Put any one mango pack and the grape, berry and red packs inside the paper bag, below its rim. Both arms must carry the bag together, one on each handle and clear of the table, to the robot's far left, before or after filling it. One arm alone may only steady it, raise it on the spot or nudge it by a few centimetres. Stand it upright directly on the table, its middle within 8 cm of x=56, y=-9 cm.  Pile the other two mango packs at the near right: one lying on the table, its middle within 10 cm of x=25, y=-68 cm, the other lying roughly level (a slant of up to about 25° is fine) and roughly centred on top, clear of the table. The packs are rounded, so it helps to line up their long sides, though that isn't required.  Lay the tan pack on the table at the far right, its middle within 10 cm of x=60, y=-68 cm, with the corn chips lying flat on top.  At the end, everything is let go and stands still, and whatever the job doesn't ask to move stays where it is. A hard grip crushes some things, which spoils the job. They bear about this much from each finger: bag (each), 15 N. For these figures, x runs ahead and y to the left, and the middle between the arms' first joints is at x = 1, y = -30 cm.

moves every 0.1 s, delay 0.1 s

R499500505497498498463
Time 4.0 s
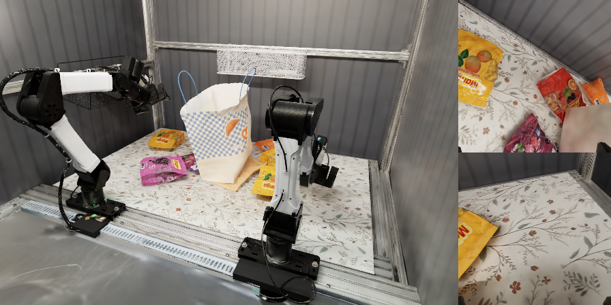C524 R578618475551536578582507443097 L430576536535551579588453492098

R498499510493495495463
R497498518489491491479
R496496525486488488500
R493498527483486487500
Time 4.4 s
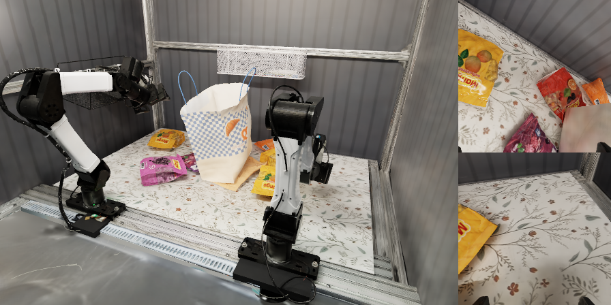C524 R579617477550538578584500446062 L430576536535551579588453492098

R491501526480485487500
R490504524479484487500
R490506523479483487500
R489507521479482488500
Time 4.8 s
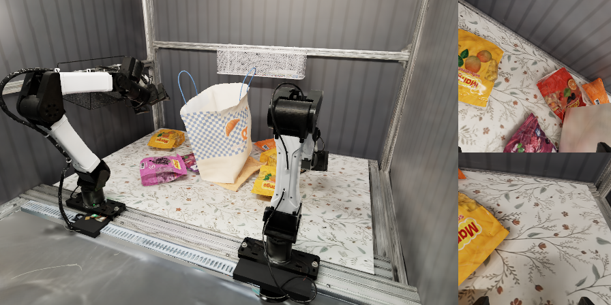C524 R577615486545544578589480459062 L430576536535551579588453492098

R487506519479481489500
R486504517479480489500
R484504515479479490500
R483505512479479491500
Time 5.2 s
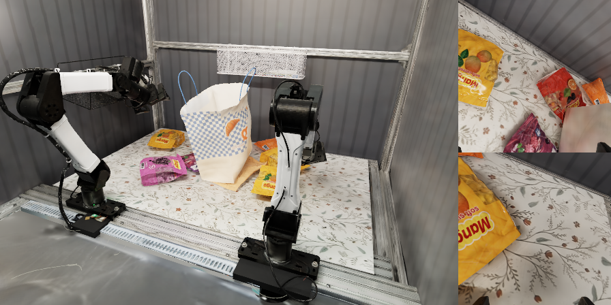C524 R576614492539553575591464479062 L430576536535551579588453492098

R482506509479479492500
R480507505479478493500
R480507503478478493500
R479508500478477494500
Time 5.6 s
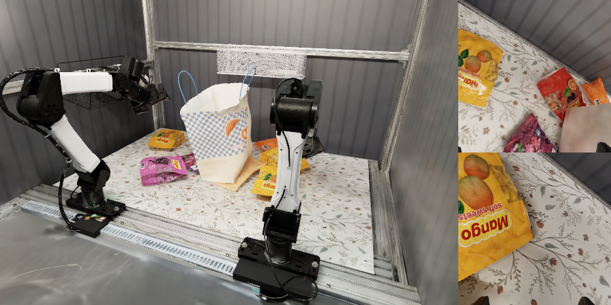C524 R573613496531563571588454503062 L430576536535551579588453492098

R478508498478477495500
R476509494478477496500
R475509492478477497500
R474510489478477497500
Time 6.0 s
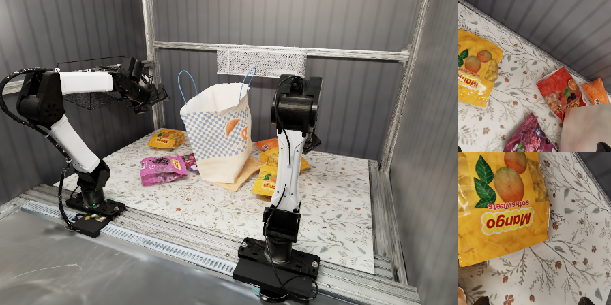C524 R569613496522574564582450529062 L430576536535551579588453492098

R474510487478477498500
R473510483478477499500
R472510481478477499500
R472509478478476499500
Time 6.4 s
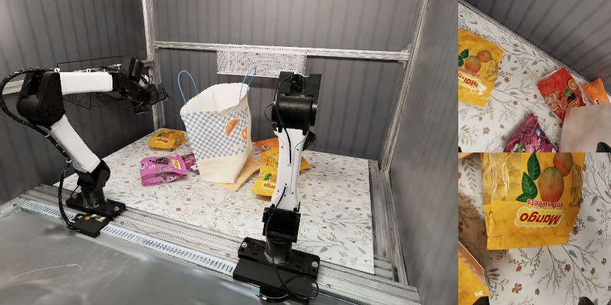C524 R563613495515583553572454552062 L430576536535551579588453492098

R471509476478476500500
R471509474477476500500
R471509472477477500500
R470509470477477500500
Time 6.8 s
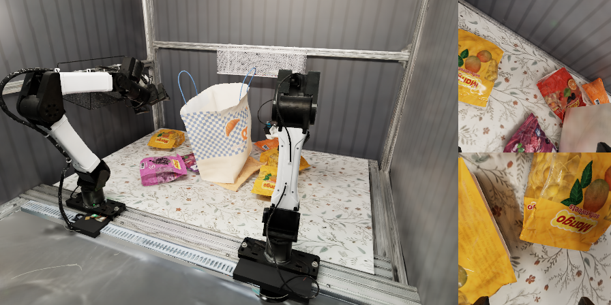C524 R557613490508591541557462573062 L430576536535551579588453492098

R471509468477477500500
R473507466477477500500
R475507467477478500500
R481506471481483500500
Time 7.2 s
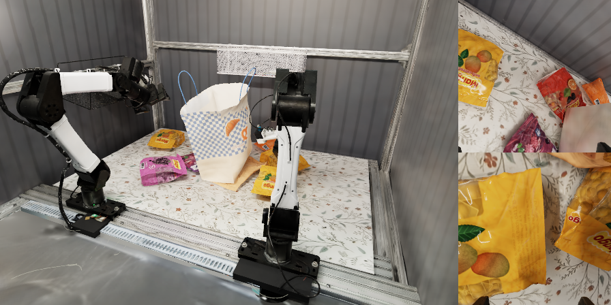C524 R550613485502597526539475589062 L430576536535551579588453492098

R484506472483486500500
R486505473484487500500
R487504475484488500500
R487503478486489500500
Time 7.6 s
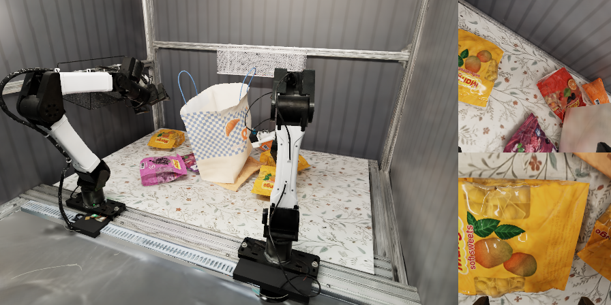C524 R546614480501599515526485595062 L430576536535551579588453492098

R490504480487492500500
R491504480488492500500
R491504480488492500500
R490503480487492500500
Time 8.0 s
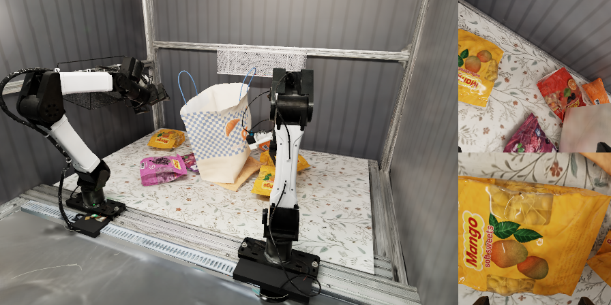C524 R544614478501600509519491598062 L430576536535551579588453492098

R490503480488492500500
R493503483489494501500
R495503483490496501500
R496503485491497501500
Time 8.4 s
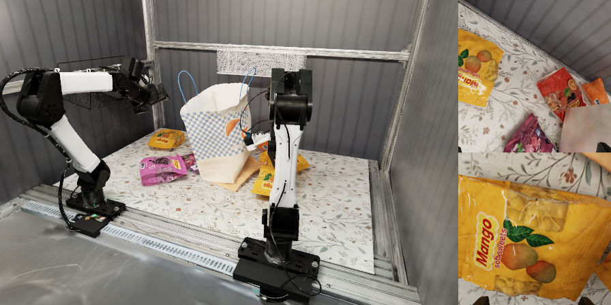C524 R542614476501600505513495599062 L430576536535551579588453492098

R497502486492498501500
R497502487492498501500
R497502487493498501500
R497502489494499500500
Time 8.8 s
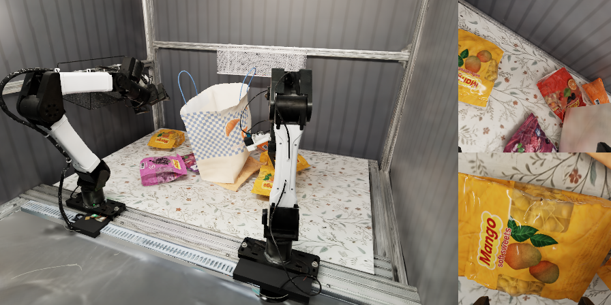C524 R542614476500600503512497599062 L430576536535551579588453492098

R497502491495499500500
R498501494497499500500
R499501497
hold
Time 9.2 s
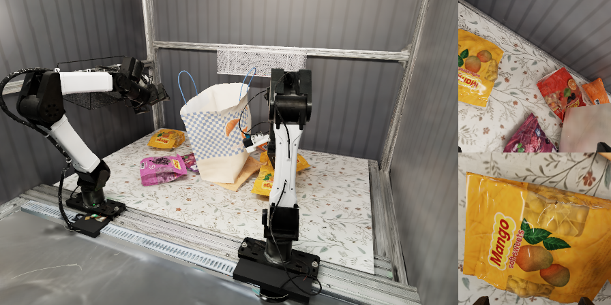C524 R541614473500600499511501599062 L430576536535551579588453492098

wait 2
R500503500
R500506500
R500509499
R500510498500501500500
R499511498
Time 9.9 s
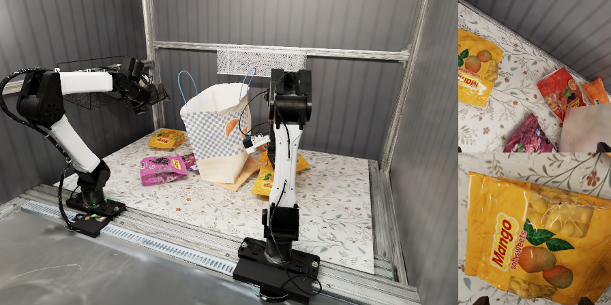C524 R541615473500600498511502599062 L430576536535551579588453492098

R499511499
R499512499
R499511499
R500510500
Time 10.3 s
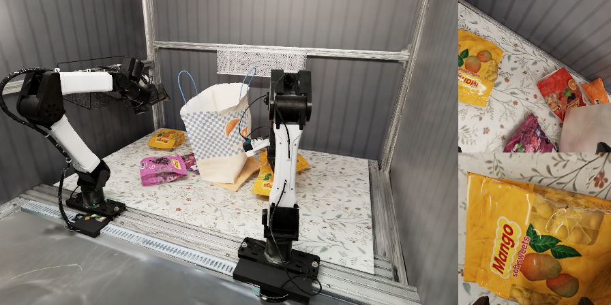C524 R541618472500600497511503599062 L430576536535551579588453492098

R500511500
R499512499500502500500
R499511499
R499512500
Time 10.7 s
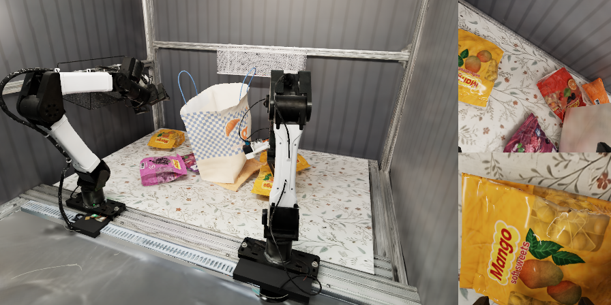C524 R541620472500600498511502599062 L430576536535551579588453492098

R500513500
R500515499
R500513499
R500513499
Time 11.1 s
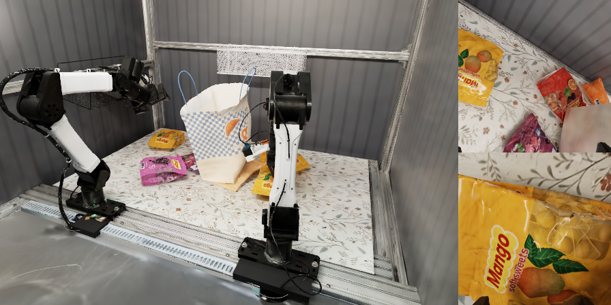C524 R541622472500600498511502599062 L430576536535551579588453492098

R500513499
R500514499
R500513499
R500513500
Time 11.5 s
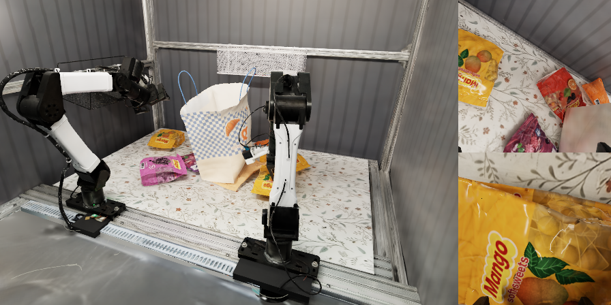C524 R541625472500600498511502599062 L430576536535551579588453492098

R500513499
R500514499
R500513499
R500513499
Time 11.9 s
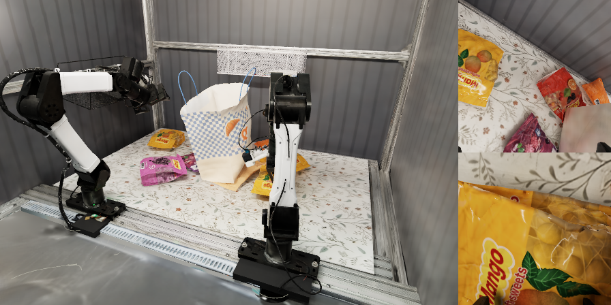C524 R541628472500600498511502599062 L430576536535551579588453492098

R500514499
R500515500
R500515500
R500513499
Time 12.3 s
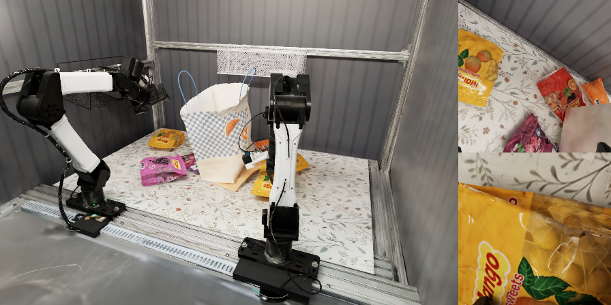C524 R541629472500600498511502599062 L430576536535551579588453492098

R500500500500500500500
R500500500
hold
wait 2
R500501502501500500460
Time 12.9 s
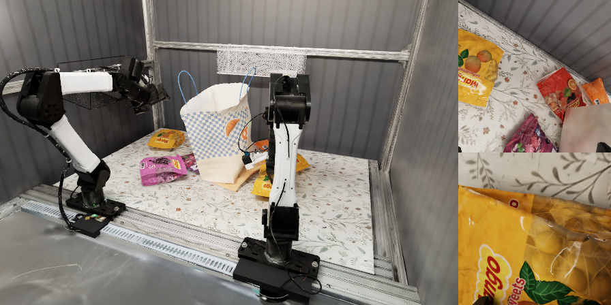C524 R541629472500600498511502599062 L430576536535551579588453492098

R500501501501500500460
R501501502501500500476
R500501501500500500495
hold
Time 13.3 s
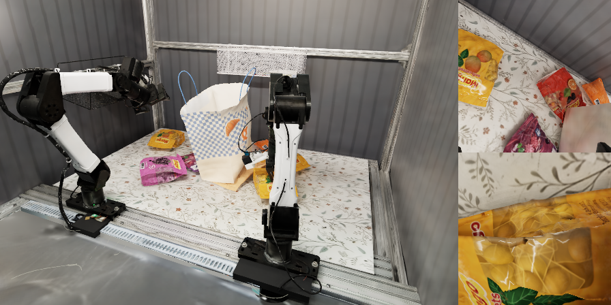C524 R541629472500600498510502599023 L430576536535551579588453492098

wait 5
R501494492
R502488484
R502481480
R502475479
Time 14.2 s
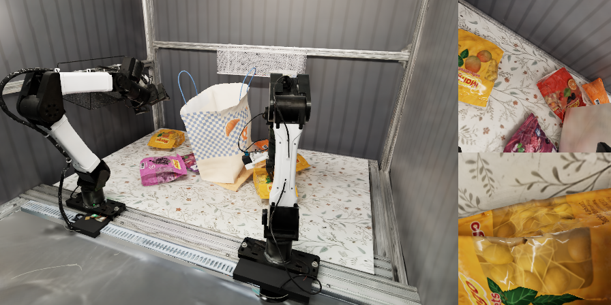C524 R541629471500600498510502599022 L430576536535551579588453492098

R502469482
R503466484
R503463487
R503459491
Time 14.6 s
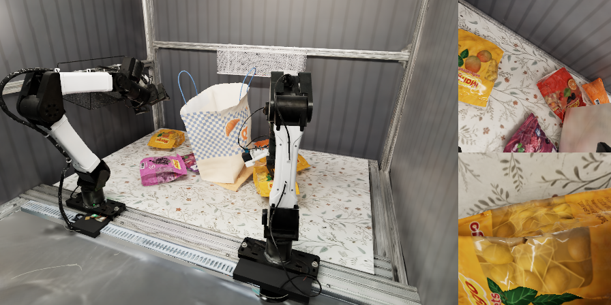C524 R540624466500600496509504600022 L430576536535551579588453492098

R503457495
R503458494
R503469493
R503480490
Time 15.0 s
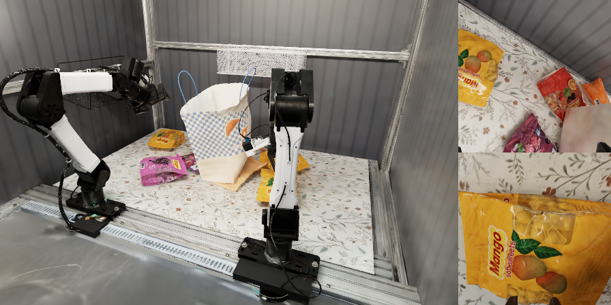C524 R541614467501600499509501600021 L430576536535551579588453492098

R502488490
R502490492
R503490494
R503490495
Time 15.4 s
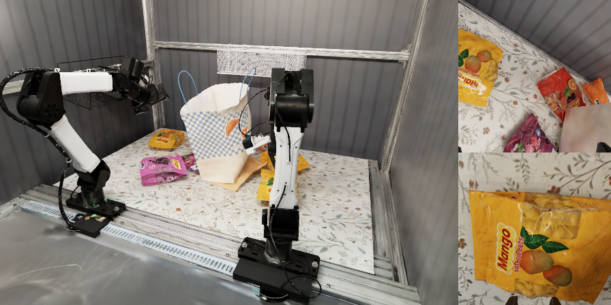C524 R541612466500600497509503600021 L430576536535551579588453492098

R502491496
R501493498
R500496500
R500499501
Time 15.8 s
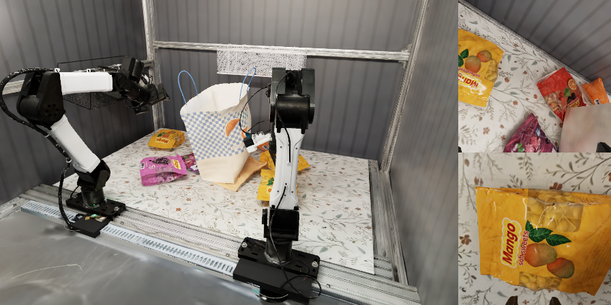C524 R541610465500600498510502600021 L430576536535551579588453492098

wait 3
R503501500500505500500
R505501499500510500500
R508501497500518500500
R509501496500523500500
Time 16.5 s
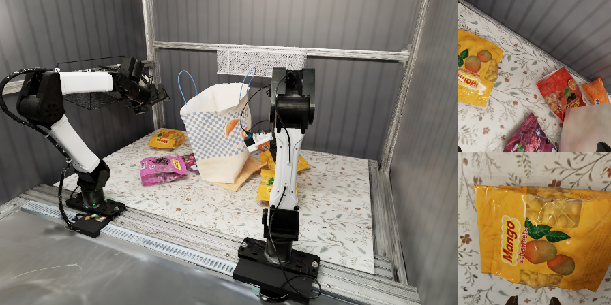C524 R542610465500600498514502599021 L430576536535551579588453492098

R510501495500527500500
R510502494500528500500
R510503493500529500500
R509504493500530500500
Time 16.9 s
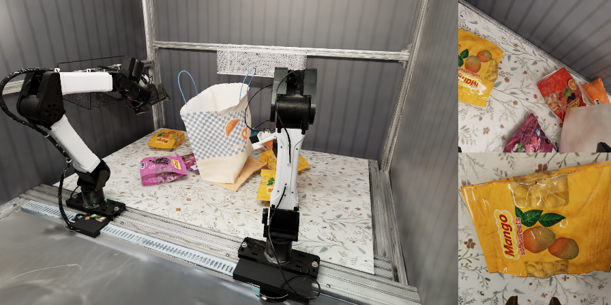C524 R546609464500600499537501593021 L430576536535551579588453492098

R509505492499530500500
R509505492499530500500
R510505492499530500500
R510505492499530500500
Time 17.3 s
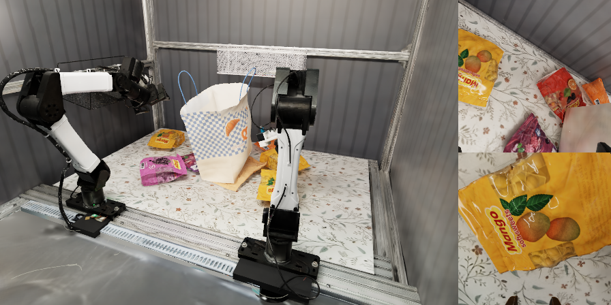C524 R549609462500600498561501579021 L430576536535551579588453492098

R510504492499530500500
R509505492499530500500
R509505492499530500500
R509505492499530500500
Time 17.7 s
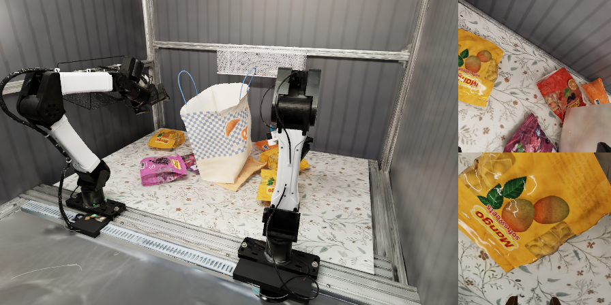C524 R553609461500600498580501560021 L430576536535551579588453492098

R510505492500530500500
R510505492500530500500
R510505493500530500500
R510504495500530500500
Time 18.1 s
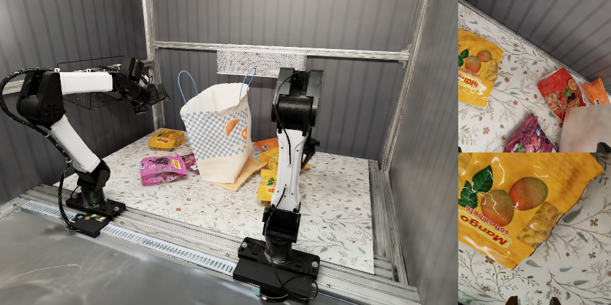C524 R556610459500600498594501535021 L430576536535551579588453492098

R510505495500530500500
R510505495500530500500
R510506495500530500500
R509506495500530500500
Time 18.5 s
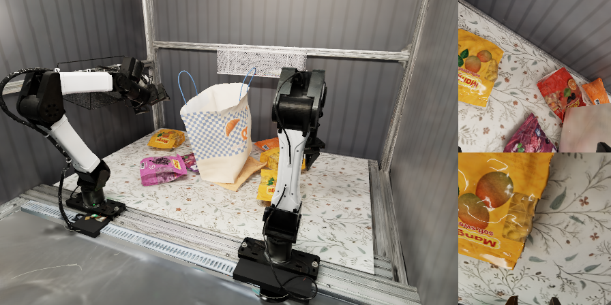C524 R560610457500600498600501508021 L430576536535551579588453492098

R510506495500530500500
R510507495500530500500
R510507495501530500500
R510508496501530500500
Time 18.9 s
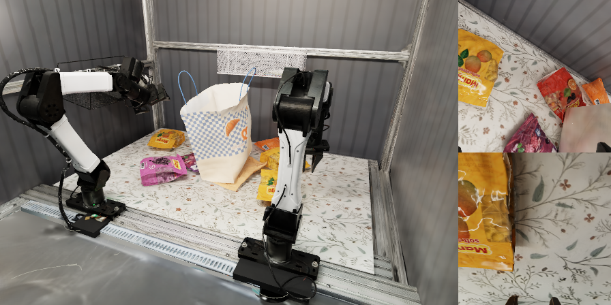C524 R564610456499600498598500480021 L430576536535551579588453492098

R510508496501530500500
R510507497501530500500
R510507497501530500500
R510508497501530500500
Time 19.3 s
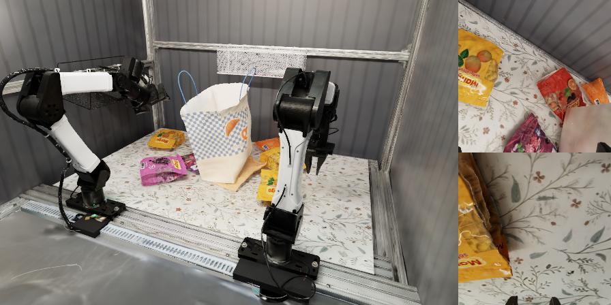C524 R567611454499600498589500454021 L430576536535551579588453492098

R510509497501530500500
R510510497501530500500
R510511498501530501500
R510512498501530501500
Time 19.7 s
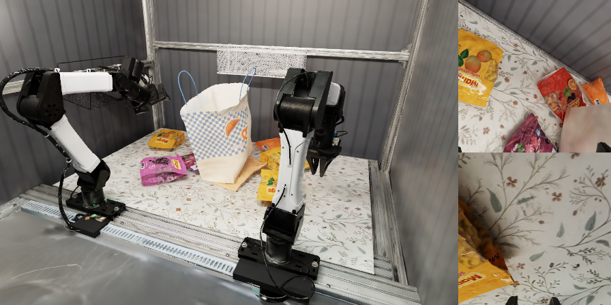C524 R571611452500600499573499431021 L430576536535551579588453492098

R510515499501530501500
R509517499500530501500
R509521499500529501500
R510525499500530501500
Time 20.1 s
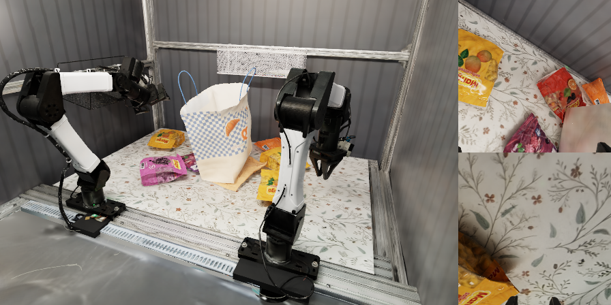C524 R574612451500600499551499414021 L430576536535551579588453492098

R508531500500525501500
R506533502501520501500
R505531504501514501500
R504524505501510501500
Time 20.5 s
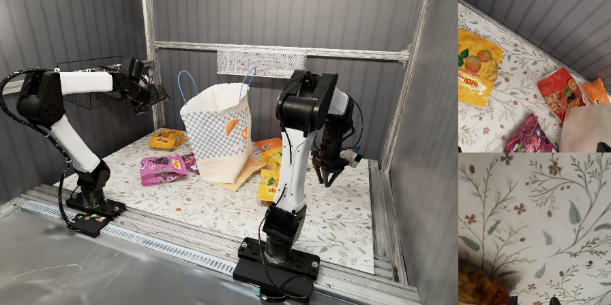C524 R576619449499600498532499405021 L430576536535551579588453492098

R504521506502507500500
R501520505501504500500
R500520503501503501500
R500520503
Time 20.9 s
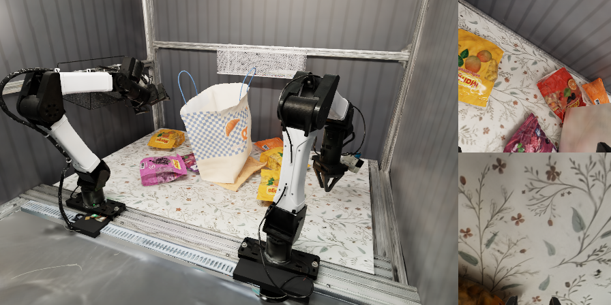C524 R578623450500600499527499404021 L430576536535551579588453492098

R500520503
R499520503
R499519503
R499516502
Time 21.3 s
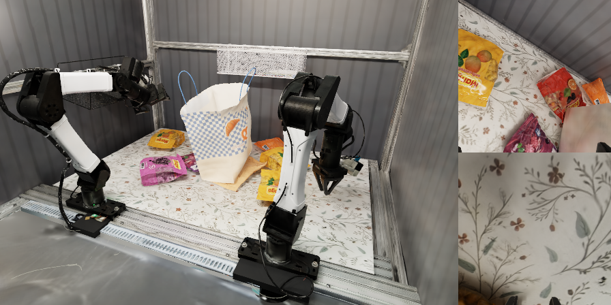C524 R578626450500600500527500404021 L430576536535551579588453492098

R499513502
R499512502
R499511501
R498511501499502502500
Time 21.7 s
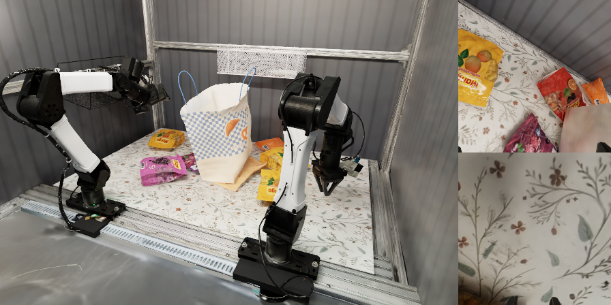C524 R578627450501600500527500404021 L430576536535551579588453492098

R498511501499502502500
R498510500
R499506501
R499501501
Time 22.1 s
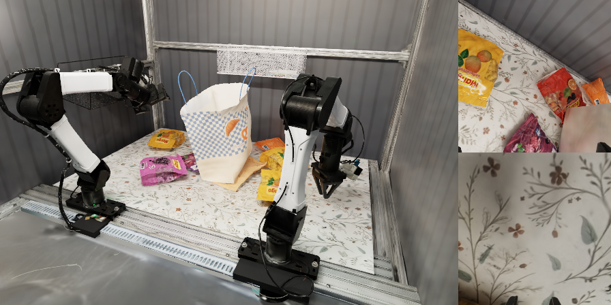C524 R578629450499600499525499403021 L430576536535551579588453492098

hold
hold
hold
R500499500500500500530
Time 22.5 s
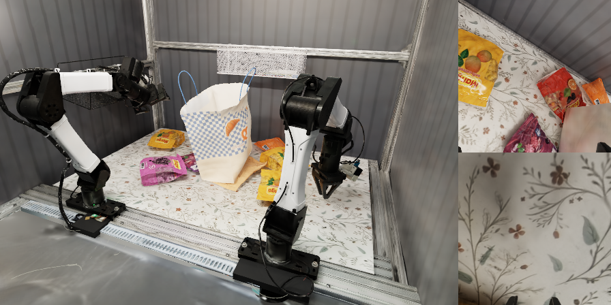C524 R578629450499600499524500403021 L430576536535551579588453492098

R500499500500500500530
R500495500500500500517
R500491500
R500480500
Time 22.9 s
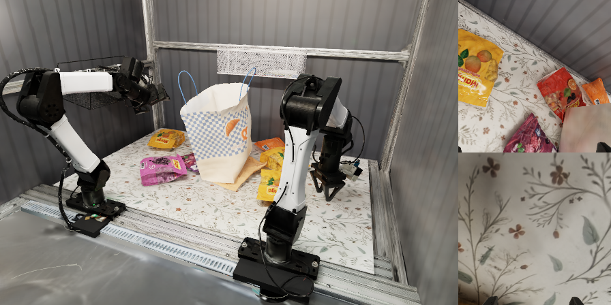C524 R577629450499600499524500403049 L430576536535551579588453492098

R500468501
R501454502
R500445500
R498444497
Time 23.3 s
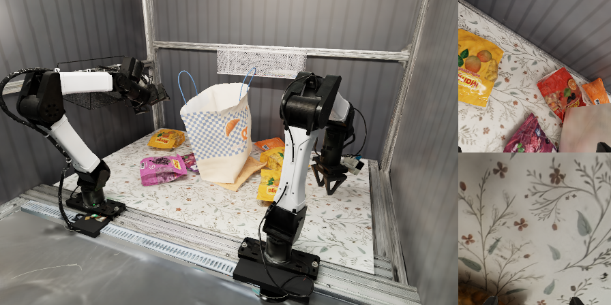C524 R578622451499600499524499403049 L430576536535551579588453492098

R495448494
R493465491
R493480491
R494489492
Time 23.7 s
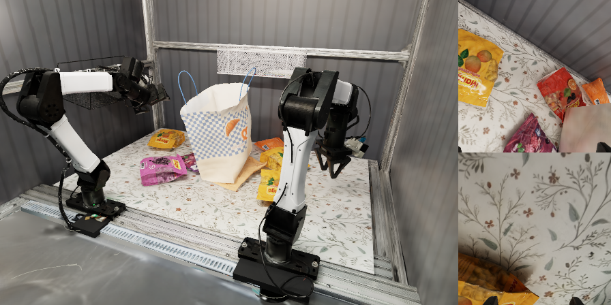C524 R579610452499600500524500403049 L430576536534551579588453492098

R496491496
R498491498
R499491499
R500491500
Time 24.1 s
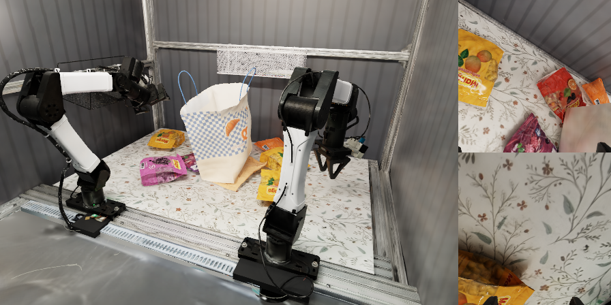C524 R578609450498600498524498403049 L430576536534551579588453492098

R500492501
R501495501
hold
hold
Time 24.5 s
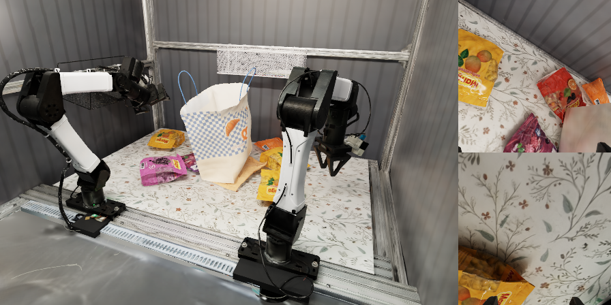C524 R578607450499600499524500403049 L430576536534551579588453492098

hold
R498501502500495500511
R496502503500489500511
R493502504500482500506
R491503505500476500500
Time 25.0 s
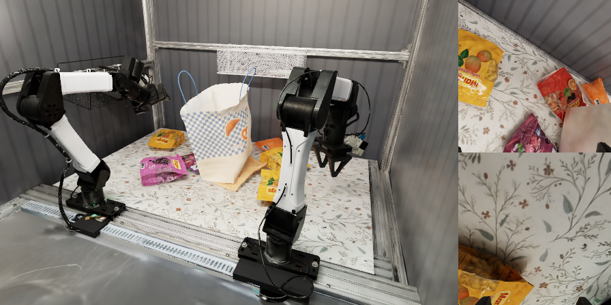C524 R577607450499600499527500404059 L430576536534551579588453492098

R488504506500472500500
R487504506500470500500
R487505505500469500500
R488507504499469500500
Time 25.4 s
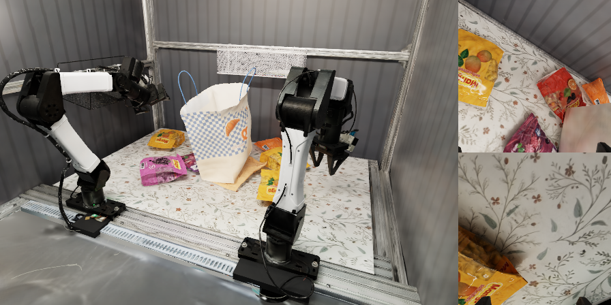C524 R574606452499600500550500413059 L430576536534551579588453492098

R488508504499469500500
R488508505499469500500
R488507505500469500500
R488507505500469500500
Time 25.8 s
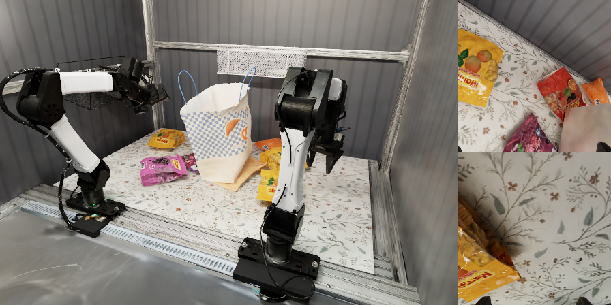C524 R571607454499600499572500431059 L430576536534551579588453492098

R488507505500469500500
R488507505500469500500
R487508505500468500500
R487507504499468500500
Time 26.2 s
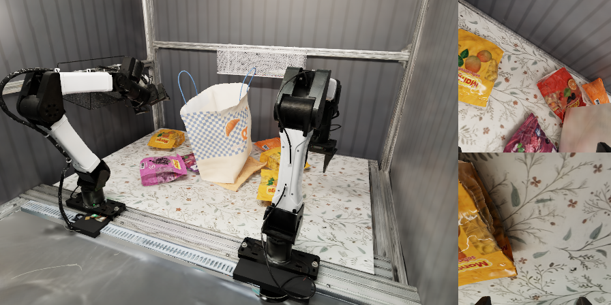C524 R567608456499600499589501454059 L430576536534551579588453492098

R487507504499468500500
R488507504500469500500
R488508504500469500500
R488508504499469500500
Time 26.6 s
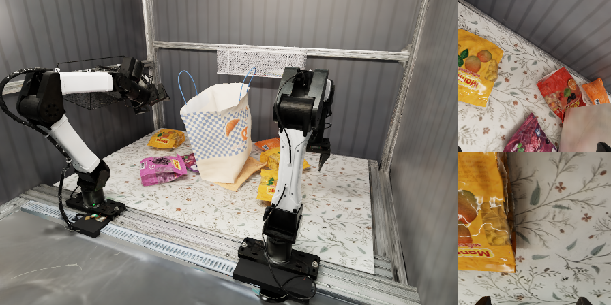C524 R564608457499600499598501481059 L430576536534551579588453492098

R488507504499469500500
R488508504499469500500
R488508504499469500500
R488509504499469500500
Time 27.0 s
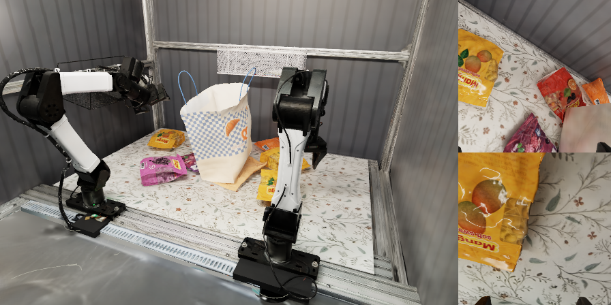C524 R560609459499600499600501509059 L430576536534551579588453492098

R488509503499468500500
R488510503499468500500
R488510503499468500500
R487510503499469500500
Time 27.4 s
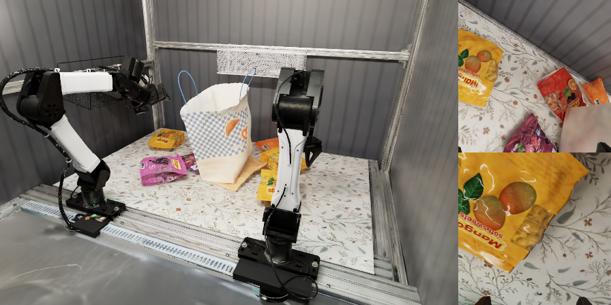C524 R557609460499600500593501537059 L430576536534551579588453492098

R487509503498469500500
R487510503498469500500
R488510503498469500500
R488511503498469500500
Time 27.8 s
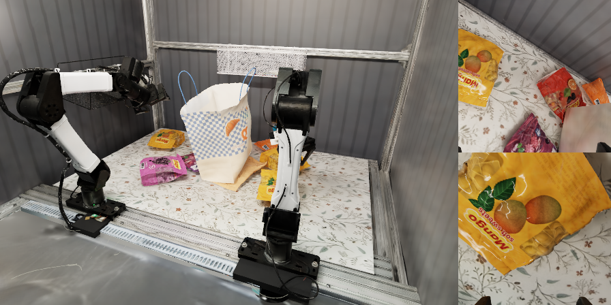C524 R553610462499600500579500562059 L430576536534551579588453492098

R488511502498469500500
R488512502497468500500
R488513502497468500500
R488513502497468500500
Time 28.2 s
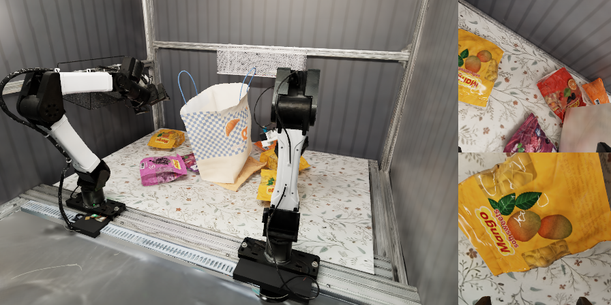C524 R550610464500600501558499581059 L430576536534551579588453492098

R488514502497469500500
R488514501496470500500
R491514500496477500500
R492515499496478500500
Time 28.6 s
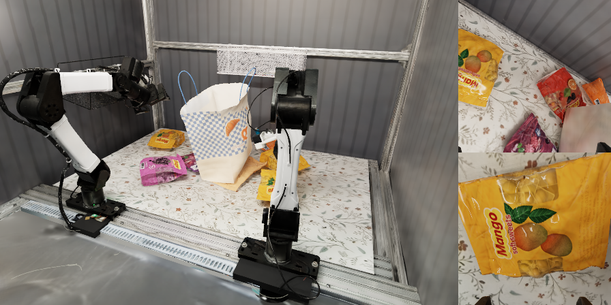C524 R547610465500600502534498594059 L430576536534551579588453492098

R492515500496478500500
R492515499495480500500
R491515499495480500500
R492515499495480500500
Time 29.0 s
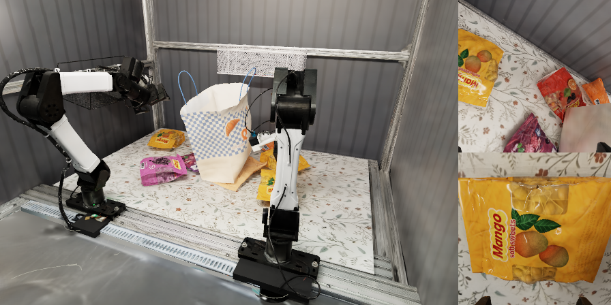C524 R545610466500600503516497599059 L430576536534551579588453492098

R494513499496485500500
R496513498496490500500
R498512497496494500500
R498512497496495500500
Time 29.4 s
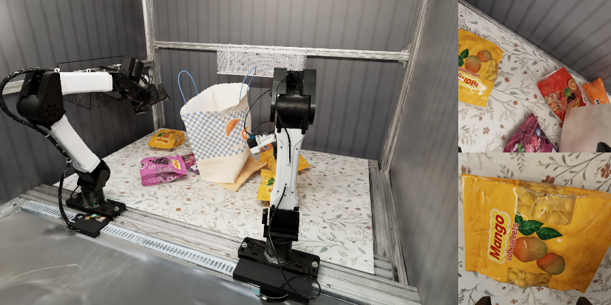C524 R544611467500600503504497600059 L430576536534551579588453492098

R498512496495496500500
R498512496495497500500
R498511496496498500500
R499508496497499500500
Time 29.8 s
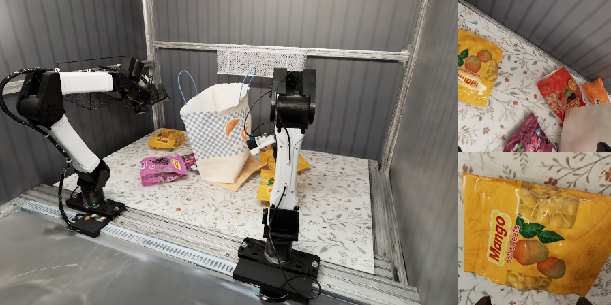C524 R544613466500600501501499600059 L430576536534551579588453492098

R500504498
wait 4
R500503500
R500506499
R500508499
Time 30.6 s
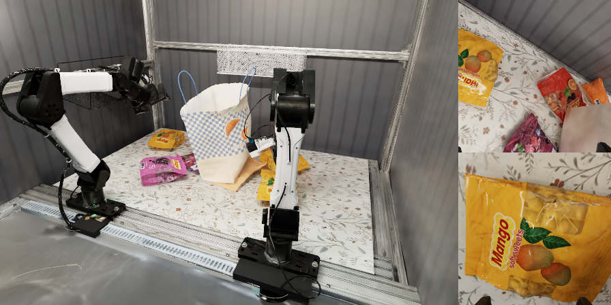C524 R544614466500600499501501600059 L430576536534551579588453492098

R500508500
R500507501
R500508501
R500509501
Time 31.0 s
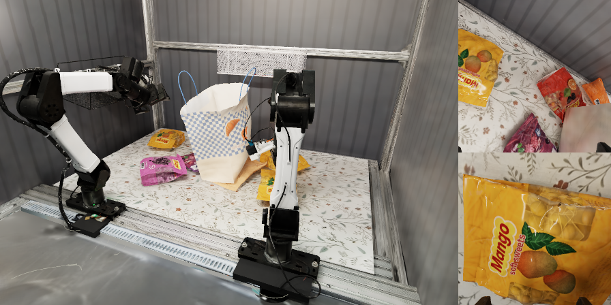C524 R543617465500600498501502600059 L430576536534551579588453492098

R500508501
R500508502501499500500
R500508501
R500509501
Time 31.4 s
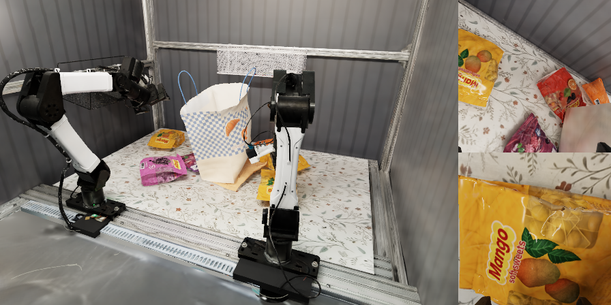C524 R543620465500600498500502600059 L430576536534551579588453492098

R500507501
R500507502
R500508502
R500509502
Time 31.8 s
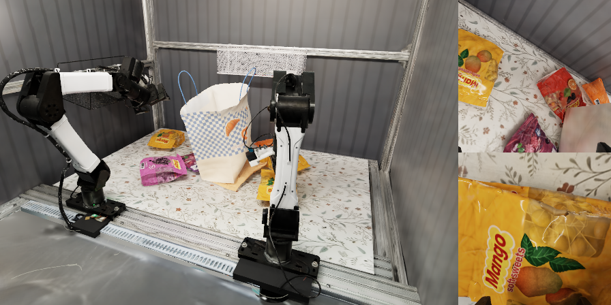C524 R543622465500600498500502600059 L430576536534551579588453492098

R500508501
R500508502
R500508502
R500509502
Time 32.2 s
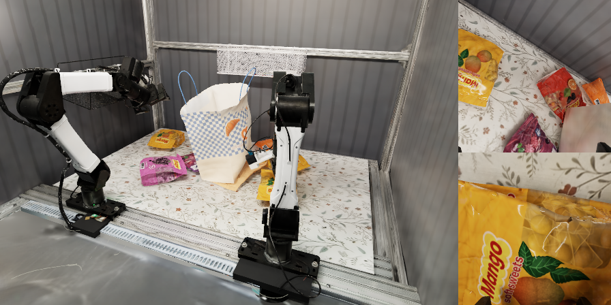C524 R543625465500600499500501600059 L430576536534551579588453492098

R500508501
R500507502
R500508502
R500509502
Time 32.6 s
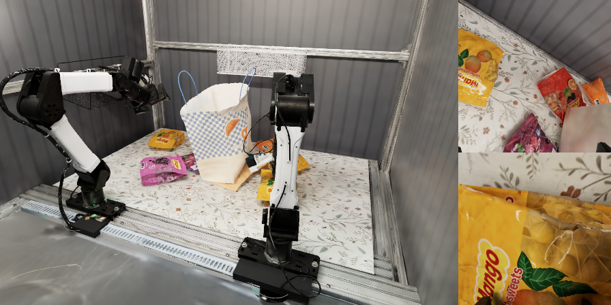C524 R543628465500600498500502600059 L430576536534551579588453492098

R500508502
R500509503
R500511503
R500513503
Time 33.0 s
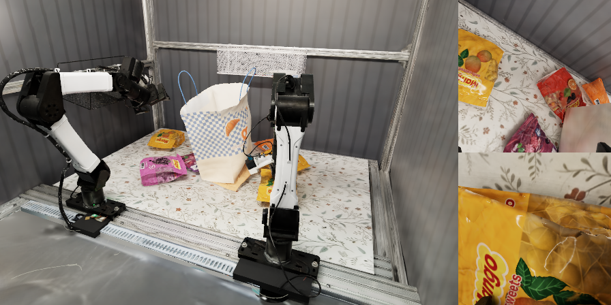C524 R543629464500600498500502600059 L430576536534551579588453492098

R500500500500500500500
R500500500
R500496501
R500496501
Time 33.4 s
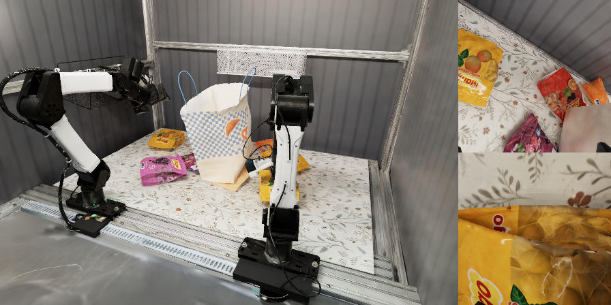C524 R543632464500600497499503600059 L430576536534551579588453492098

R500496501
R500496501501500500460
R500496501501500500460
R500496502501500500476
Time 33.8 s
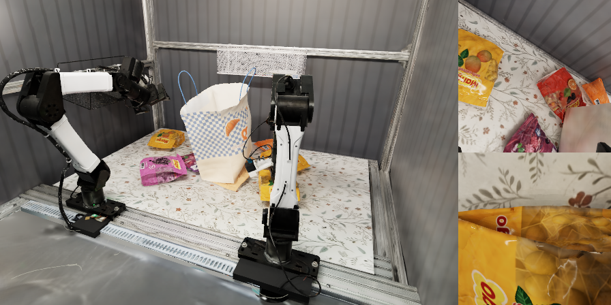C524 R543632465500600498499502600034 L430576536534551579588453492098

R500496500500500500495
R500496501
R500496501
R500496501
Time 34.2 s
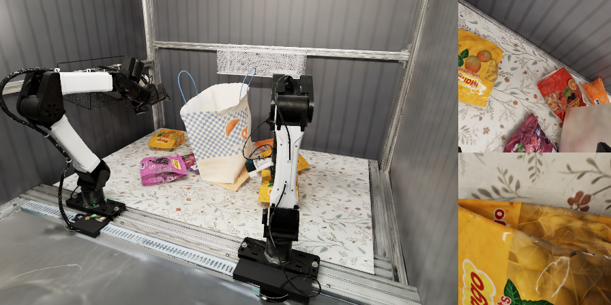C524 R543632464500600497499503600022 L430576536534551579588453492098

R500497502
R500497503
R500486504
R500475503
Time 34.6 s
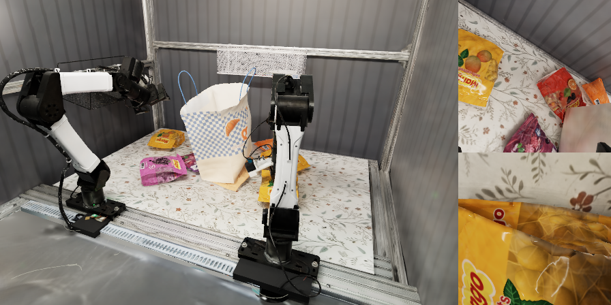C524 R543631464500600497499503600022 L430576536534551579588453492098

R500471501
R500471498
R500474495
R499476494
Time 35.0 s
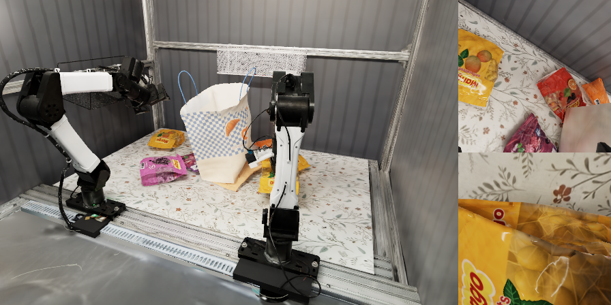C524 R543623466500600499499501600022 L430576536534551579588453492098

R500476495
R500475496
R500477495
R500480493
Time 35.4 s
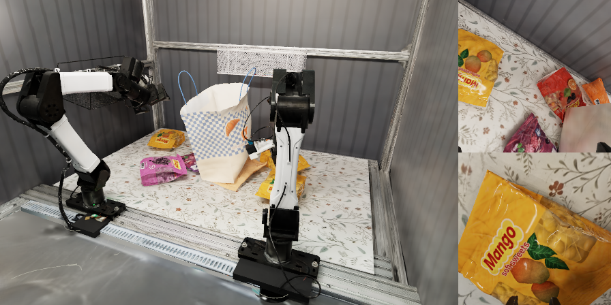C524 R543615467500600500499500600020 L430576536534551579588453492098

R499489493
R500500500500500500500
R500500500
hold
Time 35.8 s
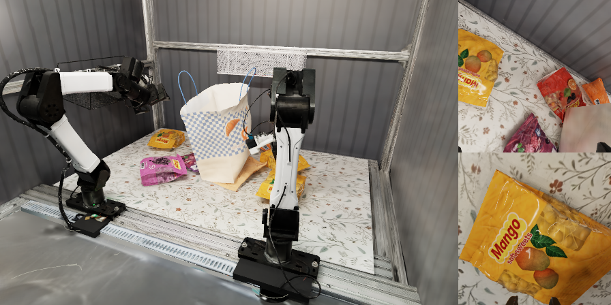C524 R543611466500600499499501600020 L430576536534551579588453492098

hold
R501506500500504500535
R503511500500508500535
R504517499500512500518
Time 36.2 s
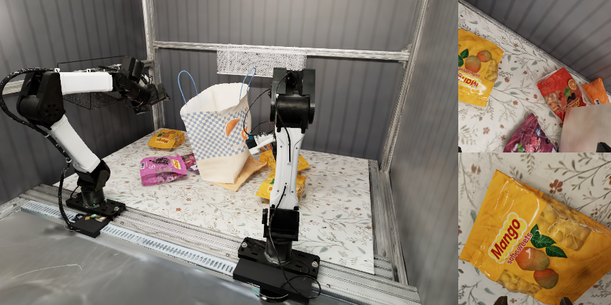C524 R543611466500600499500501600044 L430576536534551579588453492098

R505522497499515500500
R505518498499513500500
R505517500500513500500
R506517500500512500500
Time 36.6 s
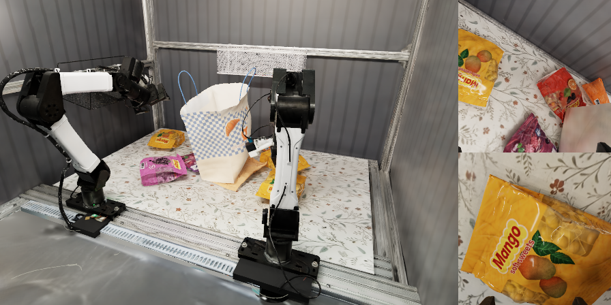C524 R543614465500600499508501600054 L430576536534551579588453492098

R506519498499512500500
R506516497499510500500
R507516498499510500500
R507516498499510500500
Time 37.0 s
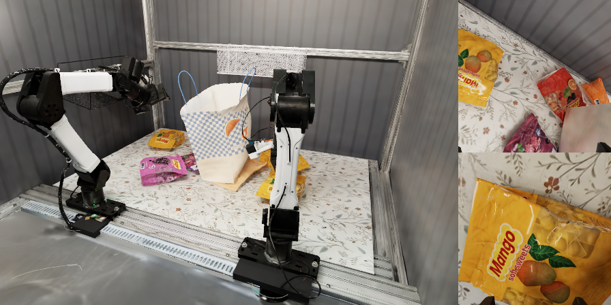C524 R543617465500600499516501599054 L430576536534551579588453492098

R507517497499511500500
R506517497499511500500
R506515497498509501500
R505512498498506500500
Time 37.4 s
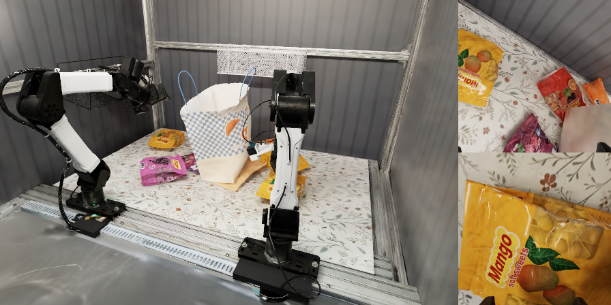C524 R544619465500600500523500597054 L430576536534551579588453492098

R505510498498505500500
R504510498498504500500
R504510498498504501500
R503510498498503501500
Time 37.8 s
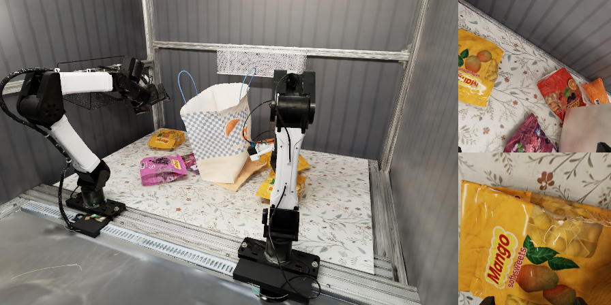C524 R544619465500600500525500597054 L430576536534551579588453492098

R503510497498503501500
R501508497
R500504499
hold
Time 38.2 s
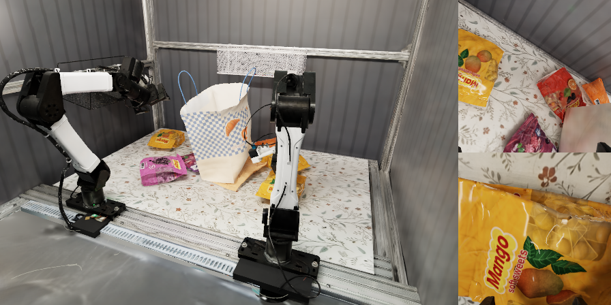C524 R545622465500600498527502596054 L430576536534551579588453492098

hold
R499503500
R499506499
R499508499
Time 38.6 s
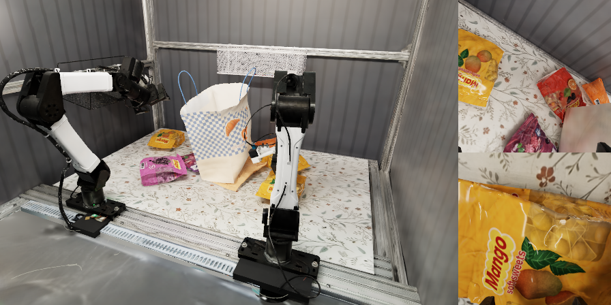C524 R545622465500600499528501596054 L430576536534551579588453492098

R499509500
R500509501
R500509501
R500509501
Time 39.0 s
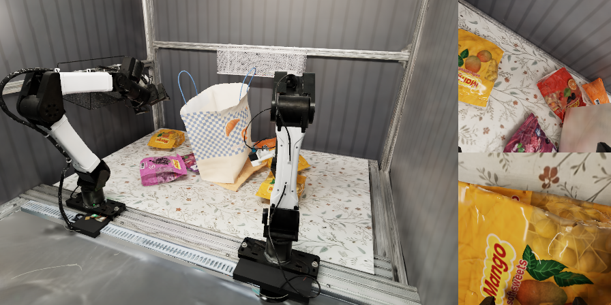C524 R545625464500600498528502596054 L430576536534551579588453492098

R499509501
R499508502
R499509501
R499509501
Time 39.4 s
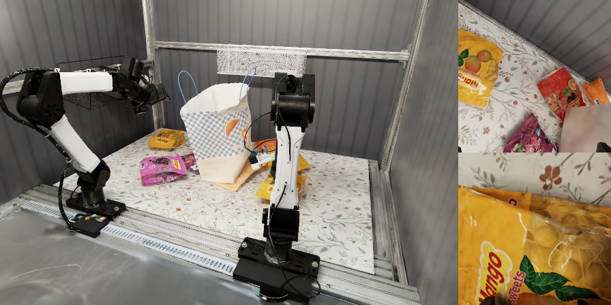C524 R545628464500600498528502596054 L430576536534551579588453492098

R499509501
R499511502
R500512501
R500512501
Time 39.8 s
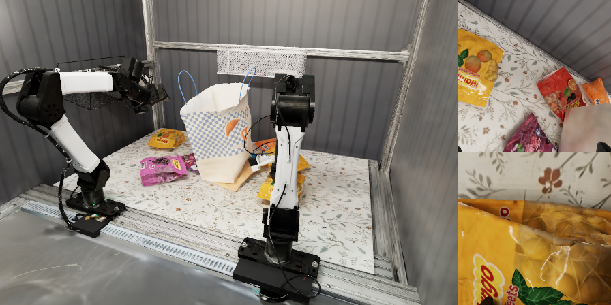C524 R545630464499600498528502596054 L430576536534551579588453492098

R500507501
R500502502
R501501503
R501501503
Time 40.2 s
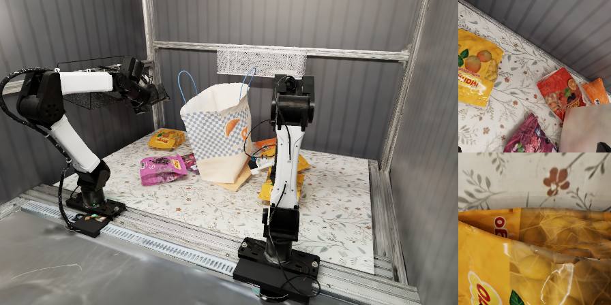C524 R545633464499600497528503596054 L430576536534551579588453492098

R501501503
R500501503
R500501502
hold
hold
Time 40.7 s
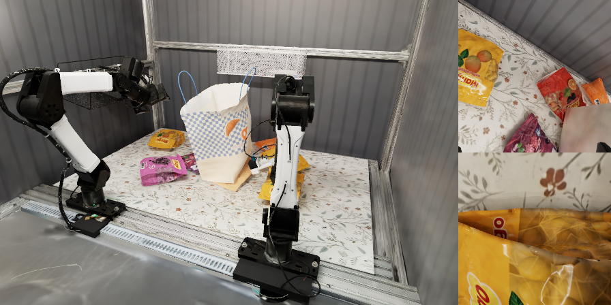C524 R545633464499600498528502596054 L430576536534551579588453492098

R500500501500499499464
R500500501500499499464
R500500500500499499477
R499500497499500500494
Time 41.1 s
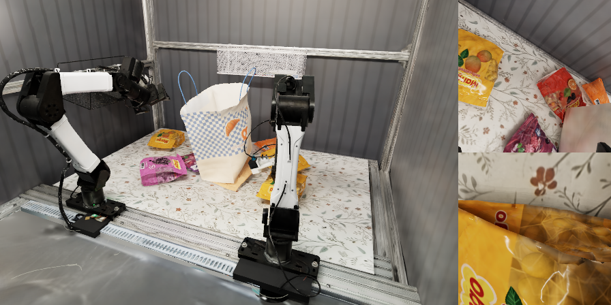C524 R546633466500600500528500596023 L430576536534551579588453492098

R498500496
R499500495
R499500496
R500500497
R499500497
R499500497
R500500497
R500500497
R500500497
R499500497
R500499497
R500499497
R500499497
R499499498
R500499498
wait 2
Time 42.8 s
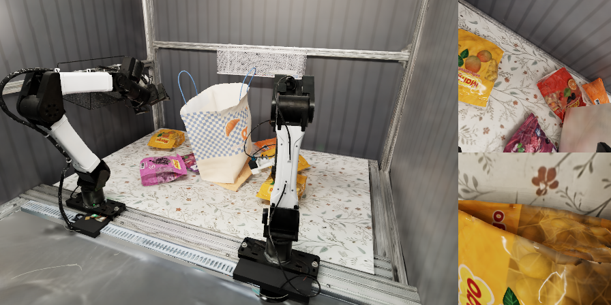C524 R546633465500600500528500596021 L430576536534551579588453492098

hold
hold
hold
hold
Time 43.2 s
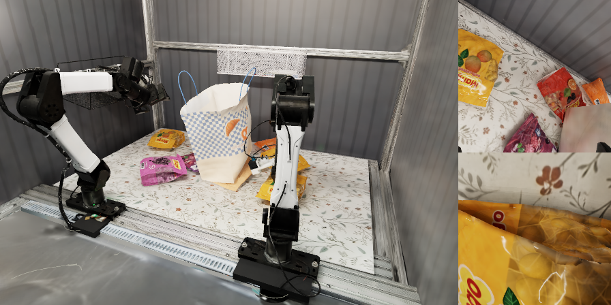C524 R546633465500600499528501596021 L430576536534551579588453492098

hold
R502493501500501500500
R503486500500502500500
R511485497501509500500
R520484498503515500500
R530484500505522499500
R533485500506525498500
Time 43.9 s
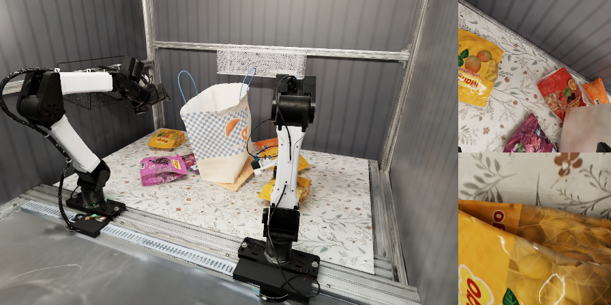C524 R548631460499600493536507593021 L430576536534551579588453492098

R530486501506526498500
R528487502506526498500
R522489505506527498500
R518490507506527497500
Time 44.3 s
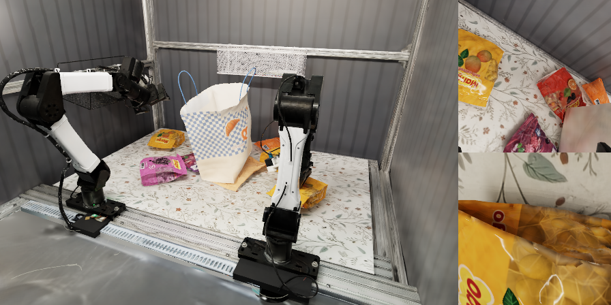C524 R557630456498600493560507580021 L430576536534551579588453492098

R514490510507528497500
R514490510507528497500
R515491510507529497500
R515491509506530497500
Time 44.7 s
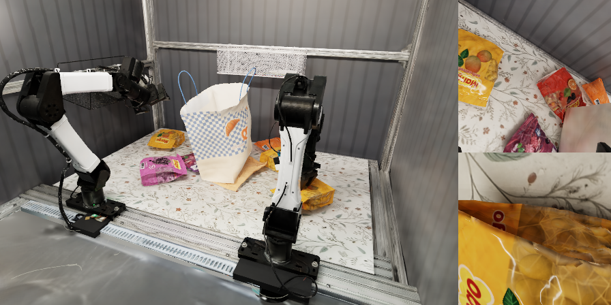C524 R560629455498600493579506562021 L430576536534551579588453492098

R514492510506530497500
R514492510506530497500
R515492510506530497500
R516492510507530496500
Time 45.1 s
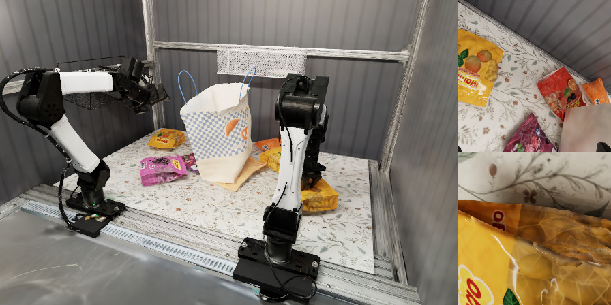C524 R562629453497600493593505537021 L430576536534551579588453492098

R516492510507530496500
R516492511507530496500
R516492511506530496500
R517492511506530496500
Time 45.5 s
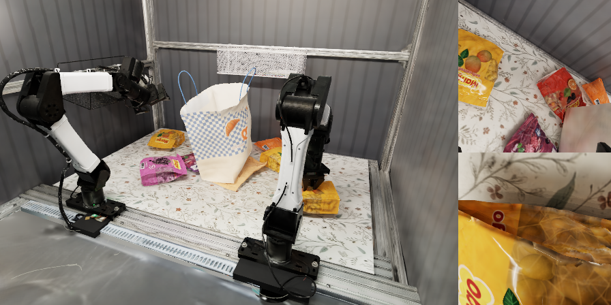C524 R564629452497600493599504509021 L430576536534551579588453492098

R517492511506530496500
R518492511507530496500
R518492511507530496500
R519492512507530496500
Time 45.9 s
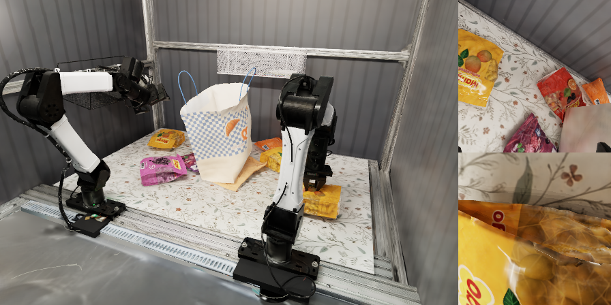C524 R567629451496600493598502481021 L430576536534551579588453492098

R518492512507529496500
R518492513506529496500
R518492513506530496500
R519492513506530495500
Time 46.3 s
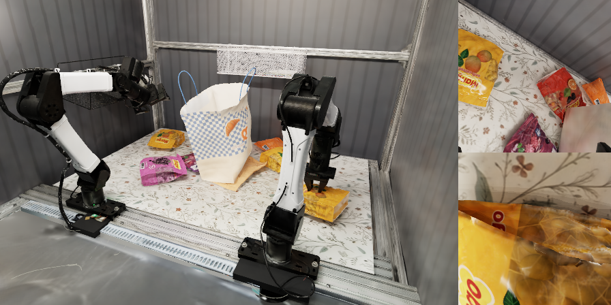C524 R569629449496600493589500455021 L430576536534551579588453492098

R520493513506530495500
R520493513506530495500
R521493513506530495500
R521494513506530495500
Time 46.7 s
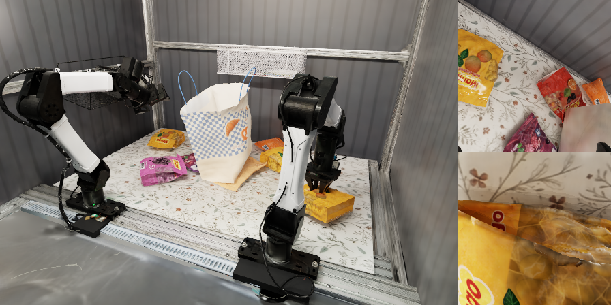C524 R572629448496600494573499432021 L430576536534551579588453492098

R521494513506530496500
R521495512506530496500
R521495513506527496500
R519495514505524496500
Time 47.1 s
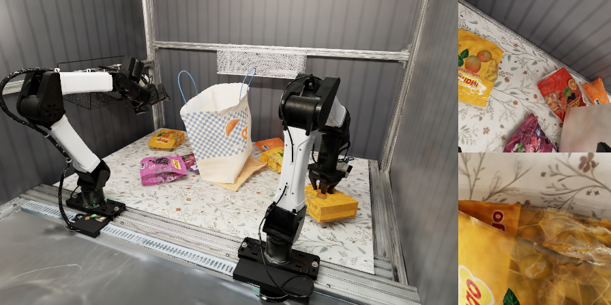C524 R575629447496600495551497414021 L430576536534551579588453492098

R517495515506516496500
R515495516506510496500
R513495515506505496500
R513495516506503496500
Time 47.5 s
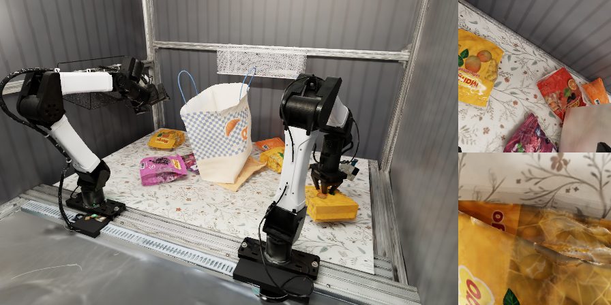C524 R576629447496600495537496407021 L430576536534551579588453492098

R513495516506502496500
R513495516506502496500
R511496513505501497500
R508498510504501498500
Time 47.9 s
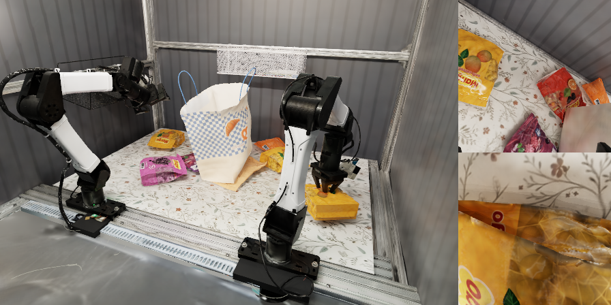C524 R577628448498600496536497407021 L430576536534551579588453492098

R505500506
R502500503
R501500502
hold
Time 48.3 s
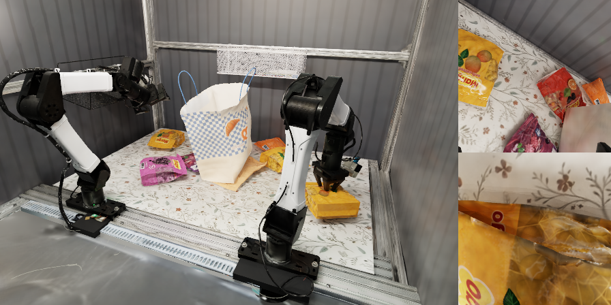C524 R579628450499600499535499406021 L430576536534551579588453492098

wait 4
R500504500
R500507500
R500509500
R499511498
R497513497
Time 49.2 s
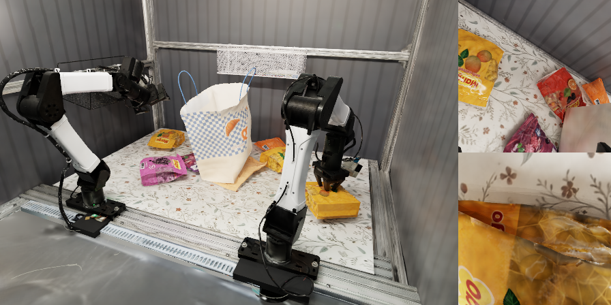C524 R580628451500600500535500406021 L430576536534551579588453492098

R496515495
R496514495
R496510495
R497507496
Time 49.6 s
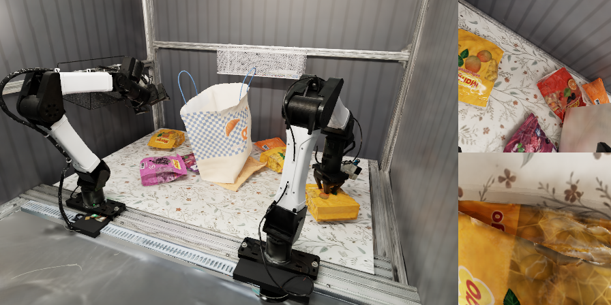C524 R580631452500600500535500406021 L430576536534551579588453492098

R496506495
R496506495
R495506494
R496505495
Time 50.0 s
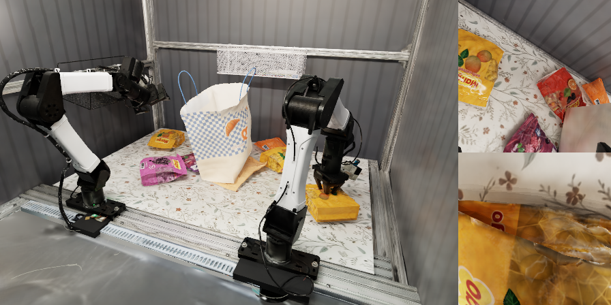C524 R580631452500600500535501406021 L430576536534551579588453492098

R497502497
hold
hold
R499500499500499500534
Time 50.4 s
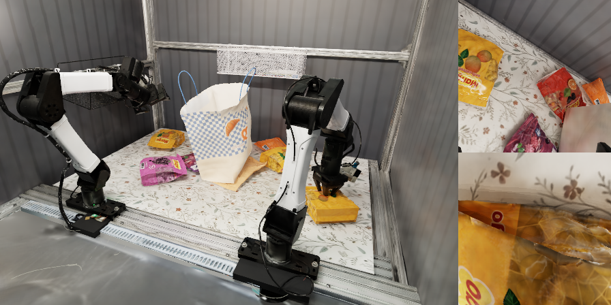C524 R579632451499600499535500406021 L430576536534551579588453492098

R500499499500500500534
R500495499500500500519
R500490500
R500478500
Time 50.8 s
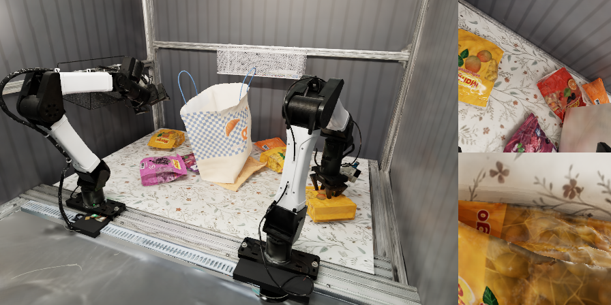C524 R579632450499600499535500406053 L430576536534551579588453492098

R500466501
R502451502
R501440501
R498441498
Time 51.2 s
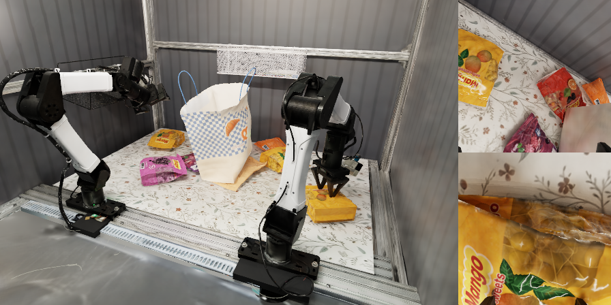C524 R580624451499600499535500406053 L430576536534551579588453492098

R496447495
R493466492
R493481492
R494490493
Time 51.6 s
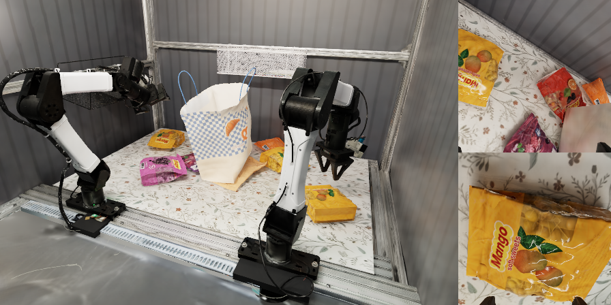C524 R580611452500600500535500406053 L430576536534551579588453492098

R497491497
R499491499
R500491500
R500492501
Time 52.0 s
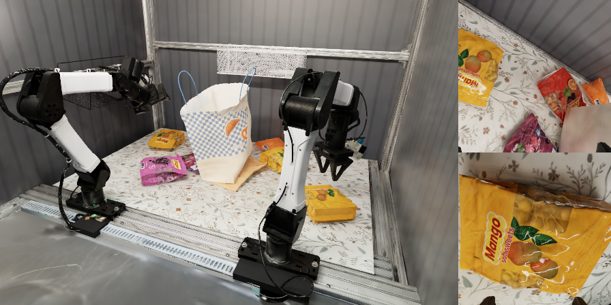C524 R579611450498600498535499406053 L430576536534551579588453492098

R501493501
R500496501
hold
hold
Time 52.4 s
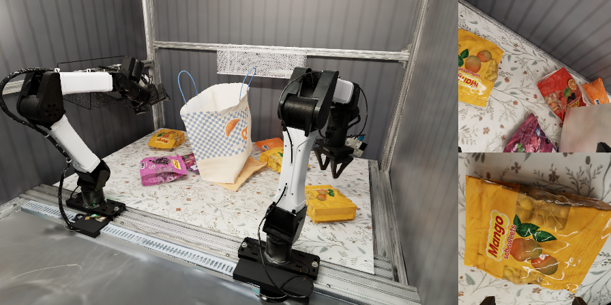C524 R579609450499600499535500406053 L430576536534551579588453492098

hold
R497501514501497499500
R493502528501494497500
R491503540502493496500
R489508546502491496500
R491512546501493496500
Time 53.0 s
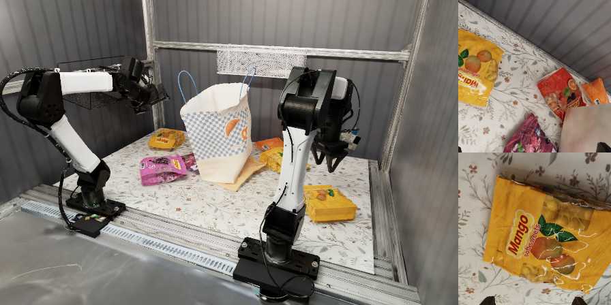C524 R576607458501600503541502409053 L430576536534551579588453492098

R493512546501493495500
R493510547502493494500
R492510548502493493500
R496510533501496495500
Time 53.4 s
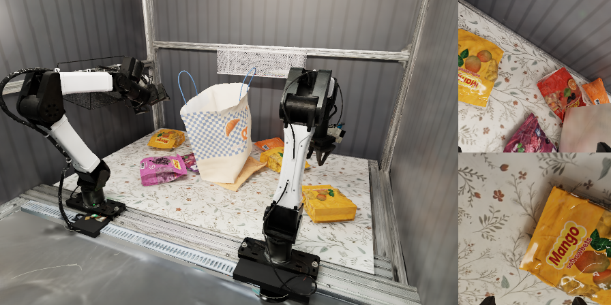C524 R572608472504600506549503413053 L430576536534551579588453492098

R497510533501496494500
R496511535501495494500
R494511544502494493500
R494511535501495494500
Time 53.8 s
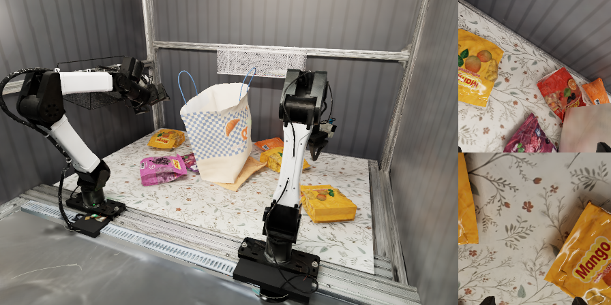C524 R569609482507599508554503416053 L430576536534551579588453492098

R494512535501495494500
R495512536502495493500
R493512545503494492500
R493513534501495494500
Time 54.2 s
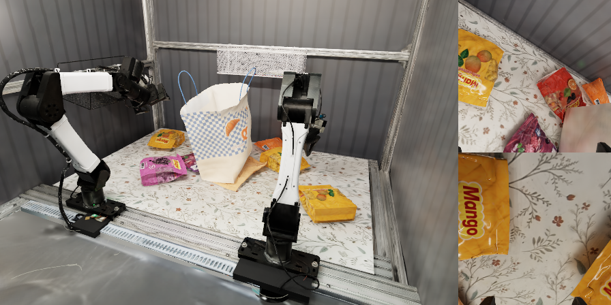C524 R566609493511599512560503420053 L430576536534551579588453492098

R493513535502495494500
R495512533502495493500
R495511535502495493500
R493512533502494493500
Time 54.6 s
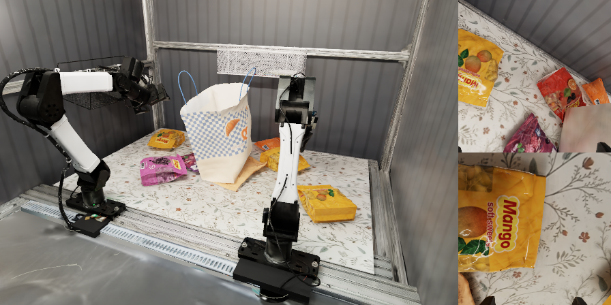C524 R563610503514598516565503424053 L430576536534551579588453492098

R495513524501496494500
R497513519500496495500
R499512519500497495500
R499511520501496495500
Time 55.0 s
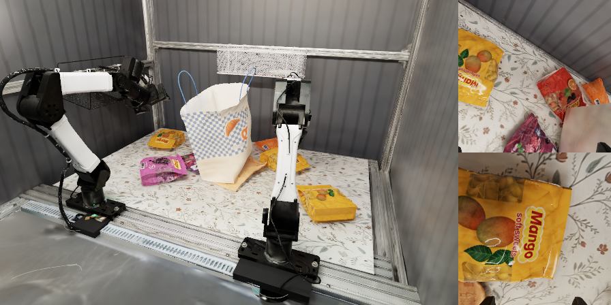C524 R561611510516597518567503426053 L430576536534551579588453492098

R497512516500496495500
R497513514499496496500
R498512515500497496500
R498512515500497495500
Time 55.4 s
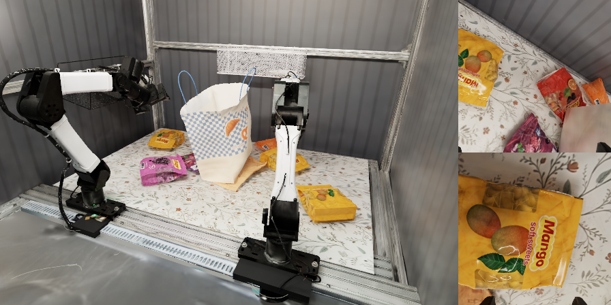C524 R560611514517596521569503428053 L430576536534551579588453492098

R498513512499497495500
R498512511499497496500
R499512509499497497500
R501512506498498497500
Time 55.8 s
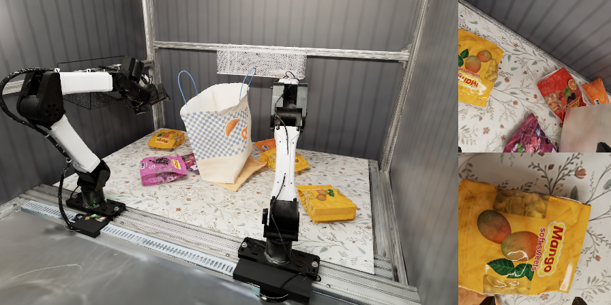C524 R559612516518596522570503429053 L430576536534551579588453492098

R501512505498498497500
R501512505498498497500
R500512504498498497500
R500511504498499497500
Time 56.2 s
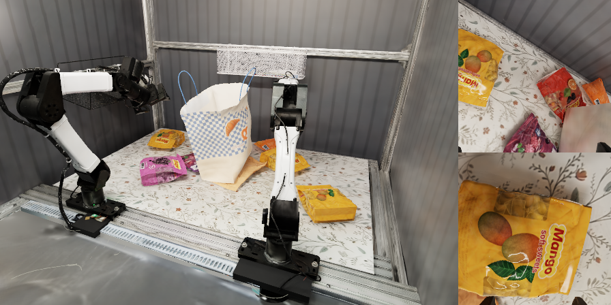C524 R560612516519596521570502429053 L430576536534551579588453492098

R500506504
R500501504
R501498503
R501497502
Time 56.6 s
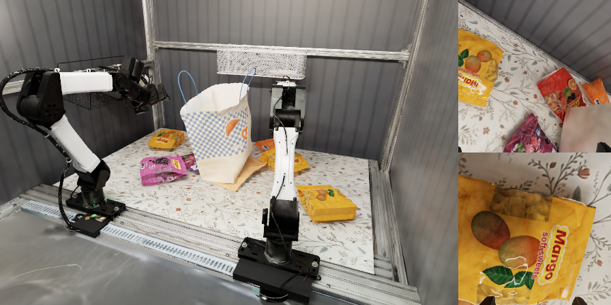C524 R559615517521596519571499430053 L430576536534551579588453492098

R501498501
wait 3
R500502501
R500504502
R500507503501499501500
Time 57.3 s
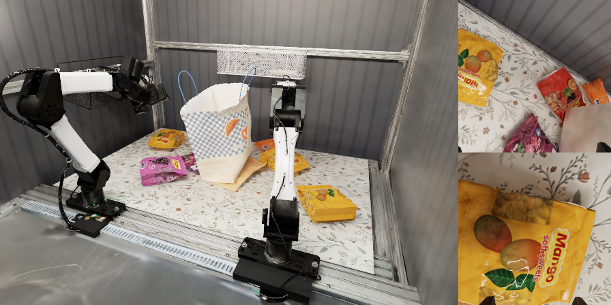C524 R560615518521596520571499430053 L430576536534551579588453492098

R500509503
R500512502
R500515500
R500517500
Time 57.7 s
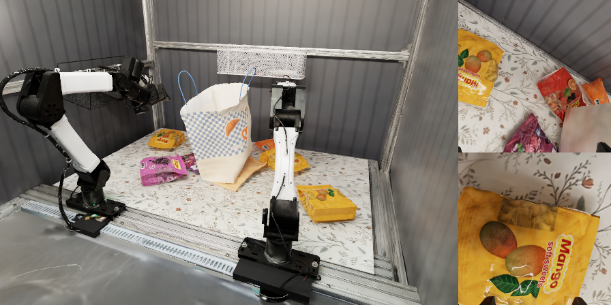C524 R560615519522595523572500430053 L430576536534551579588453492098

R500517500
R500518500
R500520499497499501500
R500522499497499501500
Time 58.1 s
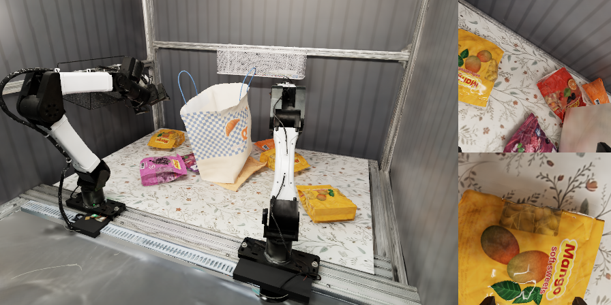C524 R560617520522595523572501430053 L430576536534551579588453492098

R500521498497499501500
R500521499497500502500
R500520499497500502500
R500520499497500502500
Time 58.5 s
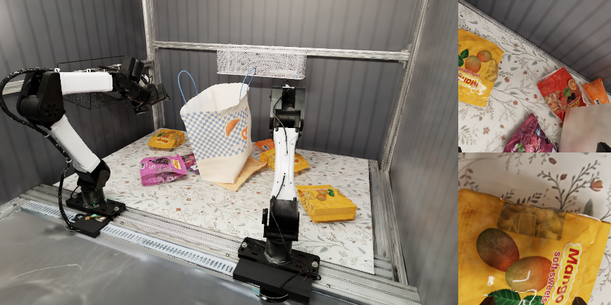C524 R560620521522595523572500431053 L430576536534551579588453492098

R500519498
R501519498
R501520497
R501522497497500502500
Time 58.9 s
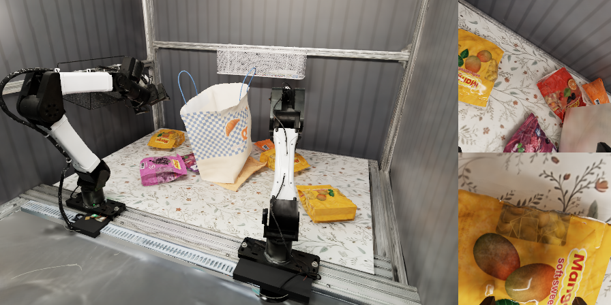C524 R560622522522595523572500431053 L430576536534551579588453492098

R500522496497500502500
R500521497497500502500
R500521497
R500521498
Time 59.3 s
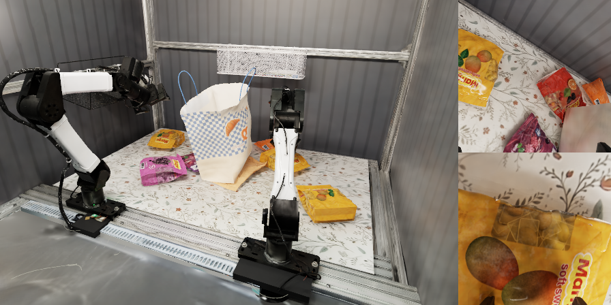C524 R560625522522595523572500431053 L430576536534551579588453492098

R500521497
R500521496497500502500
R500521496
R501522496
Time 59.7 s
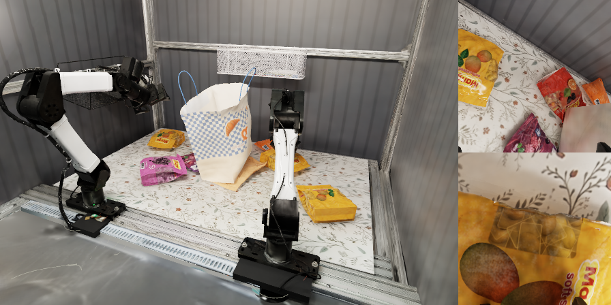C524 R560628522522595523572500431053 L430576536534551579588453492098

R501522497
R500519496
R500517496498499502500
R500515495497499502500
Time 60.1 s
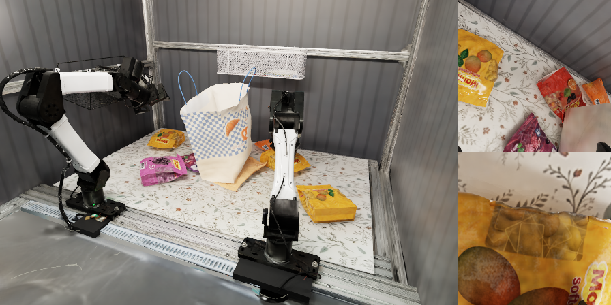C524 R560630523522595523572500431053 L430576536534551579588453492098

R499514494497500502500
R499513494497500502500
R499513494497500502500
R500500500500500500500
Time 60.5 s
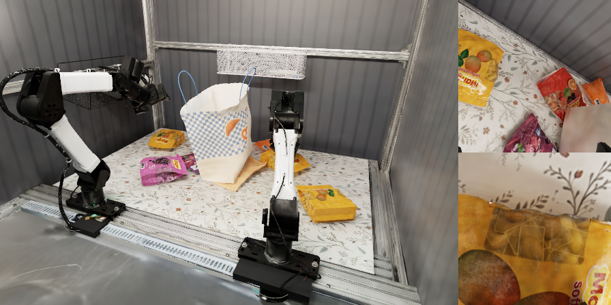C524 R561630523522595523573500431053 L430576536534551579588453492098

R500500500
hold
hold
R497499500499500501490
R494497500498500502490
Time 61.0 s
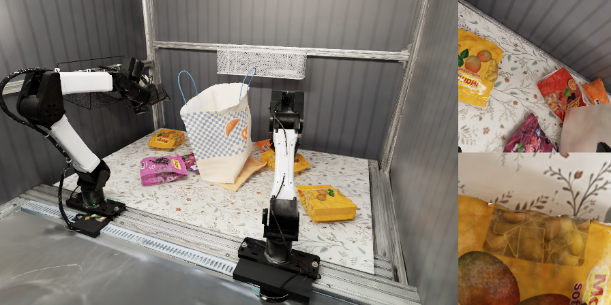C524 R561631523523595523573500431052 L430576536534551579588453492098

R494497500498500502494
R494498500498500503500
R493498499498500503500
R494501500498500503500
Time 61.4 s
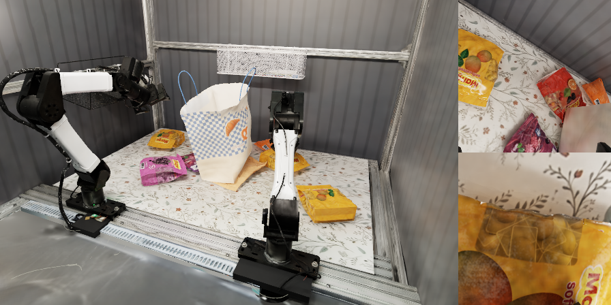C524 R560630523522595522573499432045 L430576536534551579588453492098

R495505500
R495505500
R496508501
R496511501
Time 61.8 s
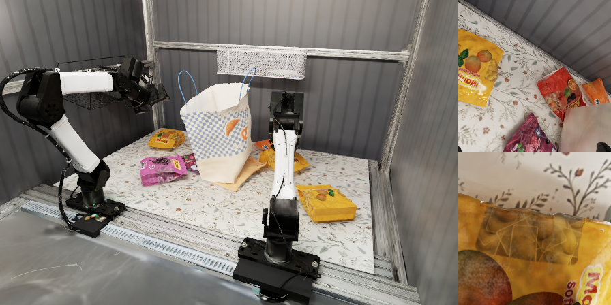C524 R560631523522595521573499432045 L430576536534551579588453492098

R496511501
R496511501
R497511501
R496511501
R496511501
R496511501
R496510501
R496509500
R496509500
R496509500499500502473
R496509500499500502473
R496509499499500502484
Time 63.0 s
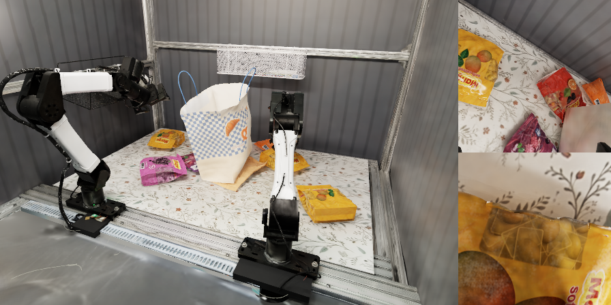C524 R560631524522595522573499432029 L430576536534551579588453492098

R497508497498501501495
R497508497
R497508496
R497508496
R497508496498500501507
R497508496
R497508496
R497508496
R497508496
R497508496
R497508496
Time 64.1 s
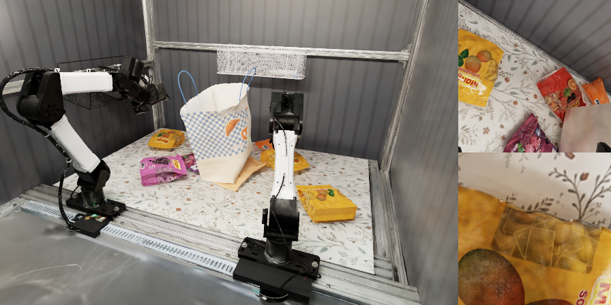C524 R560631524521595523573500431021 L430576536534551579588453492098

R497508496
R507504492497500501500
R516500487497500501500
R527499483497500501500
R535497478497500501500
R544493474496500500500
R548488470495501498500
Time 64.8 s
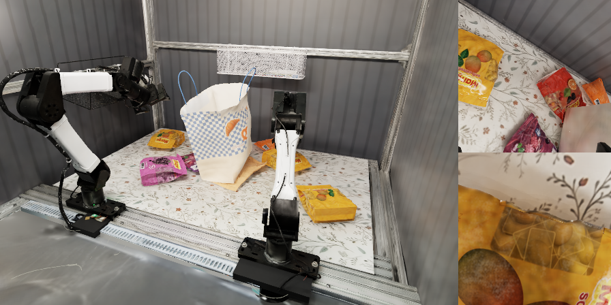C524 R564631524518595525574504433021 L430576536534551579588453492098

R544480470495501497500
R536472472495500497500
R524460476495499498500
R516449481497499498500
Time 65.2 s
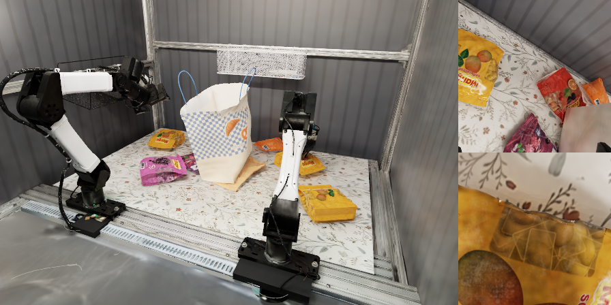C524 R576631519517596522572503431021 L430576536534551579588453492098

R511438488500499497500
R507434494501499497500
R504448493501499497500
R503465491
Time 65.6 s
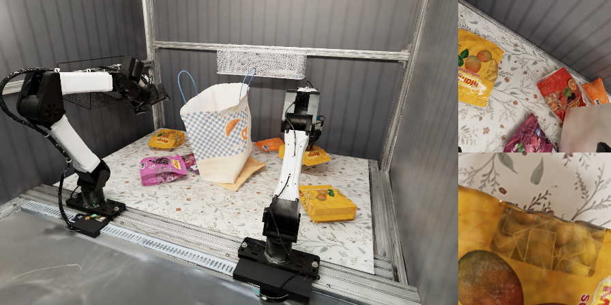C524 R579618518518596522573502431021 L430576536534551579588453492098

R501483486497500499500
R502485488
R503483492
R504482495
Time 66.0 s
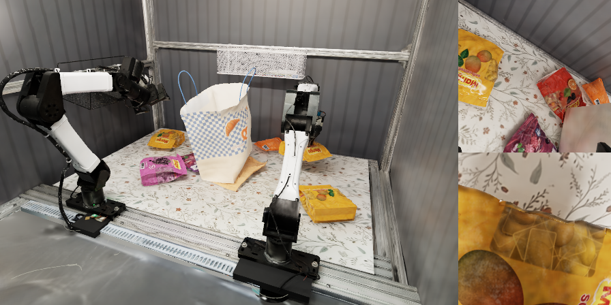C524 R578616516517597520573501431021 L430576536534551579588453492098

R505482497502500497500
R505482499503500497500
R505484499503500497500
R504484500503500498500
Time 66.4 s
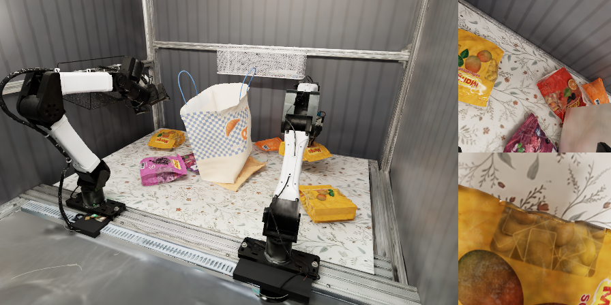C524 R578616515517597518573500432021 L430576536534551579588453492098

R503485500503500498500
R502486501503500498500
R500490501
R500497501
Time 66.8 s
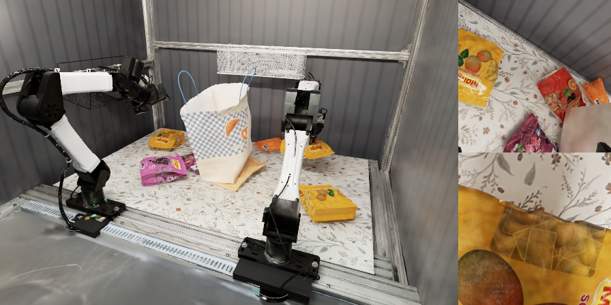C524 R579612515519596520573500432021 L430576536534551579588453492098

R499502501
R499505501
R499504501
R499504501
R499504501
R499504501
R499504501
R499504501
R500504501
R500504500
R500504500
R500500487498503501500
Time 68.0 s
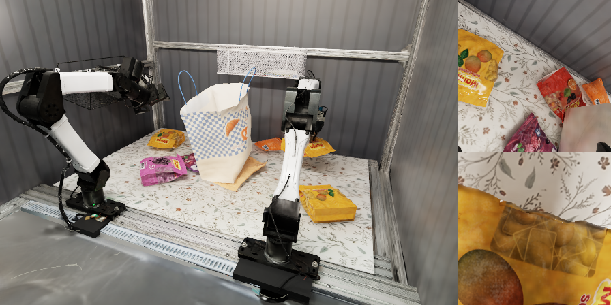C524 R579611515520596521573500432021 L430576536534551579588453492098

R500497473497506501500
R500490460498508501500
R502477455501511499500
R506469457504512498500
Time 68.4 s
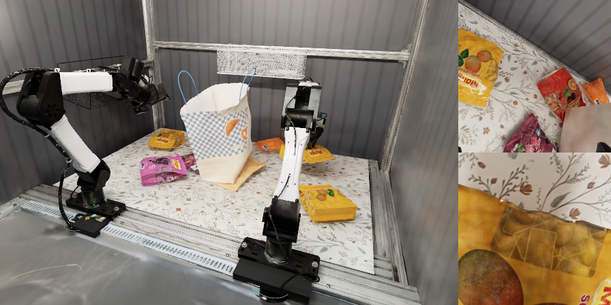C524 R577615506518597513571497430021 L430576536534551579588453492098

R507471459505513497500
R505480458503512498500
R503487456501512499500
R503491470501509500500
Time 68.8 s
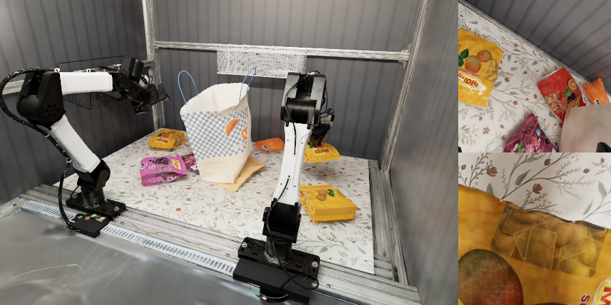C524 R578607492521597514564497423021 L430576536534551579588453492098

R503490470501509499500
R503490466501510499500
R501491456500511500500
R502491466501509500500
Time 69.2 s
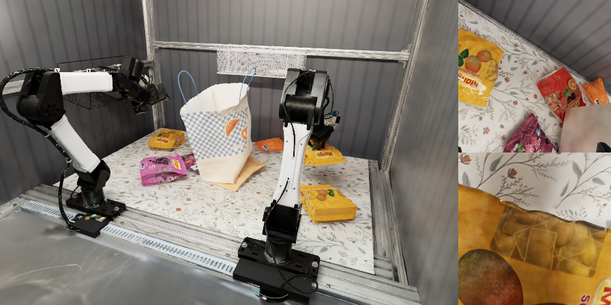C524 R578605482522597513558497419021 L430576536534551579588453492098

R503491466502509499500
R501494463501509499500
R499496455500510500500
R501495467500509499500
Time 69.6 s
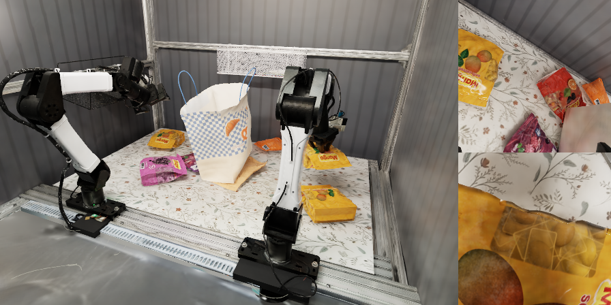C524 R578603470523596512552498414021 L430576536534551579588453492098

R501495467501509499500
R500500463500509500500
R499504453499511500500
R500501466500509500500
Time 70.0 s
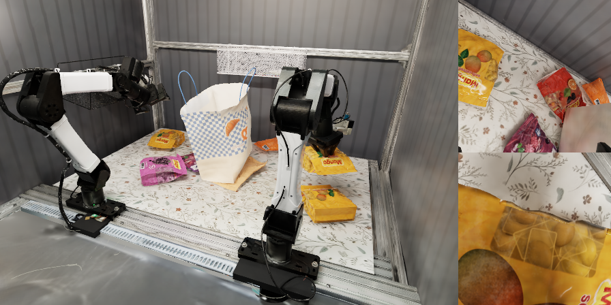C524 R578601459525596512545499411021 L430576536534551579588453492098

R500506473500507500500
R500513477500506500500
R499519475499507501500
R500515479500506500500
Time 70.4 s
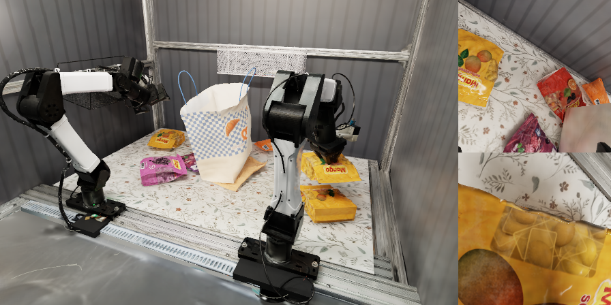C524 R578603450527596511539499408021 L430576536534551579588453492098

R502508488501505499500
R503508495501503499500
R503510498
R503512498
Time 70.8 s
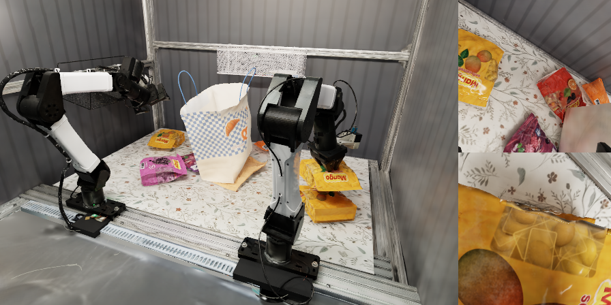C524 R578606446527596510537500407021 L430576536534551579588453492098

R502512497
R502511498
R502511498
R502510498
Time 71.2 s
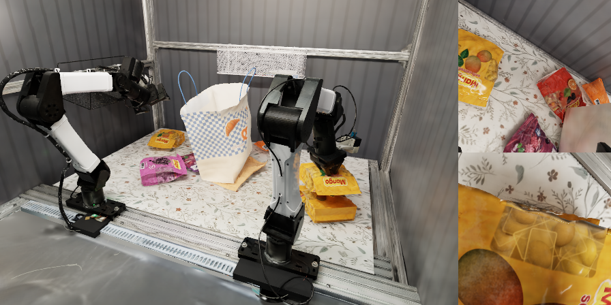C524 R578610446527596510536500407021 L430576536534551579588453492098

R502507498
R502504498
R502502498
R502503497
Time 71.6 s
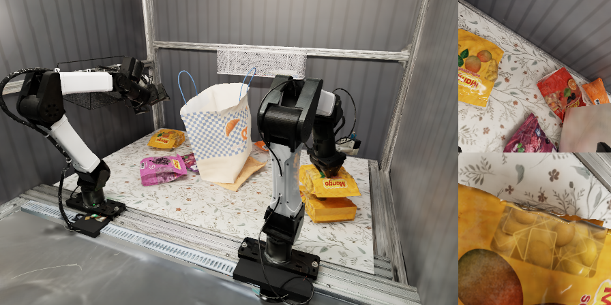C524 R578611446528596511536500407021 L430576536534551579588453492098

R501503497
R501503497
R500502498
R500502498
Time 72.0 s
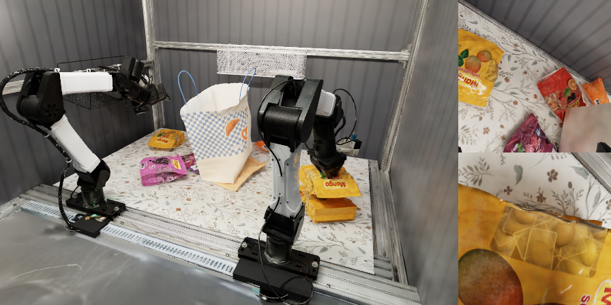C524 R578611445528596510536500407021 L430576536534551579588453492098

R500501499
hold
R500504500
R500507500
R500509500
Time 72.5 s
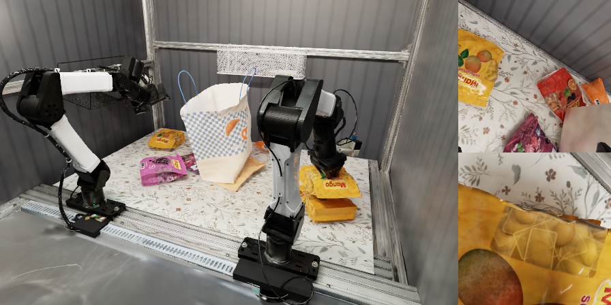C524 R578612445528596510535500406021 L430576536534551579588453492098

R500507500
R501507501
R501508502
R501510502
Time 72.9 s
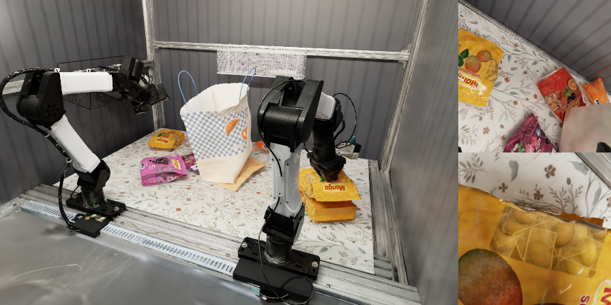C524 R578614445527596509535499406021 L430576536534551579588453492098

R501507502
R501508502
R501510502
R500512501
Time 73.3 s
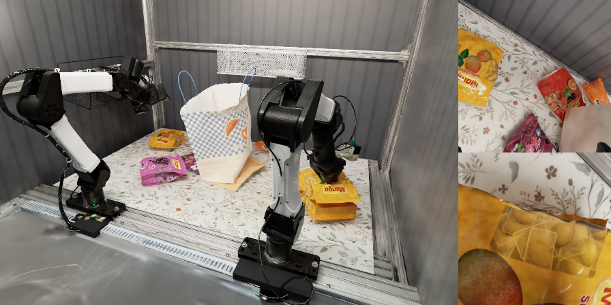C524 R578616445528595510535500406021 L430576536534551579588453492098

R500500500500500500500
R500500500
R499499500
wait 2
R499500500500500500530
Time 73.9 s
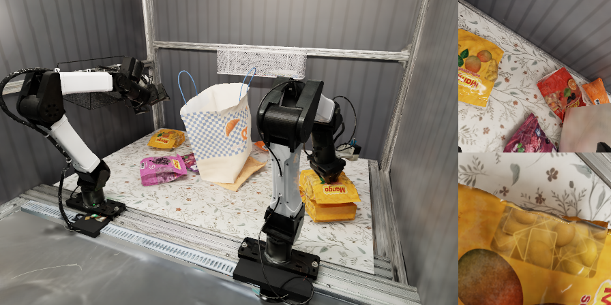C524 R578616445529595511535500406021 L430576536534551579588453492098

R499499500500500500530
R498495499500500500517
R497492499
R493481497
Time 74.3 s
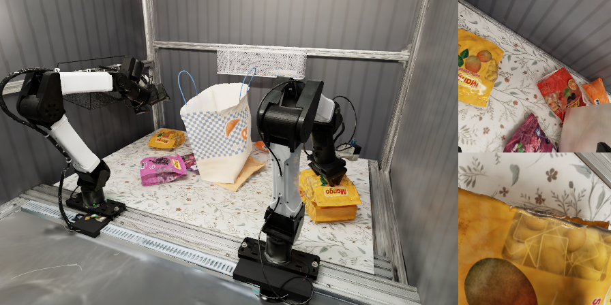C524 R579616445529595511534500406049 L430576536534551579588453492098

R490470496
R490456496
R490449496
R490453495498499502500
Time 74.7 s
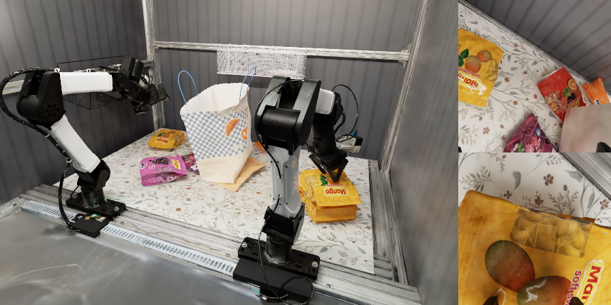C524 R578606445531594512533502406049 L430576536534551579588453492098

R489459492496499503500
R489477491495498503500
R489492492495498503500
R491503493495498504500
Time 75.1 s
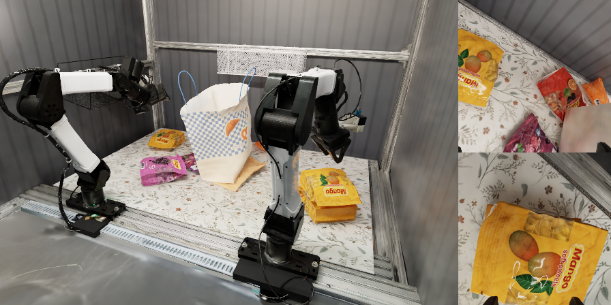C524 R578593445532594514533503405049 L430576536534551579588453492098

R493503496496498503500
R494502498497498502500
R495502500
R496501501
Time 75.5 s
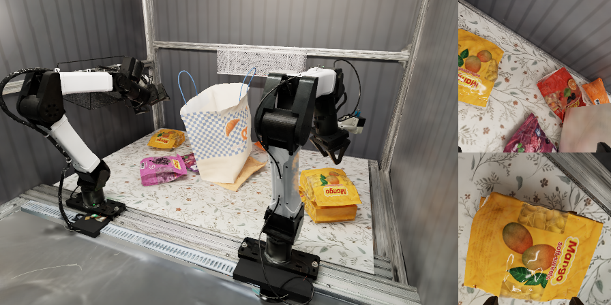C524 R576593444530595511533501406049 L430576536534551579588453492098

R498501501
hold
hold
hold
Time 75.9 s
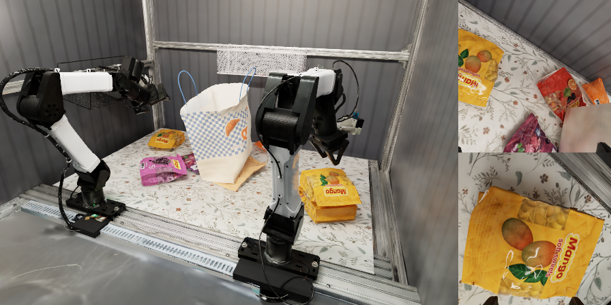C524 R575594444529595510534500406049 L430576536534551579588453492098

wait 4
R496494503504497499500
R492489505508494499500
R485480508513489498500
R480474510518486497500
R477471512519483496500
R476473514519481497500
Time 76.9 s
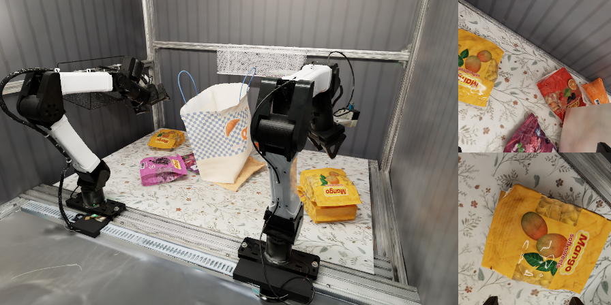C524 R571587445530592524542509410049 L430576536534551579588453492098

R476477515518480497500
R476478516518480497500
R475477516518479496500
R475475517519479495500
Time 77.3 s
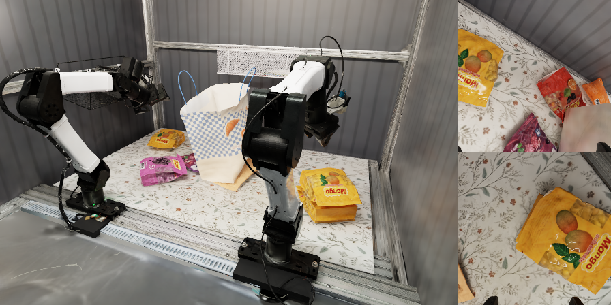C524 R564578447528585544558522421049 L430576536534551579588453492098

R475473518519478494500
R476473518519478494500
R476472519519478493500
R476471519519477492500
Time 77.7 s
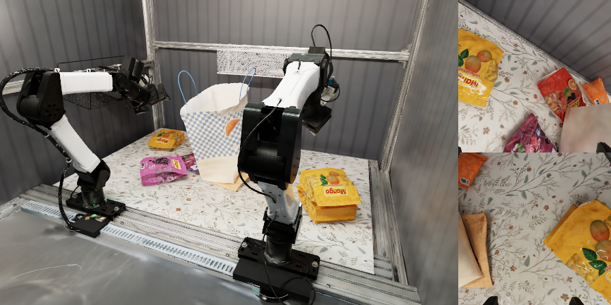C524 R557570450522575562572530438049 L430576536534551579588453492098

R475470519519477491500
R475469518520477491500
R474468518520477490500
R474467517520477490500
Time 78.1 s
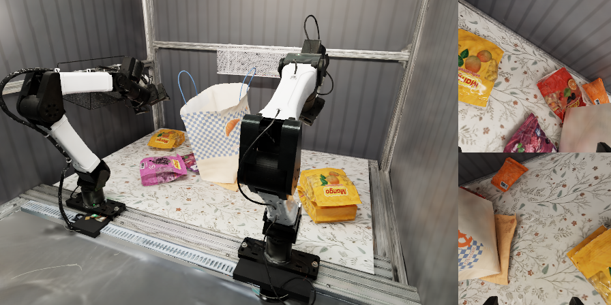C524 R549563452513564576585532459049 L430576536534551579588453492098

R474466517520477489500
R474465517520477489500
R474465516520477488500
R473464515520477487500
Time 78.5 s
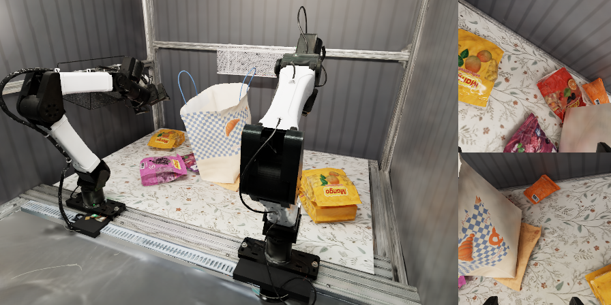C524 R542555455501551586594529481049 L430576536534551579588453492098

R473462514521478486500
R472461513522478486500
R473459512522479486500
R474459510523479485500
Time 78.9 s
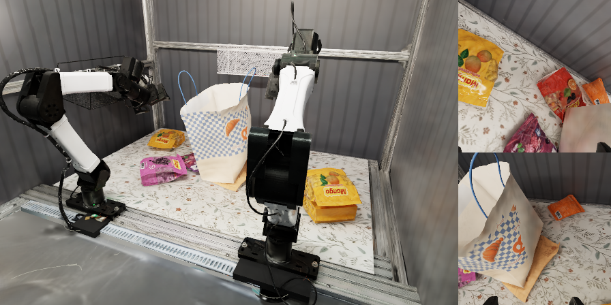C524 R535548458488540591598520504049 L430576536534551579588453492098

R476461509521481486500
R479463507520483487500
R485469506516488491500
R490475504513492494500
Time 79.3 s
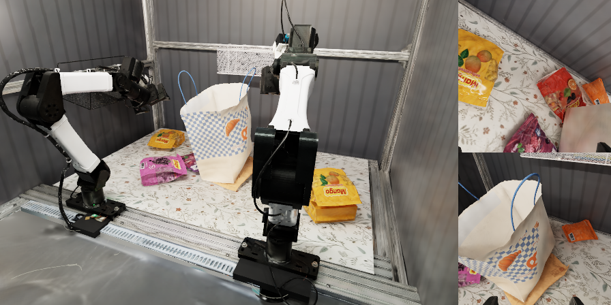C524 R529541460477530593597508521049 L430576536534551579588453492098

R494480502510495496500
R495482502509496497500
R496483501509496497500
R496483501508497498500
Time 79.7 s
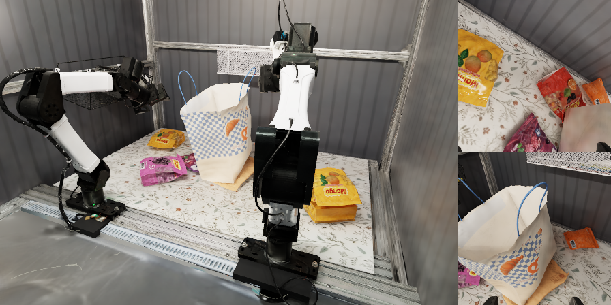C524 R528540461475528593597505524049 L430576536534551579588453492098

R497486501507497498500
R498489501505499499500
R499493500503499499500
R500497500
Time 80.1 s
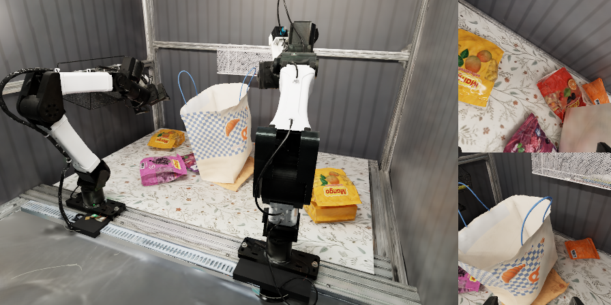C524 R527536461473523594596502527049 L430576536534551579588453492098

hold
hold
hold
R501502500
R501502500
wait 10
R498503505500501505500
R496504511501502509500
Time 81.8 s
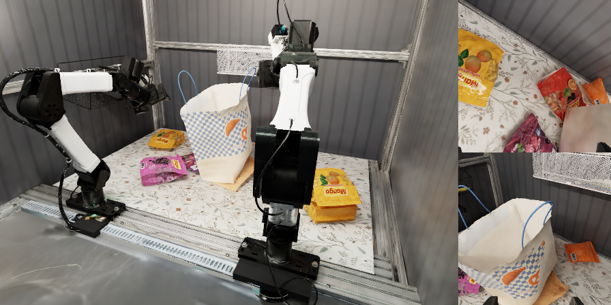C524 R527535461473522594596501528049 L430576536534551579588453492098

R495505518502504514500
R495504523503505518500
R496501525504507520500
R497497526505508521500
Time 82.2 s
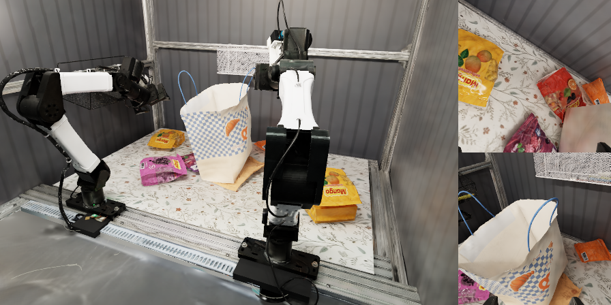C524 R524539465471520594595512527049 L430576536534551579588453492098

R498497527506508521500
R499496527506509521500
R499496527506508522500
R498495526507508522500
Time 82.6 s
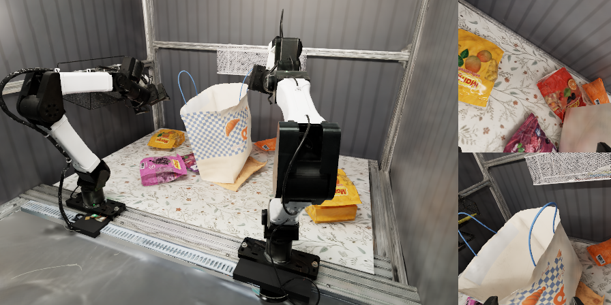C524 R521541472473513595593530522049 L430576536534551579588453492098

R498495526507508522500
R497496525507508522500
R497492525508508522500
R497492526508508522500
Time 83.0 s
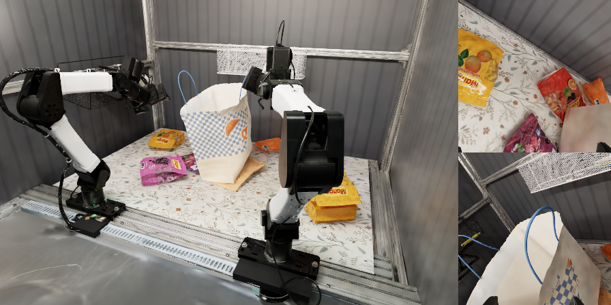C524 R519543481476508597587546518049 L430576536534551579588453492098

R497492529507507518500
R498492531506506515500
R500491522506505510500
R500487519506503507500
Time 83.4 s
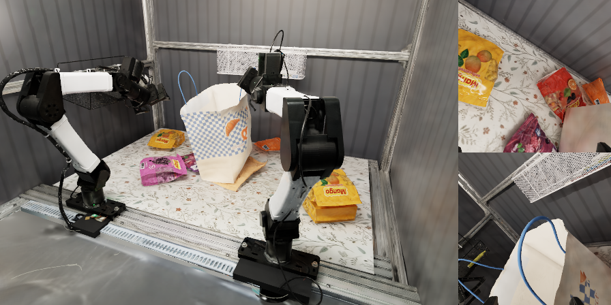C524 R517545490480504598580559514049 L430576536534551579588453492098

R499480515508502505500
R498479516508501504500
R498481512507501503500
R498483510506501502500
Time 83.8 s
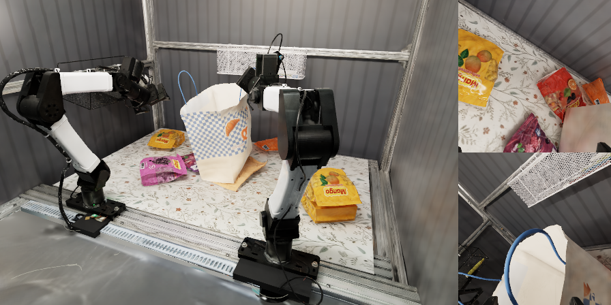C524 R517545496482502598578561513049 L430576536534551579588453492098

R498483508506501502500
R497483509506501502500
R497485509505501502500
R497486510505501502500
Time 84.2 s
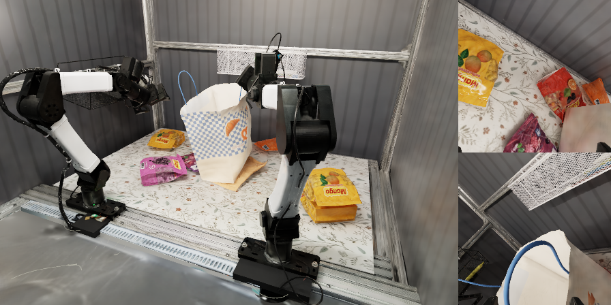C524 R517544499482502598578561513049 L430576536534551579588453492098

R498486509505501502500
R498486507505500502500
R499486504505500502500
R499486502505500502500
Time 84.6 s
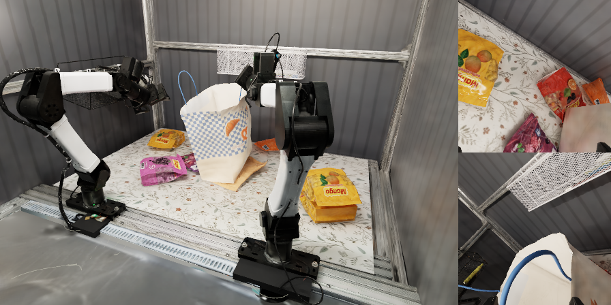C524 R516545501483502598578561513049 L430576536534551579588453492098

R500486501505501502500
R500487501505501502500
R500487501505501502500
R499489500504500501500
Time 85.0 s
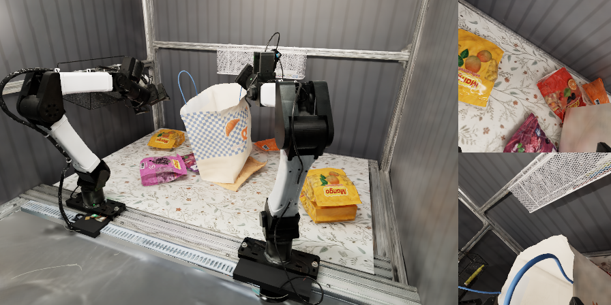C524 R516543502483500598578561514049 L430576536534551579588453492098

R499492500
R499496500
hold
R499502500
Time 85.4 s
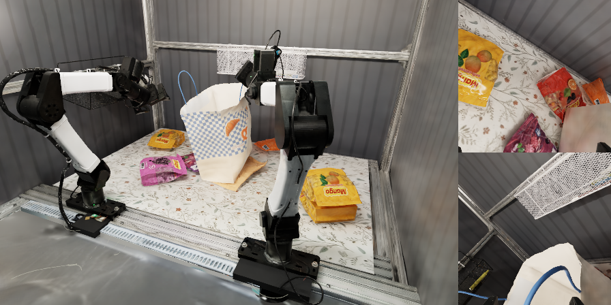C524 R516540502483497598577562516049 L430576536534551579588453492098

R500502500
R500502500
R500502500
hold
hold
R500502500
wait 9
R500502500499500500460
R500502500499500500460
R500501500500500500476
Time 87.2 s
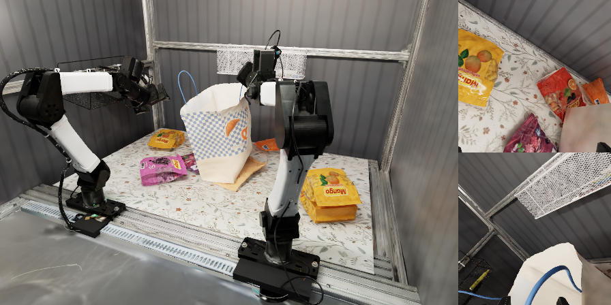C524 R516541502483497598577562516020 L430576536534551579588453492098

hold
hold
hold
hold
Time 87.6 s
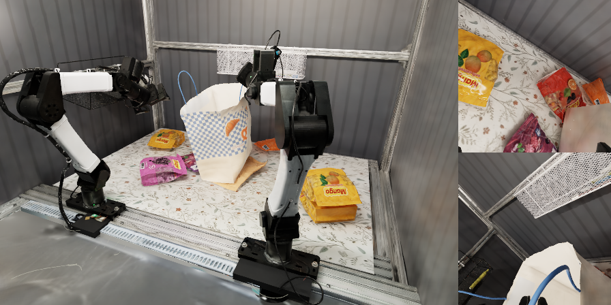C524 R516541502483497598577562515004 L430576536534551579588453492098

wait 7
R504502499502500504500
R508504498503499508500
R513505497504498512500
R514503495505497514500
R515498493507496515500
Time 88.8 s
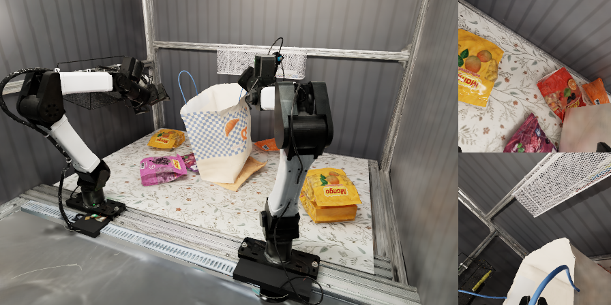C524 R517544502483495598573567516004 L430576536534551579588453492098

R513496491509496515500
R512494491510495515500
R511493491510495515500
R507490492509496511500
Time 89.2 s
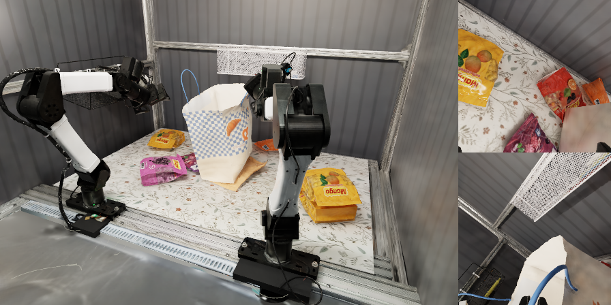C524 R522548501482489598562576520004 L430576536534551579588453492098

R506491493508496510500
R506494494507496510500
R508499495506497510500
R506501497504497507500
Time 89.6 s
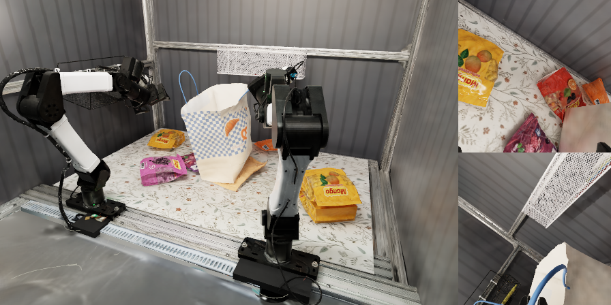C524 R524547500482480596554580527004 L430576536534551579588453492098

R505502498503497507500
R506503498503497507500
R508504498503498508500
R506504499502498506500
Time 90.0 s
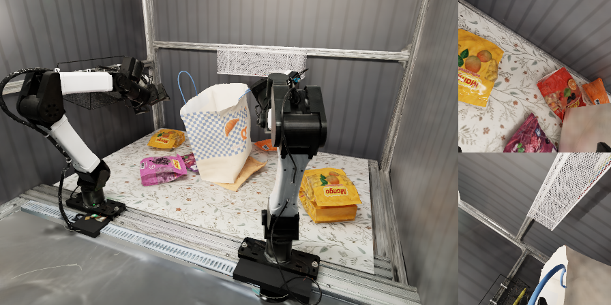C524 R526548499482475595547583530004 L430576536534551579588453492098

R504502499502498504500
R503500499
R502500499
R502502500
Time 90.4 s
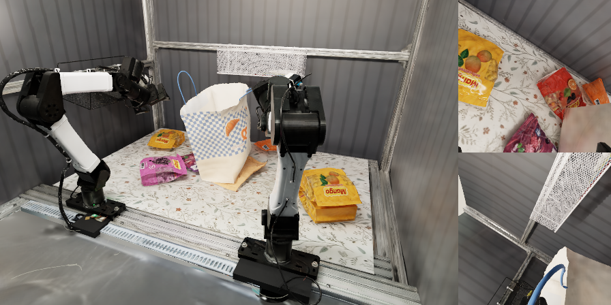C524 R527548499482473595543584533004 L430576536534551579588453492098

R502503500
R502503500
R501502500
hold
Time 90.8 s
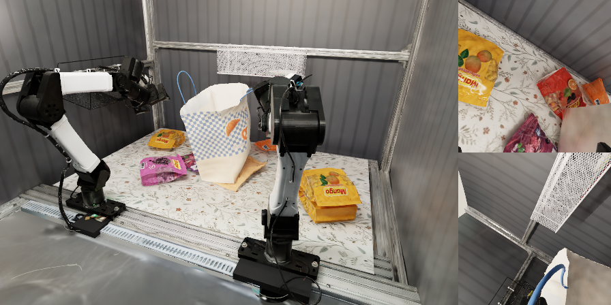C524 R527548499482472594543584533004 L430576536534551579588453492098

hold
hold
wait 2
L499503502501502504500
L497506504503504509500
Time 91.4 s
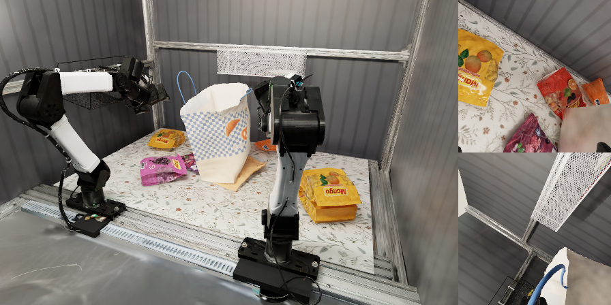C524 R527548499481472594543584533004 L430576536534551579588453492098

L495511507504508516500
L493516509506510520500
L493520511506512524500
L494520510507513525500
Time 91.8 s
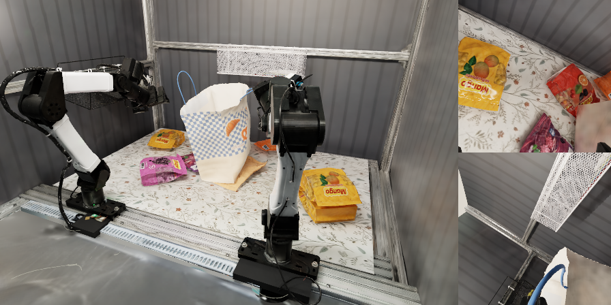C524 R527548499481472594543584533004 L428578537532552579593466485098

L495519511508514525500
L494519511508515525500
L494519511508515525500
L494518511508515525500
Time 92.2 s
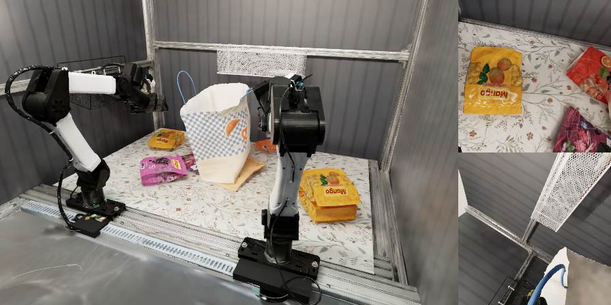C524 R527548499481472594543584533004 L426584540529555578595490472098

L495518511508516525500
L495518511508516525500
L495518511508516525500
L495518511508516525500
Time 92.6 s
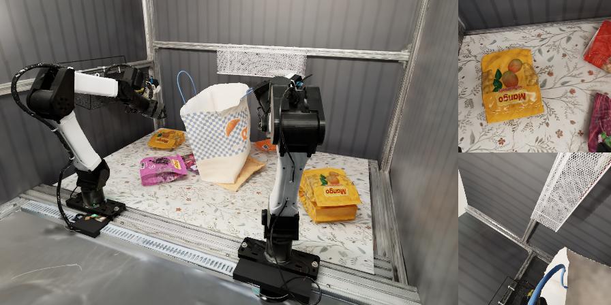C524 R527548499481472594543584533004 L424589543526557578590515459098

L494518511508516525500
L494518511508516525500
L494518511507516524500
L494518511507516524500
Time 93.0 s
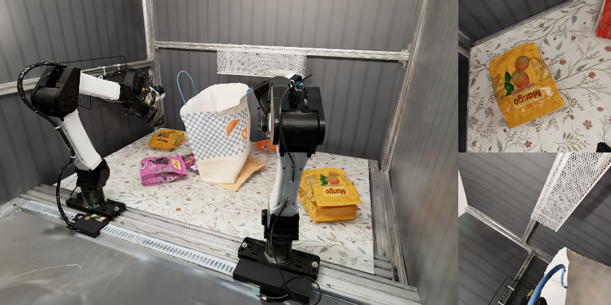C524 R527548499481472594543584533004 L422594546524558578576538448098

L494518511507517524500
L494518510507517524500
L494518510507517524500
L495518510507517524500
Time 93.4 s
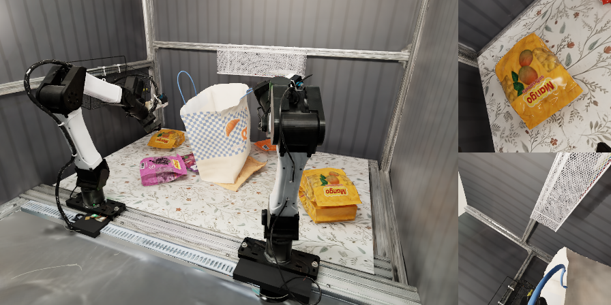C524 R527548499481473594543584533004 L419598549522559577556557440098

L495518510507517524500
L495518510506517524500
L494518510506517523500
L494517509506516522500
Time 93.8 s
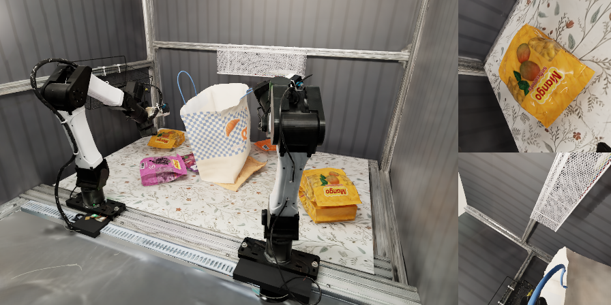C524 R527548499481473594543584533004 L417603552520560577531571437098

L496514506505513516500
L498513505504511515500
L499511505503510513500
L498512505503510512500
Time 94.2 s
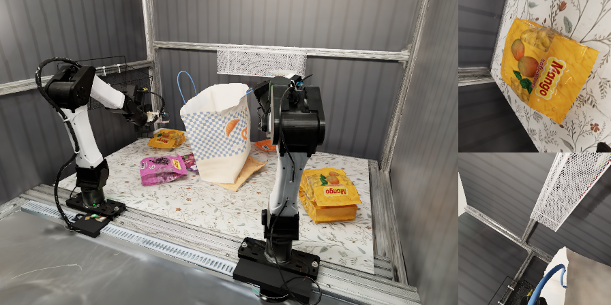C524 R527548499481473594543584533004 L416606554518560578510578438098

L497512504502508511500
L496512504502508510500
L497513503501508510500
L497513503501507509500
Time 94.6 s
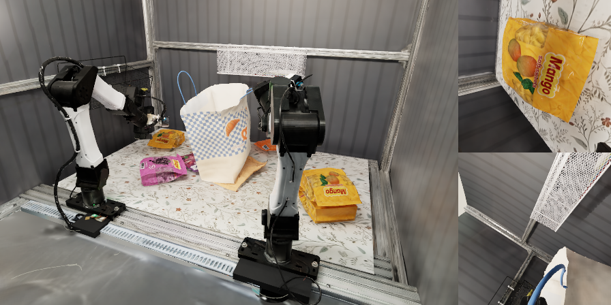C524 R527548499481473594543584533004 L415608556518560578496580440098

L498511501500505506500
L500509500500503503500
L500507499
L500508499
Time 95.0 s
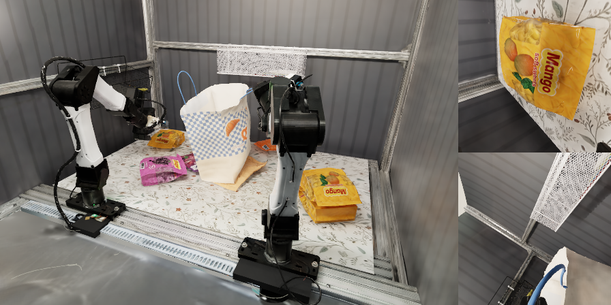C524 R527548499481473594543584533004 L414609556517560578488580442098

L500508498
L500508498
L500507498
L500505499
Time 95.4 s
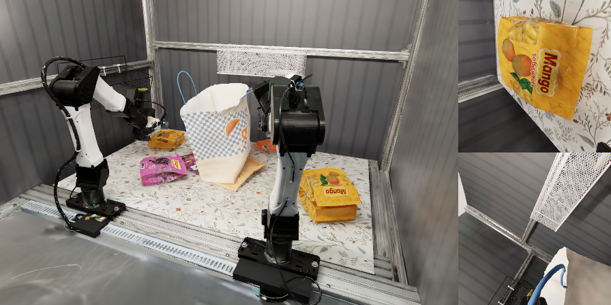C524 R527548499481473594543584533004 L414610556517560578487580441098

hold
hold
hold
hold
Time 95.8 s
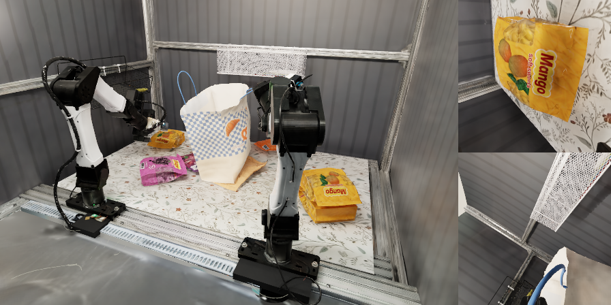C524 R527548499481473594543584533004 L414611556518560578487580441098

L500503501501500499460
L500506501503500499460
L500508502504500499478
L501507503505500499500
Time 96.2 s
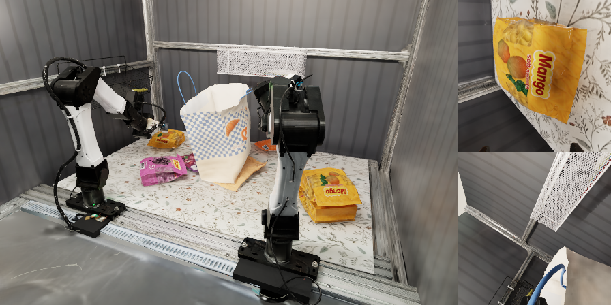C524 R527548499481473594543584533004 L414613556518560578487580442058

L501504505507500498500
L501500506507500498500
L501500506507501498500
L502499506507500498500
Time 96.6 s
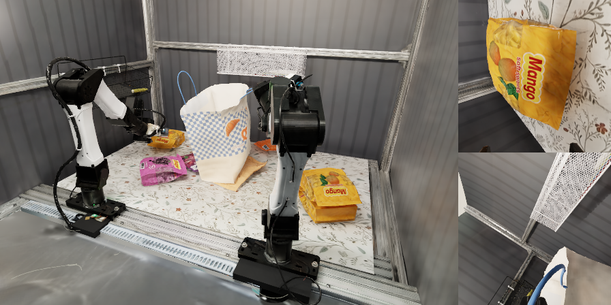C524 R527548499481473594543584533004 L414617556519557580488582444058

L502500505508500499500
L502502505508500499500
L502501506508501499500
L502501506508501499500
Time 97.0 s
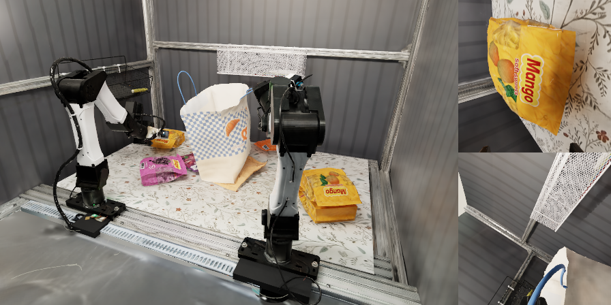C524 R527548499481473594543584533004 L414619556520553583489585448058

L502497506508501499500
L502497506507500499500
L501498506507500499500
L501500505507500499500
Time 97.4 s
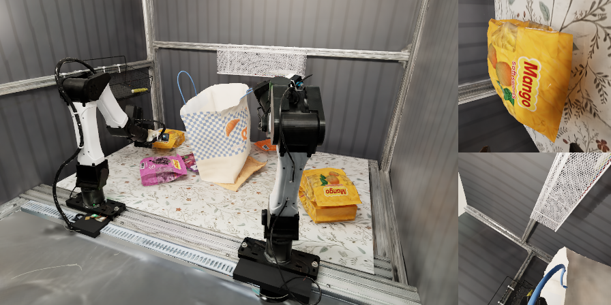C524 R527548499481473594543584533004 L415621557521549585490587453058

L501503504506500499500
L501502504507500499500
L501500505507500499500
L501497505507500499500
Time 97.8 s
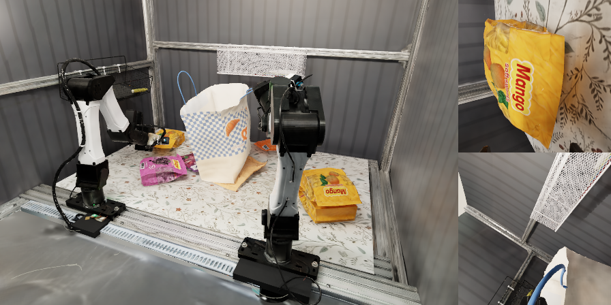C524 R527548499481473594543584533004 L415625557521546586490589455058

L501497505506500499500
L501498505505500499500
L501502504504500499500
L501502503504500499500
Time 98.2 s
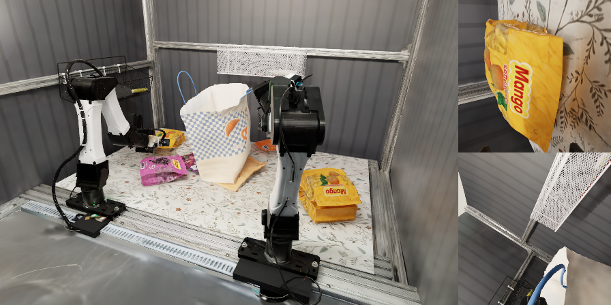C524 R527548499481473594543584533004 L415626558521542588491591459058

L500502502503500500500
L500501503503500500500
L500502503503500500500
L500502503
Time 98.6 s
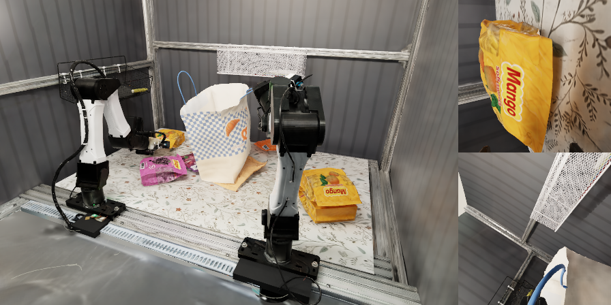C524 R527548499481473594543584533004 L415628558522541588491591459058

L500503502
L500502502
L500504502
L500503502
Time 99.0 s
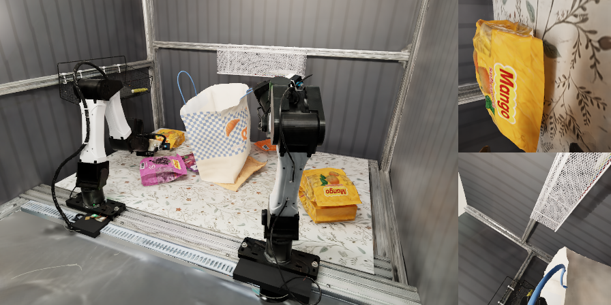C524 R527548499481473594543584533004 L415630558522541589491591460058

L500503502
L500502502
L500505502
L500504501
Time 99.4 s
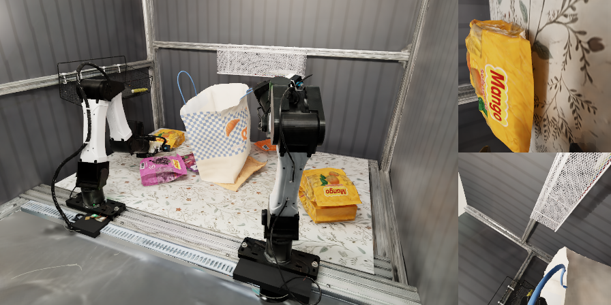C524 R527548499481473594543584533004 L415632558522541589491591460058

L500503502
L500505501
L500508501
L500508500
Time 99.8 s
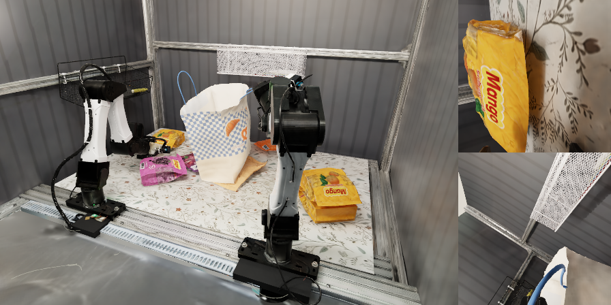C524 R527548499481473594543584533004 L415633559522539590492592462057

L500511499
L500500500500500500500
hold
hold
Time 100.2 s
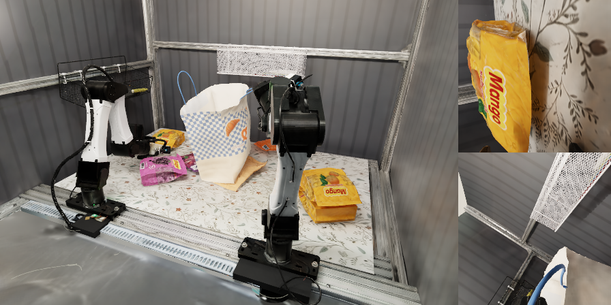C524 R527548499481473594543584533004 L415633559522537590492593464057

hold
L502500498498498500500
L503499497497496501500
L505498505496496501500
L505497514496495501500
L506496522497496500500
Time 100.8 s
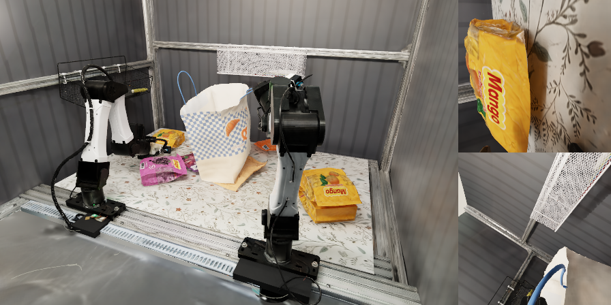C524 R527548499481473594543584533004 L415633559520538590492592463057

L506496527498497500500
L506499524
L505506521
L504508517499498500500
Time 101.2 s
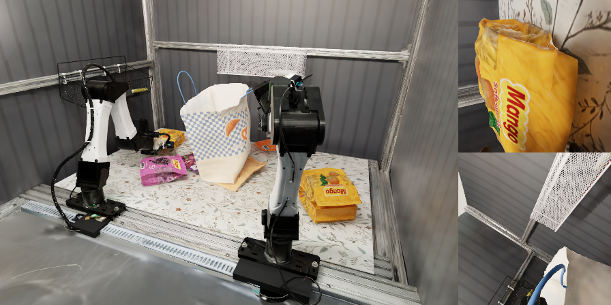C524 R527548499481473594543584533004 L417631567519538590492592462057

L504505517
L503498514505498499500
L503491512508498498500
L502488510511498497500
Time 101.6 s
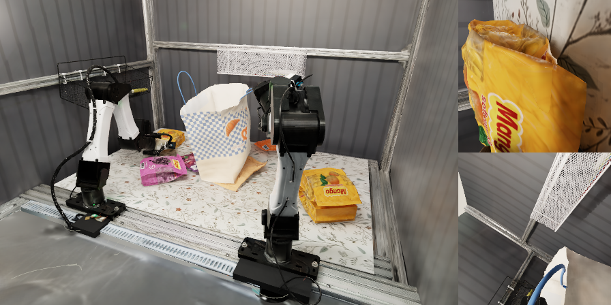C524 R527548499481473594543584533004 L418633570519539590492592462057

L502485510513498497500
L502483509514498497500
L502481508515498497500
L501483506512498497500
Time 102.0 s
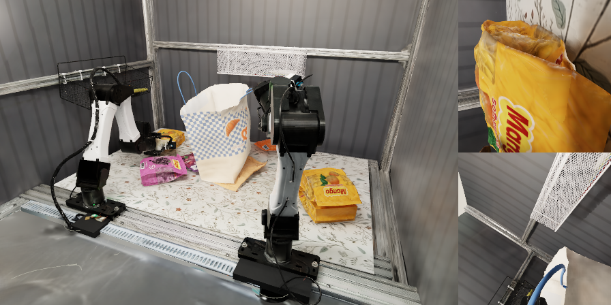C524 R527548499481473594543584533004 L418632572520531593494595470057

L501487504508498498500
L501490503506498499500
L500493503504498499500
L500493503504498499500
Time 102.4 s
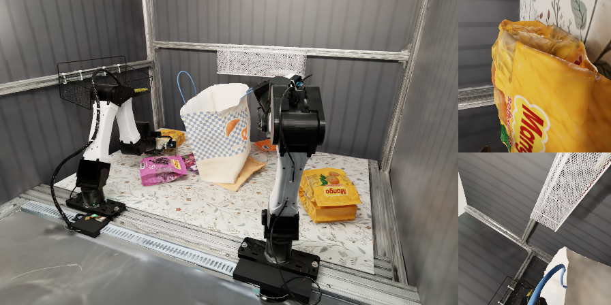C524 R527548499481473594543584533004 L418630573520525595495597475057

L500493503504498499500
L501494502503498499500
L502495502
L502496501
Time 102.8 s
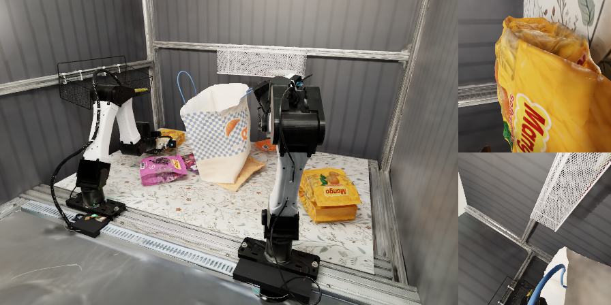C524 R527548499481473594543584533004 L418629573519523595496597477057

L501498501
hold
hold
hold
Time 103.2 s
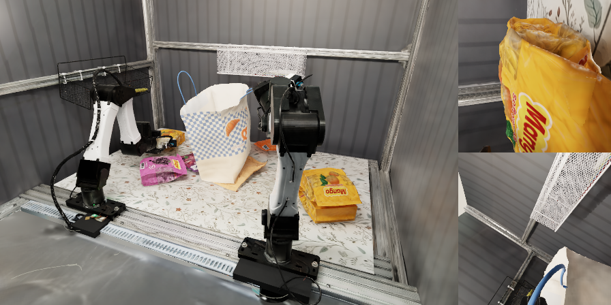C524 R527548499481473594543584533004 L418628573518522596496597478057

L501500501500500500460
L501500501500501500460
L501499501500501500470
L501499501500501500490
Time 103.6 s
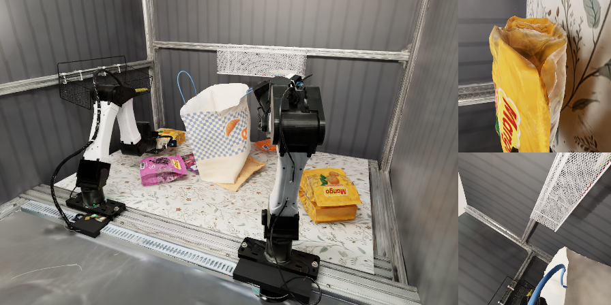C524 R527548499481473594543584533004 L418628573518522596496597478016

L501499501501501500495
hold
hold
hold
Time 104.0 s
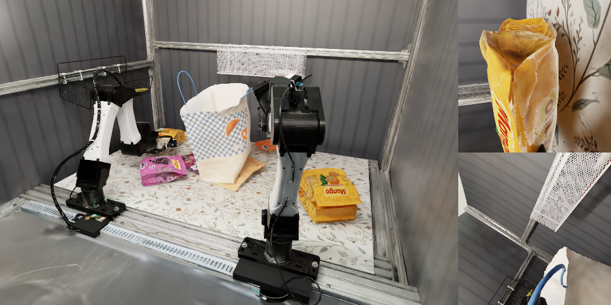C524 R527548499481473594543584533004 L418628573518522596496598478010

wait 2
L500494500
L500489500
L500483500
L500477500
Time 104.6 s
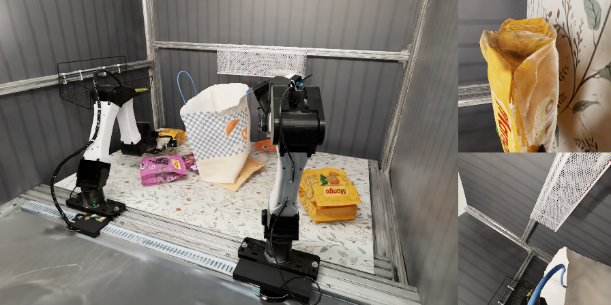C524 R527548499481473594543584533004 L419628573519522596496598478010

L500470500
L499466501
L499465501
L499467501
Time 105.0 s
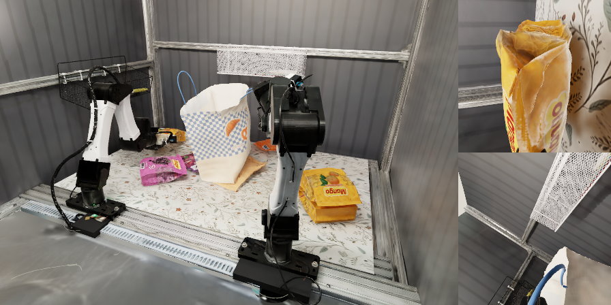C524 R527548499481473594543584533004 L419623573520522595496598478010

L498467500
L498465500
L498464501
L498463501
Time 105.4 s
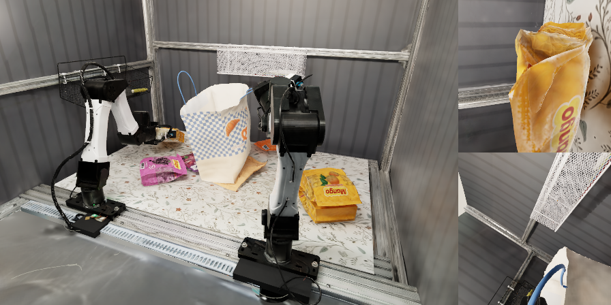C524 R527548499481473594543584533004 L419617573520524595496597476010

L498469501
L498475501
L498481501
L498482501
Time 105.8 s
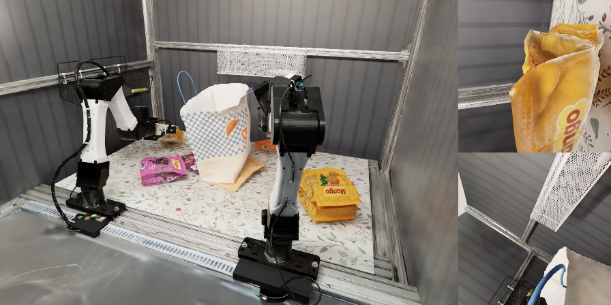C524 R527548499481473594543584533004 L419613573520525595496597476010

L498480501503499500500
L498479501504499500500
L498480502504499500500
L498485502504499500500
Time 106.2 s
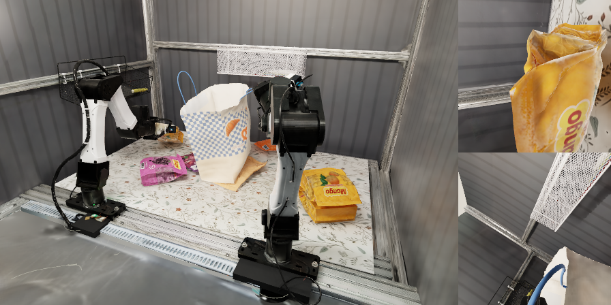C524 R527548499481473594543584533004 L419611573520525595496597476010

L498493501
hold
L499501499
hold
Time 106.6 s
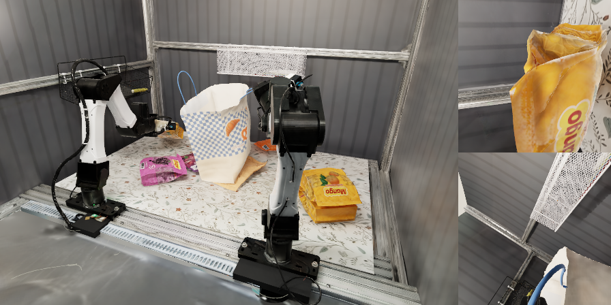C524 R527548499481473594543584533004 L419608574520522595496598478009

L498501499
L498501500
hold
hold
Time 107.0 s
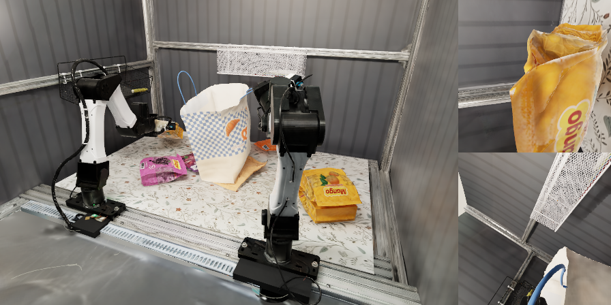C524 R527548499481473594543584533004 L419608574519522596496598478009

L499495489496499496500
L499489480493498492500
L498480464488496486500
L499479455484495482500
L500485447479496479500
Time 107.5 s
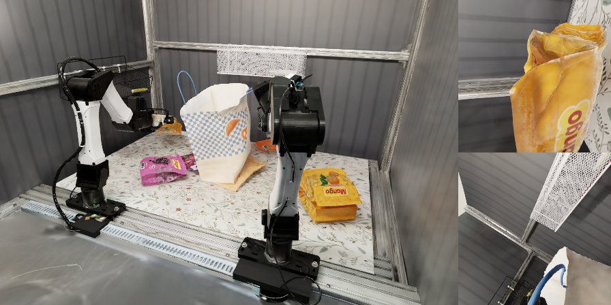C524 R527548499481473594543584533004 L418599568518522596504597477009

L498494444476496478500
L496503442472495478500
L496508440470496478500
L496509439469497478500
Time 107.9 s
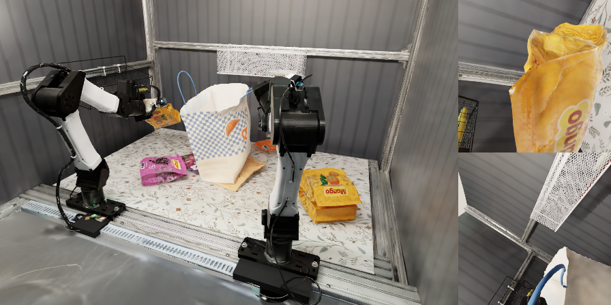C524 R527548499481473594543584533003 L416583552520527594526591469009

L495503438470497477500
L497493437472497476500
L497486435474496476500
L497485434474496476500
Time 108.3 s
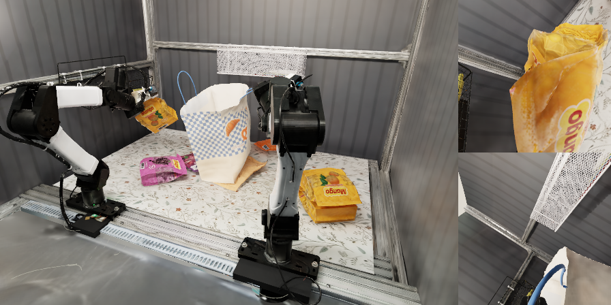C524 R527548499481473594543584533003 L413576533523538589546576455009

L497488433474496477500
L499490432473497478500
L501490432473498480500
L504487434472499480500
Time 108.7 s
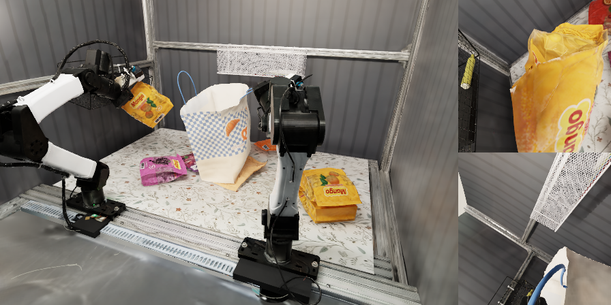C524 R527548499481473594543584533003 L411563513529543586564558450009

L506483436472500481500
L512479443471502481500
L516476450469504481500
L525477470467504482500
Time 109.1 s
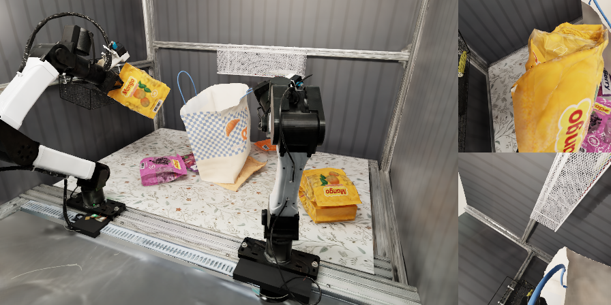C524 R527548499481473594543584533003 L412547493541545579573536442009

L533479486466502483500
L541490501468502486500
L543497510471499489500
L539501516475495492500
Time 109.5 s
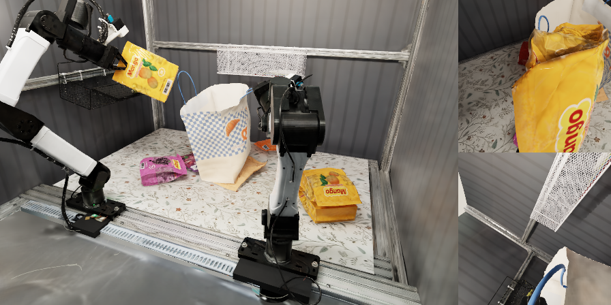C524 R527548499481473594543584533003 L422533487557552564572507431009

L528503513481495495500
L530507514484495498500
L534512516484496500500
L542514518483498502500
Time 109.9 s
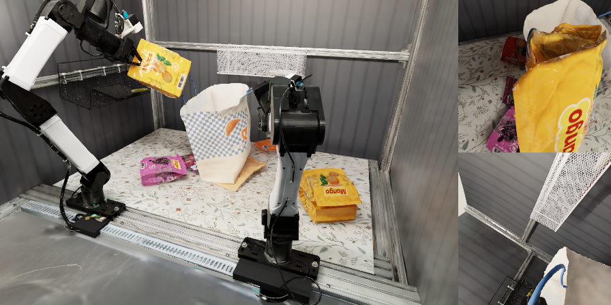C524 R527548499481473594543584533003 L432532491559558557574491433009

L532512516487497502500
L533519517487497504500
L533526516486497505500
L532521514488498504500
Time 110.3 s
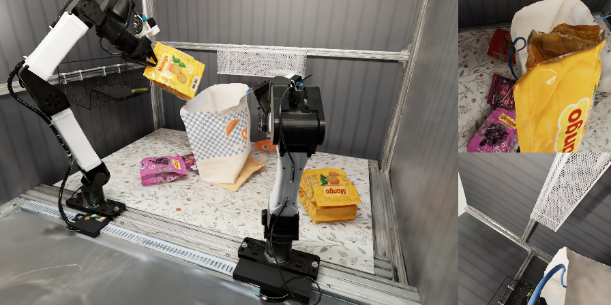C524 R527548499481473594543584533003 L443534496558564551575484435009

L530520514489498504500
L523518510491499504500
L519517508492499504500
L517516506493500503500
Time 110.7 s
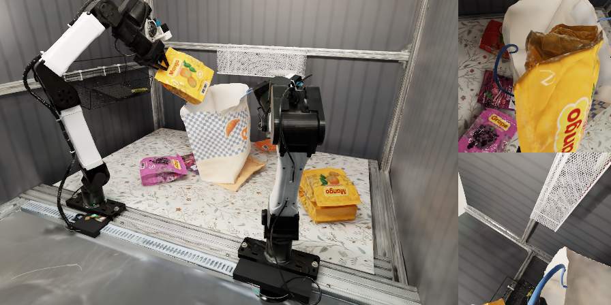C524 R527548499481473594543584533003 L450538500556569547576480438009

L517516506493500503500
L517517506493500504500
L517517506493500504500
L516516506494501504500
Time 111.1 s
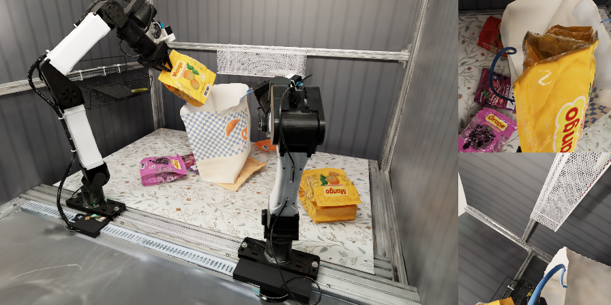C524 R527548499481473594543584533003 L453540501555570545577479440009

L515516505494501503500
L515515504494501503500
L514513503494501503500
L513512503495501503500
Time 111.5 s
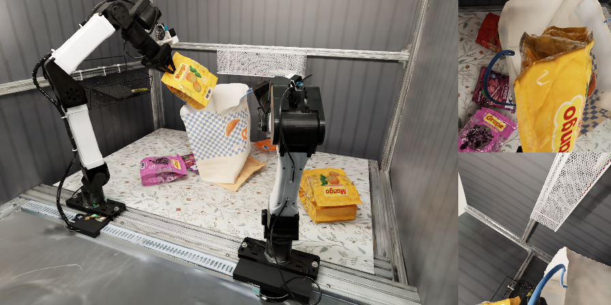C524 R527548499481473594543584533003 L455541503554572544578478441009

L511512501495502503500
L509512500495502503500
L508512500496502503500
L508512500496502503500
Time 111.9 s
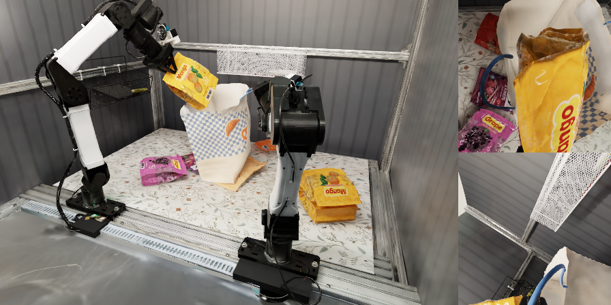C524 R527548499481473594543584533003 L456541503554572544578478441009

L507511500496501503500
L505509499497501502500
L502506499
L499502498
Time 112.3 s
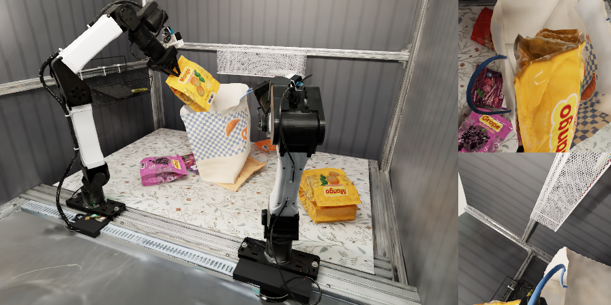C524 R527548499481473594543584533003 L458544504553574541577478441009

L498502498
L498502498
L498502499
L498501499
L497499499
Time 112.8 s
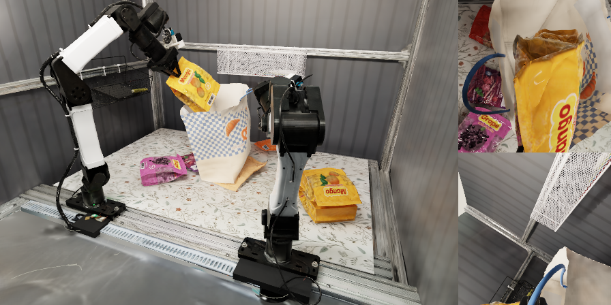C524 R527548499481473594543584533003 L458545504553575540577478441009

L497499499
L498499499
L498498499
L499498500
hold
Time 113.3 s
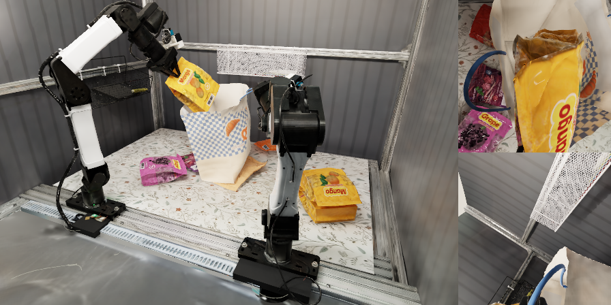C524 R527548499481473594543584533003 L458545503553575540577478441009

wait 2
L512506504497498501500
L523513507494497502500
L532523511492494505500
L536533515490491508500
L528532514492491508500
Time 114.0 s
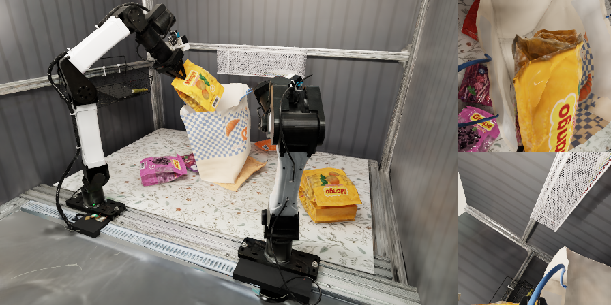C524 R527548499481473594543584533003 L464548504551578537578475443009

L521533513494489510500
L517534513495487511500
L513526511497489510500
L512533512496488512500
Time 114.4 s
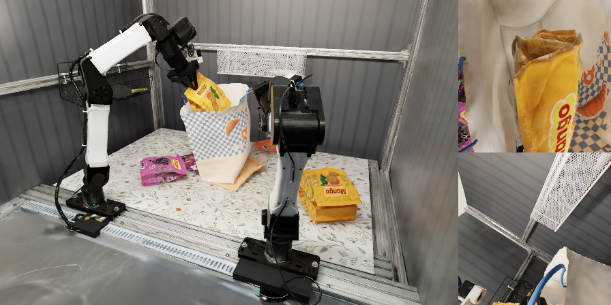C524 R527548499481473594543584533003 L472558507541585534585478451009

L509539511496488515500
L505532509497490513500
L504537507496490515500
L502541506495489516500
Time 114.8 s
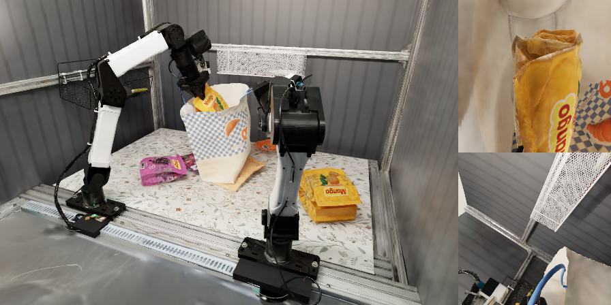C524 R527548499481473594543584533003 L477567509529590533590485460009

L500534505496491514500
L498540500493492515500
L496544497491492515500
L494537496493493514500
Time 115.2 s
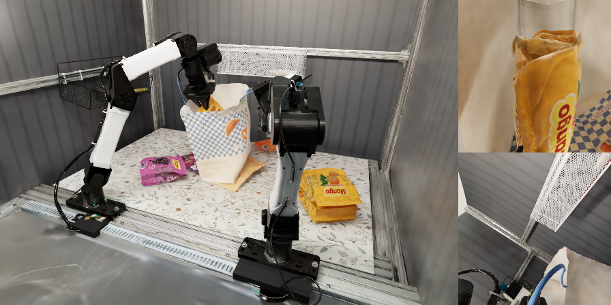C524 R527548499481473594543584533003 L479577510519594529594492467009

L492543491491494515500
L490547487489495516500
L489544487490496515500
L493541490491498513500
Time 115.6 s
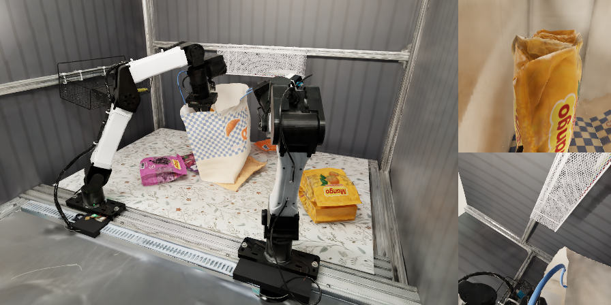C524 R527548499481473594543584533003 L479586508509597523596498472009

L495537492492499511500
L496534494493499510500
L496529494494499509500
L496527496495500509500
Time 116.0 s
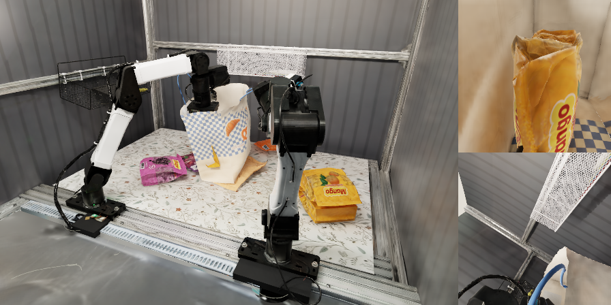C524 R527548499481473594543584533003 L479593506504598518596501473009

L495525496495500509500
L495526497495500509500
L494526497495500509500
L494526497495500509500
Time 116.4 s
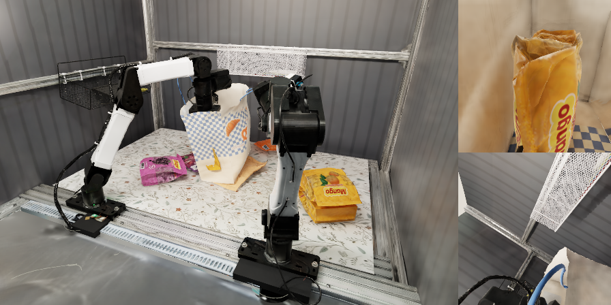C524 R527548499481473594543584533003 L480596507504598517596501473009

L493526498495500509500
L493525498495500509500
L492522498495500509500
L491519497496500509500
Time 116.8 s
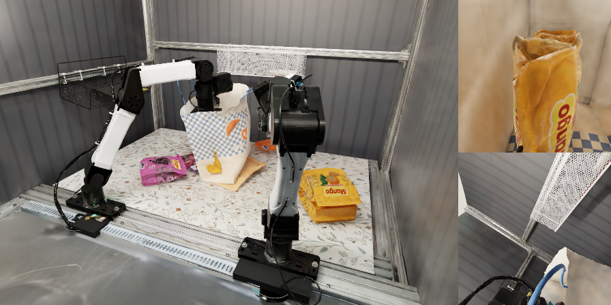C524 R527548499481473594543584533003 L481598507503599516596501473009

L489517497496500509500
L489516497496500509500
L489516497496500509500
L489515497496500509500
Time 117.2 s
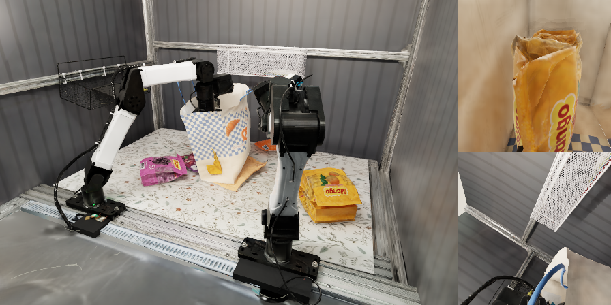C524 R527548499481473594543584533003 L481599507503599515596502473009

L489513497497500508500
L490508497498500507500
L491504497499500504500
L493503499499500503500
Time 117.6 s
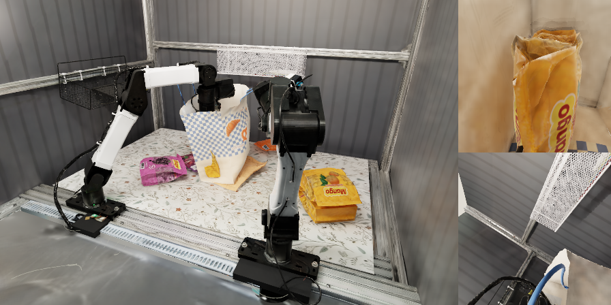C524 R527548499481473594543584533003 L480602507499599513596505473009

L494502499499500503500
L496501499
L497500498
L498500499
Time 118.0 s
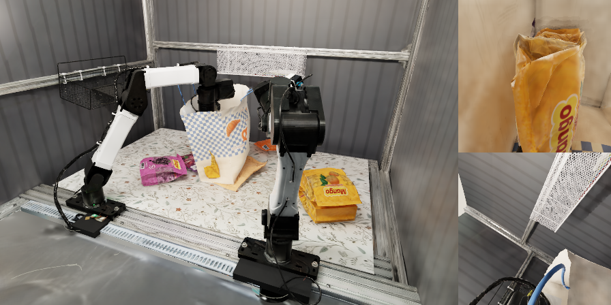C524 R527548499482473594543584533003 L479603506497599513596506473009

hold
hold
hold
hold
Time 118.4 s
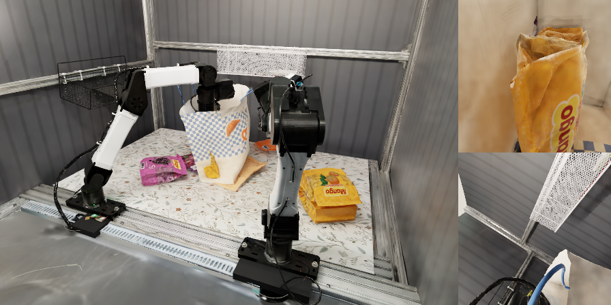C524 R527548499482473594543584533003 L479603506496599513596507473009

hold
hold
hold
L502499500500500499524
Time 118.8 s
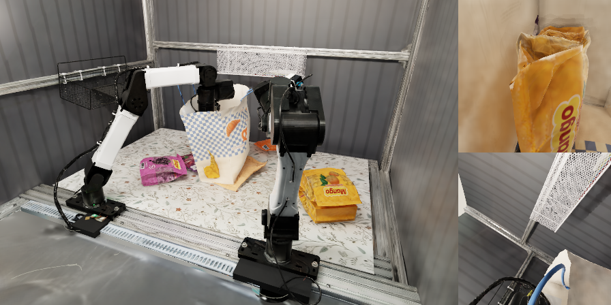C524 R527548499482473594543584533003 L479603506495599512596508473009

L501498500500500499524
L503495500502500498514
L505491501503500497500
L506479502507500495500
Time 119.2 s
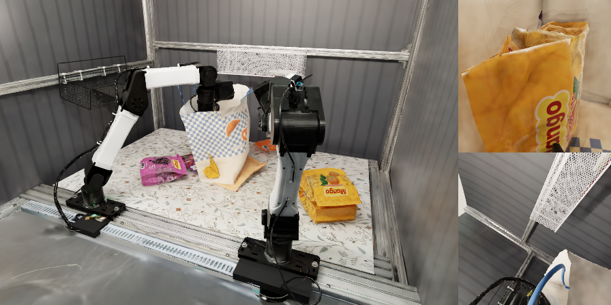C524 R527548499482473594543584533003 L477603505494599511596509472033

L507469503511500494500
L507463505515500493500
L506460505517500493500
L504457507518499492500
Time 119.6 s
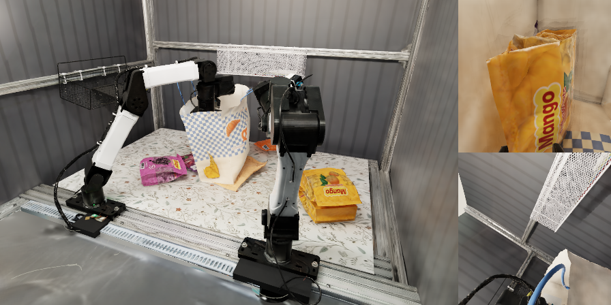C524 R527548499481473594543584533003 L479598506496598517595509471033

L503451508520499491500
L502445508521499489500
L501442507522499488500
L498438503523499488500
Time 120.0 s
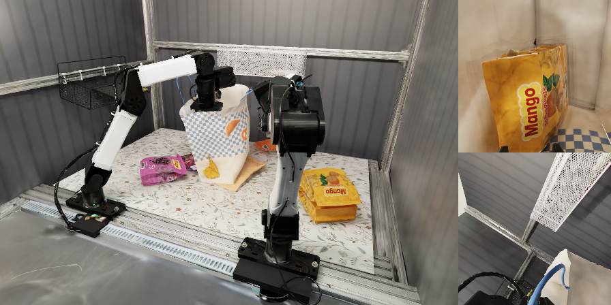C524 R527548499481473594543584533003 L480589507500595531595510470033

L495434501525498487500
L493431495526499487500
L491429492526499486500
L489428489525500485500
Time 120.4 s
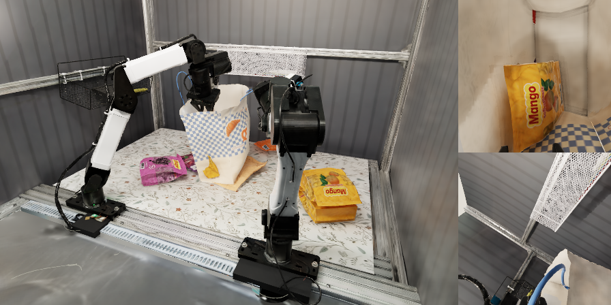C524 R527548499481473594543584533003 L480575505507588548594510468033

L488429488525500485500
L484429487524499485500
L481430486524498484500
L469448492515493484500
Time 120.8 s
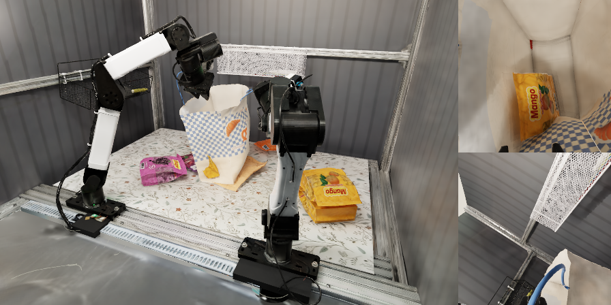C524 R527548499481473594543584533003 L478559498517576563593508465033

L457466499507488485500
L452482504501486487500
L454495508497484489500
L457504509493483489500
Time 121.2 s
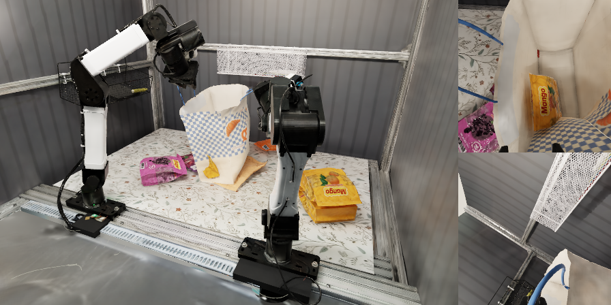C524 R527548499481473594543584533003 L466551495519571568596502471033

L465507507492485490500
L466512504489486490500
L466514502488486489500
L470513502489487490500
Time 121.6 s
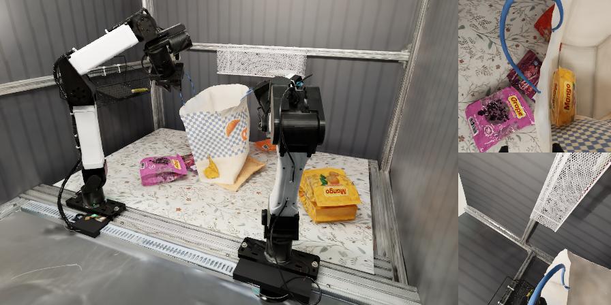C524 R527548499481473594543584533003 L453555498511577563599498486033

L471514501488488490500
L472518501487488490500
L477517501488490491500
L481521502488490489500
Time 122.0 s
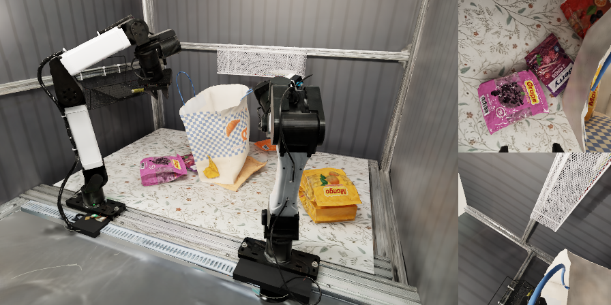C524 R527548499481473594543584533003 L441562499504585553600494501033

L485525503487491488500
L488524504489492489500
L495525506489494488500
L499529507489495487500
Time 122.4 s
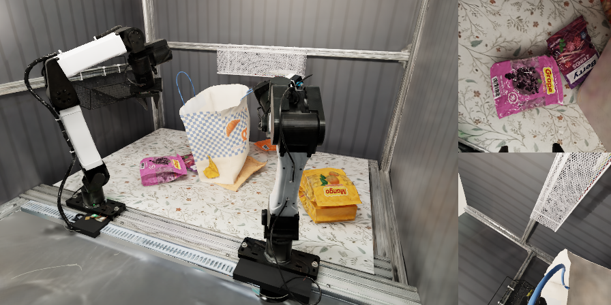C524 R527548499481473594543584533003 L432571499501592539599492515033

L499530509490495487500
L502532510490496487500
L506532511491497487500
L506532511491497487500
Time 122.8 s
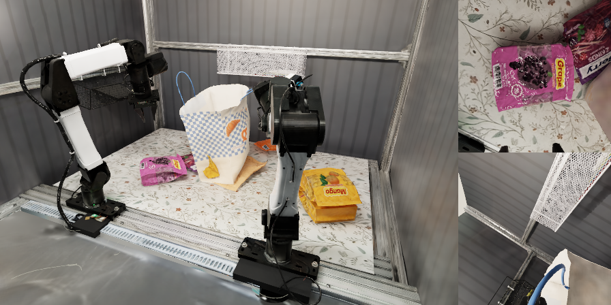C524 R527548499481473594543584533003 L428583500504597523596491525033

L509535512491497489500
L511537514490497491500
L513541515489497493500
L515541514489497496500
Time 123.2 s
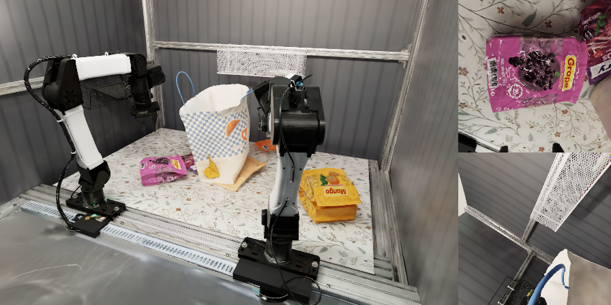C524 R527548499481473594543584533003 L427595502508599508594490532033

L517537512491498497500
L517531510493498498500
L514526509494498499500
L510519506497498499500
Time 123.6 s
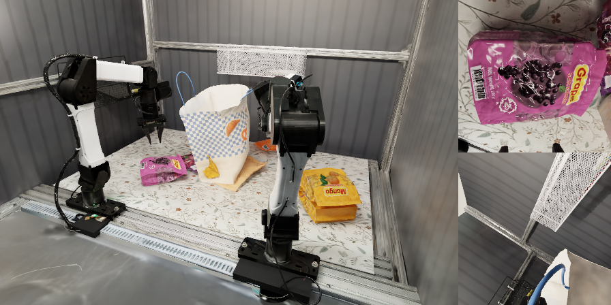C524 R527548499481473594543584533003 L431607505506600495594496534033

L509515504498497499500
L509512504499497499500
L508512503498497500500
L509512502498497500500
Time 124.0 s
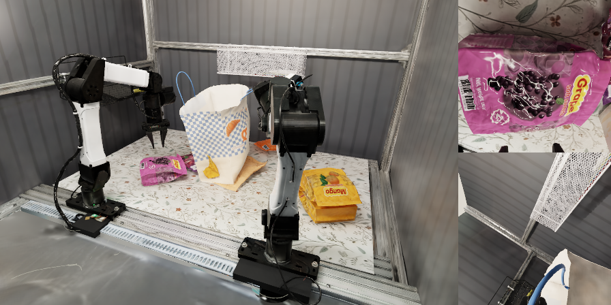C524 R527548499481473594543584533003 L432612507505600491594498535033

L509510502498498500500
L510508502499498500500
L510508503499498500500
L510505503
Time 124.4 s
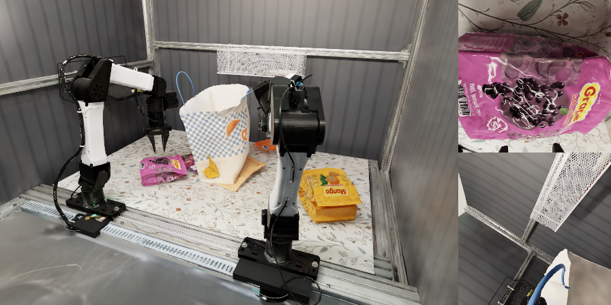C524 R527548499481473594543584533003 L433616506502599487593503536033

L508502504501498498500
L507499504502498498500
L507498503502498498500
L507499503502498498500
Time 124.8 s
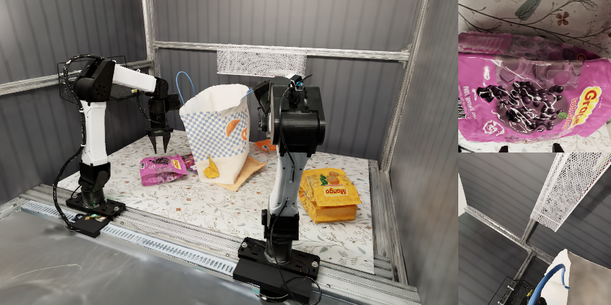C524 R527548499481473594543584533003 L434617507501599486593504536033

L506499502502498498500
L505499502502498498500
L504499502
L502499501
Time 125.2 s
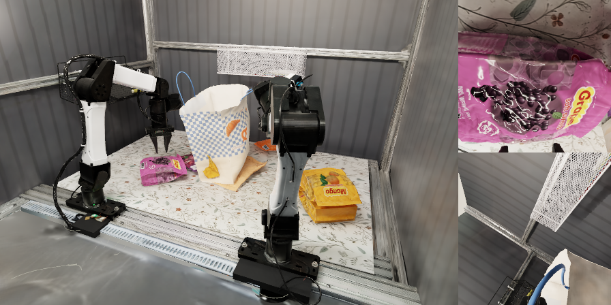C524 R527548499481473594543584533003 L435617507502599487593503537033

hold
hold
hold
hold
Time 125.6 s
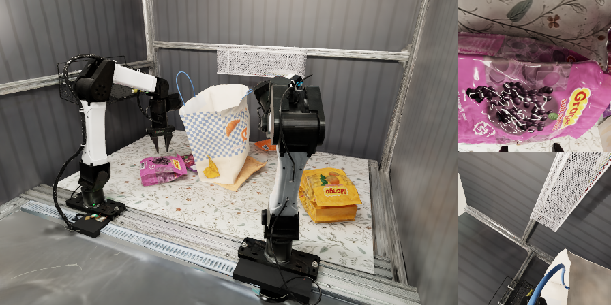C524 R527548499481473594543584533003 L435617508503599487592502538033

L499502497500501500533
L499504495500502500533
L498506493500503500517
L497507492500503500500
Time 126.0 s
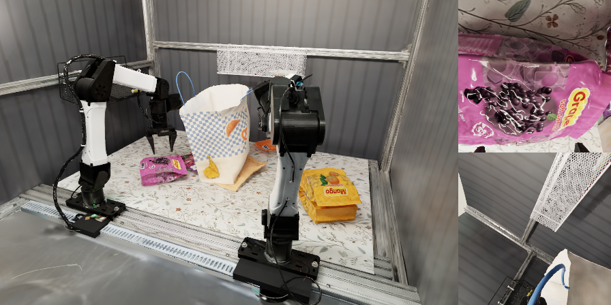C524 R527548499481473594543584533003 L436617507503599487593502537065

L497507493500503500500
L498507494501503499500
L499507494501504499500
L498507493501504500500
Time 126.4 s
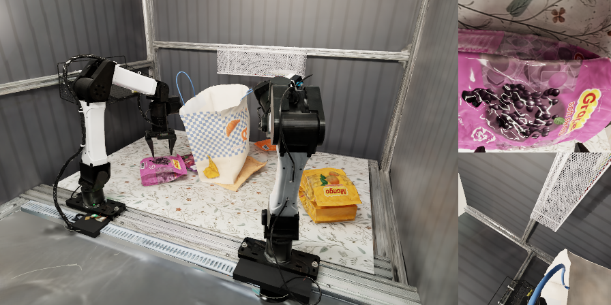C524 R527548499481473594543584533003 L435620505503599487593502536065

L499508495501504500500
L498509496
L498509498
L498509498
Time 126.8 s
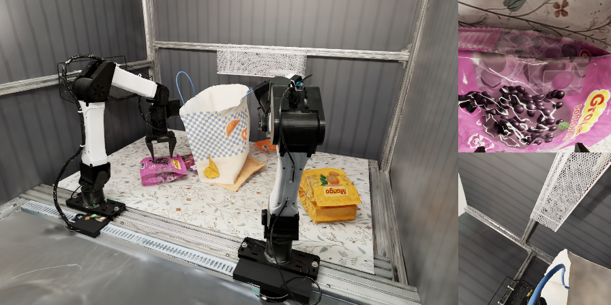C524 R527548499481473594543584533003 L436622504503599487594502535065

L498509498
L497511498
L497511498
L498511498
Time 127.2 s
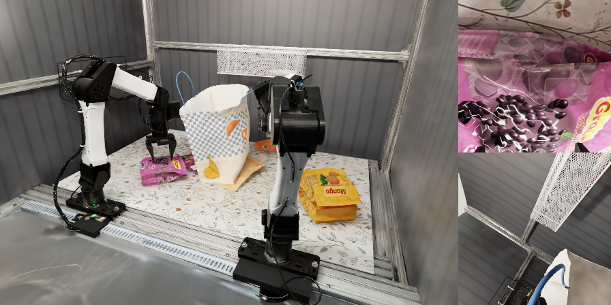C524 R527548499481473594543584533003 L436625504503599488594501534065

L498511498
L498512498
L497513498
L497514498
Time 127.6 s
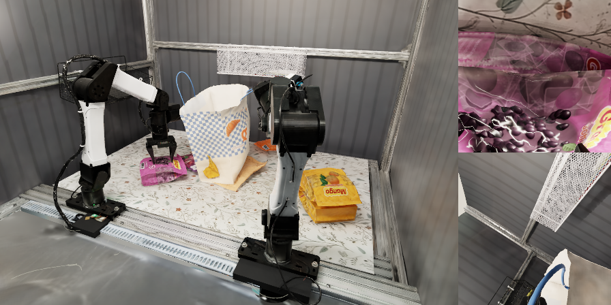C524 R527548499481473594543584533003 L436627504504599488594500534065

L497511498
L497509498
L497507498
L496507497
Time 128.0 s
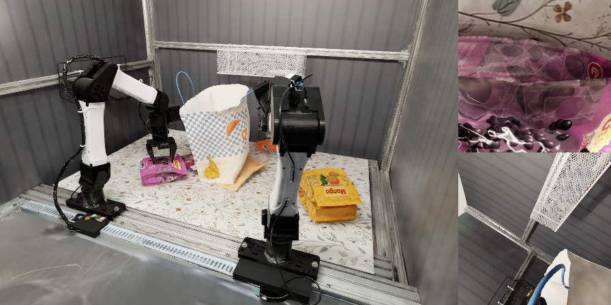C524 R527548499481473594543584533003 L436628504504599489594499534065

L496507497498501502500
L496507497498501502500
L496507497498501502500
L497505498
L498503499
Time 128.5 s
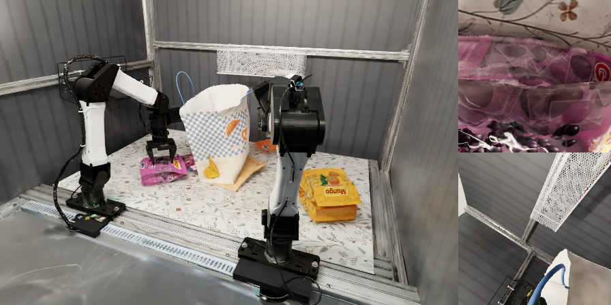C524 R527548499481473594543584533003 L436629503504599488594501534065

L498502499
L498501499
L498501499
L498501499
L498501499
L498501499
L498500499
L498500499
L498500499
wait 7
L500500499499500500460
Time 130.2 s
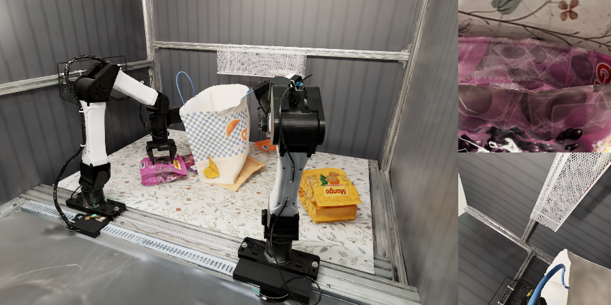C524 R527548499481473594543584533003 L436630503503599488594501533065

L500500499500500500460
L500500499500500500472
L502499501501500499492
L502499502501500499494
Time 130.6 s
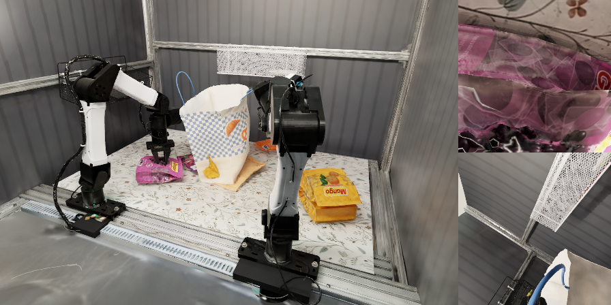C524 R527548499481473594543584533003 L435630502502599487594502533024

L502499502
L502499502
L502499502
L502499502
L502499502
L493497505502503499500
L483496507503506499500
L472494511504510500500
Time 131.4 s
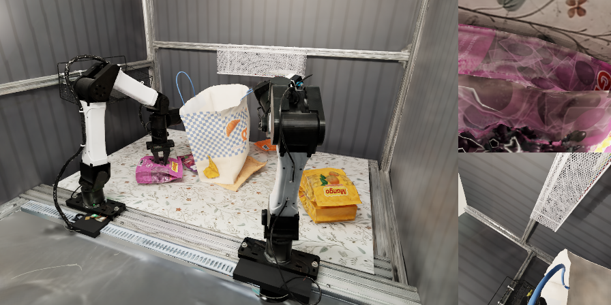C524 R527548499481473594543584533003 L434630503503599486595502531022

L463493515505512501500
L462493521506516501500
L463493525507519501500
L470493531507521501500
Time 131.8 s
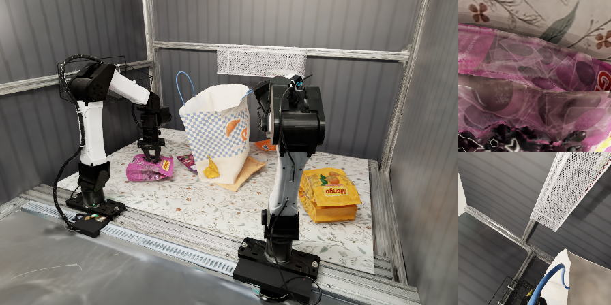C524 R527548499481473594543584533003 L424630507502599488597501523022

L476493536508522501500
L486493531507518501500
L493494533507517500500
L496494532506516500500
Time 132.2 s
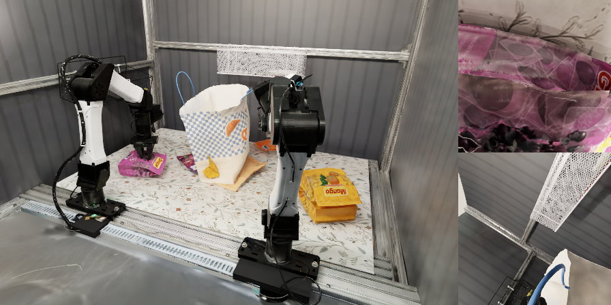C524 R527548499481473594543584533003 L417630514500600491600501507022

L497494534507515499500
L497494528506511500500
L498494525506511500500
L500494524506510500500
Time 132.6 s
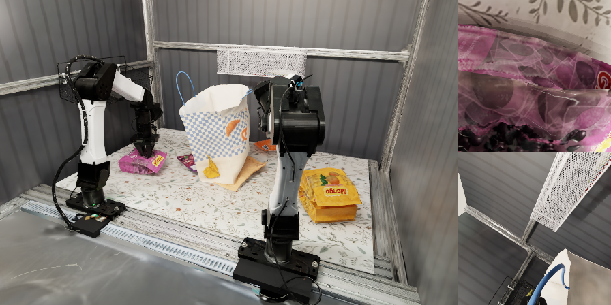C524 R527548499481473594543584533003 L415630520500600492600500494022

L500494524506510499500
L499494524506509499500
L499494523506508499500
L500494521506506499500
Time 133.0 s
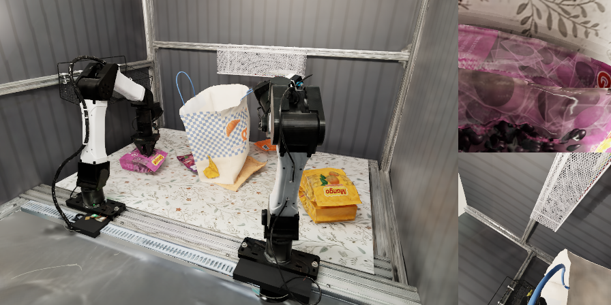C524 R527548499481473594543584533003 L415630523500600493599499485022

L500494518506521499500
L501494516506536499500
L501494515506548498500
L501494514505555498500
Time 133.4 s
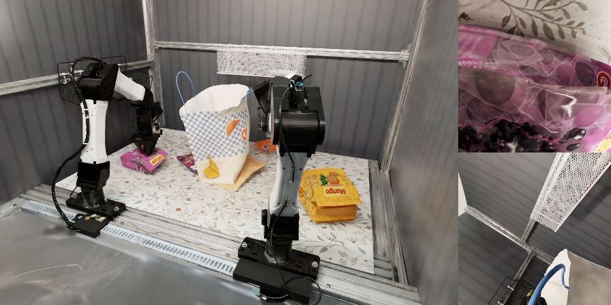C524 R527548499481473594543584533003 L415630525500600494594498465022

L501494514505558498500
L501494514505560498500
L501494514505555498500
L502495514505551498500
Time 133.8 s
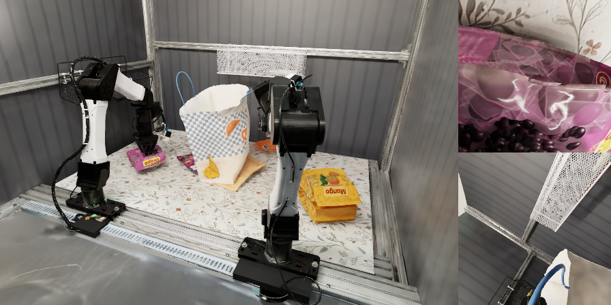C524 R527548499481473594543584533003 L415630525499600494562496422022

L502497514505540498500
L502500514505532498500
L502500513505520498500
L502500512504512498500
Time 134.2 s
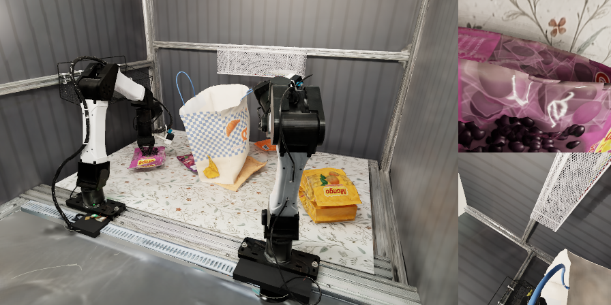C524 R527548499481473594543584533003 L415630525499600494529495404022

L502500512504506499500
L502500512504504499500
L502500512504502499500
L503500512504501499500
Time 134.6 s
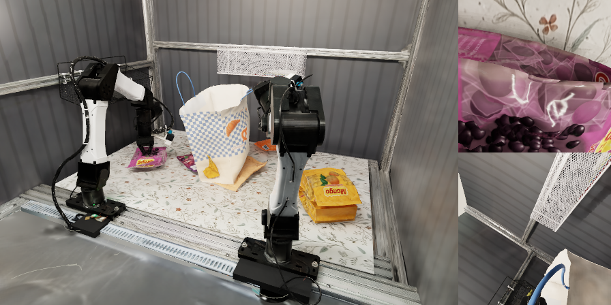C524 R527548499481473594543584533003 L415630525498600494522495403022

L503500512504501499500
L503500511504500499500
L502500510504500499500
L501500507503499499500
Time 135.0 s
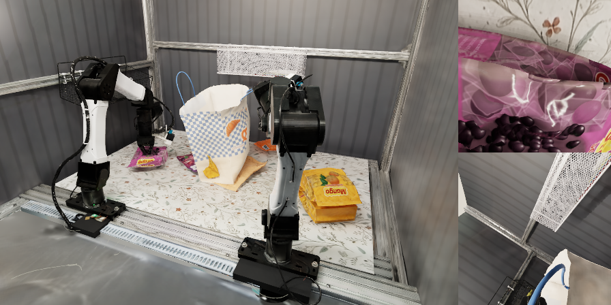C524 R527548499481473594543584533003 L415630527499600495521496402022

L501500505
L500500503
hold
hold
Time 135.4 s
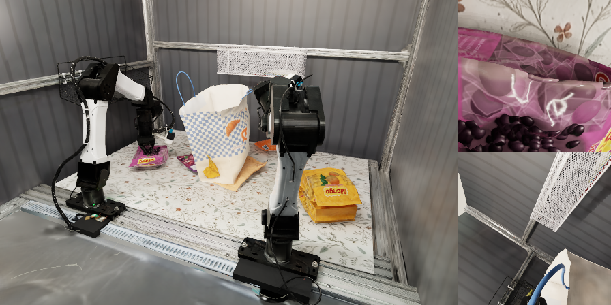C524 R527548499481473594543584533003 L415630528499600498521498402022

hold
hold
L500499498500500500522
L500499498500500500522
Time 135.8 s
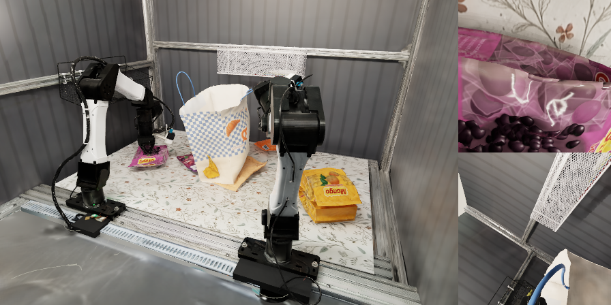C524 R527548499481473594543584533003 L415630529500600498521499402026

L499495496499500500513
L498491493
L498477493
L500500500500500500500
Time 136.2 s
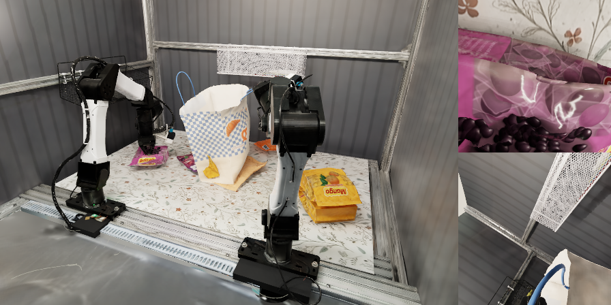C524 R527548499481473594543584533003 L416630530500600500521500402043

L500500500
L499505495
L498502494
L497486488497500501500
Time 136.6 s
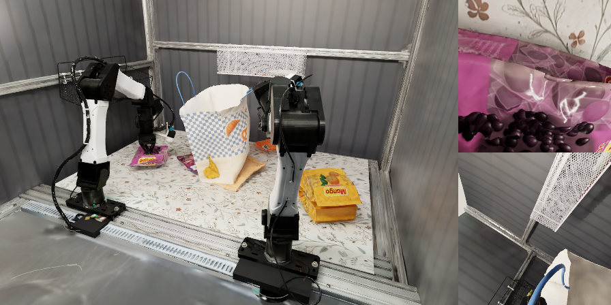C524 R527548499481473594543584533003 L416629531500600501521501402043

L495470482495500501500
L496452479499502502500
L497437478504503502500
L497442470512506502500
L497455463517508503500
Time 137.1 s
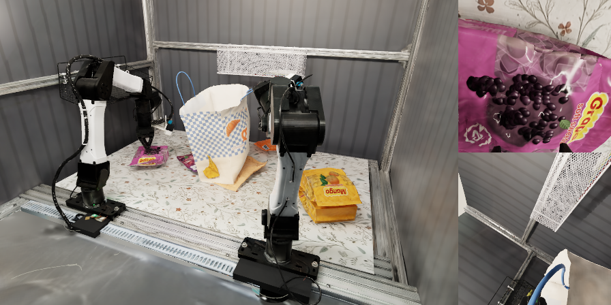C524 R527548499481473594543584533003 L415618530500600504521504402043

L498474458520509504500
L497487461521509505500
L498492470524508504500
L499492478525507503500
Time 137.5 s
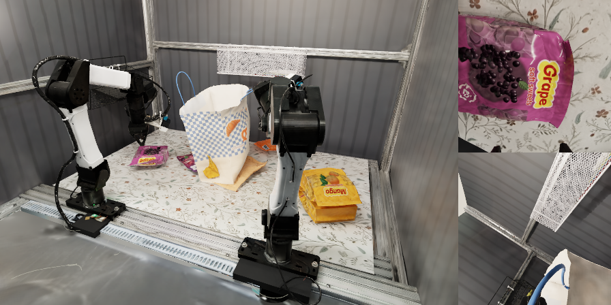C524 R527548499481473594543584533003 L415610516498597523510523403043

L499492488520505501500
L499492492518503500500
L499494494517502500500
L500496490516503500500
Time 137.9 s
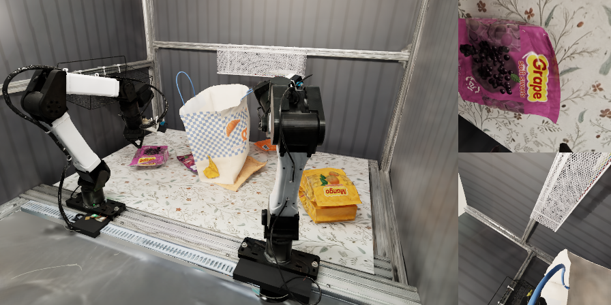C524 R527548499481473594543584533003 L414609510498591540503541409043

L500495491514503500500
L500495496511501500500
L500496497510501500500
L499497495511501499500
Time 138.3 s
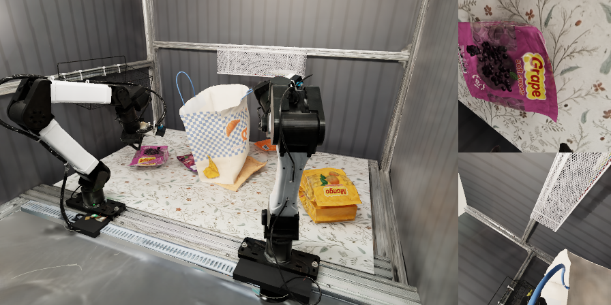C524 R527548499481473594543584533003 L414609507499587550499550413043

L499497493511502499500
L499495493511501498500
L500495497509500499500
L500497500506499499500
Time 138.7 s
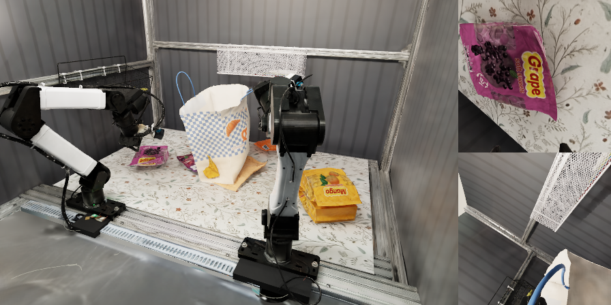C524 R527548499481473594543584533003 L414609505501582557496557418043

L500498501505499499500
L500498501504499498500
L500498500503499499500
L501497500503500498500
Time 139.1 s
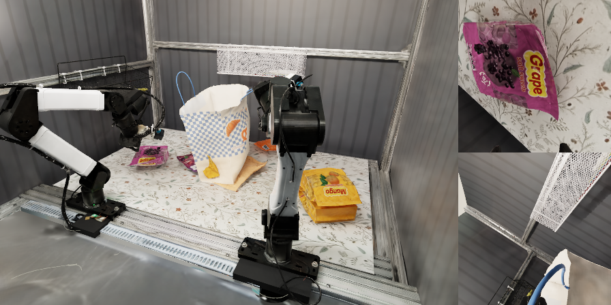C524 R527548499481473594543584533003 L414608505500581558496558419043

L501498500503500498500
hold
hold
hold
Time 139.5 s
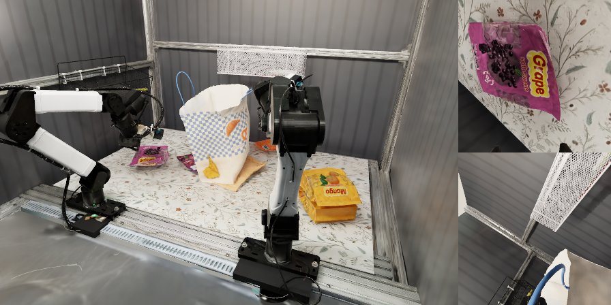C524 R527548499481473594543584533003 L414608505501580560498560420043

hold
hold
hold
L501508502504499501526
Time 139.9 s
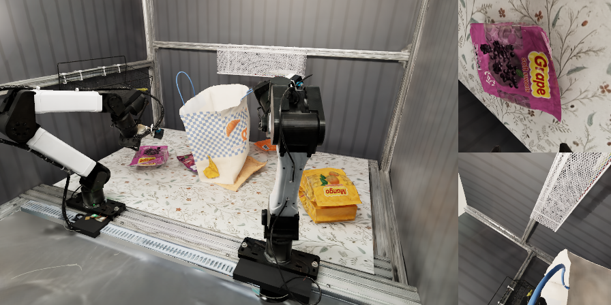C524 R527548499481473594543584533003 L414608505501579561498561421043

L501515505508499501526
L501522507512498500514
L501520511516497499500
L504519514519497497500
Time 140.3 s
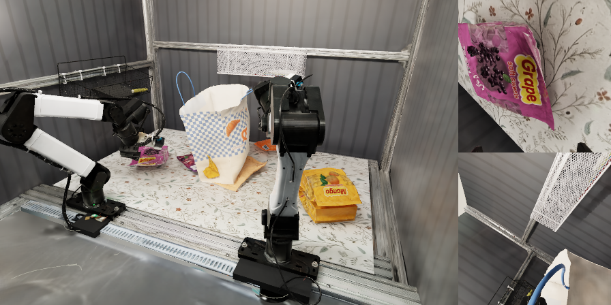C524 R527548499481473594543584533003 L414615504500576565496564424069

L506518516520497496500
L505519517516497496500
L505518518512497496500
L506510525509497495500
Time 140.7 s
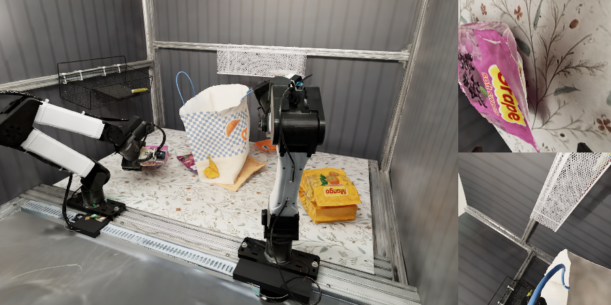C524 R527548499481473594543584533003 L414626506499567574496574433069

L506507529507498496500
L506500531507499496500
L508498529506502496500
L509498526505503496500
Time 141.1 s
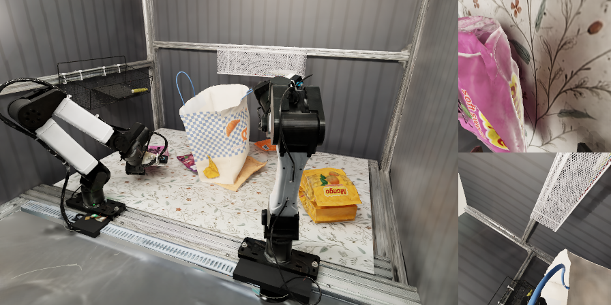C524 R527548499481473594543584533003 L413632512495565576499576435069

L508499524503504497500
L508494520505504497500
L508488518507504497500
L508483515509504498500
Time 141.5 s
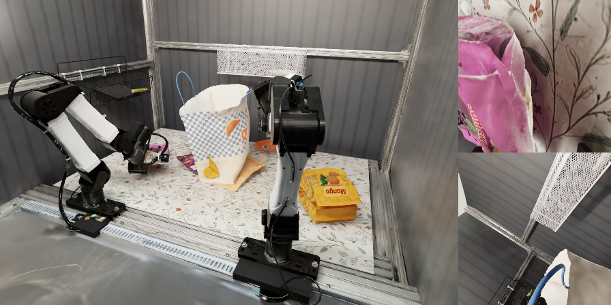C524 R527548499481473594543584533003 L413632518496563578500578437069

L506481513511503499500
L503480512511502499500
L501479511512501500500
L500476511513500500500
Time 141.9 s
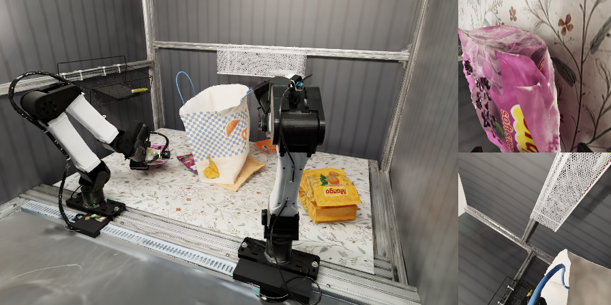C524 R527548499481473594543584533003 L415629521499556583499583444069

L500475512514500500500
L500480510511500500500
L500484508508500500500
L501486507506500499500
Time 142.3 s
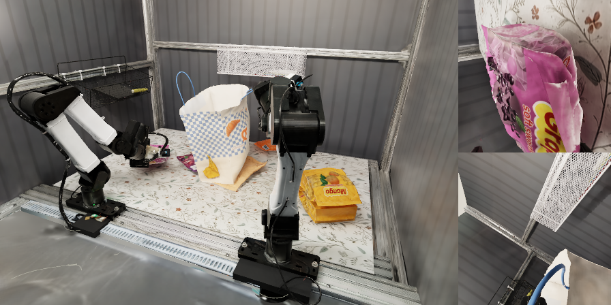C524 R527548499481473594543584533003 L415625522499549587498587451069

L501488506505500499500
L501489505504500499500
L501489505504500499500
L501490505504500498500
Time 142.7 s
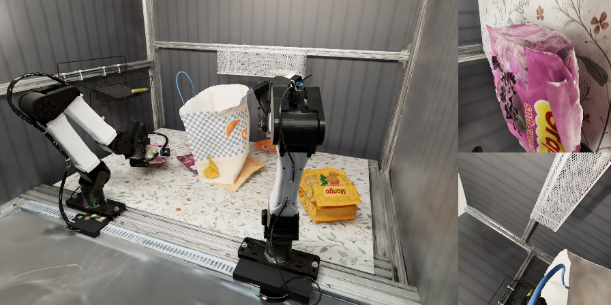C524 R527548499481473594543584533003 L415624523499548588498588452069

L501493504503500499500
L501495503
L500498502
hold
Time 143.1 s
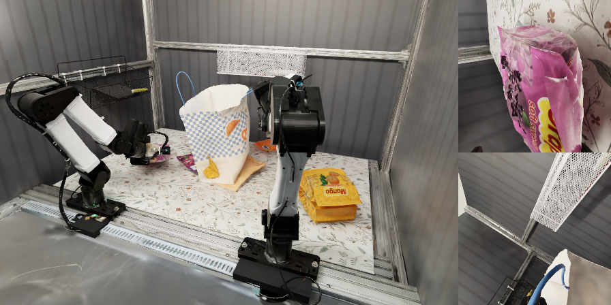C524 R527548499481473594543584533003 L415622523500545589498589455069

hold
hold
hold
hold
L500500502500500500460
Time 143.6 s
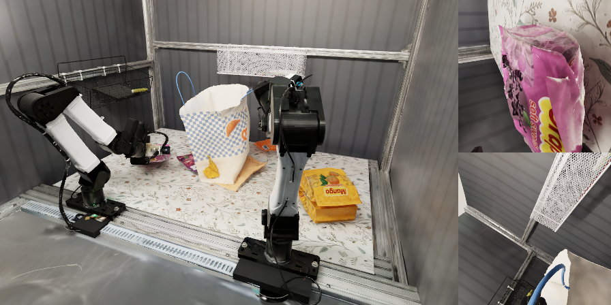C524 R527548499481473594543584533003 L415622524500545589498589455069

L501500504500500500460
L501500503500500500460
L502500502500500499478
L503498502500501499488
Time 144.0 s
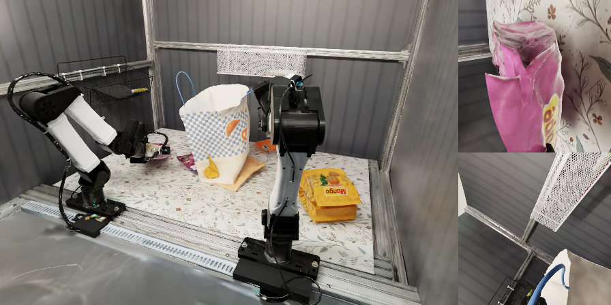C524 R527548499481473594543584533003 L415622524499545589498589455016

L503498502
L503498502
L503498502
L503493502
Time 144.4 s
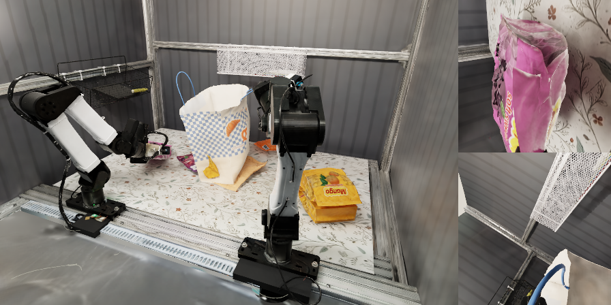C524 R527548499481473594543584533003 L415622524499545589498589455011

L502488501
L501483500
L500480499
L499480499
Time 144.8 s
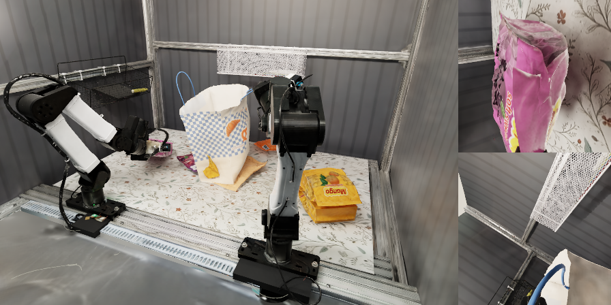C524 R527548499481473594543584533003 L416619525500545589499589455011

L498481498
L498482497
L498481497
L498481497
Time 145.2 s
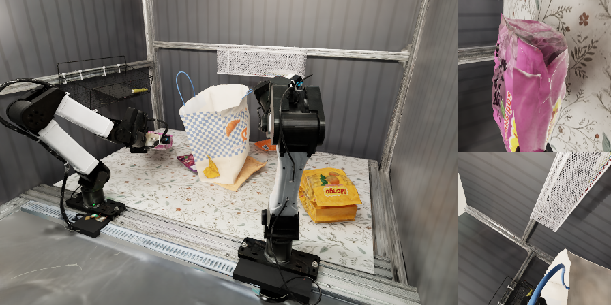C524 R527548499481473594543584533003 L416611526501544590500590456011

L498480497
L498481497
L498482497
L498489496
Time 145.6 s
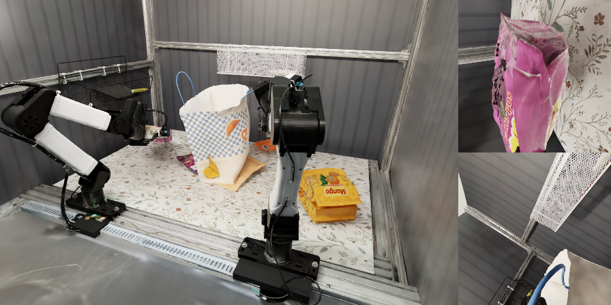C524 R527548499481473594543584533003 L416604526501544590499590456011

L498495496
L498500496
L498499497
L499497498
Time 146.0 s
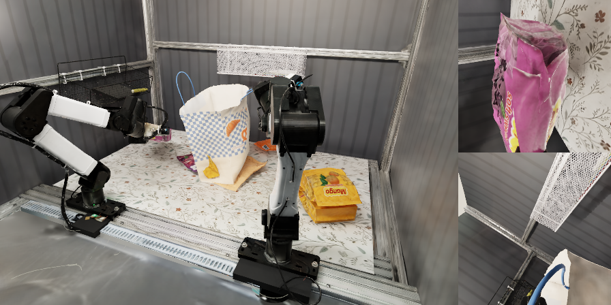C524 R527548499481473594543584533003 L416603525500546589498589454011

L500496499
L500497500
L501498500
hold
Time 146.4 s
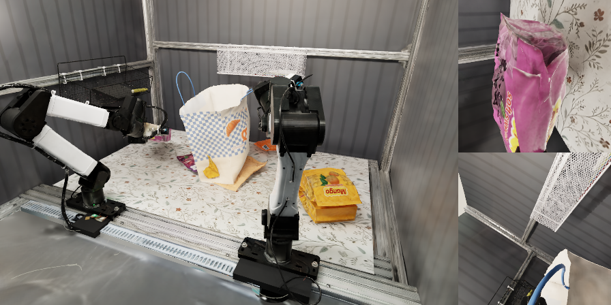C524 R527548499481473594543584533003 L415602525500546589498589454011

hold
L501493496499499495500
L501488492497498490500
L501480486495497483500
L502478481492496479500
L502480475489496477500
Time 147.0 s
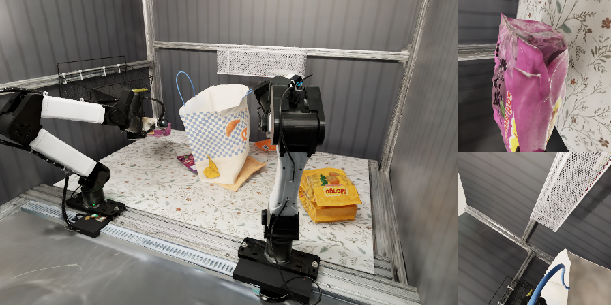C524 R527548499481473594543584533003 L416596523503546589509589454011

L502484471486496476500
L502487467483497476500
L502488466482497476500
L503487463481498477500
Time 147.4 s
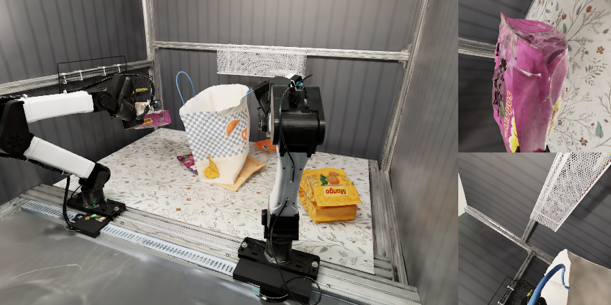C524 R527548499481473594543584533003 L416584516512549586532580450011

L503487461480498477500
L503485459480499477500
L502483457479499478500
L502481455478500478500
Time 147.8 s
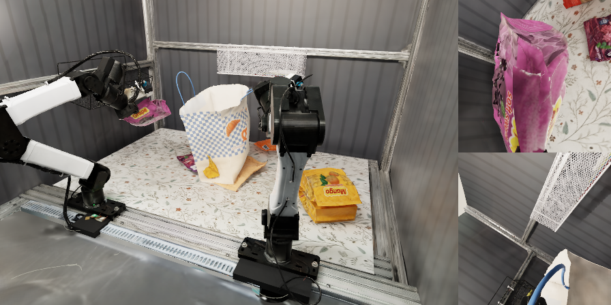C524 R527548499481473594543584533003 L416573506524555580552563442011

L503479453478500479500
L504477452477502479500
L506478452476503480500
L510475456475504481500
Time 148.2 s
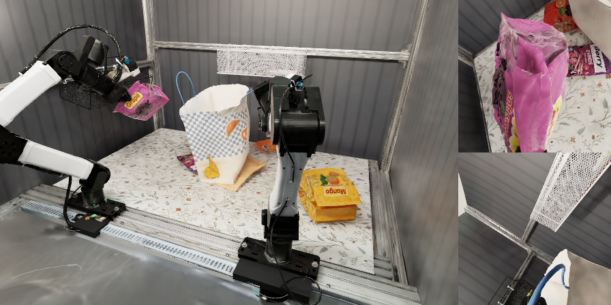C524 R527548499481473594543584533003 L415558492539556573565540435011

L516473460475506482500
L528468470476508483500
L536465479477509485500
L548467491478508487500
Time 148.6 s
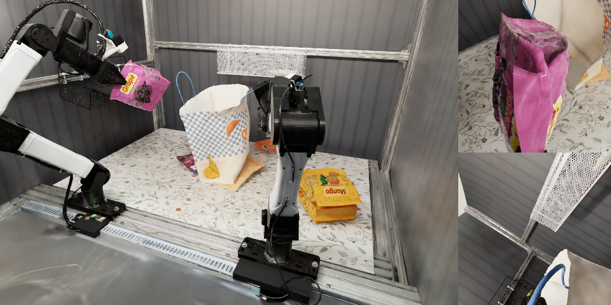C524 R527548499481473594543584533003 L420542480558555560565514425011

L555469500479507489500
L556484506481504494500
L551496509484502497500
L542505508487502500500
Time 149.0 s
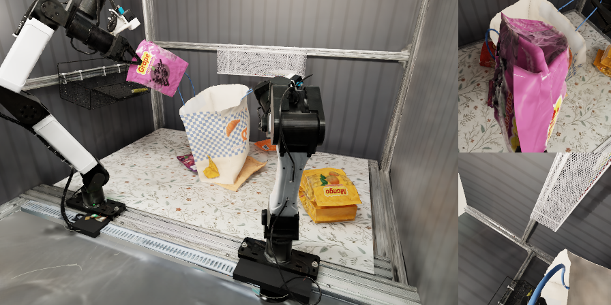C524 R527548499481473594543584533003 L435529480569555547560493420011

L533505508491501500500
L524503505494501499500
L519503503495501499500
L519503504496501499500
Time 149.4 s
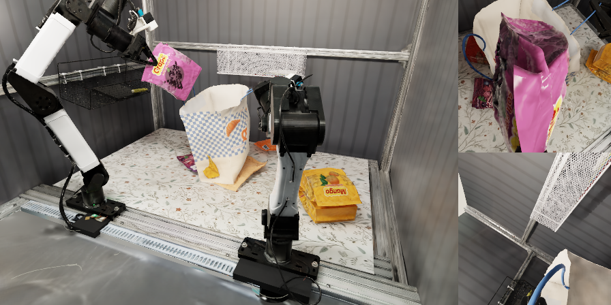C524 R527548499481473594543584533003 L444531484568560542561487422011

L521504506496501500500
L522507506496501501500
L521506505497502501500
L519505505498502500500
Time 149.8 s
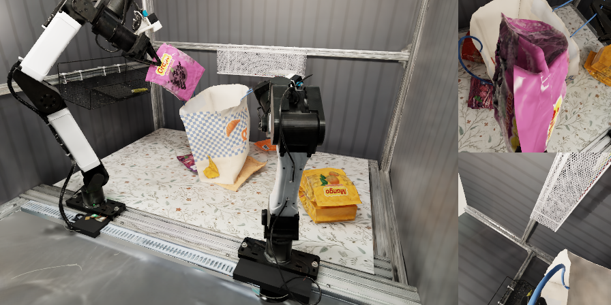C524 R527548499481473594543584533003 L447531485567562541562484423011

L518503505498501500500
L518503505
L517503505
L514504504
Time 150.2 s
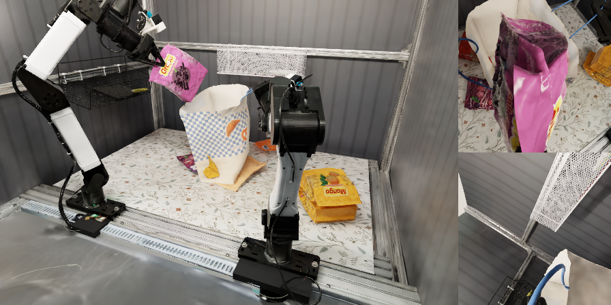C524 R527548499481473594543584533003 L449532486567563540562483423011

L512503503
L512503503
L512503503
L512503503
L510503503
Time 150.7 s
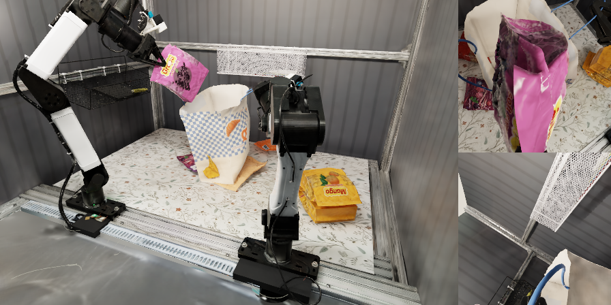C524 R527548499481473594543584533003 L450532486567563540562483423011

L508504503
L504504501
L502503500
hold
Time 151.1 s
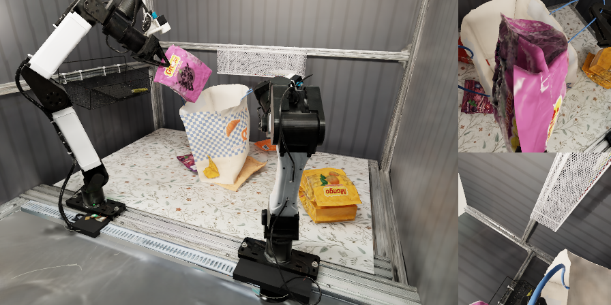C524 R527548499481473594543584533003 L453532487567563539561483423011

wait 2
L508508505497499502500
L517515511494498503500
L526523518492496505500
L530527522491495506500
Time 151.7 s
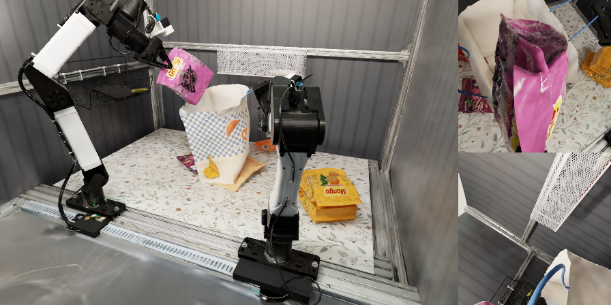C524 R527548499481473594543584533003 L456535488566565538562482424011

L523521518493495505500
L520520517493494504500
L519519518493493503500
L515515516495493502500
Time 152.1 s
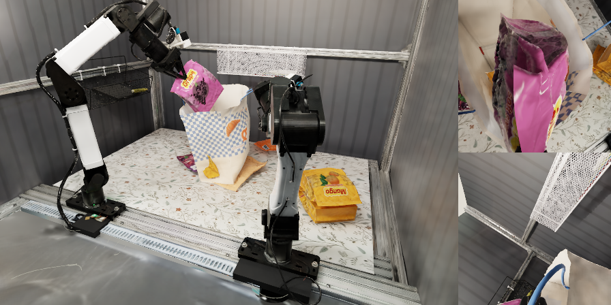C524 R527548499481473594543584533003 L465544494559573533566480427011

L517519518494492503500
L517522519493491503500
L514519517494491503500
L515523518494490503500
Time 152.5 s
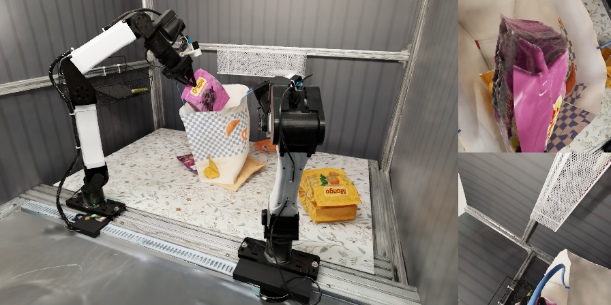C524 R527548499481473594543584533003 L472552498555578531570477432011

L515524518493489503500
L512521515494490502500
L510524514494490503500
L507522513494490503500
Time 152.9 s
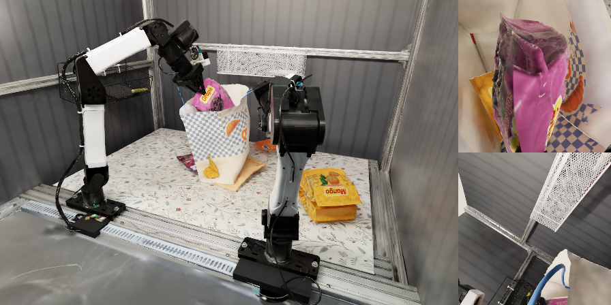C524 R527548499481473594543584533003 L479559502552581529575474439011

L505520512495490503500
L504519511496491504500
L500514508497493504500
L498513508497493504500
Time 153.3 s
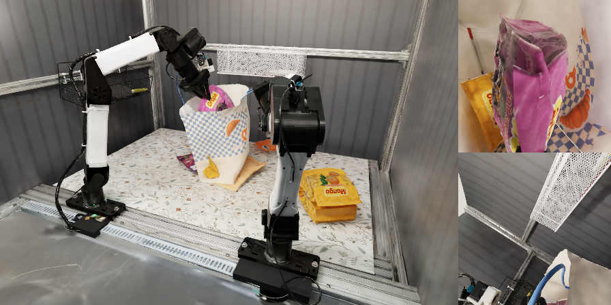C524 R527548499481473594543584533003 L483564504549582528579471446011

L496512507498494503500
L496511507498494503500
L497512507498494504500
L497512507498494504500
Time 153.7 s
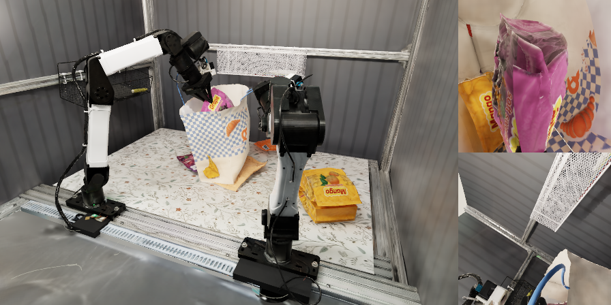C524 R527548499481473594543584533003 L484567505548583527581470449011

L497513508498494504500
L496510507499495504500
L494508506499496504500
L492507505499496504500
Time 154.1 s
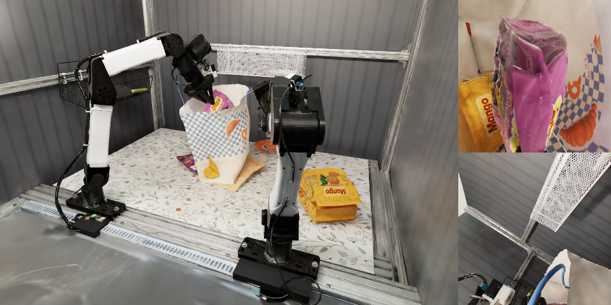C524 R527548499481473594543584533003 L486569506548584527582469452011

L491507504500497504500
L491506503500497504500
L491506503500497504500
L491503502500498503500
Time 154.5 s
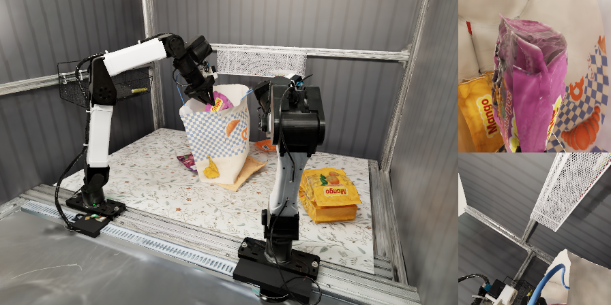C524 R527548499481473594543584533003 L486570507547584528583469453011

L493502501500498503500
L493502500499499503500
L494502499
L496501499
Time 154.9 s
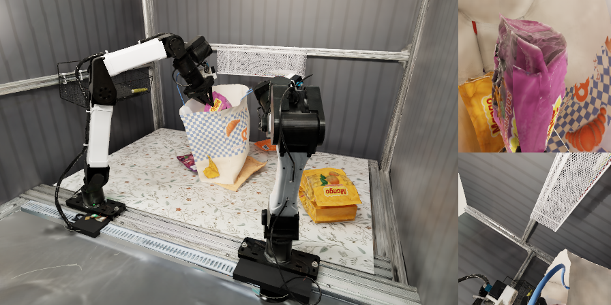C524 R527548499481473594543584533003 L484570507545585528584471454011

hold
hold
L500498501
L501498501
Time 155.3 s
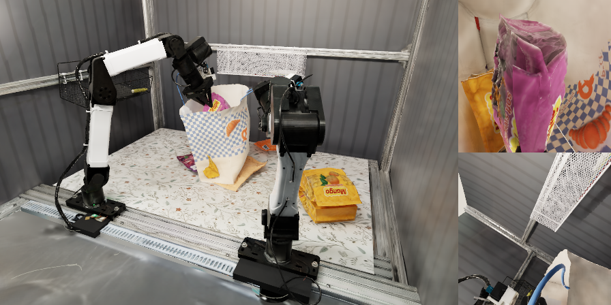C524 R527548499481473594543584533003 L483571507543586528584472454011

L501497501
L502497500
L502497500
L502499500
hold
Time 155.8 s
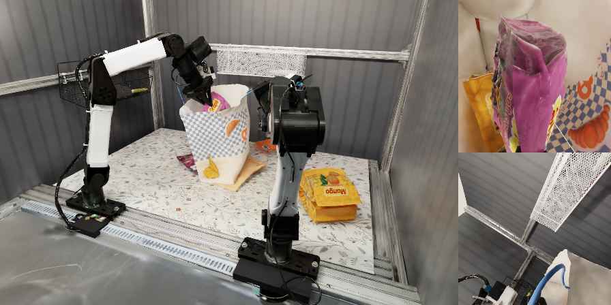C524 R527548499481473594543584533003 L483570507544585528584472454011

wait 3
L502504501
L503506502499499500500
L505508502498498500500
L506511503498498500500
L506511504498497500500
L505509503
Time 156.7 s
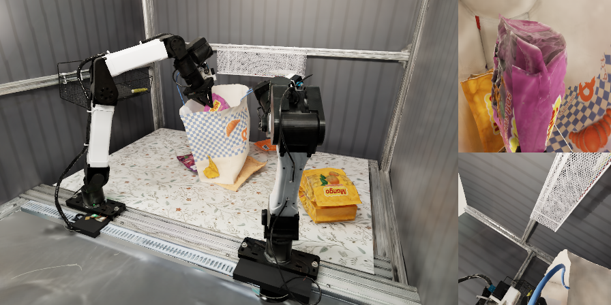C524 R527548499481473594543584533003 L484572507543586528585472456011

L505509503
L505511504499498499500
L506513504498498500500
L506514505498497500500
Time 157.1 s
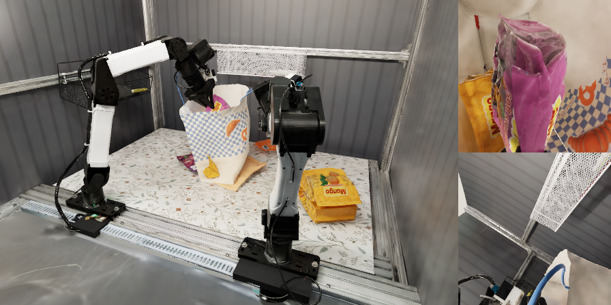C524 R527548499481473594543584533003 L485573508543586528586471458011

L506513505498497500500
L505511504
L504511504
L504512504498498500500
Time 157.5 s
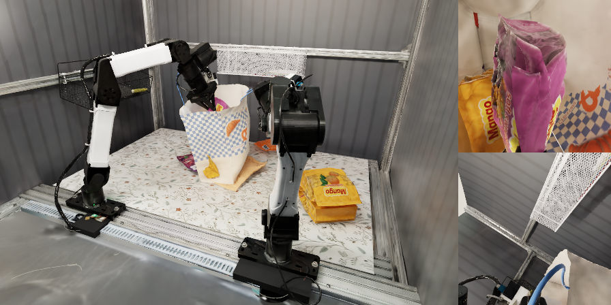C524 R527548499481473594543584533003 L486576509542587527587470460011

L504514505
L504514505498498500500
L504514505498498499500
L504512504
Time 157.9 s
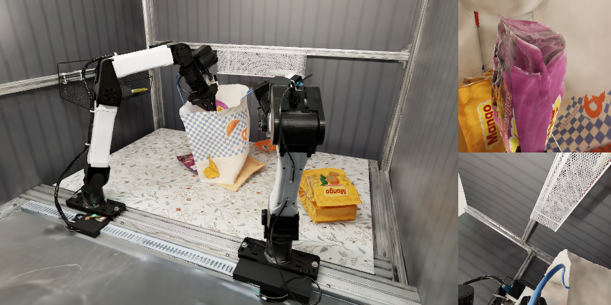C524 R527548499481473594543584533003 L487578510541587527588470462011

L504512504
L505512504498499499500
L505513504498498499500
L505514503497498499500
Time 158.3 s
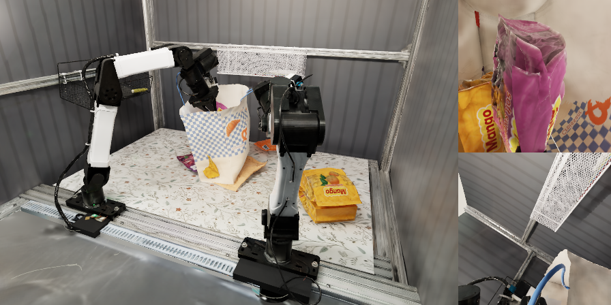C524 R527548499481473594543584533003 L488580511541587527588470464011

L505515503497499499500
L504513503
L504513503
L503514503498499500500
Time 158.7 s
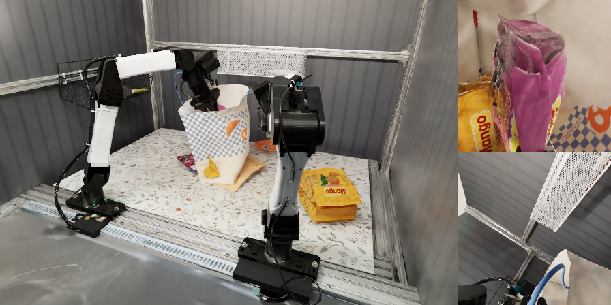C524 R527548499481473594543584533003 L489582512542587527588468465011

L504515502
L504516503497499500500
L504516503497499500500
L503513503
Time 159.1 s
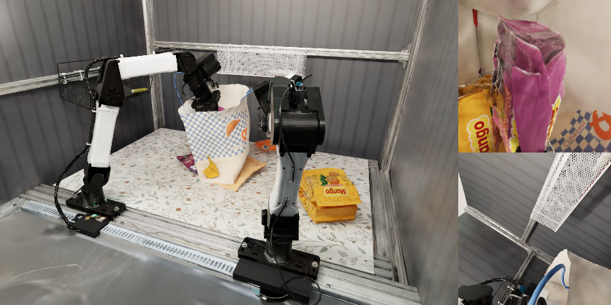C524 R527548499481473594543584533003 L489585513541587526589468467011

L503513502
L503513502
L503515502498499499500
L503516502
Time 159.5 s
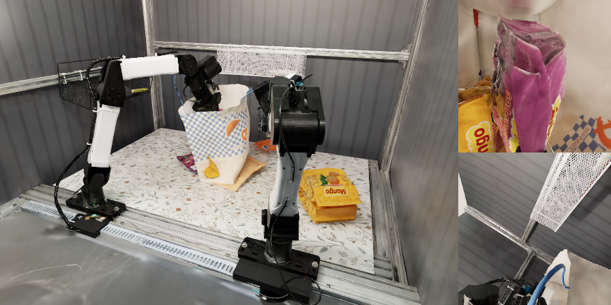C524 R527548499481473594543584533003 L490587514541587526589468468011

L503516502
L504512502
L504512502
L504513501
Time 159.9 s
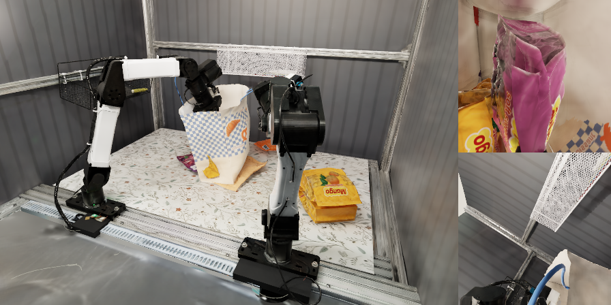C524 R527548499481473594543584533003 L490590514540588526590468469011

L503515500
L502516500
L502517500497500500500
L500517499497500501500
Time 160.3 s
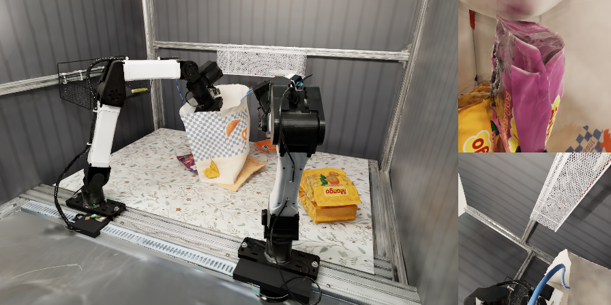C524 R527548499481473594543584533003 L492591515542586527589467468011

L500500500500500500500
L500500500
hold
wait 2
L500501499499500500523
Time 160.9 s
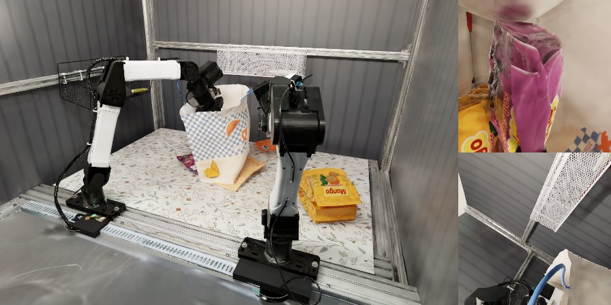C524 R527548499482473594543584533003 L492591516543586528589466468011

L500500499499500500523
L498498498501500500513
L496498497502499500500
L493492495506497499500
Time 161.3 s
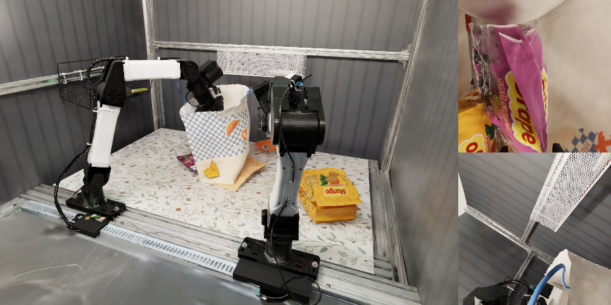C524 R527548499481473594543584533003 L493590516544585528588465468033

L488485494509495498500
L485479493513494497500
L485474493515494496500
L487473496516494495500
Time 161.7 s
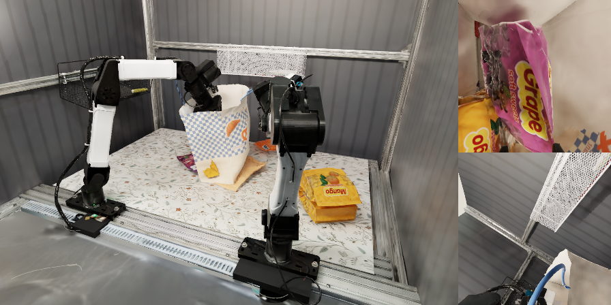C524 R527548499481473594543584533003 L490588515543583536589467469033

L488474499516493494500
L488475500516493494500
L488473500516493493500
L488469501517493493500
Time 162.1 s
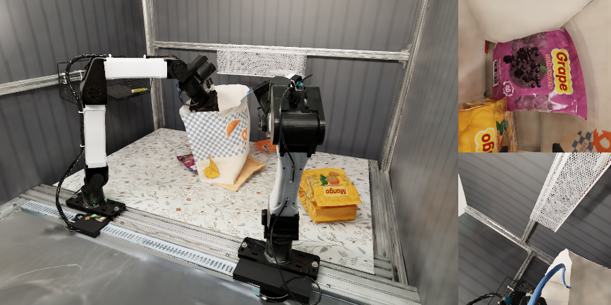C524 R527548499482473594543584533003 L487582514544575549589468469033

L487466502517493492500
L490460503519492492500
L491455504520492493500
L495447507521491493500
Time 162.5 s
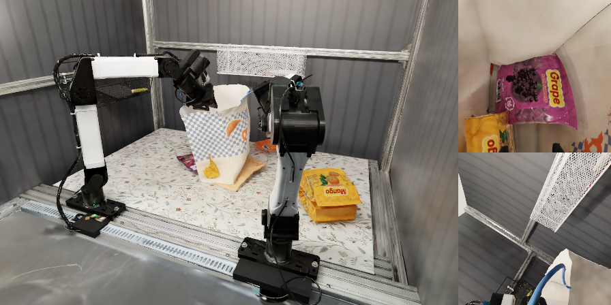C524 R527548499482473594543584533003 L485573514546563562589467469033

L495441511522490494500
L496431515523489493500
L497427517523488493500
L503432522522494497500
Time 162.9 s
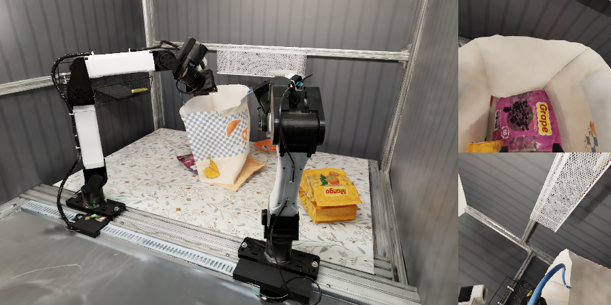C524 R527548499482473594543584533003 L485556517544547577589466470033

L509438527520501503500
L508451533518509508500
L504459538516515512500
L498474539514521514500
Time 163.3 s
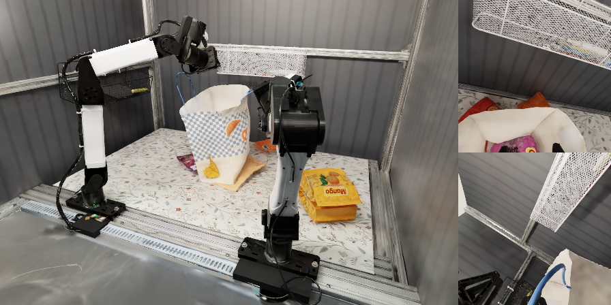C524 R527548499482473594543584533003 L487536526544531584589471464033

L500482536513526514500
L499498532511528514500
L499505530510529513500
L503506520508526509500
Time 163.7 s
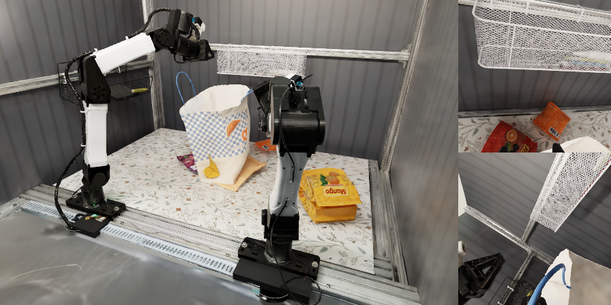C524 R527548499482473594543584533003 L482531542554529579584486448033

L505510518507525508500
L505514519506524507500
L503516523506524507500
L501520526505522507500
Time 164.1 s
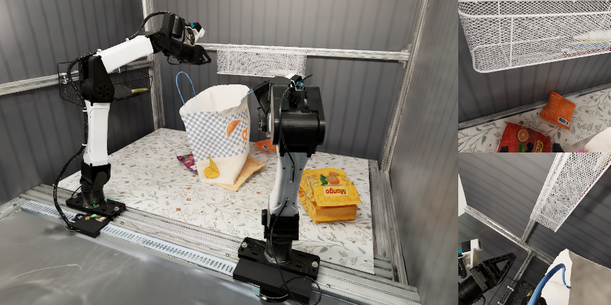C524 R527548499482473594543584533003 L479537551565534568574495433033

L503521524505522507500
L505523519504522508500
L506517510503519506500
L505522508501517506500
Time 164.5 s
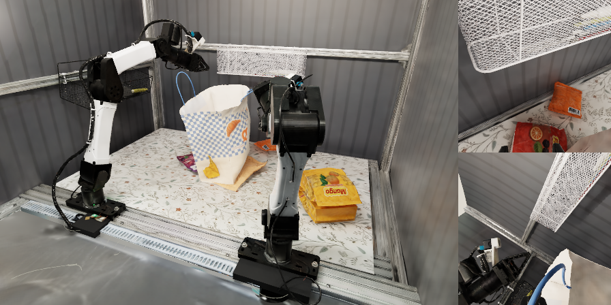C524 R527548499482473594543584533003 L477545563571538558563501422033

L504527508500517506500
L503533512500517507500
L502529509500514506500
L503534506499513506500
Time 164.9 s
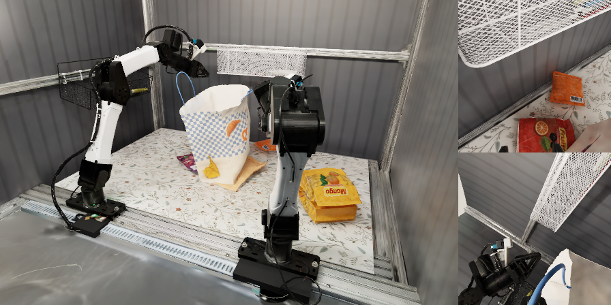C524 R527548499482473594543584533003 L477554569575543549553504415033

L506535502499514505500
L508537504499514505500
L506530504499512504500
L507533501498511504500
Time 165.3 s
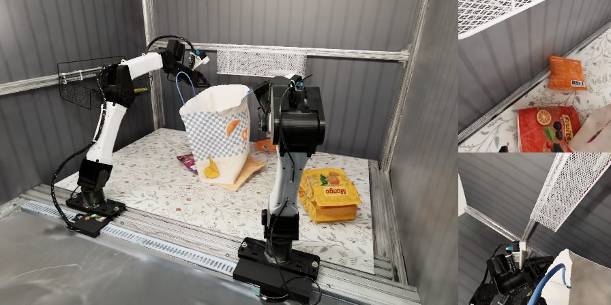C524 R527548499482473594543584533003 L477566572577549541545505411033

L509534496498511504500
L511538495498512504500
L510534494498510503500
L512542493496510504500
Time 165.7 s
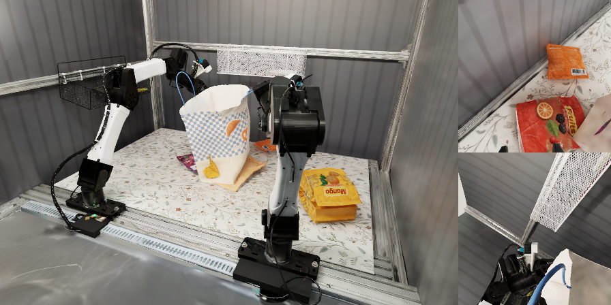C524 R527548499481473594543584533003 L479574573577553535538506408033

L514546491496510504500
L517550491496510504500
L516543489496509503500
L519542488496509502500
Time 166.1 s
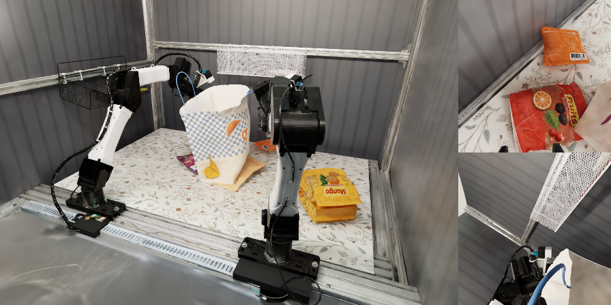C524 R527548499481473594543584533003 L480587573575559530534504406033

L520540487497509501500
L521544487497510502500
L518539488497509501500
L519542487497509501500
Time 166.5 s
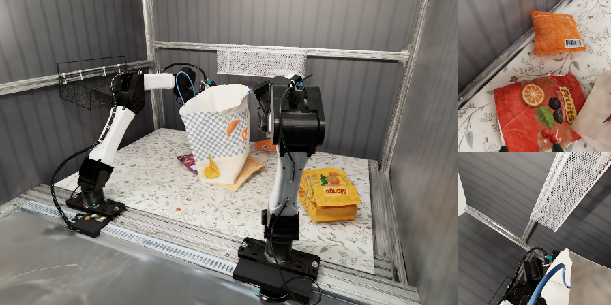C524 R527548499481473594543584533003 L484598572574562524529502404033

L518540485497508501500
L518538485497508501500
L518536485497507501500
L514529488498506500500
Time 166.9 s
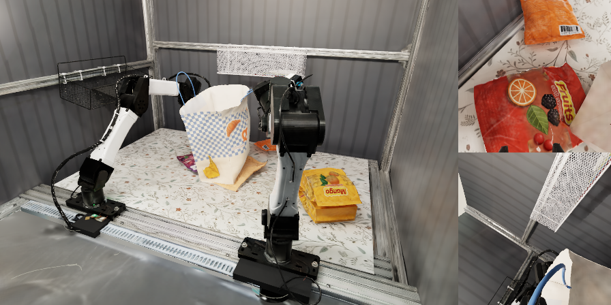C524 R527548499481473594543584533003 L488608570573565520525501403033

L511525489498505500500
L509522490498505500500
L509522490498505500500
L509522488498505500500
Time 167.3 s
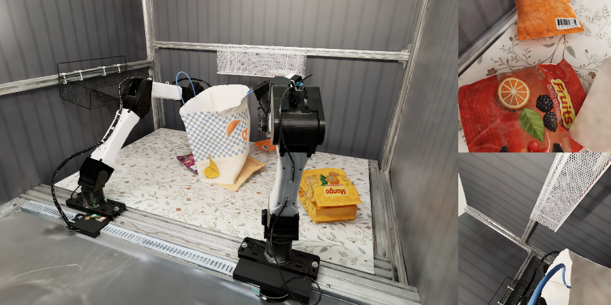C524 R527548499481473594543584533003 L490613569573566518524500403033

L509522487497505500500
L509521488497505500500
L509520489497505500500
L508520489497505500500
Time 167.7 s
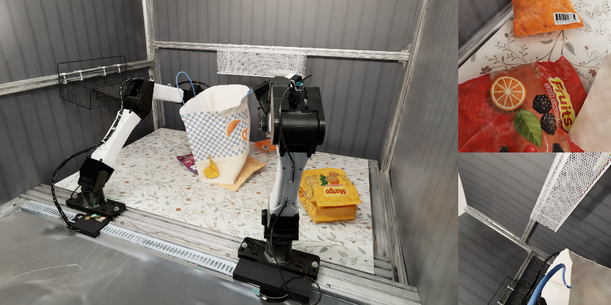C524 R527548499481473594543584533003 L491616568573566516523499403033

L508516489498504500500
L507511489499504500500
L507509490499504499500
L505510490498504500500
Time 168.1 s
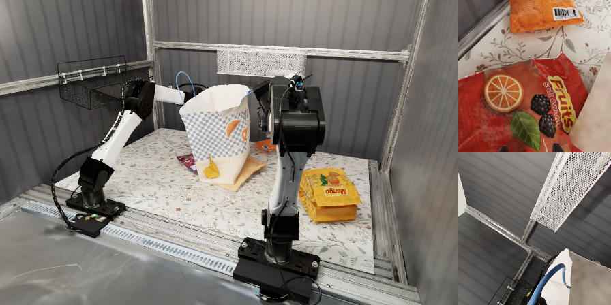C524 R527548499481473594543584533003 L492619568573567516522499402033

L504510490498504500500
L504510490498504500500
L504510490498503500500
L504507492498503499500
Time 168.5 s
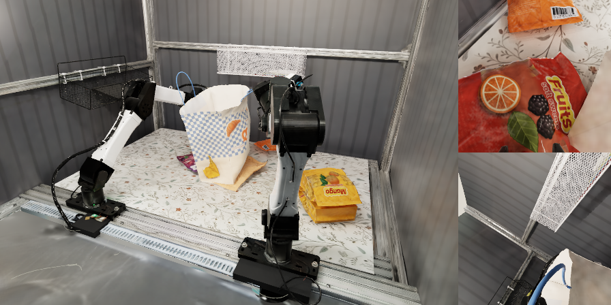C524 R527548499481473594543584533003 L492620567573567515521499402033

L503503495
L502499499
hold
hold
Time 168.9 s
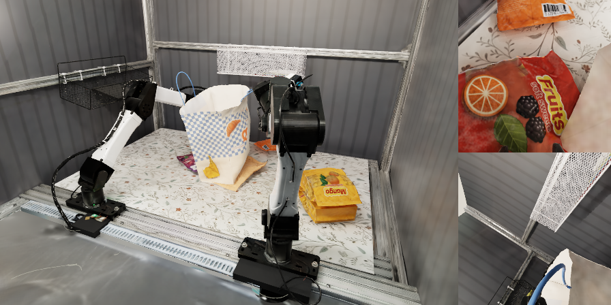C524 R527548499481473594543584533003 L493621565574567512518498402033

hold
hold
L498500501
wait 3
L500503500500499501520
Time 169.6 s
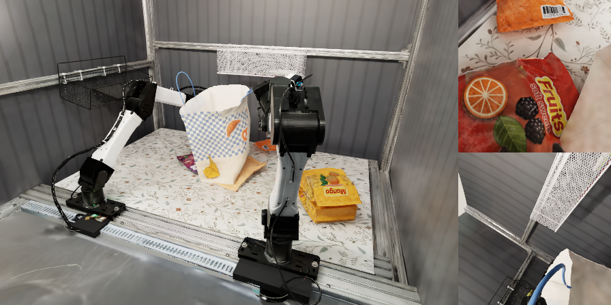C524 R527548499481473594543584533003 L493621565574566512518498402033

L501506500500499501520
L502508500500499501510
L502510500
L503512500
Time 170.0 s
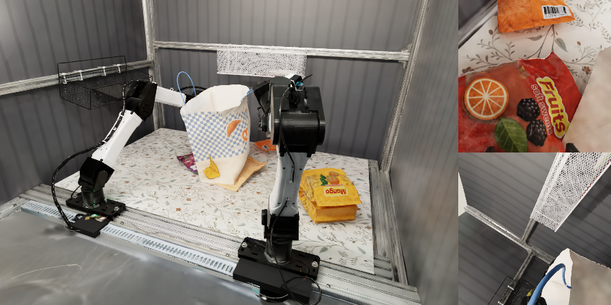C524 R527548499481473594543584533003 L493621565574566512518498402052

L504513500499498501500
L505513499
L505511499
L506512498
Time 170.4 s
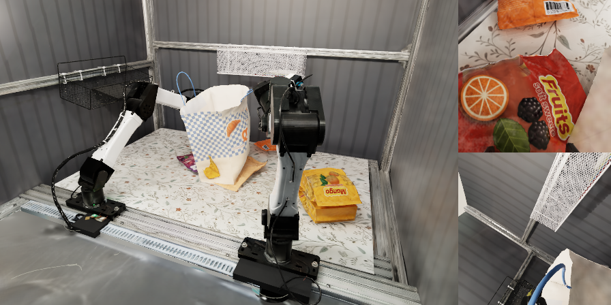C524 R527548499481473594543584533003 L494624566574566513518498402052

L506513498
L506514498
L506514498
L506514497499499502500
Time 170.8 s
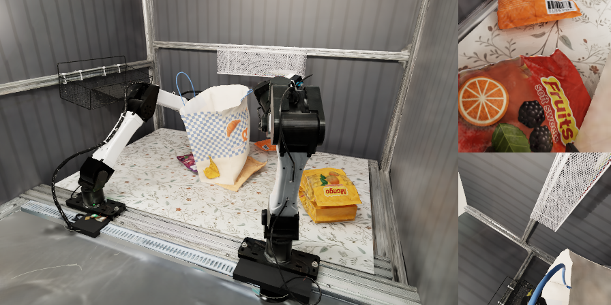C524 R527548499481473594543584533003 L495626566575565513519498402052

L506514497499499503500
L507515497499499503500
L506515497499499503500
L507515497499499503500
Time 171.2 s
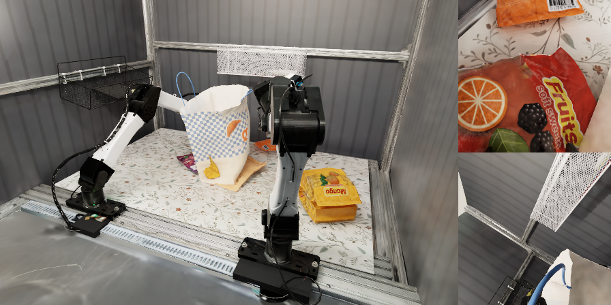C524 R527548499481473594543584533003 L496628566575565513519498402052

L507514498499499503500
L507514498499499503500
L507515498499499503500
L506514498499499503500
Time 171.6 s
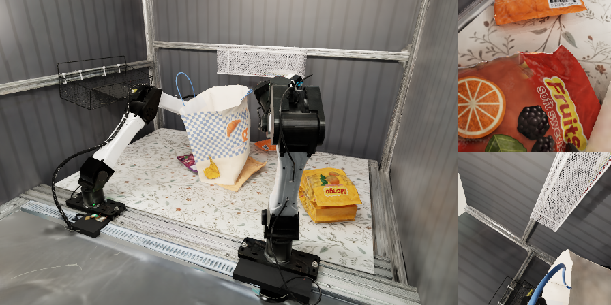C524 R527548499481473594543584533003 L497630566575565513519498402052

L505514497499498503500
L505513497499498503500
L504513497500498503500
L504513497499499504500
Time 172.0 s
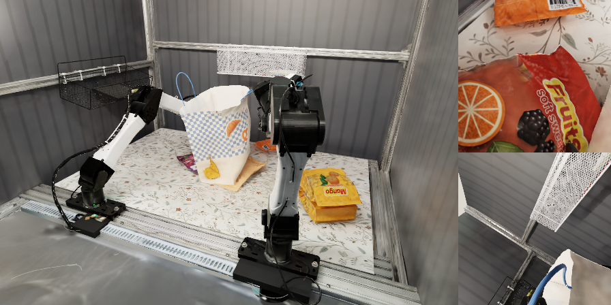C524 R527548499481473594543584533003 L497630566576564513519498402052

L503514497499499504500
L502513497499499504500
L500500500500500500500
L500500500
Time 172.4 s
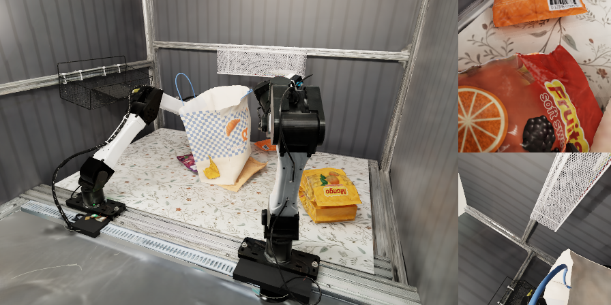C524 R527548499481473594543584533003 L498631566576564513519498402052

hold
hold
L500500500500499502466
L500501500499499504466
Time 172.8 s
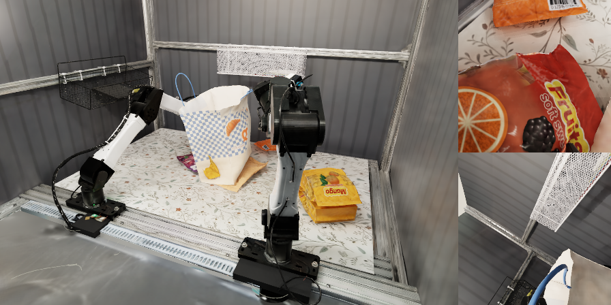C524 R527548499481473594543584533003 L498631566575564514519498402044

L498501499499499504482
L498500496497500503500
L487499504497500504500
L477500512497501505500
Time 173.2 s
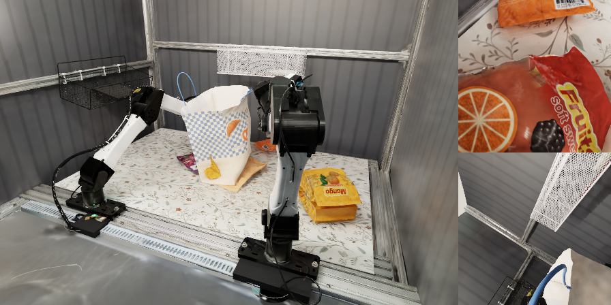C524 R527548499481473594543584533003 L499631568574565515520500402022

L464500518496501507500
L453500522496501509500
L450499523496499509500
L443499521496499510500
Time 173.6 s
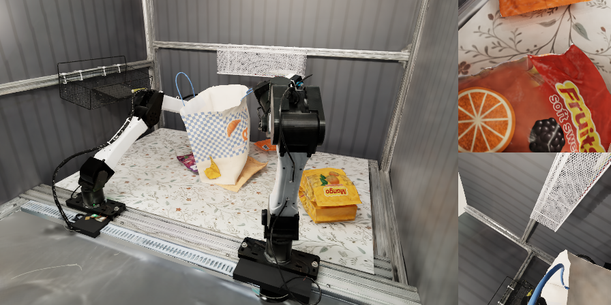C524 R527548499481473594543584533003 L495632571571569512517500401021

L441500515496500512500
L449500509496500511500
L446499504496501513500
L443499499495502514500
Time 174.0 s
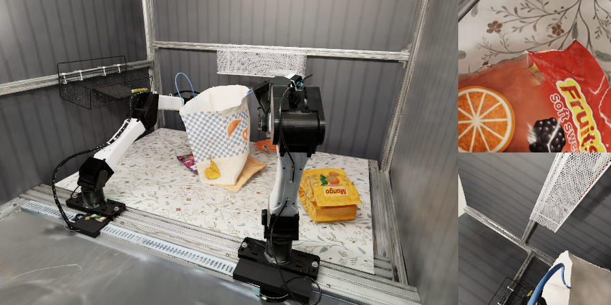C524 R527548499482473594543584533003 L482632576566575511517500401021

L447498498495502514500
L444497494495502515500
L441497490495503516500
L446496487495503515500
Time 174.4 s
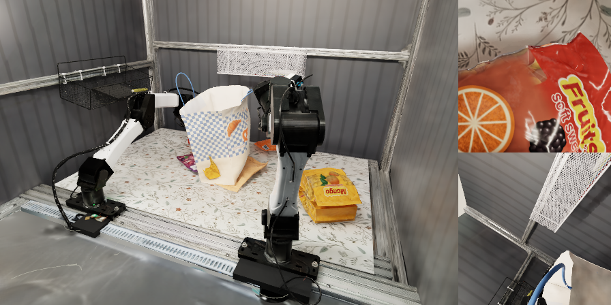C524 R527548499482473594543584533003 L471633577558581508513501401021

L440495483496504518500
L433494479495504521500
L439493479495503519500
L443487478497506517500
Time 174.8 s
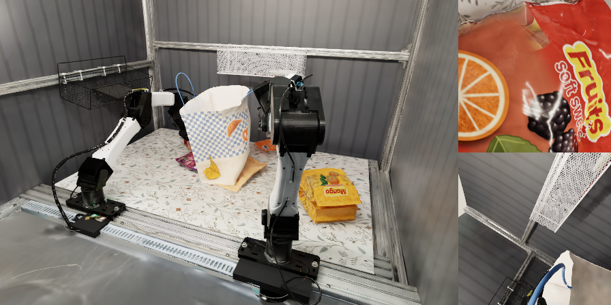C524 R527548499482473594543584533003 L459636573547588503507499400019

L444481477499508518500
L443480476500511519500
L443480476500511519500
L455479482500508514500
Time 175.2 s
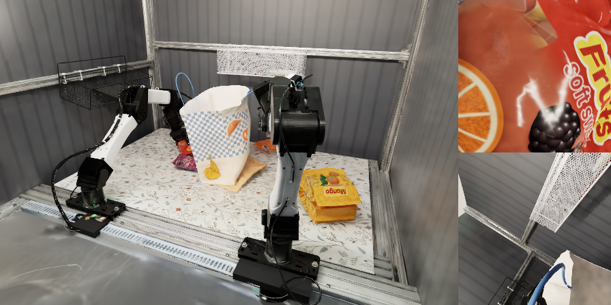C524 R527548499482473594543584533003 L448637568533594499498499400019

L459478482500509513500
L462478484501509512500
L464477484501508512500
L466477485501508511500
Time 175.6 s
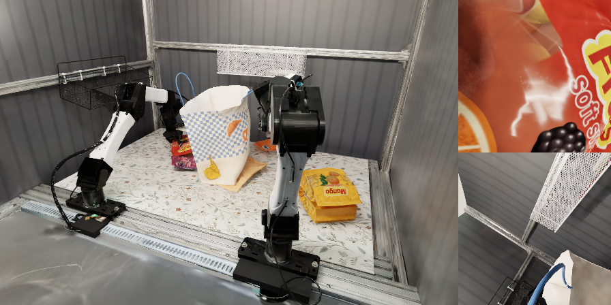C524 R527548499482473594543584533003 L440638564522598497487499401019

L469477488501507510500
L471477488501507509500
L472476489501506508500
L476476490501504506500
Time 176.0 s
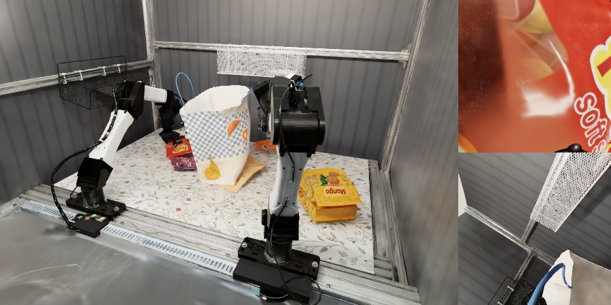C524 R527548499482473594543584533003 L436638562513599496479499402019

L477476491501504506500
L478477491501504506500
L477477491502505507500
L479477492501504506500
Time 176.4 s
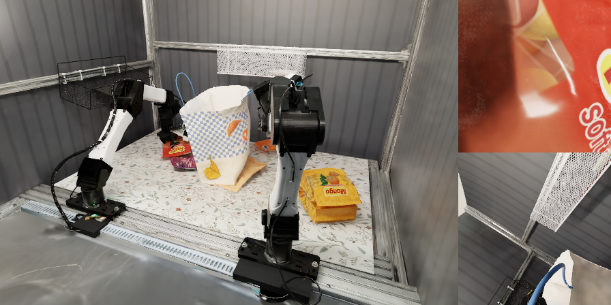C524 R527548499481473594543584533003 L433638561508600497474499404019

L482477493501502504500
L485477494
L487477493
L487476493
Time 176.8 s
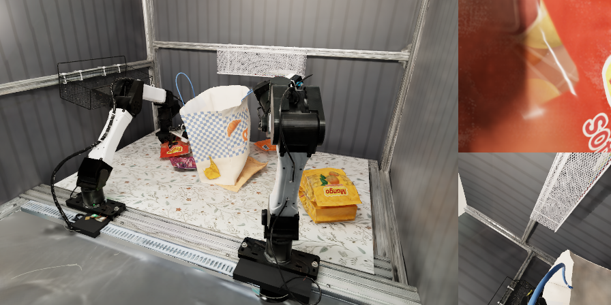C524 R527548499481473594543584533003 L431638560505600497470499404019

L487476493
L489477495
L493480497
L497488499
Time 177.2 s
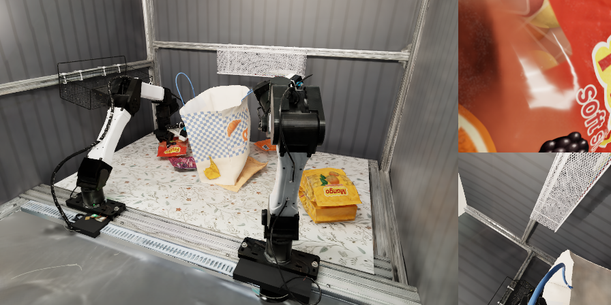C524 R527548499481473594543584533003 L428634559503600497471498404019

L500496500
L502501501
L502502502
L502501502
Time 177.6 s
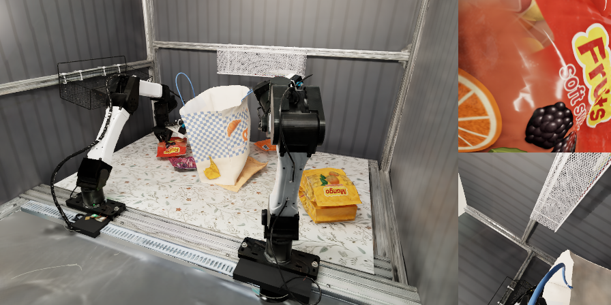C524 R527548499481473594543584533003 L427632558503600497471498404019

L502501502
L502501502
L502501502
L502501502
L502501502
L502501502
L502501502
L502501502
L501502502
L501502501
L501503500
L501503500
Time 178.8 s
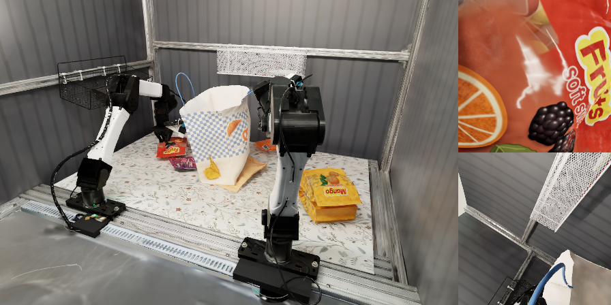C524 R527548499481473594543584533003 L428631559503600498471499404019

L500503500
L501503506
L502503512
L503503514
L500506506497500501500
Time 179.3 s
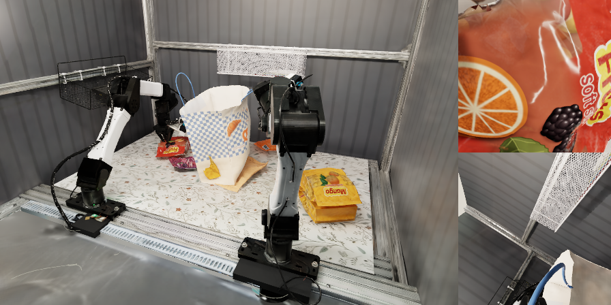C524 R527548499481473594543584533003 L429630563504600501471502404019

L497507501496500501500
L497506500495500501500
L497506503496500501500
L497506504496500501500
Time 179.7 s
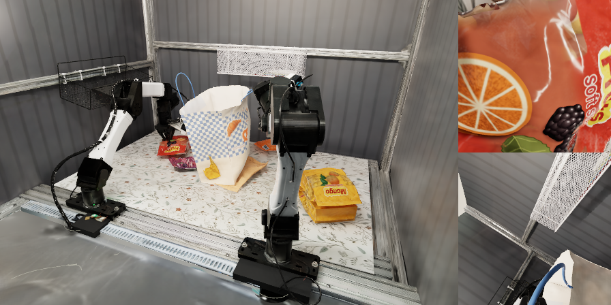C524 R527548499481473594543584533003 L430630566504600501471502404019

L496507503496500501500
L496507502496500501500
L496507499496500501500
L496507496496500501500
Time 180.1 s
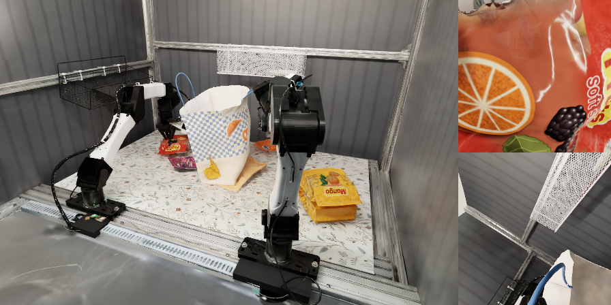C524 R527548499481473594543584533003 L430630569504600501471502404019

L495507495496500501500
L495507495496500501500
L496507495496500501500
L496507495496500501500
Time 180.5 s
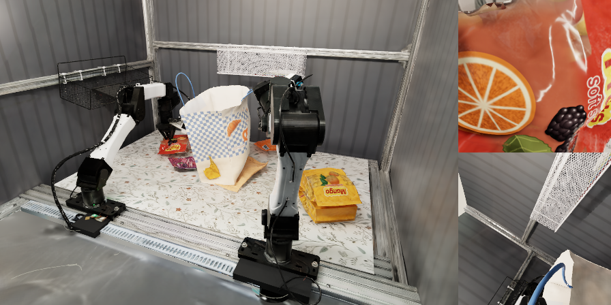C524 R527548499481473594543584533003 L430630569504600501471502404019

L496507495497500501500
L496506495497500501500
L497506495497500501500
L497505495497500501500
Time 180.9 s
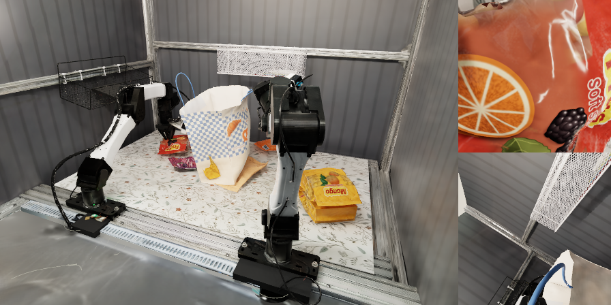C524 R527548499481473594543584533003 L430631569504600500471501404019

L498505495497500501500
L498505495
L498505496
L499505496
L499504496
L499504498
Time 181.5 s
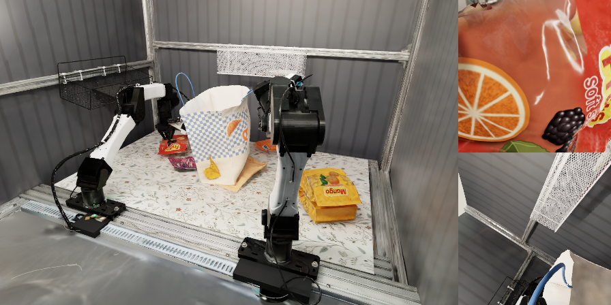C524 R527548499481473594543584533003 L429632568504600498471499404019

L501498502
L501496503
L501496503
L501496503
L501496503
L501496503
L501496503
L501496503
L501496503
L501496503502500500524
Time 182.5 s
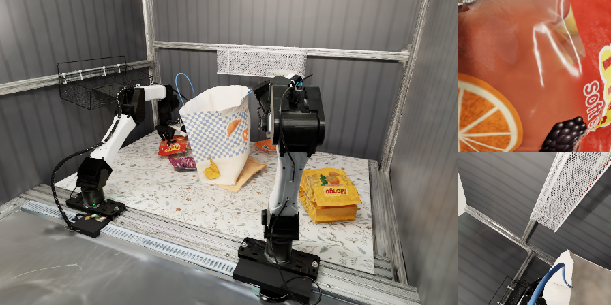C524 R527548499481473594543584533003 L429633567503600496471497404019

L501495503502500500524
L501493503503500499513
L501491502504500499500
L501482501508500498500
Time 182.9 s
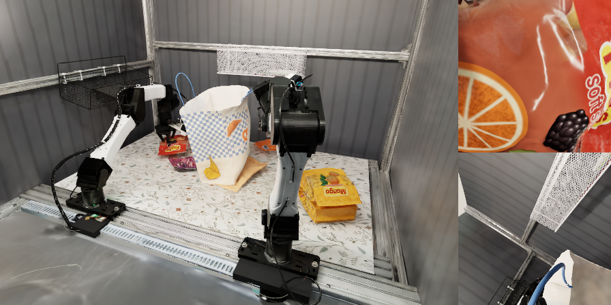C524 R527548499481473594543584533003 L429633567503600496471498404042

L501470501512500497500
L502450504521500494500
L503437509528500492500
L505440502530504490500
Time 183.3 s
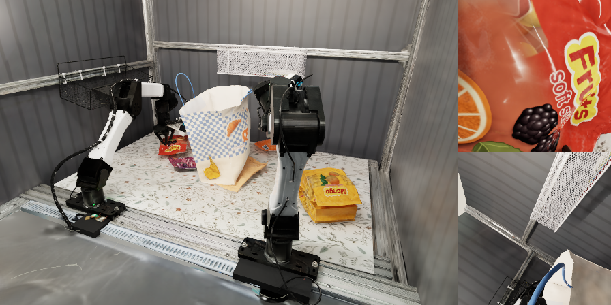C524 R527548499481473594543584533003 L428629564505600501471502404042

L507449497531507490500
L510465490529511490500
L514475488528515489500
L519480486528518488500
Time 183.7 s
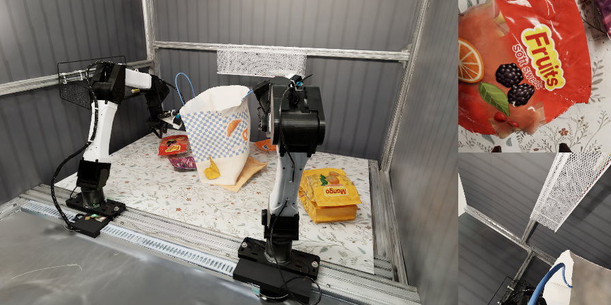C524 R527548499481473594543584533003 L426618556511597521467523408042

L523482483528521488500
L524481482529522487500
L525480482529522487500
L525481481529522486500
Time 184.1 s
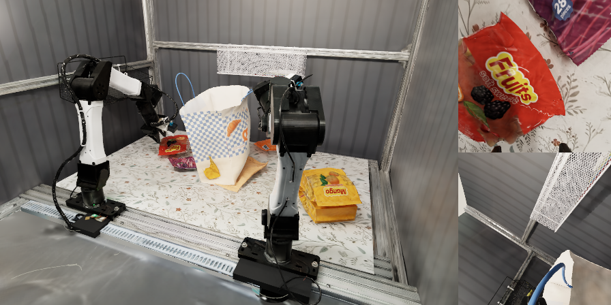C524 R527548499481473594543584533003 L427618544523591534455541421042

L525482479529522486500
L525483477529522486500
L524482479528520486500
L522479489524516488500
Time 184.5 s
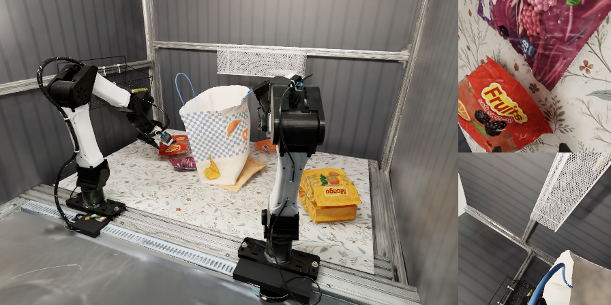C524 R527548499481473594543584533003 L430620532538581544447558439042

L521478493522514489500
L520479493520513489500
L518483489518513490500
L516484489517511491500
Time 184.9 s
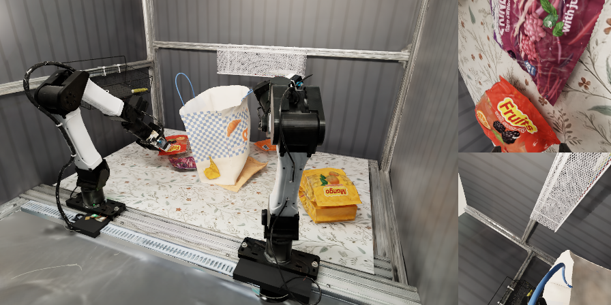C524 R527548499481473594543584533003 L433619527549572549445569453042

L515483495515509492500
L514483496514508492500
L513484497513508492500
L512485494512508492500
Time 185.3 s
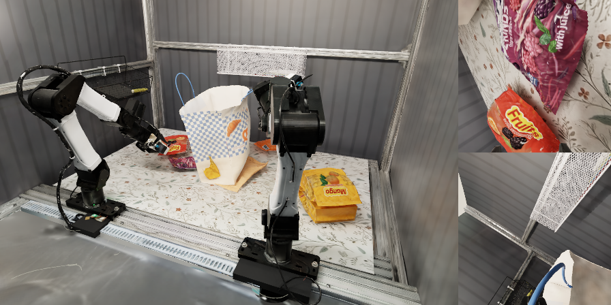C524 R527548499481473594543584533003 L434619524555567551445574462042

L512486494512507493500
L511485494512507493500
L511485496512506493500
L510485498510505494500
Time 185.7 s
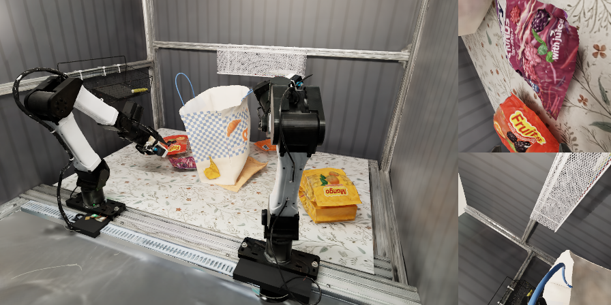C524 R527548499481473594543584533003 L435619521558563551445577467042

L510485500509504495500
L510485501509504495500
L509485501508504495500
L508486501508503495500
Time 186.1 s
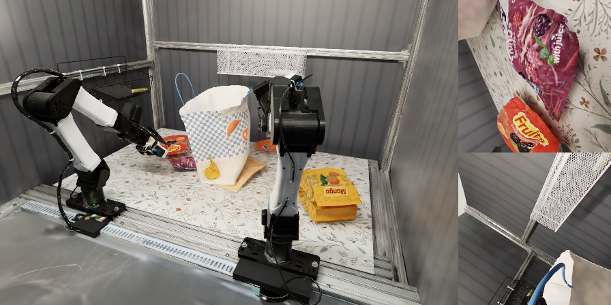C524 R527548499481473594543584533003 L436618520560561552446578470042

L507488502507503496500
L506491502505502497500
L503494502503501498500
L501497501
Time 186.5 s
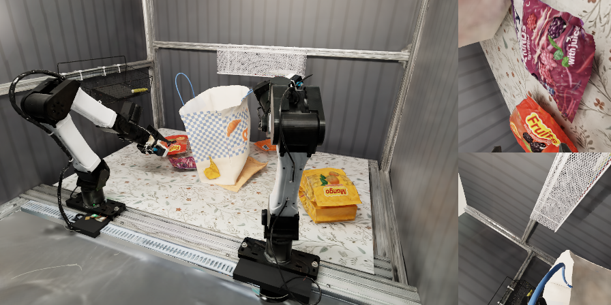C524 R527548499481473594543584533003 L438616520563557553448582475042

hold
hold
hold
L498512494501500497500
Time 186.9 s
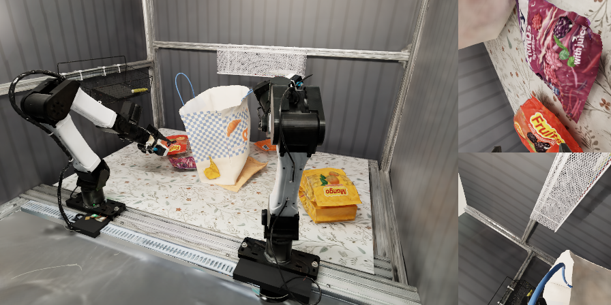C524 R527548499481473594543584533003 L438615521564555554448582477042

L497524488503501493500
L495535483503501490500
L497534486505500488500
L499514498507499489500
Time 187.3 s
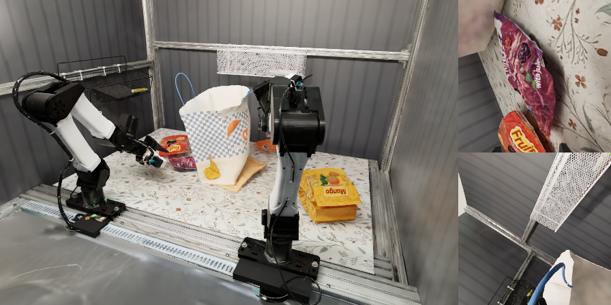C524 R527548499481473594543584533003 L437627513567554551451584476042

L502504507509499491500
L504498515510499492500
L505504514507499494500
L505506512504498496500
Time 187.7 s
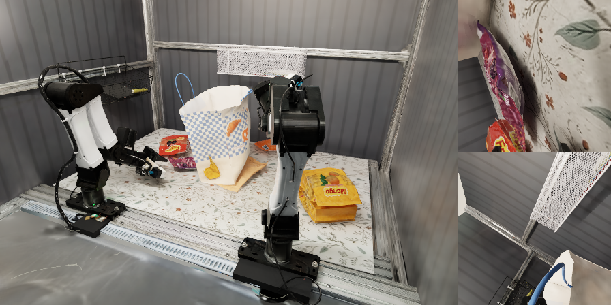C524 R527548499481473594543584533003 L437634512570549552456587479042

L513496519505498496500
L517497522503497498500
L519497524502497499500
L516498525501496499500
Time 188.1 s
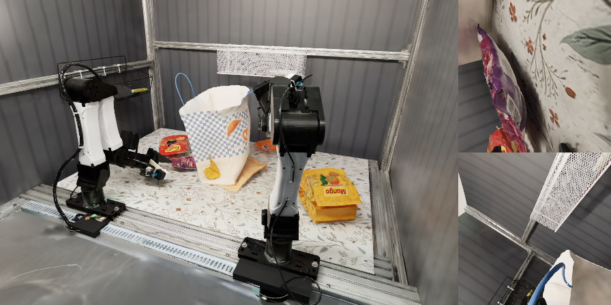C524 R527548499481473594543584533003 L441635515573545552458589483042

L512499523500495500500
L512501521500495500500
L507502516499495500500
L504501513499495498500
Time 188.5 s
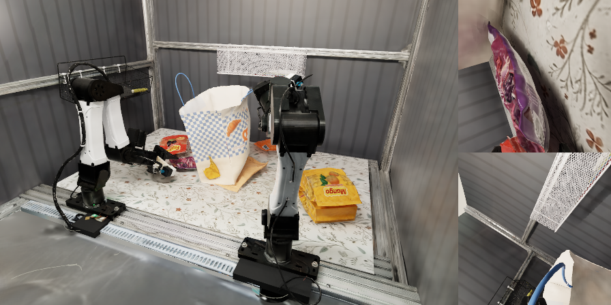C524 R527548499481473594543584533003 L446634520573543553459590485042

L502497511501495495500
L504493511503495492500
L505490511503496490500
L505487509504496489500
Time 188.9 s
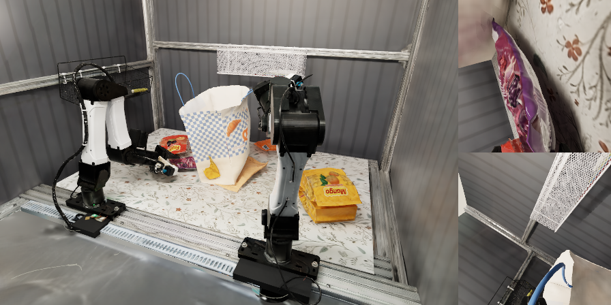C524 R527548499481473594543584533003 L447633521574539554463592484042

L505485508504497488500
L504487506504498491500
L504489506503498493500
L503491504502499495500
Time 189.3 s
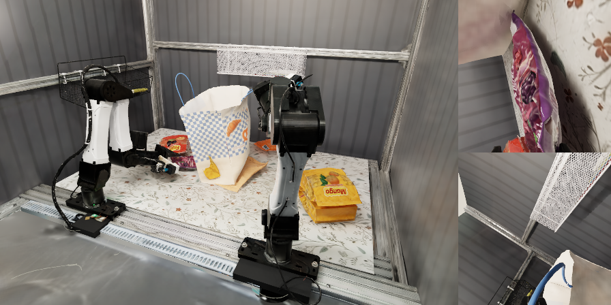C524 R527548499481473594543584533003 L448631523576532557470595486042

L502496503501499497500
L501499502
L501500502
L501500502
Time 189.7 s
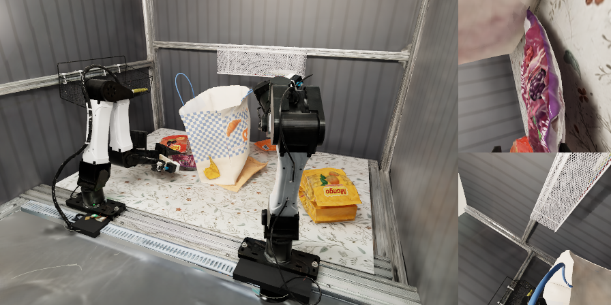C524 R527548499481473594543584533003 L449629523576529558473595488042

L501500502
L500499502
L500499502
L500499502
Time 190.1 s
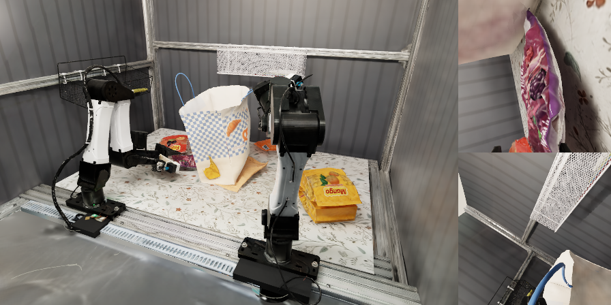C524 R527548499481473594543584533003 L449629523577529558474596487042

L500499502
L500499502
L500499502
L500499502
L500499502
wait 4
L499500500500500500466
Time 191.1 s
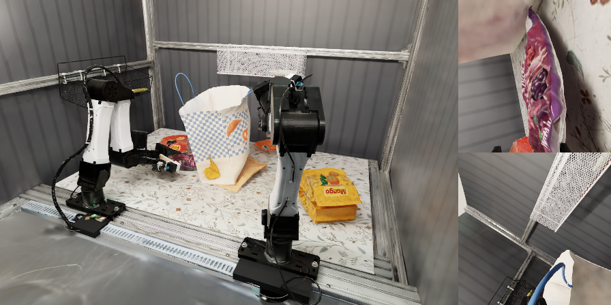C524 R527548499481473594543584533003 L449629523576529558474596487042

L499501500500500500466
L500500500500500500482
hold
hold
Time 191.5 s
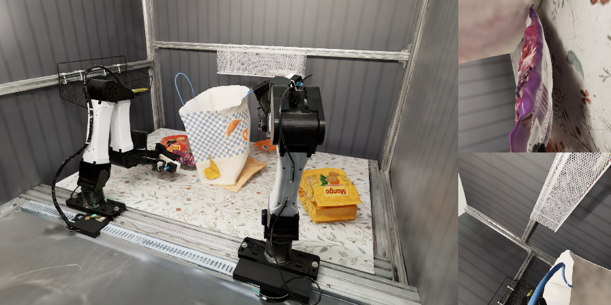C524 R527548499481473594543584533003 L449629523576529558474596487011

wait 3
L489500499
L479500497
L468498494
L462495491
L464490489501503500500
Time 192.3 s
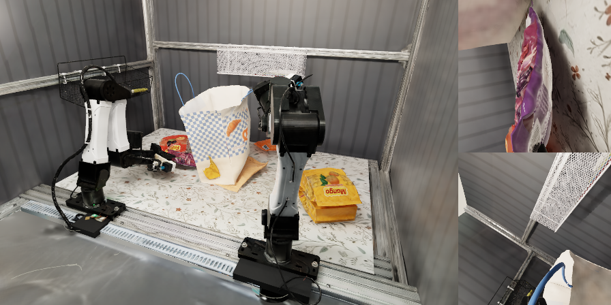C524 R527548499481473594543584533003 L442629524575529560475596486011

L467487487501505500500
L474483487501506500500
L479481485499507500500
L488479484497507500500
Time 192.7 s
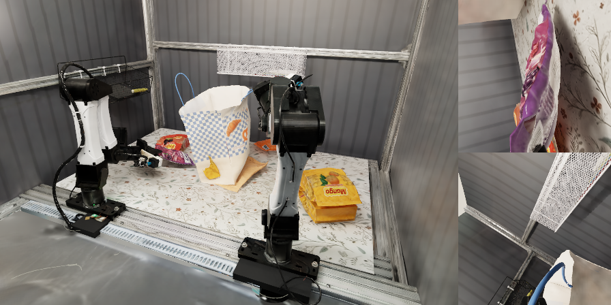C524 R527548499481473594543584533003 L430623524573526563475596489011

L495478484495507500500
L501476487494507500500
L502474490493506500500
L502487492492505500500
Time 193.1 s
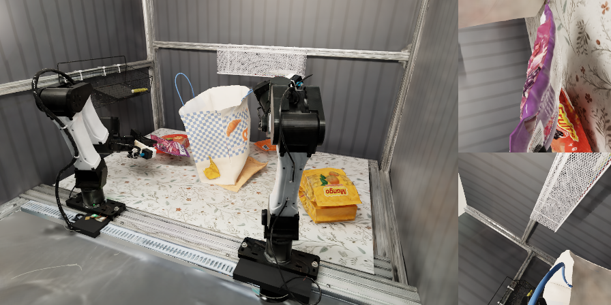C524 R527548499481473594543584533003 L427611522575524562475597493010

L501499492492504500500
L501510492491503500500
L501508493494503500500
L501502495497503499500
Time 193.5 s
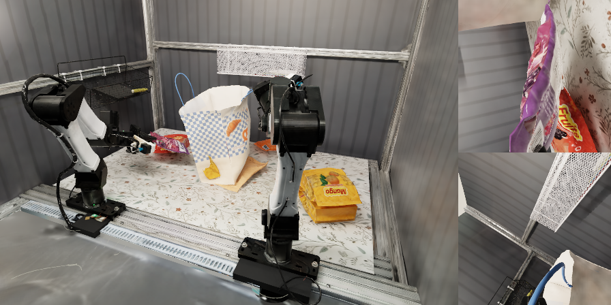C524 R527548499481473594543584533003 L427609521575528560474596488010

L501499497
L501497498
L501497499
L501497499
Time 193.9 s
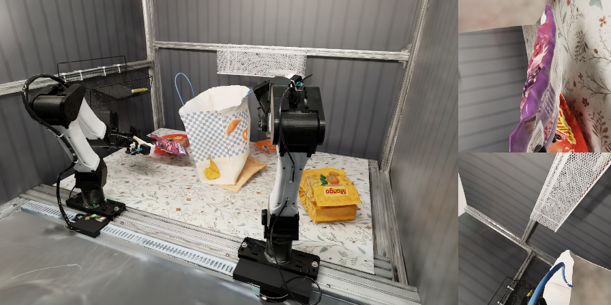C524 R527548499481473594543584533003 L427610520576529558475596486010

L501497500
hold
hold
hold
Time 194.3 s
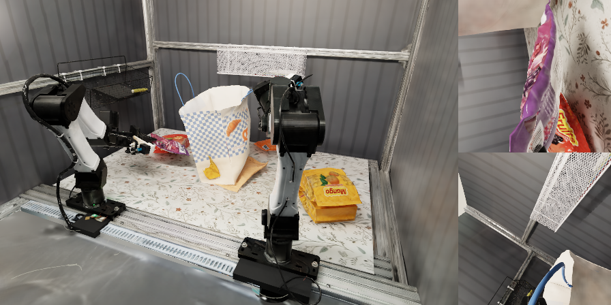C524 R527548499481473594543584533003 L427609520577528557475596487010

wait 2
L501497500498496498500
L501494501495492496500
L501490501490487492500
L501491501486483489500
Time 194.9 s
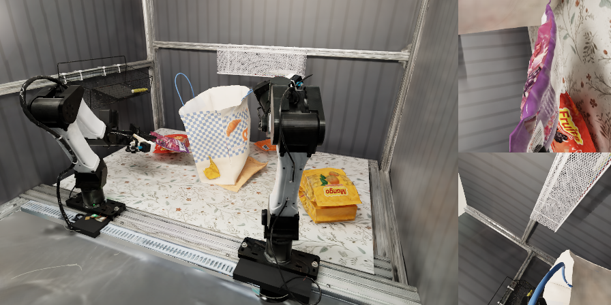C524 R527548499481473594543584533003 L428606520577526559477597487010

L499493502483479486500
L497495503481477485500
L495497503481476484500
L493498503481475483500
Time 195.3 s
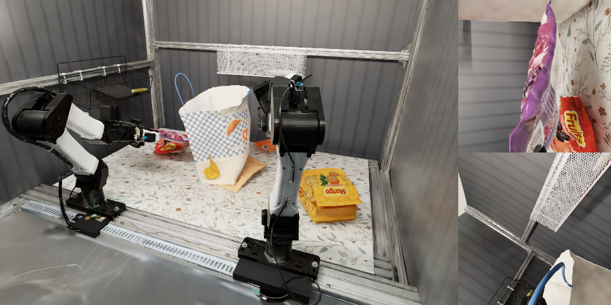C524 R527548499481473594543584533003 L430600519572523566492597475010

L490497503482475481500
L488496503483475480500
L486494503484476479500
L485493502485477478500
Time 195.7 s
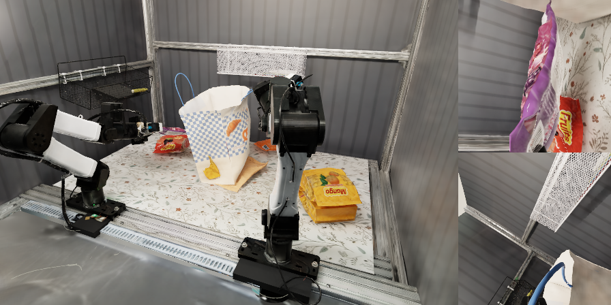C524 R527548499481473594543584533003 L430596518563521575514592462010

L484490501486479477500
L483487500487480476500
L483484498488481476500
L484480497489482475500
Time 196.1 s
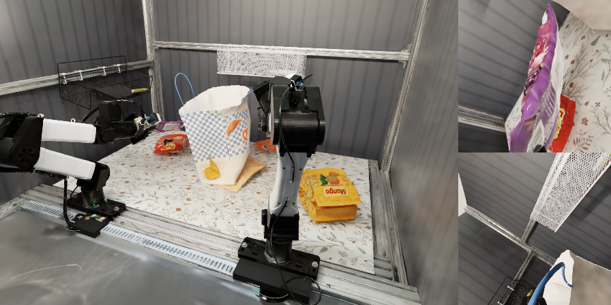C524 R527548499481473594543584533003 L428593516555519581538581455010

L485474496491483474500
L485470496491485473500
L486467494491487472500
L487464493491489472500
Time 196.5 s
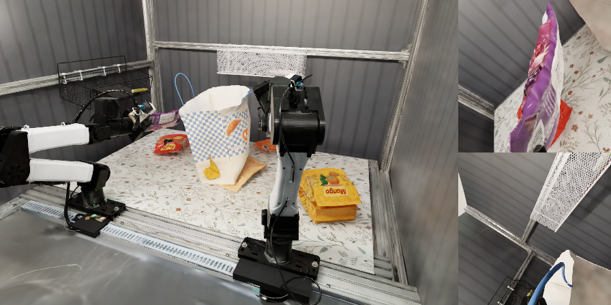C524 R527548499481473594543584533003 L425586513550515585561564453010

L490459491491492471500
L491457490490494471500
L494450491489496472500
L497443490489498472500
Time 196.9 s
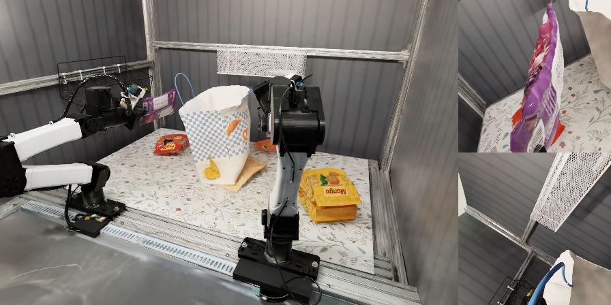C524 R527548499481473594543584533003 L423573509549509587577541452010

L503435493489500476500
L507433496488501479500
L512435501487502485500
L514437504487502489500
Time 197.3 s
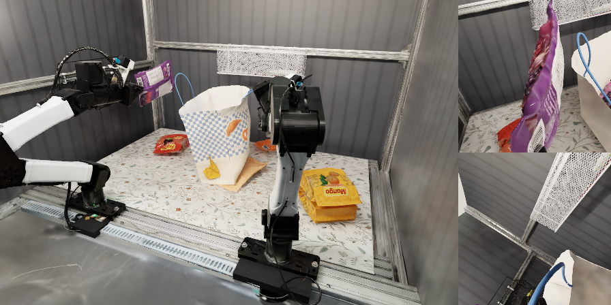C524 R527548499481473594543584533003 L424551506553505585583518447010

L517440505487502494500
L520442505487503497500
L527447503485504501500
L531453502483506503500
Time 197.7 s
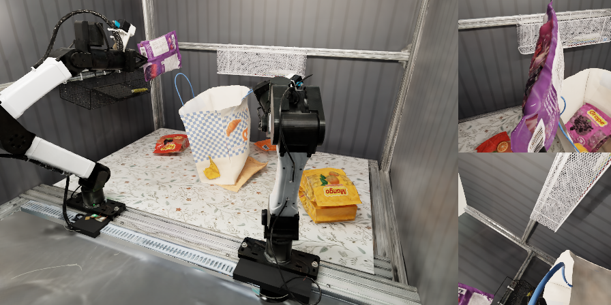C524 R527548499481473594543584533003 L432527505560510579579505439010

L536474498480507505500
L536495496478506507500
L526514497481503508500
L522524499481501510500
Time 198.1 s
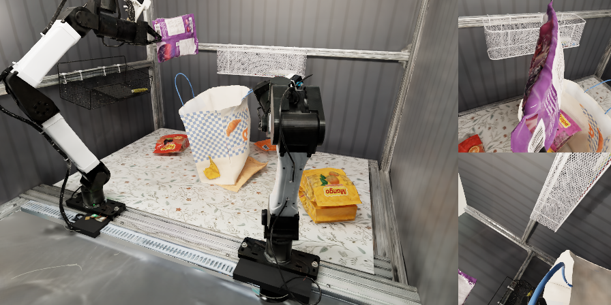C524 R527548499481473594543584533003 L446514504570525567570496429010

L521526501481500510500
L518518503486500507500
L518522506487499508500
L516524505488499508500
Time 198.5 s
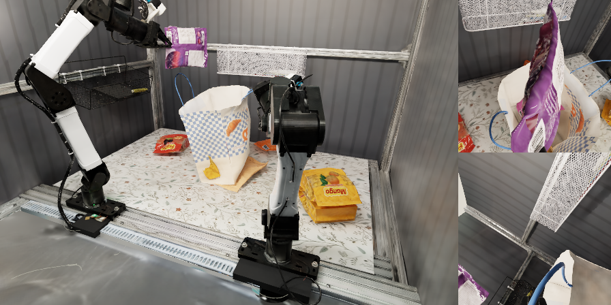C524 R527548499481473594543584533003 L453520503569543558568488427010

L517520504489499507500
L517518504490499506500
L511514504494498504500
L509512504495498503500
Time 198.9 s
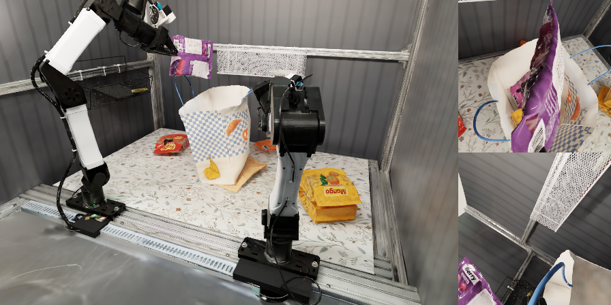C524 R527548499481473594543584533003 L457525504567554551568484428010

L508510504497498503500
L509510505497498503500
L511509506497499503500
L511509507497499503500
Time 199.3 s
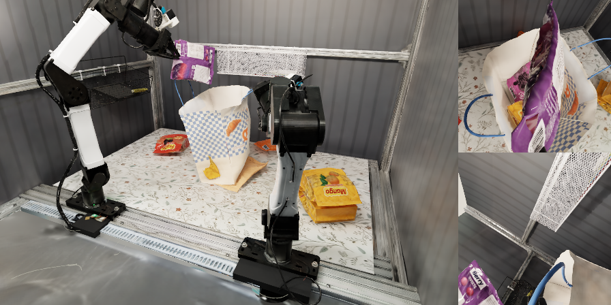C524 R527548499481473594543584533003 L459528503565559548569482430010

L511508506497499503500
L509508506498498503500
L507507505
L505505505
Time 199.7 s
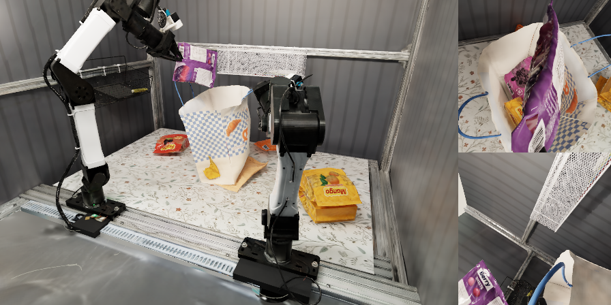C524 R527548499481473594543584533003 L461530504564562546569480430010

L504503505
L504502506
L505502506
L505502506
L504502507
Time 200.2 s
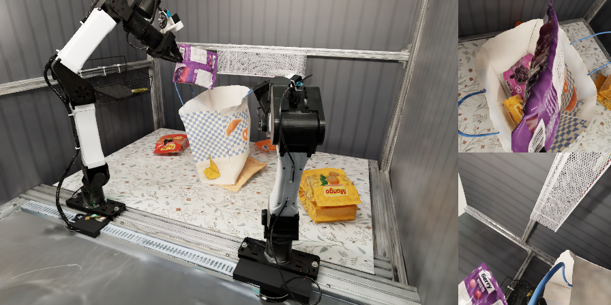C524 R527548499481473594543584533003 L461531503564563545569480430010

L503500507
L502499506
L502498504
L501497502
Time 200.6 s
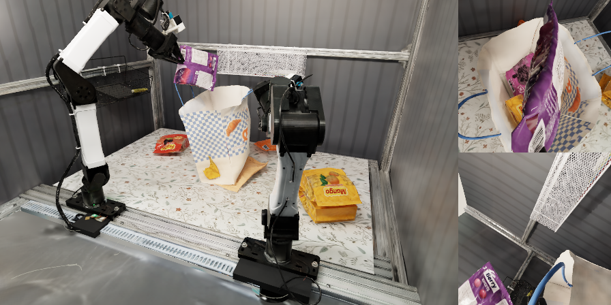C524 R527548499481473594543584533003 L461532504562564546570482431010

L501497501
L501498500
hold
hold
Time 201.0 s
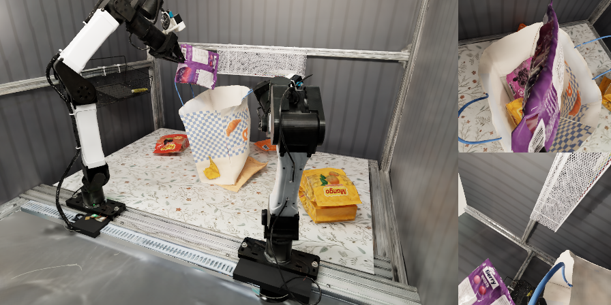C524 R527548499481473594543584533003 L462531505562562547570482431010

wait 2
L505509500496500502500
L511516501492498503500
L518527502487497505500
L523536503483495508500
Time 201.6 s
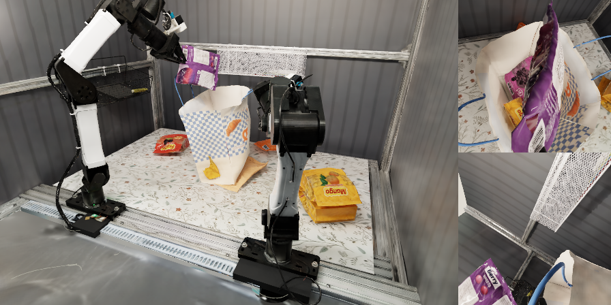C524 R527548499481473594543584533003 L464533505562564546571480432010

L522541503481493510500
L519542501480492510500
L514543500481490510500
L511543499481489510500
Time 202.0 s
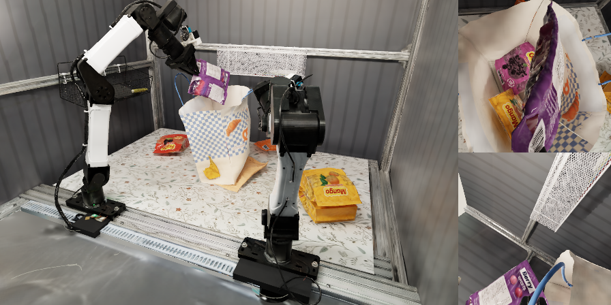C524 R527548499481473594543584533003 L474544508555575537575474440010

L509543500483487511500
L508541501484487511500
L502532500488489509500
L498529500490490509500
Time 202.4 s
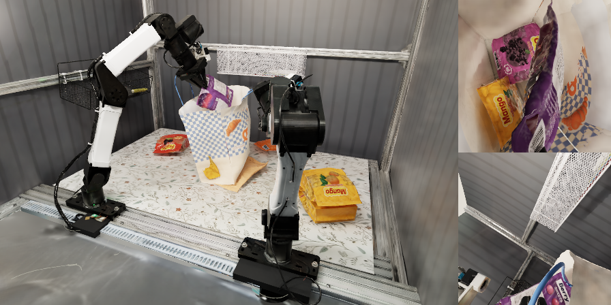C524 R527548499481473594543584533003 L480556509546583530583472452010

L495525499492491509500
L496528500492492510500
L496531500492493511500
L495528500493494510500
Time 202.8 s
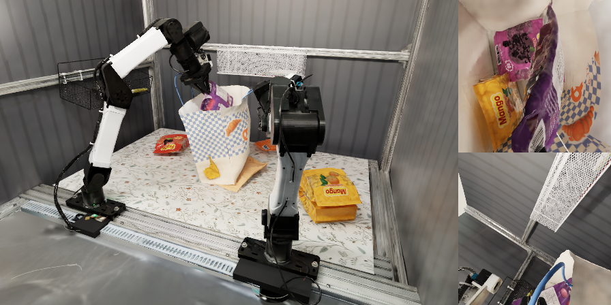C524 R527548499481473594543584533003 L482561510542586529587471460010

L493524499494495510500
L493521498494495509500
L493522499495496509500
L493521498495496509500
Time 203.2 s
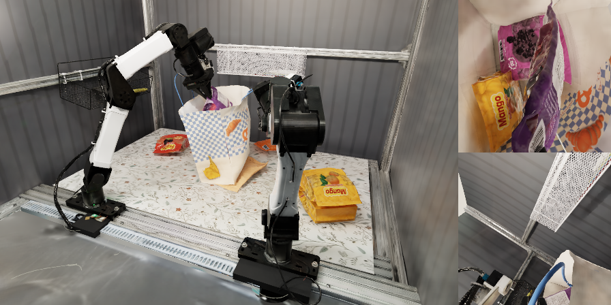C524 R527548499481473594543584533003 L483565511538588528590473465010

L492520498495496509500
L492517498496497508500
L492516498496498508500
L491514497496498508500
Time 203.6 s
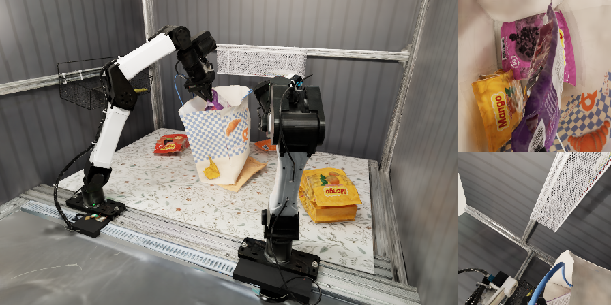C524 R527548499481473594543584533003 L483567511536589528591474467010

L492513497497499507500
L491512497497499507500
L491511497497499507500
L491510497497499507500
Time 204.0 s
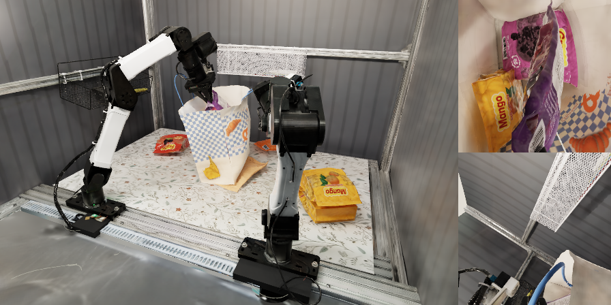C524 R527548499481473594543584533003 L483568511534590528591475468010

L492509497497499506500
L495504497498500503500
L497498498
L498496499
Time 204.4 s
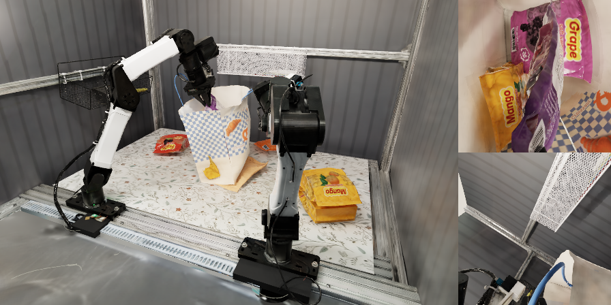C524 R527548499481473594543584533003 L481572510529593525593479470010

L499495500
L500496500
L500496500
L500498500
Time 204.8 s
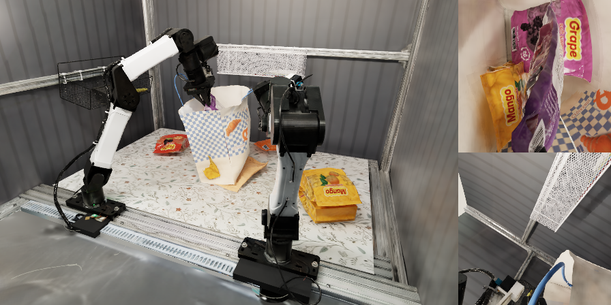C524 R527548499481473594543584533003 L481571510529592525593479470010

L500498500
L500498500
L500498500
L500498500
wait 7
L501501500500499500500
L501504501500498501500
L501507502500498502500
L502510503499497503500
L501511503499497503500
L502513504499496504500
L502516504499496505500
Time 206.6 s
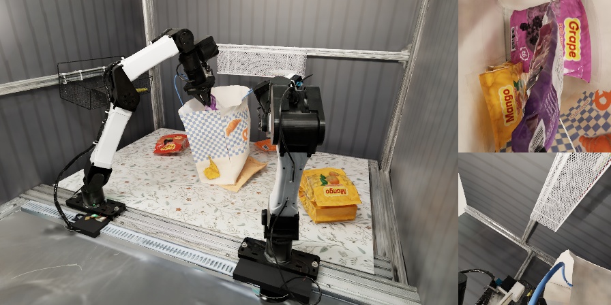C524 R527548499481473594543584533003 L481571510529592525593479471010

L503519505499496506500
L503522505499496506500
L504523505498496507500
L505525505498496507500
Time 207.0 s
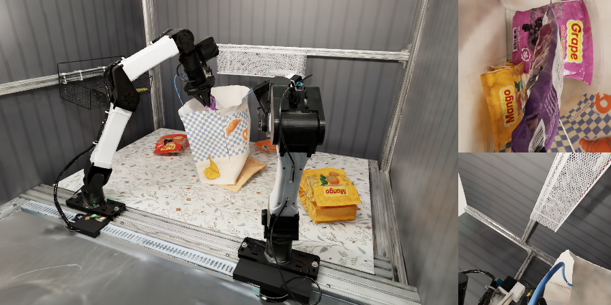C524 R527548499481473594543584533003 L481572511528593525594479473010

L505523505499496507500
L504523505499496507500
L504525505499496507500
L505526506499497508500
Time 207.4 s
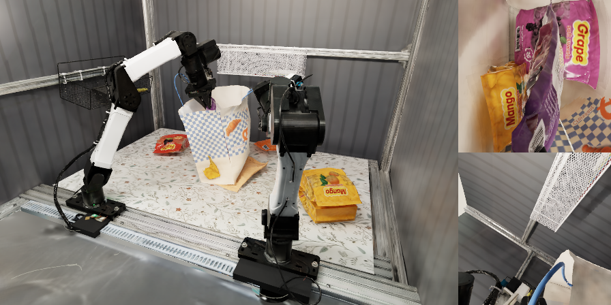C524 R527548499481473594543584533003 L482574511526593525595480476010

L505528506499497508500
L505526506499497508500
L504526505499497508500
L504527505499496508500
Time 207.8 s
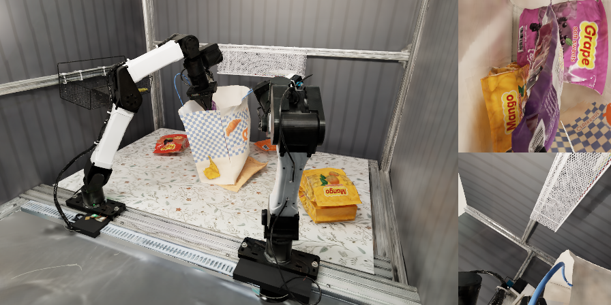C524 R527548499481473594543584533003 L482577512523594525596482478010

L504527505499496508500
L504527505499497508500
L504528506499497509500
L503529506499497509500
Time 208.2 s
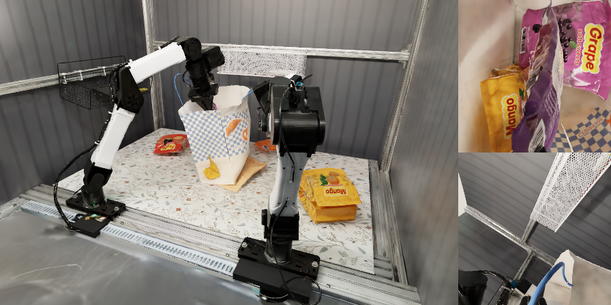C524 R527548499481473594543584533003 L483579513521594525597484480010

L503529505499497509500
L502527505499497509500
L502527505499497509500
L502528505499497510500
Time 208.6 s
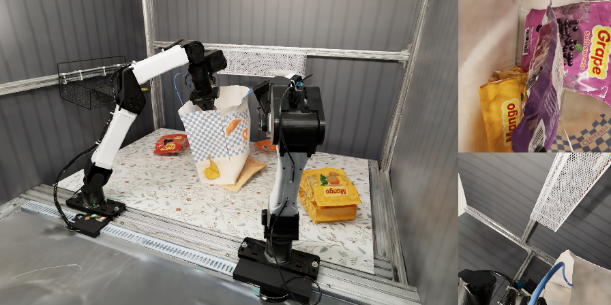C524 R527548499481473594543584533003 L483582514518595525597486481010

L501527504499497509500
L501525504499497509500
L500523504500497508500
L501525504500497509500
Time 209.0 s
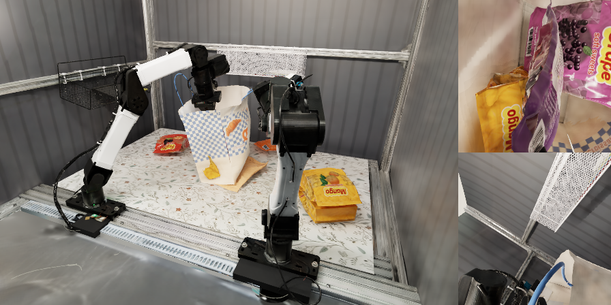C524 R527548499481473594543584533003 L484585515515596525598489483010

L501526503499498509500
L501527503499498510500
L501528503499498510500
L501525502499498509500
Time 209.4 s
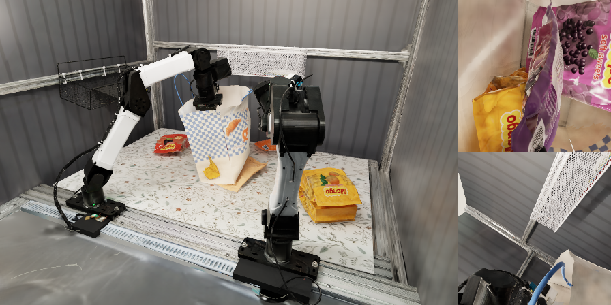C524 R527548499481473594543584533003 L484589515512596525598492484010

L500523501500498508500
L501523502500498509500
L501526502499498509500
L501529502499499510500
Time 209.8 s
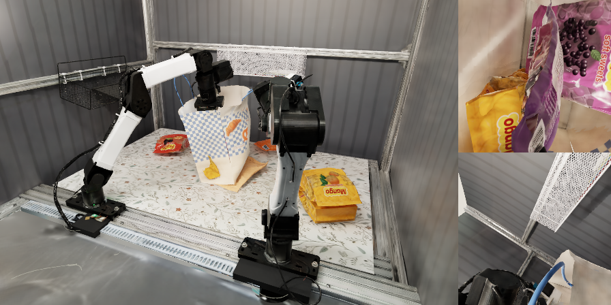C524 R527548499481473594543584533003 L485590515511596525598493484010

L500500500500500500500
L500500500
hold
hold
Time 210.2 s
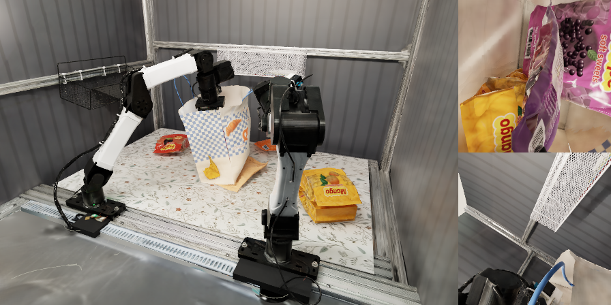C524 R527548499481473594543584533003 L486590515512596525598492484010

L498502500
L497502499
L496502499
L496502499
L496502499500500502523
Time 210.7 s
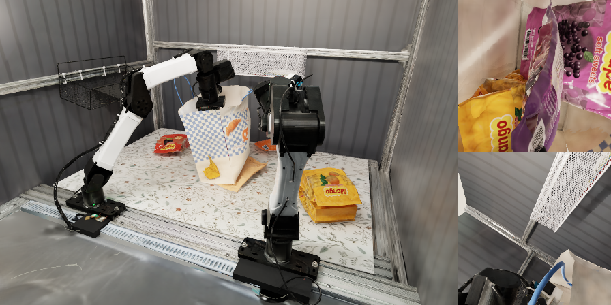C524 R527548499481473594543584533003 L487590515513596525598491484010

L496501499500500502523
L496498499501500502514
L497494499502499501500
L496483498506499500500
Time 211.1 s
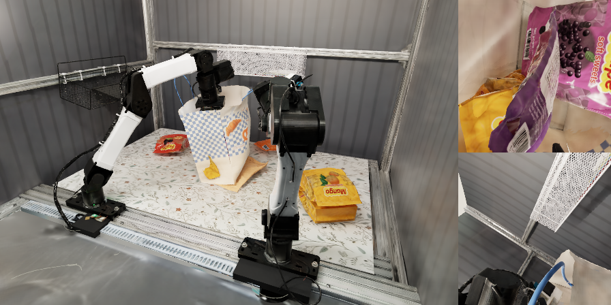C524 R527548499481473594543584533003 L486590515512596525598492484033

L496472497511499499500
L496463495514499498500
L496459495516498497500
L495460497516498497500
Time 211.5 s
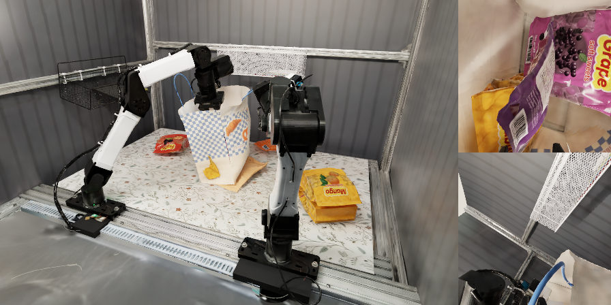C524 R527548499481473594543584533003 L486583514513593534598492483033

L493464499516497498500
L491463495517497498500
L489459490518497498500
L485456481518498497500
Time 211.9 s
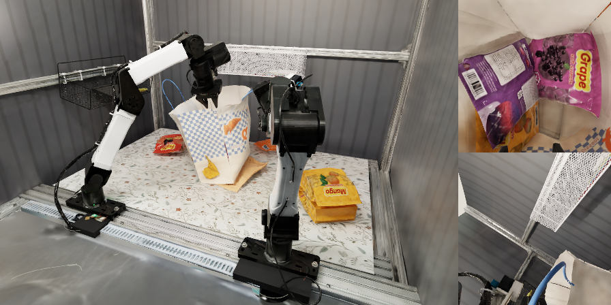C524 R527548499482473594543584533003 L484571512517586548598491482033

L482457475517498497500
L479462471515499497500
L479465471514499496500
L473477475512495496500
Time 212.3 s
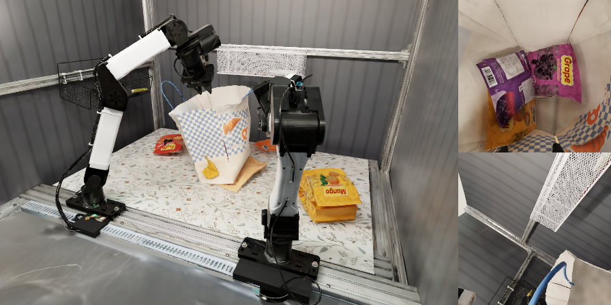C524 R527548499482473594543584533003 L479556502523576561597488478033

L468485480510491494500
L473492488508490494500
L473501498505485491500
L473510505503481490500
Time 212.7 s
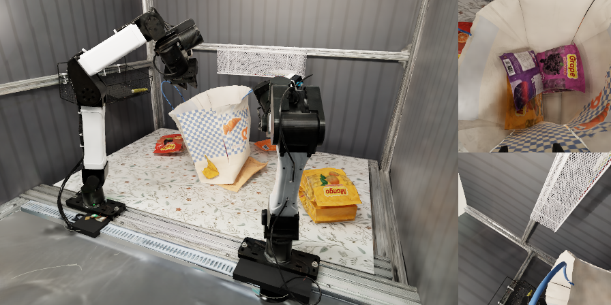C524 R527548499482473594543584533003 L468550493524570568597485481033

L479514506502483492500
L479515508501481491500
L477517510500478489500
L472521510498475490500
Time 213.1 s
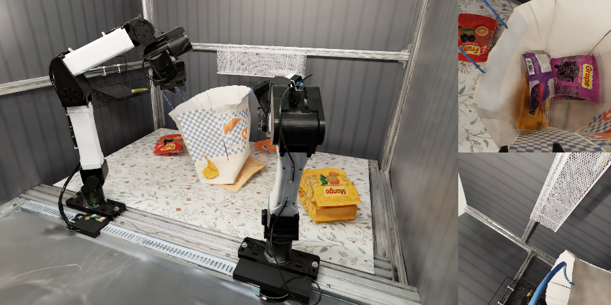C524 R527548499482473594543584533003 L458554493518568571597477497033

L470521511497473490500
L471521512497472491500
L470524511497472494500
L472525513496472495500
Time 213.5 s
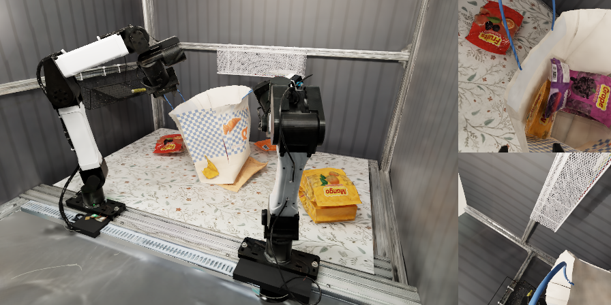C524 R527548499482473594543584533003 L449560495508570571592467522033

L473526514496473495500
L474528519497473494500
L475532521497474492500
L480534524499478489500
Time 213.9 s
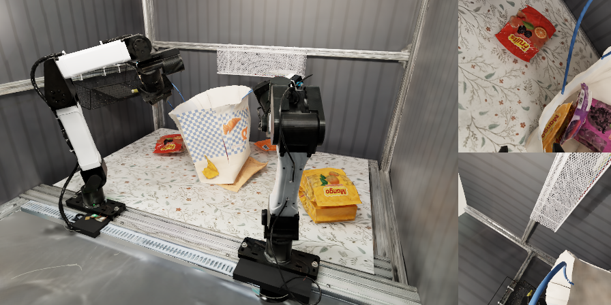C524 R527548499482473594543584533003 L439567500494572569580462547033

L486536526501482487500
L493531523501487487500
L499531525504491486500
L502532527506493485500
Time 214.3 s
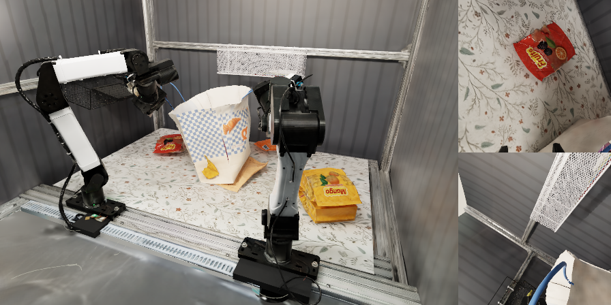C524 R527548499482473594543584533003 L430577507487572568563453562033

L501535528506494486500
L504534531508496485500
L507533534510497485500
L508532534511498485500
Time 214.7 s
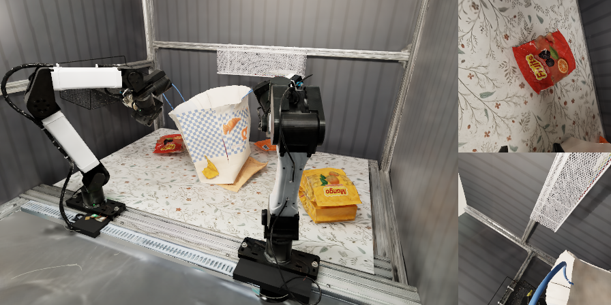C524 R527548499482473594543584533003 L426589513489569571550442564033

L510531535512498485500
L512529536514498485500
L512528536514497485500
L514528536515495485500
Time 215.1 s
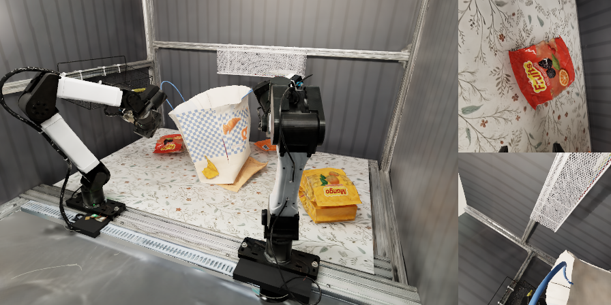C524 R527548499482473594543584533003 L424602521492563577539431561033

L515530536515494486500
L515530533514493487500
L514525530514490487500
L513517528514488488500
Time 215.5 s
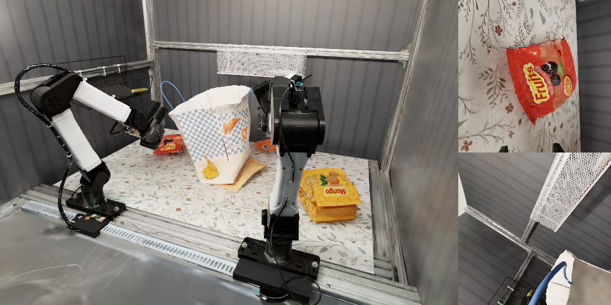C524 R527548499482473594543584533003 L426614529494556582528422555033

L509518522512488490500
L504526513507489495500
L503520508505492496500
L505510509506493495500
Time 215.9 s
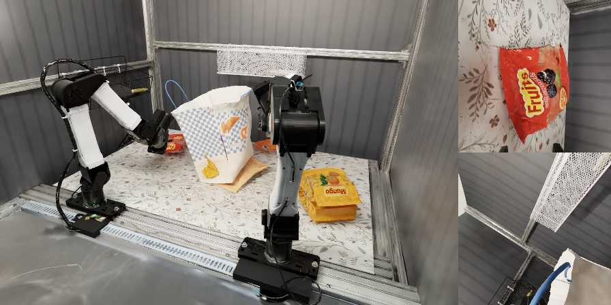C524 R527548499482473594543584533003 L428620535489549586516415550033

L505508508506494496500
L505511507505494497500
L505512506504495498500
L505511506504495498500
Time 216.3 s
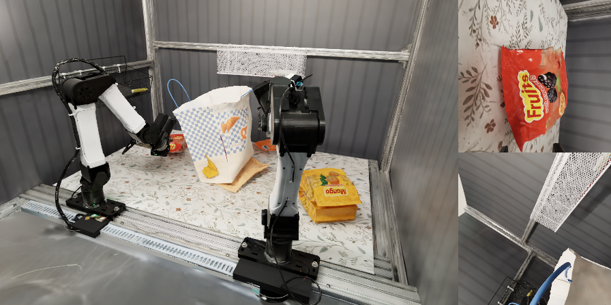C524 R527548499482473594543584533003 L429622537486546588510412547033

L506510506504495498500
L506509505504496498500
L506506505503497499500
L505502505503498499500
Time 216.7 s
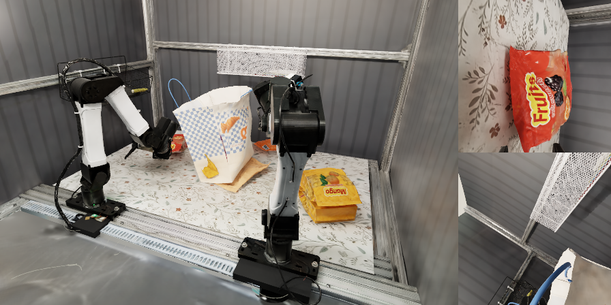C524 R527548499482473594543584533003 L429625537483544588507411546033

L505502504
L505502504
L505503504
L504502503
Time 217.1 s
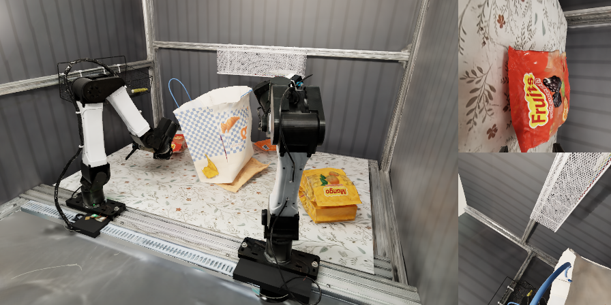C524 R527548499482473594543584533003 L430625538482543589506411545033

L503500502
hold
hold
hold
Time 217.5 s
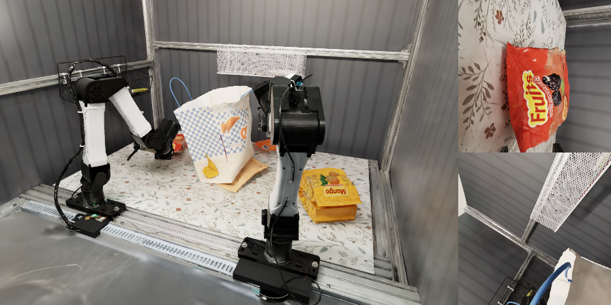C524 R527548499482473594543584533003 L431625539482542589506410544033

hold
L496501501501504499522
L493501503502508497522
L489503503502513495511
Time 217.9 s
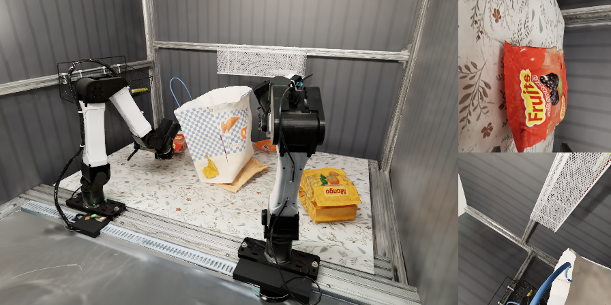C524 R527548499482473594543584533003 L431625539483541590506410542049

L487503503502517495500
L493500506503519493500
L499497508505521492500
L506501513506518493500
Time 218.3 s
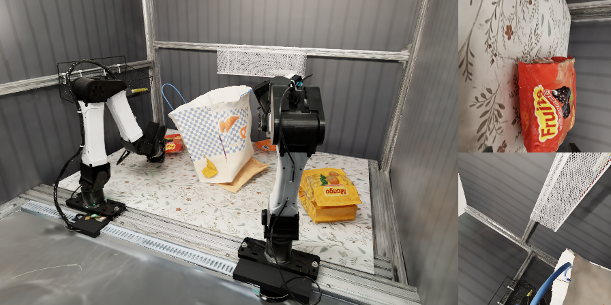C524 R527548499481473594543584533003 L424629540493542591506410542054

L510508517504514496500
L513511521503510498500
L512502527503508498500
L510493529505506497500
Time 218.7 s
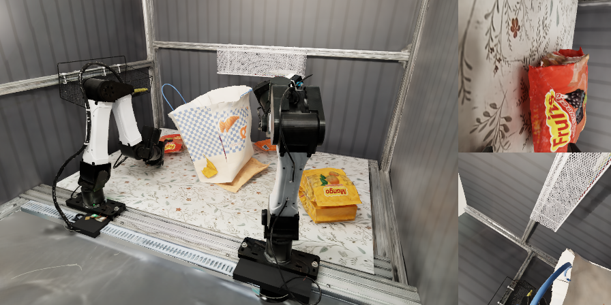C524 R527548499481473594543584533003 L425634545503542591507409541054

L507494525504505498500
L505499519502505499500
L504502517501504499500
L503499513501504499500
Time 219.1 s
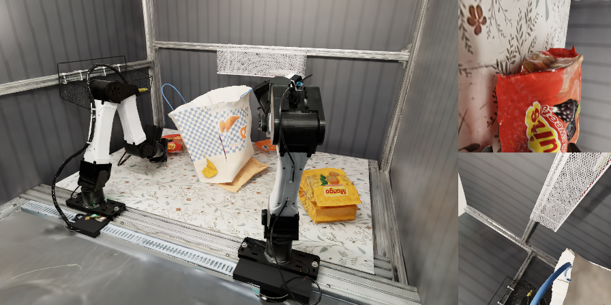C524 R527548499481473594543584533003 L427633553505539592506408539054

L503495509504504499500
L502491506507504499500
L502489506510503499500
L502486506512503498500
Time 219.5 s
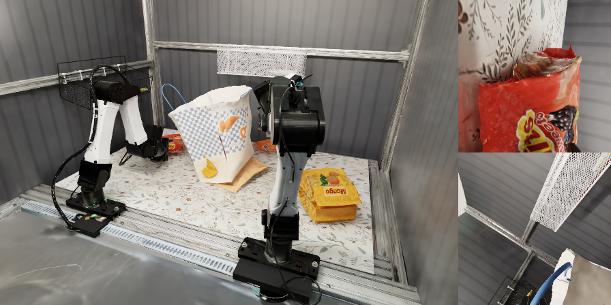C524 R527548499481473594543584533003 L428633556506536593505407536054

L501483506513503498500
L500480506514503498500
L499483504511502499500
L498485502508502499500
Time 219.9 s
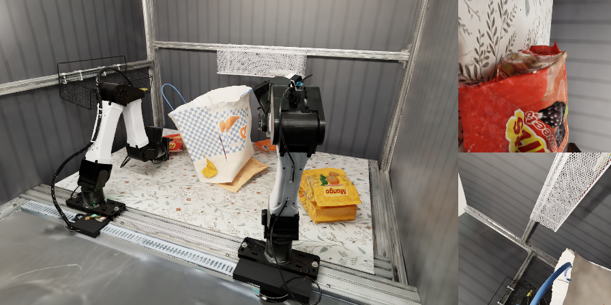C524 R527548499481473594543584533003 L428631557507528596505404528054

L498487501506502499500
L498490500505502500500
L497491500504502500500
L497493500503502500500
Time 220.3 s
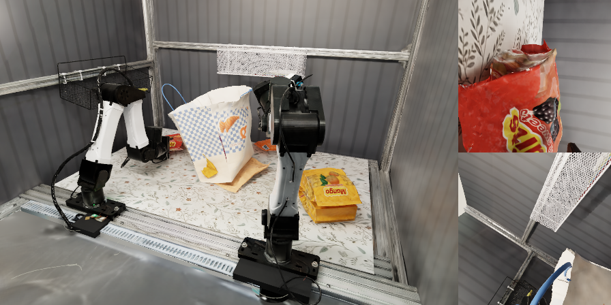C524 R527548499481473594543584533003 L429630558508524597504403524054

L498495499
L500496499
L502497499
L501497500
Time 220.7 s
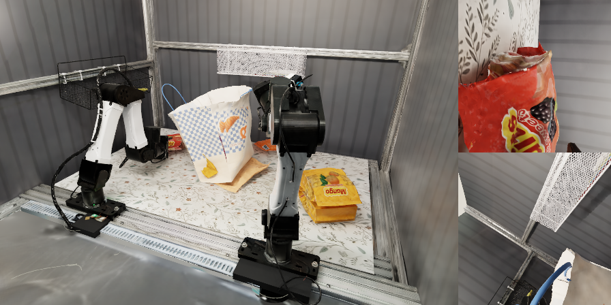C524 R527548499481473594543584533003 L428629558508523597505403522054

L501497500
L500497500
L500497500
L500497500
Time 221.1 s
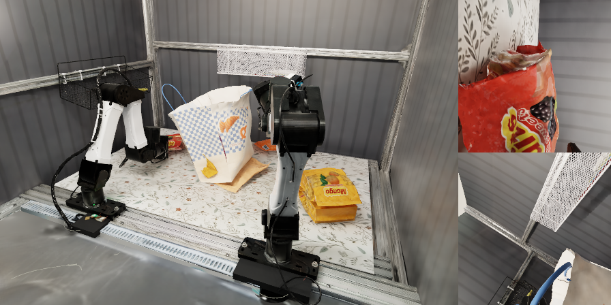C524 R527548499481473594543584533003 L428629558509522597505403522054

L500497500
L500497500
L500497501
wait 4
L500500500500499500460
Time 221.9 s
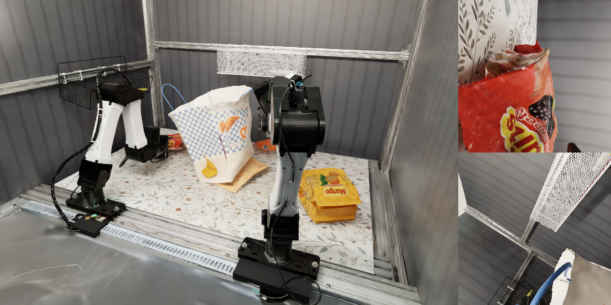C524 R527548499481473594543584533003 L428628558509522597505402522054

L500500500500499500460
L500500500500500500473
L500500500500500500493
hold
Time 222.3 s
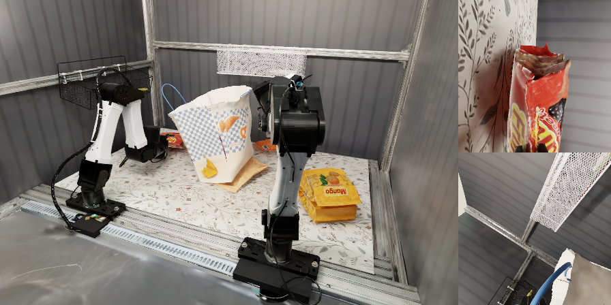C524 R527548499481473594543584533003 L428628558509522597505402522011

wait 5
L500499504
L499497507
L499492511
L499488515
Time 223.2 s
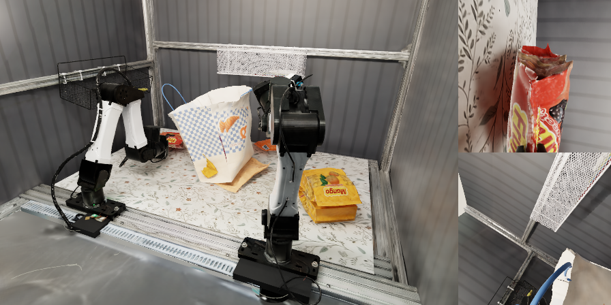C524 R527548499481473594543584533003 L428628558509522597505403522010

L499482516
L500477517
L502472515
L503469514
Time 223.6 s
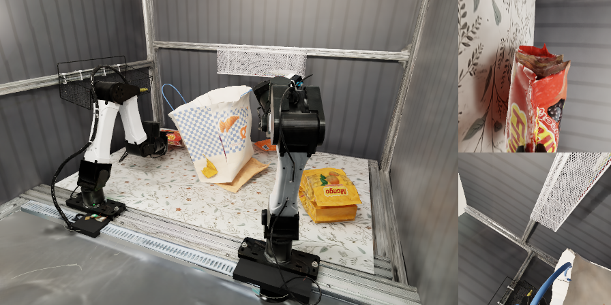C524 R527548499481473594543584533003 L426624562507524597505403523010

L503467511
L502467508
L502467506
L502467505
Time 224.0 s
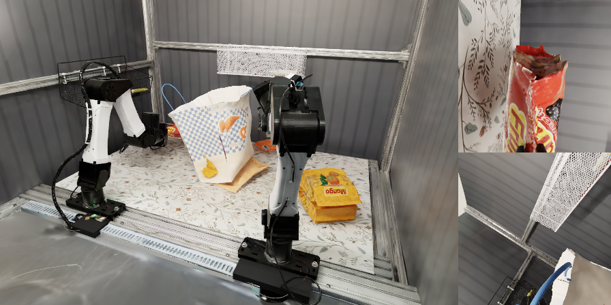C524 R527548499481473594543584533003 L427615564508523597504403523010

L503476505
L503485505
L503492505
L502494505
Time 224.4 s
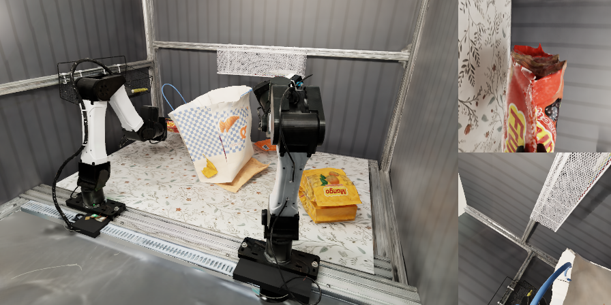C524 R527548499481473594543584533003 L427610564508524597505403523010

L503491506
L503489506503501499500
L502489506503501499500
L501493504
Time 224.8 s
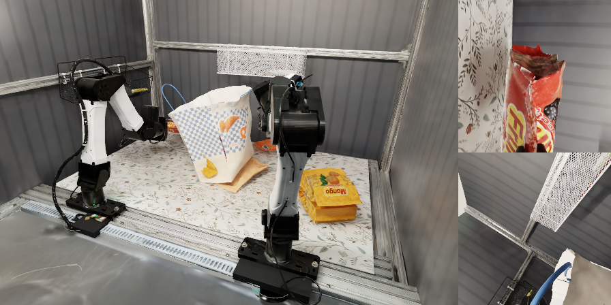C524 R527548499481473594543584533003 L427610565508524597505403523010

L500496502
L500498501
L501498500
L501498500
L500498500
L500498500
L500498500
L500498500
L500498500
L500498500
hold
L500498500
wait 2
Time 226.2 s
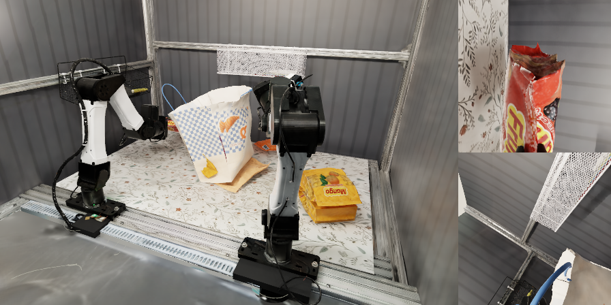C524 R527548499481473594543584533003 L427609565509523597505403522010

hold
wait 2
L499499495500502504500
L497499490500504508500
L496499481499507515500
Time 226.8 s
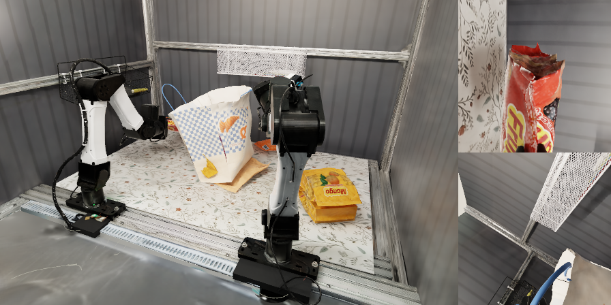C524 R527548499481473594543584533003 L427608565509522597506402521010

L494504473498509521500
L495510468496510525500
L497516466494511528500
L499519466494511529500
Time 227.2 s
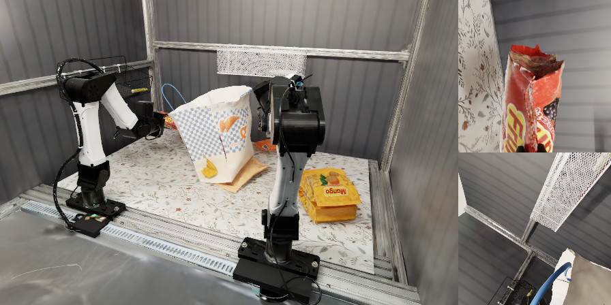C524 R527548499481473594543584533003 L426602559514519597522404516010

L501521464493511530500
L501522464493511531500
L503522463493512531500
L502522464494512531500
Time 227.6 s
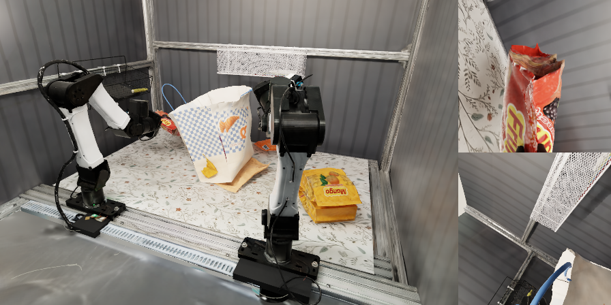C524 R527548499481473594543584533003 L425600550517521596546412511010

L500523464494512531500
L499521466494513531500
L497518467493514531500
L494511468493516530500
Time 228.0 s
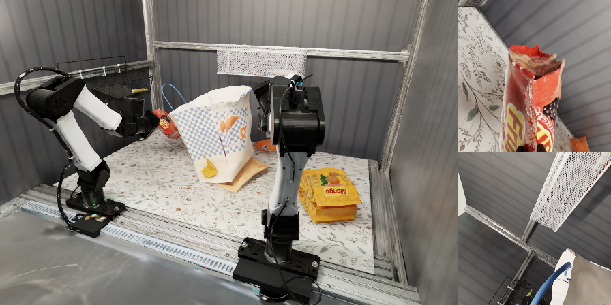C524 R527548499481473594543584533003 L425597541521523595567426503010

L490507469492517530500
L485500468489518530500
L482491468488517530500
L482479464487517528500
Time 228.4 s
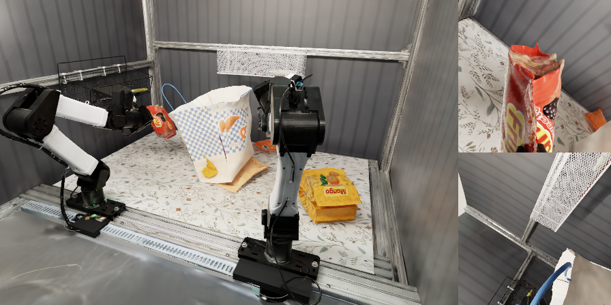C524 R527548499481473594543584533003 L420589532527528592583445492010

L482477459485517527500
L482481454482514527500
L483486451480512526500
L485489448478511525500
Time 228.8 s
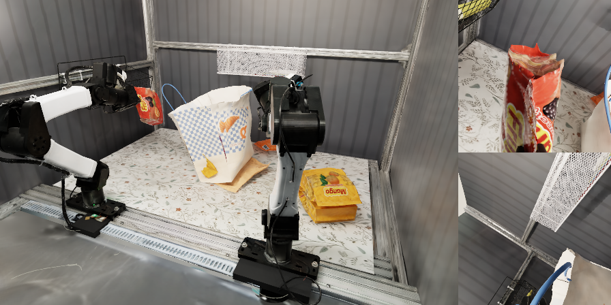C524 R527548499481473594543584533003 L413568523530534589592464483010

L484489448478509525500
L490486449480510524500
L495483451482511523500
L512486469481515521500
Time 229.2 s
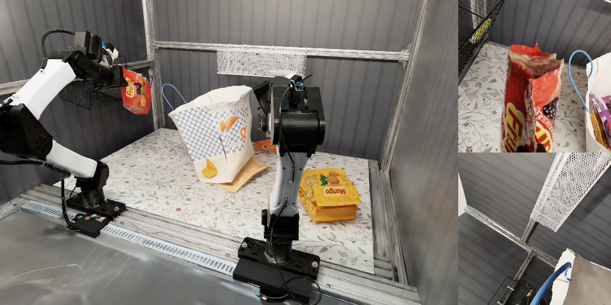C524 R527548499481473594543584533003 L409549508529542586596482476010

L526488484481519520500
L540493500481520518500
L547496508483519517500
L545505508485515515500
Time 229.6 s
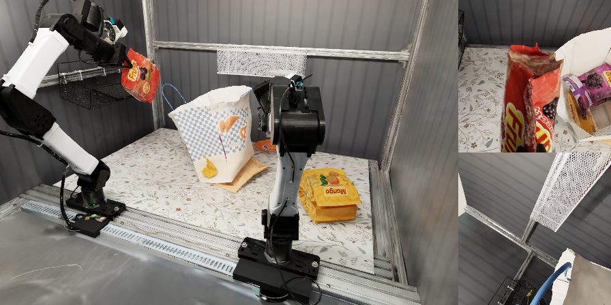C524 R527548499481473594543584533003 L419534503541552575590493456010

L540509505488511513500
L536513504489509513500
L521513500491504510500
L523513502492503509500
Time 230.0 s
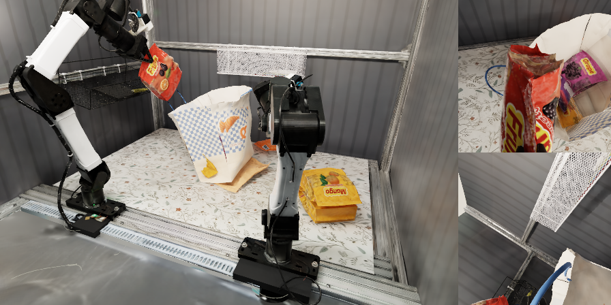C524 R527548499481473594543584533003 L435530507548560564581497442010

L525518502491503510500
L530517503492504509500
L528519504492503509500
L517521503492501509500
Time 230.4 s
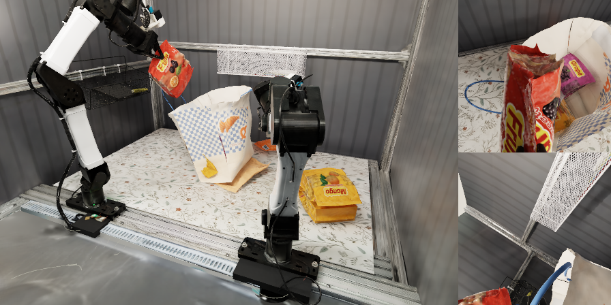C524 R527548499481473594543584533003 L445529507551561560577498436010

L513519501493500508500
L511518500493499507500
L512519500493499507500
L512520501493499507500
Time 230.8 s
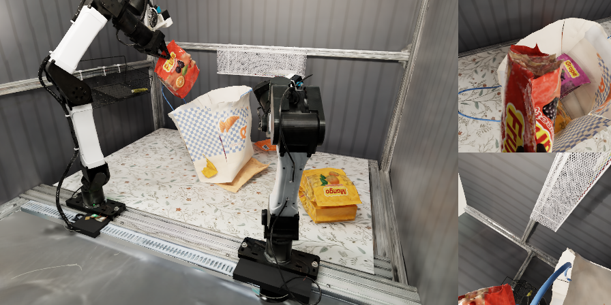C524 R527548499481473594543584533003 L450528507552562558575498434010

L511521502493499508500
L511521501493499508500
L510520501494499507500
L509521501494499507500
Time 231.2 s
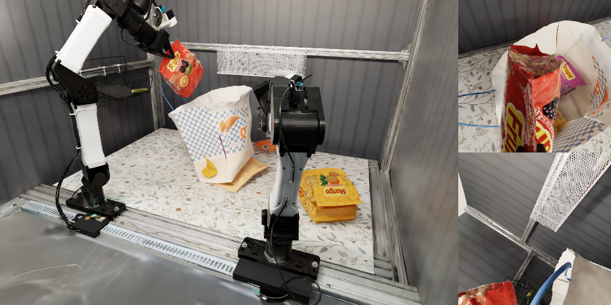C524 R527548499481473594543584533003 L453528507553562557574498433010

L506521501494499507500
L505521502494498507500
L505520503494498507500
L505520503494498507500
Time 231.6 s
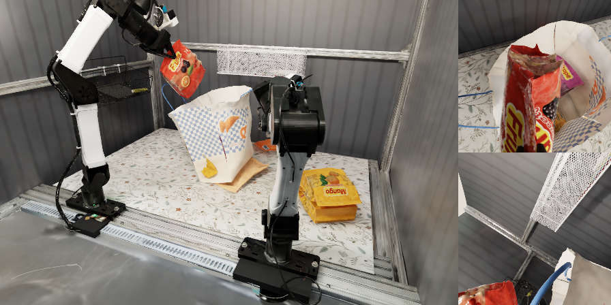C524 R527548499481473594543584533003 L454528507554562557574498433010

L504521503494498507500
L503521502494498508500
L502519501495499507500
L501515501496499506500
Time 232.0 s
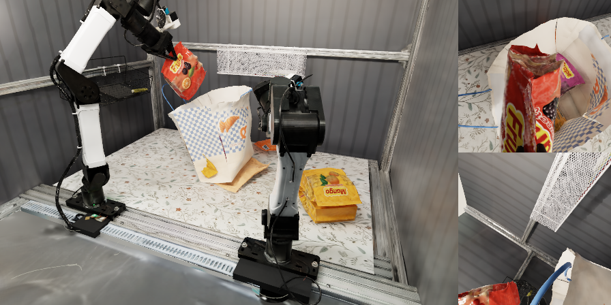C524 R527548499481473594543584533003 L455530508551565556575498433010

L499507500498499503500
L498503499
hold
hold
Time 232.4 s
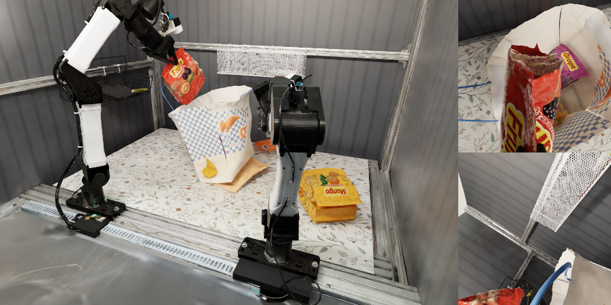C524 R527548499481473594543584533003 L455533508548569554575499434010

hold
L510505503496499498500
L521510505492498497500
L533516508487496495500
L541520509484496493500
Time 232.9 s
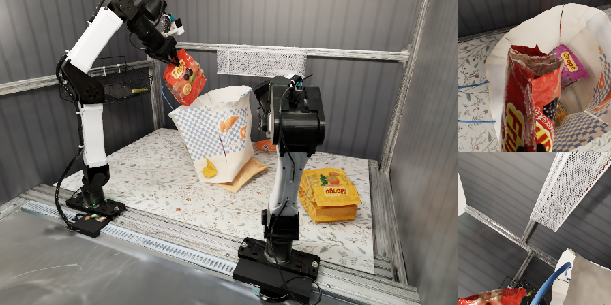C524 R527548499481473594543584533003 L458535509547570553577497436010

L531516504487497494500
L529515500487496493500
L530513498487495492500
L528510499489495492500
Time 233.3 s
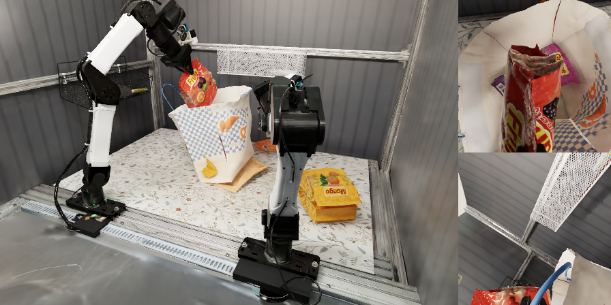C524 R527548499481473594543584533003 L468542512547575546580486441010

L531517500488495493500
L533521499488494494500
L531517499490494494500
L532523502492494497500
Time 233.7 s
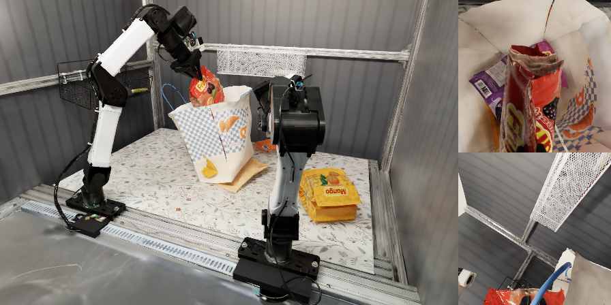C524 R527548499481473594543584533003 L476548512547578541583477449010

L531529504492494500500
L525526504494495501500
L521527506495497502500
L516523506497498502500
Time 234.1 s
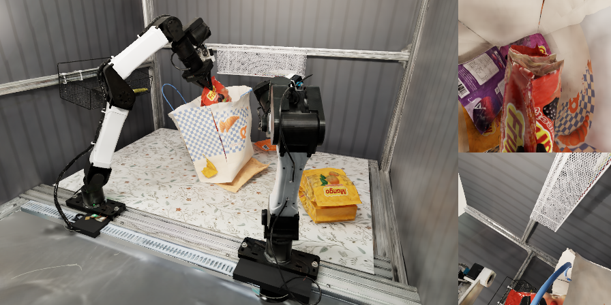C524 R527548499481473594543584533003 L485558512544583536585474455010

L513520506498499502500
L512518505498500502500
L512517505
L509516504498501501500
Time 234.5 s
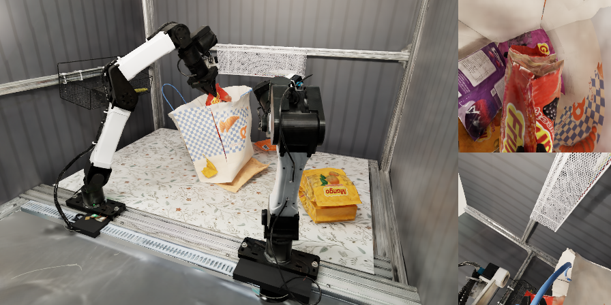C524 R527548499481473594543584533003 L488563513541585534587475456010

L508514503498501501500
L507510502498501500500
L508508502498502500500
L508511502497502500500
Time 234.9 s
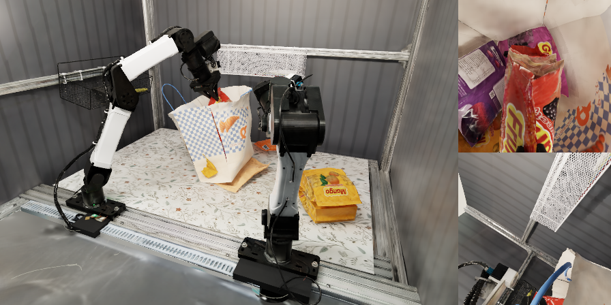C524 R527548499481473594543584533003 L489567513540586533587476457010

L507512501497502501500
L505508500497502500500
L504505500
L503505500
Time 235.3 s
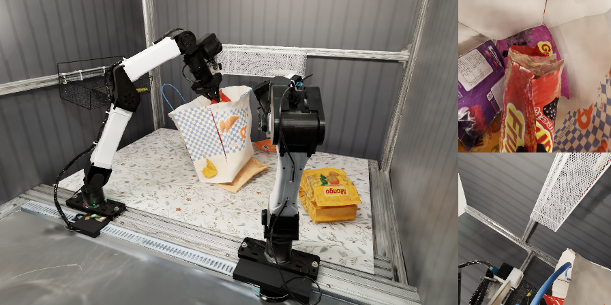C524 R527548499481473594543584533003 L490569514539586532587477456010

L503505500
L502504500
L502503500
L501502501
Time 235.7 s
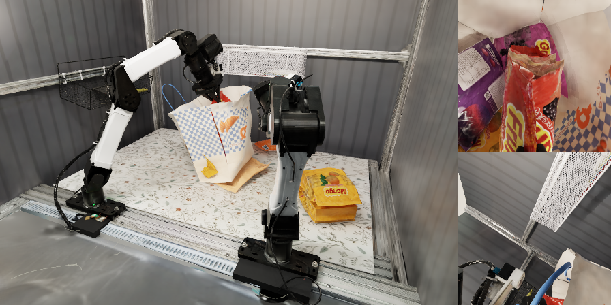C524 R527548499481473594543584533003 L491569513540587530587476456010

L501502501
hold
hold
L499497501
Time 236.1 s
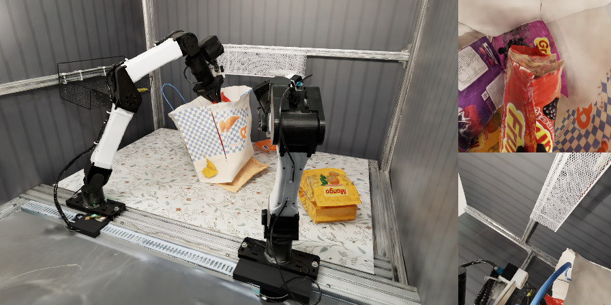C524 R527548499481473594543584533003 L491570513540587529586476455010

L499497501
L499497501
L499498501
L499498501
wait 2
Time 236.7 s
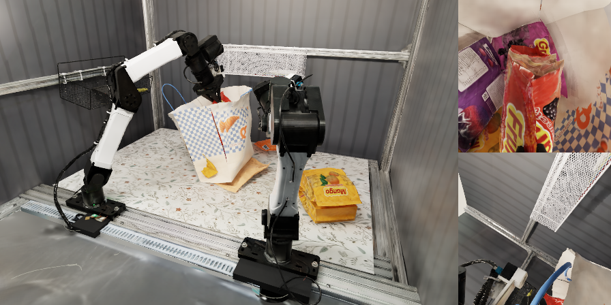C524 R527548499481473594543584533003 L491570514540587530586476455010

hold
L499502499
L499501499
L499502499
L499502499
L499501499
L499502499
L499502499
L500504499
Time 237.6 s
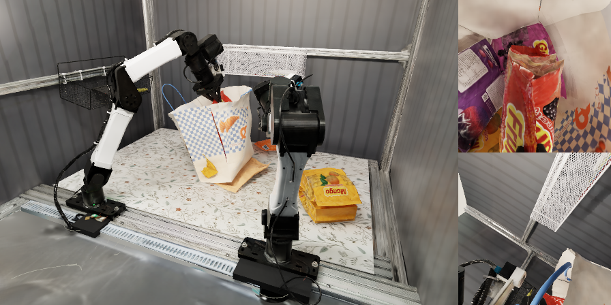C524 R527548499481473594543584533003 L491570514540587530586475455010

L502505499499500501500
L503505500499501500500
L505504500
L505507500499501500500
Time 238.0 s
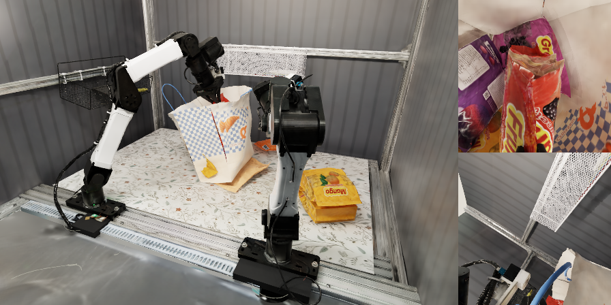C524 R527548499481473594543584533003 L491572513538588529586477456010

L506508500498501500500
L507506500
L507508500498501500500
L507511500
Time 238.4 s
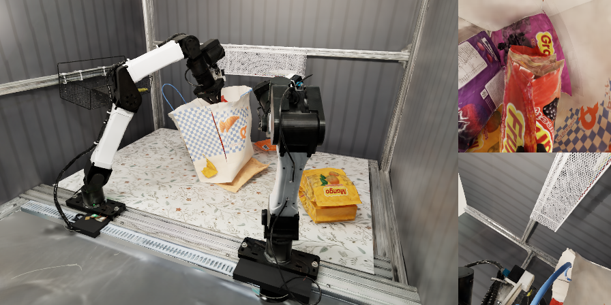C524 R527548499481473594543584533003 L491573513538588527586476455010

L507512500498501501500
L508514499497501501500
L507514497497501502500
L507516496496501502500
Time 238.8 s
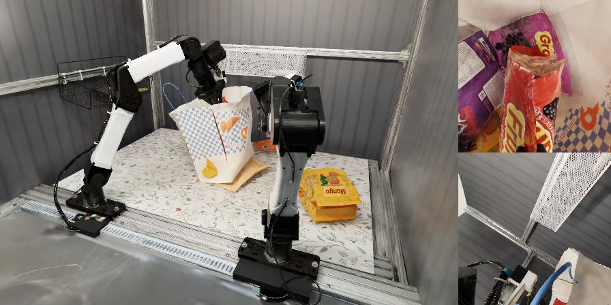C524 R527548499481473594543584533003 L492575513539589526586476455010

L508518496496501503500
L508520496495500503500
L500500500500500500500
L500500500500500500500
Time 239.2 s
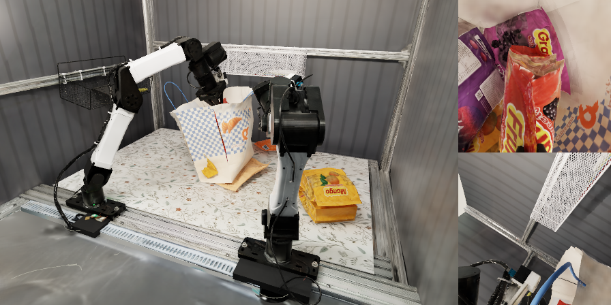C524 R527548499481473594543584533003 L493576512539589524585474455010

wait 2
L500500498501497501500
L499500498502494502500
L497500498502491503500
L496501498503489504500
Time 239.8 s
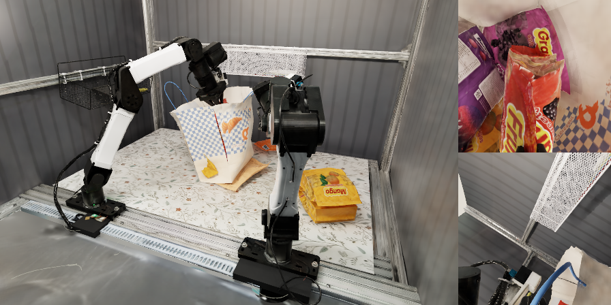C524 R527548499481473594543584533003 L494576512539589524586474456010

L494501499504488505500
L493502500504487506500
L492504501505488507500
L492507502506489509500
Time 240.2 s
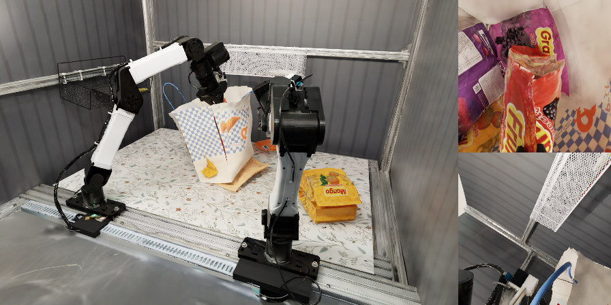C524 R527548499481473594543584533003 L494575510535589529590477462010

L493511503506491511500
L493514504507492512500
L493511506506493510500
L493506507506494507500
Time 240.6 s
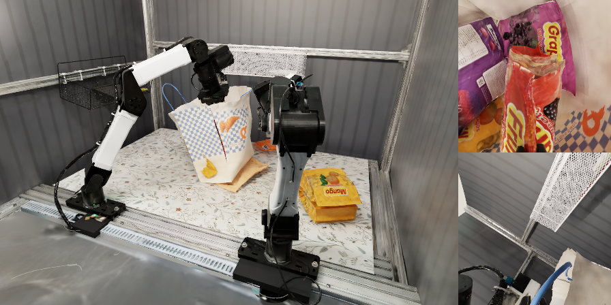C524 R527548499481473594543584533003 L493578509527590533593484466010

L493501506505496505500
L494500505504496504500
L494500505504497504500
L494500505504497504500
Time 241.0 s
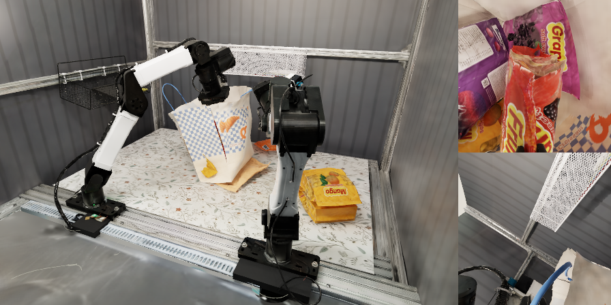C524 R527548499481473594543584533003 L493579509525591534594487467010

L495501504504497503500
L496501503503498503500
L497501503502498502500
L497501502
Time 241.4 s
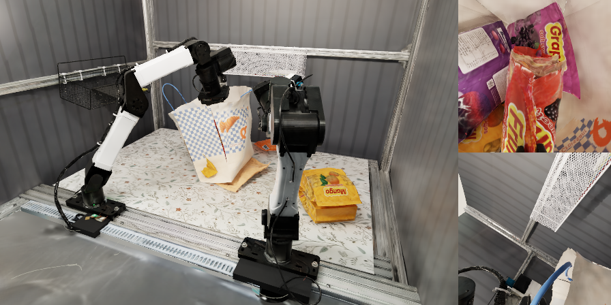C524 R527548499481473594543584533003 L492578510522590538594490469010

L498502501
hold
L502503500499501500500
L503506501498501501500
L503508501
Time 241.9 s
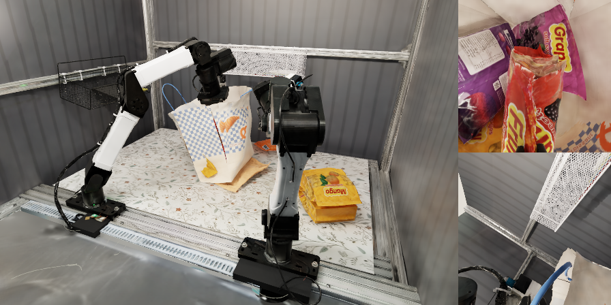C524 R527548499481473594543584533003 L491579511520590539595492470010

L503510500498501503500
L503511500498501503500
L502512500498501504500
L500500500500500500500
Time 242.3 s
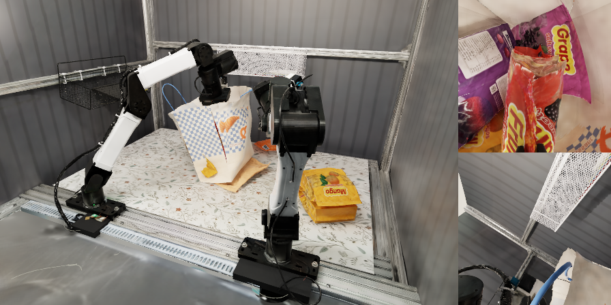C524 R527548499481473594543584533003 L493580512519590539595493470010

L500500500
hold
hold
hold
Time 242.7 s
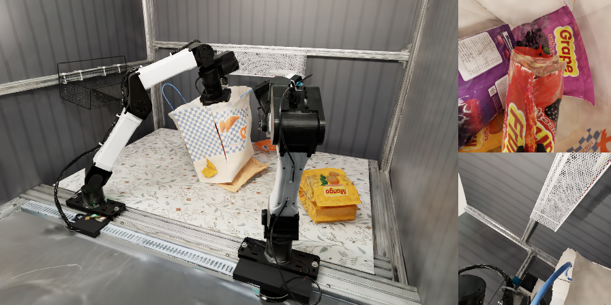C524 R527548499481473594543584533003 L493581512519590539595493470010

hold
hold
hold
L499499498
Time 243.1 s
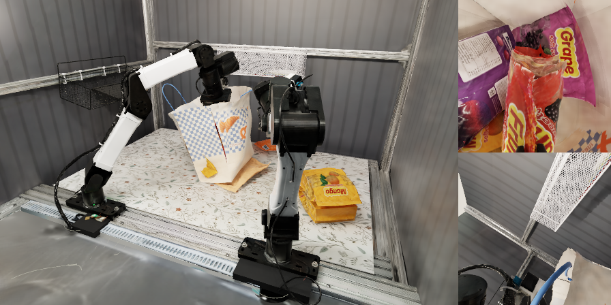C524 R527548499481473594543584533003 L493581512519590540595493470010

L498499498
L498498498
L499498497499500500525
L499497497499500500525
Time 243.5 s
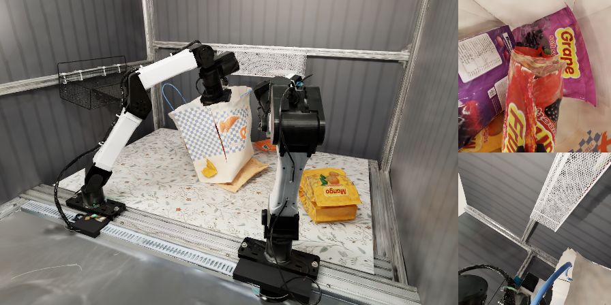C524 R527548499481473594543584533003 L493581512519590540595493470015

L499494499500500499515
L500493502501500498500
L501486506505501497500
L502478510508501495500
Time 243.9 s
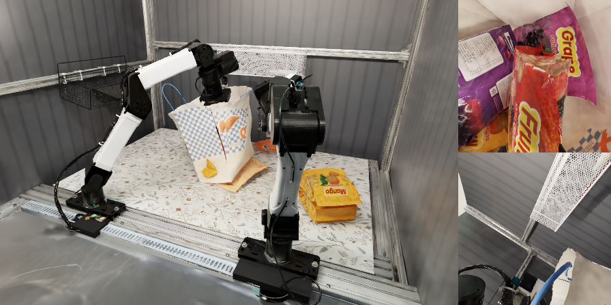C524 R527548499481473594543584533003 L493581512519590540595493470035

L500469505512500494500
L498460498514499493500
L495454493516499493500
L495453489516499493500
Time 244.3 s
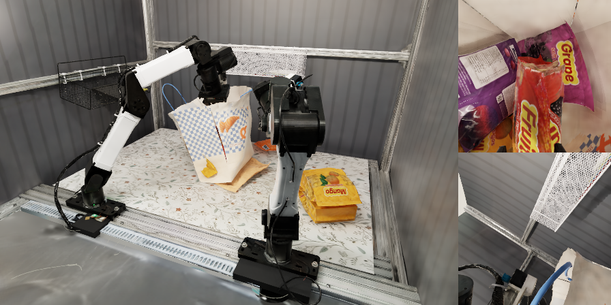C524 R527548499481473594543584533003 L492575513520586547595494470035

L495456491516498494500
L494458494516497494500
L485459490513497494500
L475455484511498494500
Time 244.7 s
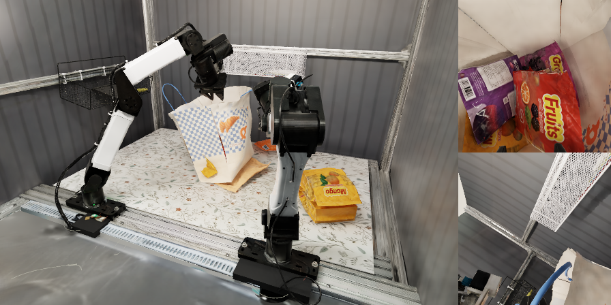C524 R527548499481473594543584533003 L490563509524577559595495469035

L465454477508499494500
L461458474506500495500
L458472482503500494500
L458483492502501494500
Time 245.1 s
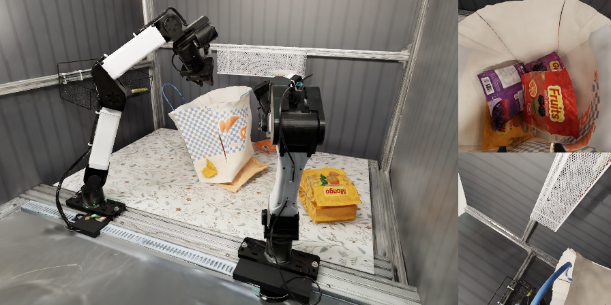C524 R527548499481473594543584533003 L480549502529570565594491468035

L462488499501501492500
L470487510502502485500
L475492517502504482500
L477497521502505481500
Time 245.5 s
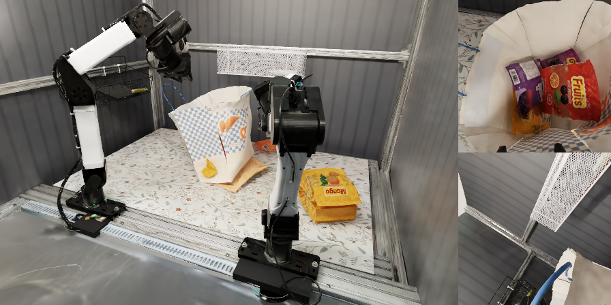C524 R527548499481473594543584533003 L462547501531568566594487469035

L495492514503507484500
L501491515505509482500
L500494518506510481500
L489500523505509480500
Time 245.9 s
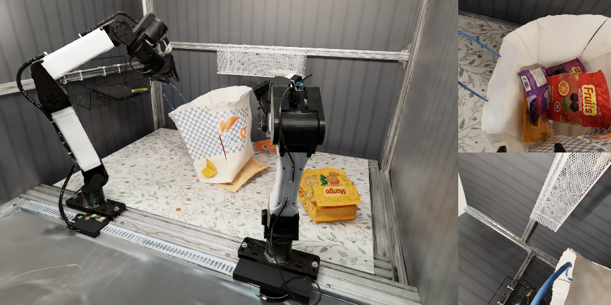C524 R527548499481473594543584533003 L451549507539563567592476470035

L486493523508510478500
L489488522511513476500
L493489520513514477500
L495489520514515478500
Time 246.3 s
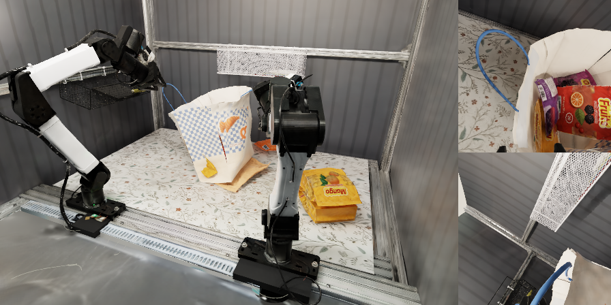C524 R527548499481473594543584533003 L438555514546556569588462472035

L498486518515516480500
L500482516516516482500
L503479512516516485500
L508477506515515488500
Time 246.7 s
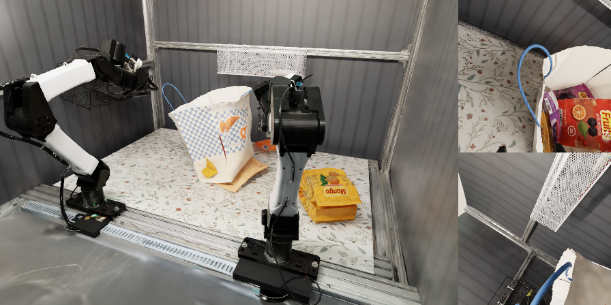C524 R527548499481473594543584533003 L430560521555544571581451468035

L508477504514513490500
L506479504513512491500
L503482505512510492500
L502484505511509494500
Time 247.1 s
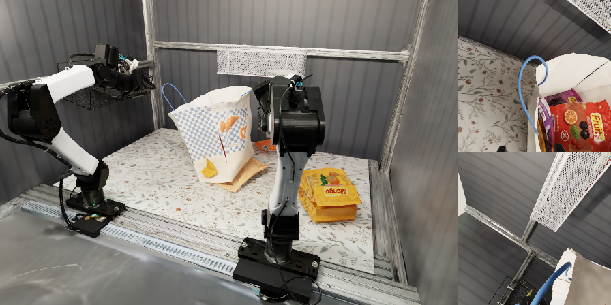C524 R527548499481473594543584533003 L428559522562535570575446461035

L503485504511509494500
L503484503511508495500
L502485503511508495500
L503484502510508496500
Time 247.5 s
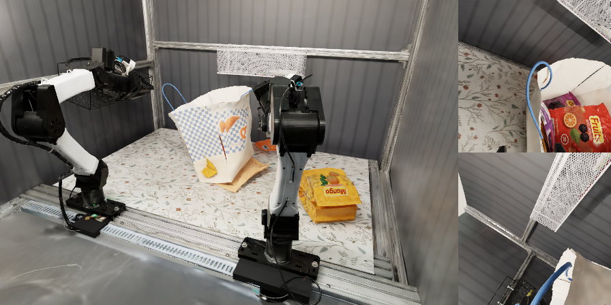C524 R527548499481473594543584533003 L426559524565531570572444458035

L504484502510507496500
L507484500509507497500
L507486500508507498500
L507486500508506498500
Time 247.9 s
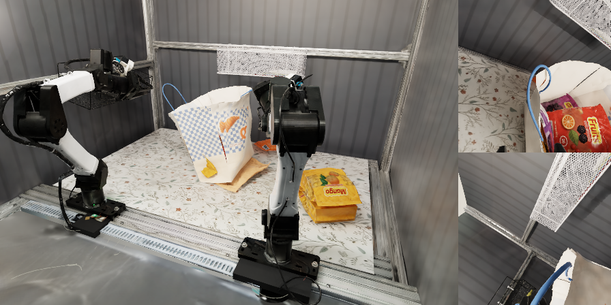C524 R527548499481473594543584533003 L425559525566528569570443456035

L506486500507505499500
L505488501506504499500
L503492501505503500500
L502494501503502500500
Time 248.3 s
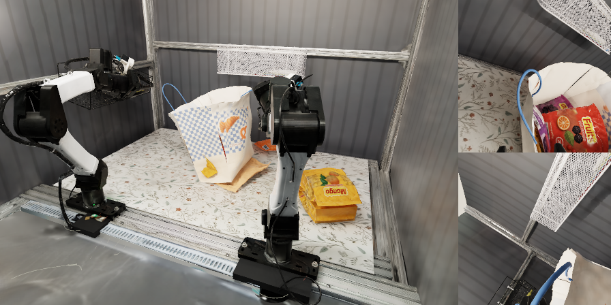C524 R527548499481473594543584533003 L427557524569524568567444451035

L501497502
hold
hold
L499498500
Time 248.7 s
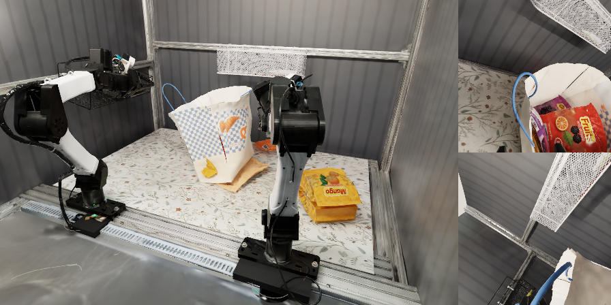C524 R527548499481473594543584533003 L427556525571523567566445449035

L499497500
L499498500
L499498500
L499498500
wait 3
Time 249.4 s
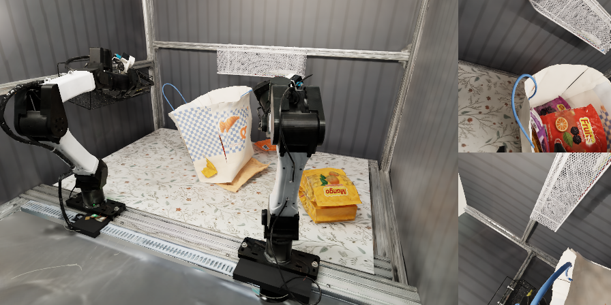C524 R527548499481473594543584533003 L427555525570522567566446449035

hold
hold
L505505508497499498514
L511508517495499495514
L516510524494499494508
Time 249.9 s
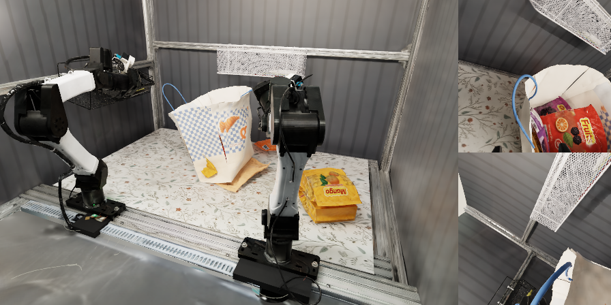C524 R527548499481473594543584533003 L427556526570523568566445450045

L519509525495499494500
L514504517498498496500
L513499514500498497500
L512498513501498497500
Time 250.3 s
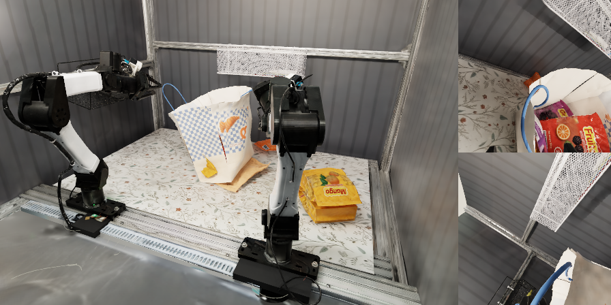C524 R527548499481473594543584533003 L432560532571525566565439454049

L513499514
L510498511
L509496509
L509494507503499498500
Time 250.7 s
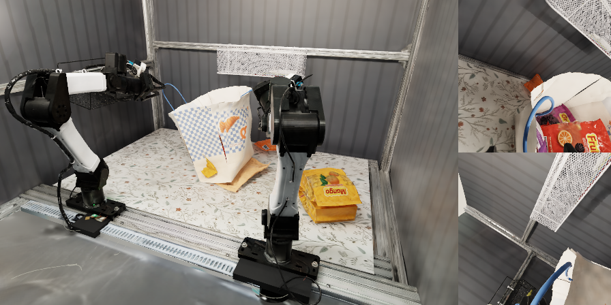C524 R527548499481473594543584533003 L434562535570525567565438455049

L510495508503500498500
L510497508
L510497508
L509496507
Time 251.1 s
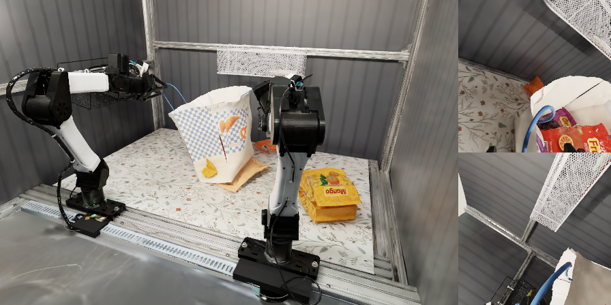C524 R527548499481473594543584533003 L436562537570525567565439455049

L507494505
L505494503
L505495502
L505495501
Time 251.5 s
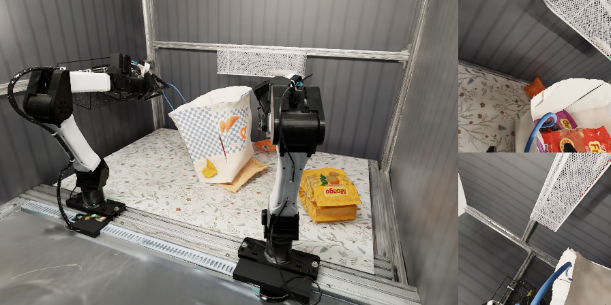C524 R527548499481473594543584533003 L437562538570524567565439454049

L505496501
L504497501
L502498501
hold
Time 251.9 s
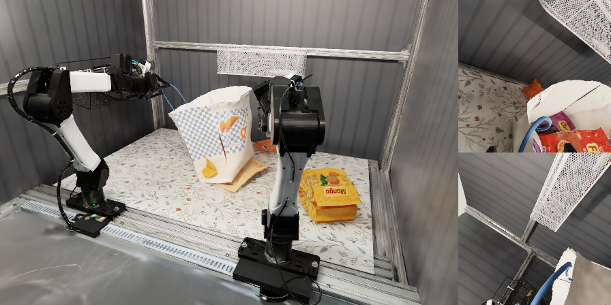C524 R527548499481473594543584533003 L438561539571523567564439454049

hold
hold
hold
L500501500499500501460
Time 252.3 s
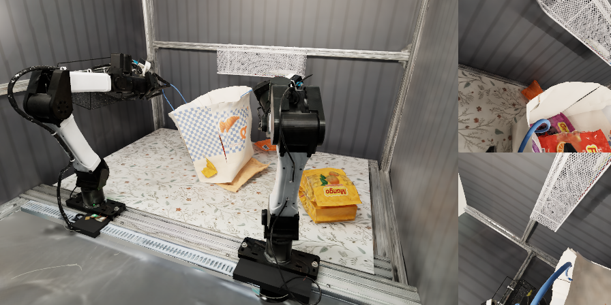C524 R527548499481473594543584533003 L438561539570522567564439453049

L500501500499500501460
L500501500499500501475
L500502499499500501495
L500504499
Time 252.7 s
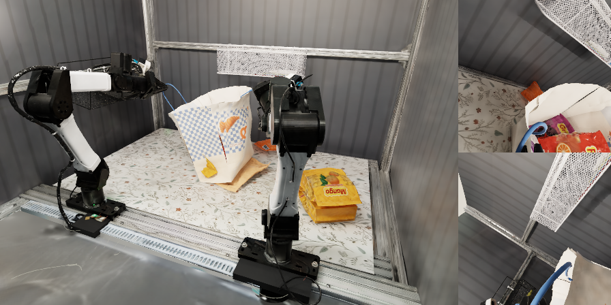C524 R527548499481473594543584533003 L439560539570522568564439453005

L499504499
L499503499
L499503499
L499503499
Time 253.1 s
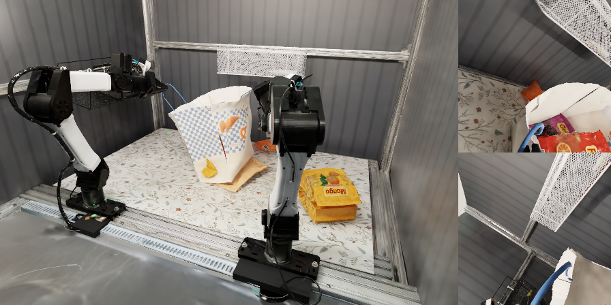C524 R527548499481473594543584533003 L439560539570522568564439453003

hold
hold
hold
hold
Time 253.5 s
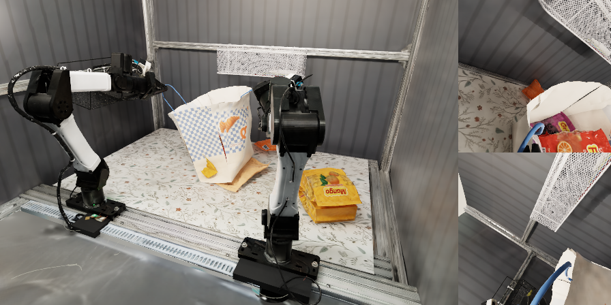C524 R527548499481473594543584533003 L439561539570523567564439454003

hold
R499495501498501498500 L505491498502500502500
R498489502496502497500 L510483496503500505500
R497483503494503495500 L515475494505500508500
R497476502494504494500 L517473493506500509500
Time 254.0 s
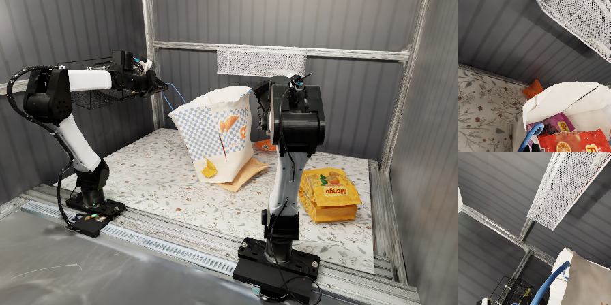C524 R527548499481476595544585530003 L440558538570524567566441453003

R497477502494505493500 L515473496507498510500
R499481503493506492500 L513471498508497510500
R500481505493507492500 L511469501509496511500
R500478505494507492500 L509465502510495510500
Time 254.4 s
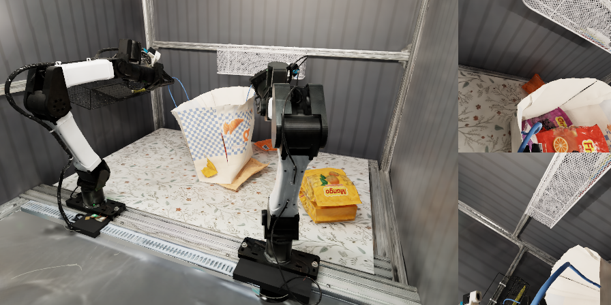C524 R525543501481484597549584524003 L447553535568531566571450450003

R499475507495507492500 L508463505511495510500
R498472510497506492500 L507462507512494509500
R496473515498506492500 L505463510512494509500
R494472517498506492500 L504465512512493509500
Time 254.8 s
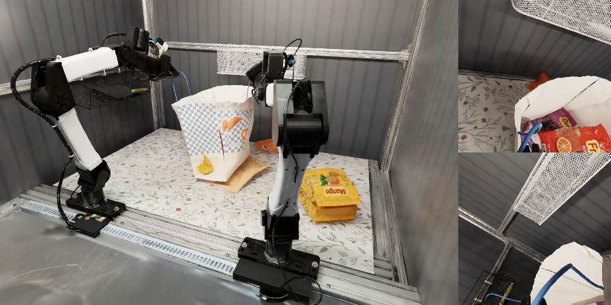C524 R522541504483496598555582513003 L452546534564536568576461448003

R494472516499506492500 L502466513512493508500
R496472513501505492500 L500468513512493506500
R498471510503505494500 L499468512512493504500
R501471506505505495500 L498470509511494501500
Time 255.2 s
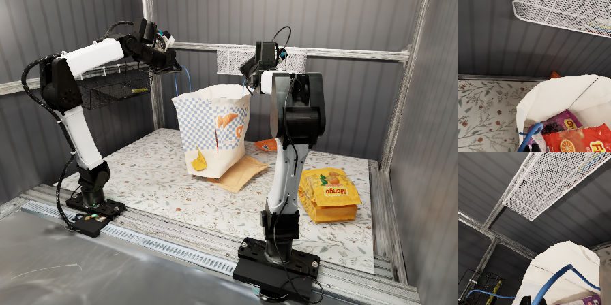C524 R519540510485506599561579504003 L454542537557541571582473449003

R501469504507504496500 L499471509511495500500
R501467504507504497500 L499470508511496499500
R500466505508504497500 L501468509511496499500
R500465505508503497500 L502466508511496498500
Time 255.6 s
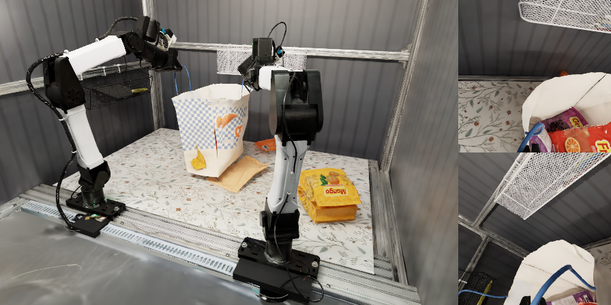C524 R518540513486511598564577500003 L454542538553543573584480451003

R499467505508503497500 L502466508511496498500
R500468503508503498500 L500468507511496497500
R501469501508503498500 L499470507510497496500
R502469499509502499500 L499472506509497495500
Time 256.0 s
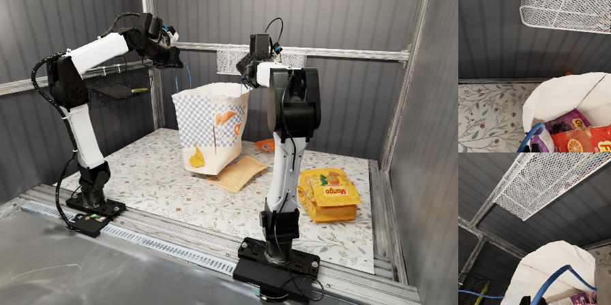C524 R517539515487513598566575499003 L455540539551544574586484451003

R503468499509502499500 L500471505509498494500
R502468499510502500500 L500471505509498494500
R502467499510502500500 L500471505510498494500
R502471498510502500500 L501473505509498494500
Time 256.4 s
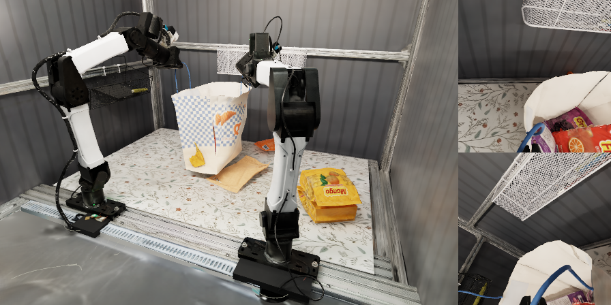C524 R517538515488513598567574498003 L455539539550544575586485451003

R501477498508501500500 L502478505508498494500
R501484499506501500500 L502481504507499495500
R500488498504500501500 L502484503505499495500
R500492498503500501500 L501488502504500497500
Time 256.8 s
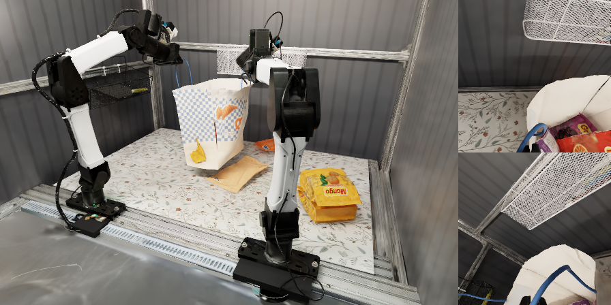C524 R517533515490508599567574501003 L455535540550539578586485452003

R499496498 L500492500502500498500
R499498498 L500496499
R498500498
R498501498
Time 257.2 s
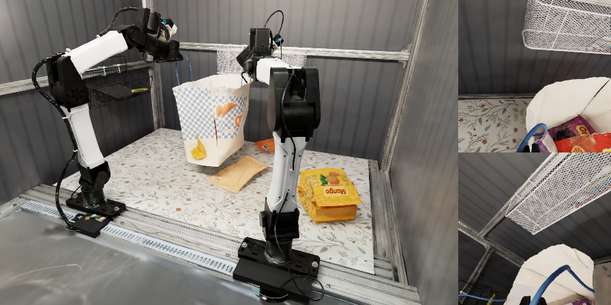C524 R518532515491505599567574503003 L455533541550535579586485452003

R498501498
R499501499
hold
hold
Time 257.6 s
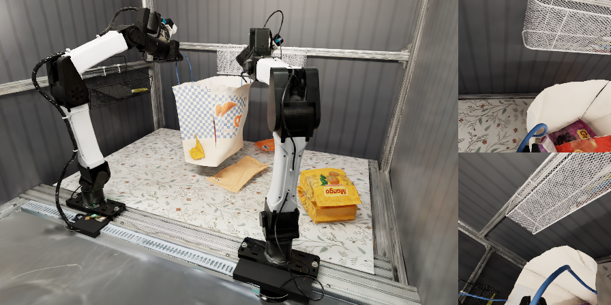C524 R517532515490505599567574503003 L455533541550535579586485452003

hold
hold
hold
hold
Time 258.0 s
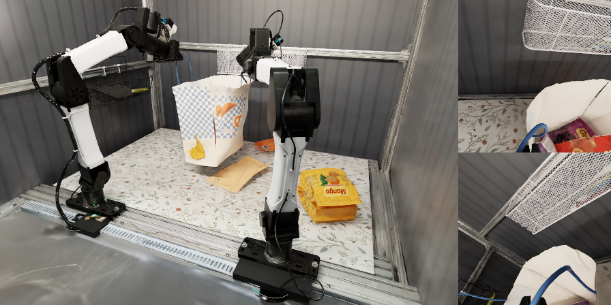C524 R517532515490505599567574503003 L455532541550535579586485452003

hold
hold
hold
hold
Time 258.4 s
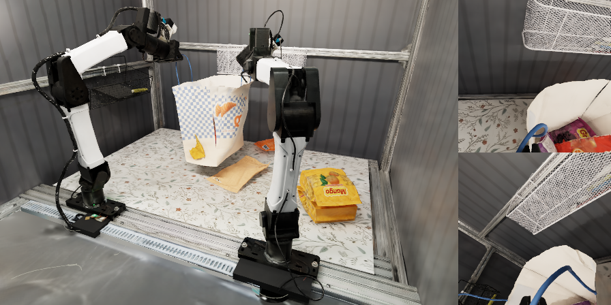C524 R517531515490505599567574503003 L455532541550535579586485452003

hold
R500502500
R500502500
R500502500
R494504511499499500500 L493503509500498500500
R489505522499498500500 L487504518500495500500
R483507533499497500500 L481506528500493500500
R478510543499496499500 L478508535500491500500
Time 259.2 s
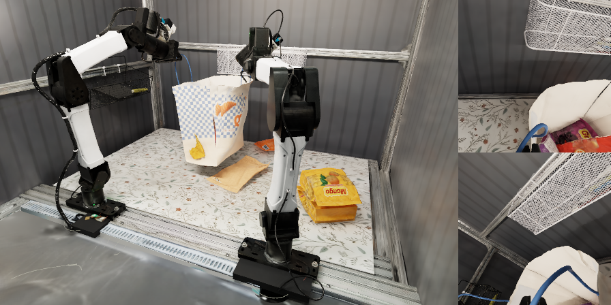C524 R516531517490504599566575504003 L453533542549535579587484453003

R477513546499497499500 L478510540500491500500
R478512546499497499500 L480510543501491500500
R480508545501498500500 L480508544502491500500
R481503543502498500500 L481505543503492499500
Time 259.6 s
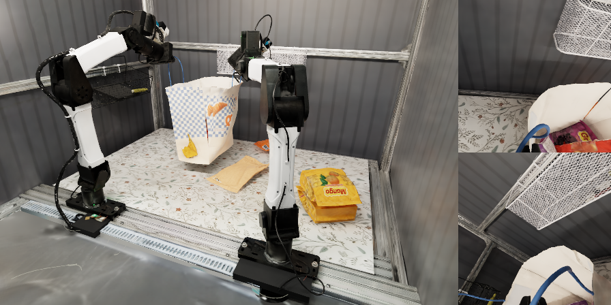C524 R509535530485507599567575505003 L444536551541538583591484463003

R481502542502498500500 L481504543503492499500
R480504542502497500500 L480503543503492499500
R479508542 L479503543503491499500
R479514542499497499500 L478505543503491500500
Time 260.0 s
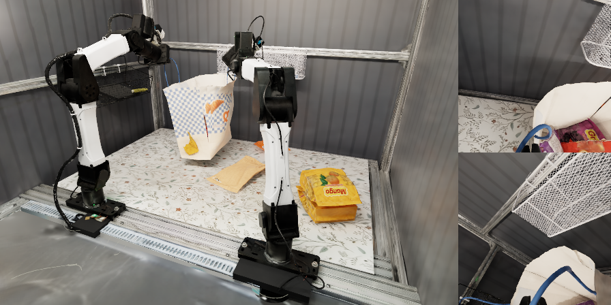C524 R503534542482504598566575509003 L438538562534538586594484470003

R480519540497497499500 L481509539503492500500
R482523538497498499500 L484512535503493500500
R486527530496499499500 L488514530502495500500
R490527524497499499500 L491516526502496500500
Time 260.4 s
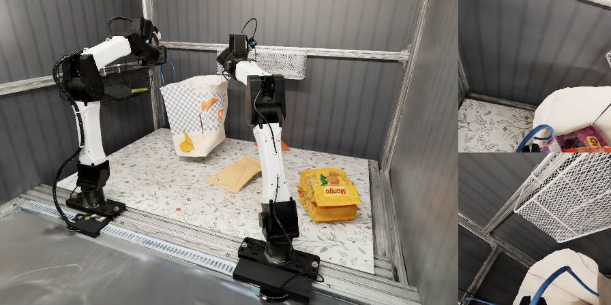C524 R497536554479503598565575512003 L432539571528537589596484477003

R493527518497499499500 L493521524501497501500
R494526516 L495525522
R495524515 L496528521
R495522514 L497528520
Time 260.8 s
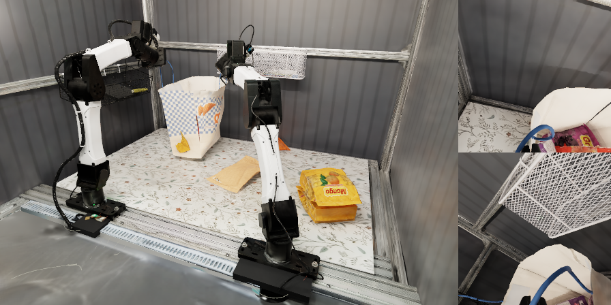C524 R496542558479506598566575510003 L430542574526536590596484479003

R496520513 L498525519
R496517511 L498519517
R496519511 L498517516
R496523512 L498518516
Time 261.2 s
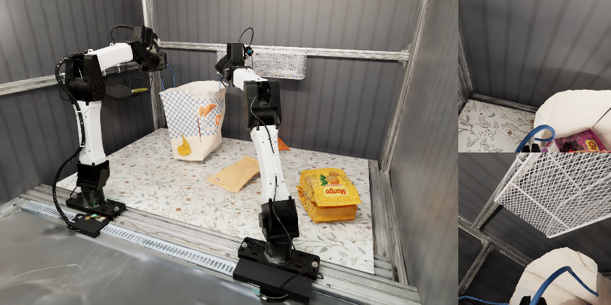C524 R496543559479505598566575511003 L430546576526536590596483479003

R496528513 L497521516
R496531514 L497523516
R496529514 L497522516
R496525512 L497519515
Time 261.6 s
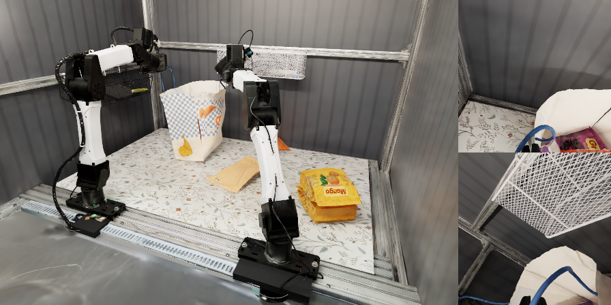C524 R495545560479504598565575511003 L430547577526535590596483479003

R497523510 L498518513
R497521509 L498518512
R497521509 L497518512
R497521509 L497518512
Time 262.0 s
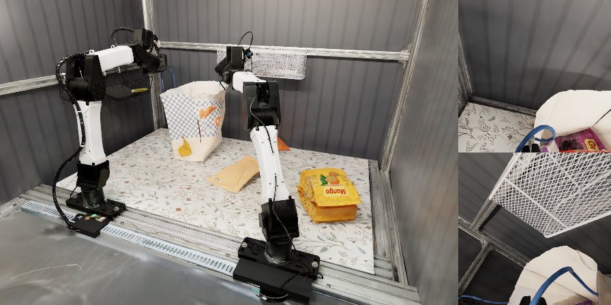C524 R495546560479503598565575512003 L430547578526534590596483479003

R497521508 L498518510
R498520506497500499500 L499518507
R498515504497500499500 L501515503497499501500
R499511502497500499500 L500512500497500501500
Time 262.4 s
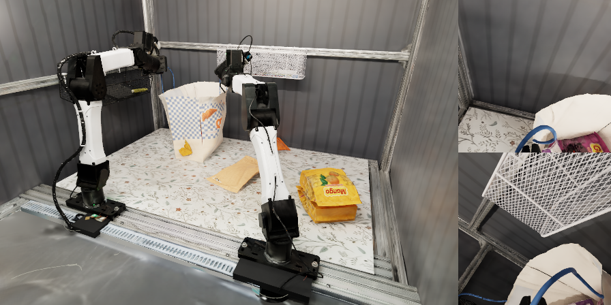C524 R495548562479502598565575512003 L429549581525532591597484479003

R499511502496500499500 L500512499496500501500
R499510502497500499500 L501511499496500501500
R499510501497500499500 L500510499496500501500
R499509501497500499500 L500510499496500501500
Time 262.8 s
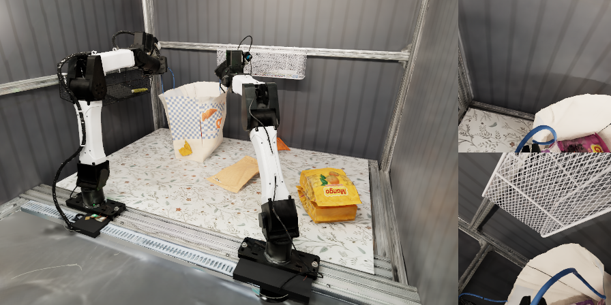C524 R495548562479502598565575513003 L429549581525532591597484479003

R499509501497500499500 L500509498496500501500
R499508501497500499500 L500508498497500501500
R499507501497500499500 L500506498
R500506500 L500504498
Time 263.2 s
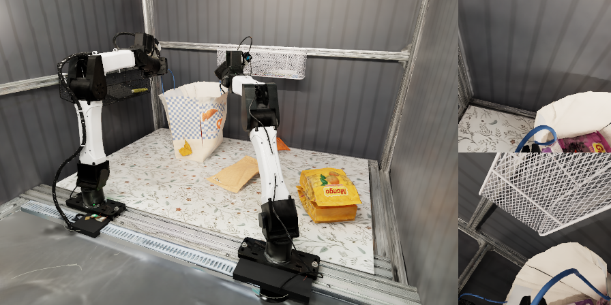C524 R495550563479503598565575512003 L429551581525534591597484479003

R500502499 L500503498
L500502498
R500497499 L500502498
R500497499 L500502498
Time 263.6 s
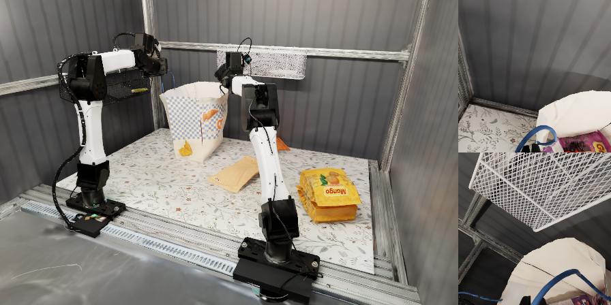C524 R495552563479506598566575510003 L429551581525534591597484480003

R500496499 L500502498
R500495499
R500496499
R500496499
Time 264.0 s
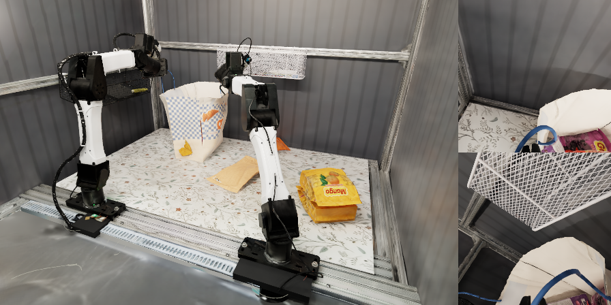C524 R495552563479506597566574510003 L429552581525535590597484480003

R500497499 L499498499
R500496499 L499498499
R500497499 L500498499
R500497499501500500538 L500497499500500500537
R500497498501500500538 L500497498500500500537
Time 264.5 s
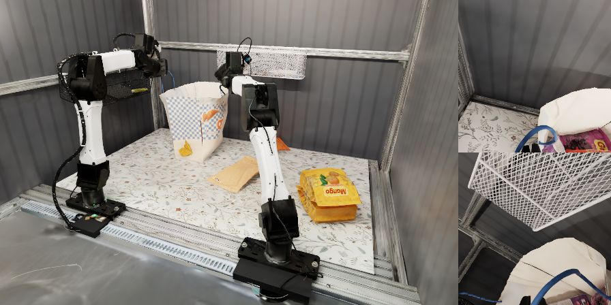C524 R495552563479506597566574510011 L429552581524536590597484480011

R502496492501500500520 L498493493501500499520
R504497486 L497488487
R507495472 L493482474503500499500
R510482460504500501500 L489474463504500499500
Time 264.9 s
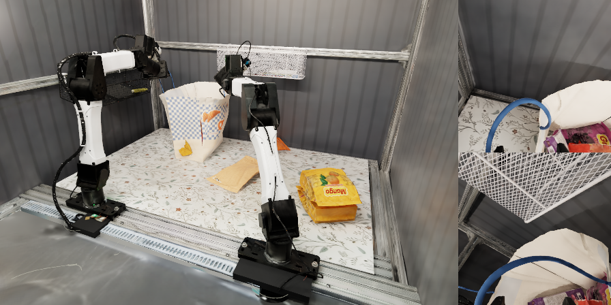C524 R495557561478510597567574507039 L429555579524539589597485481039

R510469462507500501500 L490470466505500498500
R510457462510501502500 L491466467505500498500
R510459465510501502500 L492471471503500499500
R510472466506501501500 L493479472
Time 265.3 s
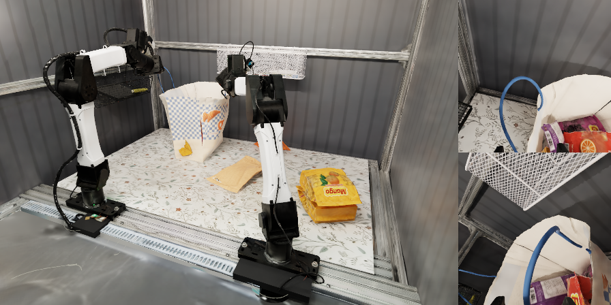C524 R497554550478510597567574507039 L425547569524536590597485480039

R509478472505501501500 L494482475
R508481477504501501500 L496482479
R507483480504501501500 L497482482
R507485483503501501500 L498482485
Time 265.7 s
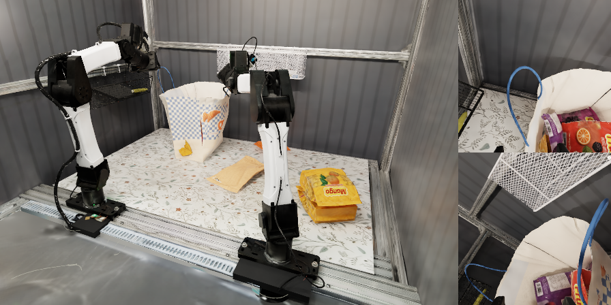C524 R498550543478508597566574509039 L423544562523538590597485481039

R506485484503501501500 L499481487503501498500
R506486486503501500500 L500478488504501498500
R506487486 L500476488505501498500
R506489486 L500475488505501498500
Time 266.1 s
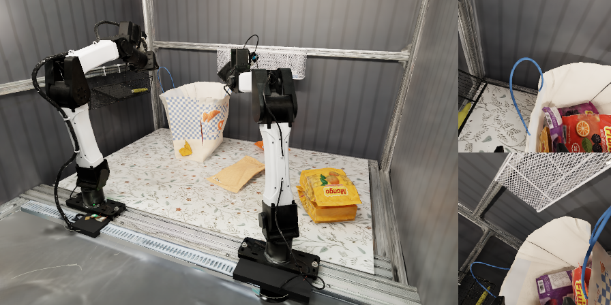C524 R499548539478507597566574509039 L422544559523540589597485481039

R506490486 L500473488505501498500
R505492488 L501474490506501498500
R505493491 L502476492506501498500
R505494493 L502479494505501498500
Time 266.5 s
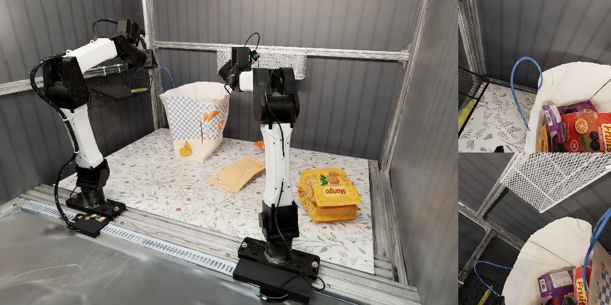C524 R500546537478506597566574510039 L422542557523540589597485481039

R504496494 L502481496505501498500
R504496494 L502481496505501498500
R504496494 L502481496505501498500
R504495495 L502482497505500498500
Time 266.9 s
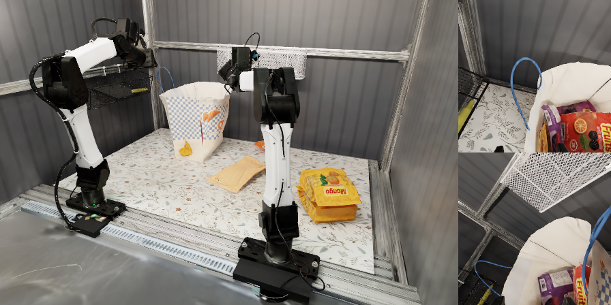C524 R500546537478507597566574510039 L422541556523539589597485481039

R503494497 L502486497504500498500
R503496499 L501492499
R502499500 L500496501
L500499502
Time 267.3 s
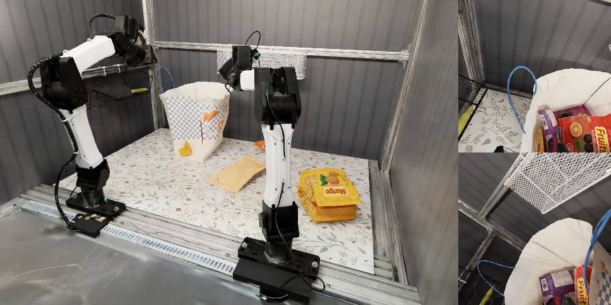C524 R500545535478506597566574511039 L422537555524536590597485480039

L500499502
L500499502
L500500502
hold
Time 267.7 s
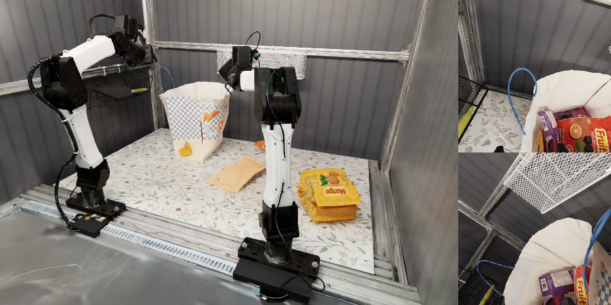C524 R500545535478506597566574511039 L422537555524535591597484480039

hold
L500502501
L500503501
L500503501
L500503501
L500503501
L500503501
L500503501
L500503501
L500503501
R501511497496500499477 L500503501
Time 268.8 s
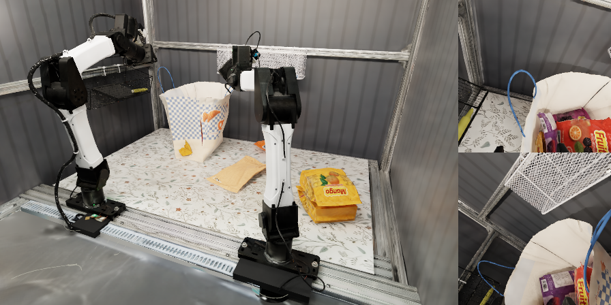C524 R500545535478505597566574511039 L422536556524534591597484480039

R502522494491500497477 L500502501
R504535490485500494487 L500502501
R505543486481500491500 L500502501
R505539487482500492500 L500502501
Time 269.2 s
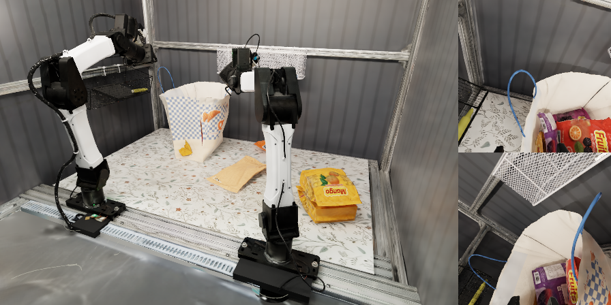C524 R500550534478513597568573506018 L422536556524534591597484480039

R505544485481500490500 L500502500
R506548484479500489500 L500502500
R506545485481500490500 L500502501
R506547483480500490500 L500502500
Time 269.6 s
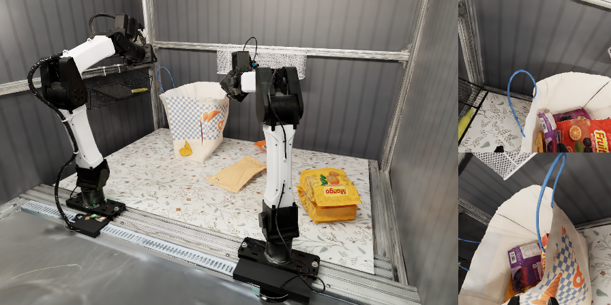C524 R501561530480529593574567495018 L422536556524534591597484480039

R507549482479499489500 L500502500
R506543483481499490500
R507545482481499489500
R508550480480499488500
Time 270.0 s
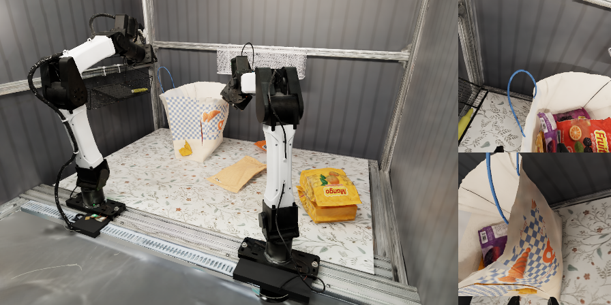C524 R503571527483545588580558486018 L422537556524534591597484480039

R507547482481499489500
R508551481480498488500
R508554481479497487500
R507552483480497488500
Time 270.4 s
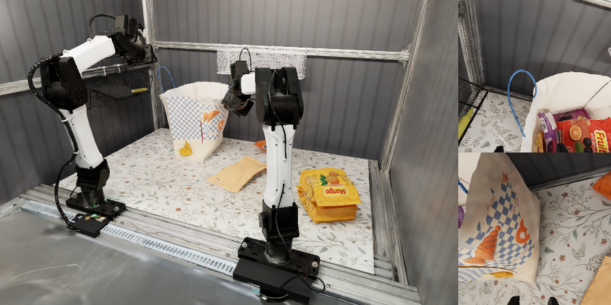C524 R505580522486557581585548480018 L422537556524534591597484480039

R507559481478497487500
R508565480476496486500
R508561481477497487500
R508563479476496486500
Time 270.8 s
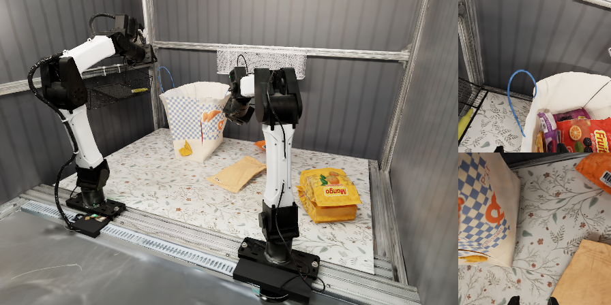C524 R507590519491569572591536477018 L422537556524534591597484480039

R508563477476495485500
R507556479479495487500
R506554478479495488500
R505551478480495489500
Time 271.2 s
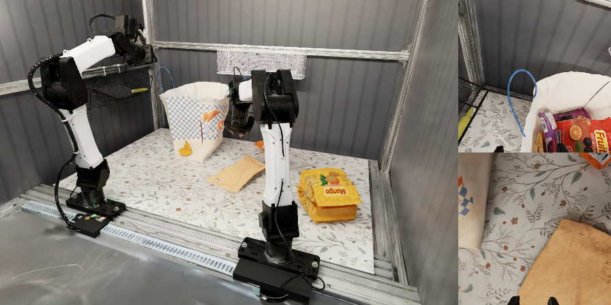C524 R509602515497579561595522477018 L422537556524535591597484480039

R504548479481495489500
R503545479482495490500
R503538481484497492500
R503535482485497493500
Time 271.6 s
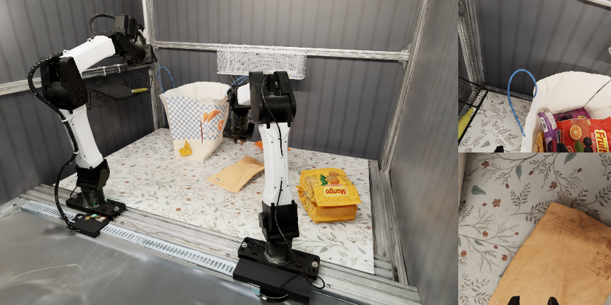C524 R510610513501585553597512479018 L422537556524535591597484480039

R503534483486498494500
R502533483486497494500
R502532483486498494500
R502532482486498494500
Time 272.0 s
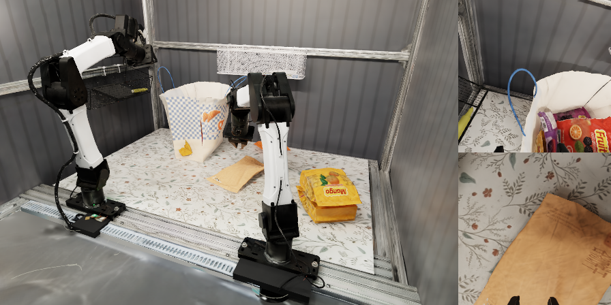C524 R511613511503587549598508481018 L422537556524535591597484480039

R502532482486498494500
R502530483487498495500
R502527484488498496500
R501524485489499496500
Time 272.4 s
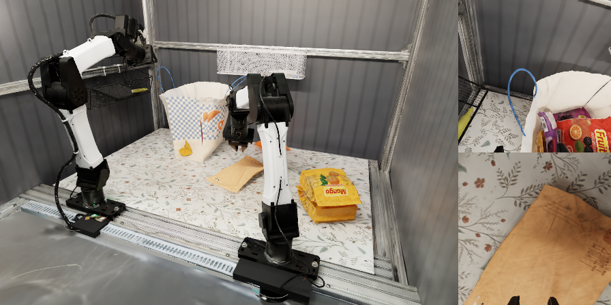C524 R511616510504588546598505482018 L422537556524535591597484480039

R501523485489499497500
R501523485489500497500
R501523485489500497500
R501520487491500498500
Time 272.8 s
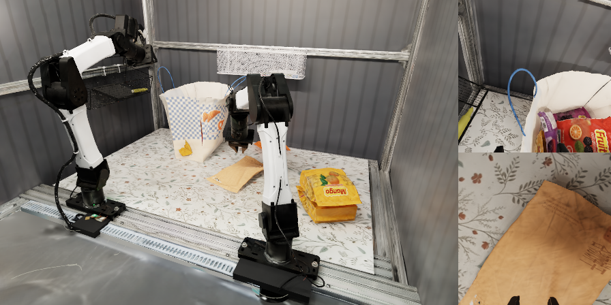C524 R511618509505590544598503483018 L422537556524535591597484480039

R500512491494500498500
R501504495
R501501498
hold
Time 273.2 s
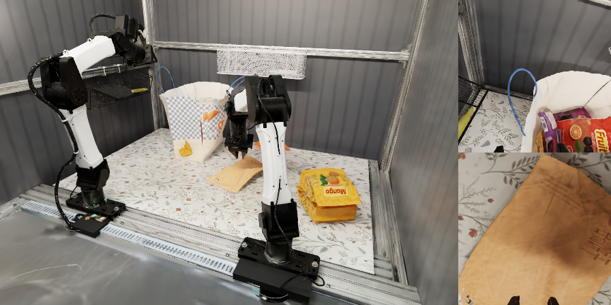C524 R511622506507592538599500483018 L422537556524535591597484480039

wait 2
R500503501
R499505502
R499508502
R499511502
R499511503
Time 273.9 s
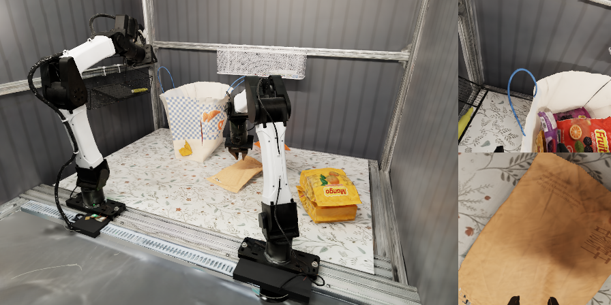C524 R512623506507593537599499483018 L422537556524535591597484480039

R498507505
R498506506
R498506506503500501500
R498508506
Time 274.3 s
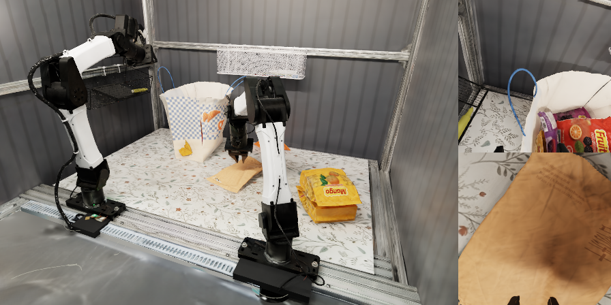C524 R512626506507593536599499483018 L422537556524535591597484480039

R498509506
R498509506
R498506505
R498506506
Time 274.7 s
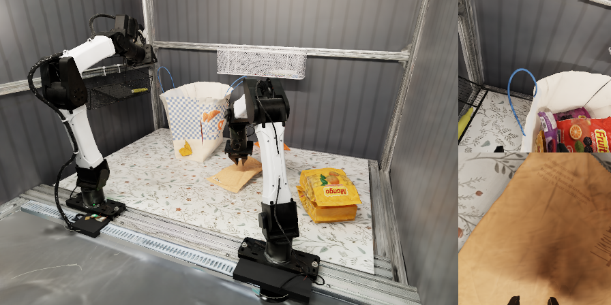C524 R512629506507593536599499483018 L422537556524535591597484480039

R498506506
R498508506
R498508505
R498508506
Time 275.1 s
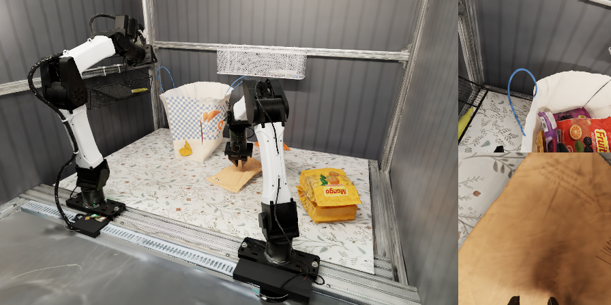C524 R511631506507593536599499483018 L422537556524535591597484480039

R498508506
R499509506
R499507505
R499507505
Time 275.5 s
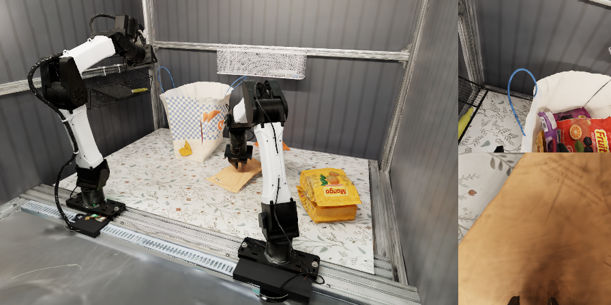C524 R511634507507593536599499483018 L422537556524535591597484480039

R499507505
R499508505
R499507505
R499508505
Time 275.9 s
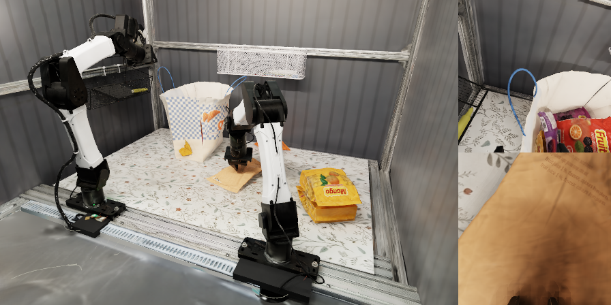C524 R511636507507593536599499483018 L422537556524535591597484480039

R499510504
R499512503
R499512502
R500500500
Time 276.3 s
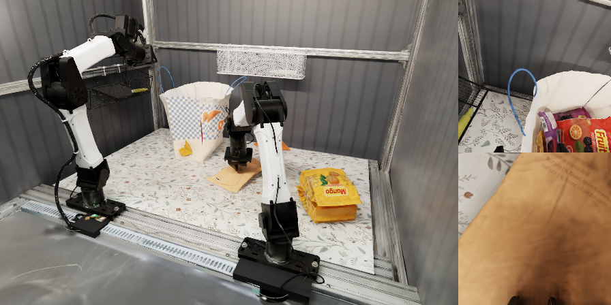C524 R511636508507592538599499483018 L422537556524535591597484480039

R500500500
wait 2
R500504500
R500507501
R514507502
R527507502501500500500
R538506502
R551506501
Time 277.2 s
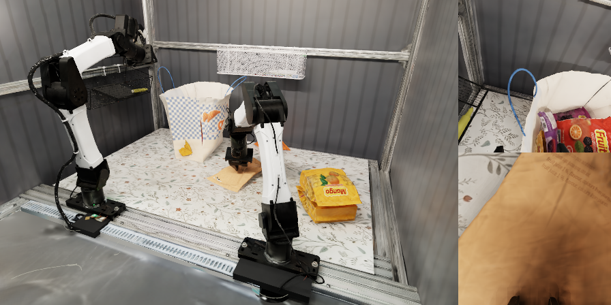C524 R513637509506591540599500484018 L422537556524535591597484480039

R550506498
R549506495499500499500
R547506493
R542506492498498499500
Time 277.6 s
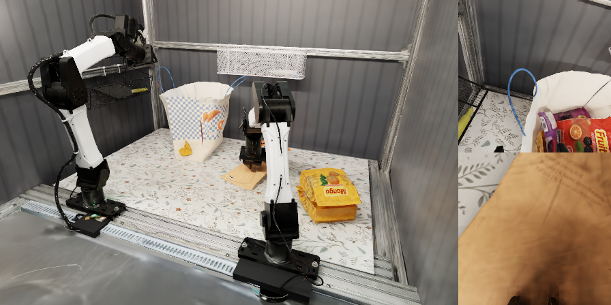C524 R527637512506590543598502482018 L422537556524535591597484480039

R545507493497499498500
R547507493498499498500
R542507494498498499500
R544507495
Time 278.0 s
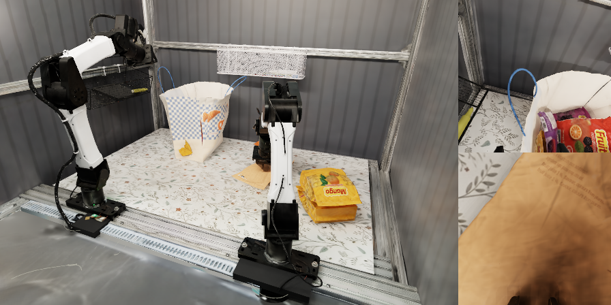C524 R539636512507589544598501482018 L422537556524535591597484480039

R544507498
R539507500498498499500
R541508503499498499500
R542508503
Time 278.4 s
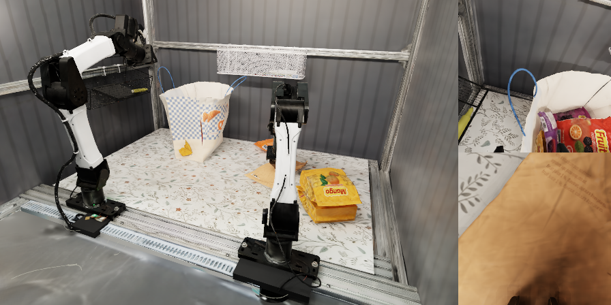C524 R552636513508589545598501482018 L422537556524535591597484480039

R539508503499498500500
R543508504499499500500
R544508504499499500500
R539508503
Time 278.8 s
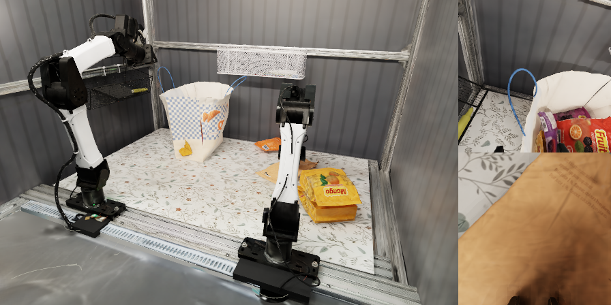C524 R565636516508588547598500482018 L422537556524535591597484480039

R540508503499499501500
R541509504499498501500
R537509504
R540509505500499501500
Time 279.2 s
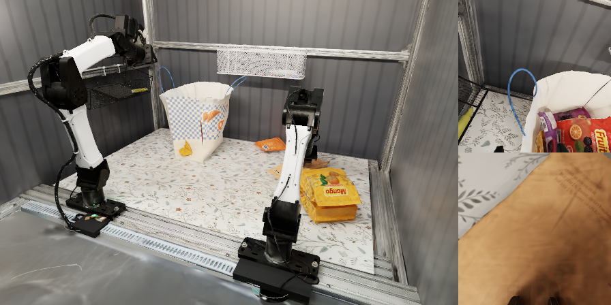C524 R577636519509587549598500482018 L422537556524535591597484480039

R541509505
R537509504499499501500
R539510505500499501500
R540510504500498501500
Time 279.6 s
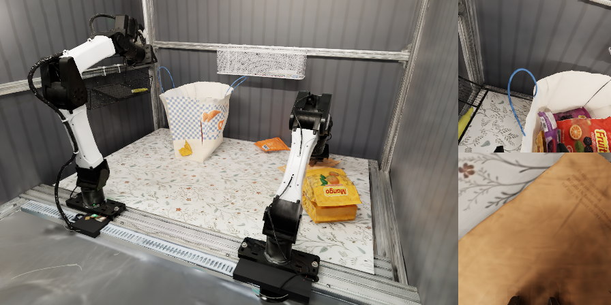C524 R589636524510586551598500482018 L422537556524535591597484480039

R535510504
R530504499501499501500
R524499494
R514485488
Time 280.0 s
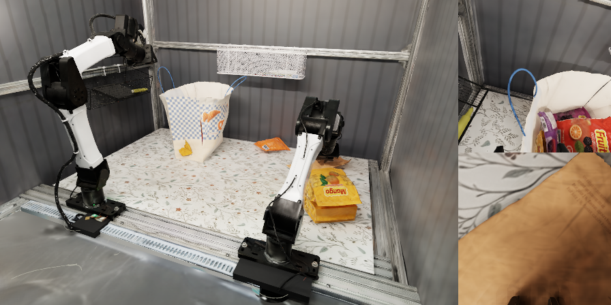C524 R599636526510584553598500482018 L422537556524535591597484480039

R509472486
R504460487
R502447488
R503448493504498500500
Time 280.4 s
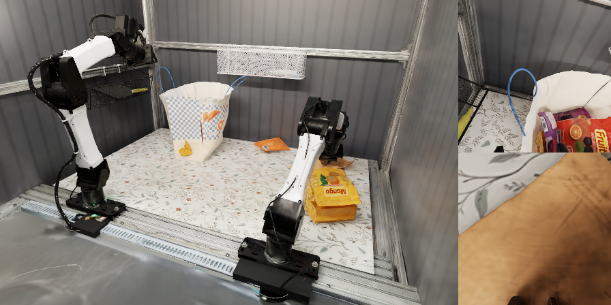C524 R601635522508587549598501482018 L422537556524535591597484480039

R504452498506498499500
R504460501507499498500
R504467503507499499500
R504469504507499499500
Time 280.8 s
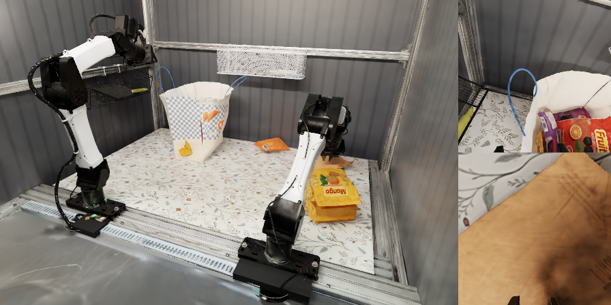C524 R601630520508588548598501482018 L422537556524535591597484480039

R504469504507499498500
R504470504507499498500
R504476505506499498500
R502486504504499499500
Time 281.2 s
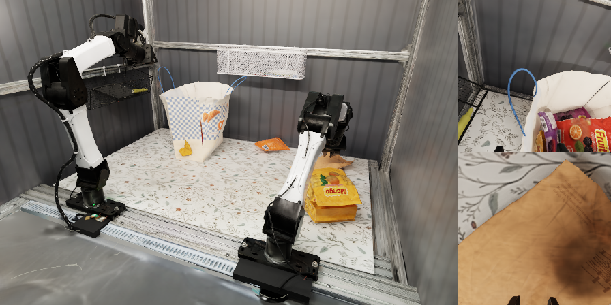C524 R602624520508586551598501482018 L422537556524535591597484480039

R501498503
R499506501
R500507500
R500506500
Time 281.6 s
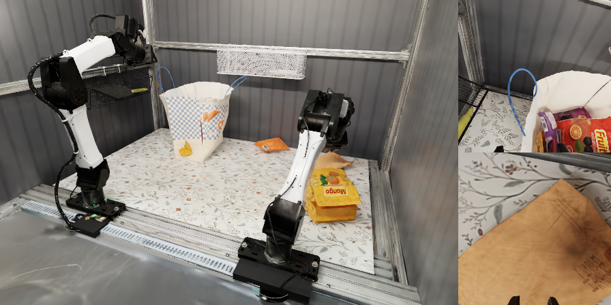C524 R602621521508584554599501483018 L422537556524535591597484480039

R500506500
R500506500
R500506500
R500506500
R500506499
R500507499
R500506499
R499507499
R499506499
R499506499
R499505499
R500505499
R488504506499497496527
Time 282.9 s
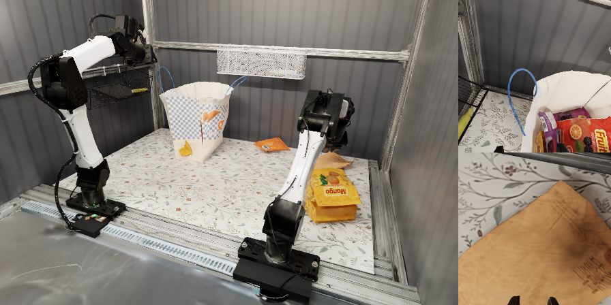C524 R602621522508584554599501483018 L422537556524535591597484480039

R476503514498494492527
R468501519498492488515
R459493527500490485500
R459490528501490483500
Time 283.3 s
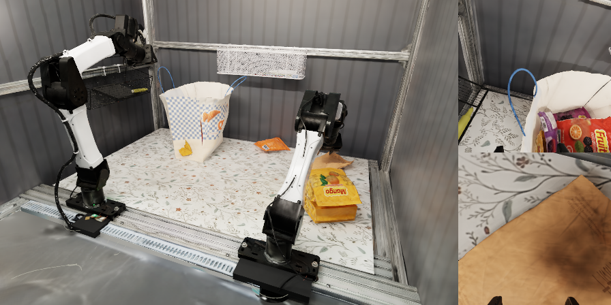C524 R596625524509585552599496489043 L422537556524535591597484480039

R464486526502491482500
R469480525503492481500
R472478524504492480500
R470477524505492480500
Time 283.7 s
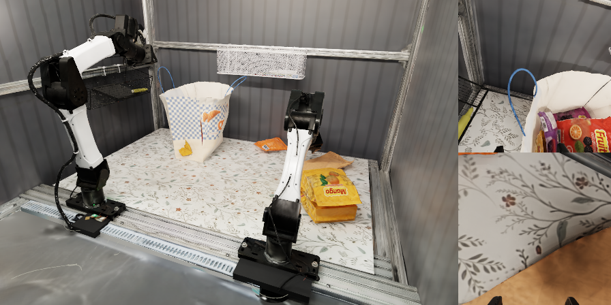C524 R581628532514585551598482502043 L422537556524535591597484480039

R468478524505492480500
R468477524505493481500
R468476525506493480500
R467478525506493480500
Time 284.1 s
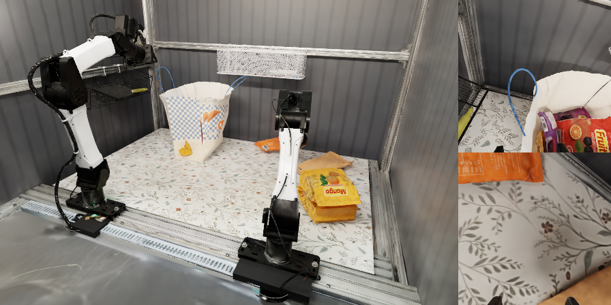C524 R569627538522581554593467513043 L422537556524535591597484480039

R469481525505494481500
R468484524505494481500
R468487525505494481500
R469486525506495481500
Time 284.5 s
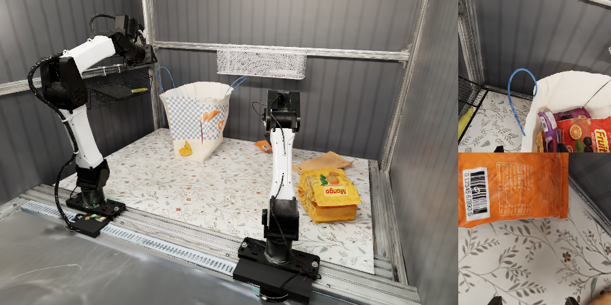C524 R556626544528576558585452522043 L422537556524535591597484480039

R469483526507495481500
R472481525508496482500
R476480523508497484500
R482480520508498486500
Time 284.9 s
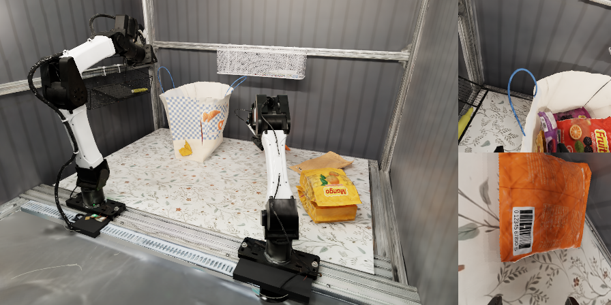C524 R544627550534571562574439529043 L422537556524535591597484480039

R490480516507499489500
R492480514507500491500
R493480513507500492500
R491481513507500493500
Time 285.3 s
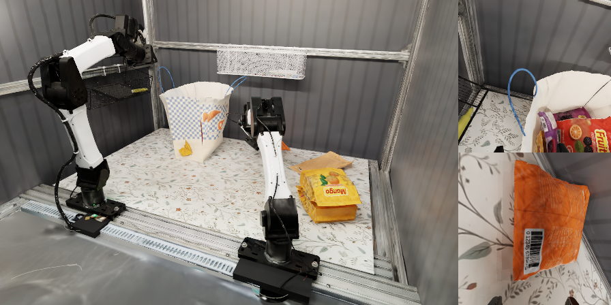C524 R540627553537566565567432530043 L422537556524535591597484480039

R489482512506500493500
R489483512506500494500
R490482511506501494500
R491483510506501495500
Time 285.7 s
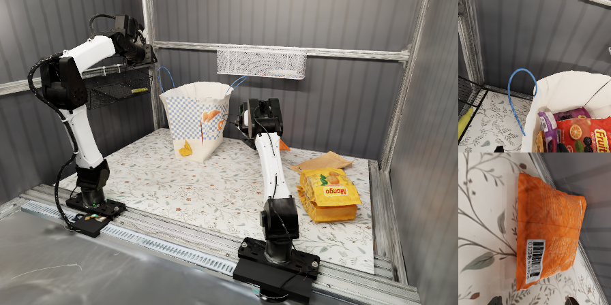C524 R537627554539564567563429531043 L422537556524535591597484480039

R493483510506501495500
R495483508506501496500
R497483508506502497500
R498483507506502498500
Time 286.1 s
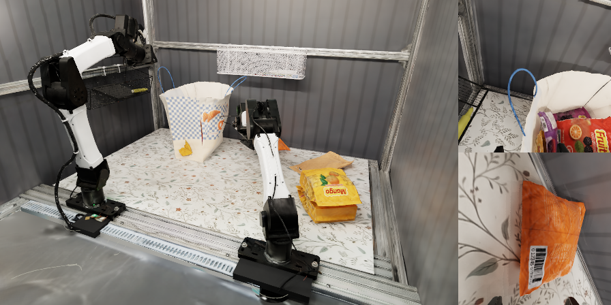C524 R535627555540562568560427531043 L422537556524535591597484480039

R498483506505502498500
R498483506505502498500
R498484506505502498500
R498486505504502499500
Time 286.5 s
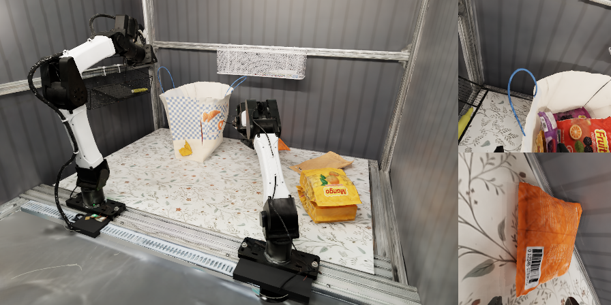C524 R535625556541561568560426530043 L422537556524535591597484480039

R498491503503501500500
R500496502
hold
hold
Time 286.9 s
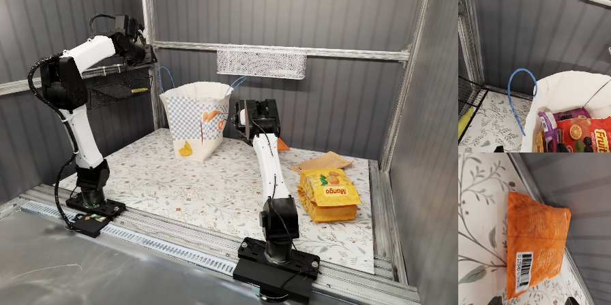C524 R534622557542558570559424527043 L422537556524535591597484480039

hold
R501503500501500498500
R501506500502500495500
R501509500503500493500
R500515498502500491500
R499515498502499490500
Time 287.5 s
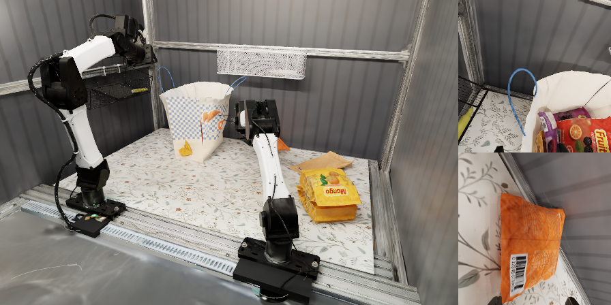C524 R535622558545554571557421524043 L422537556524535591597484480039

R499514499502499490500
R499512499502499491500
R500511499502500492500
R500511498502500492500
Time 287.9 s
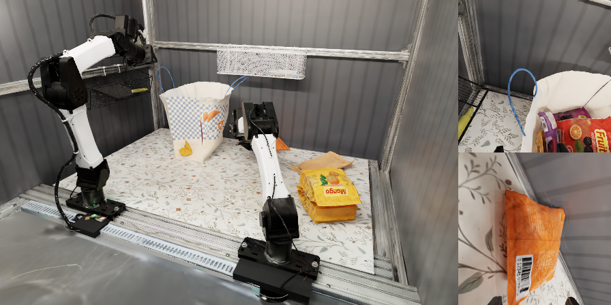C524 R535626558548548573550416522043 L422537556524535591597484481039

R500512498501499492500
R500514498501499492500
R500512498500499494500
R500512497500499495500
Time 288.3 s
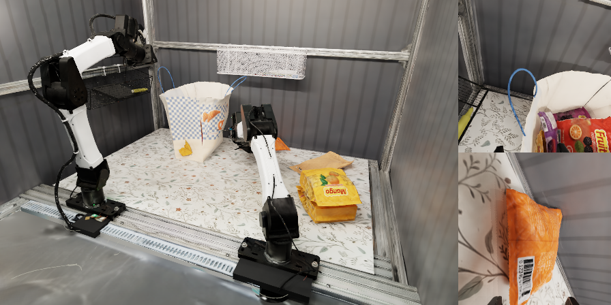C524 R535628558551543574545413519043 L422537556524535591597484481039

R499512497499499496500
R499514497499499497500
R499514497499499497500
R498515496498499498500
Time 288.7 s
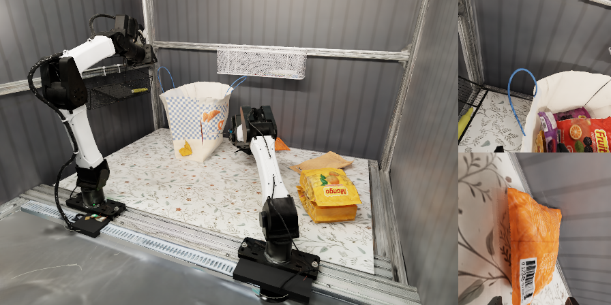C524 R535630559552540575543411518043 L422537556524535591597484481039

R498516496498499498500
R498516496
R498517496
R498519495497499498500
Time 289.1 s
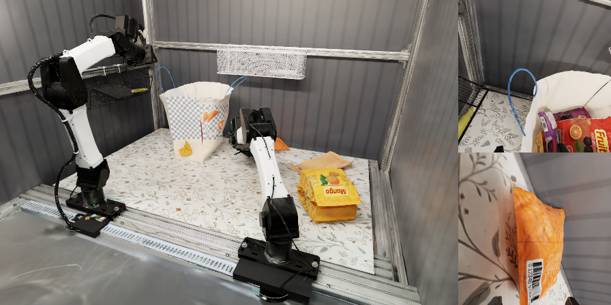C524 R535632559553539575542411517043 L422537556524535591597484481039

R498519495497499498500
R499519495497499498500
R499518495
R499518496
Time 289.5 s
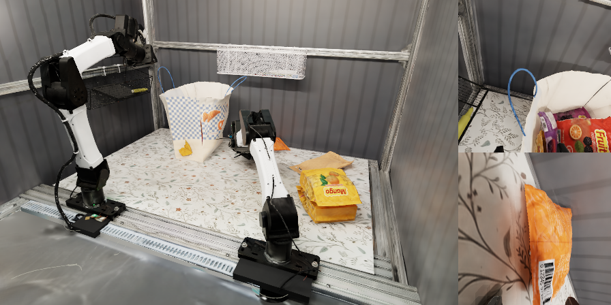C524 R535635559553539575542411518043 L422537556524535591597484481039

R499518496
R499518496
R499520495497499499500
R498520494496499499500
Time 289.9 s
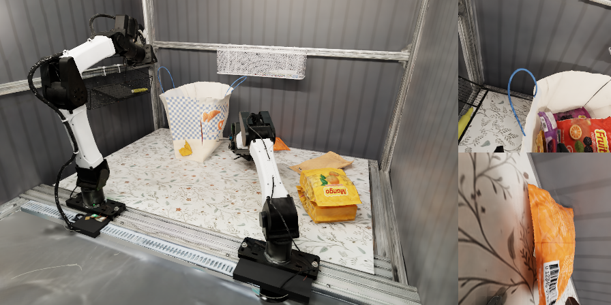C524 R535636559553538576541410516043 L422537556524535591597484481039

R498520494495499499500
R498520493494499499500
R498520493494499499500
R498520493494498499500
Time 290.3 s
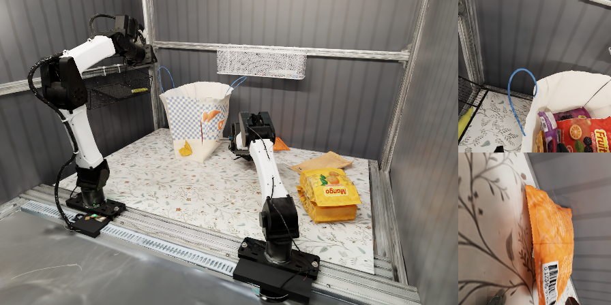C524 R536636559554537576541410514043 L422537556524535591597484481039

R498520493494498499500
R498520493494498499500
R500500500500500500500
R500500500
hold
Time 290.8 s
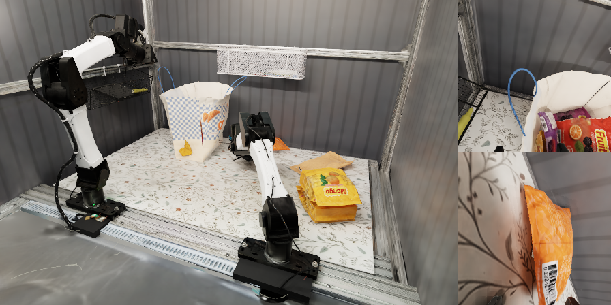C524 R536636559554536576541410513043 L422537556524535591597484481039

hold
R499501497497499500500
R498501495495498500500
R502501499494498500500
R505501502493498499500
R510500510493498499500
R515500517494498500500
R515500521496498500500
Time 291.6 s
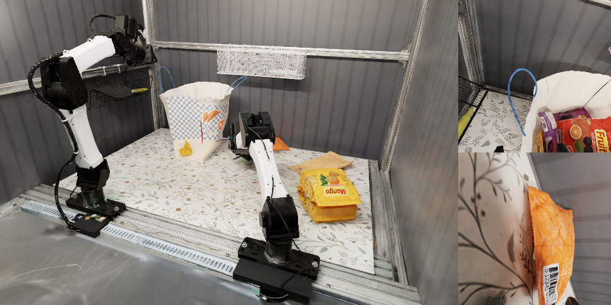C524 R535636560553538576540410517043 L422537556524535591597484481039

R519500519497499500500
R521501516
R520501514
R517501509
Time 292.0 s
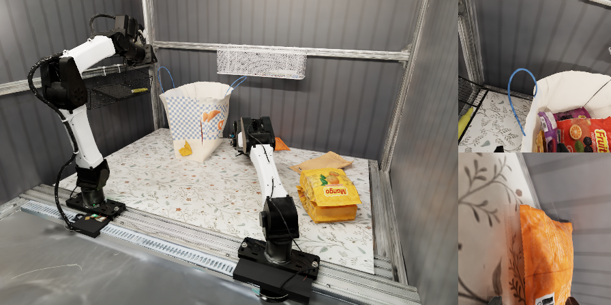C524 R538636567552538576540410518043 L422537556524535591597484481039

R515497505499500497500
R515494502500500494500
R515491503502500492500
R517487503504501490500
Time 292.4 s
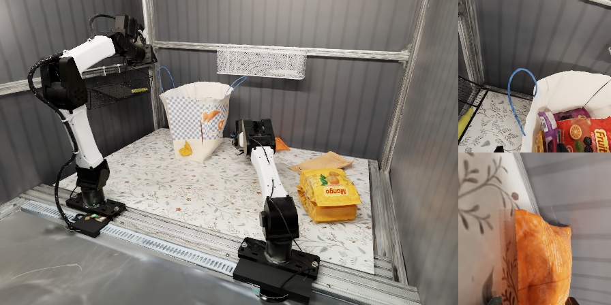C524 R539636569552538576537409520043 L422537556524535591597484481039

R518484503505502489500
R519481503507502489500
R518481503506503492500
R517481503506503495500
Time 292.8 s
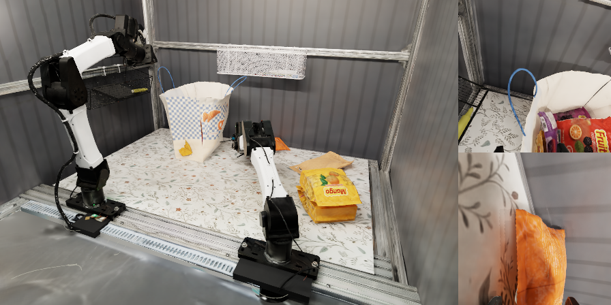C524 R540636569553533578528406520043 L422537556524535591597484481039

R516482502506504497500
R516482502506504498500
R516482502506504499500
R515483502506503499500
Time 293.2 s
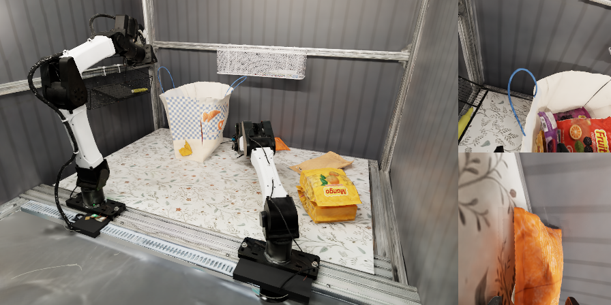C524 R540636569554531578526405520043 L422537556524535591597484481039

R513484502505503500500
R507485502505502500500
R500488502504500500500
R496489503503499500500
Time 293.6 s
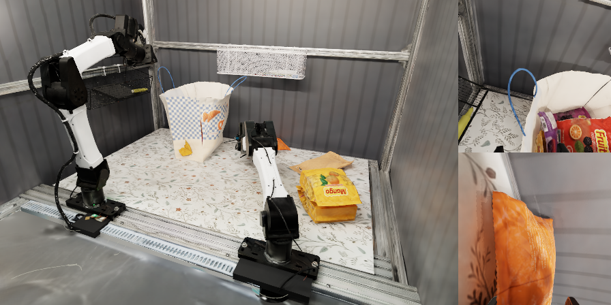C524 R545634569557528577525405516043 L422537556524535591597484481039

R495491502
R496493502
R497493501
R499494501
R499494501
R499494501
R499494501
R500494501
R500495501
R499495501
R499495501
R499495501
R499495501
R499495501
R500495501
R500495501501500500466
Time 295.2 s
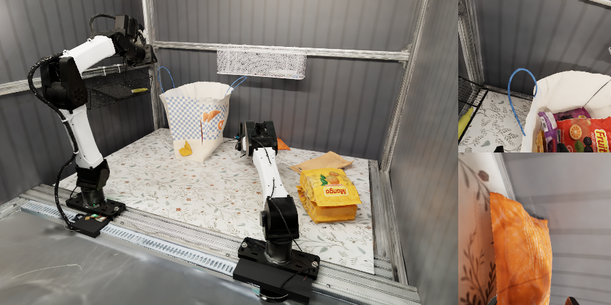C524 R545633570557527577525404515043 L422537556524535591597484481039

R500495500501500500466
R500496500501500500481
R500506499499500502495
R500513498
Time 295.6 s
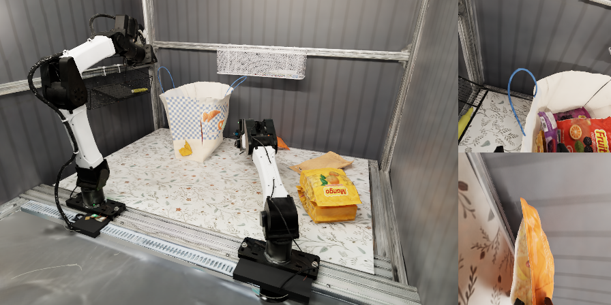C524 R544629570557525578524404512010 L422537556524535591597484481039

R500513498
R501512498
R501512498
R501511498
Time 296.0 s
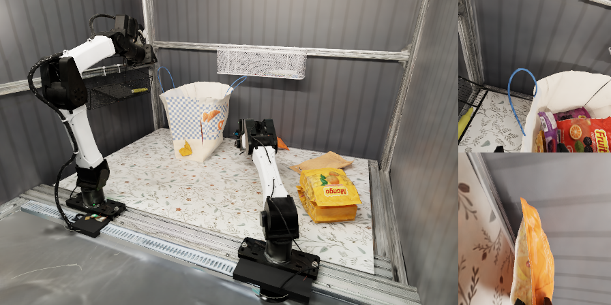C524 R544629570557525578525404512010 L422537556524535591597484481039

R498510492
R495509486
R492501479
R491484478
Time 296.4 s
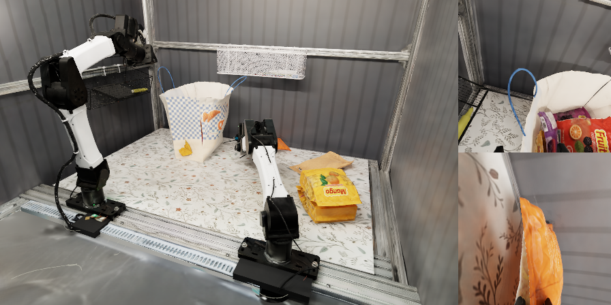C524 R544635567556529577526405517010 L422537556524535591597484481039

R490473479503501500500
R486466481505501500500
R486457485507501500500
R488449488508501499500
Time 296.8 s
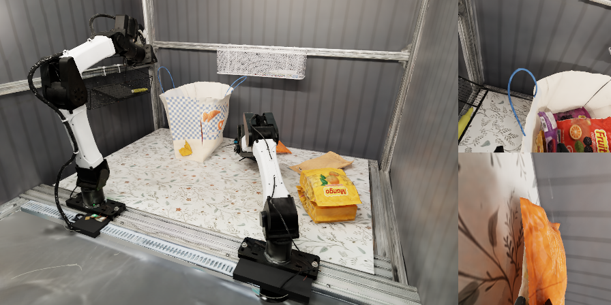C524 R542635558556533576526406522010 L422537556524535591597484481039

R492440495510502499500
R496435499510502500500
R498435501509502500500
R499439500506502499500
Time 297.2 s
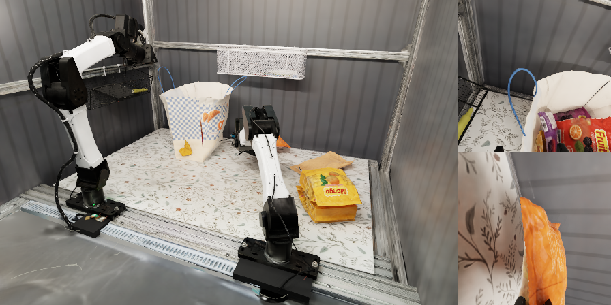C524 R540625556556531577526405519010 L422537556524535591597484481039

R499454500504502499500
R498467500504502499500
R498474501504502499500
R498475502504502499500
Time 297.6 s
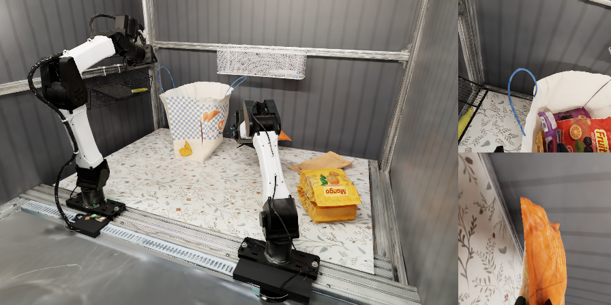C524 R540618555556530577526405518010 L422537556524535591597484481039

R498473502505501499500
R497472503506501499500
R497473503506501499500
R498476503505501499500
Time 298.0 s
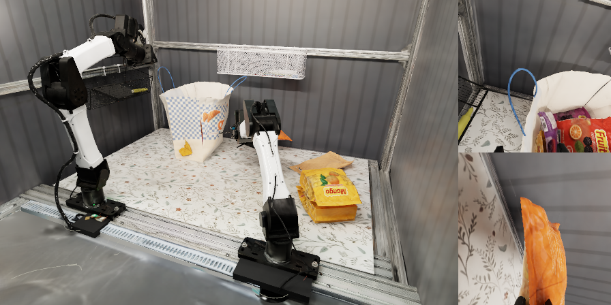C524 R540617555557530576526405518010 L422537556524535591597484481039

R499483502504500499500
R501492501
hold
R501505500
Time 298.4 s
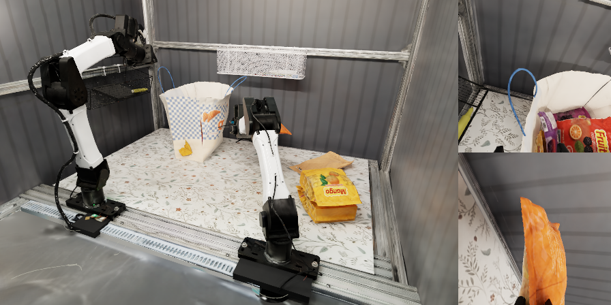C524 R539610556557526578526404514010 L422537556524535591597484481039

R501505500
R501505500
R501506500
R501506500
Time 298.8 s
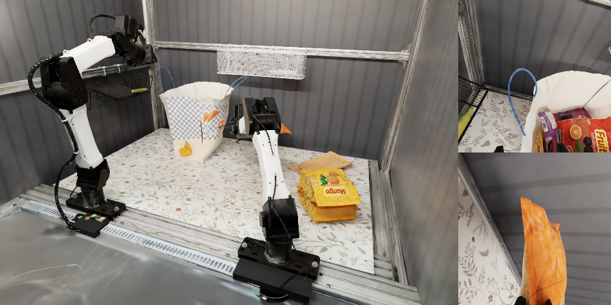C524 R539610556557526578525404513010 L422537556524535591597484481039

R501507500
R501507499
R500507499
R500507499
R500507499
R500506500
R500505500
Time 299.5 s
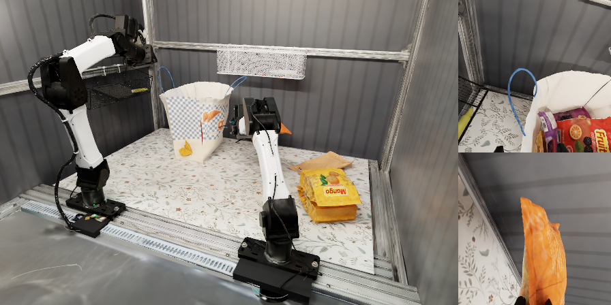C524 R539610556557526578525404513010 L422537556524535591597484481039

R500504500
R499504500
R511504494498502502500
R522503487498505503500
R532501480497507505500
R542491477499509506500
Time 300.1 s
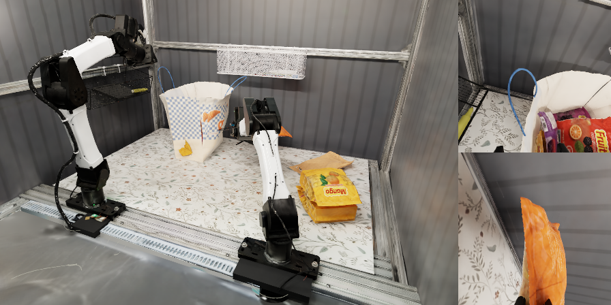C524 R541615554558529576526405516010 L422537556524535591597484481039

R545479477501510507500
R543472477504510507500
R540475477503509507500
R537483476502508507500
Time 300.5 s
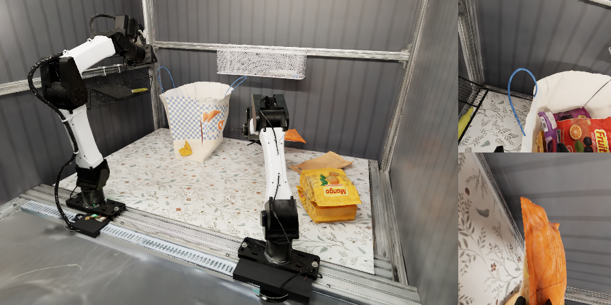C524 R555614547564533569532406515010 L422537556524535591597484481039

R538489475500508507500
R539491473500509507500
R538491474500509507500
R538491474501509507500
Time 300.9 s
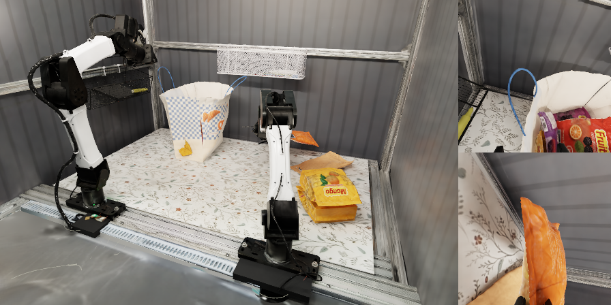C524 R568614540568537563538408513010 L422537556524535591597484481039

R538491474502509507500
R537493474501509507500
R536500475501509506500
R534507476501508506500
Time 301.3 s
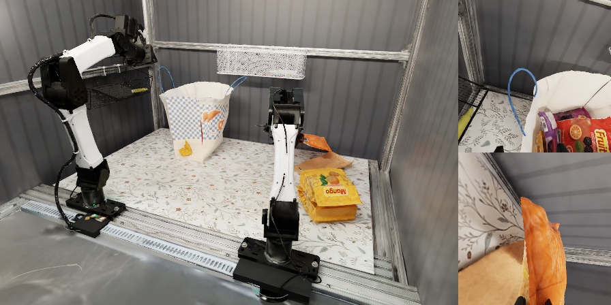C524 R580614532572541556544411509010 L422537556524535591597484481039

R529510478501507506500
R519516485502505504500
R510517493504503503500
R503515499504501502500
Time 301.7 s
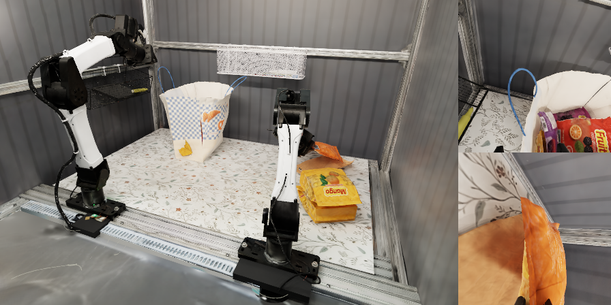C524 R589620525574545550548413507010 L422537556524535591597484481039

R501519501503501501500
R500522502
R500525501
R500524499
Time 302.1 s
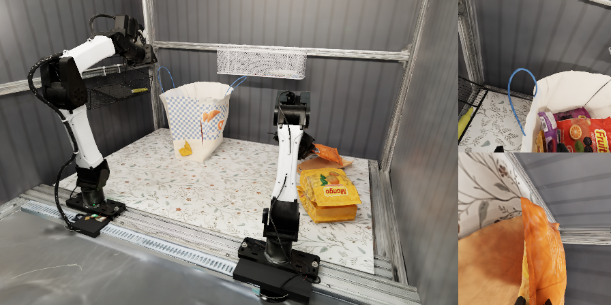C524 R589623526574543551548413504010 L422537556524535591597484481039

R500518499
R499519498
R498521497
R498523496498501502500
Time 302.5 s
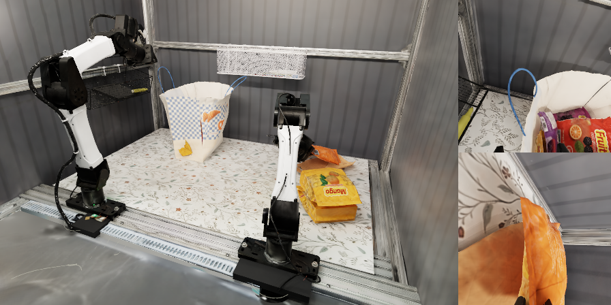C524 R590625526574542552548412502010 L422537556524535591597484481039

R498525495497501502500
R498527495497501502500
R498526495496501502500
R499524494496501502500
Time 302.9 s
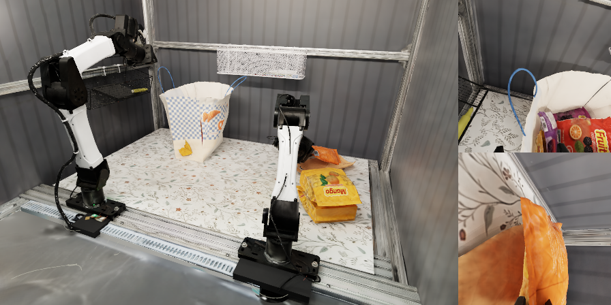C524 R590626527575541553547412501010 L422537556524535591597484481039

R499522494495501503500
R498522494495501503500
R498522494495501503500
R498522494495501503500
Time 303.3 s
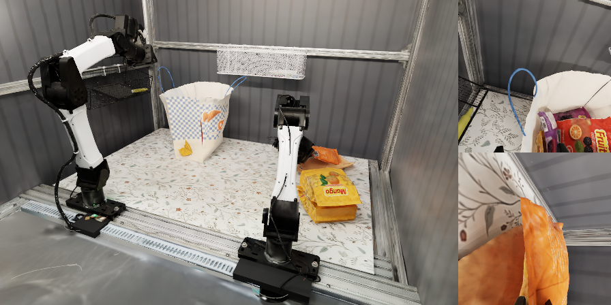C524 R590627527575540553547412500010 L422537556524535591597484481039

R498520494495501503500
R498517495496501502500
R499513495496501502500
R499509496496501501500
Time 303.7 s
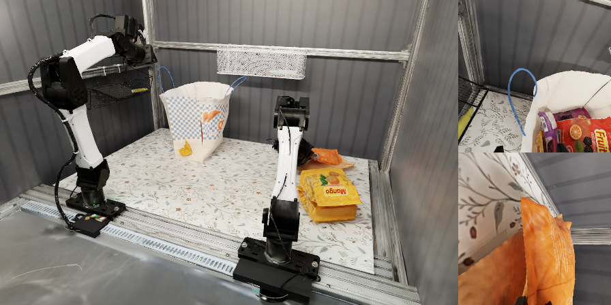C524 R590630526574542552549413501010 L422537556524535591597484481039

R500506496497501501500
R500504497
hold
hold
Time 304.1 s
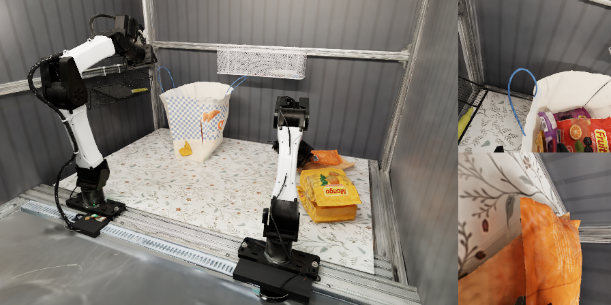C524 R589632525574545550550413504010 L422537556524535591597484481039

R501498500
R501498501
R501497501
R501497501
R500497501
R500497501
R500497501
R500497501
R500497501
R500497501
R500497501
R502496501501500501528
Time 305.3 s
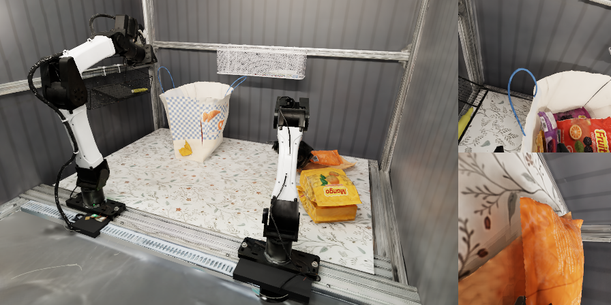C524 R589633525574545550550413504010 L422537556524535591597484481039

R503495501501500502528
R502492500501499502516
R499487500502499502500
R488480496502498502500
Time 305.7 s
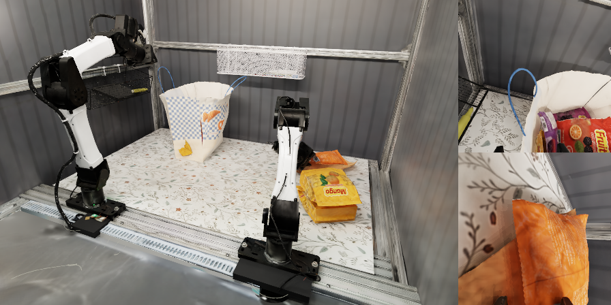C524 R589634524574547548551414505036 L422537556524535591597484481039

R479475489502498501500
R475464484502498503500
R472452487503498504500
R480431494505499509500
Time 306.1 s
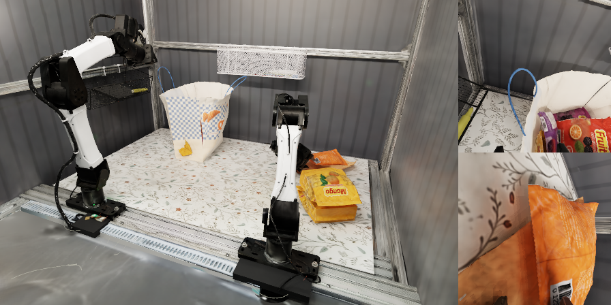C524 R584633519572551547554416508036 L422537556524535591597484481039

R488418498506500513500
R493420500505500515500
R492427501505499516500
R493454497502499512500
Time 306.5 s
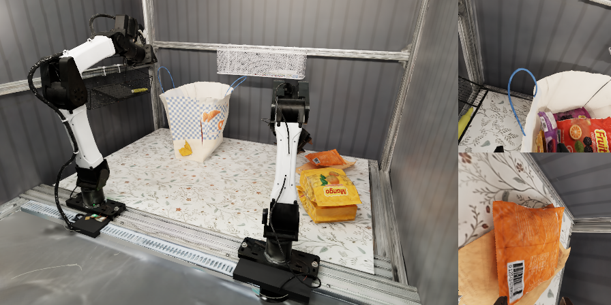C524 R579613519567556549562422504036 L422537556524535591597484481039

R496477493500499508500
R498488494499499504500
R500486497501498502500
R501482500504498501500
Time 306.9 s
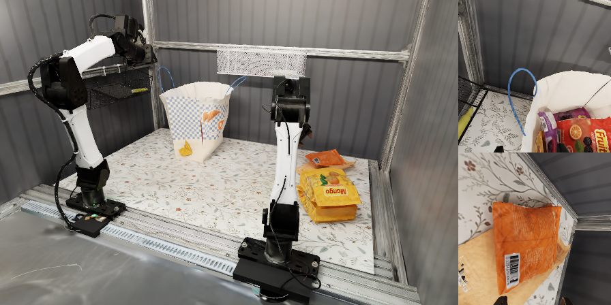C524 R578609517563562547568427506036 L422537556524535591597484481039

R501480502505498501500
R502480503505499500500
R501481502505499500500
R500486503503499499500
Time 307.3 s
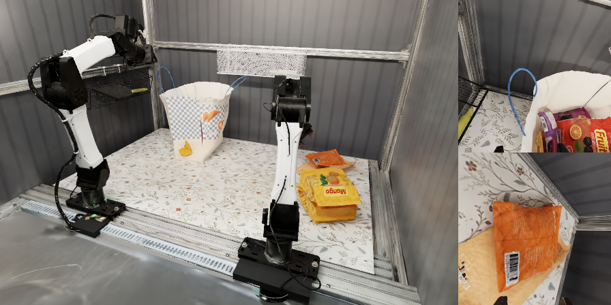C524 R578607517561563548569428505036 L422537556524535591597484481039

R500491503
R501496503
R500499502
hold
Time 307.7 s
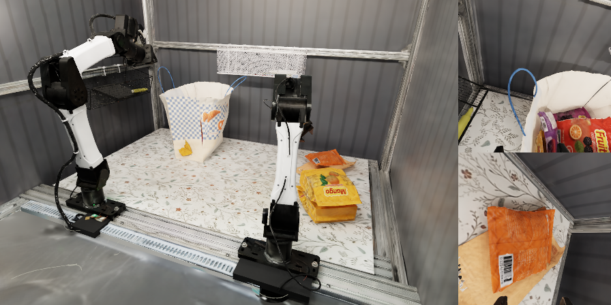C524 R578604518561561550569428504036 L422537556524535591597484481039

hold
hold
hold
hold
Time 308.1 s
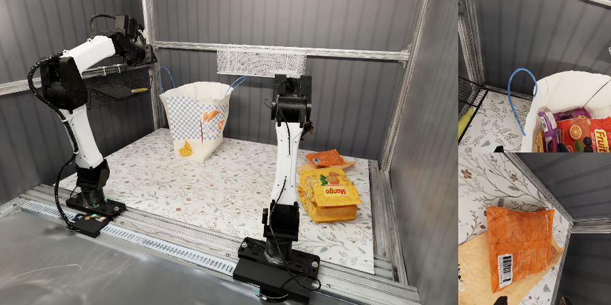C524 R578604518561561550569428504036 L422537556524535591597484481039

hold
hold
hold
hold
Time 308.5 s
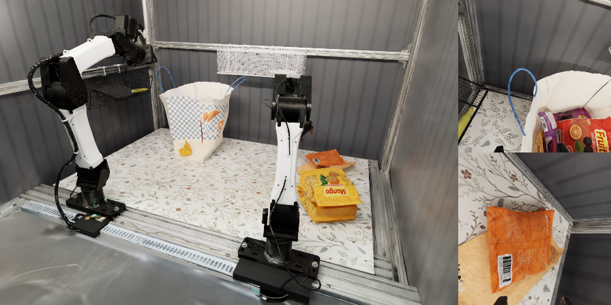C524 R578604518561561550569428504036 L422537556524535591597484481039

hold
hold
hold
hold
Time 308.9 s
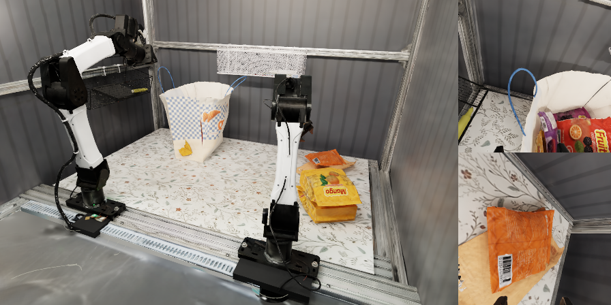C524 R578604518561561550569428504036 L422537556524535591597484481039

done
